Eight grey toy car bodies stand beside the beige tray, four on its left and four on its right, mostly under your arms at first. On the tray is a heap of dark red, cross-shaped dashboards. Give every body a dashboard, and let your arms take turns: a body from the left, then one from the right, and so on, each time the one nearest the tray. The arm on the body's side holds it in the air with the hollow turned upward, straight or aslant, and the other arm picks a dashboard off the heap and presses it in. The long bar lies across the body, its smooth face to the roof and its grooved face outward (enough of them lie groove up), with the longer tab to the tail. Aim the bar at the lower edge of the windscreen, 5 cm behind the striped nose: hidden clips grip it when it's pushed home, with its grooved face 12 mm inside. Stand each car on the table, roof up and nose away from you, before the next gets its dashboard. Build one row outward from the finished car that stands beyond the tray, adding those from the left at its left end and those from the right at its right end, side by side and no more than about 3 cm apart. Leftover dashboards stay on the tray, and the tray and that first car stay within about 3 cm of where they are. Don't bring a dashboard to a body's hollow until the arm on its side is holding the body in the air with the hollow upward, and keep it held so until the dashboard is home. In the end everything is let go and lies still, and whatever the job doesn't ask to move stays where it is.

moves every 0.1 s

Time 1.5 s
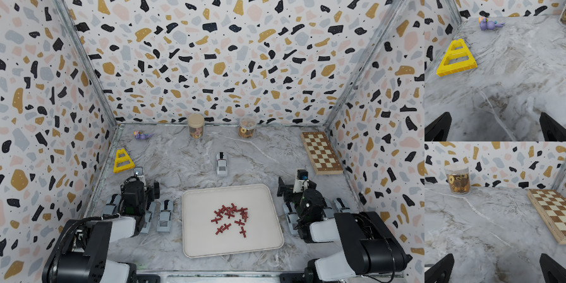C550 R588701368503527596600494498093 L433707365484547587599509514093

R495502499497499499460 L506501495498501499471
R490505499494498499460 L511502490496501499471
R481508497489496497460 L522503479491503497485
R473509497486494496476 L530503470488503496500
R468511495482493495485 L533507461484503495500
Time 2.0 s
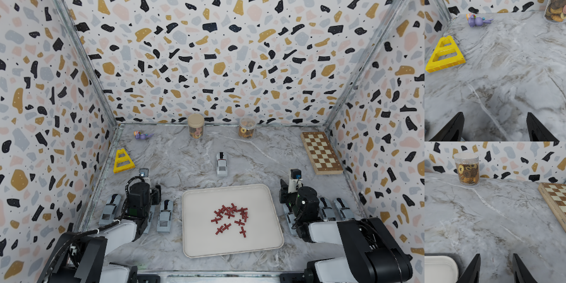C550 R581703367497536593599492506032 L442706360491551585600507507065

R468516491478493494500 L533512454480502495500
R467520486475493493500 L530514451478501496500
R468522482473494492500 L527511451478501496500
R468521477472494491500 L520508456480500497500
R469519474471494491500 L513507460483499498500
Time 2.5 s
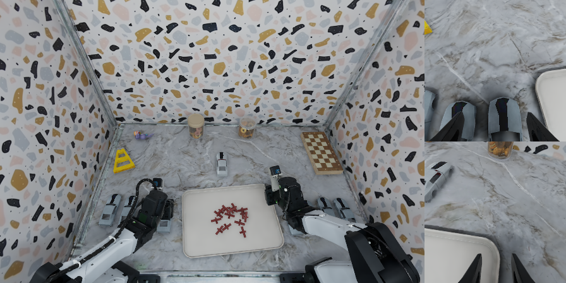C550 R564708363488561578597489523031 L457708343502568573600501496065

R469515470470493490500 L505506470487497500500
R470514467469493489500 L500503479491497501500
R469515461467493487500 L496500489494496501500
R470516456466493486500 L496496495498496501500
R469513451465492485500 L497494499500497500500
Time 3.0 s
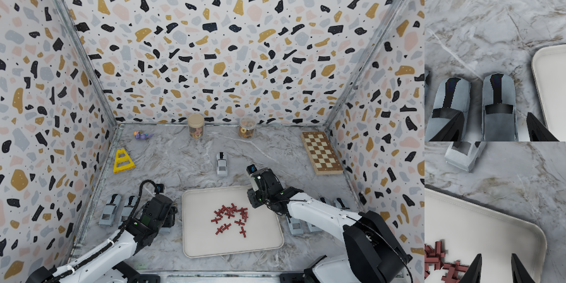C550 R547710354486585551591490541031 L458711336502576565600501497065

R469510448464492485500 L498493500
R468507445464492484500 L498493501
R470505443464492484500 L498493501
R477504446468494485500 L498494502
R485503451472496487500 L499496501
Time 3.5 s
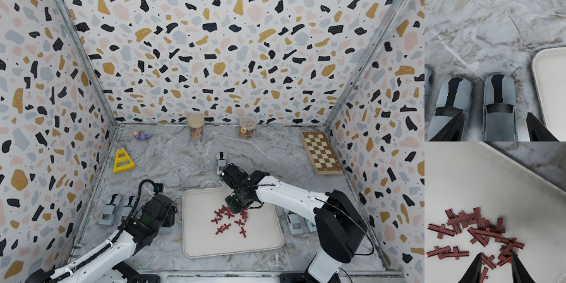C550 R529711339495599516583495556031 L458709336501575566600500498065

R496501461479498489500
R502500471484499491500
R505499481489500494500
R505499487493501495500
R504499490495501496500
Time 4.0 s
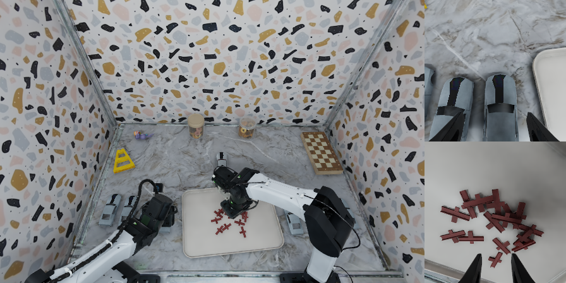C550 R528711332500600503582498558031 L458709336500575566600501499065

R503499492496501497500
R502499493496500497500
R502499494497500498500
R502499494497500498500
R502499495
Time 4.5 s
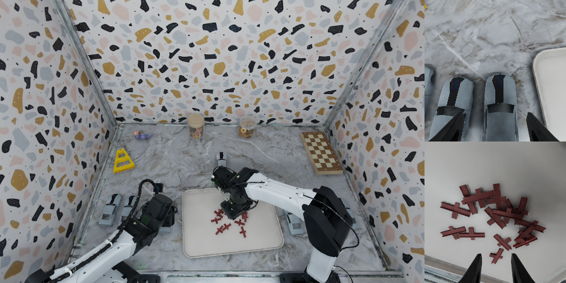C550 R528711331502600500582498558031 L458709336500575566600501499065

R501499498
hold
hold
hold
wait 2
L504507503
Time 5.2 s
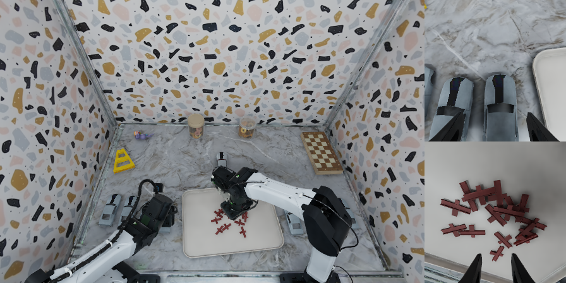C550 R528711330503600499582498558031 L458709336500575566600501498065

L507514506
L506521506
L502525503
L499520499
L498518498
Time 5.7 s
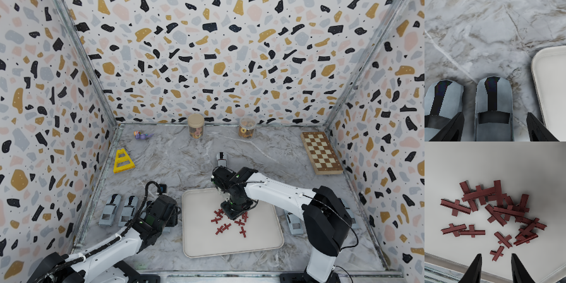C550 R528711330503600499582498558031 L460714338501575566600500498065

L498517498
L497519497
L496520496
L496518496
L496518496
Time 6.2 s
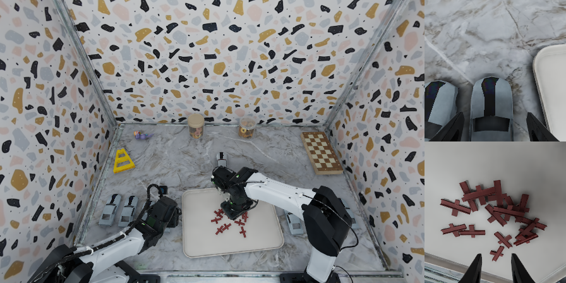C550 R528711330503600499582498558031 L461718339502574567600500498065

L496517495
L496517495
L496513495
L495512495
L495510494
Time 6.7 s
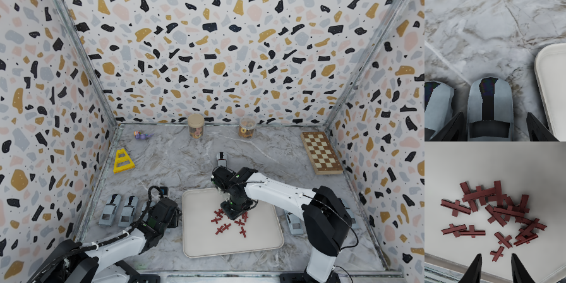C550 R528711330503600499582498558031 L461719340502574568600499498065

L495511493497500502500
L494512493497500502500
L494512493497500502500
L495510493497500502500
L498506496
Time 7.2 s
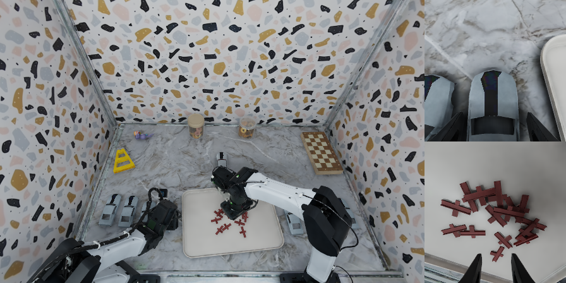C550 R528711330503600500582498558031 L460722338501575566600500498065

L499502499
hold
hold
hold
L500500500500500500460
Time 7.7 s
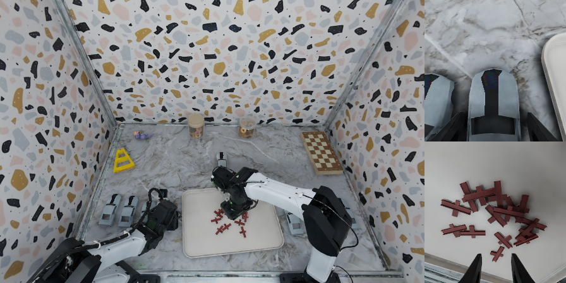C550 R528711330503600500582498558031 L460722338501575566600501498058

L500500500500500500460
L500500499500500500460
L500500499500500500460
L500500499500500500460
R502502497500502500500 L500494499
R504503495501504501500 L500487499
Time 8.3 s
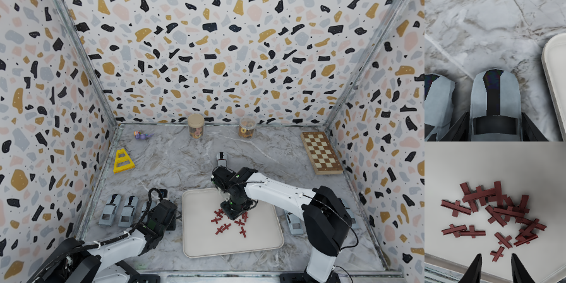C550 R528711331502600500582498557031 L459722337501575566600501498051

R508499490501509502500 L501471502501499499490
R512494485501512502500 L503454507502498497490
R513483483503515504500 L508440519508493489490
R512475483504517505500 L510436525512489483490
R513483481503519505500 L507448525513486478490
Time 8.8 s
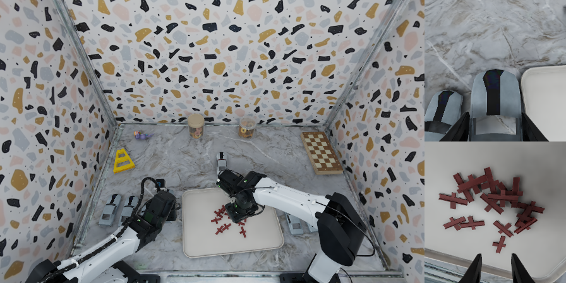C550 R531707327499600503590500544031 L462705342504570572600492503051

R515493480502520504500 L507456526514484474490
R515511480500518502500 L507462528517484471490
R511522484500516501500 L510461532520484468490
R506525490500512502500 L511462534522484466490
R502524494501509502500 L509467532522484466490
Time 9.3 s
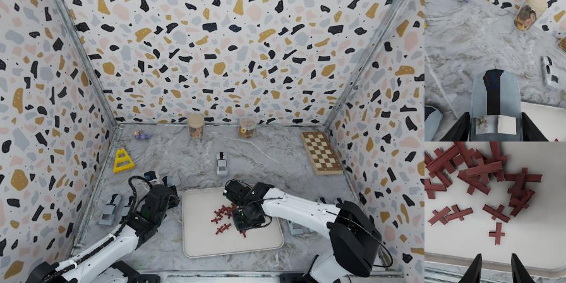C550 R537713320499600501596500526031 L464696351508555583590460518051

R500519497502506503500 L507470529521485467490
R499517498502504503500 L505466528521485467490
R499514498501502502500 L503461527520486471490
R499511498 L501459524519487474490
R500509498 L500464519515490480490
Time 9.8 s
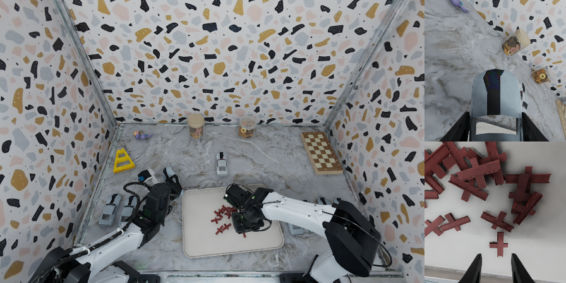C550 R536717320496600504597503522031 L466691358509538592570432522051

R502508496 L499469515512492485490
R504507495 L499475511509495489490
R504506495 L500478509508496492490
R504506495 L500480508507497494490
R504505495 L500482508506498496490
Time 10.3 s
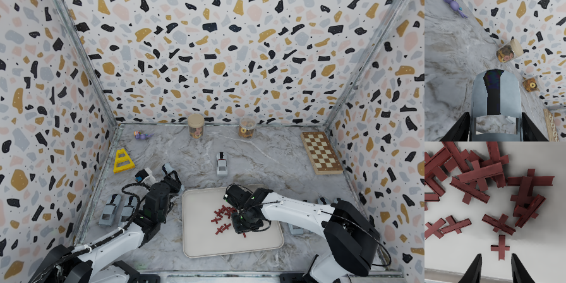C550 R535718320496600504597503522031 L466688360507533594563426522051

R504505495 L500483507505498496490
R504504495 L501483507505498497490
R502502497 L501484506505499497490
L501487505504499498490
L500493502
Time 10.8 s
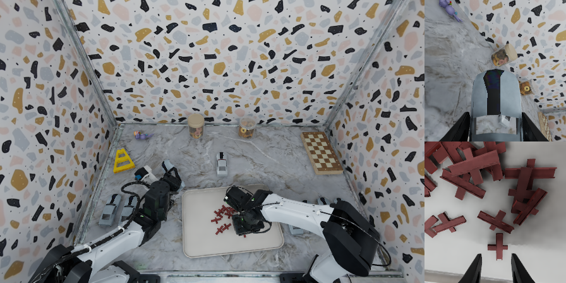C550 R536719319497600503597502522031 L466684362507529595561423519051

L500498501
hold
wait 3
R499504500499500499508
R498508500499500498508
R498509500498500497505
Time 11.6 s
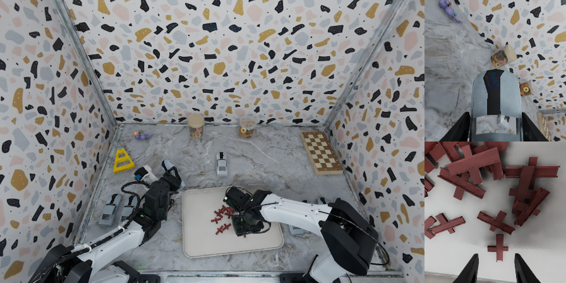C550 R536720319498600502597501522038 L466684362507529596561423519051

R499509500498500497500
R500507501
R500505502499501498500
R500506501499501498500
R501508500498501497500
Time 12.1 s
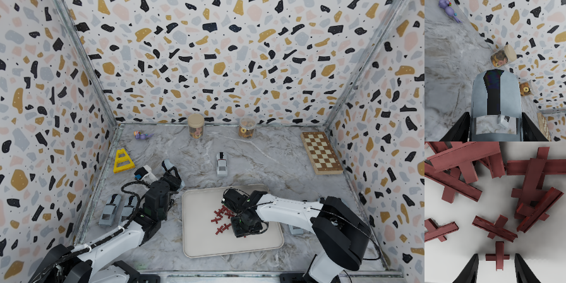C550 R537723318501600500598499522038 L466684362507529596561423519051

R501505501
R500503501
R500503501
R500503501
R500503501
R500503501
R500503501
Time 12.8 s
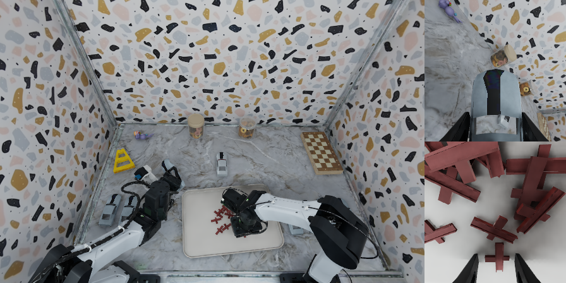C550 R537724318502600499598498522038 L466684362507529596561423519051

R501503501
R501503500
R501503500
R501503500
R501503500
R501503500
R501503500500500499462
R501503500500500499462
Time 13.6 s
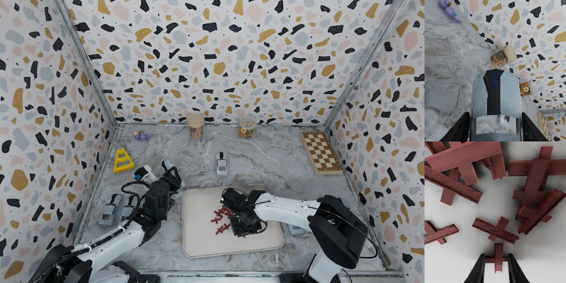C550 R536724318502600499598499522024 L466684362507529596561423519051

R503503500500500499477
R503503500500500499477
R503503500500500499477
R502499500501500500490
R500495501502500501490
R497485504504500505490
R495476506507500508490
R494472506508500509490
R493471507508500509490
R495479505506500507490
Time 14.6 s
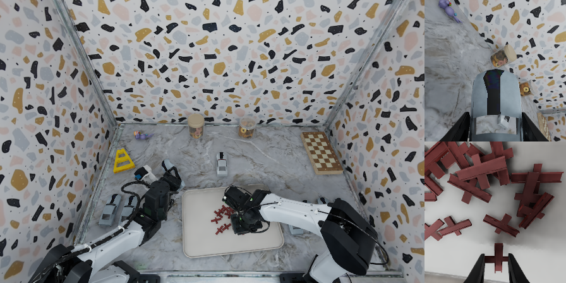C550 R535719320496600504598503522024 L466684362507529596561423519051

R498486504504500504490
R499489503503500503490
R499489502503500503490
R499489502503500503490
R499489502503500503490
R500490502502500502490
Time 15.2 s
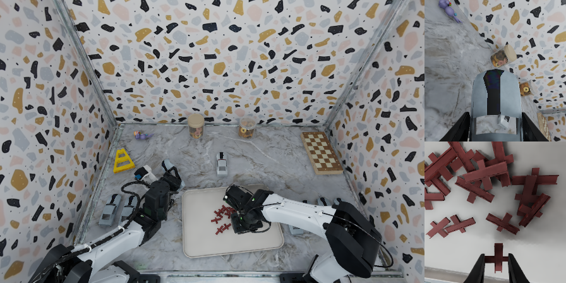C550 R534717320493600506597505522024 L466684362507529596561423519051

R500494501
R501498501
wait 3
R499499501
R499499501
R499499501
R499499502
R499499501
R498499501
R497492501502497502490 L505497497501502496490
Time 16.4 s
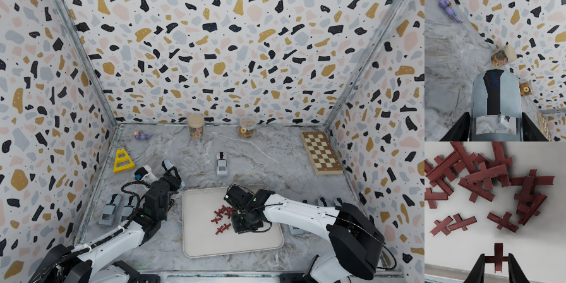C550 R534716320493600506597506522024 L466684362507529595561423519051

R497485502502495503490 L511495495502503493490
R496468503505489506490 L525489488504507484490
R495453503507484508490 L536482482506510477490
R494439500509478510490 L544476475508512469490
R495432499510474511490 L545475472508513466490
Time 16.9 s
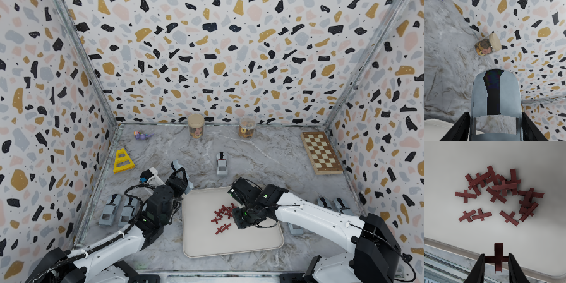C550 R532700322482597515592511537024 L478679357521522595546412510051

R497431495510472510490 L544475470507514464490
R498433493510471510490 L543473470506514463490
R499434490510470510490 L541468468505515461490
R499434489510469510490 L539465467505515461490
R499433488512469511490 L536463466504516461490
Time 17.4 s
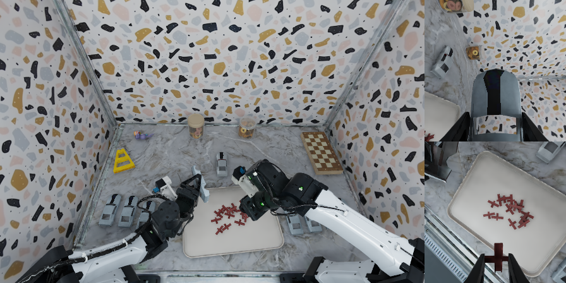C550 R531670323462590523574514566024 L496669345544503590507400500051

R498433486513469511490 L534461465503516461490
R498433484513468512490 L532462464501516462490
R497432483514468513490 L531463464500517462490
R497439483513470512490 L528462464499517463490
R496447481513471511490 L525458464499517462490
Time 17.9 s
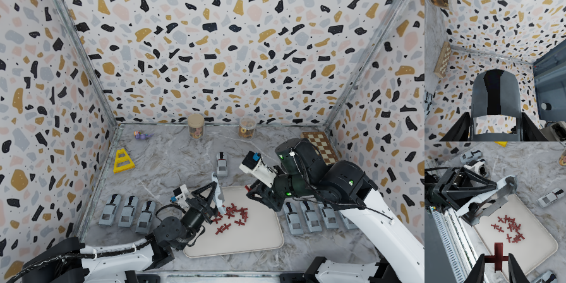C550 R531641320441577526547506588024 L512657331560481578467406503051

R489465483508473508490 L522454464499517462490
R482478486504475505490 L520451465500516462490
R479496490499480501490 L515455470499514467490
R480507494496486500490 L510461474499512471490
R485509494496490500490 L503470482499509478490
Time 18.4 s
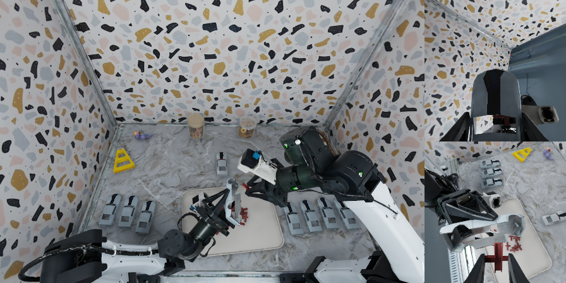C550 R528635318435574517529502596024 L522644319563461567438423514051

R488505494497492501490 L500479488499506484490
R489503494498493502490 L498488493499504489490
R490502495498494502490 L498492495500503493490
R491501496498495502490 L499495496500503495490
R491501496498495502490 L499496496500503496490
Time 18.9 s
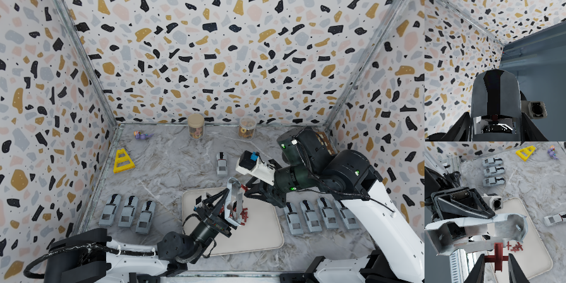C550 R527636317436575515526503596024 L522640317561455566431429515051

R491501496498495503490 L499497497500502497490
R492500497498496503490 L500498497500502498490
R494500499499498502490 L501499497
R496501500 L501500497
R497501501 L501501498
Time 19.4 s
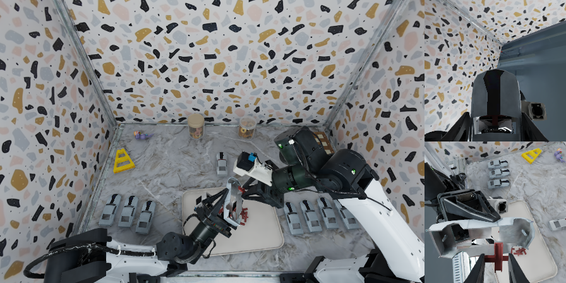C550 R525636316433574511522505597024 L522639317560454565429431516051

R499501502 L501501498
L501501499
L501501499
hold
hold
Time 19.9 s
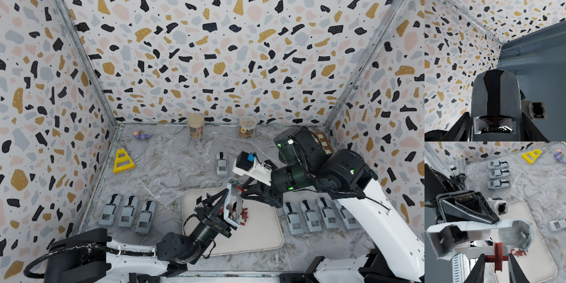C550 R525636316433573512522505597024 L522639317560454565429431517051

hold
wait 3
R497505503500499498490
R494509504499498497490
R493510504499497497490
R493509502499497497490
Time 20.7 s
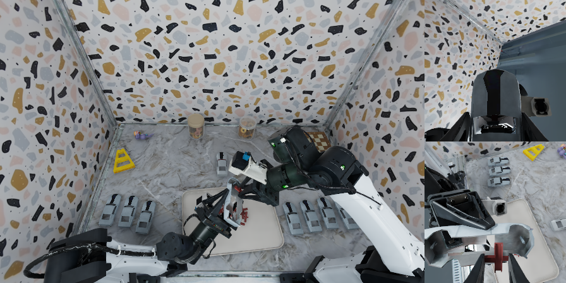C550 R523638318435576509522507597024 L522639316561454564429431517051

R494506499500497498490
R494504497500497499490
R495504498500497499490
R495505499
R495504499500497499490
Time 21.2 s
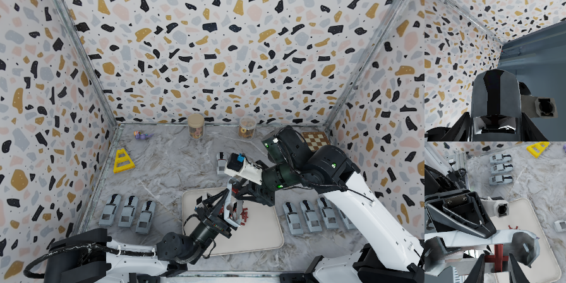C550 R521640317436577507520508598024 L522640316561454565430431517051

R494503498
R494506499499498498490
R494510500499498497490
R494512501498498496490
R494514501498498496490 L499498499
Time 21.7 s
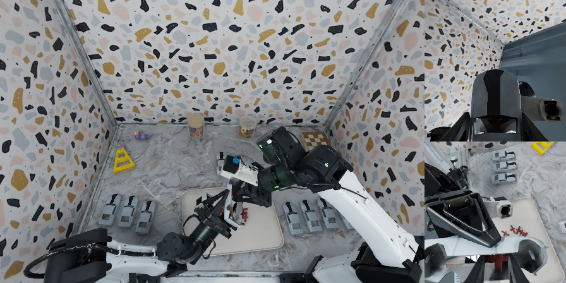C550 R520643317437578504518509598024 L522641317561455565431430517051

R494515501498498495490 L499497499
R496513500498499496490 L499496499
R497511500498499496490 L500495498
R498510500498499496490 L500494498
R500504499500500498490 L501494498
R502499499501500500490 L501495498
L501495498
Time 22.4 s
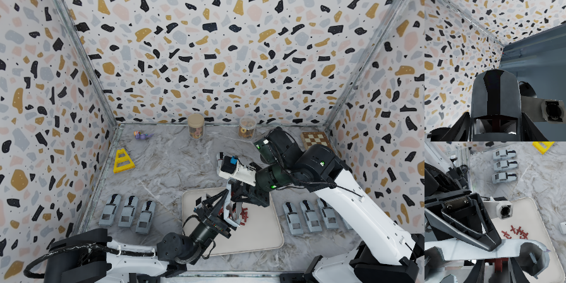C550 R519643317438578503517510598024 L522641317561456566430430517051

L501495498
L501496498
L501496499
L501497499
R501502501 L501497500
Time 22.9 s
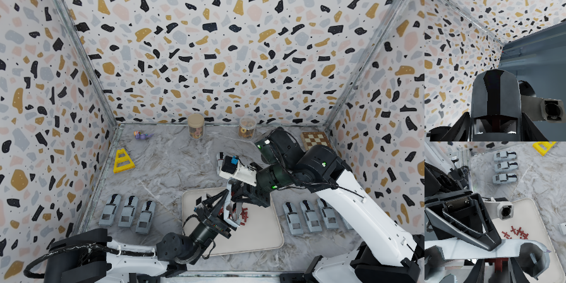C550 R519643317437578503517510598024 L522640317561455565430430517051

R501502501 L500498500
R501502501
R501502501
R500502500
R501502500
R501502500
R500502500
R501502500500500498525
R500502500500500498525
R500502500500500499521
R499500502 L501498498
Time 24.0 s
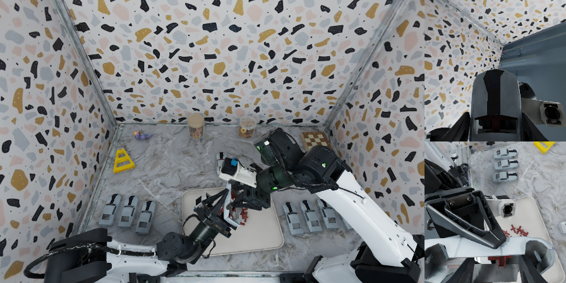C550 R519643316438579503517509598047 L522640317561455566430430516051

R499500502 L500498498
R499499502 L500498498
R502495502501502502500 L500498498
R505490501502503504500 L500498498
R510483500504504506500 L500498498
R514476499505506509500 L500499498
R518476501504506508500 L501506505500499505490
R519477501503506506500 L501516515500497511490
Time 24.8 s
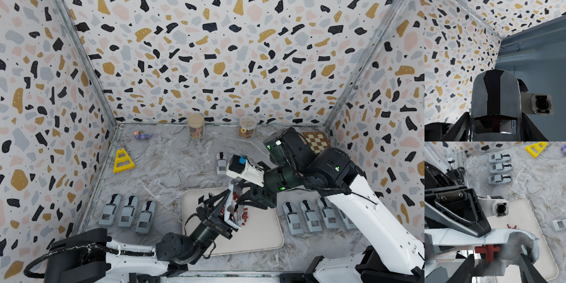C550 R523640317436577510521505598047 L523637315562451561429432517051

R526493506501510504500 L503531530499493522490
R534507510501516503500 L504542541500490531490
R543525513501522502500 L506553548499488540490
R544533515502526502500 L506560551499488544490
R542537520503528503500 L504565551498488547490
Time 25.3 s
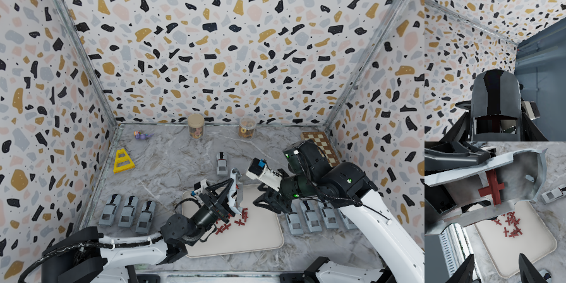C550 R539653321445580522544506590047 L524645328570467564452413508051

R539537524505529504500 L501570552497489549490
R538538526506529504500 L497573552496489550490
R538537527507529504500 L494577553495489551490
R538537527509530505500 L490581553494490552490
R538538528509530505500 L485582553494491552490
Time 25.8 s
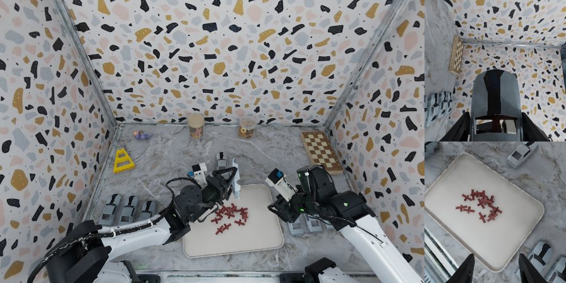C550 R558677327460583540575504566047 L525659347572500569498400502051

R538538527510530504500 L479579552494492552490
R538536528511530504500 L475577550495492552490
R539536527511530504500 L471574549495494552490
R541536527512530503500 L468574548494495552490
R540533525513529503500 L463573547494495553490
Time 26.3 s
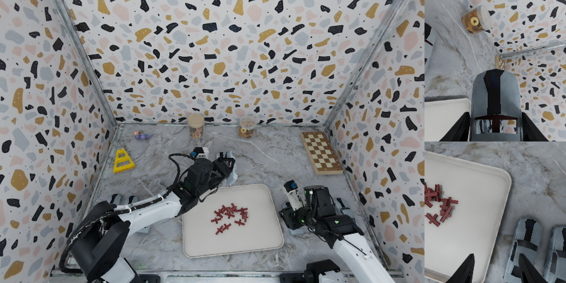C550 R575702331481583552594501534047 L522675367562533571546411501051

R539530523513528502500 L460572546494496553490
R531520521514523502500 L456572543493497554490
R524512520514519502500 L452571543493497554490
R514501519513512503500 L447570542493497555490
R507495518512507503500 L444569541492497555490
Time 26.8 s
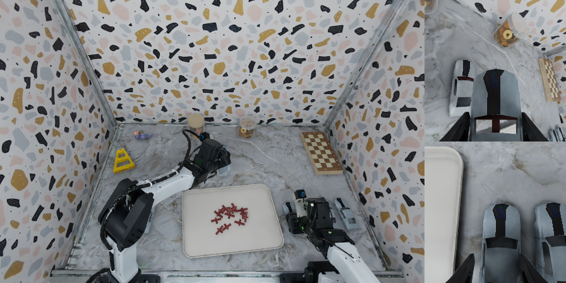C550 R586716332496581558599498511047 L517688385544556570580440498051

R502488517511504503500 L442567537492497554490
R500488513509502503500 L440563533492497553490
R500488510507502503500 L442559523492496547490
R500489508506502503500 L445554516492496542490
R499490508506502503500 L452546506492495533490
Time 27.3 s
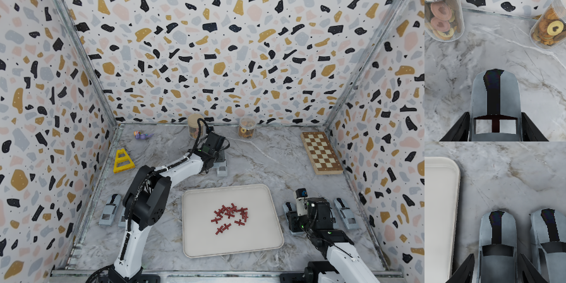C550 R587715335497579562600498508047 L508703401517571568598482494051

R499490507506502503500 L458538500493494525490
R499491506505501502500 L463530496494493519490
R499495504503501502500 L465525495495493516490
R499497502 L467524496495492515490
R499498501 L467524495495492514490
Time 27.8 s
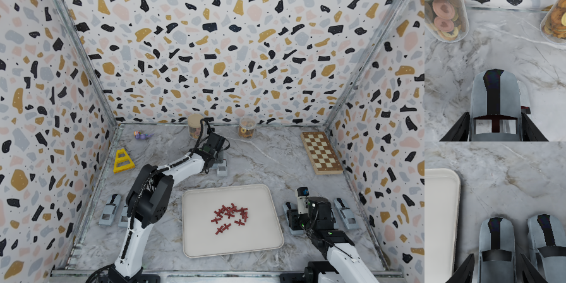C550 R587713337497576565600499506047 L507706401513572568599489493051

L467525495495492514490
L468525495495492514490
L470524495495493513490
L475520495496494511490
L483512495497496508490
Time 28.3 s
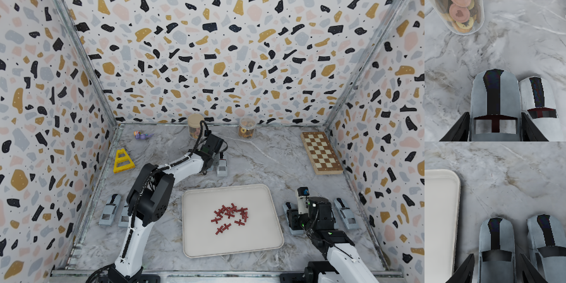C550 R587713337497576565600499506047 L500711401502576565600499498051

L491505497499498504490
L497500499
hold
L501498501
L502497501
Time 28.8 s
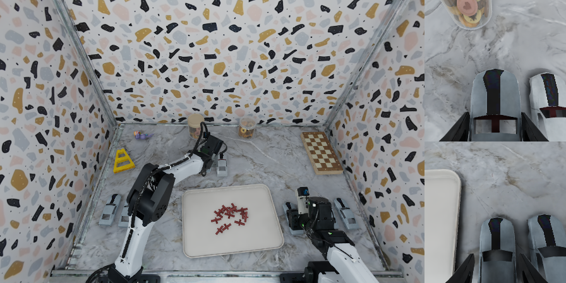C550 R587713337496576565600499506047 L498712400499576565600502500051

L502497501
L502497501
L502497501
L502497501
L501497501
L501498501
L501498500
R500507501500500500518 L503505501
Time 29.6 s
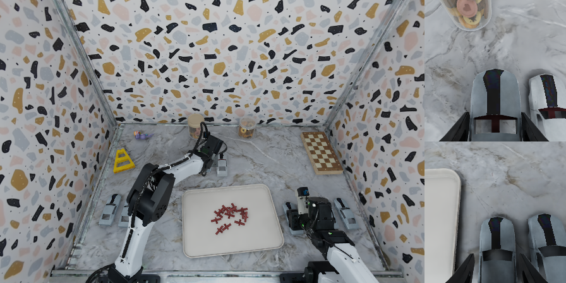C550 R587713337496576565600499506051 L498712400499576565600502500051

R500513501500501500518 L505511502
R500513502501501500510 L506513502
R500514502 L505518501
R499510504 L504521499
R499509504 L503521498
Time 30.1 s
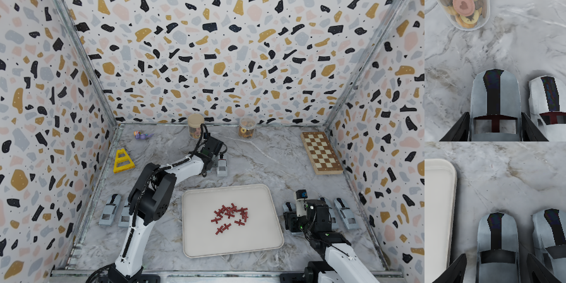C550 R587718336496577564600500506065 L499715401499575566600501500051

R500508504 L503520499
R500507504 L503518499
R500506504 L504516499
R500506504 L503516499
R501505503 L503515499
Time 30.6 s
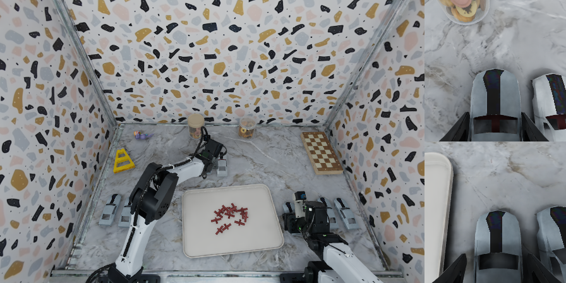C550 R587721336496576564600500506065 L499718401499575566600501500051

R500504503 L503514498
R500502502 L503512498
R500500502 L503511498
L503510498
L503510498
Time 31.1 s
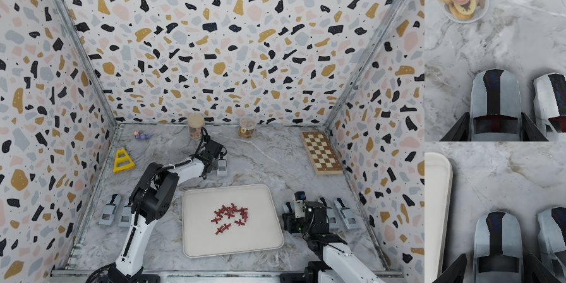C550 R587721337496576565600500506065 L499719401499575566600501500051

R500502500 L502509498
L501505499
hold
hold
hold
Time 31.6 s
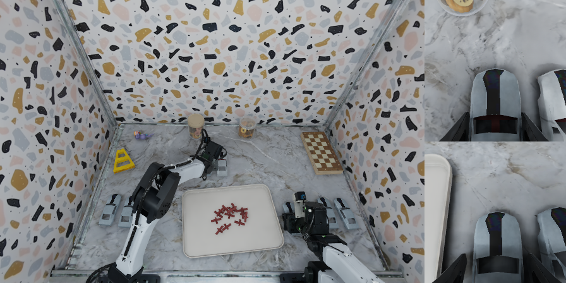C550 R587722337497575566600500505065 L499721401499576565600502500051

hold
hold
hold
hold
hold
R499501500499500500460 L500499500500500500514
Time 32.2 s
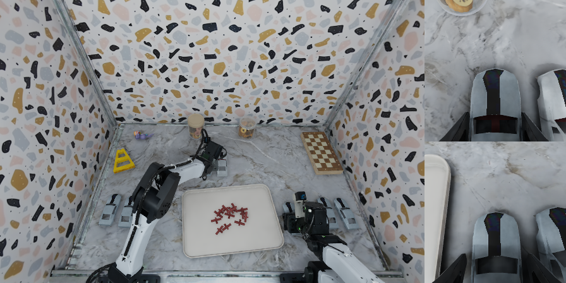C550 R587722337497575566600499505058 L499721401499576565600501500051

R499501500499500500460 L501499500500500500508
R500500500500500500460 L500499500500500500507
R500500500500500500460
R500500499499500500460
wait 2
R500496500 L500492500
R500492500 L500485500
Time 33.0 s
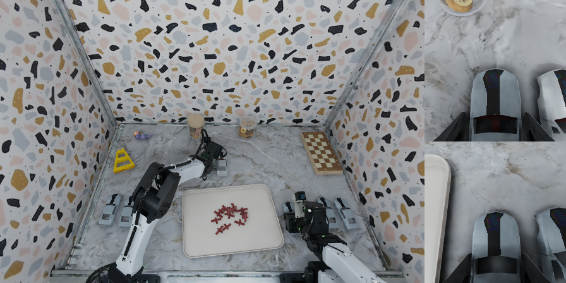C550 R587722337497575566600499505051 L499721401499576565600502500059

R500483499 L500472500
R500475499 L501460501
R498463507503501502490 L501455500
R497456512505503504490 L500454498
R494456517506506508490 L505463478497505501500
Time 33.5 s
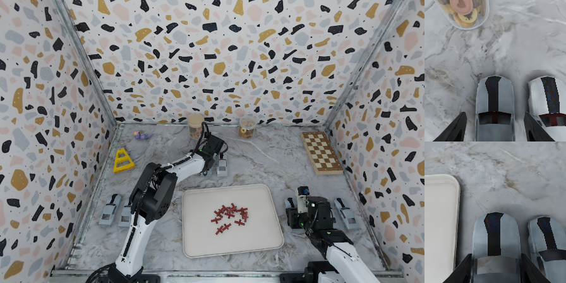C550 R587712339497574567600501503051 L499713401499577564600502500059

R493456521508508511490 L509473459491510503500
R492459524511510514490 L515480437486516504500
R492460527513512516490 L517487421481519506500
R492462528515513517490 L514490414479521507500
R492461532517513518490 L512490413478522508500
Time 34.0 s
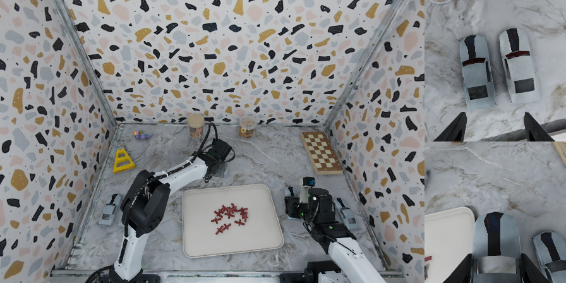C550 R584702344494569573599515494051 L506707382506585553599504484059

R494460533519514519490 L508492411478522508500
R494460533521514519490 L505494410478522508500
R495460532522514520490 L504500409477522508500
R495461531522513520490 L503504409477522509500
R497466528521513520490 L503514412477522509500
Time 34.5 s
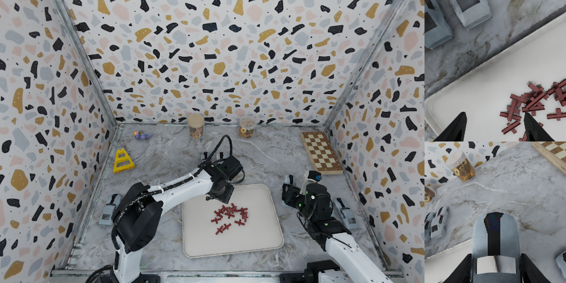C550 R581694354494554584590539482051 L513705348510596526589503454059

R497469525520513520490 L502521413477522509500
R498466524520512519490 L499526426480518507500
R499462524520512519490 L497526440483514506500
R500461522519511517490 L495521461488509504500
R500463519517510515490 L495517477492506502500
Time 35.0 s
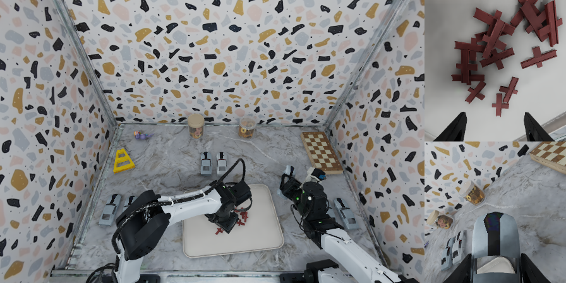C550 R580689361496540592578559478051 L515715325506600506578499438059

R501467515514507511490 L494513488495504502500
R501470512512506508490 L494511491497503502500
R501473510511504505490 L494509493497502502500
R501475509510503503490 L493508493497502503500
R501477508509502502490 L493506493497502503500
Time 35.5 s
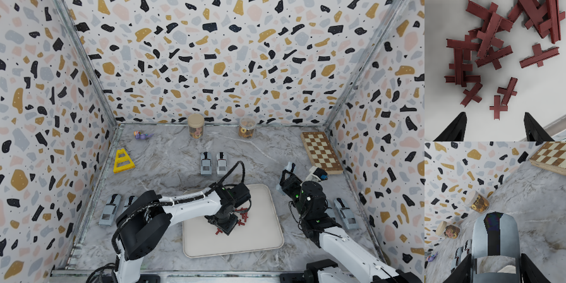C550 R580686363499535594572565477051 L515716324507600505578498437059

R501478507508501502490 L493506493497502503500
R500479507508501502490 L492506493497502503500
R500479506508501502490 L492506493497502503500
R500481506507501501490 L493505493497502503500
R501485505505501501490 L495503495498501503500
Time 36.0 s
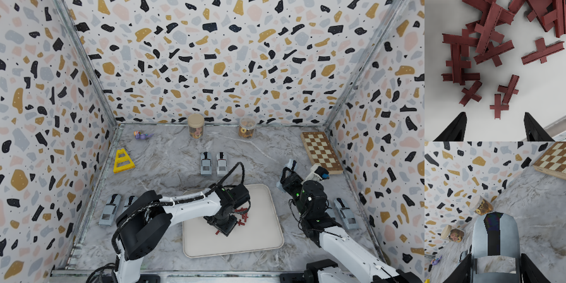C550 R580682365499530595571567480051 L514717323506600504577498436059

R500491503 L496502497
R500497501 L497502498
L498501499
R500502499
R500502499
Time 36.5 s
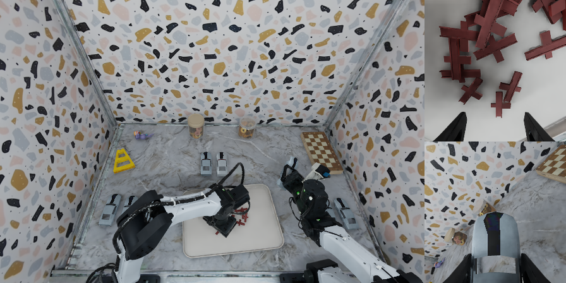C550 R580680365499528596571568481051 L513718323504600502577498436059

R500502499
R500502499
R500502499
R500502499
R500502499
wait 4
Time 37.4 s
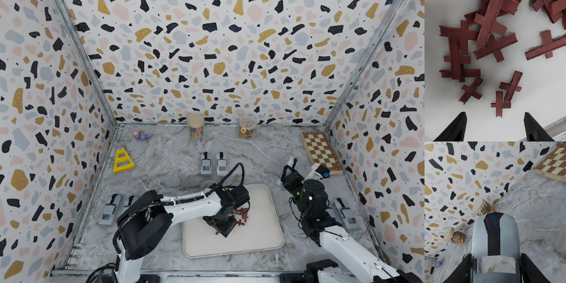C550 R580681365500528596571568480051 L513718323504600502577498436059

hold
hold
L503504498499500500479
L504508496498500501479
L505510494498500502489
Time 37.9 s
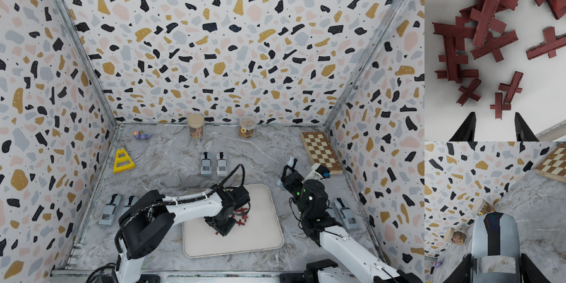C550 R580680365500528596571568480051 L513720322502600501577499436039

L505507496
L505504498
L503503501500499500500
L502504501
L502506501499499501500
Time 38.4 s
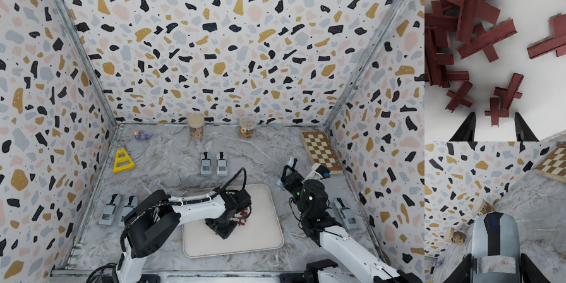C550 R580680365500528596571568480051 L513723320499600499576500435039

L502506501
L502504501
L502504501
L502504501
L502504501
L502504501
L502504501
L502504501
L502504501
L501504501
L501504500
L501504500
L501504500
L501504500
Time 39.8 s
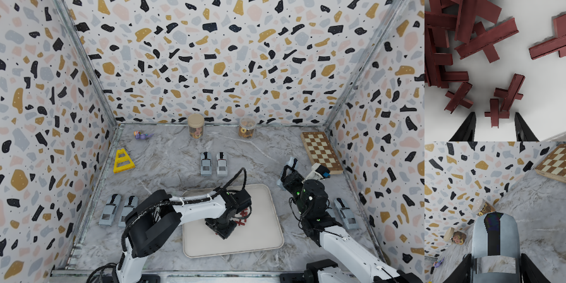C550 R580680365500528596571568480051 L513723320499600499576500436039

L501503500500500500461
L501501501500500500461
L500502501500500500476
L499501500500500501476
L500497501501500500476
L501493501501500499490
L503484503503500496490
L505474504505500493490
L506471504505500492490
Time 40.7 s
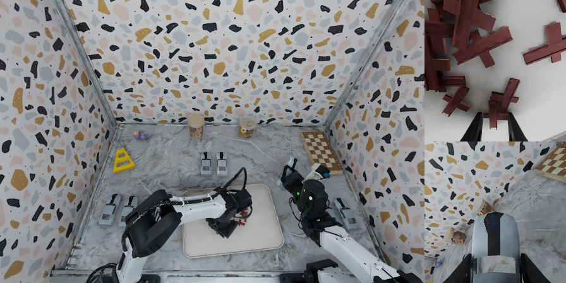C550 R580680365500528596571568480051 L514723321501600499577498436024

L506468504506500492490
L503472503505500493490
L501477502503500495490
L500481501503500497490
L499482500502500497490
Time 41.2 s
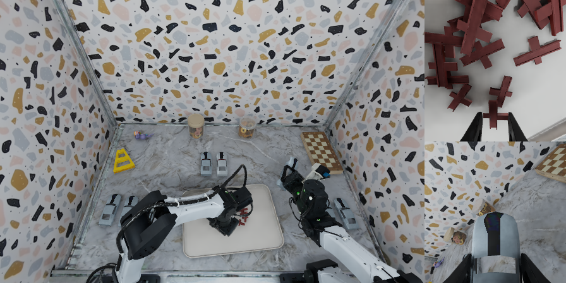C550 R580680365500528596571568480051 L516719322506600502577497436024

L499483500502500497490
L499483500502500497490
L498484500502500498490
L498489499
L497496499
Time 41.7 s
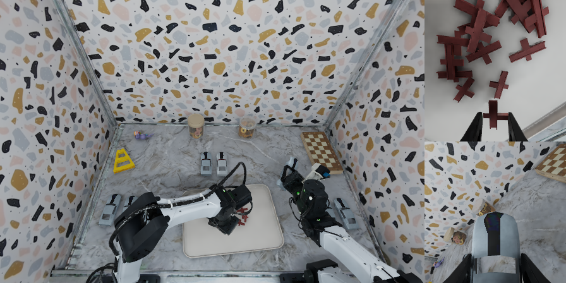C550 R580680365500528596571568480051 L516715322509600504577496436024

L498500499
hold
hold
hold
hold
R493498498501498503490 L500494501501502499490
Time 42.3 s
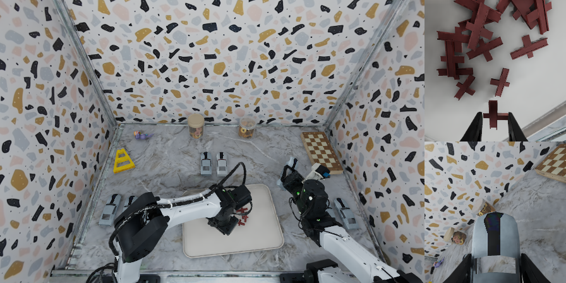C550 R580680365499528596571568480051 L515715321508600503577496436024

R486497495502496507490 L499486501502503498490
R468493489503492516490 L496467501504506494490
R455490484504489524490 L494450501506509491490
R445485479504487531490 L491434500508512488490
R443481476504486536490 L488427499508514487490
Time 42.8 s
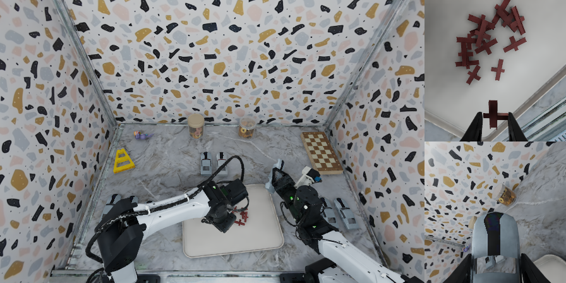C550 R563677359480522595556583493051 L514699321518598509572494431024

R444477473503486538490 L486425499508516487490
R447475472502486539490 L486426497509517487490
R450471471501487540490 L485428494509518487490
R453468471500487540490 L484429491509518486490
R456465469498487540490 L483429490510518485490
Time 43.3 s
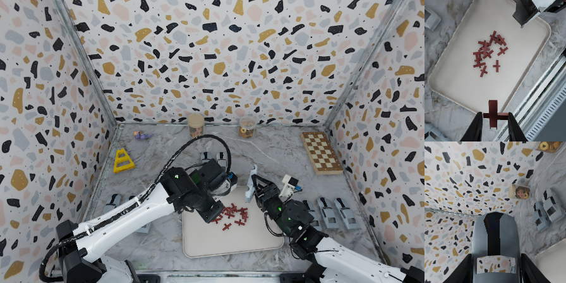C550 R538668346450504587513599503051 L507669321537591517558492419024

R459465468497486540490 L483428488511518485490
R462462466496486540490 L484429486512518485490
R464461465495485540490 L485430485513518484490
R467458464494485539490 L487441486511516486490
R469454463493484540490 L489450486510515488490
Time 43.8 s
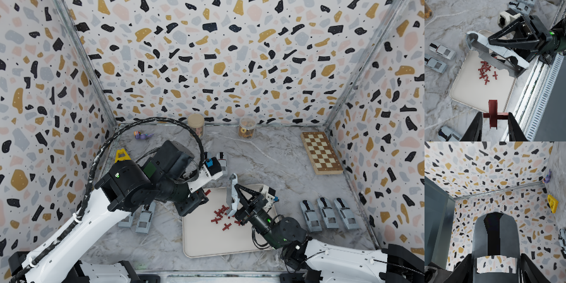C550 R521658332434485574474596496051 L500643318556579524545495411024

R471450464493485539490 L498464488507515491490
R473447465493485539490 L506474490505516493490
R480452471494488534490 L512489494501513496490
R486459476494490530490 L516500499499511499490
R493470485495494522490 L516506502498508500490
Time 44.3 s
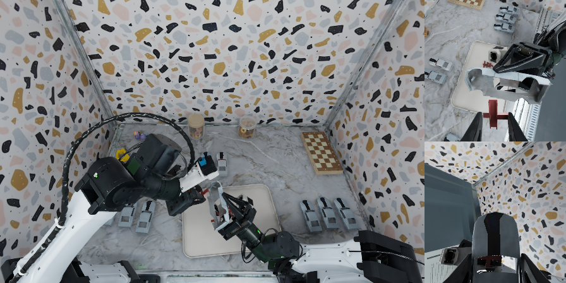C550 R507643316430461560439576479051 L499635314564575519533496406024

R497478492497496516490 L514504503499506500490
R500486498498499509490 L511499502500505498490
R500492500499500505490 L509497502501504498490
R498495500 L510496502501504497490
R497497500 L510496502501504497490
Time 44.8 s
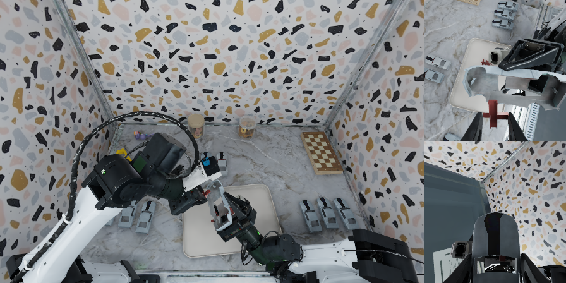C550 R508639315433455559432569476051 L500636314563576517532495405024

R496497501 L510496502501504497490
R496498501 L509497502501504497490
R496499501 L507496502502503498490
R497501500 L504496502502501498490
R498501500 L502497502
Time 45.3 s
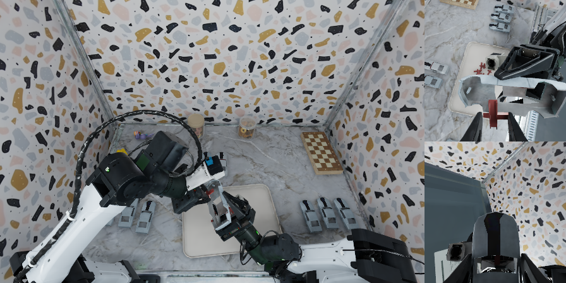C550 R507638315434455559432569476051 L502635315565575515528495404024

hold
hold
hold
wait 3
L501503500500501498490
L502505500501502496490
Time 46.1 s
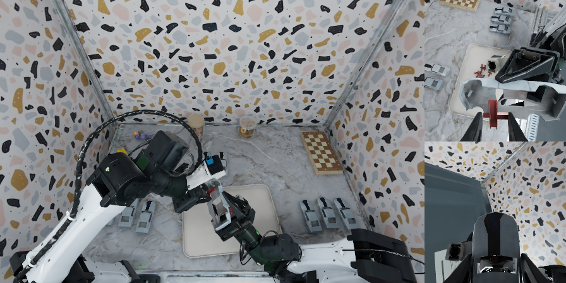C550 R507638315434455559431569476051 L503635315566574515528495404024

L503506500501502496490
L502503500502502496490
L501498501502501496490
L500498501502501497490
hold
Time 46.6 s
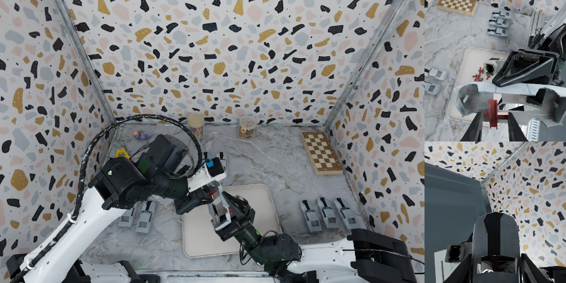C550 R507638315434455559432569476051 L504637315569571515525495403024

hold
L498501499
L498501499
hold
hold
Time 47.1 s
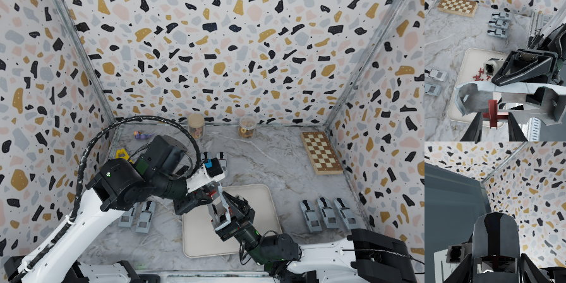C550 R507638315433455559432569476051 L504637315569570515525496403024

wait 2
L501503502498500501490
L502506504498500502490
L504507504497500502490
L506509503497501503490
L507510503497501503490
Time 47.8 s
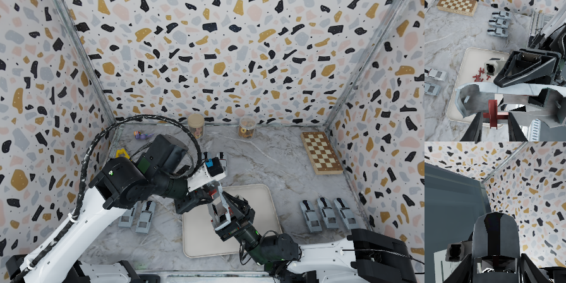C550 R507638315433455559432569476051 L504638315569571514525495403024

L508510502497501503490
L508508501497502503490
L507507501498501502490
L508510501497502503490
L508513500496502504490
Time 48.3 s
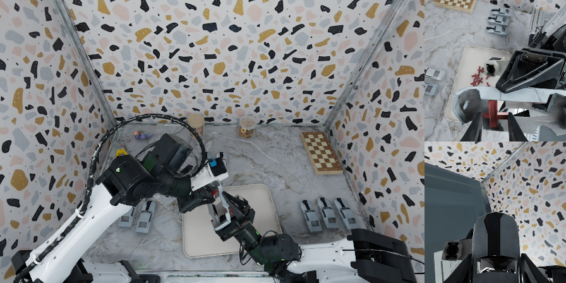C550 R507638315434455560432569476051 L505639316568573512525494403024

L509517501495502505490
L508519501495502506490
L506519502496501506490
R500498498 L504517502497500505490
R501497498 L504515501497500505490
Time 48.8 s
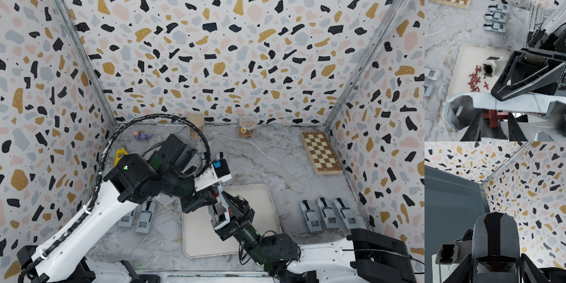C550 R507640316434457561432570476051 L507642316567574510523492403024

R501496497 L504514501497500505490
R501495497501498502490 L502507500498500503490
R501495497501498502490 L500501500499499501490
R501495497501498502490 L501502500
R501496497501498502490 L501502500
R501496497 L501503500
R501497498 L501503500
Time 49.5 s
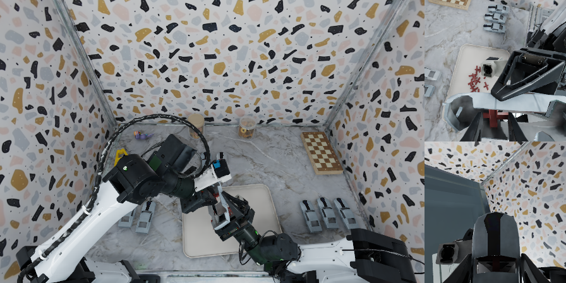C550 R507639316434456560432569476051 L507641316567574510523492403024

R501497498 L501504501
R501498499 L501504501
R501498499 L501504502
R501498499 L501504502
R501499499 L501504502
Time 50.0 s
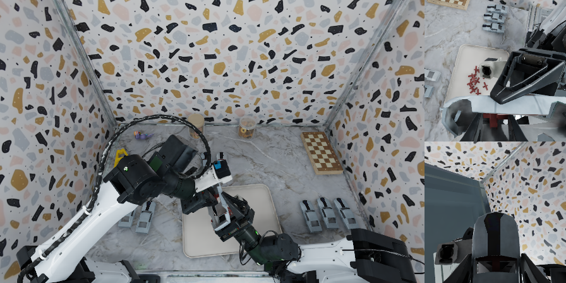C550 R506639315433455559432569475051 L507642315567574509522492403024

R502500501 L500503502
R502500501 L499503503
L500503502
L500503502
L500502502
L499502502
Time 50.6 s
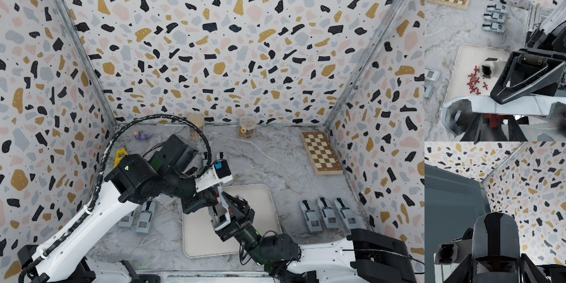C550 R507639315433455560432569475051 L507642315567574509522491403024

L499502501
L499502500
hold
L499502500500499501524
L499502500500500501524
L499502500500500501521
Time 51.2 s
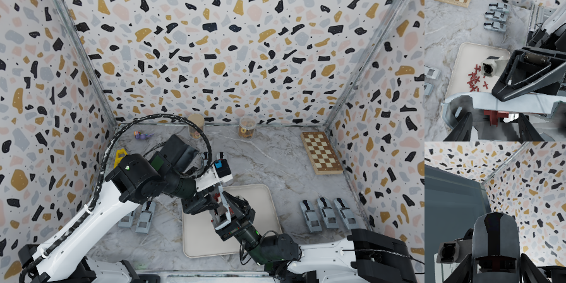C550 R507639316434456561431569476051 L507642316566575510524491403046

hold
R499499499
R499499499
R498499499 L498495498501502499500
L495491497502501497500
L490483496504500496500
L484476496506499494500
R498504505502500495490 L480473496506499494500
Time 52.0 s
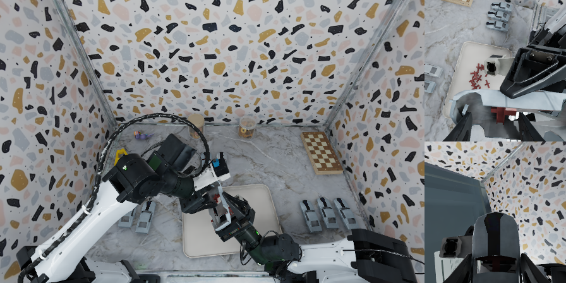C550 R507638315433455559432569475051 L506642317565575511526492404046

R498510513502503491490 L478472495506499494500
R496523527503507481490 L471486500505493496500
R494536539504510472490 L464502507505487498500
R490551548504511462490 L458522510504482499500
R488560551503511456490 L458532516504478499500
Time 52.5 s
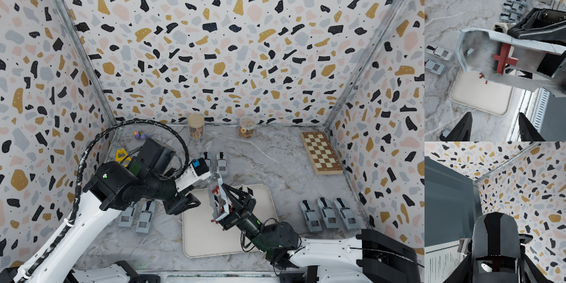C550 R507642324428463559445583486051 L492648319560577521541492409047

R489566551501510453490 L460535521505475498500
R492568551500510452490 L462534524506474497500
R498570552500510452490 L463533526508474496500
R502571553499510451490 L463532527509473497500
R506575554499509450490 L464532527510474497500
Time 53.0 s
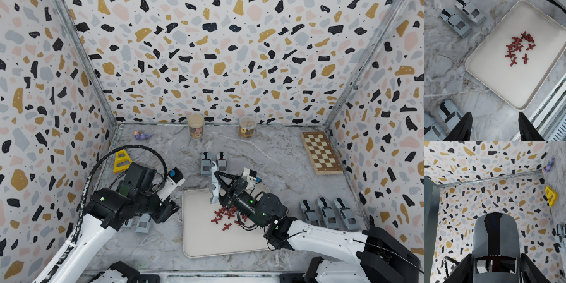C550 R506654340424491564484599495051 L475670325547581536568493427047

R510576554498509450490 L464532528511474497500
R516574554498508450490 L463533528511473497500
R521572553498507450490 L462532528511473498500
R525569552498506450490 L461530528512473498500
R529568552498505449490 L460530527513473499500
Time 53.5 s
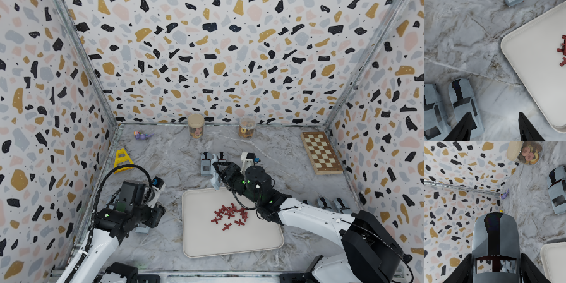C550 R509673362434529569539592498051 L456696330525583550591497459047

R532568551497504449490 L460528525513474499500
R536568551497503449490 L461526524514475499500
R540567549497503449490 L469516522514479499500
R544566548496502448490 L476510521514484499500
R548565548496503448490 L487498520513490499500
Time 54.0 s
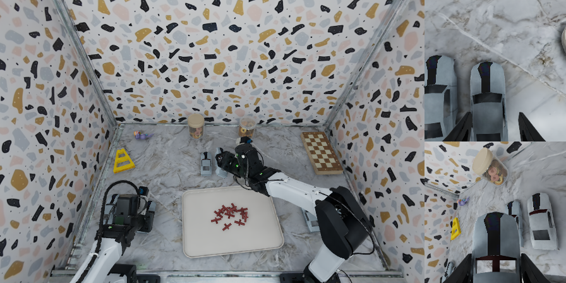C550 R515688383454556568578562502051 L442713332508582557599500486047

R551563548496503447490 L493493519512495499500
R554562544496503448490 L498487517511498499500
R555560540495504449490 L500485515510499499500
R552555530495504455490 L500486512508499499500
R550551523494505461490 L500487510507499499500
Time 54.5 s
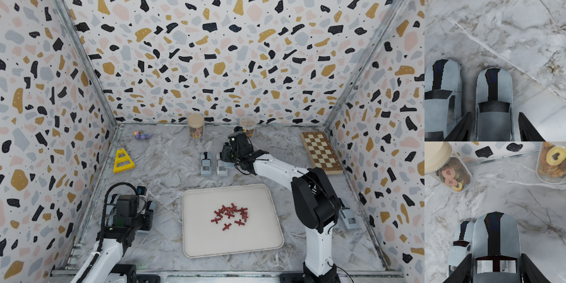C550 R525702400481571568598521506051 L441714334506579561599501489047

R543543510494506470490 L501488509506500499500
R537536504495507478490 L501488508506500498500
R531529499495507483490 L501489507506500498500
R528525499496508486490 L501490506505500499500
R527525499496508488490 L501493504503500499500
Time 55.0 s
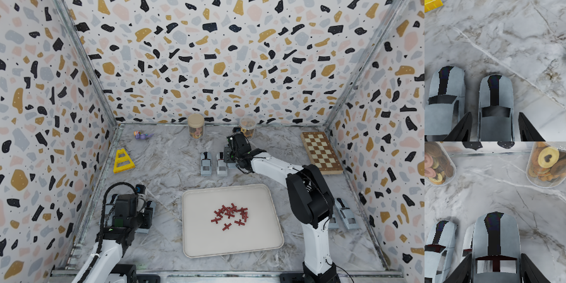C550 R528706402489573568599508507051 L441712336506576565600501490047

R527525499495508488490 L502497502
R526525498495508489490 L501498501
R526525498495508489490 L501498501
R524522498496508490490 L501498501
R520514499497507492490 L501498501
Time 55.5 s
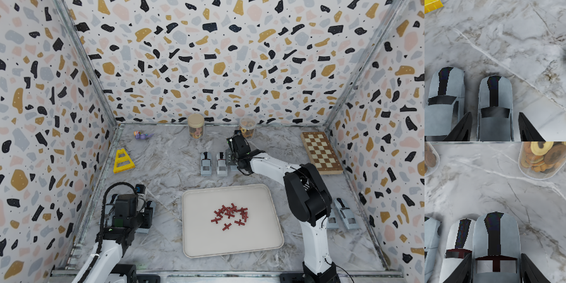C550 R533712402496576565600502504051 L441711336506576565600501490047

R513505499499505495490 L501498501
R507500500500503497490 L500498501
R502498501 L500498501
R500498501
R498498501
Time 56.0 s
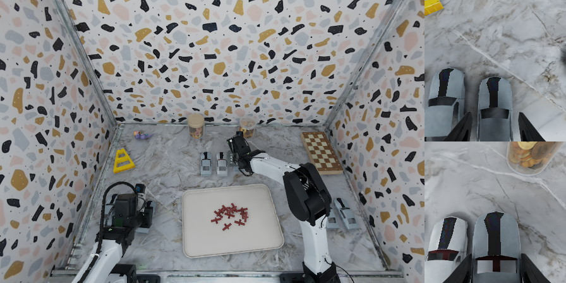C550 R536713401502577564600497500051 L441711337506575565599500490047

R497498501
R497498501
R497498501
R498499500
hold
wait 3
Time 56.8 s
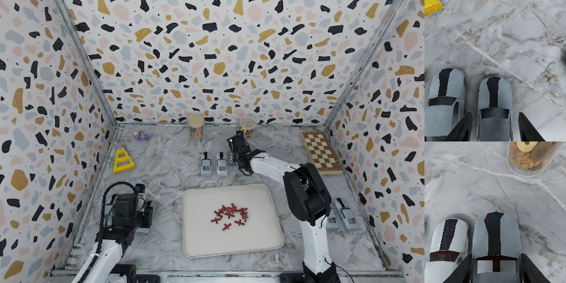C550 R536712402502576565600497500051 L441711337506575565599500490047

R499507499501499501490 L499509500500500500517
R500513499502500502490 L499516499500500500517
R501514499 L499517499500500500509
R502517498 L500520498
R501515499 L500518499
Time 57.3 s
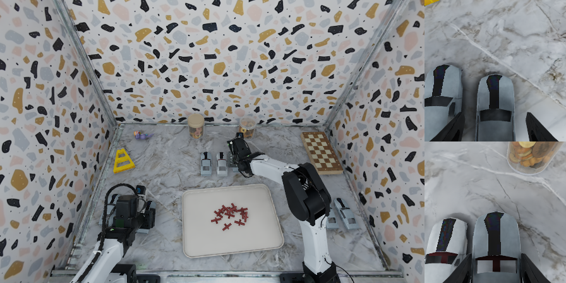C550 R535715402501575566600499500051 L441715337506576564600500490063

R501516499 L500517499
R501516498 L500515499
R501516498 L500513499
R502515498 L500513499
R502513497 L500512498
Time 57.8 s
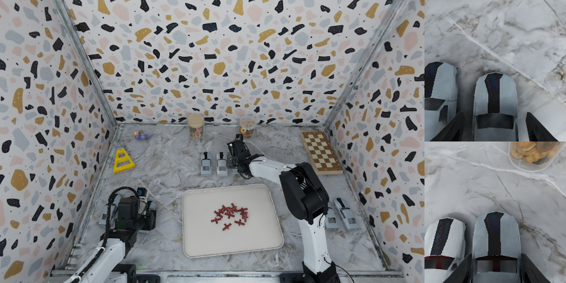C550 R535718402501575567600499500051 L441719337506576565600500490063

R502513497 L500511498
R502514497 L500510498
R502513497 L500509497
R502512496 L500509496
R502510496 L500507496
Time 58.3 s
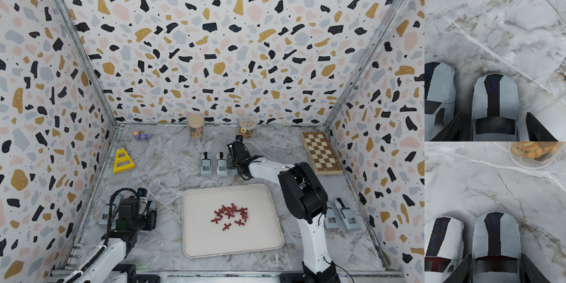C550 R535719402501574567600499500051 L441720338506575566600500490063

R502508497 L499507496
R502508497 L499508495
R502509496 L500508495
R502508497 L500507495
R502505498 L500504497
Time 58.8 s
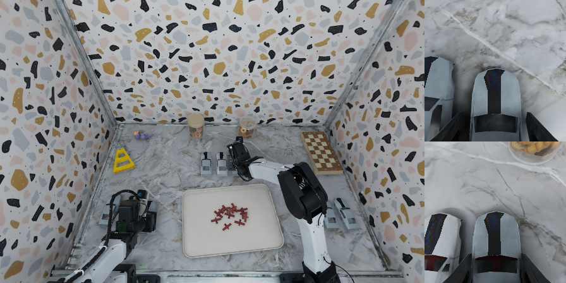C550 R536721402501575566600499500051 L441722336506576565600500491063

R501502499 L500501499
hold
hold
hold
hold
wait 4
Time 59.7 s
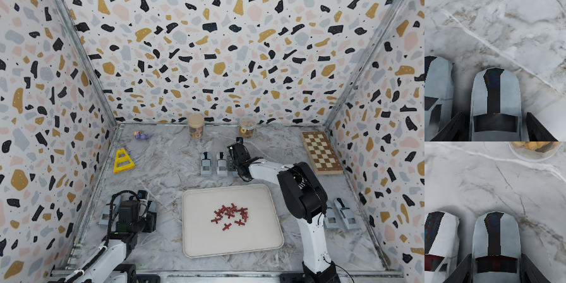C550 R536722401501575566600499500051 L441722336506576565599500490063

hold
R500498501500499500514 L500500500500500500460
R500498500500499500508 L500500500500500500460
R500498500500500500507 L500500500500500500460
L500500500500500500460
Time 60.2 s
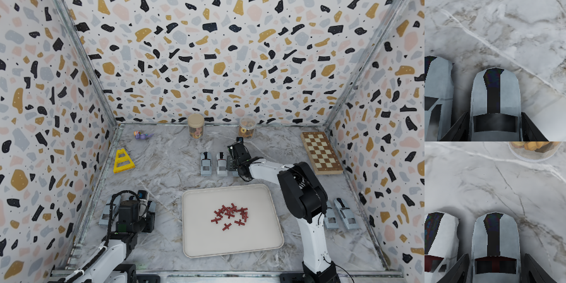C550 R536722401501575566600499500059 L441722336506576565599500490051

L500500500500500500460
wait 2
R499492500 L500496500
R499484500 L500492500
R499472500 L500482501
R498458502 L500474502
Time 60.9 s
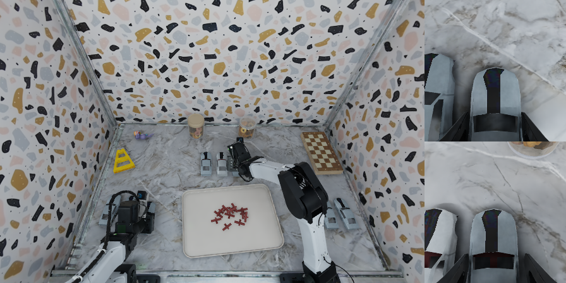C550 R537720401502577564600498500059 L441720335506576565599500490051

R497453502 L503463508502499498490
R497456501 L506458511503499497490
R496474480496506503500 L511459514504497493490
R494488461489511506500 L515461516505496490490
R493495440483518509500 L518463519507494486490
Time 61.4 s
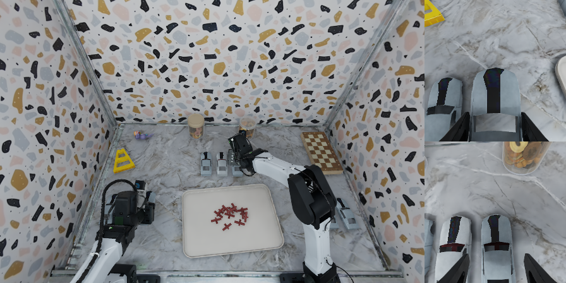C550 R535708397501578563600503494059 L444706340509571569600496491051

R489497425480522512500 L520462522510492484490
R491497416477525513500 L522463524512491481490
R495498412475528512500 L522464526514490480490
R497498412474530512500 L520465528515489479490
R498500410473530511500 L520465529516489479490
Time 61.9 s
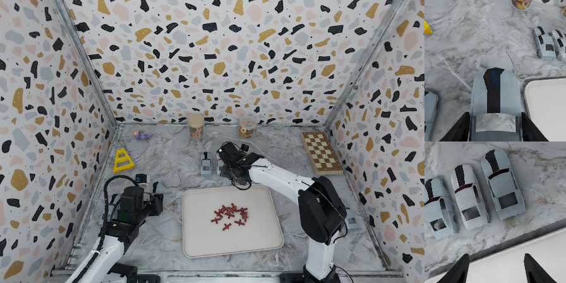C550 R527704369500590543592517465059 L453699346518562577597475497051

R497506408471531509500 L519466529517489479490
R497510408471532508500 L518468527517489478490
R495520411471532506500 L517470525516488478490
R494528413471532505500 L516472522516489477490
R495532428476527503500 L516469522516489478490
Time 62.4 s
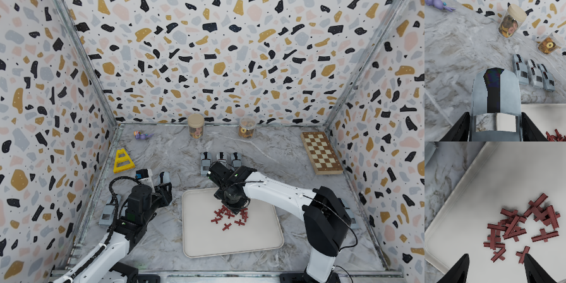C550 R521709339497599514573512433059 L461692353523545586589454501051

R496533442480523502500 L514466521516489478490
R499527463487517501500 L512465520514490481490
R499521478492512501500 L508466517512491483490
R500515488496507500500 L505471514510493487490
R501512492497503498500 L503474512509494490490
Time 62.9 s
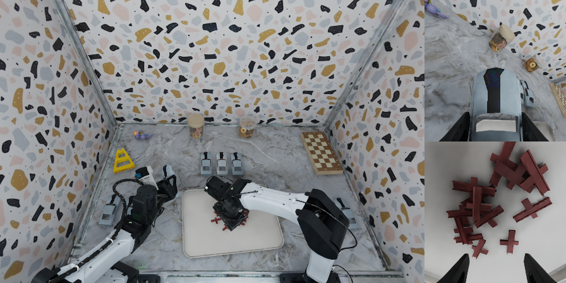C550 R519716328494600504560507420059 L465687357523533591579439503051

R502509492497501497500 L503478510507496493490
R504508492497501496500 L502480508506497495490
R505508491496500496500 L502482507505498496490
R506508491496500495500 L502483507505498497490
R506508490496500495500 L502483507505498497490
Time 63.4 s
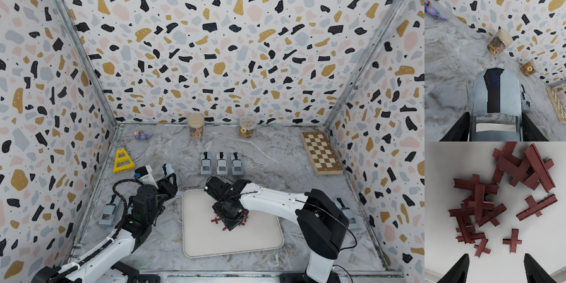C550 R519717328493600504559507420059 L465685358522531593577436503051

R506508491497500495500 L502484506505498498490
R506505493497500496500 L501489504504499498490
R505503496498500497500 L500495502
R504502498
R503501500
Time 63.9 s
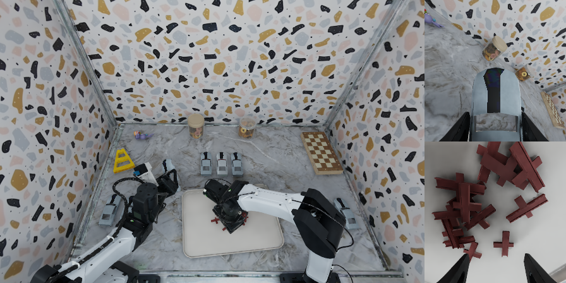C550 R520719326497600501559502420059 L466681359522526594575434501051

hold
hold
hold
R500504498500500500480
R500508496499500499480
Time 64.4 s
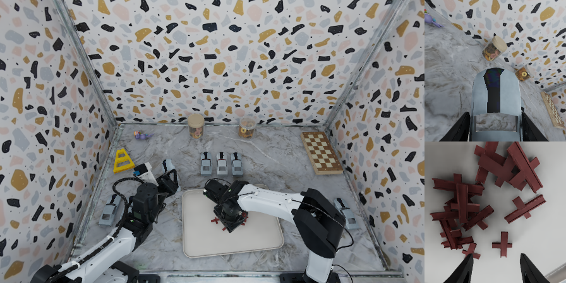C550 R520719326497600500559502420045 L466681359522526594575434501051

R500510496499500498489
R499510497
R499510498499500499500
R499509499499500499500
R499509499499500499500
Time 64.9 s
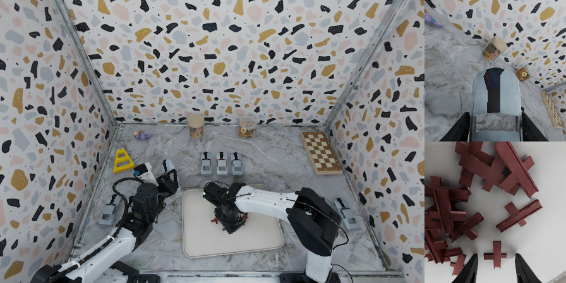C550 R522723324501600497559497419039 L466681359522526594575434501051

R499508499499500499500
R498505500
R497503500
R497503500
R497503500
R497503500
R497503500
R497503500
R497503500
R497503500
R498503500
R498503501
R498503500
R498503500
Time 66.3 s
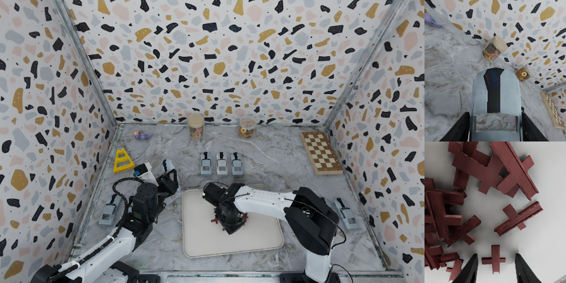C550 R522724324502600497559496419039 L466681359522526594575434501051

R498503500500499500461
R498503500500499500461
R502502497499499498477
R502502497499499499477
R502502497499499499477
R501498498500499500490
R500494499501499501490
R497485500502499504490
R495475502504499507490
R494472502505499508490
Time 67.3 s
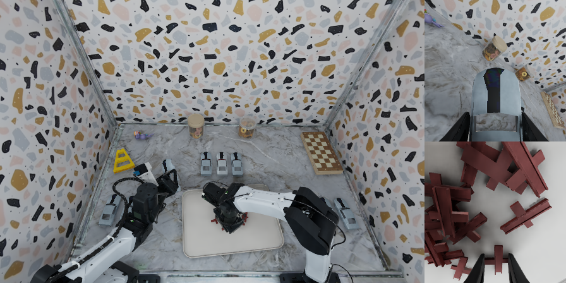C550 R520723325500600498559499419024 L466681359522526594575434501051

R494469503506500508490
R496474504505500507490
R498480504504500505490
R499484503503500504490
R499484503503500504490
R499484503503500504490
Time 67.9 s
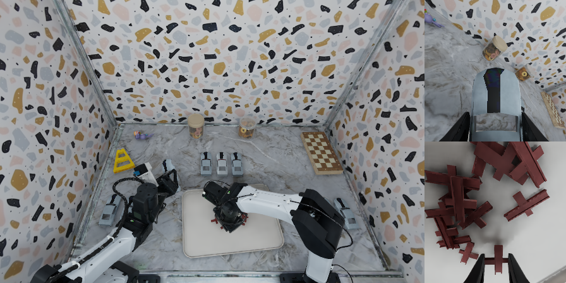C550 R519720325496600500560503420024 L466681359522526594575434501051

R500484504503500504490
R500486503503500503490
R501491503
R502497501
R503501501
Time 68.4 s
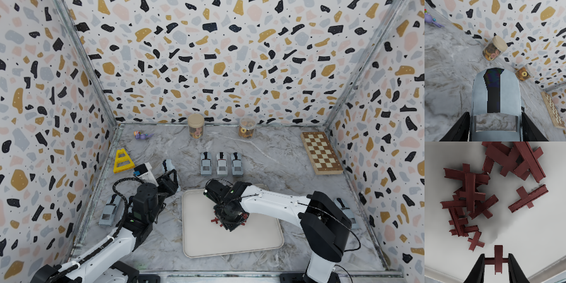C550 R518716325492600503559507420024 L466681359522526594575434501051

R502501500
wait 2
R502493502502495500490 L504498498500501497490
R502486502504490501490 L509497497500502494490
R503471503508481502490 L519492492501503487490
R503458504512474504490 L527488488502505481490
R504450505515467504490 L533481485503506475490
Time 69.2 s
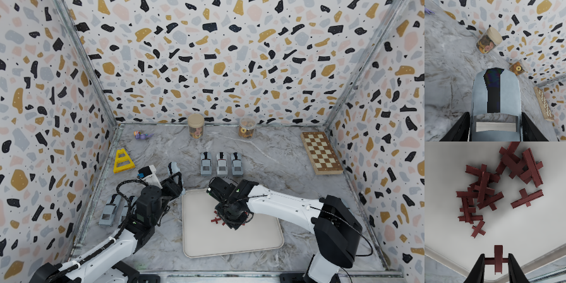C550 R520707325489599508572513432024 L472682356529526592570428498051

R503446506517463504490 L532474485504506470490
R503446506518461504490 L533469485504506468490
R501444507518460504490 L532467484503506466490
R501443506519460504490 L531466483503506466490
R501442507520460505490 L529465482502506466490
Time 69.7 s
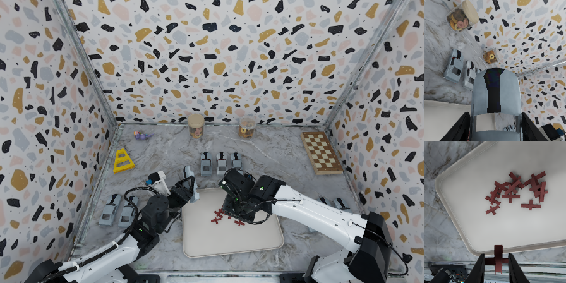C550 R522687325477596519593527476024 L487677349546514588543410492051

R502443505520460505490 L527464482502506466490
R501443503520460505490 L526463482501506465490
R499443500520460506490 L525463481500506465490
R499444498520460506490 L525464481499507466490
R499444496521460507490 L523464481498507466490
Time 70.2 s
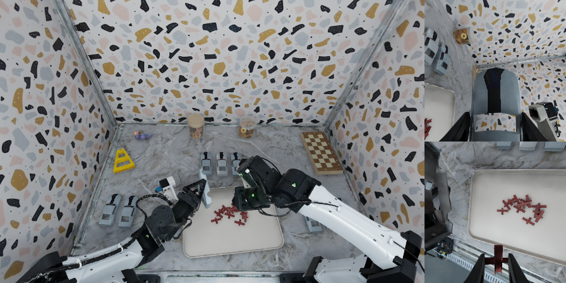C550 R525667325462589526591531526024 L500667340558497581508401491051

R499444494522459507490 L522464481498508466490
R498444492523459507490 L521462480497508466490
R498444491523459508490 L520460479497509466490
R498445489524460508490 L518457478497509466490
R498446488524460509490 L517455478497509465490
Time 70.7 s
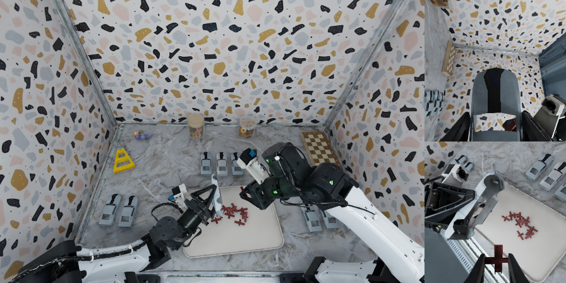C550 R528649323446580527568522570024 L511660330565483574475403499051

R498446485525460509490 L517452478497509464490
R497446485525460510490 L517449478496510464490
R489461485520462508490 L514449479496510464490
R481476485514465506490 L511451480496509465490
R476494490506473503490 L508458483496508470490
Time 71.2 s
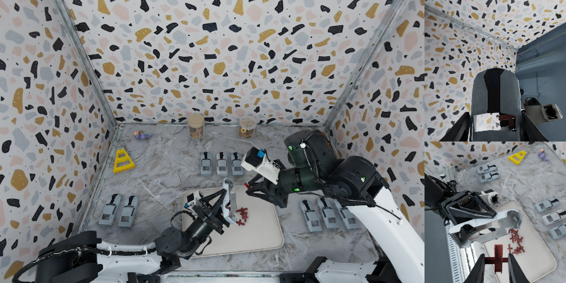C550 R528636318432571519532505595024 L520649321565465567446416510051

R476503495501481501490 L506463486496507474490
R481500497500488502490 L502469491497505479490
R484495497500492504490 L500474494498504483490
R487490497501494505490 L499481497498503488490
R489488498501495506490 L499484498499502490490
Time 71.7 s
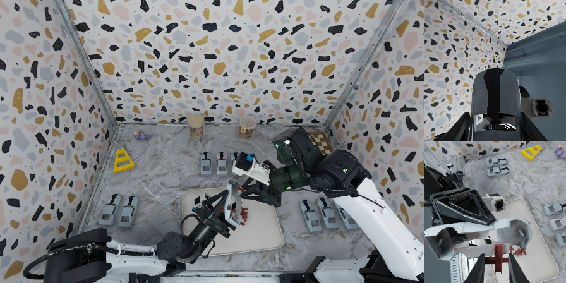C550 R525639318434574511523506597024 L522643318562457566434427515051

R489489499501496506490 L500486498499502492490
R489489499501496506490 L500487498499501493490
R489490500501497506490 L500487499499501494490
R490490501501497505490 L500487499500501494490
R492492501501498504490 L500490499500501495490
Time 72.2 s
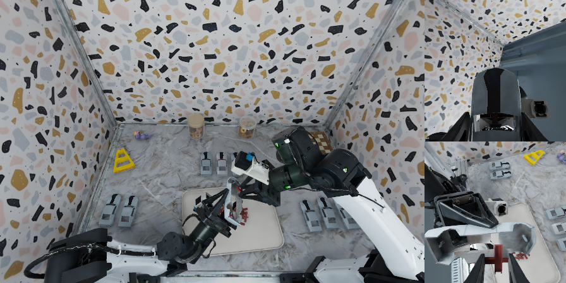C550 R523637317431572509520507598024 L522640317560454566430430515051

R495495502501499503490 L500495499
R497498501
hold
hold
hold
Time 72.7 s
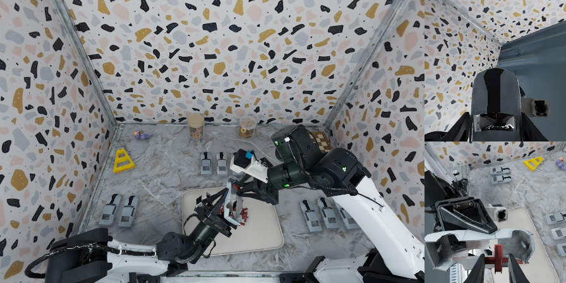C550 R522636318429570509519506598024 L522639317560453565429431516051

R501502499
R502502499
R502502500
R502502500
R502502500
R502501500
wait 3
R502501500501502499490
R502502500502502499490
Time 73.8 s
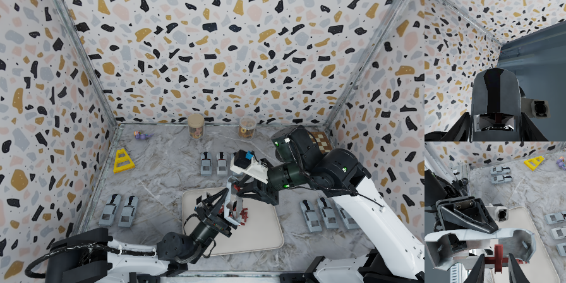C550 R522636318429570509519506598024 L522639317560453565429431516051

R502503501503503499490
R501502502503503499490
R499501503502502500490
R498500504
R498500504
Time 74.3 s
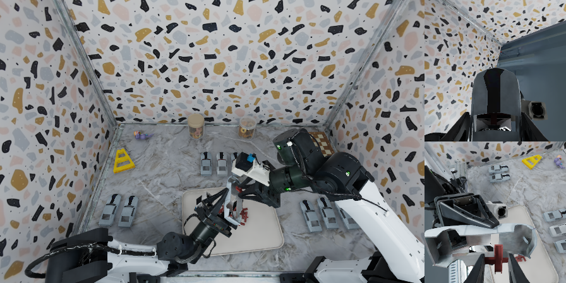C550 R523637317430571511520504598024 L522639317560453565429431516051

R498500504
R498500503
R498500502
R499501501
hold
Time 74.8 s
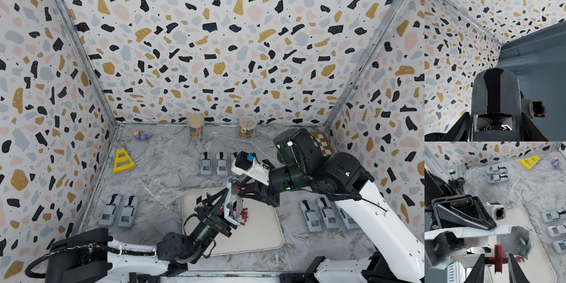C550 R523637318430570513521503598024 L522639317560453565429431516051

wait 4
R497503501
R495506502499499498490
R493507502
R493507502498499498490
R494505501
R495504501499499499490
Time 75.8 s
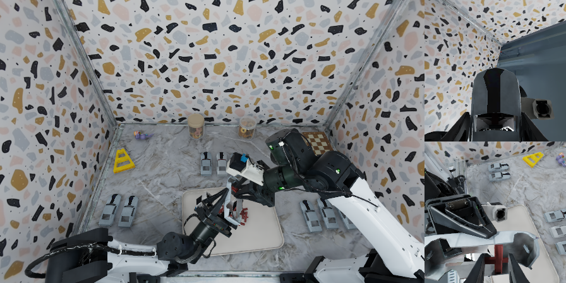C550 R521639318431572511520505598024 L522639317560453565429431516051

R495503500
R495503500499499499490
R495506500498499498490
R495510501498499497490
R495513501497499496490
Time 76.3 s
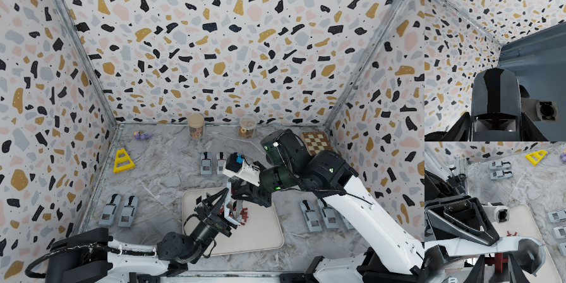C550 R519641318432573509519506598024 L522640317559454566429431516051

R494515501496498496490
R494516500496498495490 L500498499
R496514500496498496490 L500497498
R497512499496498497490 L500496497
R497512498496498497490 L500496497
R499506498498499498490 L500496497
R501501498499499500490 L500496497
L500496497
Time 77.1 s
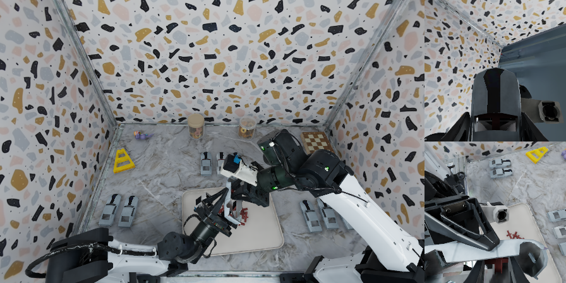C550 R518642319433574508519506598024 L522640318559455567429431516051

R500501498 L500496497
R500502499 L500497498
R500502499 L500497498
R500502499 L500497498
R500503499 L500498498
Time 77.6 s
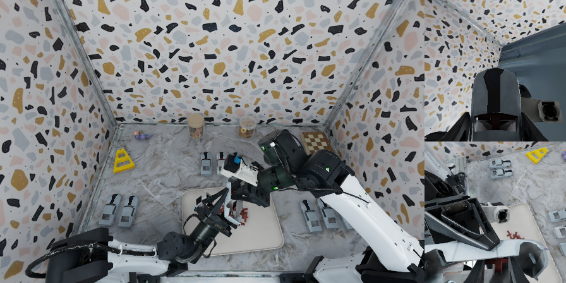C550 R518642318433574508519506598024 L522640318560455566429431516051

R500503499 L500498499
R500503499 L500498499
R500502499 L500498499
R500503499 L500498499
R500502499 L500498499
R500503500 L500498499
R500502500
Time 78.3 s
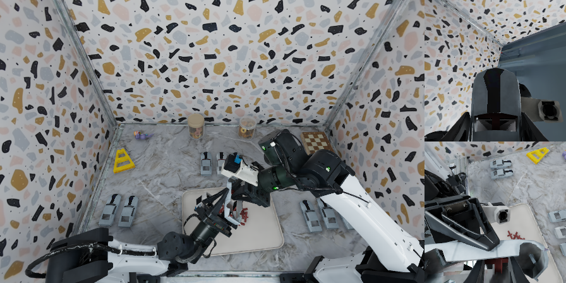C550 R519642318433574508519507598024 L522640318560454566430431516051

R499502500
R499502500
R499502500500500499525
R499502500500500499525
R500502500500500499522
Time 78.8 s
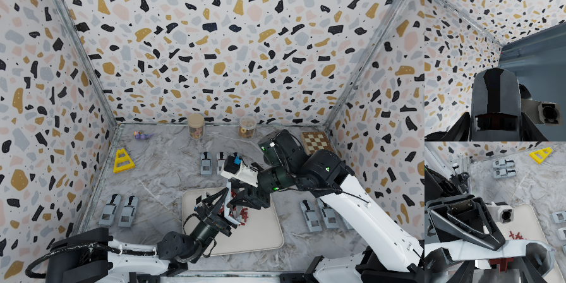C550 R518642317433574506517508598047 L522640318560454566430431516051

R500502504 L500498498
R500502504 L500498499
R500502504 L500498499
R500501504 L500498499
R503497503501502500500 L500498499
R507492503502503502500 L500498498
R513484503504504504500 L500498498
R518477502506505505500 L500498499
R523474502505505505500 L500503505501500504490
R525473500504504505500 L500510514501497510490
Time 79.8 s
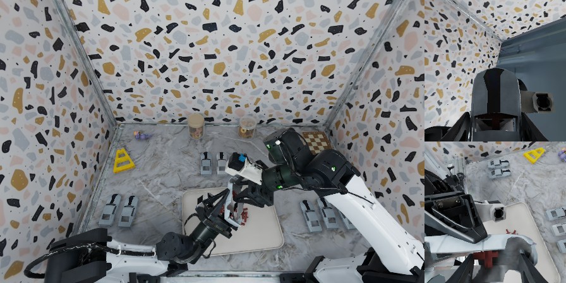C550 R521641319433573509520506598048 L522638316562452562429431517051

R534486503503508503500 L499526529501493521490
R544499510503513502500 L499540541501490531490
R554515514503519501500 L500555550499487539490
R556525513502521501500 L499564556498486544490
R553529515504522502500 L499573558496486548490
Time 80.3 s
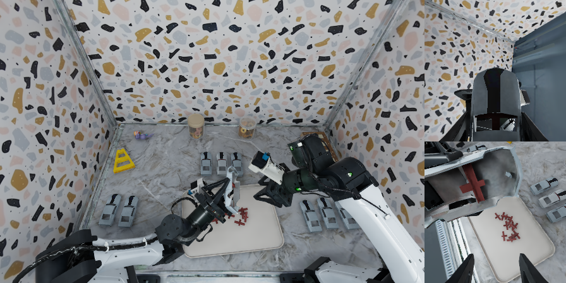C550 R540651325440577521543509590048 L522643328570464562451413506051

R550528518506522503500 L495579559495486550490
R548529520508522503500 L490580558494486550490
R547528521509522502500 L486581557494486551490
R546529521509522502500 L481583558493486552490
R546528521510522501500 L476586558493487553490
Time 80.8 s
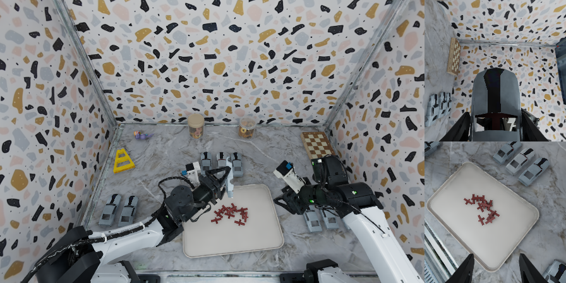C550 R562672331453580538572509569048 L520658346573496568497400498051

R547529521510522501500 L470587557492488553490
R547529521511522500500 L466585556492489553490
R549529521512523499500 L461583554492490553490
R549528522512523498500 L457581552493491553490
R551527521512523498500 L452580551492492554490
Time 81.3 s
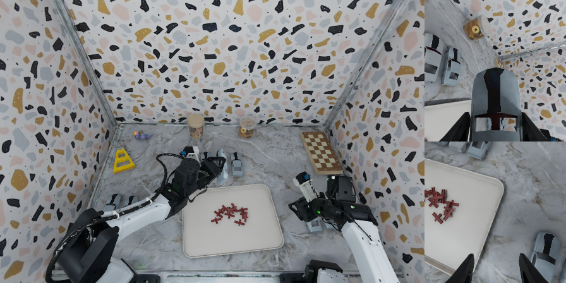C550 R583694335471582550591507541048 L513674367563530572546411497051

R553526521513523497500 L449579549492494554490
R553525519512523497500 L445577547491495554490
R551523517512522496500 L441577545491495554490
R542515516513517496500 L438576543490495555490
R534509515513514496500 L434576541490495556490
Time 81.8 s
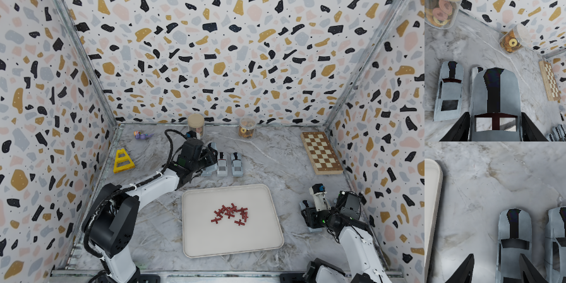C550 R601712335489582556599504513048 L504688387544555571582443494051

R522498516513508496500 L432573538489495555490
R514492516512504497500 L430571533489494554490
R509486514510502498500 L434567524489494548490
R506485512509502498500 L437563516489493543490
R504485509508501499500 L446555505489492533490
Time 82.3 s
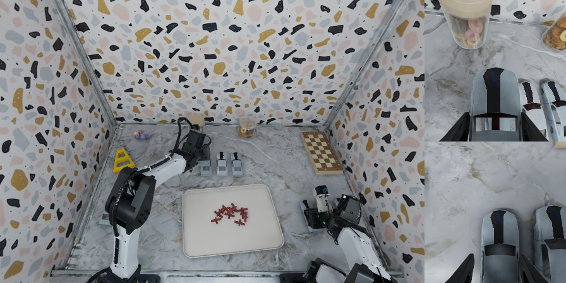C550 R605715337494580560600501508048 L493701402519569570598481491051

R503485508507501499500 L453547499490491526490
R502486507507501500500 L458539495492491520490
R502486507506501500500 L461534494493490517490
R502487506506501500500 L462533495493490516490
R501490505504500501500 L463533494492490515490
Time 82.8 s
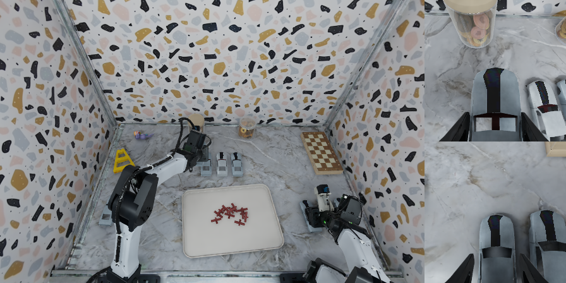C550 R606713339496577563600499507048 L491703402515571569599489490051

R500493504503500501500 L463533494492490514490
R499495503 L463533494492490514490
R499496503 L466530494493490513490
R500496502 L473523494495492511490
R500497502 L482513495497494509490
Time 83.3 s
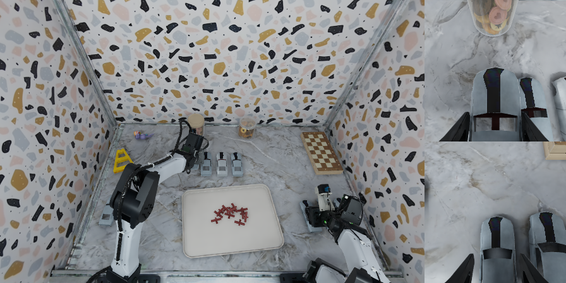C550 R605712339495576564600501507048 L484710401505576565600497496051

R500497502 L489505497499496506490
R501498501 L493501499501497504490
L497500500
hold
L503498501
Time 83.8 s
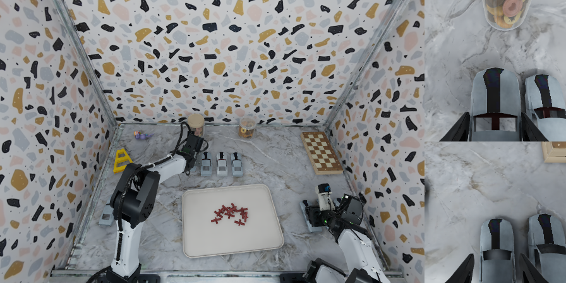C550 R606711339495576565600500507048 L481712400498576565600503500051

L503497502
L503497502
L502498502
L502498501
L501498501
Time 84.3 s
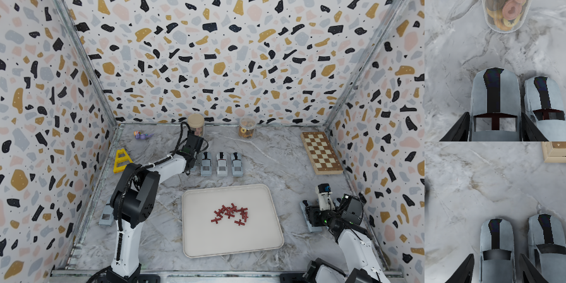C550 R606711339495576565600500507048 L481711401498576565600502500051

hold
hold
R500509500500500500517 L500508500500501498490
R500516501500499500517 L500514500
R500518500499499500509 L500515499
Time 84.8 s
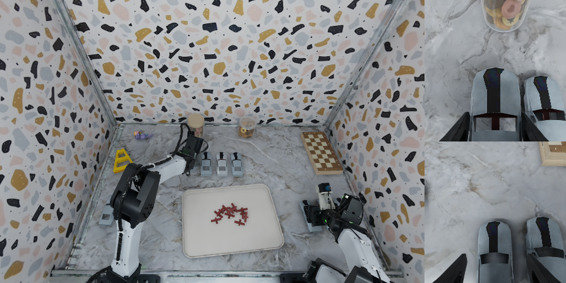C550 R606711340496575566600499507064 L481712401499575566600501500051

R498522497 L500516500
R498520497 L500515501
R498520496 L500515501
R498519496 L499515500
R497517496 L499514500
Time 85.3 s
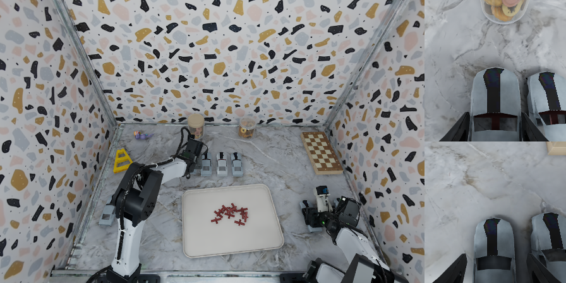C550 R606717341496576565600500507065 L482717400500575566600501499051

R497517496 L499513501
R497515495 L499510501
R497514495 L499510500
R497513495 L499510500
R496513494 L499509500
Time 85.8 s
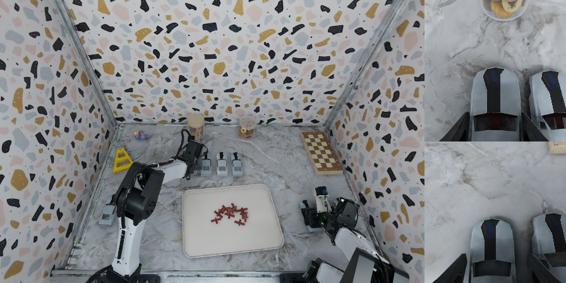C550 R607719341496575566600499507065 L482719401500575566600500499051

R496513493 L498508499
R496511494 L498507499
R496510493 L498506499
R496510493 L498505499
R495510493 L499504499
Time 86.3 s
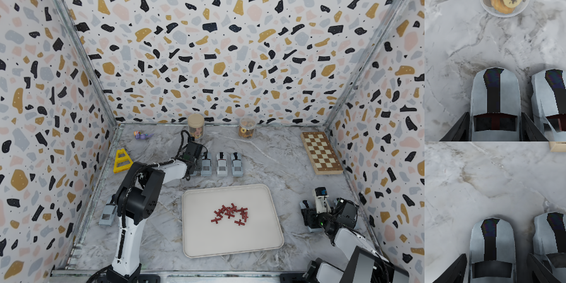C550 R607720341496575566600499507065 L482721401500575566600500499051

R496509494 L500502499
R497506496 L500501500
R498503498
hold
hold
hold
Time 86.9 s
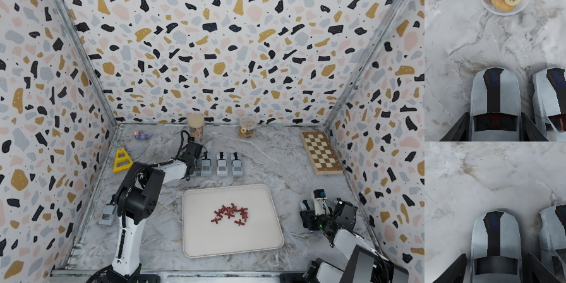C550 R606722339495576565600500507065 L482721401500575566600500499051

R500500500500500500460 L500500500499500500514
R500500500500500500460 L500500500499500500508
R500500500500500500460 L500500500499500500507
R500500500500500500460
R500500500500500500460
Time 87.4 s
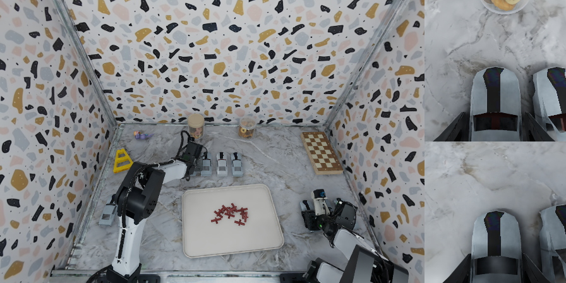C550 R606722339495576565600500507051 L482722400501576565600500499059

hold
hold
R500496500 L500491501
R500492500 L500484501
R500483500 L500472501
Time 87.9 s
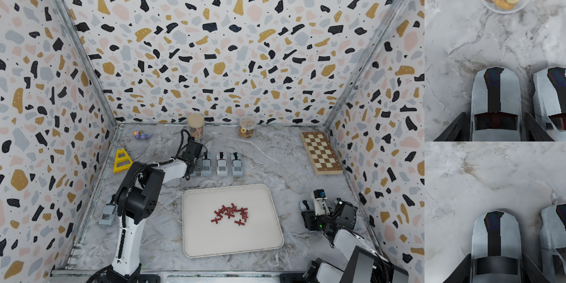C550 R605722339495576564600501507051 L481721400500577564600501499059

R501474501 L500461501
R500463507502501501490 L501457500
R498458511503502502490 L501455499503500499500
R492459515504504506490 L510461486498505501500
R486462517505505509490 L519469472492510503500
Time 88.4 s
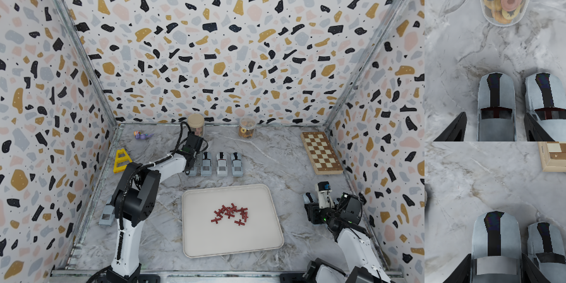C550 R605709343495573568600501507051 L482713400500579562600502498059

R483464520506507511490 L530475455485516505500
R483464523508509512490 L540479442480521506500
R484465526510511513490 L541478433478523507500
R486466529512512513490 L537478428476523508500
R487467532514513514490 L531479425475523508500
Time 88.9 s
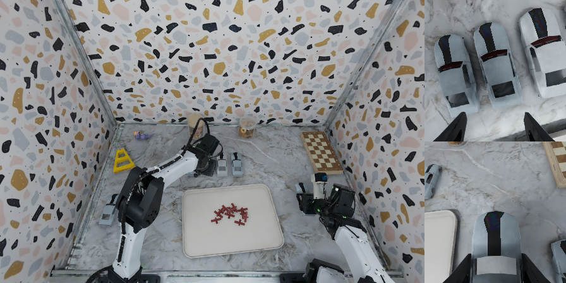C550 R595701349487567573599515503051 L497709381505592540596507471059

R487466534515514514490 L529479424475523508500
R487469533516514515490 L527486422474523509500
R487472532516514515490 L526494420473523510500
R487473530517515516490 L525510422472522511500
R487474529517515516490 L523525425471521512500
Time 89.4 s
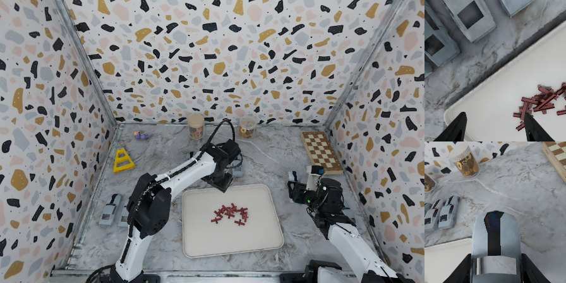C550 R586696359485554583595532497051 L512704357505599513582503444059

R487469528517514517490 L516534437474517512500
R488464529518514517490 L510533449479514510500
R492463526517513515490 L504523467487509506500
R495465522515512513490 L500515480492505503500
R500470517512511509490 L497509488495502502500
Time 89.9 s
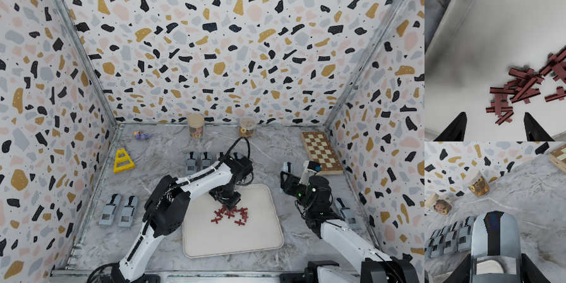C550 R580690366485542590588547493051 L517715344497600495573499432059

R503473514510509507490 L496508489496501502500
R504477511508507504490 L495508490496501503500
R505479510507506503490 L495507490496501503500
R504480509507505502490 L496506490497501503500
R503480509507504502490 L496505490497501503500
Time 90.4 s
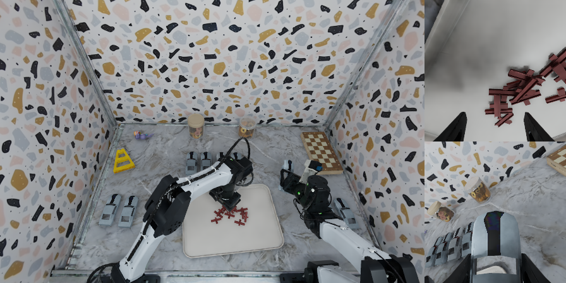C550 R580689367487539591586550490051 L517716343497600494573498432059

R503480509507504502490 L496505491497501503500
R503481508507504501490 L495504492497500502500
R502482508506503501490 L496503493498500502500
R502486506505502501490 L497502494
R501491504503501500490 L499499497
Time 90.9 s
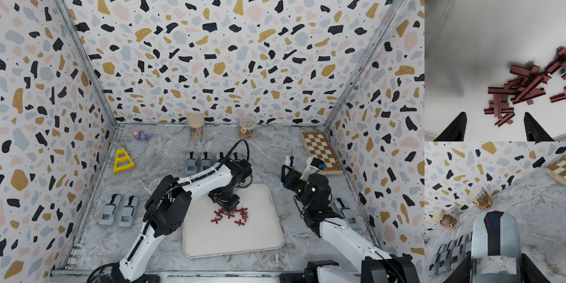C550 R580684369489534594585552491051 L516717342495600492573498432059

R501498501 L500498498
L500498499
hold
hold
hold
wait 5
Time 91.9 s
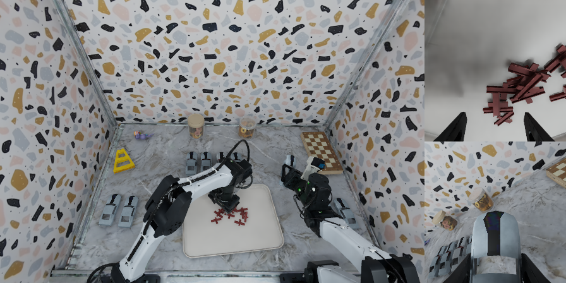C550 R581684370490533594585552491051 L515717341494599491573498431059

L500503498499500500479
L501506497499500501479
L501507496498500501489
L500509496
L499512497498500502500
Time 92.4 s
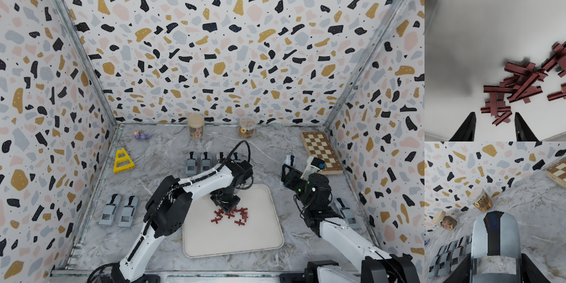C550 R581684370490533594585552491051 L516718340494599491572498431038

L497514497497499503500
L498515498497499503500
L498516498497499503500
L499513499498500502500
L499510499
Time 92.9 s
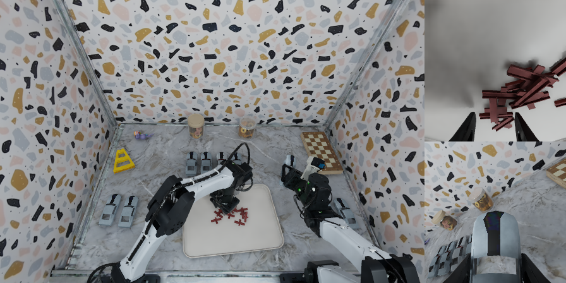C550 R581684370490533594585552491051 L515720340492599489573498431038

L500508499
L500508499
L500507500
L500507500
L500507500
L500506500
L500503500
hold
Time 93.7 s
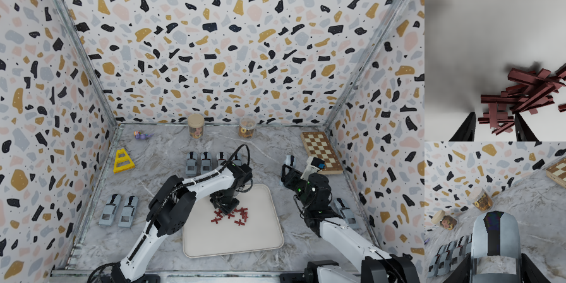C550 R581684369490533594585551491051 L515722339491599488573499431038

hold
L500501500500500500461
L500501501500500500461
L499501501500500501476
L499500501500500501476
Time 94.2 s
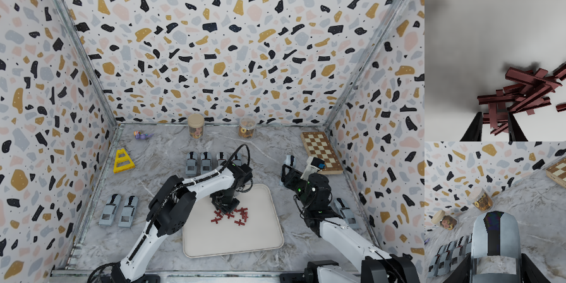C550 R581684369490533594585551491051 L515722339491599488573498431024

L499500501500500501476
L500497502501500500490
L501492502502500499490
L503483504503500497490
L504474505505500495490
L505470505506500494490
L505468506506500494490
L505468506506500494490
L504471505506500494490
L504474504505500495490
L504475504505500495490
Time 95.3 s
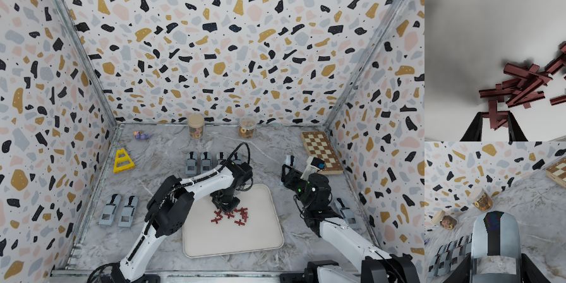C550 R581684369490533594585551491051 L516720340493599489573497431024

L503477504505500496490
L503477504505500496490
L503479504504500496490
L502486503503500497490
L501495501
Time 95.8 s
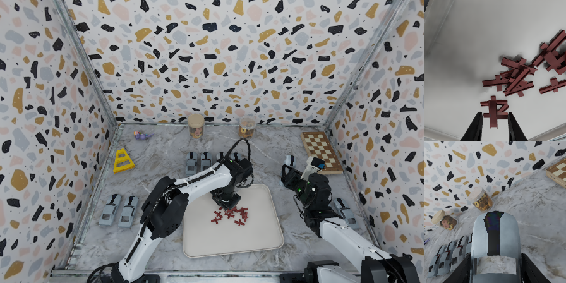C550 R581684369490533594585551491051 L517714341498600493572497431024

hold
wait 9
R493498497500499504490 L499495499500501499490
R487497495500498508490 L498489498501502498490
R470492488501495517490 L496472494502504494490
R457488481502493525490 L494456490504507491490
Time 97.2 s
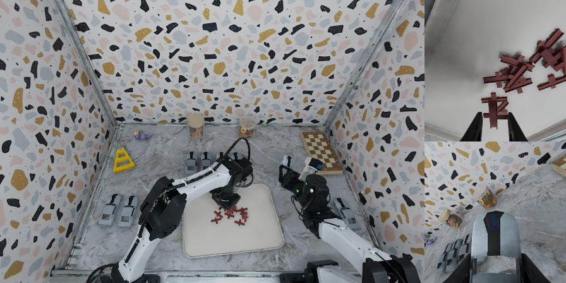C550 R575684368484533593581558493051 L516710340499600495572497430024

R447482475502491532490 L491439486506510487490
R444477474502491537490 L490432483507512485490
R445472473501490540490 L488433479506513484490
R447470472501491542490 L486436478506513484490
R452467471499491542490 L485440477506514484490
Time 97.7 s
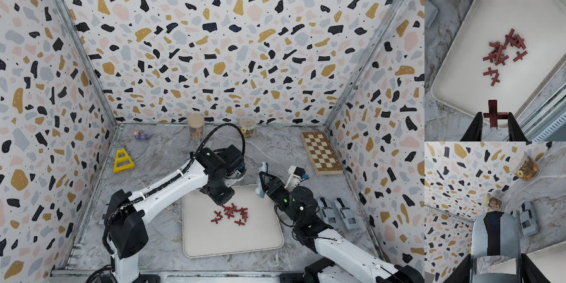C550 R550679356456521587551586505051 L512682335520598507561493421024

R454464470498492542490 L484441477506514484490
R458459469498492543490 L484441475507515483490
R460457468497491543490 L485441474508515482490
R464455467495491543490 L485440473509515481490
R467455467494491542490 L486440472510515480490
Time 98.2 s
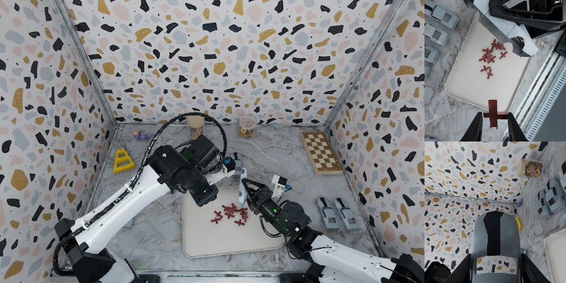C550 R529667342436500577506600505051 L504657326542590514547491412024

R469454465493490542490 L487442473510514480490
R472453465492489542490 L489441474511514480490
R475450465491489542490 L492447477511513482490
R477446464490488543490 L494453479510513483490
R479443465490488542490 L504470483505513488490
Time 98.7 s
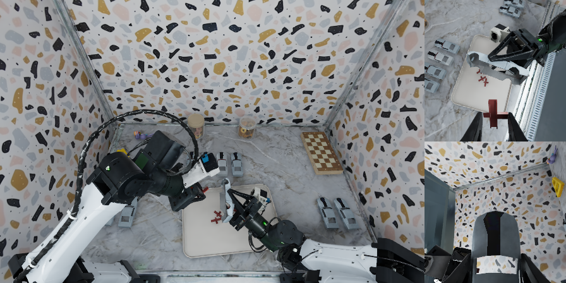C550 R513656325426479564465593491051 L498637317562576518535494406024

R482441466490489542490 L513483487502514492490
R488447472491491537490 L519496493499512496490
R493455477491493532490 L520503498497510498490
R499465487493496524490 L518504500497508499490
R502473492495498518490 L514501500499506498490
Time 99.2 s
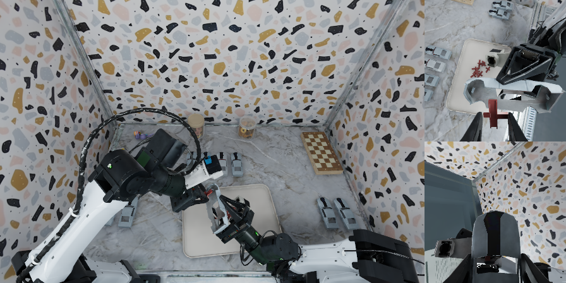C550 R506643314429459558438575477051 L501637315564576511527492404024

R504481497496499512490 L511497499500505497490
R503486499498500508490 L509495499501504496490
R502489500498500506490 L508495500501504496490
R501490499499500505490 L508495500501504496490
R500491499499499504490 L508495500501504496490
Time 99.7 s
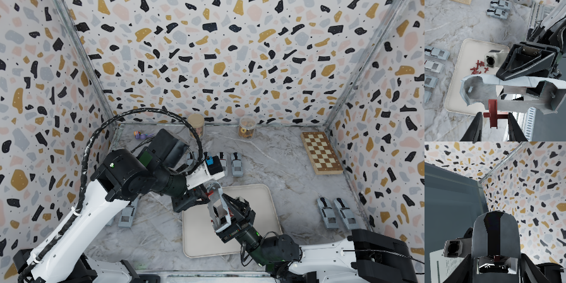C550 R507640314432456559434571476051 L502637315564576510525491404024

R500492499499499504490 L507496501501503497490
R500494499499499503490 L506497502501502497490
R500497499 L505498502
L503499502
hold
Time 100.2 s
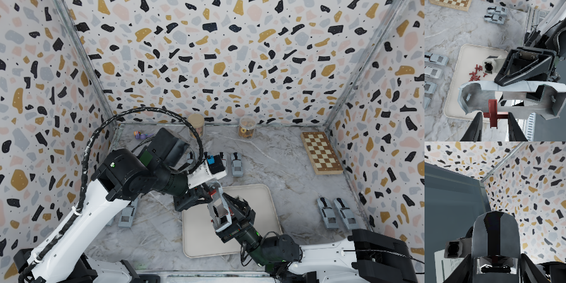C550 R507639314433455558432569475051 L503636315567574509523491403024

hold
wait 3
L500502499500500499490
L500504498500501496490
L500504498500501496490
L499500497501501495490
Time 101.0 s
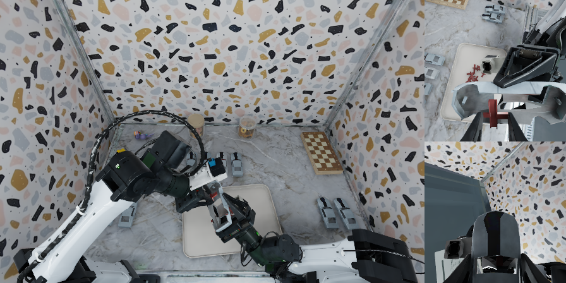C550 R507638314433455559432569475051 L504639314568573507521489403024

L499494498503500495490
L498494498502500496490
L498495498502500497490
L498496499
L498498499
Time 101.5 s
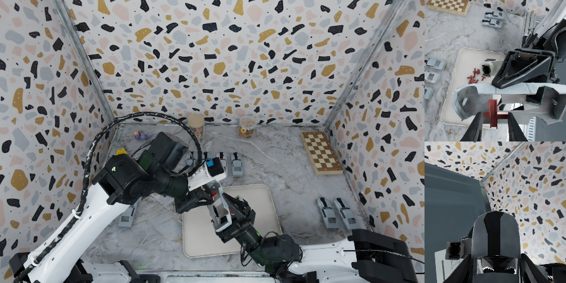C550 R507638314433455559432569475051 L505638314571570508520490403024

L498499499
hold
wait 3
L503503502499501501490
L506505503499501502490
L508507504498502502490
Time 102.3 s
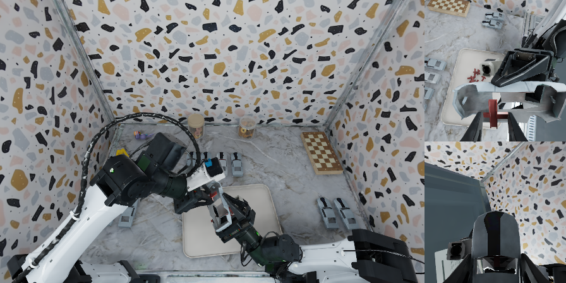C550 R507638314433455559432569475051 L504638314571570508520491403024

L509508504498502502490
L508507503498502502490
L508505500499502502490
L508508500498502503490
L509512501496502504490
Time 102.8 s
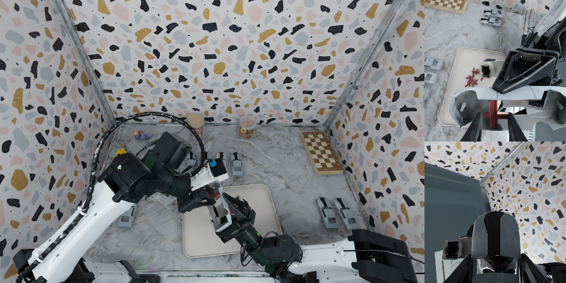C550 R507639314433455559432569475051 L506640315570571506519489402024

L508516503496502504490
L507517502495502505490
L506517502496501505490
R500498499 L506516502496501505490
R500497498 L505515501496501505490
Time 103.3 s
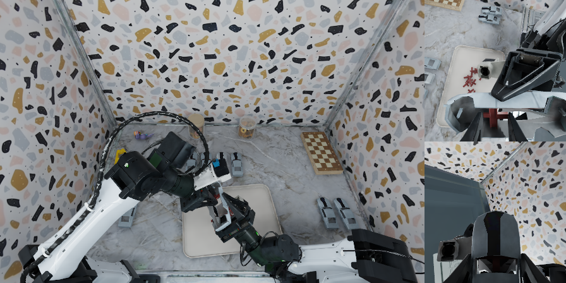C550 R507639315433456560432569475051 L507642315569572504518487403024

R500496498 L505514501496501505490
R500496498 L502508501498500503490
R501497498 L499500500500499501490
R500497498
R500497498
R500497498
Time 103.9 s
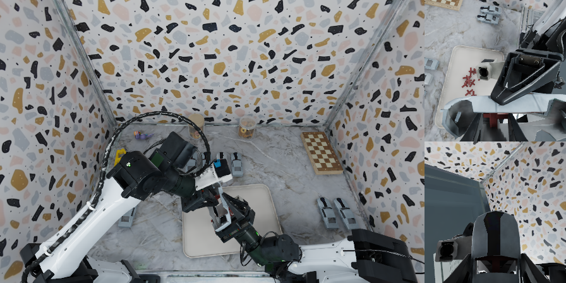C550 R507639315433456559432569475051 L508642315569572503518487402024

R500497499
R500498499 L499502501
R500498499 L499501501
R500498499 L499501501
R500498499
R500498499 L499502501
L499502502
L499502501
L500502501
L500502501
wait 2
L500502501500500501524
L500501501500500501524
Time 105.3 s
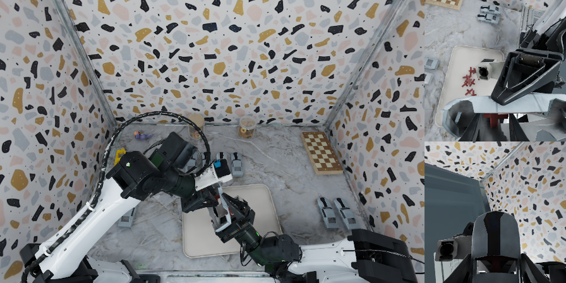C550 R507639314433455559432569475051 L508642315568573503518487403036

L500501501500500501521
hold
L502501501
L502501500
L499496499501500498500
L496491499502500497500
L491484498503498496500
L486477496505498495500
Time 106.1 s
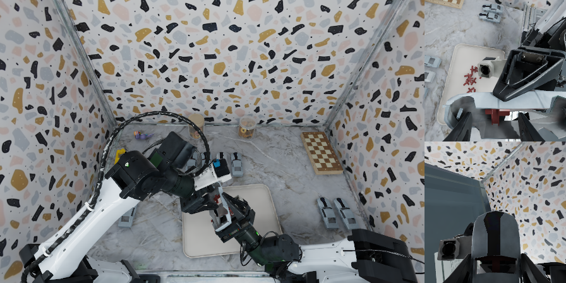C550 R507638314433454559431568475051 L507641315568573505520488403046

R500505505502501495490 L481475496504497495500
R500513513502503490490 L478476495504497496500
R501529529503507479490 L469491500503493497500
R500542540505510469490 L460505508502488499500
R499557549504512460490 L452524513501482500500
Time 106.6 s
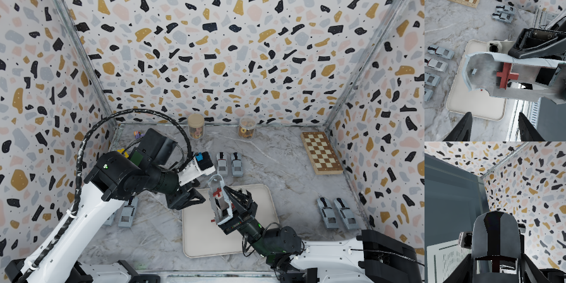C550 R508637320430456556438577483051 L496641319567573514532489406047

R497568551503512455490 L452534517501480501500
R499575552501511452490 L453539520503478501500
R503575553500511451490 L455538524505477500500
R508573552500510452490 L455537525506477500500
R513571552500510452490 L455537526507476500500
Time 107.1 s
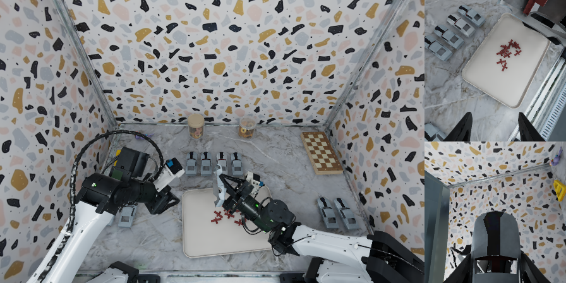C550 R509654339424488564480598495051 L474661327554578531562489422047

R518573552499510451490 L455537526507476500500
R522575553498510450490 L455538525508476500500
R528575553498509450490 L453536525508476500500
R533574552497508450490 L453536525509476501500
R537571551497506450490 L451535525509476501500
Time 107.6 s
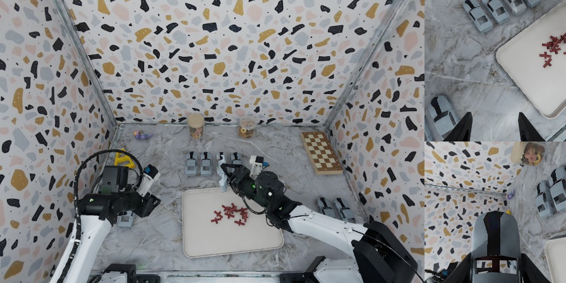C550 R515670359432523570530595498051 L454683334537580547585492447047

R541569549497505450490 L451535524509476502500
R545567549497504450490 L448534523510475502500
R548566547496503450490 L447533522510475503500
R552565546495502450490 L447532519510476503500
R555563545495502450490 L449531517510477503500
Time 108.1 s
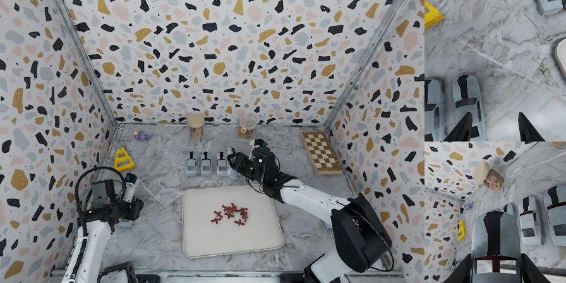C550 R526685380451551570573569501051 L433703338516581557598496479047

R559563544494502450490 L458524515510481503500
R562562543494502449490 L467518514510485503500
R564560539493503450490 L480506514510491503500
R565557535493503451490 L488501512509495502500
R561553525493504457490 L494495510508497501500
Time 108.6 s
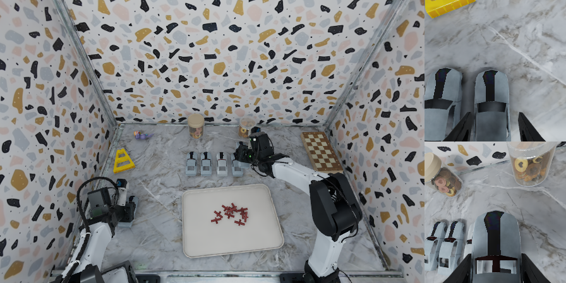C550 R540699399477568569596527505051 L423712340504579561600500493047

R556549518493505462490 L496494507507498500500
R546542506493506471490 L498494504505498500500
R538535500493507479490 L499495502504499500500
R532528495494508485490 L499496502504499499500
R530523495494508488490 L500496502504499499500
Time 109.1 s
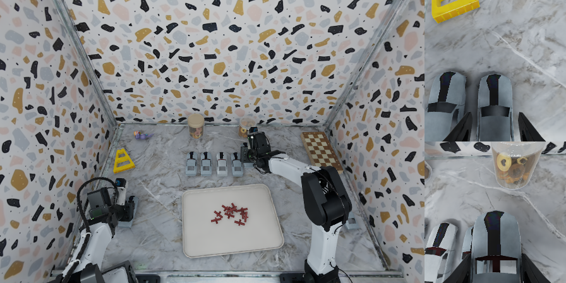C550 R546706403490572568599507507051 L422712341503577563600501495047

R528522495494508490490 L500496502503500499500
R528523495494508490490 L501495502
R527523495494509491490 L501496502
R528523495494509491490 L502497501
R525521494494508492490 L502498501
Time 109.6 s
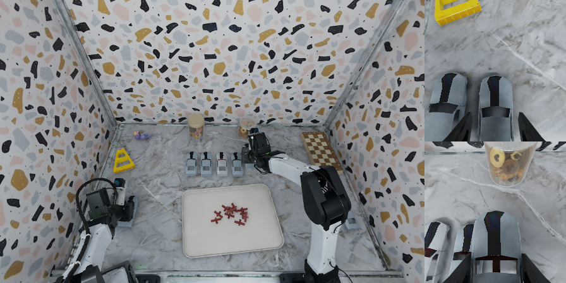C550 R549708403494574567600503505051 L422711342503576565600500495047

R520515495495507493490
R512509495497504496490
R505505496499502498490
R502502498
R500502498
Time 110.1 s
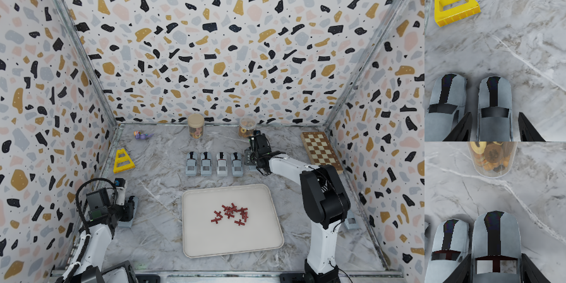C550 R554711402501576565600498500051 L423711342504576565600500495047

hold
hold
R498499500
R498498501
R498497501
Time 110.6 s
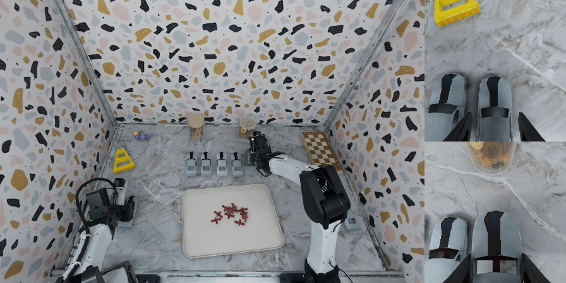C550 R554712401502577564600498500051 L423711342504576565600500495047

R498497502
R498497501
R498498501
R499498500
R499498500
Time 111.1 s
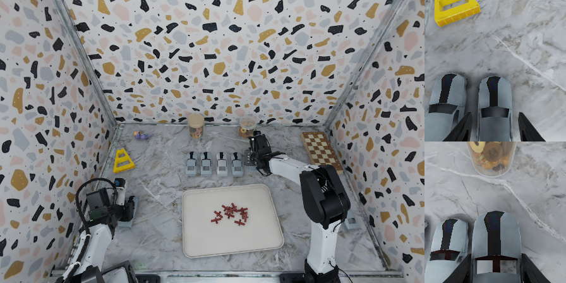C550 R554712402501576565600498500051 L423711342504576565600500495047

hold
R499507500 L499509500500500500517
R500514499 L499516501500500500517
R500515499 L499517501500500500509
R500517500 L500519499
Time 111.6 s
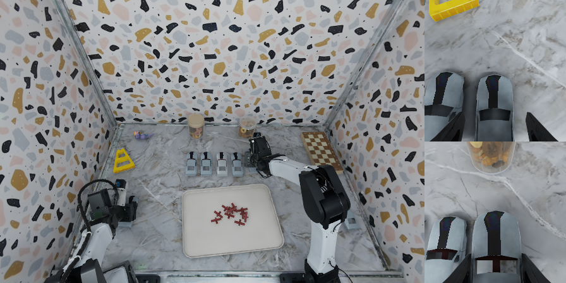C550 R554714401501576565600499500051 L423714342504576564600499495063

R499518502 L500516500
R499519501 L499515500
R500519500 L499515500
R500517500 L499513500
R499515501 L499512500
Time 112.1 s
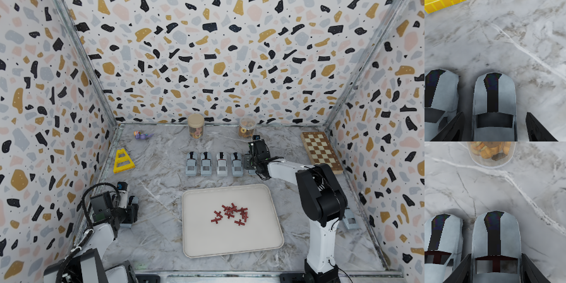C550 R554718401501575566600499500051 L423719342504576565600499495063

R499513501 L500510499
R500514500 L500509499
R500514499 L500509498
R500512499 L500509498
R500511500 L500508497
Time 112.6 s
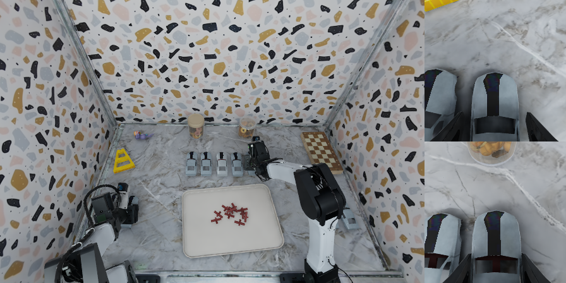C550 R554720401501575566600499500051 L422720343504576565600500495063

R500509500 L500506497
R500509499 L500505497
R500509499 L501506496
R500509499 L501506496
R500508499 L501505496
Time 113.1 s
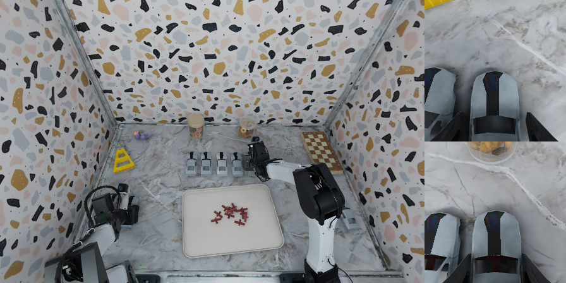C550 R554721401501576566600499500051 L423721342504576565600500495063

R500505499 L500503498
hold
hold
hold
hold
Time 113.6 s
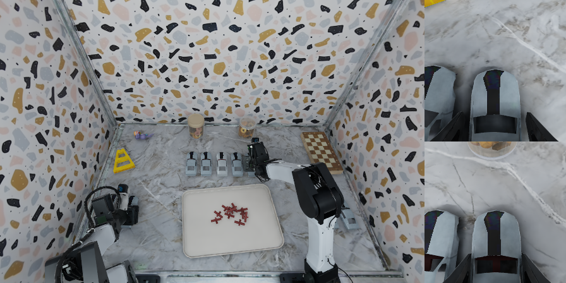C550 R554722401501576565600499500051 L422722342503576565600500495063

R500499500500500501514 L501501500500501500460
R501499500500500501508 L501501500500500500460
R501500500500500501507 L500501500500500500460
L500500499500500500460
L500501499500500500460
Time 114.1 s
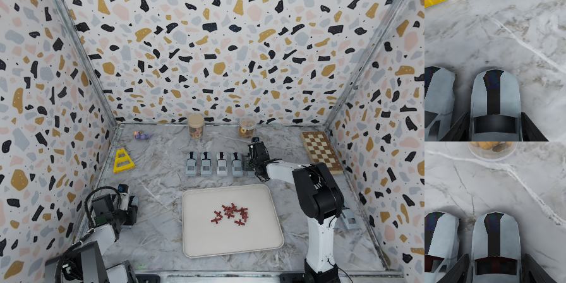C550 R553722402500576565600500501059 L422722342504575566600500495051

hold
hold
R500492500 L500496499
R500485500 L500491499
R500472500 L501480499
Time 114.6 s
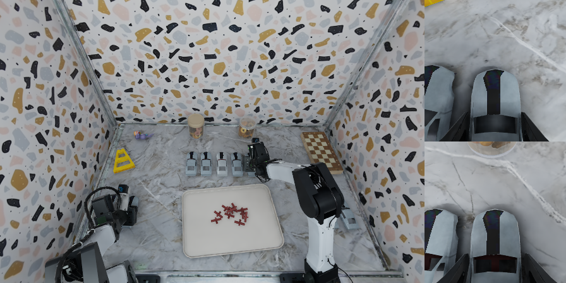C550 R554723401500577564600499501059 L423721341504576565600499494051

R500458501 L500469501
R499450503 L504457510503499499490
R498449504503500501500 L509451516505499497490
R495463482498502503500 L519454519507498493490
R492477461492503504500 L524457520508496490490
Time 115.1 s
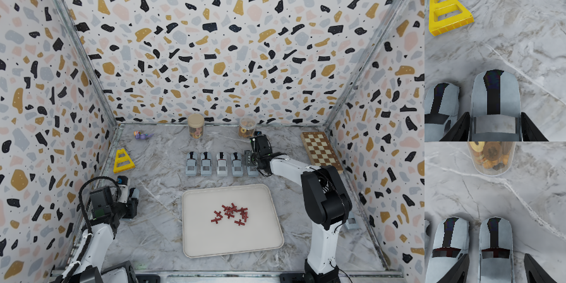C550 R554711400500577564600501499059 L427708345508572569600497493051

R488483438486504506500 L529460522510494487490
R483486423483504507500 L530460525511493485490
R481487415481504507500 L532461528514492484490
R483487412480505507500 L533459532517491483490
R487493412479506507500 L534460533519490482490
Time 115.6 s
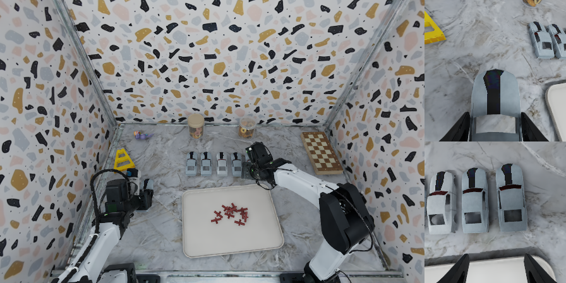C550 R546704373494586550599510494059 L443700351519564574598479493051

R489498411478507507500 L534463533520489480490
R490512411477507506500 L534467531519489479490
R491522413476507505500 L534469528518489478490
R494530427479506504500 L532463527518490478490
R496532441483506503500 L530457527519490478490
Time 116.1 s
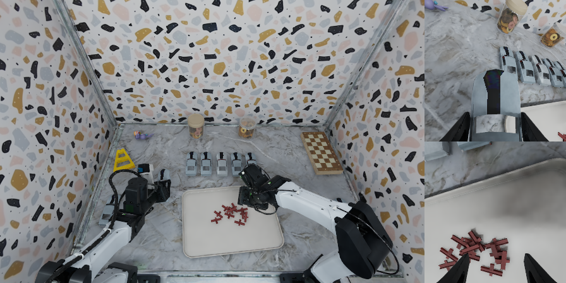C550 R541711342489596527598515485059 L460695358528548583591459493051

R498525463489505503500 L522458524518490481490
R496517479495503503500 L516460520515491484490
R495506493499502503500 L508465516513492488490
R495502497 L504469513511493491490
R496500497 L501474511509495494490
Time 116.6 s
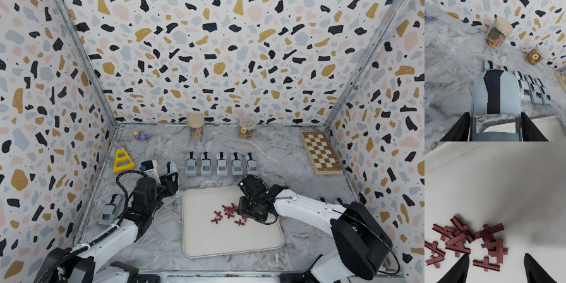C550 R541717336487597522596517479059 L466689362529537588585447494051

R498500495 L500477510508496495490
R499501494 L500479509507496496490
R500500494 L500480508506497497490
R500500494 L500480507506497497490
R500500494499498498500 L500480507506497498490
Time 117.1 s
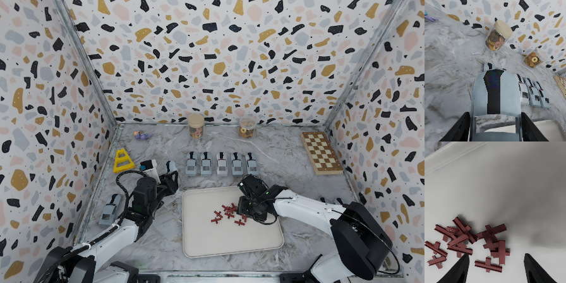C550 R540717336487597522596518479059 L466689363528535589584446495051

R501500494 L501481507506498498490
R502500496 L501483506505498498490
R503500497 L500489504503499499490
R502499499 L500495501
hold
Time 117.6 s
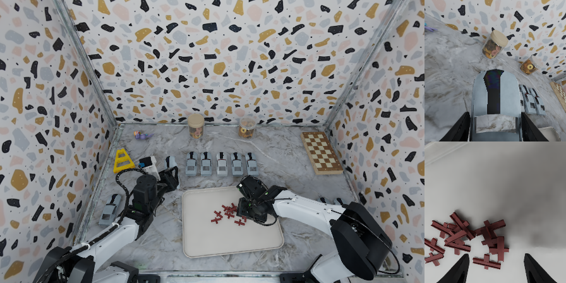C550 R540718335488597520597516480059 L466684365527530592583445494051

hold
hold
R500499502
R499498502
R499498502
R499499502
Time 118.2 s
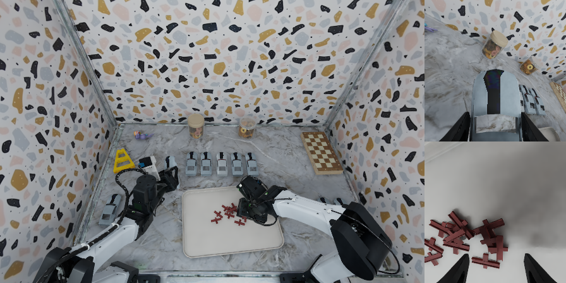C550 R540718334488597520597516480059 L466684365527530592583445494051

R500498502
R500499502
R499499502
R499499502
hold
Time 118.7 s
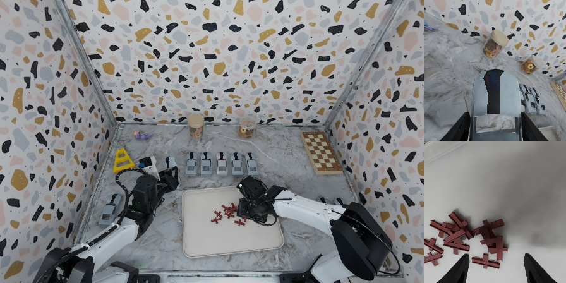C550 R541718335488597521597516480059 L466684365527531591583445494051

R497503500499500500478
R496507499498500499478
R495507499498500499488
R497510499497500498500
R498511500497500498500
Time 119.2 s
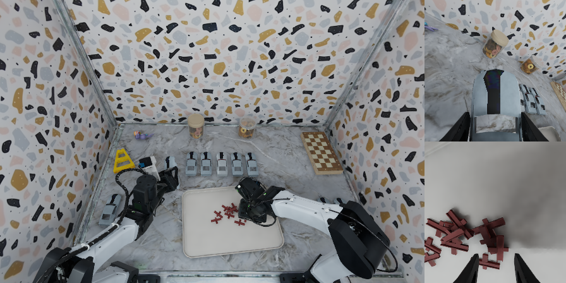C550 R540719334489598519597514481037 L466684365527531591583445494051

R499511500497501497500
R500511500497501497500
R500511500497501497500
R500508500498501498500
R500506500
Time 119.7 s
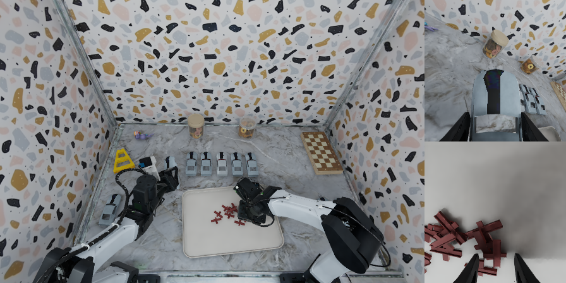C550 R541722333492598517597511480037 L466684365527531591583445494051

R499504500
R499504500
R499504500
R499504501
R499504501
R499503500
hold
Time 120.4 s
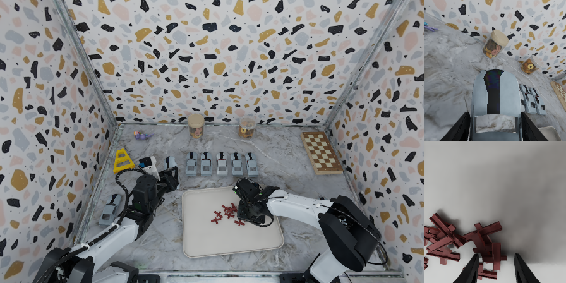C550 R540723333493598516597510479037 L466684365527531591583445494051

hold
hold
hold
R500500500500500500463
R500500500500500500463
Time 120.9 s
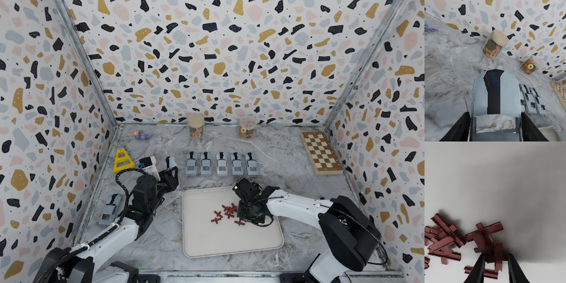C550 R540723333493598516597511479024 L466684365527531591583445494051

R500500500500500500477
R500500500500500500477
R500500500500500500477
R499496501501500501490
R498492502502500502490
R496482504505500505490
R495473506507500507490
R494471506508500508490
R496476505506500507490
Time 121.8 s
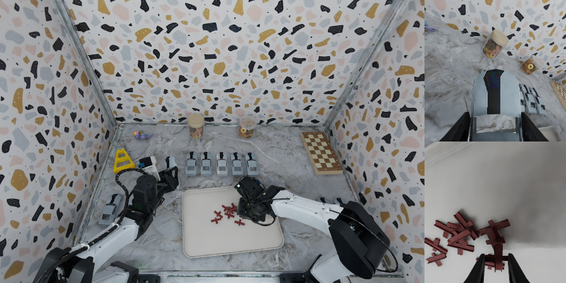C550 R539717335487597522597517480024 L466684365527531591583445494051

R498486502503500504490
R499492501
R499494501
R500494501
R500494501
R500494500
R500495500
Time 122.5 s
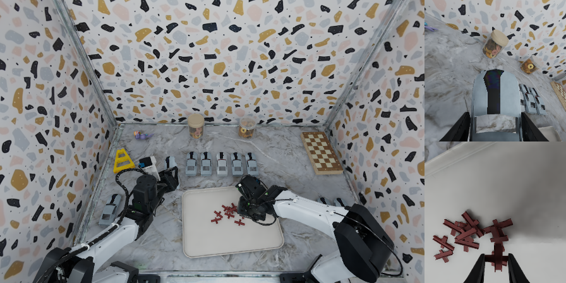C550 R538715336486596524596519481024 L466684365527531591583445494051

R500496500
hold
hold
R499500498
hold
hold
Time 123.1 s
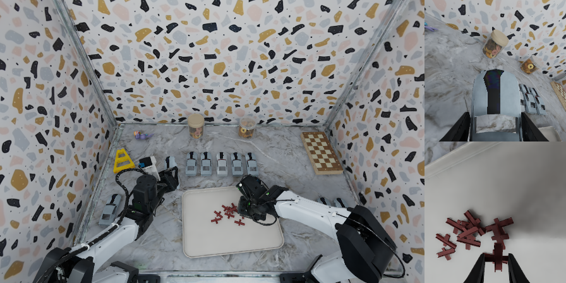C550 R538714335485596524596520481024 L466684365527531591583445494051

hold
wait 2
R499493500502496501490 L506497497501501495490
R498486499503493501490 L512495494501502491490
R496468496506484502490 L526489486501504481490
R493453494508477503490 L536487479500506472490
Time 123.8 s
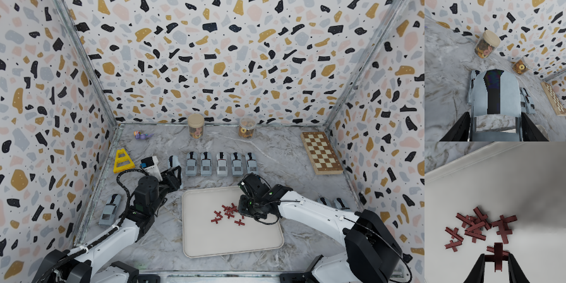C550 R537708335480594526597523489024 L472680363533525591578438489051

R493441491511470504490 L543486472498508465490
R493436487512465504490 L543487469495508461490
R495437482513462502490 L542485468493509459490
R495439479513461502490 L540482468493509458490
R496440477514460501490 L537479468492509458490
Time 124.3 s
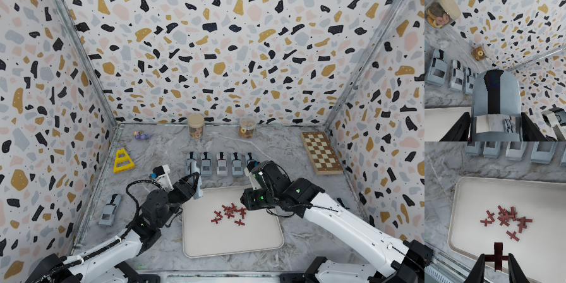C550 R533679332460586533590530532024 L493671350555508583540410482051

R497441476514460502490 L534478468491509458490
R497442475515461502490 L531474468490509458490
R497442474516461503490 L529472468490509458490
R497444472517461504490 L526472468489510459490
R497444472517461504490 L524474469488511460490
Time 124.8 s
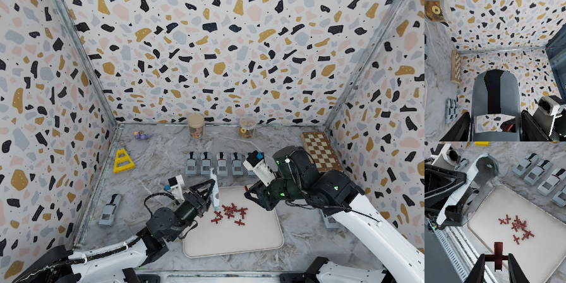C550 R531652324441575529564522574024 L509658334567484572489401488051

R497447471517462505490 L522474469487511460490
R495450470517463505490 L521472469487512460490
R487471475511466502490 L518469470487512462490
R480490479505469499490 L515465473487512462490
R478508487499476497490 L511466478489510466490
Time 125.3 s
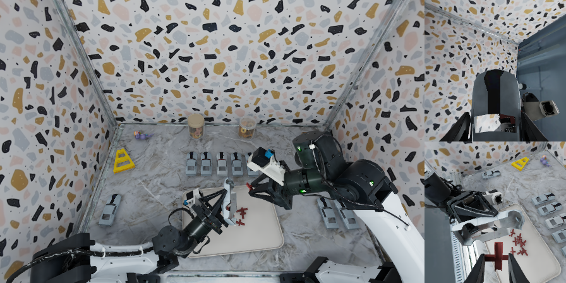C550 R529634317428567517530509595024 L520646319568463563447415507051

R480516492496483496490 L509474482490508471490
R486513493497489497490 L505486489492506480490
R489507495498493499490 L502492494493504486490
R492503497499495500490 L500498499495502492490
R493502499499496501490 L501503501496501496490
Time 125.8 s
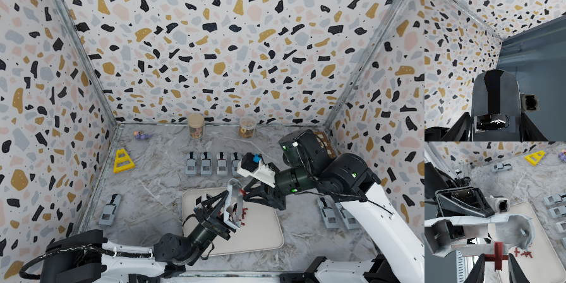C550 R526637315429570508522510597024 L521637314562452562430431516051

R493503499499496501490 L503507501497501500490
R493503499499497501490 L505510502497501501490
R493503500498497501490 L506510502497501502490
R494503500499497500490 L506510501498501502490
R495503501 L505508501498501502490
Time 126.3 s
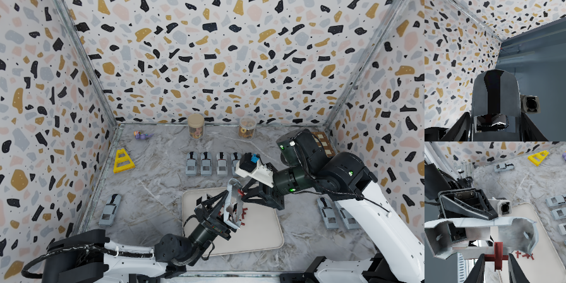C550 R525638315429570506519512597024 L522638315561452563429432517051

R497501501 L503506501
L502503500
L501503500
L501503500
L501503500
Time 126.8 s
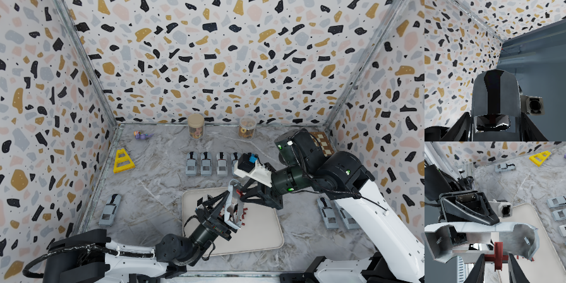C550 R524638315429570505518511598024 L522639315562453563429432518051

L501502500
L501502500
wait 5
R497502501499500500490
R494505502499499499490
R492506502
R492508502497499498490
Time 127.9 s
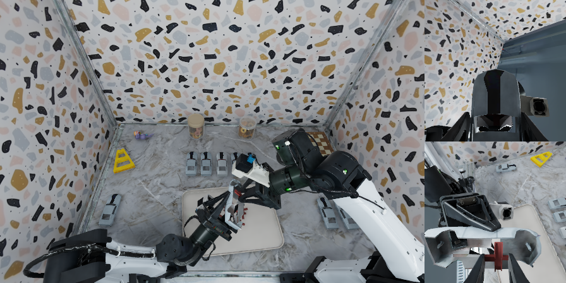C550 R523638315429570504517511598024 L523640315562454563430431519051

R494507502497499498490
R496507501498499498490
R495509500497499498490
R495511500497499497490
R494516501495499496490
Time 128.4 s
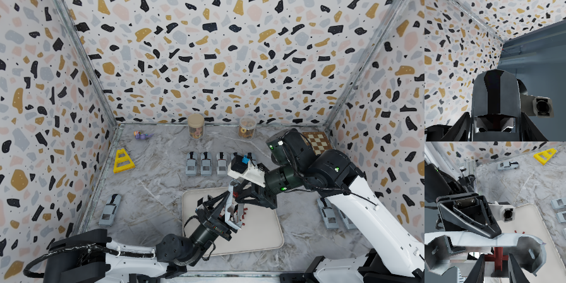C550 R521640315430572502515513598024 L522639315562454563430431518051

R494518502495499495490
R495519501495499495490
R496517500495499495490
R497516499496499496490 L500498498
R499513500496500496490 L500498499
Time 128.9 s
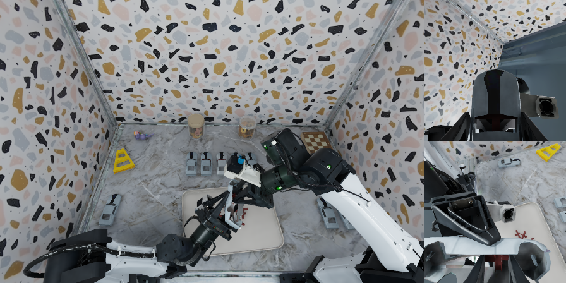C550 R520642315431573500515514598024 L522640315562454564430431518051

R501506499498501498490 L500498498
R503501499499501500490 L500497498
R503501499 L500498498
R503501499 L500498498
R502502499 L500498499
R502502500
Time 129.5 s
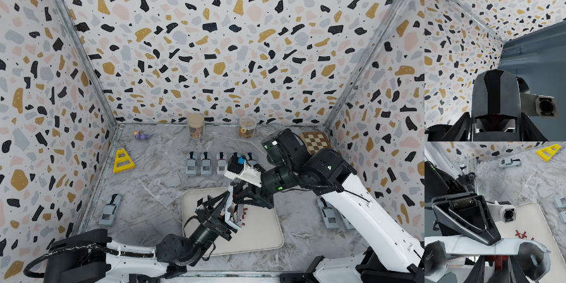C550 R520642315431573500515514598024 L522640315562454564430431519051

R502502500
R502502500
R502502500
R501502500
R500502500
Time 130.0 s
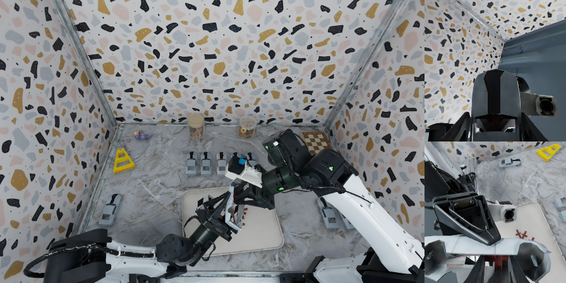C550 R520642315431573500515515598024 L523640314563454563430431519051

R500502500
R500502501
R500502501
R500502500
R499502500499500499525
R500502500499500499525
R500502500499500499522
R500502502 L499498499
R500502501 L499498499
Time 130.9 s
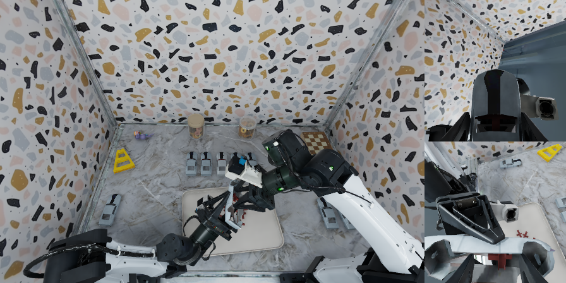C550 R520642314431572499515515598048 L523640315563455563431430518051

R500502501 L499498499
R500502501 L499498499
R503498501501501500500 L499498499
R507493501502502501500 L499498499
R512486500504503503500 L499498499
R518479499505504504500 L500498499
R522476499505504504500 L499503505501499504490
R524474498505503504500 L499511513501498510490
R533487504504507502500 L498525527502495521490
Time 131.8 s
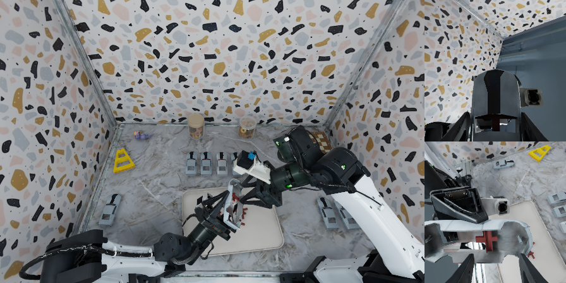C550 R526639317431572505521514597048 L521638315563452561430430517051

R542501509503511500500 L498539539503492530490
R551519514502516499500 L499554546502490539490
R554530517502518498500 L501564548501491545490
R553535519503520498500 L498569548500491548490
R550534524505520499500 L494569548499492548490
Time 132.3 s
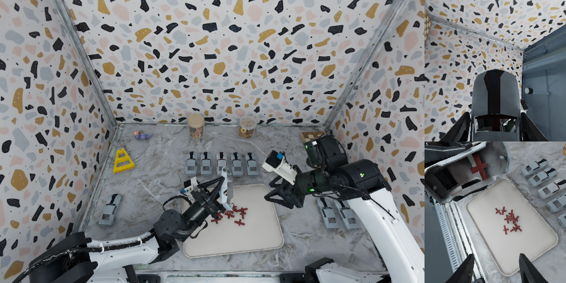C550 R548651324438576521549516586048 L517652333570475567462408506051

R549534525507520499500 L490565547499493548490
R550534527508521498500 L486560548499493547490
R550534527509520497500 L482557548499494546490
R551534527509521496500 L478560548498494547490
R553535527509521496500 L473563549497495549490
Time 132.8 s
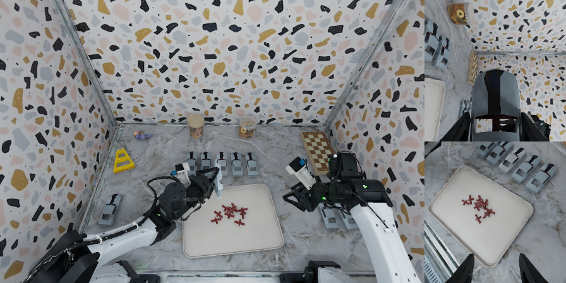C550 R567668332450578537572515567048 L511666350569505573505400502051

R555535526509521495500 L469563548496496549490
R557533525510521494500 L464559548496498549490
R559532524510521493500 L461558547496499549490
R561531522510521493500 L457557546496501549490
R562531521510520492500 L454556545495502549490
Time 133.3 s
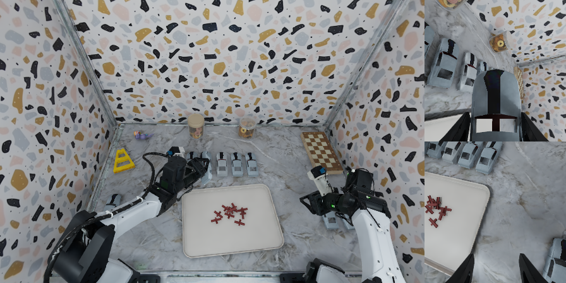C550 R590687338467579551591512539048 L499681370554538575554416503051

R564532519509520492500 L450555544494503549490
R565532517509520491500 L447553544493503549490
R565530515509520491500 L444553543493504549490
R563528513509519491500 L441553542492503549490
R553521512509515491500 L439552537491503548490
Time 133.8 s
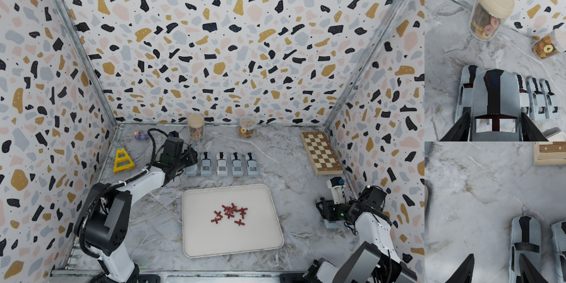C550 R613705340487580559599509511048 L483694389533561572588452501051

R543516511509512491500 L439550534490502547490
R528506511508507492500 L446545525491501541490
R519501509507505493500 L452542519491500536490
R512496508505503495500 L463536508492499527490
R509495505504502496500 L472530503493498519490
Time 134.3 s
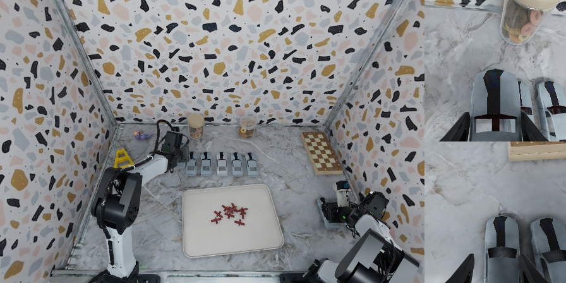C550 R623712342497577563600503502048 L470706401509573568599491497051

R507495503503502497500 L477523499494497513490
R506495502503502497500 L480518499495497510490
R505495502502501498500 L481517499495496509490
R504496501502501498500 L482517499495496508490
R504495501 L482518499495496508490
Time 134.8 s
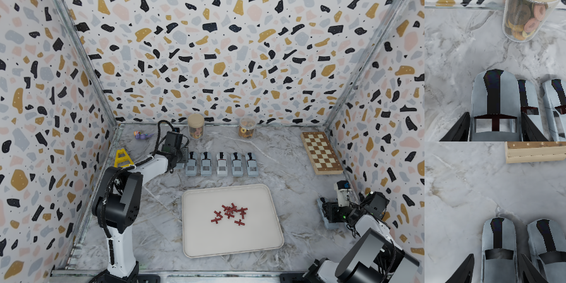C550 R624712343498577564600502501048 L468707401507573568600494496051

R503496501 L482517499495496508490
R502496501 L484516498496496507490
R501497501 L489510498497497505490
L495503499499498502490
hold
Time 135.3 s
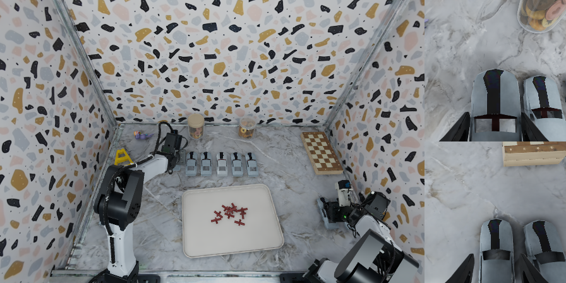C550 R625711343499576565600500500048 L464711401500576565600501499051

hold
hold
hold
R499509500500500500517 L501508500
R499516500500500500517 L500515500
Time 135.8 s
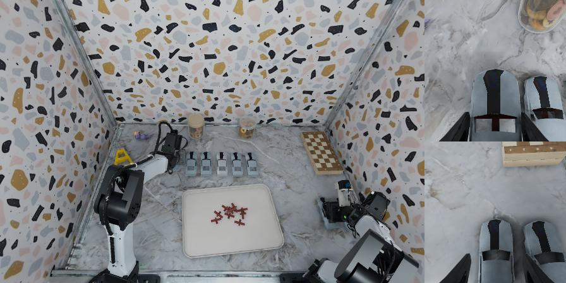C550 R625711343500576565600500500060 L464711401499576565600501499051

R499518500500500500509 L500516500
R500518501 L499519498
R501515502 L499519496
R501514502 L500518496
R500513502 L500517496
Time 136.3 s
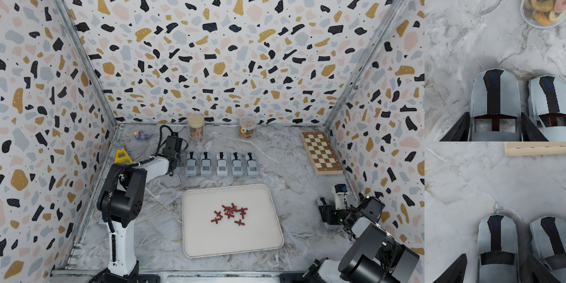C550 R624717343500576565600500500064 L464715402499576565600501500051

R500512502 L500516497
R500512502 L500515497
R500511501 L500514496
R499510500 L500513496
R499509500 L500513495
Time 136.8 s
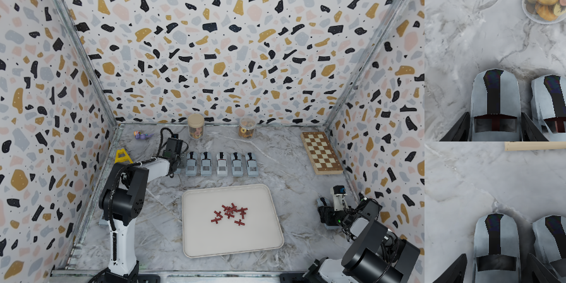C550 R625720343500575566600499500064 L464718402499575566600501500051

R499507500 L500511496
R499507500 L499510495
R499505500 L500509495
R498505499 L500508495
R498505499 L500509494
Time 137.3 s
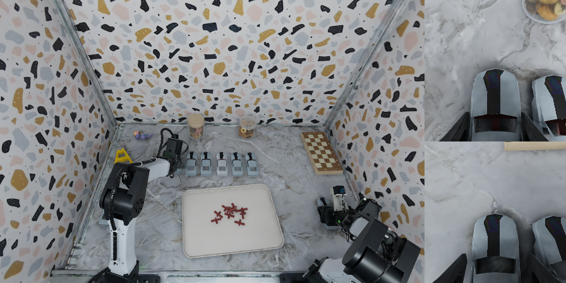C550 R625721343501575566600499500064 L464719402500575566600501500051

R498505499 L500509494
R498505499 L500507495
R498503499 L500504498
R499501499
R499500500
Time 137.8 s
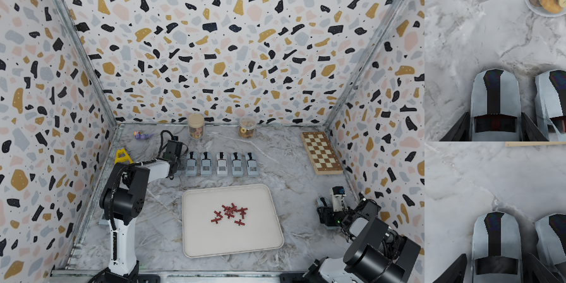C550 R624722343500576565600500500064 L464721401499576566600501500051

hold
hold
hold
hold
R500500500500500500460 L500500499500501499514
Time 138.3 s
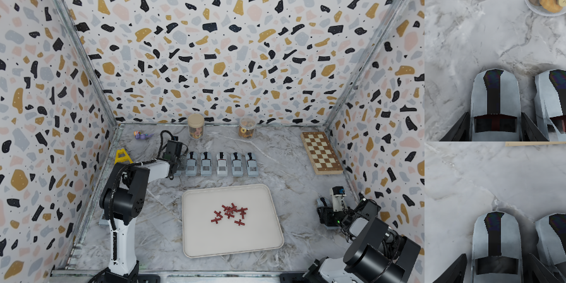C550 R624722343500576565600500500058 L464721401500576565600500499051

R500500500500500500460 L500500499500501499508
R500500500500500500460 L500500499500500500507
R500500500500500500460
R500500500500500500460
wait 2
R500496500 L501492500
R500492500 L501485500
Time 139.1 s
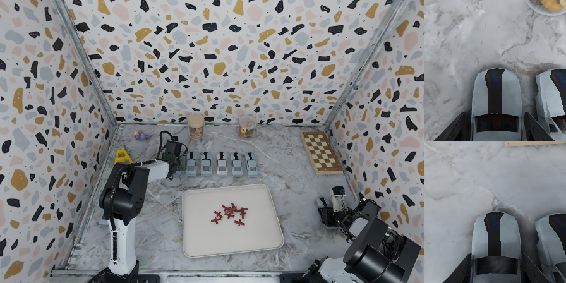C550 R624722343500576565600500500051 L463722401500576565600500499059

R500483500 L500473500
R501474500 L500458502
R499464506502501500490 L501450504
R497458511503501501490 L501448505504500499500
R489459516504502503490 L512460490499508502500
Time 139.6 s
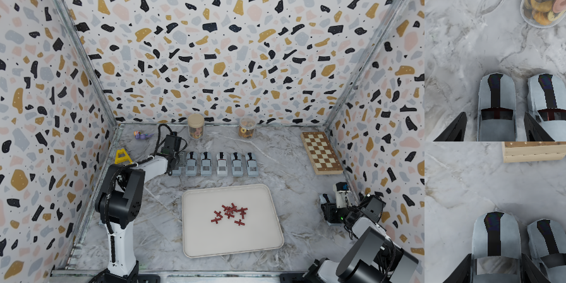C550 R624713344501575566600500499051 L463713401500577564600500499059

R481462519505502506490 L523473474494515506500
R476466521506503507490 L536481456489524509500
R476466522507504508490 L546483446487530511500
R476467525509505508490 L546484439485534512500
R476467528511506508490 L543488434483535513500
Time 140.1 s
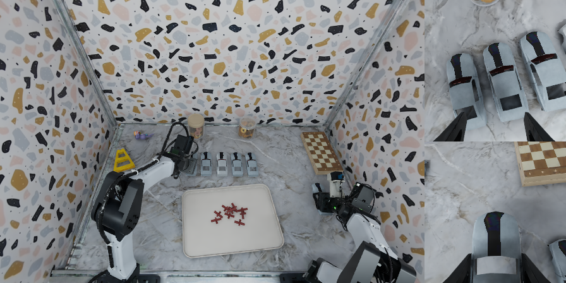C550 R613704351494571570600510498051 L478707386509584553595509469059

R475469530512506509490 L539490431482535513500
R475470532514507509490 L537488430483535512500
R474472533515507509490 L536486431484535511500
R473475533516508510490 L536483433485535511500
R472477532516508511490 L534487433485535511500
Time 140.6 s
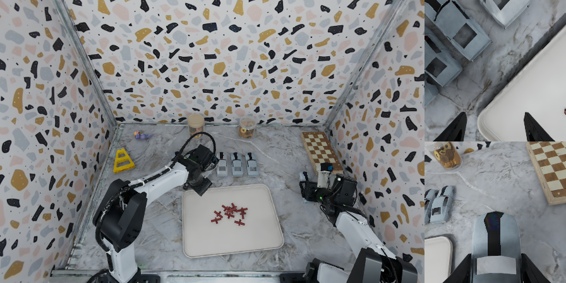C550 R599699361489562578597522496051 L495707361513595529570512429059

R472478532516508511490 L533493433485536511500
R472476532516508512490 L531505433484535511500
R472473531517508512490 L530513435484534512500
R474469530518509512490 L524522445486528511500
R475466528518509512490 L517528455487523510500
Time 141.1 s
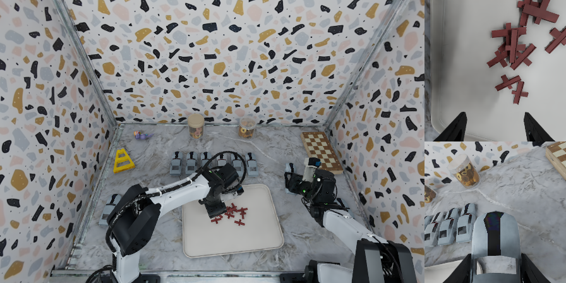C550 R585696369484551585593536495051 L509711338508599510532507406059

R482467524516508510490 L507523472491515507500
R488468521514507508490 L501518484494508504500
R495472517512506506490 L497512490496504503500
R498474514510505504490 L497510492496503502500
R499476512509503502490 L497507493496502502500
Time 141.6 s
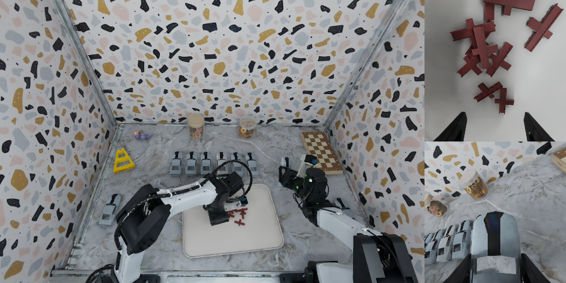C550 R580693373485544588589544493051 L511716334505600505524504403059

R500477511509502501490 L497505493496502502500
R500478510509502500490 L497504492496502502500
R500478510508501500490 L497504493497502502500
R499479510508501500490 L497504493497501502500
R499481509507501500490 L497503493497501502500
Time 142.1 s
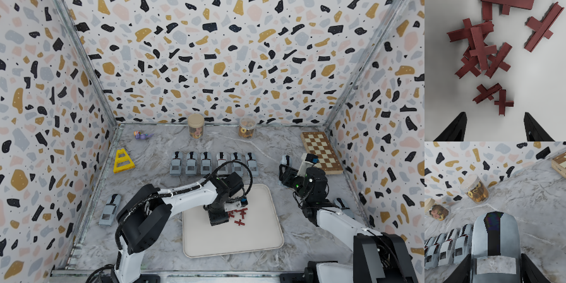C550 R580690375486541590589545493051 L511717333505600505523503403059

R499485507506501500490 L497502494497501501500
R500491504503500500490 L497501495
R501497501 L498501497
L499500499
hold
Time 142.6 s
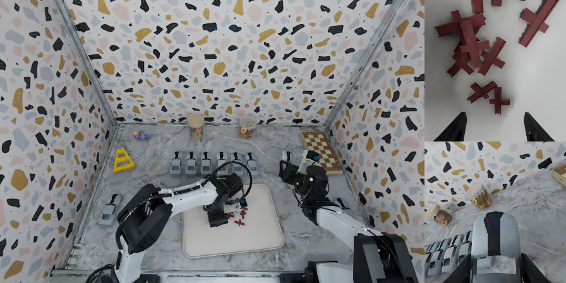C550 R580687376487537592589545495051 L510718332504600502522501402059

R501502499
hold
R499502499
R499502499
R499502499
hold
R499502499
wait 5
L501504499499500501479
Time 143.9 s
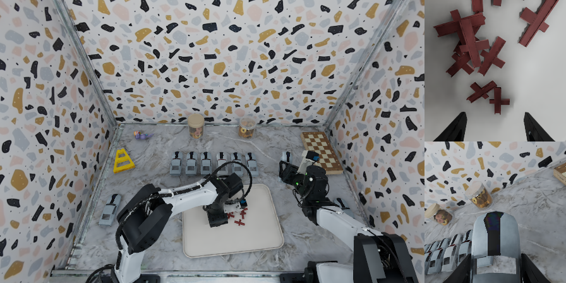C550 R580687376486537592589545495051 L510718332504600502522501402054

L501508498499500502479
L502510498499500502489
L501509498499499502500
L501508499499499502500
L500507500
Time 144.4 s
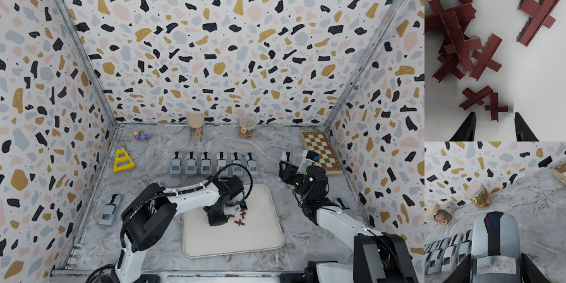C550 R580687376486537592589545495051 L510721331500600499522499402038

L500508500499499502500
L500507500
L501505500
L501503501
L501502501
L501502501
L501502501
L501502501
L501502501
L501502501
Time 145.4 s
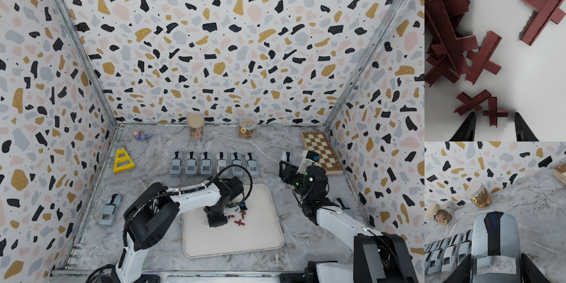C550 R580687376486537592589545495051 L509723331499600498522499402038

L501502501
L501502501
L501502501
L501502501
L501502501
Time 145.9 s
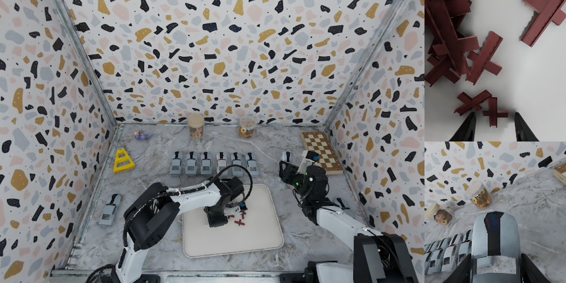C550 R580687376486537592589545495051 L509723331499600499523499403038

L500502500500500500461
L500502500499500501461
L499499499499500501476
L498499498499500501476
L498499498499500501476
L499495499499500500490
L500491500500500499490
L502481501502500497490
L504472503504500494490
L505469503505500493490
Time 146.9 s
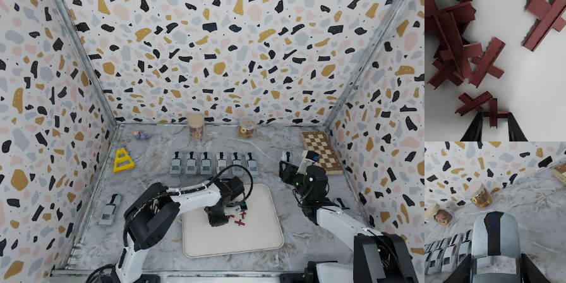C550 R580687376486537592589545495051 L510722331500600500523500403024

L505466504505500493490
L504469502504500494490
L502475501503500496490
L501479500502500497490
L501479500502500497490
L501479500502500497490
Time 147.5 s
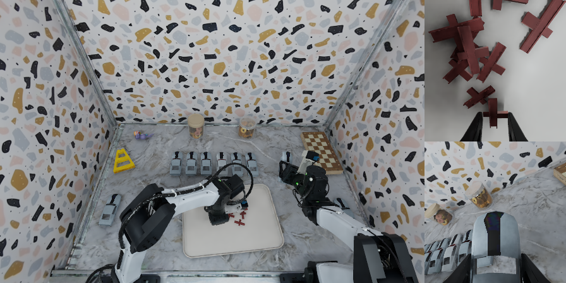C550 R580687376486537592589545495051 L511719332503600502523502403024

L501479500502500497490
L501481501502500497490
L501487501
L501495500
hold
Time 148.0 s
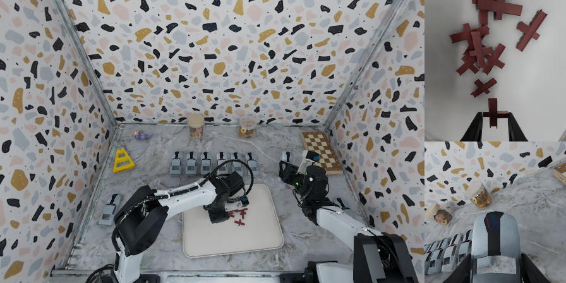C550 R580687376486537592589545495051 L512714332506600505523503403024

hold
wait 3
R494498497501500503490 L500495500500500498490
R487495494501499507490 L499489499500500497490
R472490486501497517490 L497473497501500493490
R458485479502495525490 L496457496501500490490
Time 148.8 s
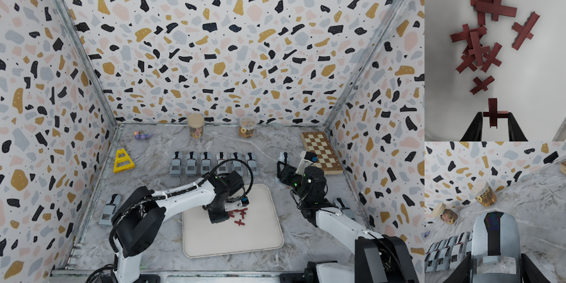C550 R575686374481536591585552497051 L512710331509599505523502403024

R447481472501493533490 L494442494502500486490
R444478470501493538490 L490436493501500485490
R444475468499492541490 L489434491501500484490
R446473467498492543490 L489434489501501484490
R450470466497493543490 L488435487501502484490
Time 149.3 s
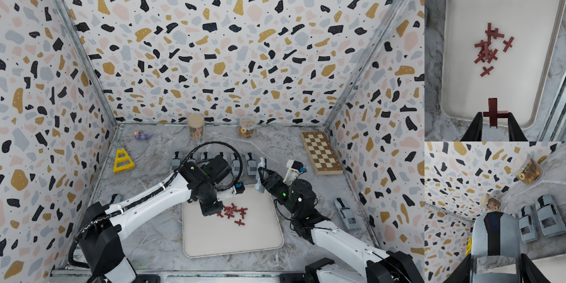C550 R550678361455522587555583508051 L509684329530595509525501403024

R453467466496493543490 L488437486501502484490
R457464466495493543490 L487437485501502483490
R461462467494493543490 L487437485502502482490
R465460465494493543490 L487437484502502482490
R468458465493492543490 L487437483503502482490
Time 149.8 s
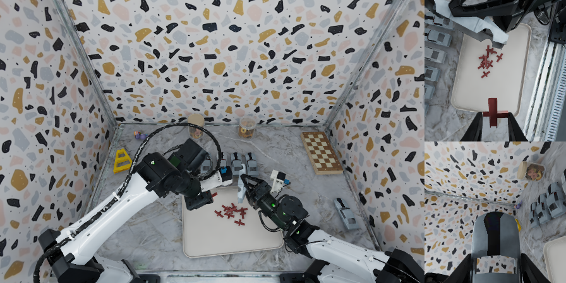C550 R529666346436500577509599507051 L503657324551585513526499404024

R471457464492492543490 L488441483503502482490
R473457465490491542490 L488445483503502483490
R476457464489490541490 L490452484502502484490
R478455464489490541490 L492457486502502486490
R480452465489490541490 L502474490499504490490
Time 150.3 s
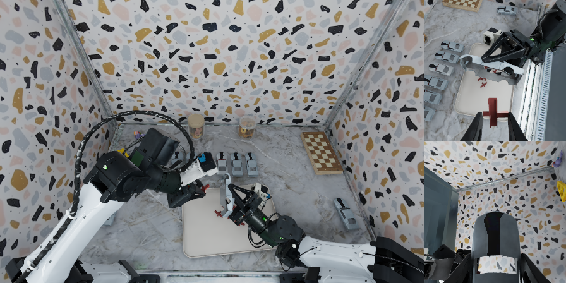C550 R514654328428477565465593494051 L499636318568572516526498403024

R482449466488490540490 L511487493496506493490
R488453473489492536490 L516500497495506497490
R493459478490494531490 L517508501495505500490
R498472488492497523490 L514508503496504501490
R500482493494498516490 L510505504498503500490
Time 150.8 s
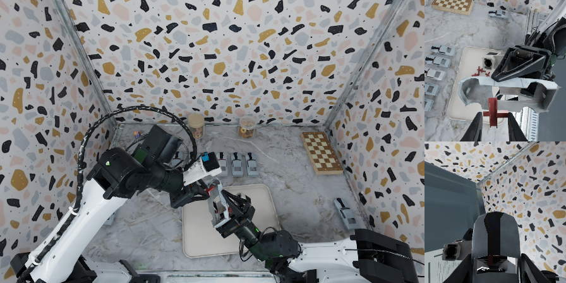C550 R507640318432458561436574480051 L502636317569572509521492403024

R502488498496500510490 L507502504
R501492499498500506490 L506500503
R500495500498500504490 L506500503
R499497500 L506500504
R498498499 L506500504
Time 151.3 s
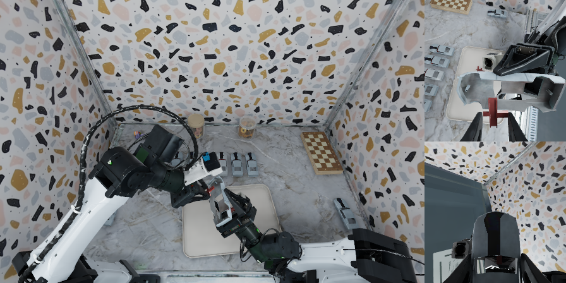C550 R508638317436455562431569479051 L502636317569572508521491403024

R497499499 L505500504
R497499499 L505500504
L503499503
L502499502
hold
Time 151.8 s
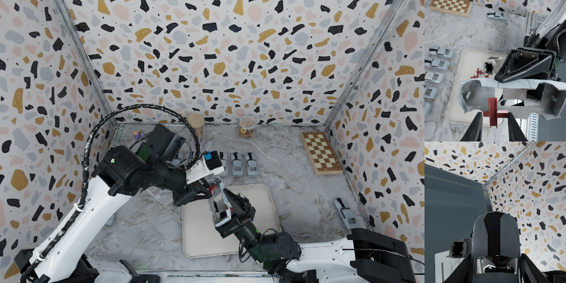C550 R507638317436455562430568478051 L503636318570571508520491402024

hold
hold
hold
L500504499499501501490
L501506499499501502490
L502508499498502503490
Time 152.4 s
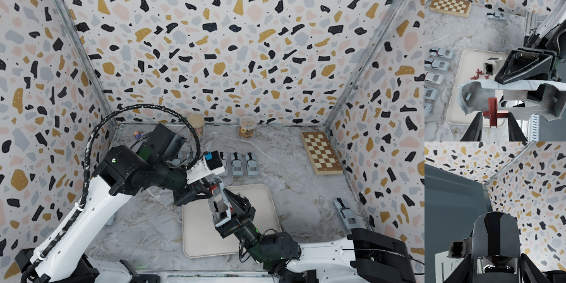C550 R507638317436455562430568478051 L504636318570571507519492402024

L504509499498502503490
L504510500498502503490
L503509499498501503490
L503508499498501502490
L503509499497501503490
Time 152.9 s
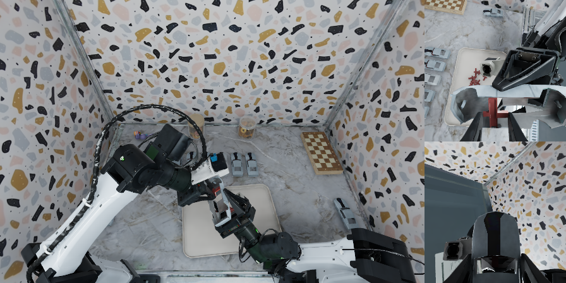C550 R507638317436455562430568478051 L506638317569572504516491402024

L504508500497501502490
L504507499498501502490
L503509499497501502490
L503512500497501503490
L504516501496501504490
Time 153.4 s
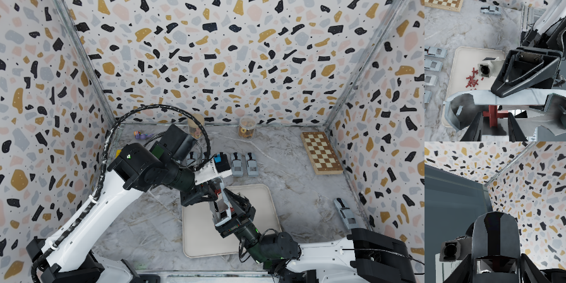C550 R508638317436455562430568478051 L507640318568573502515489402024

L504518500495501505490
L504519500495501505490
L504517499495501505490
R499498498 L501515499495500504490
R499499498 L501515499495500504490
R499499498 L499509498497500503490
R499498498 L498503498498499501490
R499498498 L498503498
R499499498 L498504498
R499499498 L498504498
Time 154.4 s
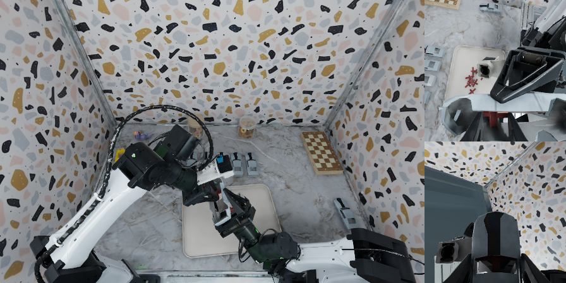C550 R508638318437456563430568478051 L508642318567574501514488402024

R499499498 L498504498
R500499498 L498504498
R500499498 L498504498
L499504499
L499504499
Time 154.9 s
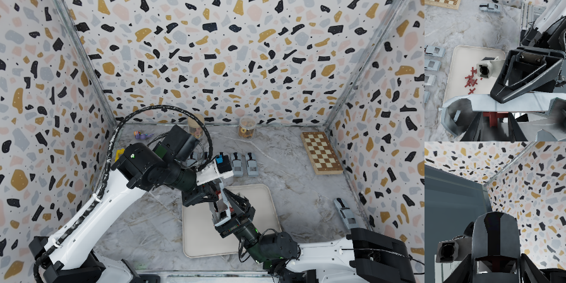C550 R507638317436455562431568478051 L508641318567574501514488402024

L499504499
L499504499
L500504500
L500504500
L500503500
L500503500
L500503500
L500502500
L500502500
L499502500
L500502500
L500502500
L500502500
L499502500
R501498500
R501498500 L500502500500500501524
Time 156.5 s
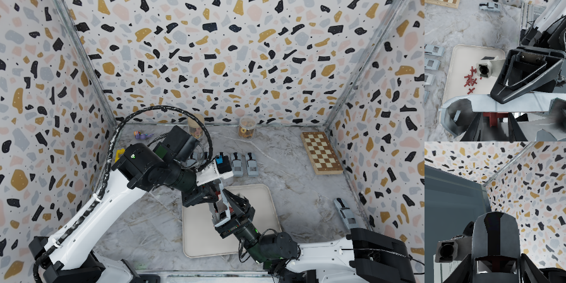C550 R507639317435456562431569478051 L508642317567574500515487402025

R501498500 L500501500500500501524
R501498500 L500501500500500501521
R502495499 L500499506503499500500
R502494499501499503490 L500498506504499500500
R502494499501499503490 L500498506504499500500
R502494499501499503490 L498493506505498499500
R502494499501499503490 L495488505506497497500
R502494499501499503490 L490479504508496495500
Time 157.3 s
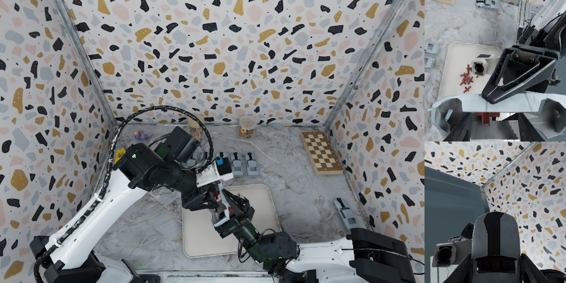C550 R507640318435457563432570478051 L508643316566575498514484402046

R502494498 L485470503510494493500
R502500505502501498490 L480469503509494494500
R503509514502503492490 L477469503508494495500
R505525530502508480490 L465483506506491497500
R506540544503512470490 L454497510505487499500
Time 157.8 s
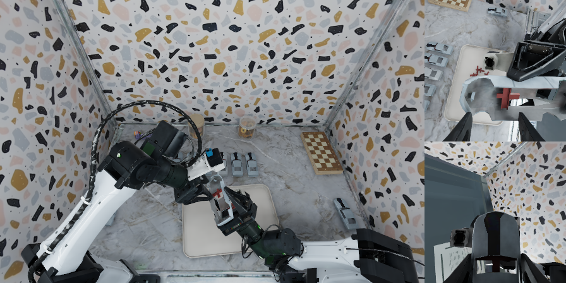C550 R509634318433451556432571482051 L501639321568573507524487404047

R507557553502514460490 L442515514504483501500
R501578557499515451490 L442522515505482501500
R499593558496514446490 L444525517507481500500
R502598558494514444490 L447524520510481500500
R510596558494514445490 L449524522511482500500
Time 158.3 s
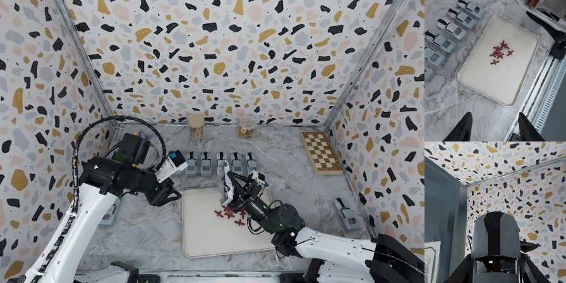C550 R514647337426475562466594498051 L476656328558579522554483418047

R516590557494514446490 L450523524512482500500
R523585556495513447490 L449524524513482501500
R528585556494513447490 L449524524514482502500
R534587556493512447490 L448524523514482503500
R539586554492511447490 L447523524514482504500
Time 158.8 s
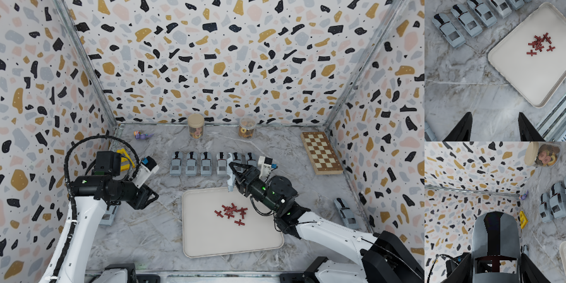C550 R521664357430509570517599503051 L454676335546581538578485439047

R545583553492510447490 L445522523514482505500
R550580551492509447490 L443522523514483506500
R555579549491507446490 L441521521515483507500
R559578546491506446490 L439522521514483507500
R563577543490505446490 L438524519513482508500
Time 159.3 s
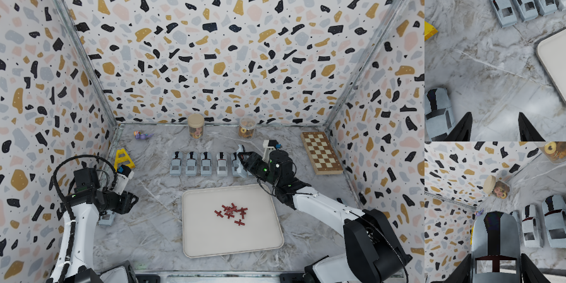C550 R536679379447540575563577504051 L430693339530581551593488465047

R566576540489504446490 L436524518513482508500
R569575539488503446490 L437522516513483509500
R573573537487504446490 L438519516513484510500
R575571533487504447490 L448512516513488510500
R575569528486505448490 L457507515512491510500
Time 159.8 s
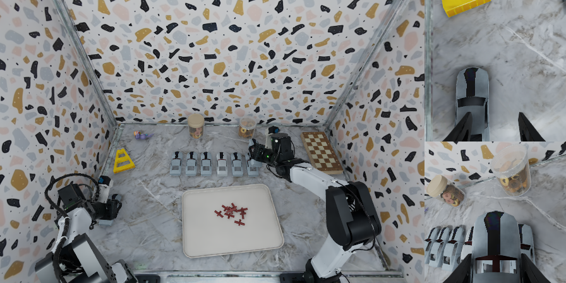C550 R553693399470560574593537507051 L410710340514581558599491489047

R568565517485505454490 L470498515512495510500
R561561509485506460490 L480493513510498509500
R548555497485507470490 L487488512509500508500
R539549490486508478490 L489485510508500506500
R533541487487509483490 L491486508507500505500
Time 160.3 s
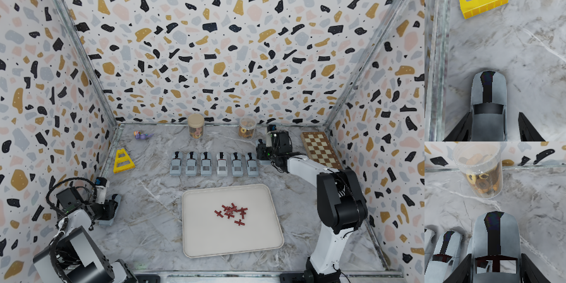C550 R563702406487568572599510508051 L406713342509578562600496492047

R531536486488509486490 L493486506506501504500
R530536486487510487490 L494487506506501504500
R529536486487510488490 L495487506505501504500
R529536486487510488490 L496488506505501503500
R529536486487510488490 L497488505504501503500
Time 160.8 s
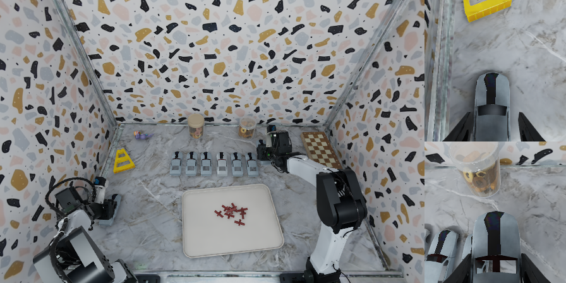C550 R565704405489569571599507508051 L405712343507577563600497492047

R527533486488509489490 L497489504504501503500
R522524487490508491490 L498491503503501502500
R516514490494506493490 L499494503
R511508492496504495490 L500497502
R506505495498503497490 L500498502
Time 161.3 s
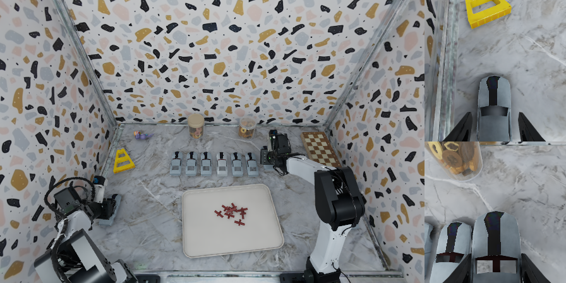C550 R571710403500576566600500501051 L404710343506576565600499492047

R503503496 L499498502
R501502497
R499502498
R498501499
R498499500
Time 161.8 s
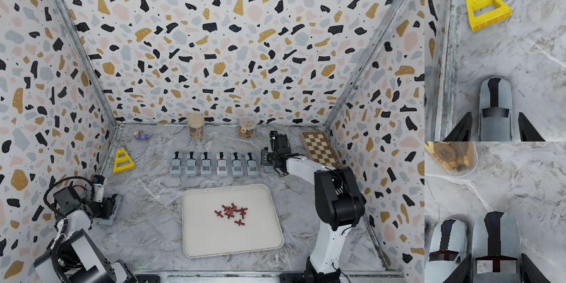C550 R572711402502576565600498499051 L404709344506575566600500492047

R498499500
R498499500
R498499500
R498498501
R498497501
R498497501
R499506501 L500511499500500500517
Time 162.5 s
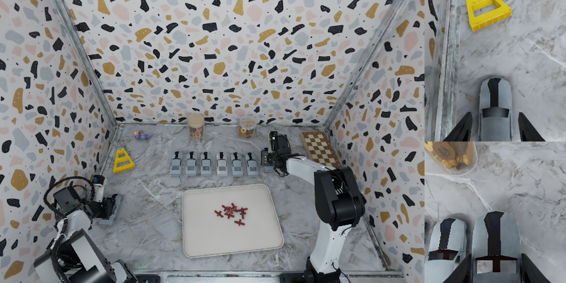C550 R572712401502576564600498499051 L404709344506575566600500492051

R499513501 L499518499500500500517
R499514500501499501490 L500519499500500499509
R498516501 L501521497
R498516502 L501519497
R498515503 L501518497
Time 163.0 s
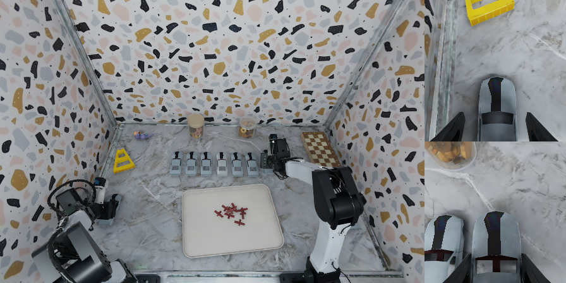C550 R572716401502576565600499499051 L403715345506575566600499491063

R497514503 L502517497
R498513502 L501515497
R498512502 L501514497
R498511501 L502513497
R498511501 L502513496
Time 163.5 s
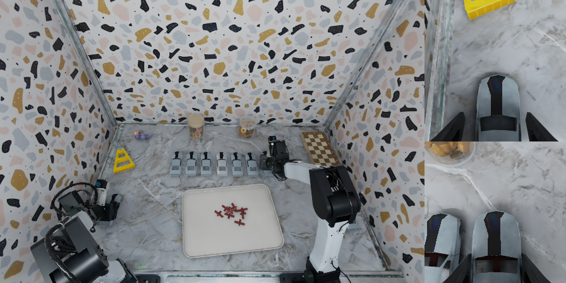C550 R572719401501576565600499499051 L403718345506575566600500491063

R498511501 L503512496
R498510501 L503511495
R498509501 L503509495
R498507500 L503508495
R498506500 L503507495
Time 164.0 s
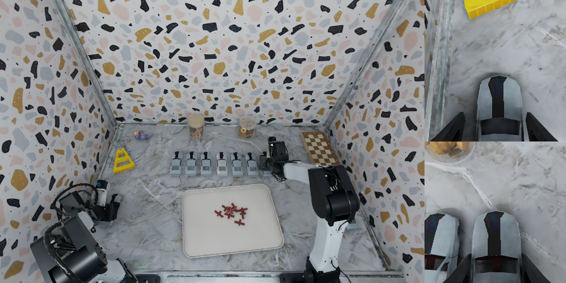C550 R572720402501575566600499499051 L403719345506574567600500491063

R498506500 L504508494
R499506500 L504508494
R499506500 L504507495
R499504499 L502504497
hold
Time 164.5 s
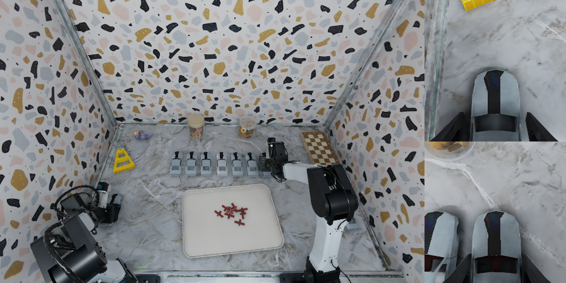C550 R571722401500576565600499500051 L404721344506575566600499492063

hold
hold
hold
R500499500500500500514 L501500500500500500460
R500499500500500500508 L500500500500500500460
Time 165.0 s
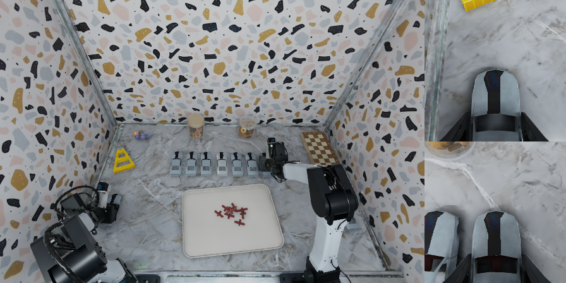C550 R571722401500576565600499500056 L404721344506575566600499491051

R500499500500500500507 L500500500499500500460
L500500500499500500460
L500500500500500500460
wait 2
R501493500 L500495500
R500486500 L500489500
R500473500 L501476501500501501490
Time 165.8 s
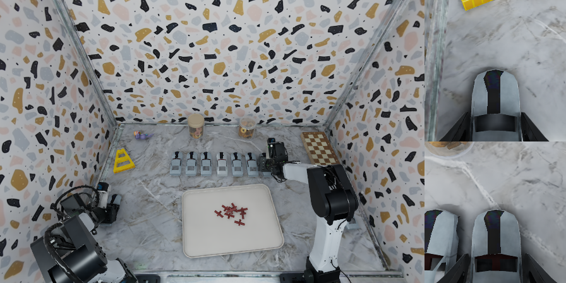C550 R571722401501577564600499500059 L404721343507576565600498491051

R500459502 L501463503
R499452504 L506450512507507506490
R499453503503500501500 L513445519511512509490
R486467489498495498500 L524450522514517511490
R474480475492490496500 L528454524515520511490
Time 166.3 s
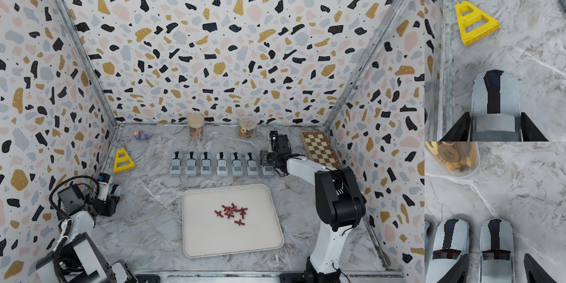C550 R570711401500577564600499501059 L409706348509570571598507480051

R460487461487484493500 L529457526518521512490
R449488452485479492500 L528457528519522513490
R447485446484477492500 L527457529522522514490
R450484443483477492500 L527457530524522515490
R454483441483477491500 L527457529525522516490
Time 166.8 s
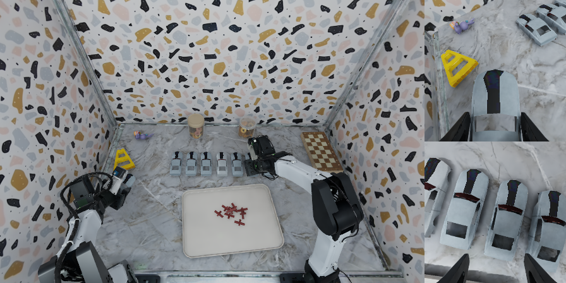C550 R549709383492588547596494528059 L421697356522559578587524457051

R456484439483477491500 L529459528525523516490
R458487435482477491500 L530462526526523516490
R460489433482477490500 L531464525526522516490
R461493433482477490500 L532467524525522515490
R461499434482477489500 L534471523524522515490
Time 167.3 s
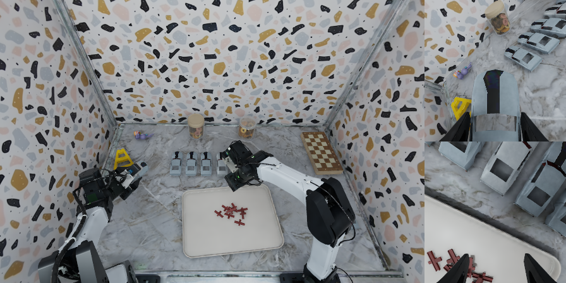C550 R529705362489596527582493557059 L433687365536543582567549445051

R463513436481478488500 L534472521524522515490
R466526437480479487500 L534469521525522515490
R476532446483483487500 L533465520526521514490
R483531457486486489500 L532462520526520513490
R492522473491491493500 L527460519525517511490
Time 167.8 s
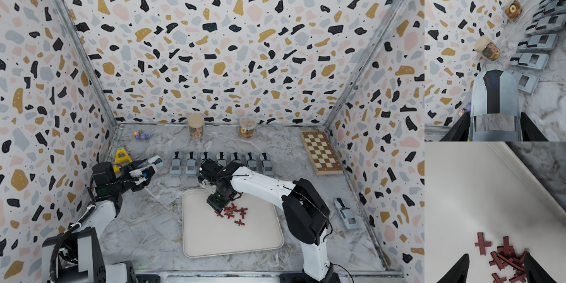C550 R514715342497600507565497576059 L447682370553532578544569442051

R497516486494495496500 L523461517523514510490
R500509492497497497500 L516467512518510507490
R501507495498498498500 L511473509514507505490
R503506495497498498500 L506478507511504503490
R503506494497498497500 L504481506508503502490
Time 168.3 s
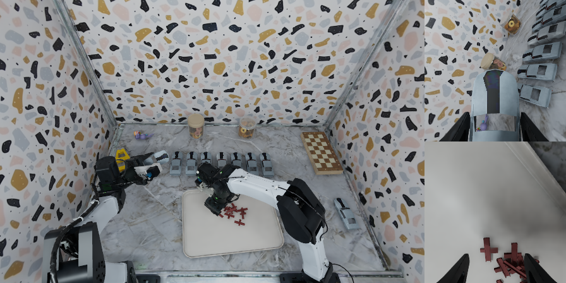C550 R513717341496600506564498577059 L452677373559526577534578448051

R505506493497498497500 L503483505507502502490
R505506493497498497500 L502483505506501501490
R505505493497498497500 L502484505506501501490
R505505493497499497500 L502485504506501501490
R504504494497499497500 L501486504505501501490
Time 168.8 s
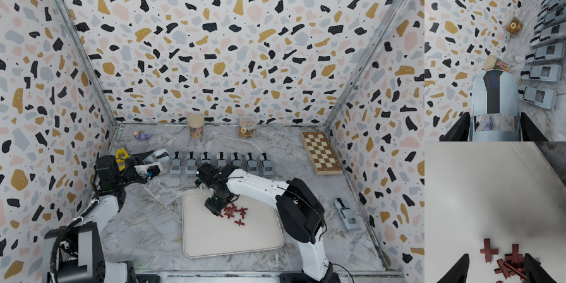C550 R513718341497600505563498577059 L452675374560523577532581450051

R503503495498499498500 L501490502504501500490
R502501496 L501494501
R501499498 L501498500
hold
hold
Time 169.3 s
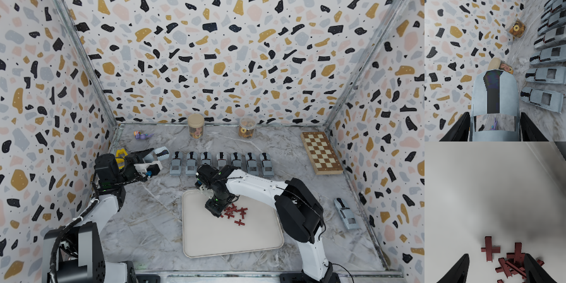C550 R514719340499600503562499578059 L453672374560521577531583453051

hold
L500502499
L500502499
L500502499
L500502499
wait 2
R499503497500500499480 L500502499
R499507494499500499480
R499509492499500498489
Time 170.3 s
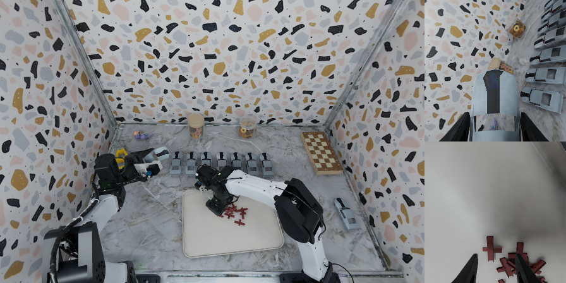C550 R514719338499600503562499579040 L453672374560521577532582453051

R499509494
R500510497
R501512499499502498500
R502513499498502497500
R501513500498502497500
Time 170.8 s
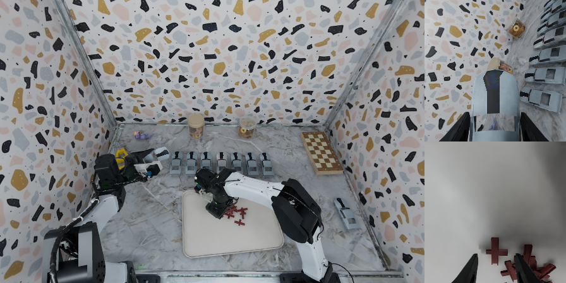C550 R514722337501600501561499579039 L453673374560521577532582453051

R501512500499502498500
R500507501
R499504501
R499504501
R499504501
R499504501
R499504501
R500504501
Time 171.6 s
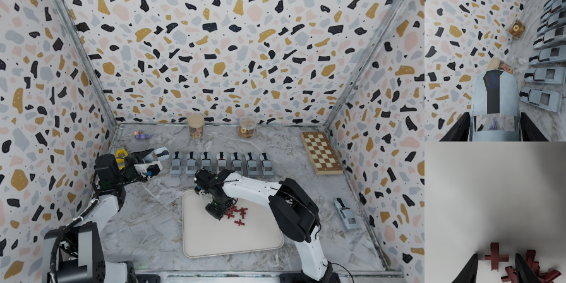C550 R514723337502600500562499579039 L453673374560521577532582452051

R500504501
R501502500
hold
hold
R501501500500500499461
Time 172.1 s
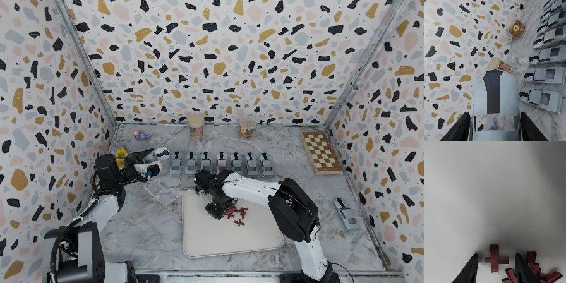C550 R514724337502600500562499578032 L453673374560521577532582452051

R501501499499500499461
R501501499499500499477
R501501499499500499477
R501501499499500499477
R500497500500500500490
R499493501501500501490
R497484502503500504490
R495474504504500506490
R495471504505500507490
R494468504505500507490
R495470504505500507490
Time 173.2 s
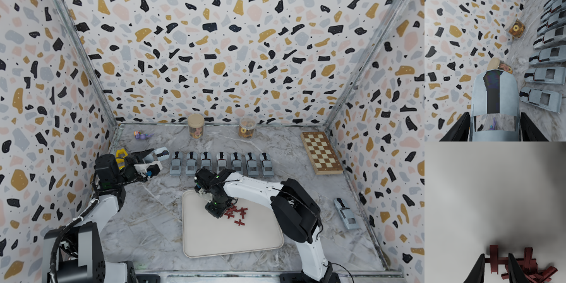C550 R514721337500600502562498578024 L453673374560521577532582452051

R496476503504500505490
R496480503504500505490
R497481503503500504490
R496481503503500504490
R496481503503500504490
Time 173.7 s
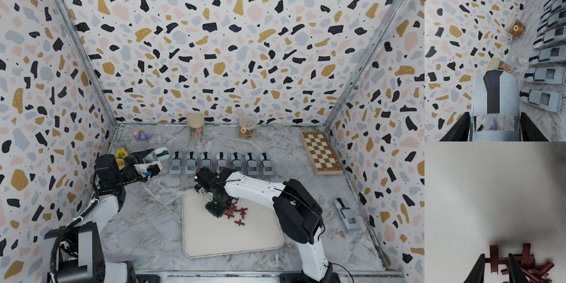C550 R514720337500600502562498578024 L453673374560521577532582452051

R496482503503500504490
R496486503503500504490
R497493503502500502490
R498498502
R499501502
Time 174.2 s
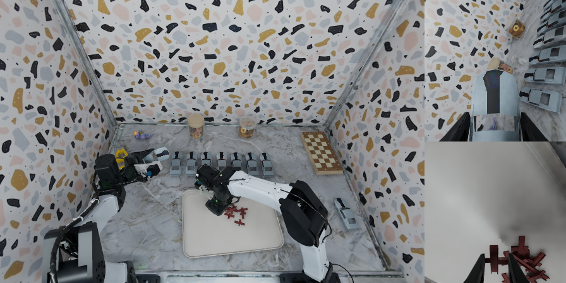C550 R513715338496600505562498578024 L453673374560521577532582452051

R498501501
R499502501
R499502501
R500502500
R500502500
R500503500
R500503500
R500503500
R501496498500497500490 L505496497503502502490
R502489497501494501490 L511492493507504503490
R503471493504486503490 L525484484516510505490
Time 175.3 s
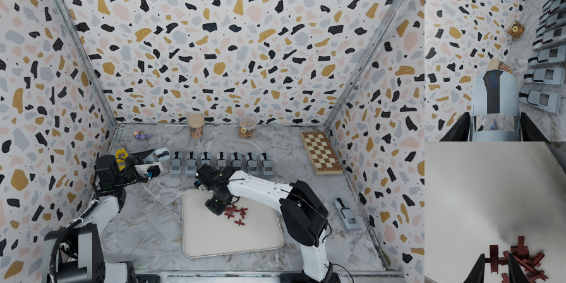C550 R513715338496600505561498579024 L454673373562520576531583453051

R504453490507479506490 L536475478524516508490
R506433486511471509490 L545467472532520510490
R509424483512466510490 L548460469537522511490
R513427479513463508490 L549459466539522511490
R515433476512462507490 L547460464540522510490
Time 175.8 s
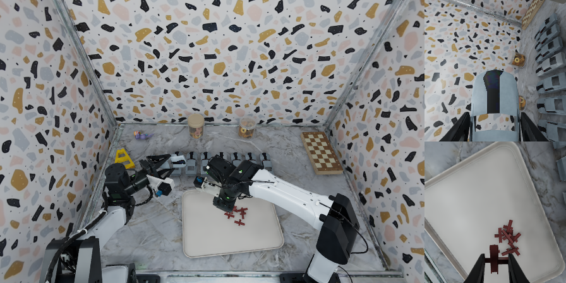C550 R514690334481597516533491594024 L472663361579503561513597478051

R514435475513461507490 L546462462541521509490
R513433475514461508490 L544464461541520509490
R513432474515461509490 L543465459542520507490
R513433472515461510490 L541466458542520506490
R514436470515461510490 L539469457542519504490
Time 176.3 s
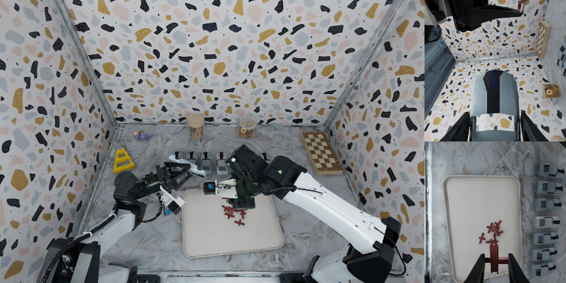C550 R518663326462590522492474596024 L491651343594487531506597523051

R516439469516462510490 L538473458541519503490
R517441468517462510490 L537475459540519501490
R517443467517463511490 L536475461540519500490
R516448469516466511490 L534474462540518498490
R515454471515469510490 L532475462540518496490
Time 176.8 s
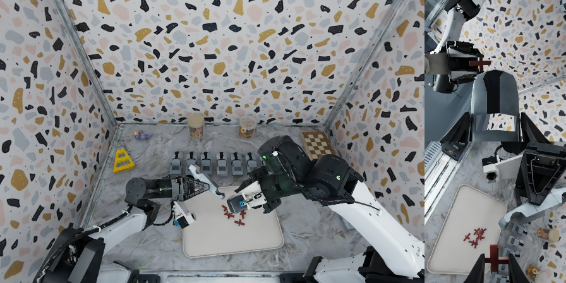C550 R523639316441578519460451577024 L506643324598481494519577561051

R507469474511471507490 L530480464538518495490
R500480476508473505490 L528484466535517495490
R494496483503480502490 L523487473530514495490
R491506490500486500490 L519490478525512495490
R491508495498491499490 L514494488517508495490
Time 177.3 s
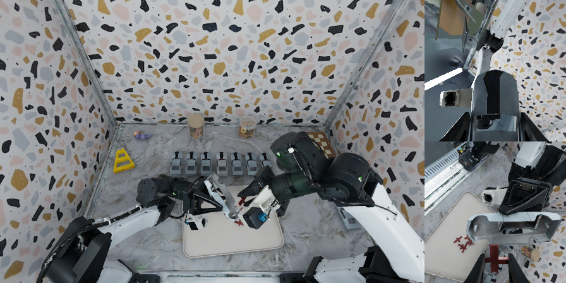C550 R523633310434575510446443562024 L515637309591484463540547579051

R493507497498494500490 L510497495511505496490
R495505497499496500490 L507497501506501497490
R497502497499497501490 L505496504504500498490
R498502497499497501490 L505495506
R498502497499497501490 L504496506
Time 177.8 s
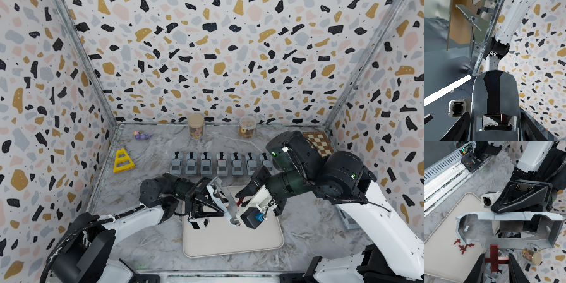C550 R522634310435575508444444561024 L516638306589486457545539581051

R498502497499497501490 L505496507
R498502497499497501490 L505496507499498498490
R498502498 L504497507498498499490
R499501499 L504499506497498499490
L503499505497498499490
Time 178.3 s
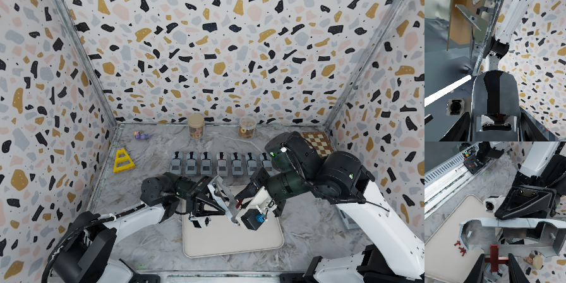C550 R522635309434575505442445561024 L516637307589485457545538581051

L502498504
L501498503
L500498501
hold
hold
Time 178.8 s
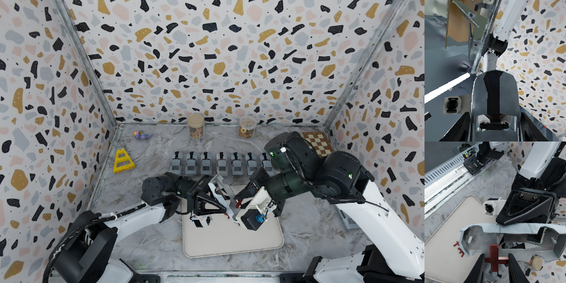C550 R521635309434575505442445560024 L517637308590484459544539581051

hold
R498501501
R495502501
R494504501499500500490
R493505502498500499490
R493506501
R492507500498499498490
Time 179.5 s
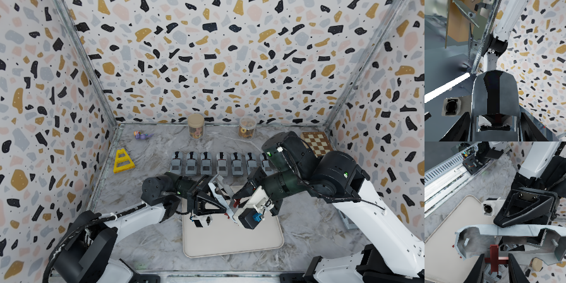C550 R520636310434575505442445560024 L517637308590484459544539581051

R492507500498499498490
R492508500497499498490
R492507500497499498490
R493507499
R492510500497499497490
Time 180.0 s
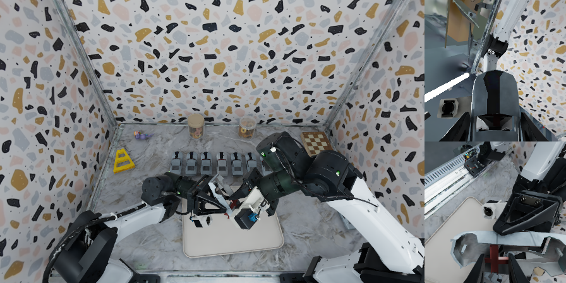C550 R518637310434575502440446560024 L517637308590484459544539581051

R492514501497500496490
R492517502496500495490
R493518502496500494490
R494518503496501494490
R495518503496501494490
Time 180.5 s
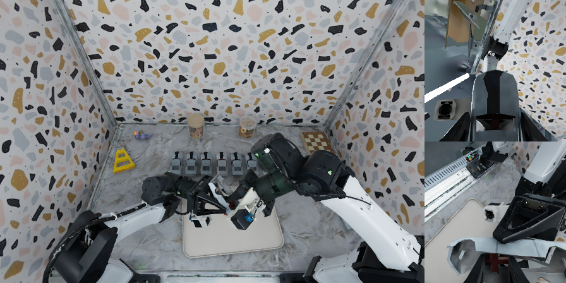C550 R516639309435576500439448560024 L517637308590485459544540580051

R495517503497501494490
R495516504498501494490 L500498501
R498510504499501496490 L500497501
R500504503500502498490 L500498501
R500504503 L500498501
R499505503500502497490 L500498501
R499505503500502497490
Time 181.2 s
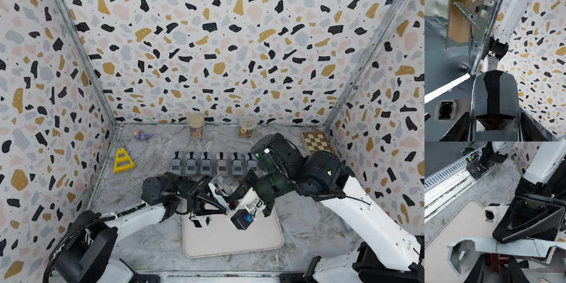C550 R516639309435576499439448560024 L517637308590485458544539581051

R500506503500502497490
R500506503500501497490
R500506503500501497490
R501507502499501496490 L500503499
R501507502499501496490 L500502499
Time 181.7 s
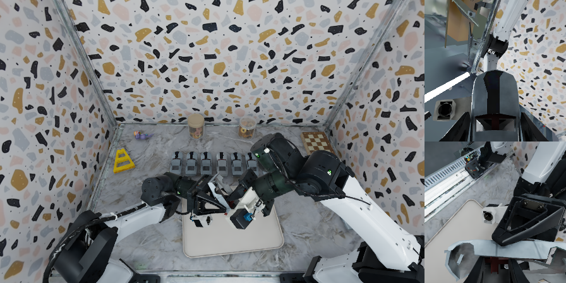C550 R516639310434576500440448560024 L517637308590483460544539581051

R501506502499501496490 L500502499
R501505501499501497490
R501504501
R501504500
R501503500
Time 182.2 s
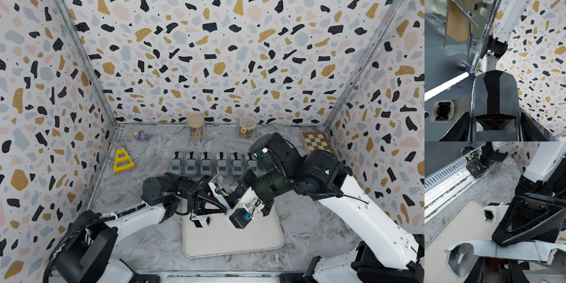C550 R516640310436577500439449561024 L517637308590484460543541580051

R501503500
R501503501
R501502501
R500502501
R501502501
hold
L500498499
hold
L500498500
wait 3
R500502500500500499525
R500501500500500499525
R500501500500500500521
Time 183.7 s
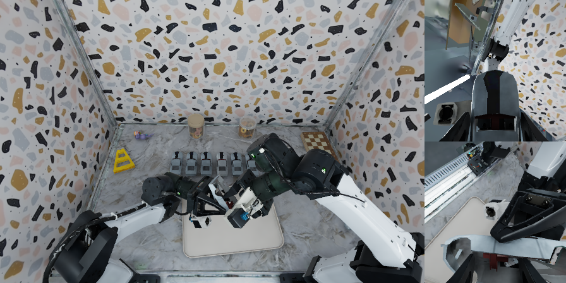C550 R516642310438579500438452562047 L517638307589486457545540580051

R500496498 L500497503
R499495498 L501496504
R499495498 L501496503
R502490498502500503500 L501496503
R505486498503500504500 L501496503
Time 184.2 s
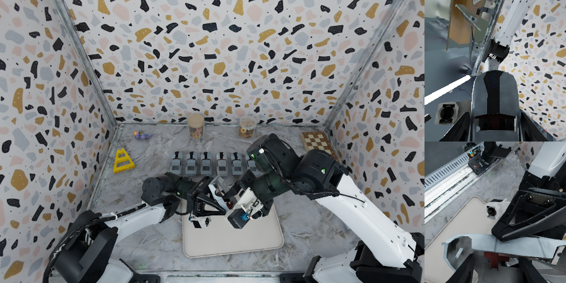C550 R516642310438579500438452562047 L517638307589486457545540580051

R511479497505502506500 L501497503
R516473497506502507500 L501497503
R519471496505502507500 L498500508494496500490
R520471498503502506500 L496506511490494502490
R531480506500509506500 L491512517481491503490
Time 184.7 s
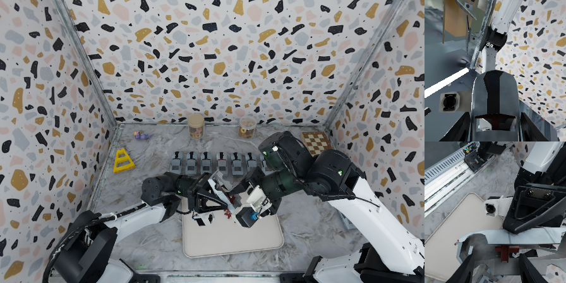C550 R521637312436577506442447562048 L517634310591478464542539582051

R544490512496515506500 L486516525474488504490
R554506517492522506500 L483519533466485503490
R554512520491526508500 L483522535462486502490
R549517523491528510500 L482525536460486501490
R545518526493529512500 L481527538459487500490
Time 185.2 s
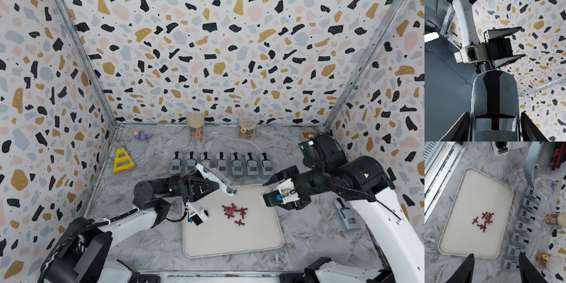C550 R547647322443580520470457585048 L511634325594467497526567570051

R542519528494530514500 L479528538458487498490
R541519530496530514500 L478530538458488496490
R541518531498530514500 L477533537458488495490
R541518532500530513500 L477535538458489494490
R544518531501530513500 L476537537458489492490
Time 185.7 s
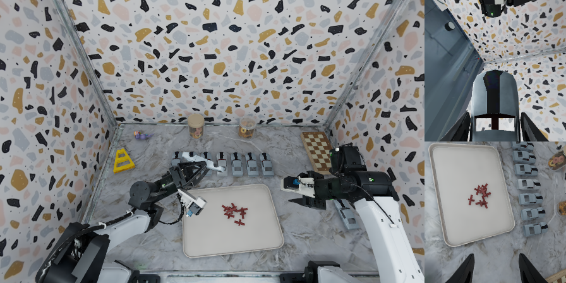C550 R567663331449580533512469594048 L502638341588464532521588542051

R545518530502530512500 L475539537458489491490
R548517529503530512500 L474543535458490490490
R550517528504530511500 L474545534459490488490
R553517527504530511500 L474547533460490487490
R555519526504530510500 L474549532460490486490
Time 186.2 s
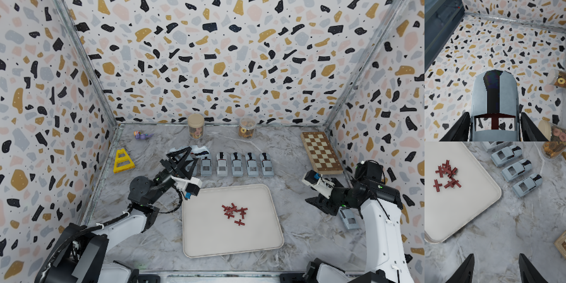C550 R592680337462579548559481578048 L489647360568473568534594503051

R557519524504529510500 L474553532460490485490
R559519522505529509500 L474554532460489484490
R561518521506529508500 L475554532461489483490
R563519519506529507500 L476553533463489482490
R564519517506529507500 L476552531464488481490
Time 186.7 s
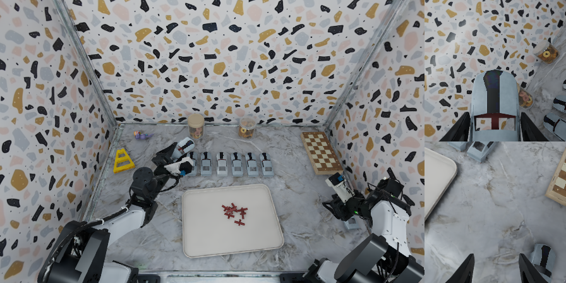C550 R614694339474580555585492552048 L477660373547493588553582478051

R566520516506529506500 L477553529464488481490
R565520515507527505500 L478554527465488480490
R564519514507526504500 L478555526465487479490
R554515514507521502500 L478558524465486478490
R544511514507517500500 L479559522465486478490
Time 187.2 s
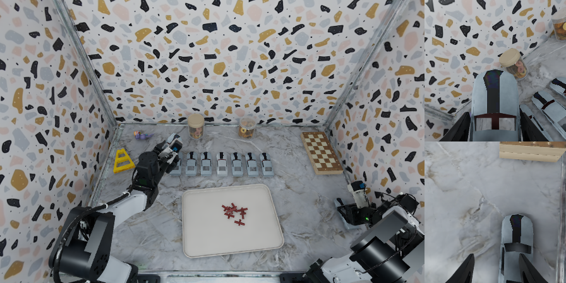C550 R637710339487579560599504517048 L463675389520523595579554471051

R529503513507511498500 L480559520466485477490
R520498511507507497500 L481560518466485477490
R515493510507504497500 L482561515467484476490
R513491509506503497500 L482562512466483476490
R511490508506502498500 L484561508467483476490
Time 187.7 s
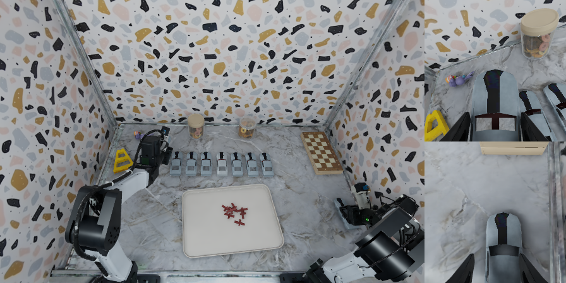C550 R641713341491578561599503511048 L451690400500552586595525484051

R509489508505502498500 L486560505468484476490
R508489507505502498500 L491558499472487479490
R508490507505502498500 L495556495475489481490
R507490507505501498500 L503548490481495485490
R505491506504500499500 L508540489486500488490
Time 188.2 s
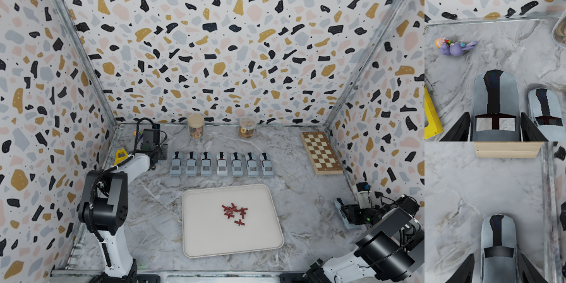C550 R643713341493577563600501509048 L444703403492571570600509502051

R503492505503500499500 L510529490491503490490
R502493504 L511523493494504491490
R502493504 L511520494495505492490
R502494503 L511520494495506492490
R501495502 L511520494495506492490
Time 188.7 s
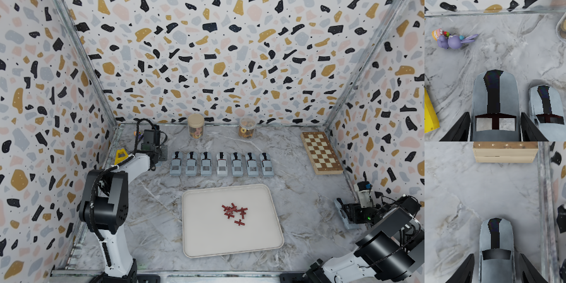C550 R643712342494576564600501508048 L443704402492572569600507504051

R500497501 L511520494494506492490
L512519494495506493490
L513516494496506494490
L512510495497505495490
L509505497498504496490
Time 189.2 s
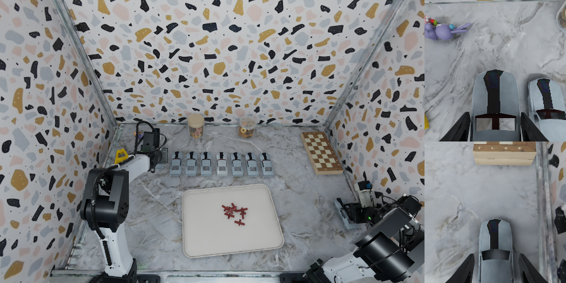C550 R643711342494576565600500508048 L445709401497575566600503501051

L506502499499503497490
L504501499
hold
hold
hold
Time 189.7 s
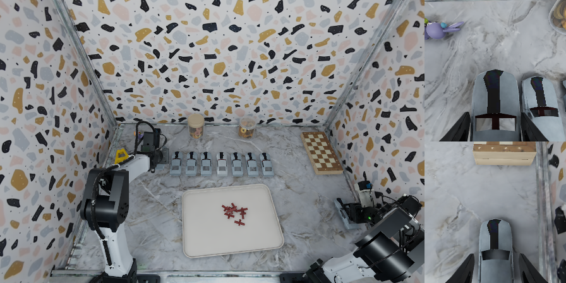C550 R643711342494576565600500508048 L446709401500576565600500499051

hold
R499510500500500500517 L499508499501500500490
R499517501500499500517 L499515499
R498519500500500501509 L499515500502500499490
R496524498 L499513503
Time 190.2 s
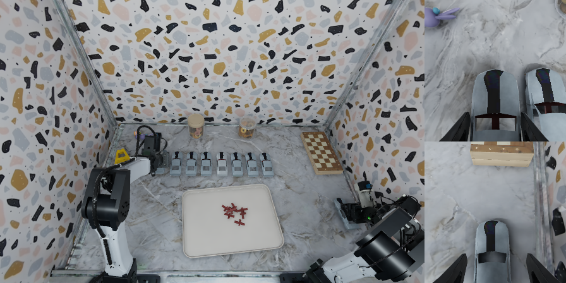C550 R644712343496575566600498508064 L446715399501577563600500499051

R495525498498500503500 L499506506504500499490
R496524498 L499504508504499499490
R496522498 L499504507504499499490
R496521497 L499505505503499500490
R495521497 L499505504
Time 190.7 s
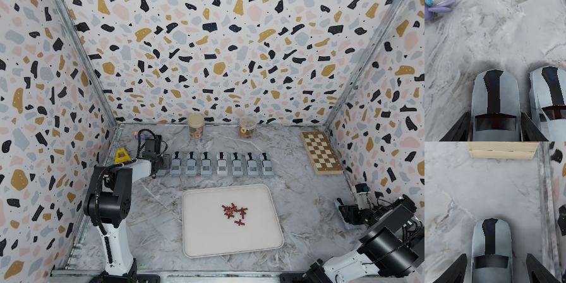C550 R644717343496575566600499508064 L446719399501577564600500499051

R495519497 L499502505
R495519497 L499502505503500500490
R495518497 L499502504503500500490
R494517496 L499501503
R494515496498500503500 L499499503
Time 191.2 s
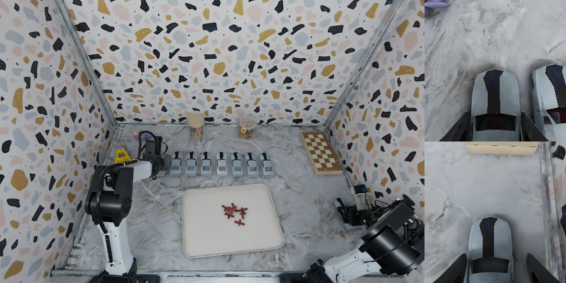C550 R645719344496575566600498508064 L446720399501576564600500499051

R494513496498500503500 L499498504
R494513496498500503500 L499497504
R494513496498500503500 L499498504
R494513496498500503500 L499498503
R494511496498500503500 L499499502
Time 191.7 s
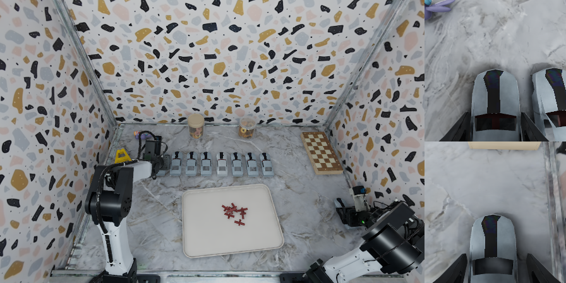C550 R644721343495575565600500509064 L446720400501575566600500499051

R496506498
R499502499
hold
hold
R499500500500500500460 L500501499500500500514
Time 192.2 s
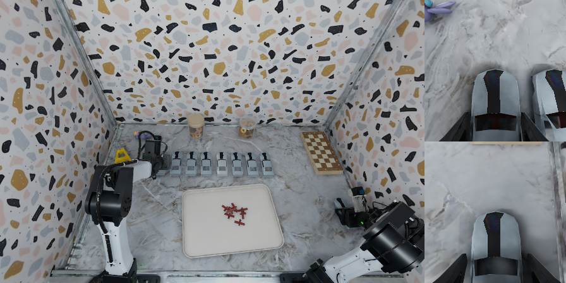C550 R643722343494576565600501509058 L446720401501575566600499499051

R499500500500500500460 L500500499500500500508
R500500500500500500460 L500500500500500500507
R500500499500500500460
R500500500500500500460
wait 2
R500495499 L500493499
R500491500 L500486499
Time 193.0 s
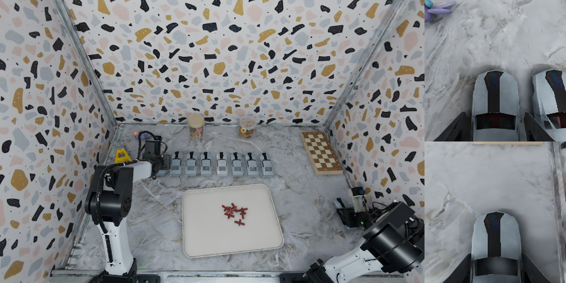C550 R643722343494576565600501509051 L446720400501575566600499499059

R499480500 L500474499
R499469501 L501459501
R495456507504496496490 L501450504
R493449514507493493490 L502447505504500500500
R482450521511487490490 L518458494500508503500
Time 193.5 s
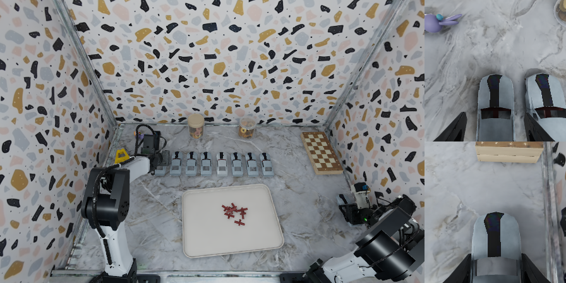C550 R641712344494575566599498511051 L446712400501576565600500499059

R475454526513483490490 L533470482495517507500
R471459528515481488490 L551480470491526511500
R471461528516481487490 L563483464490533513500
R472463528517480486490 L566482460490536513500
R473465528518480485490 L563481457490536513500
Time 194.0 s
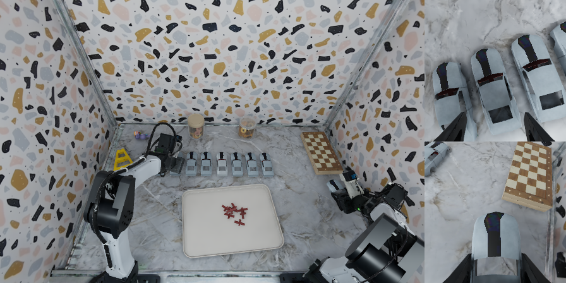C550 R630701354487565575594483531051 L466710389511585552593510465059

R472470527518480485490 L560479455491536513500
R471471527519480485490 L558479453491537513500
R471471526520480485490 L557479450491537513500
R472471527521480485490 L555480449491538513500
R472471527522480484490 L553482446491538513500
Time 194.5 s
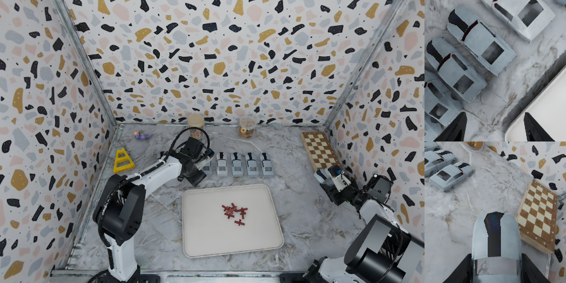C550 R619695363476555580581465548051 L491706372517592535564516425059

R471471526522480484490 L551485445490538513500
R470472526522480484490 L549491443489537513500
R470474525522481485490 L547498442488537514500
R469476524522481485490 L545508440488537515500
R469478523522481485490 L544513439488538516500
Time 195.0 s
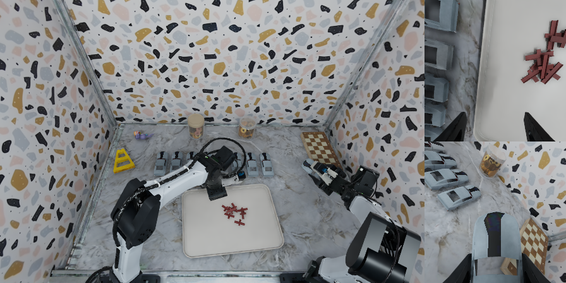C550 R607689372464542583561444555051 L514704353516597518519515403059

R469476523522481485490 L543517440489537516500
R468474523523481485490 L543520442490537515500
R469472522523482486490 L533523450491531513500
R470468523523483486490 L524524459492525511500
R476466521522486488490 L511519473494516508500
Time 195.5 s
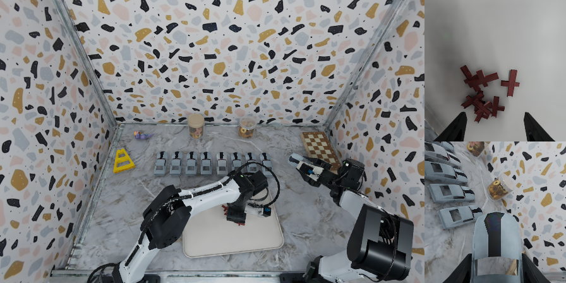C550 R594686378450533580540427555051 L532714334506600505477506403059

R480466519521489489490 L503514485496510505500
R487471515517492491490 L499507491497505503500
R492476512514495493490 L498504493498503502500
R496479510511497495490 L498503493498502502500
R498481508509498496490 L497503493497502503500
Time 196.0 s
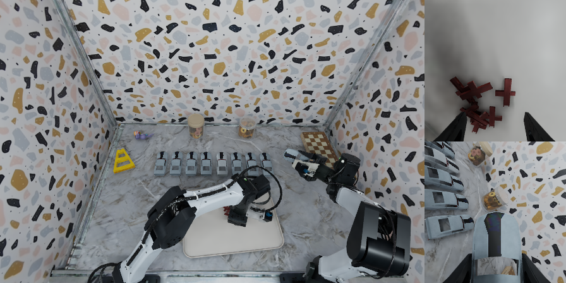C550 R590682381445527579532419550051 L533716333505600504472505404059

R499483508508498496490 L496503492497502503500
R499484507507498496490 L496503492497502503500
R499484507507498497490 L497502492497502503500
R499484507507499497490 L496502493497501503500
R499487506506499498490 L497501495498501502500
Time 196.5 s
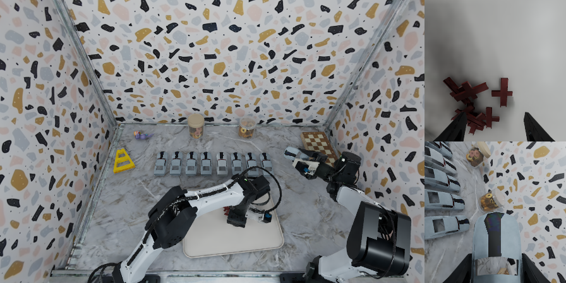C550 R590679382445525579529417547051 L532717332503600502471503404059

R499492504504499498490 L499499496
R500495502 L501498498
R500498501 L501498499
L501498500
L501498501
L501498501
L501498501
L501498501
L501498501
L501498501
L501498501
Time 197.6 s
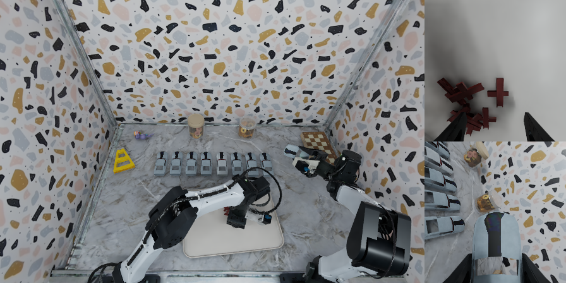C550 R590678383444524580528415545051 L532718331502600501471502404059

L500502499500500500462
L500506497499500501462
L500507497499500501480
L500510497
L498513497499499503500
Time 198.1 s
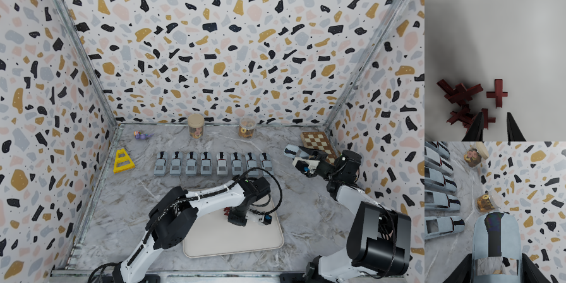C550 R590678383444524580528415545051 L532718331502600501470502405021

L497515497498499503500
L496517497498499504500
L496518497498499504500
L496516497498499504500
L496513498498499503500
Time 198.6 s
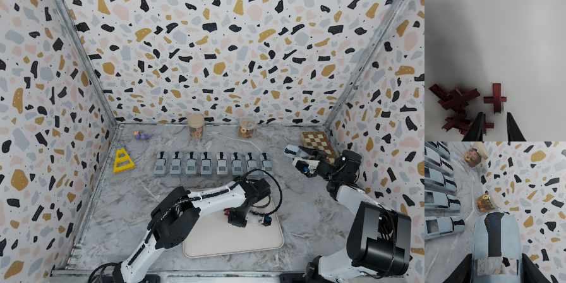C550 R590678383444524580528415545051 L532720330501600500470500405021

L497511498499499503500
L497510499
L497510499
L497510499
L497508499
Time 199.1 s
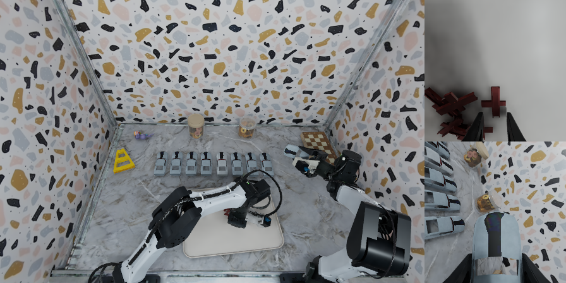C550 R590678383444524580528415545051 L531722330499600499470499405021

L498505499
L498502500
L498502500
L498502500
hold
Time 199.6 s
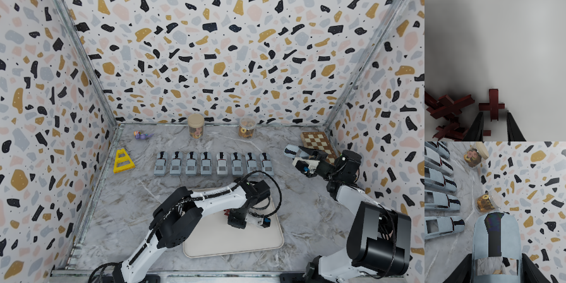C550 R590678383444524580528415545051 L531723329498600499471498404021

hold
hold
hold
L500499500500500500478
L500499500500500500478
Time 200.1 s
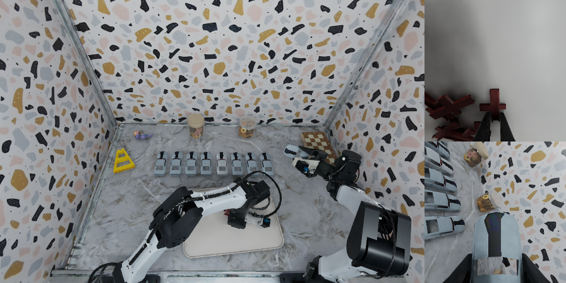C550 R590678383444524580528415545051 L531723330498600499471499404007

L500499500500500499493
L500499500500500499494
L500499500500500500494
L500499500500500500494
L500495500
L500490500
L500482500
L500474500
L501467500500502499494
L501464500501504498494
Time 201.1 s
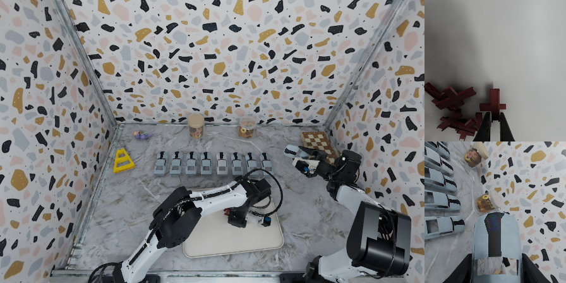C550 R590678383444524580528415545051 L531720330497600499471498404006

L497450496501511497494
L494435493502518496494
L495439492502529496494
L497452492502537496494
L498492493499538501494
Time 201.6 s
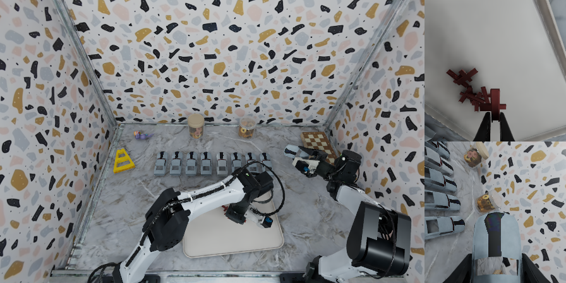C550 R590678383444524580528415545051 L530706328499600500448500415006

L501525495497536504494
L502536497497528505494
L502541498497521505494
L503529500498514503494
L504516502499510500494
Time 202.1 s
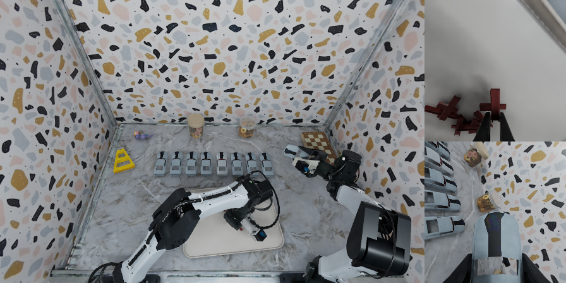C550 R590678383444524580528415545051 L530717326493600497427493432006

L504510502500507499494
L502511501500505499494
L500512500500503500494
L500510500
L502507501
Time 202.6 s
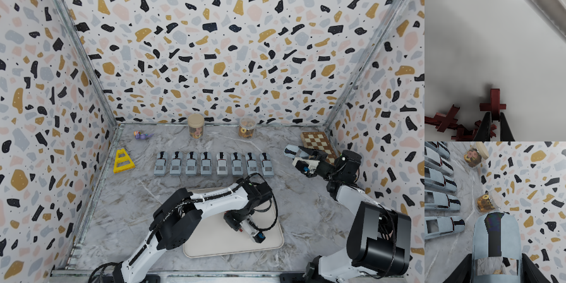C550 R590678383444524580528415545051 L530720326494600498425494434006

L502506501
L501505501
L500505500
L499504499
L499504499
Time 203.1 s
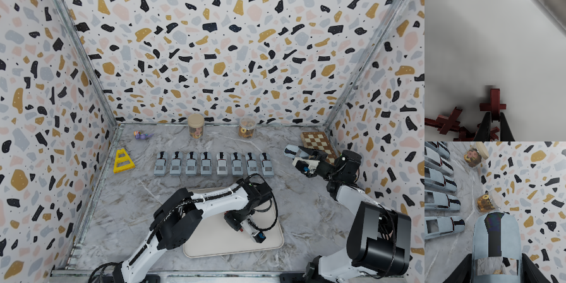C550 R590678383444524580528415545051 L531721327495600498425495434006

L499503499
hold
hold
hold
hold
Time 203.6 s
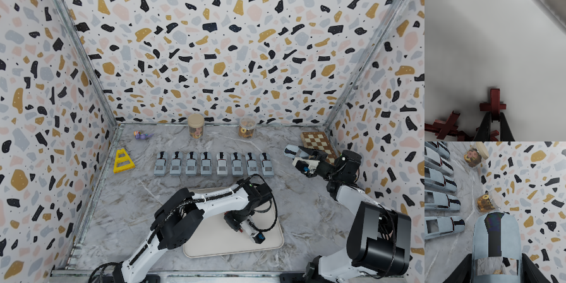C550 R590678383444524580528415545051 L531722326494600498424494435006

L500499500500500500532
L500499500500500500532
L500499500500500500523
hold
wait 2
L500493500
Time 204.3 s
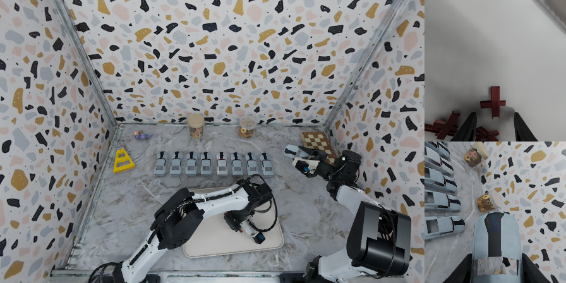C550 R590678383444524580528415545051 L531722326494600498424494435037

L500487500
L500480501
L501475501
L501475500500495499500
L500477499501489499500
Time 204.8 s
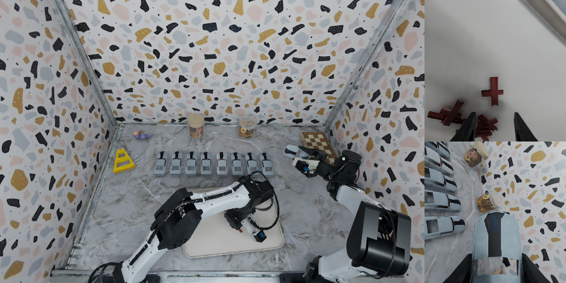C550 R590678383444524580528415545051 L531718326493600497425492435037

L500475499501479497500
L500471498502470496500
L501466498502463495500
L503460499503458493500
L504459499503456492500
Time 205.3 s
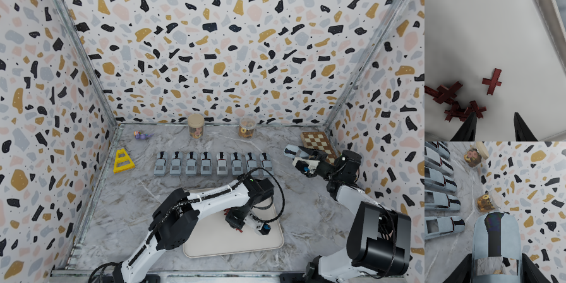C550 R590678383444524580528415545051 L529713326493600496451493413037

L504460498503454492500
L503464497502454493500
L504467497502453493500
L504470498501453493500
L504471498502453493500
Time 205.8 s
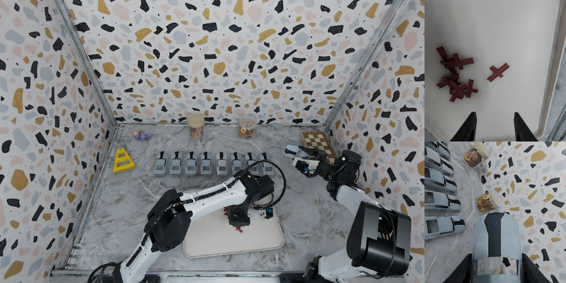C550 R590678383444524580528415545051 L528707325496600497501497400037

L505472499502453493500
L506473499502454493500
L506476499502454493500
L507477499502454493500
L507479500502453493500
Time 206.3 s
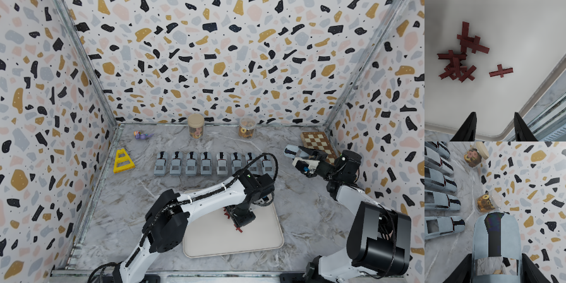C550 R590678383444524580528415545051 L528704324498600497546498411037

L507482501502453493500
L507484501502453493500
L508486502503453493500
L508490502503453493500
L508493502502453494500
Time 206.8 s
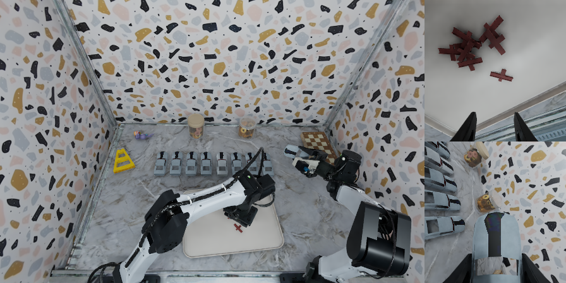C550 R590678383444524580528415545051 L529704323500600498588499452037

L508497502502453494500
L509498503502453494500
L508503503502454495500
L509505504502454495500
L509509504501454496500
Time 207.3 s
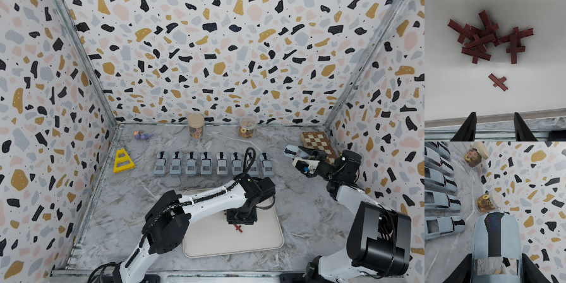C550 R590678383444524580528415545051 L530708322502600499600498502037

L508512504501453496500
L508517504501454497500
L507521503500456498500
L506521504500462499500
L505519504500467499500
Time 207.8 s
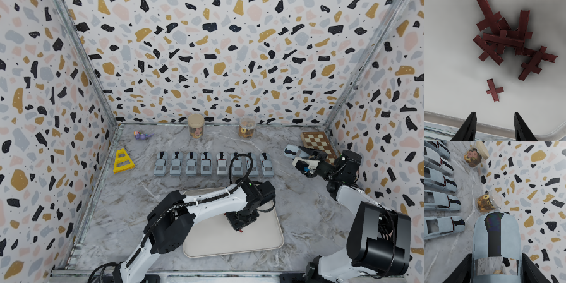C550 R590678383444524580528415545051 L532713322503600500587497549037

L503514503501475499500
L503510503501481499500
L502506503501488499500
L502505503501492500500
L500504502501495500500
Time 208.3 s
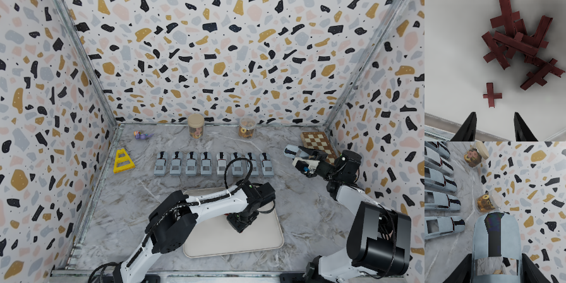C550 R590678383444524580528415545051 L533716322504600501578497563037

L500504502501496500500
L500503502501497500500
L500503502501497500500
L499503502
L499502501
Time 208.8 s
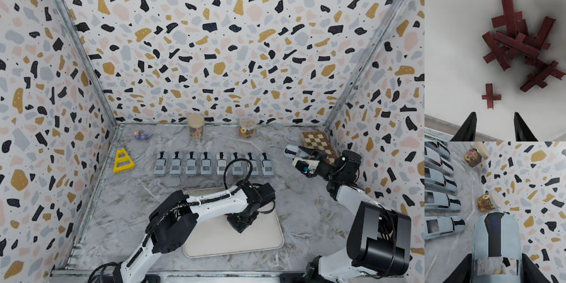C550 R590678383444524580528415545051 L533717322504600501576496565037

L499501501
hold
hold
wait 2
L499505499499500501500
L499509498499500502500
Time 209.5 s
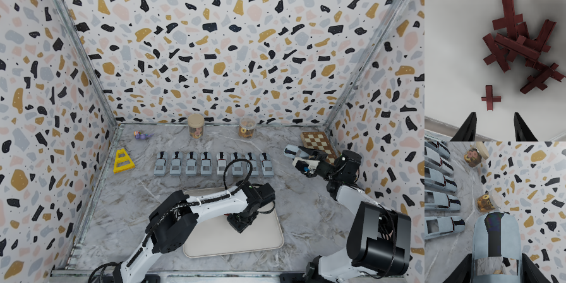C550 R590678383444524580528415545051 L533717322504600502576496565037

L500512497499500503500
L499512497498500503500
L499510498
L499507499499500502500
L499507499
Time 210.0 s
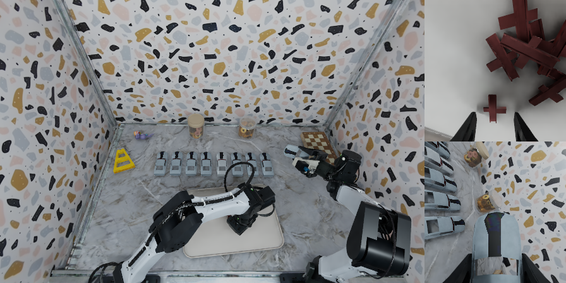C550 R590678383444524580528415545051 L533721322500600500576500565037

L499508499499500502500
L499506499
L500503499
hold
hold
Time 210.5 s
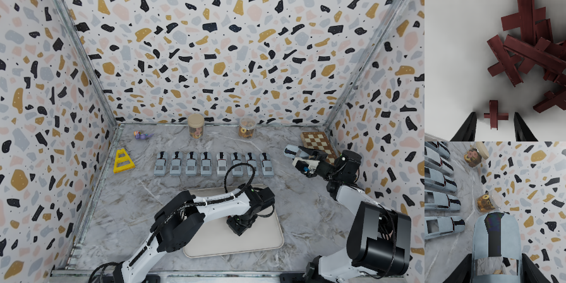C550 R590678383444524580528415545051 L532723322499600500576501565037

L500499500500500500462
L501498500500500500462
L500498500500500500476
L500498500500500500476
L501494500500500499476
L502490501501500498490
L504481502502500496490
L506471502503500493490
L506468503503500493490
L507465503504501492490
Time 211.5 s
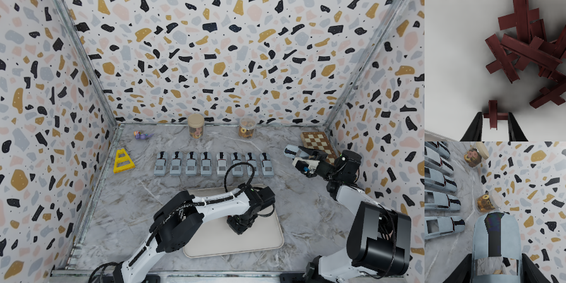C550 R590678383444524580528415545051 L533721322501600501576499565024

L506469502503501493490
L505474502503500494490
L504479502502500495490
L504480501502500496490
L504480501502500496490
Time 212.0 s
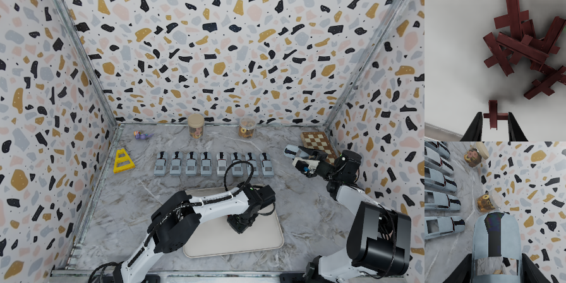C550 R590678383444524580528415545051 L533719322502600502576497565024

L504480501502500495490
L504481502502501496490
L503486501501501497490
L502494500
hold
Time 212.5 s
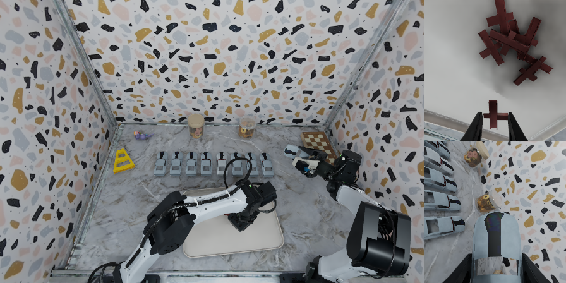C550 R590678383444524580528415545051 L534714323507600504575493565024

L499503499
L500502500
L500502500
L500502500
L500502500
L500502500
L501502500
L500502500
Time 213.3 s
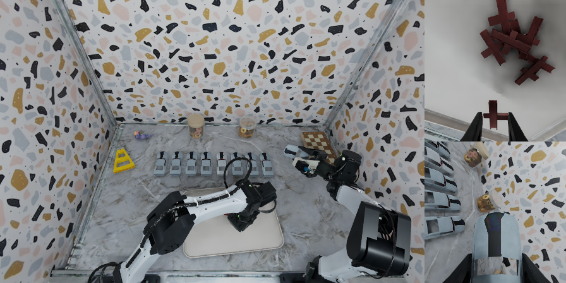C550 R590678383444524580528415545051 L534713322506600503576493565024

L500502500
L500502500
L500502500
R494498497497500505490 L498498500501502500490
R487496494495500509490 L497493500502505499490
R475491488490499517490 L493481501505511499490
R466484484487499523490 L488470502507517498490
R460477481485500528490 L484458502510522496490
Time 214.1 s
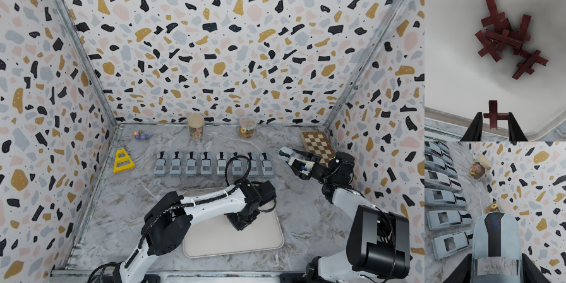C550 R581678379439524576540427556051 L534710322509599505583490556024

R458475479483500531490 L481452503512525496490
R459478479481501533490 L479452504513527497490
R460479479479501534490 L479455505513527498490
R461479479478501534490 L477459505513527499490
R462477479478501533490 L476460505513527499490
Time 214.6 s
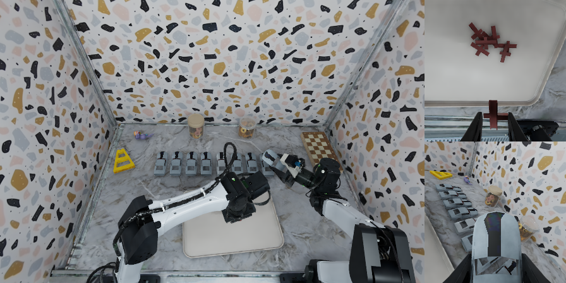C550 R561674370429518568561466572051 L528691323520597513594477524024

R464476479477501533490 L476460504514527498490
R465475479477501533490 L477459504514528498490
R466475478476501534490 L478459502515528497490
R467475478476501534490 L480459502515528497490
R468474478476501535490 L480461500515527497490
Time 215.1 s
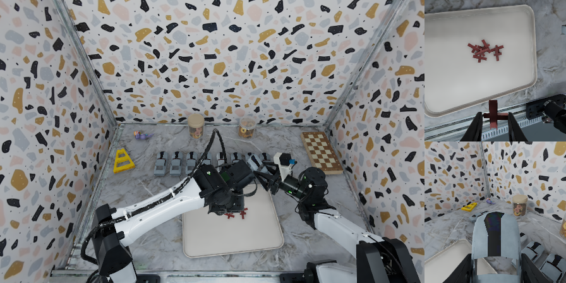C550 R544670359421510561562516577051 L521674324530593520595472488024

R470471478476501535490 L481461499515527496490
R473469479476501535490 L482462498515528496490
R475466479477501536490 L482461498515528495490
R477465479477500536490 L482462497515528495490
R479465478477500536490 L484461496516527495490
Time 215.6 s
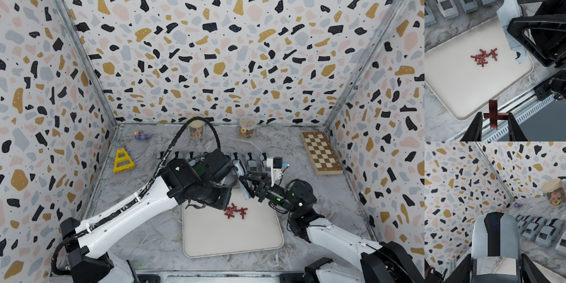C550 R530665349417500556545559567051 L513662324540589523586472458024

R482463478478499537490 L485459494517528494490
R484460478478499537490 L486457494518528493490
R486459479478499538490 L486456493519527492490
R488459479478498538490 L486456492519527492490
R491459479477498538490 L487458490519527492490
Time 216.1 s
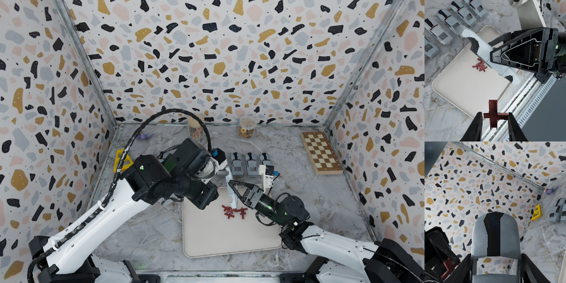C550 R517656336416484552508591541051 L505647322554581524564478427024

R493460481477498538490 L488459490519527492490
R494462481476497538490 L489463489518525492490
R495464482475497537490 L491465489518524492490
R496465482475497537490 L493467488517524492490
R497464482475497538490 L495467487518526491490
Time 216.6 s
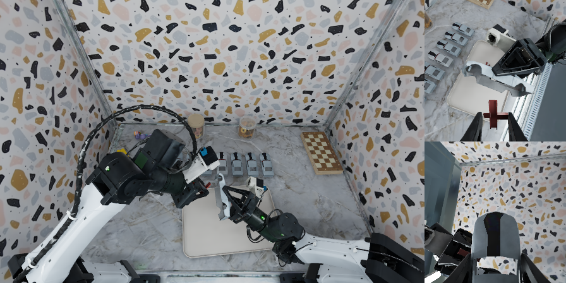C550 R510649325420470552469595509051 L500635319565573521541490409024

R498465484475497537490 L505481490511522494490
R500463485476498537490 L514494492506519497490
R503464489479499533490 L518502495502513498490
R505468492482500529490 L517505500500509499490
R507474497487502523490 L514502501500506498490
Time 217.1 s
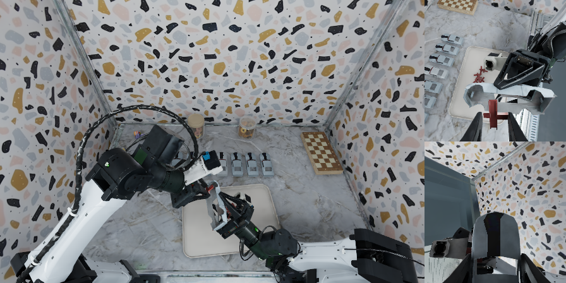C550 R506643317428460557441579481051 L502635317568572512525493403024

R506479500490502518490 L511500501500504497490
R506482502495503513490 L509498501501503497490
R506483503498502509490 L508496501501503497490
R506483502500502507490 L507496501501502497490
R505484501501501506490 L507496501501502496490
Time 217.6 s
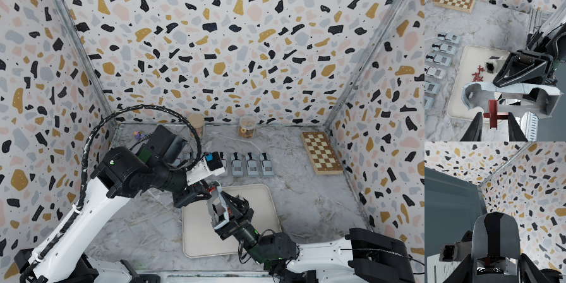C550 R506642317433459562434572476051 L503636317568573510523492403024

R504484501501501506490 L507495501502502496490
R504484500502501506490 L506495502502502496490
R504486500502501505490 L505496502502501497490
R503490500501501503490 L503498501
R502495500
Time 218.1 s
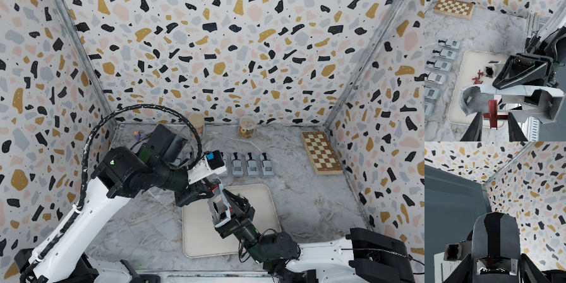C550 R507638317435455562431568477051 L505634317570570510521493403024

R501498500
hold
hold
hold
hold
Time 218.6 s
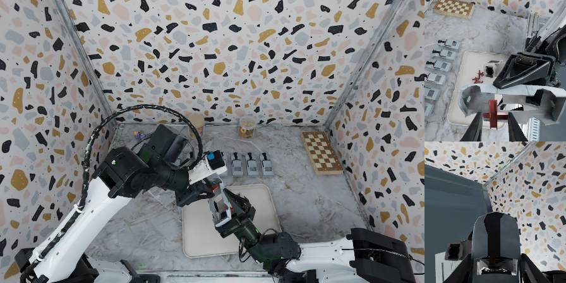C550 R507638317436455562430568478051 L505635318570570510521493403024

hold
hold
hold
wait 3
L500503501498501500490
L500506501497502500490
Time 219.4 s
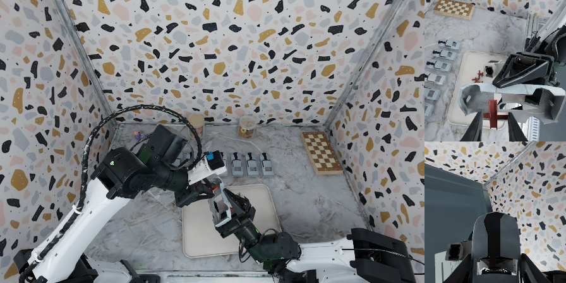C550 R507638317436455562431568478051 L505634317571570510521493402024

L500506501497503500490
L500506501497503500490
L500504502498502500490
L501505502
L501505502
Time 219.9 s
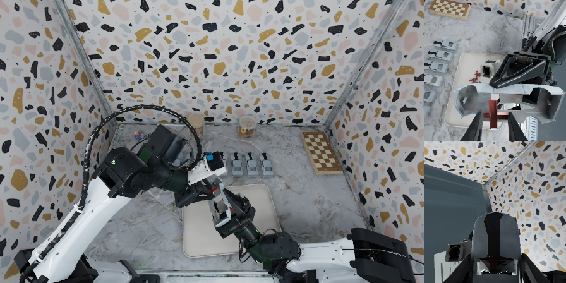C550 R507638317436455562431569478051 L505635316572569507519491402024

L500504502
L500504502
L500504502
L500504502
L500503502
L501503502
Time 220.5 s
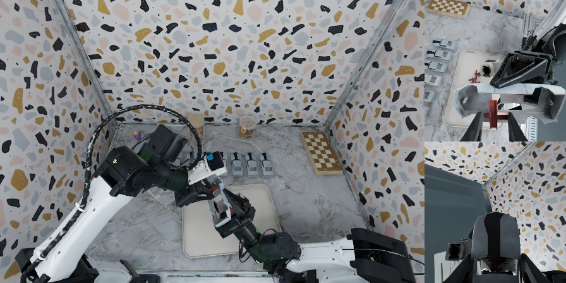C550 R507638317436455562431569478051 L505636317571570506518490402024

L500501501
hold
hold
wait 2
L503502501501502500490
L505506502501504501490
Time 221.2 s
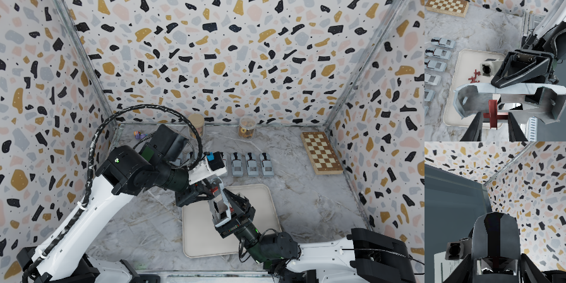C550 R507638317436455562431569478051 L505637317571570505518490402024

L507508503500504502490
L508508503499503502490
L507506501
L506502498500502500490
L506505498500502501490
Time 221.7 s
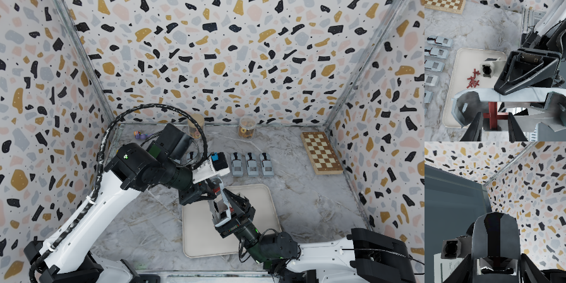C550 R507638317436455562431569478051 L507639318569572503516489402024

L507509499498502502490
L508514501497502503490
L508516501497502504490
L506517502497502504490
R500497498 L506515501498501504490
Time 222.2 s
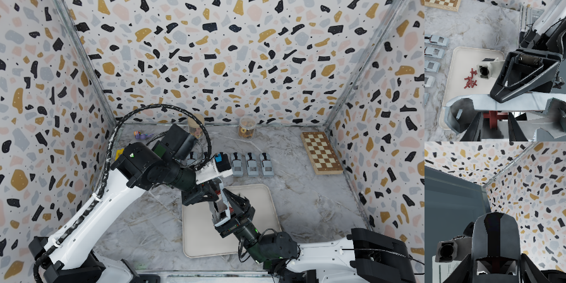C550 R507639318436457563431569478051 L508641318569573500514487402024

R501497498 L505513501498501503490
R500496498 L503511500498500503490
R500496497 L501505500500500502490
R500496497 L499499500501499500490
R500496498
R500496498
R500497498
R500497498
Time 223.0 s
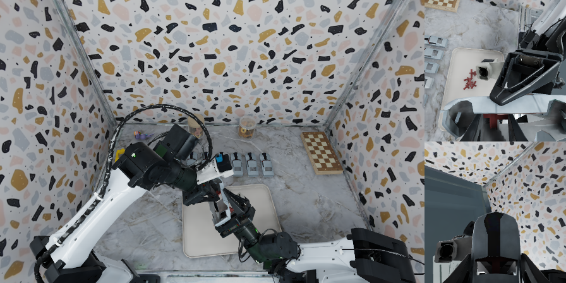C550 R507639318436456563431569478051 L509641318569572499513487402024

R500498498
R500498499
L499502501
L499502501
L499503502
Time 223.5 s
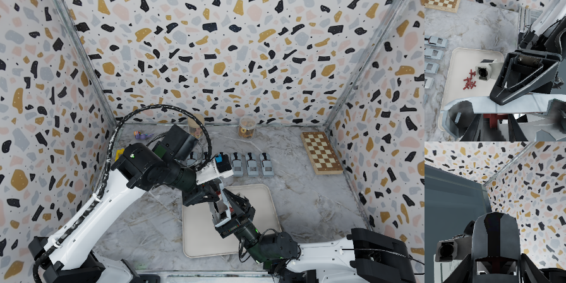C550 R507638317436455562431569478051 L509641317569572499513487402024

L499502502
L500502502
L500502501
L500502501
L500502501500500501524
L500502501500500501524
L500502501500500501521
L500501502
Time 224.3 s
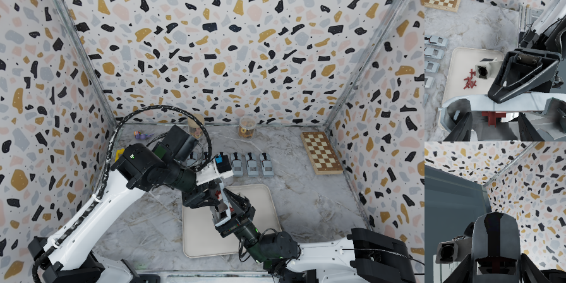C550 R507638318436456563431569478051 L508641317569573500514487402046

hold
R500499498
L498496500501500499500
L495491499501499498500
L489484498502497496500
L484476497503495495500
R501504505502501496490 L479473497503494495500
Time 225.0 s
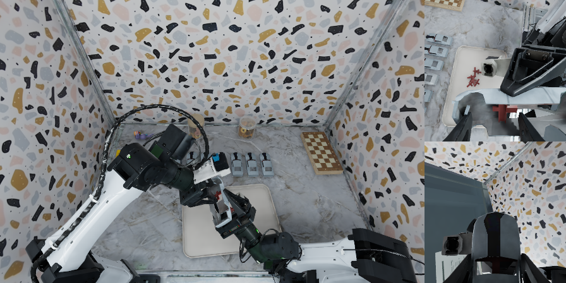C550 R507637316435454560430568478051 L506640319568573503516489402046

R503511515502503491490 L478472495502495495500
R507526531504507480490 L468486505502488497500
R509540544505510470490 L459501514502481499500
R510560554504513459490 L451520518502473500500
R507574556502513453490 L449528523503469500500
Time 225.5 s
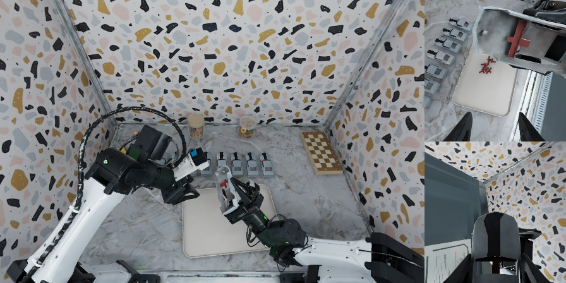C550 R513637327432458560442581490051 L491645324563576518539490408047

R509583556500512449490 L449532528504466499500
R513586556498512448490 L451530533506464498500
R520585555497512448490 L451530535507464498500
R525581554497511449490 L451529536509464498500
R532574554497510450490 L450528536510464498500
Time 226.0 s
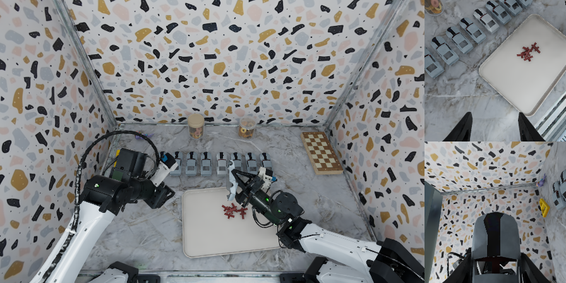C550 R521659347428495569491600497051 L468666334543579543577494436047

R536568554498510451490 L449528536511464498500
R542569554497509450490 L448527535511464499500
R547571553496507450490 L447526535512464499500
R554568552496506450490 L448523533513465499500
R559565550496505450490 L448521531514466499500
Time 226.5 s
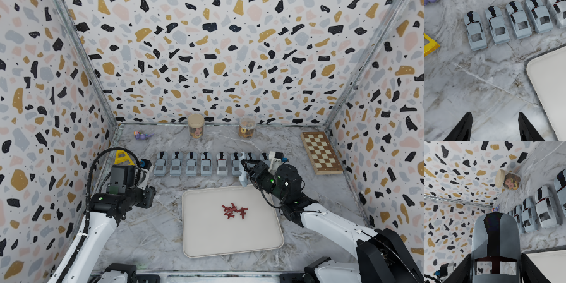C550 R536676368440529575542591498051 L446687343514580559597500476047

R562562548496503450490 L458513526514472499500
R565560546495501450490 L466508523513478499500
R569559544494500451490 L481500519512486498500
R571558542493499451490 L490496515510492498500
R574557539492499452490 L497490512509496497500
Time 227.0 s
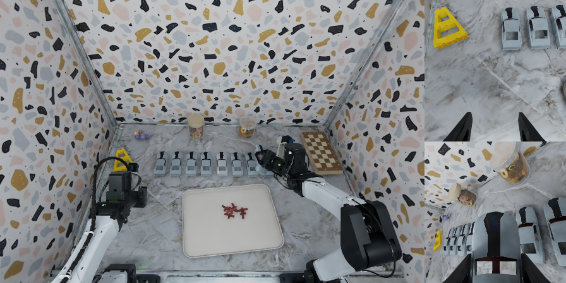C550 R557689387461554574581559500051 L436695347499576565600503498047

R576557537491499452490 L499488510507497497500
R577556532490500453490 L500489508506498497500
R578554529489500454490 L500490506505499497500
R568551520488501460490 L501490505505499497500
R560547513488503465490 L501491504504499497500
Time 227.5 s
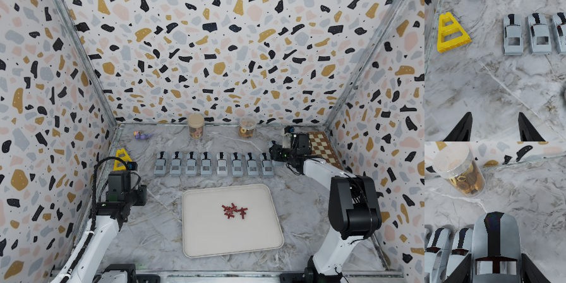C550 R578701403484568571598518504051 L435694349498574567600503500047

R545542501489504475490 L502492503504499498500
R535537495490505482490 L501493502503500498500
R529531493491506487490 L501493502
R526527493491507490490 L501495501
R525526493491507491490 L502497501
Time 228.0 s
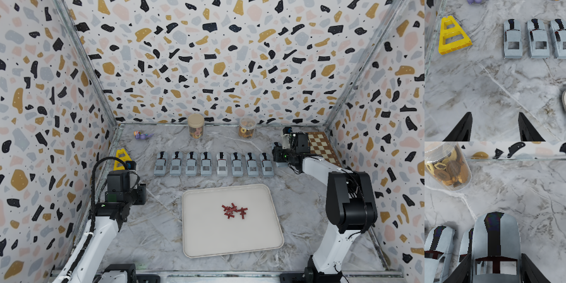C550 R582705404491571570600506507051 L435693349499573569600501501047

R525525493492508492490 L501497501
R524525492492508493490 L501497501
R524524492492508493490 L500498501
R522522492492507494490 L500498501
R516516493494505495490 L500498501
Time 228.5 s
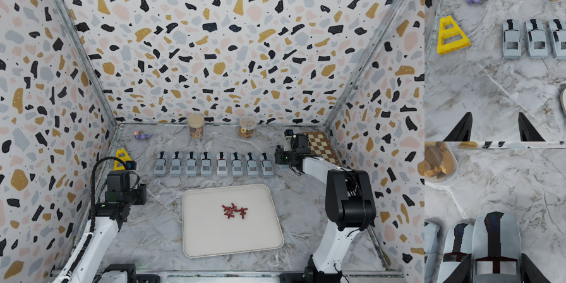C550 R587710403497575566600502502051 L436693349499572569600500500047

R509508496497503496490 L500498501
R503502498 L500498501
L500498501
hold
R498500500
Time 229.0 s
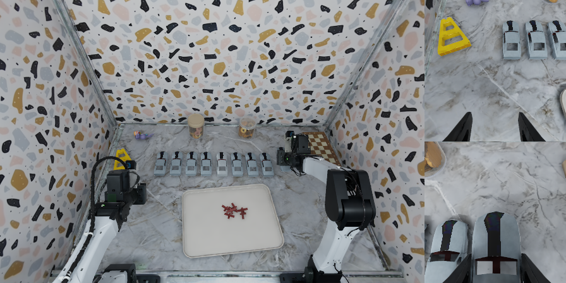C550 R589711402501576565600499500051 L436692350499572569600500501047

R498500500
R498500500
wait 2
R499509499500500502490
R500515499
R500517499501499503490
R499518500
R500514502
R500510504
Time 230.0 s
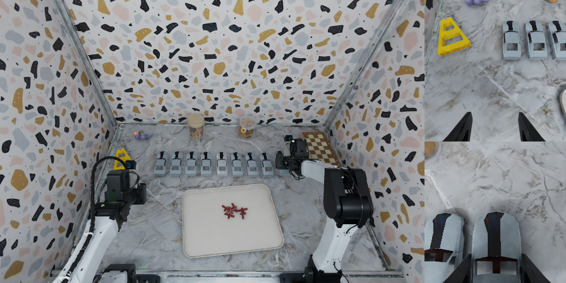C550 R589717401501577564600499500051 L436692350499572569600500501047

R500509504
R500510503
R500510502
R500508501
R500506501
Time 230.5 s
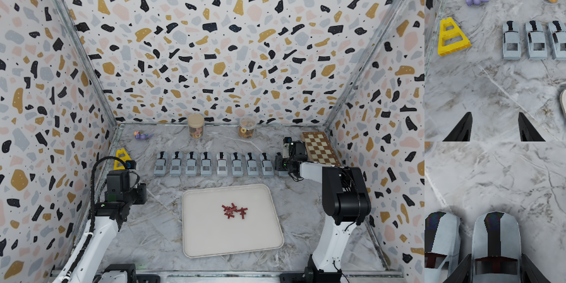C550 R589721401500576565600499500051 L436692350499572569600500501047

R501506502
R501505502
R501505501
R501504500
R500503500
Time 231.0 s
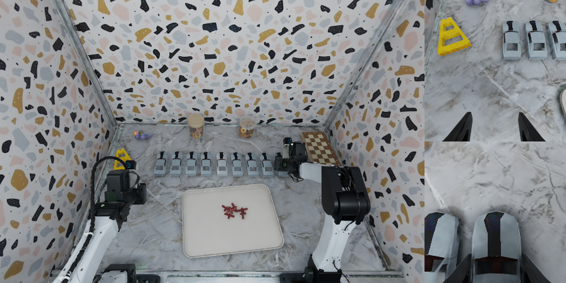C550 R589721402500576565600500500051 L436692350499572569600500501047

R500502500
hold
hold
hold
hold
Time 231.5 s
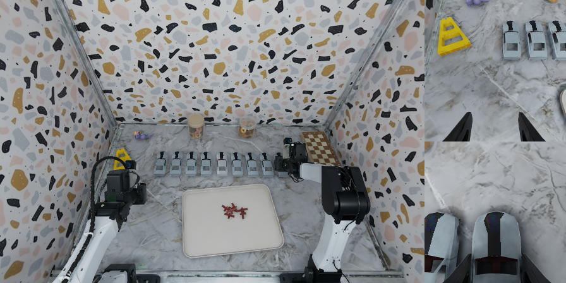C550 R589722402499575566600501501051 L436692350499572569600500501047

hold
R500501499499501500514
R500501499499501500508
R500501499499501500507
hold
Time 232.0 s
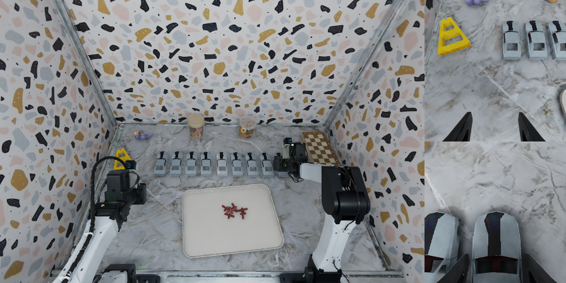C550 R589722402499575566600501501059 L436692350499572569600500501047

hold
hold
hold
R500494499
R500487499
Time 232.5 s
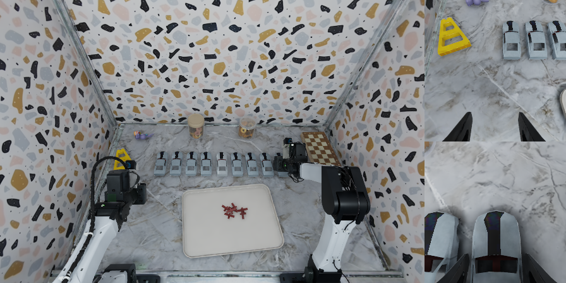C550 R589722401499576565600501500059 L436692350499572569600500501047

R500469498501500499500
R500449498503500499500
R501433490505500499500
R501426481506500499500
R502443473503500499500
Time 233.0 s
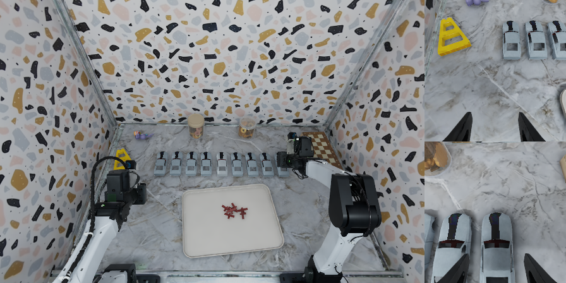C550 R589706398499574567600501500059 L436692350499572569600500501047

R501466467
R501489471496500499500
R501499478495499499500
R501496488
R500493492
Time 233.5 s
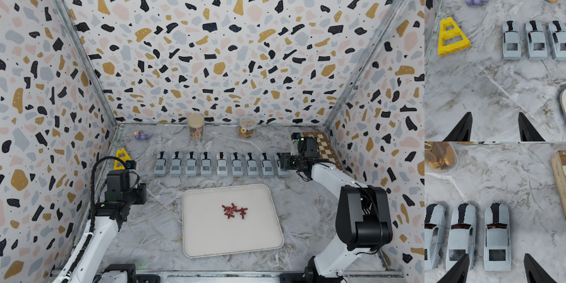C550 R589702391499576565600501500059 L436692350499572569600500501047

R500491494
R500490495
R500490496
R500490496
R500491498
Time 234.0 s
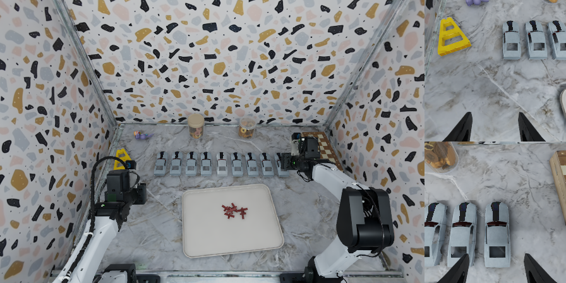C550 R589700390499576565600501500059 L436692350499572569600500501047

R500495499
hold
R500502499
hold
hold
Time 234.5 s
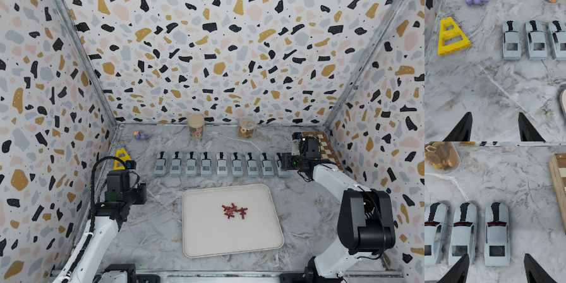C550 R589699389499576565600501500059 L436692350499572569600500501047

hold
hold
hold
hold
hold
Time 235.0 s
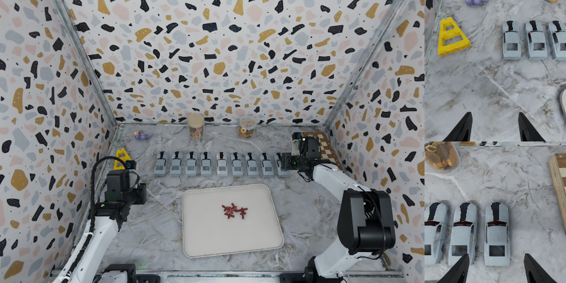C550 R589699389499576565600501501059 L436692350499572569600500501047

hold
hold
hold
hold
hold
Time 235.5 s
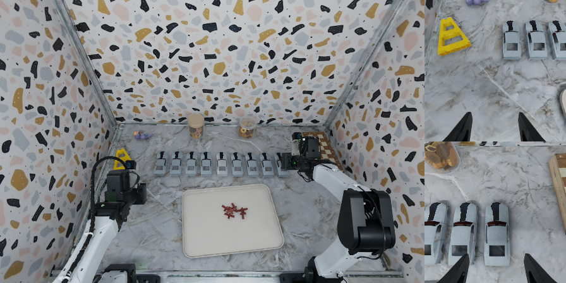C550 R589699389499576565600501501059 L436692350499572569600500501047

hold
hold
hold
hold
hold
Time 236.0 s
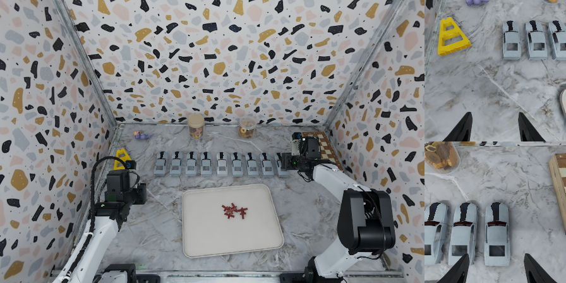C550 R589699389499576565600501501059 L436692350499572569600500501047

done
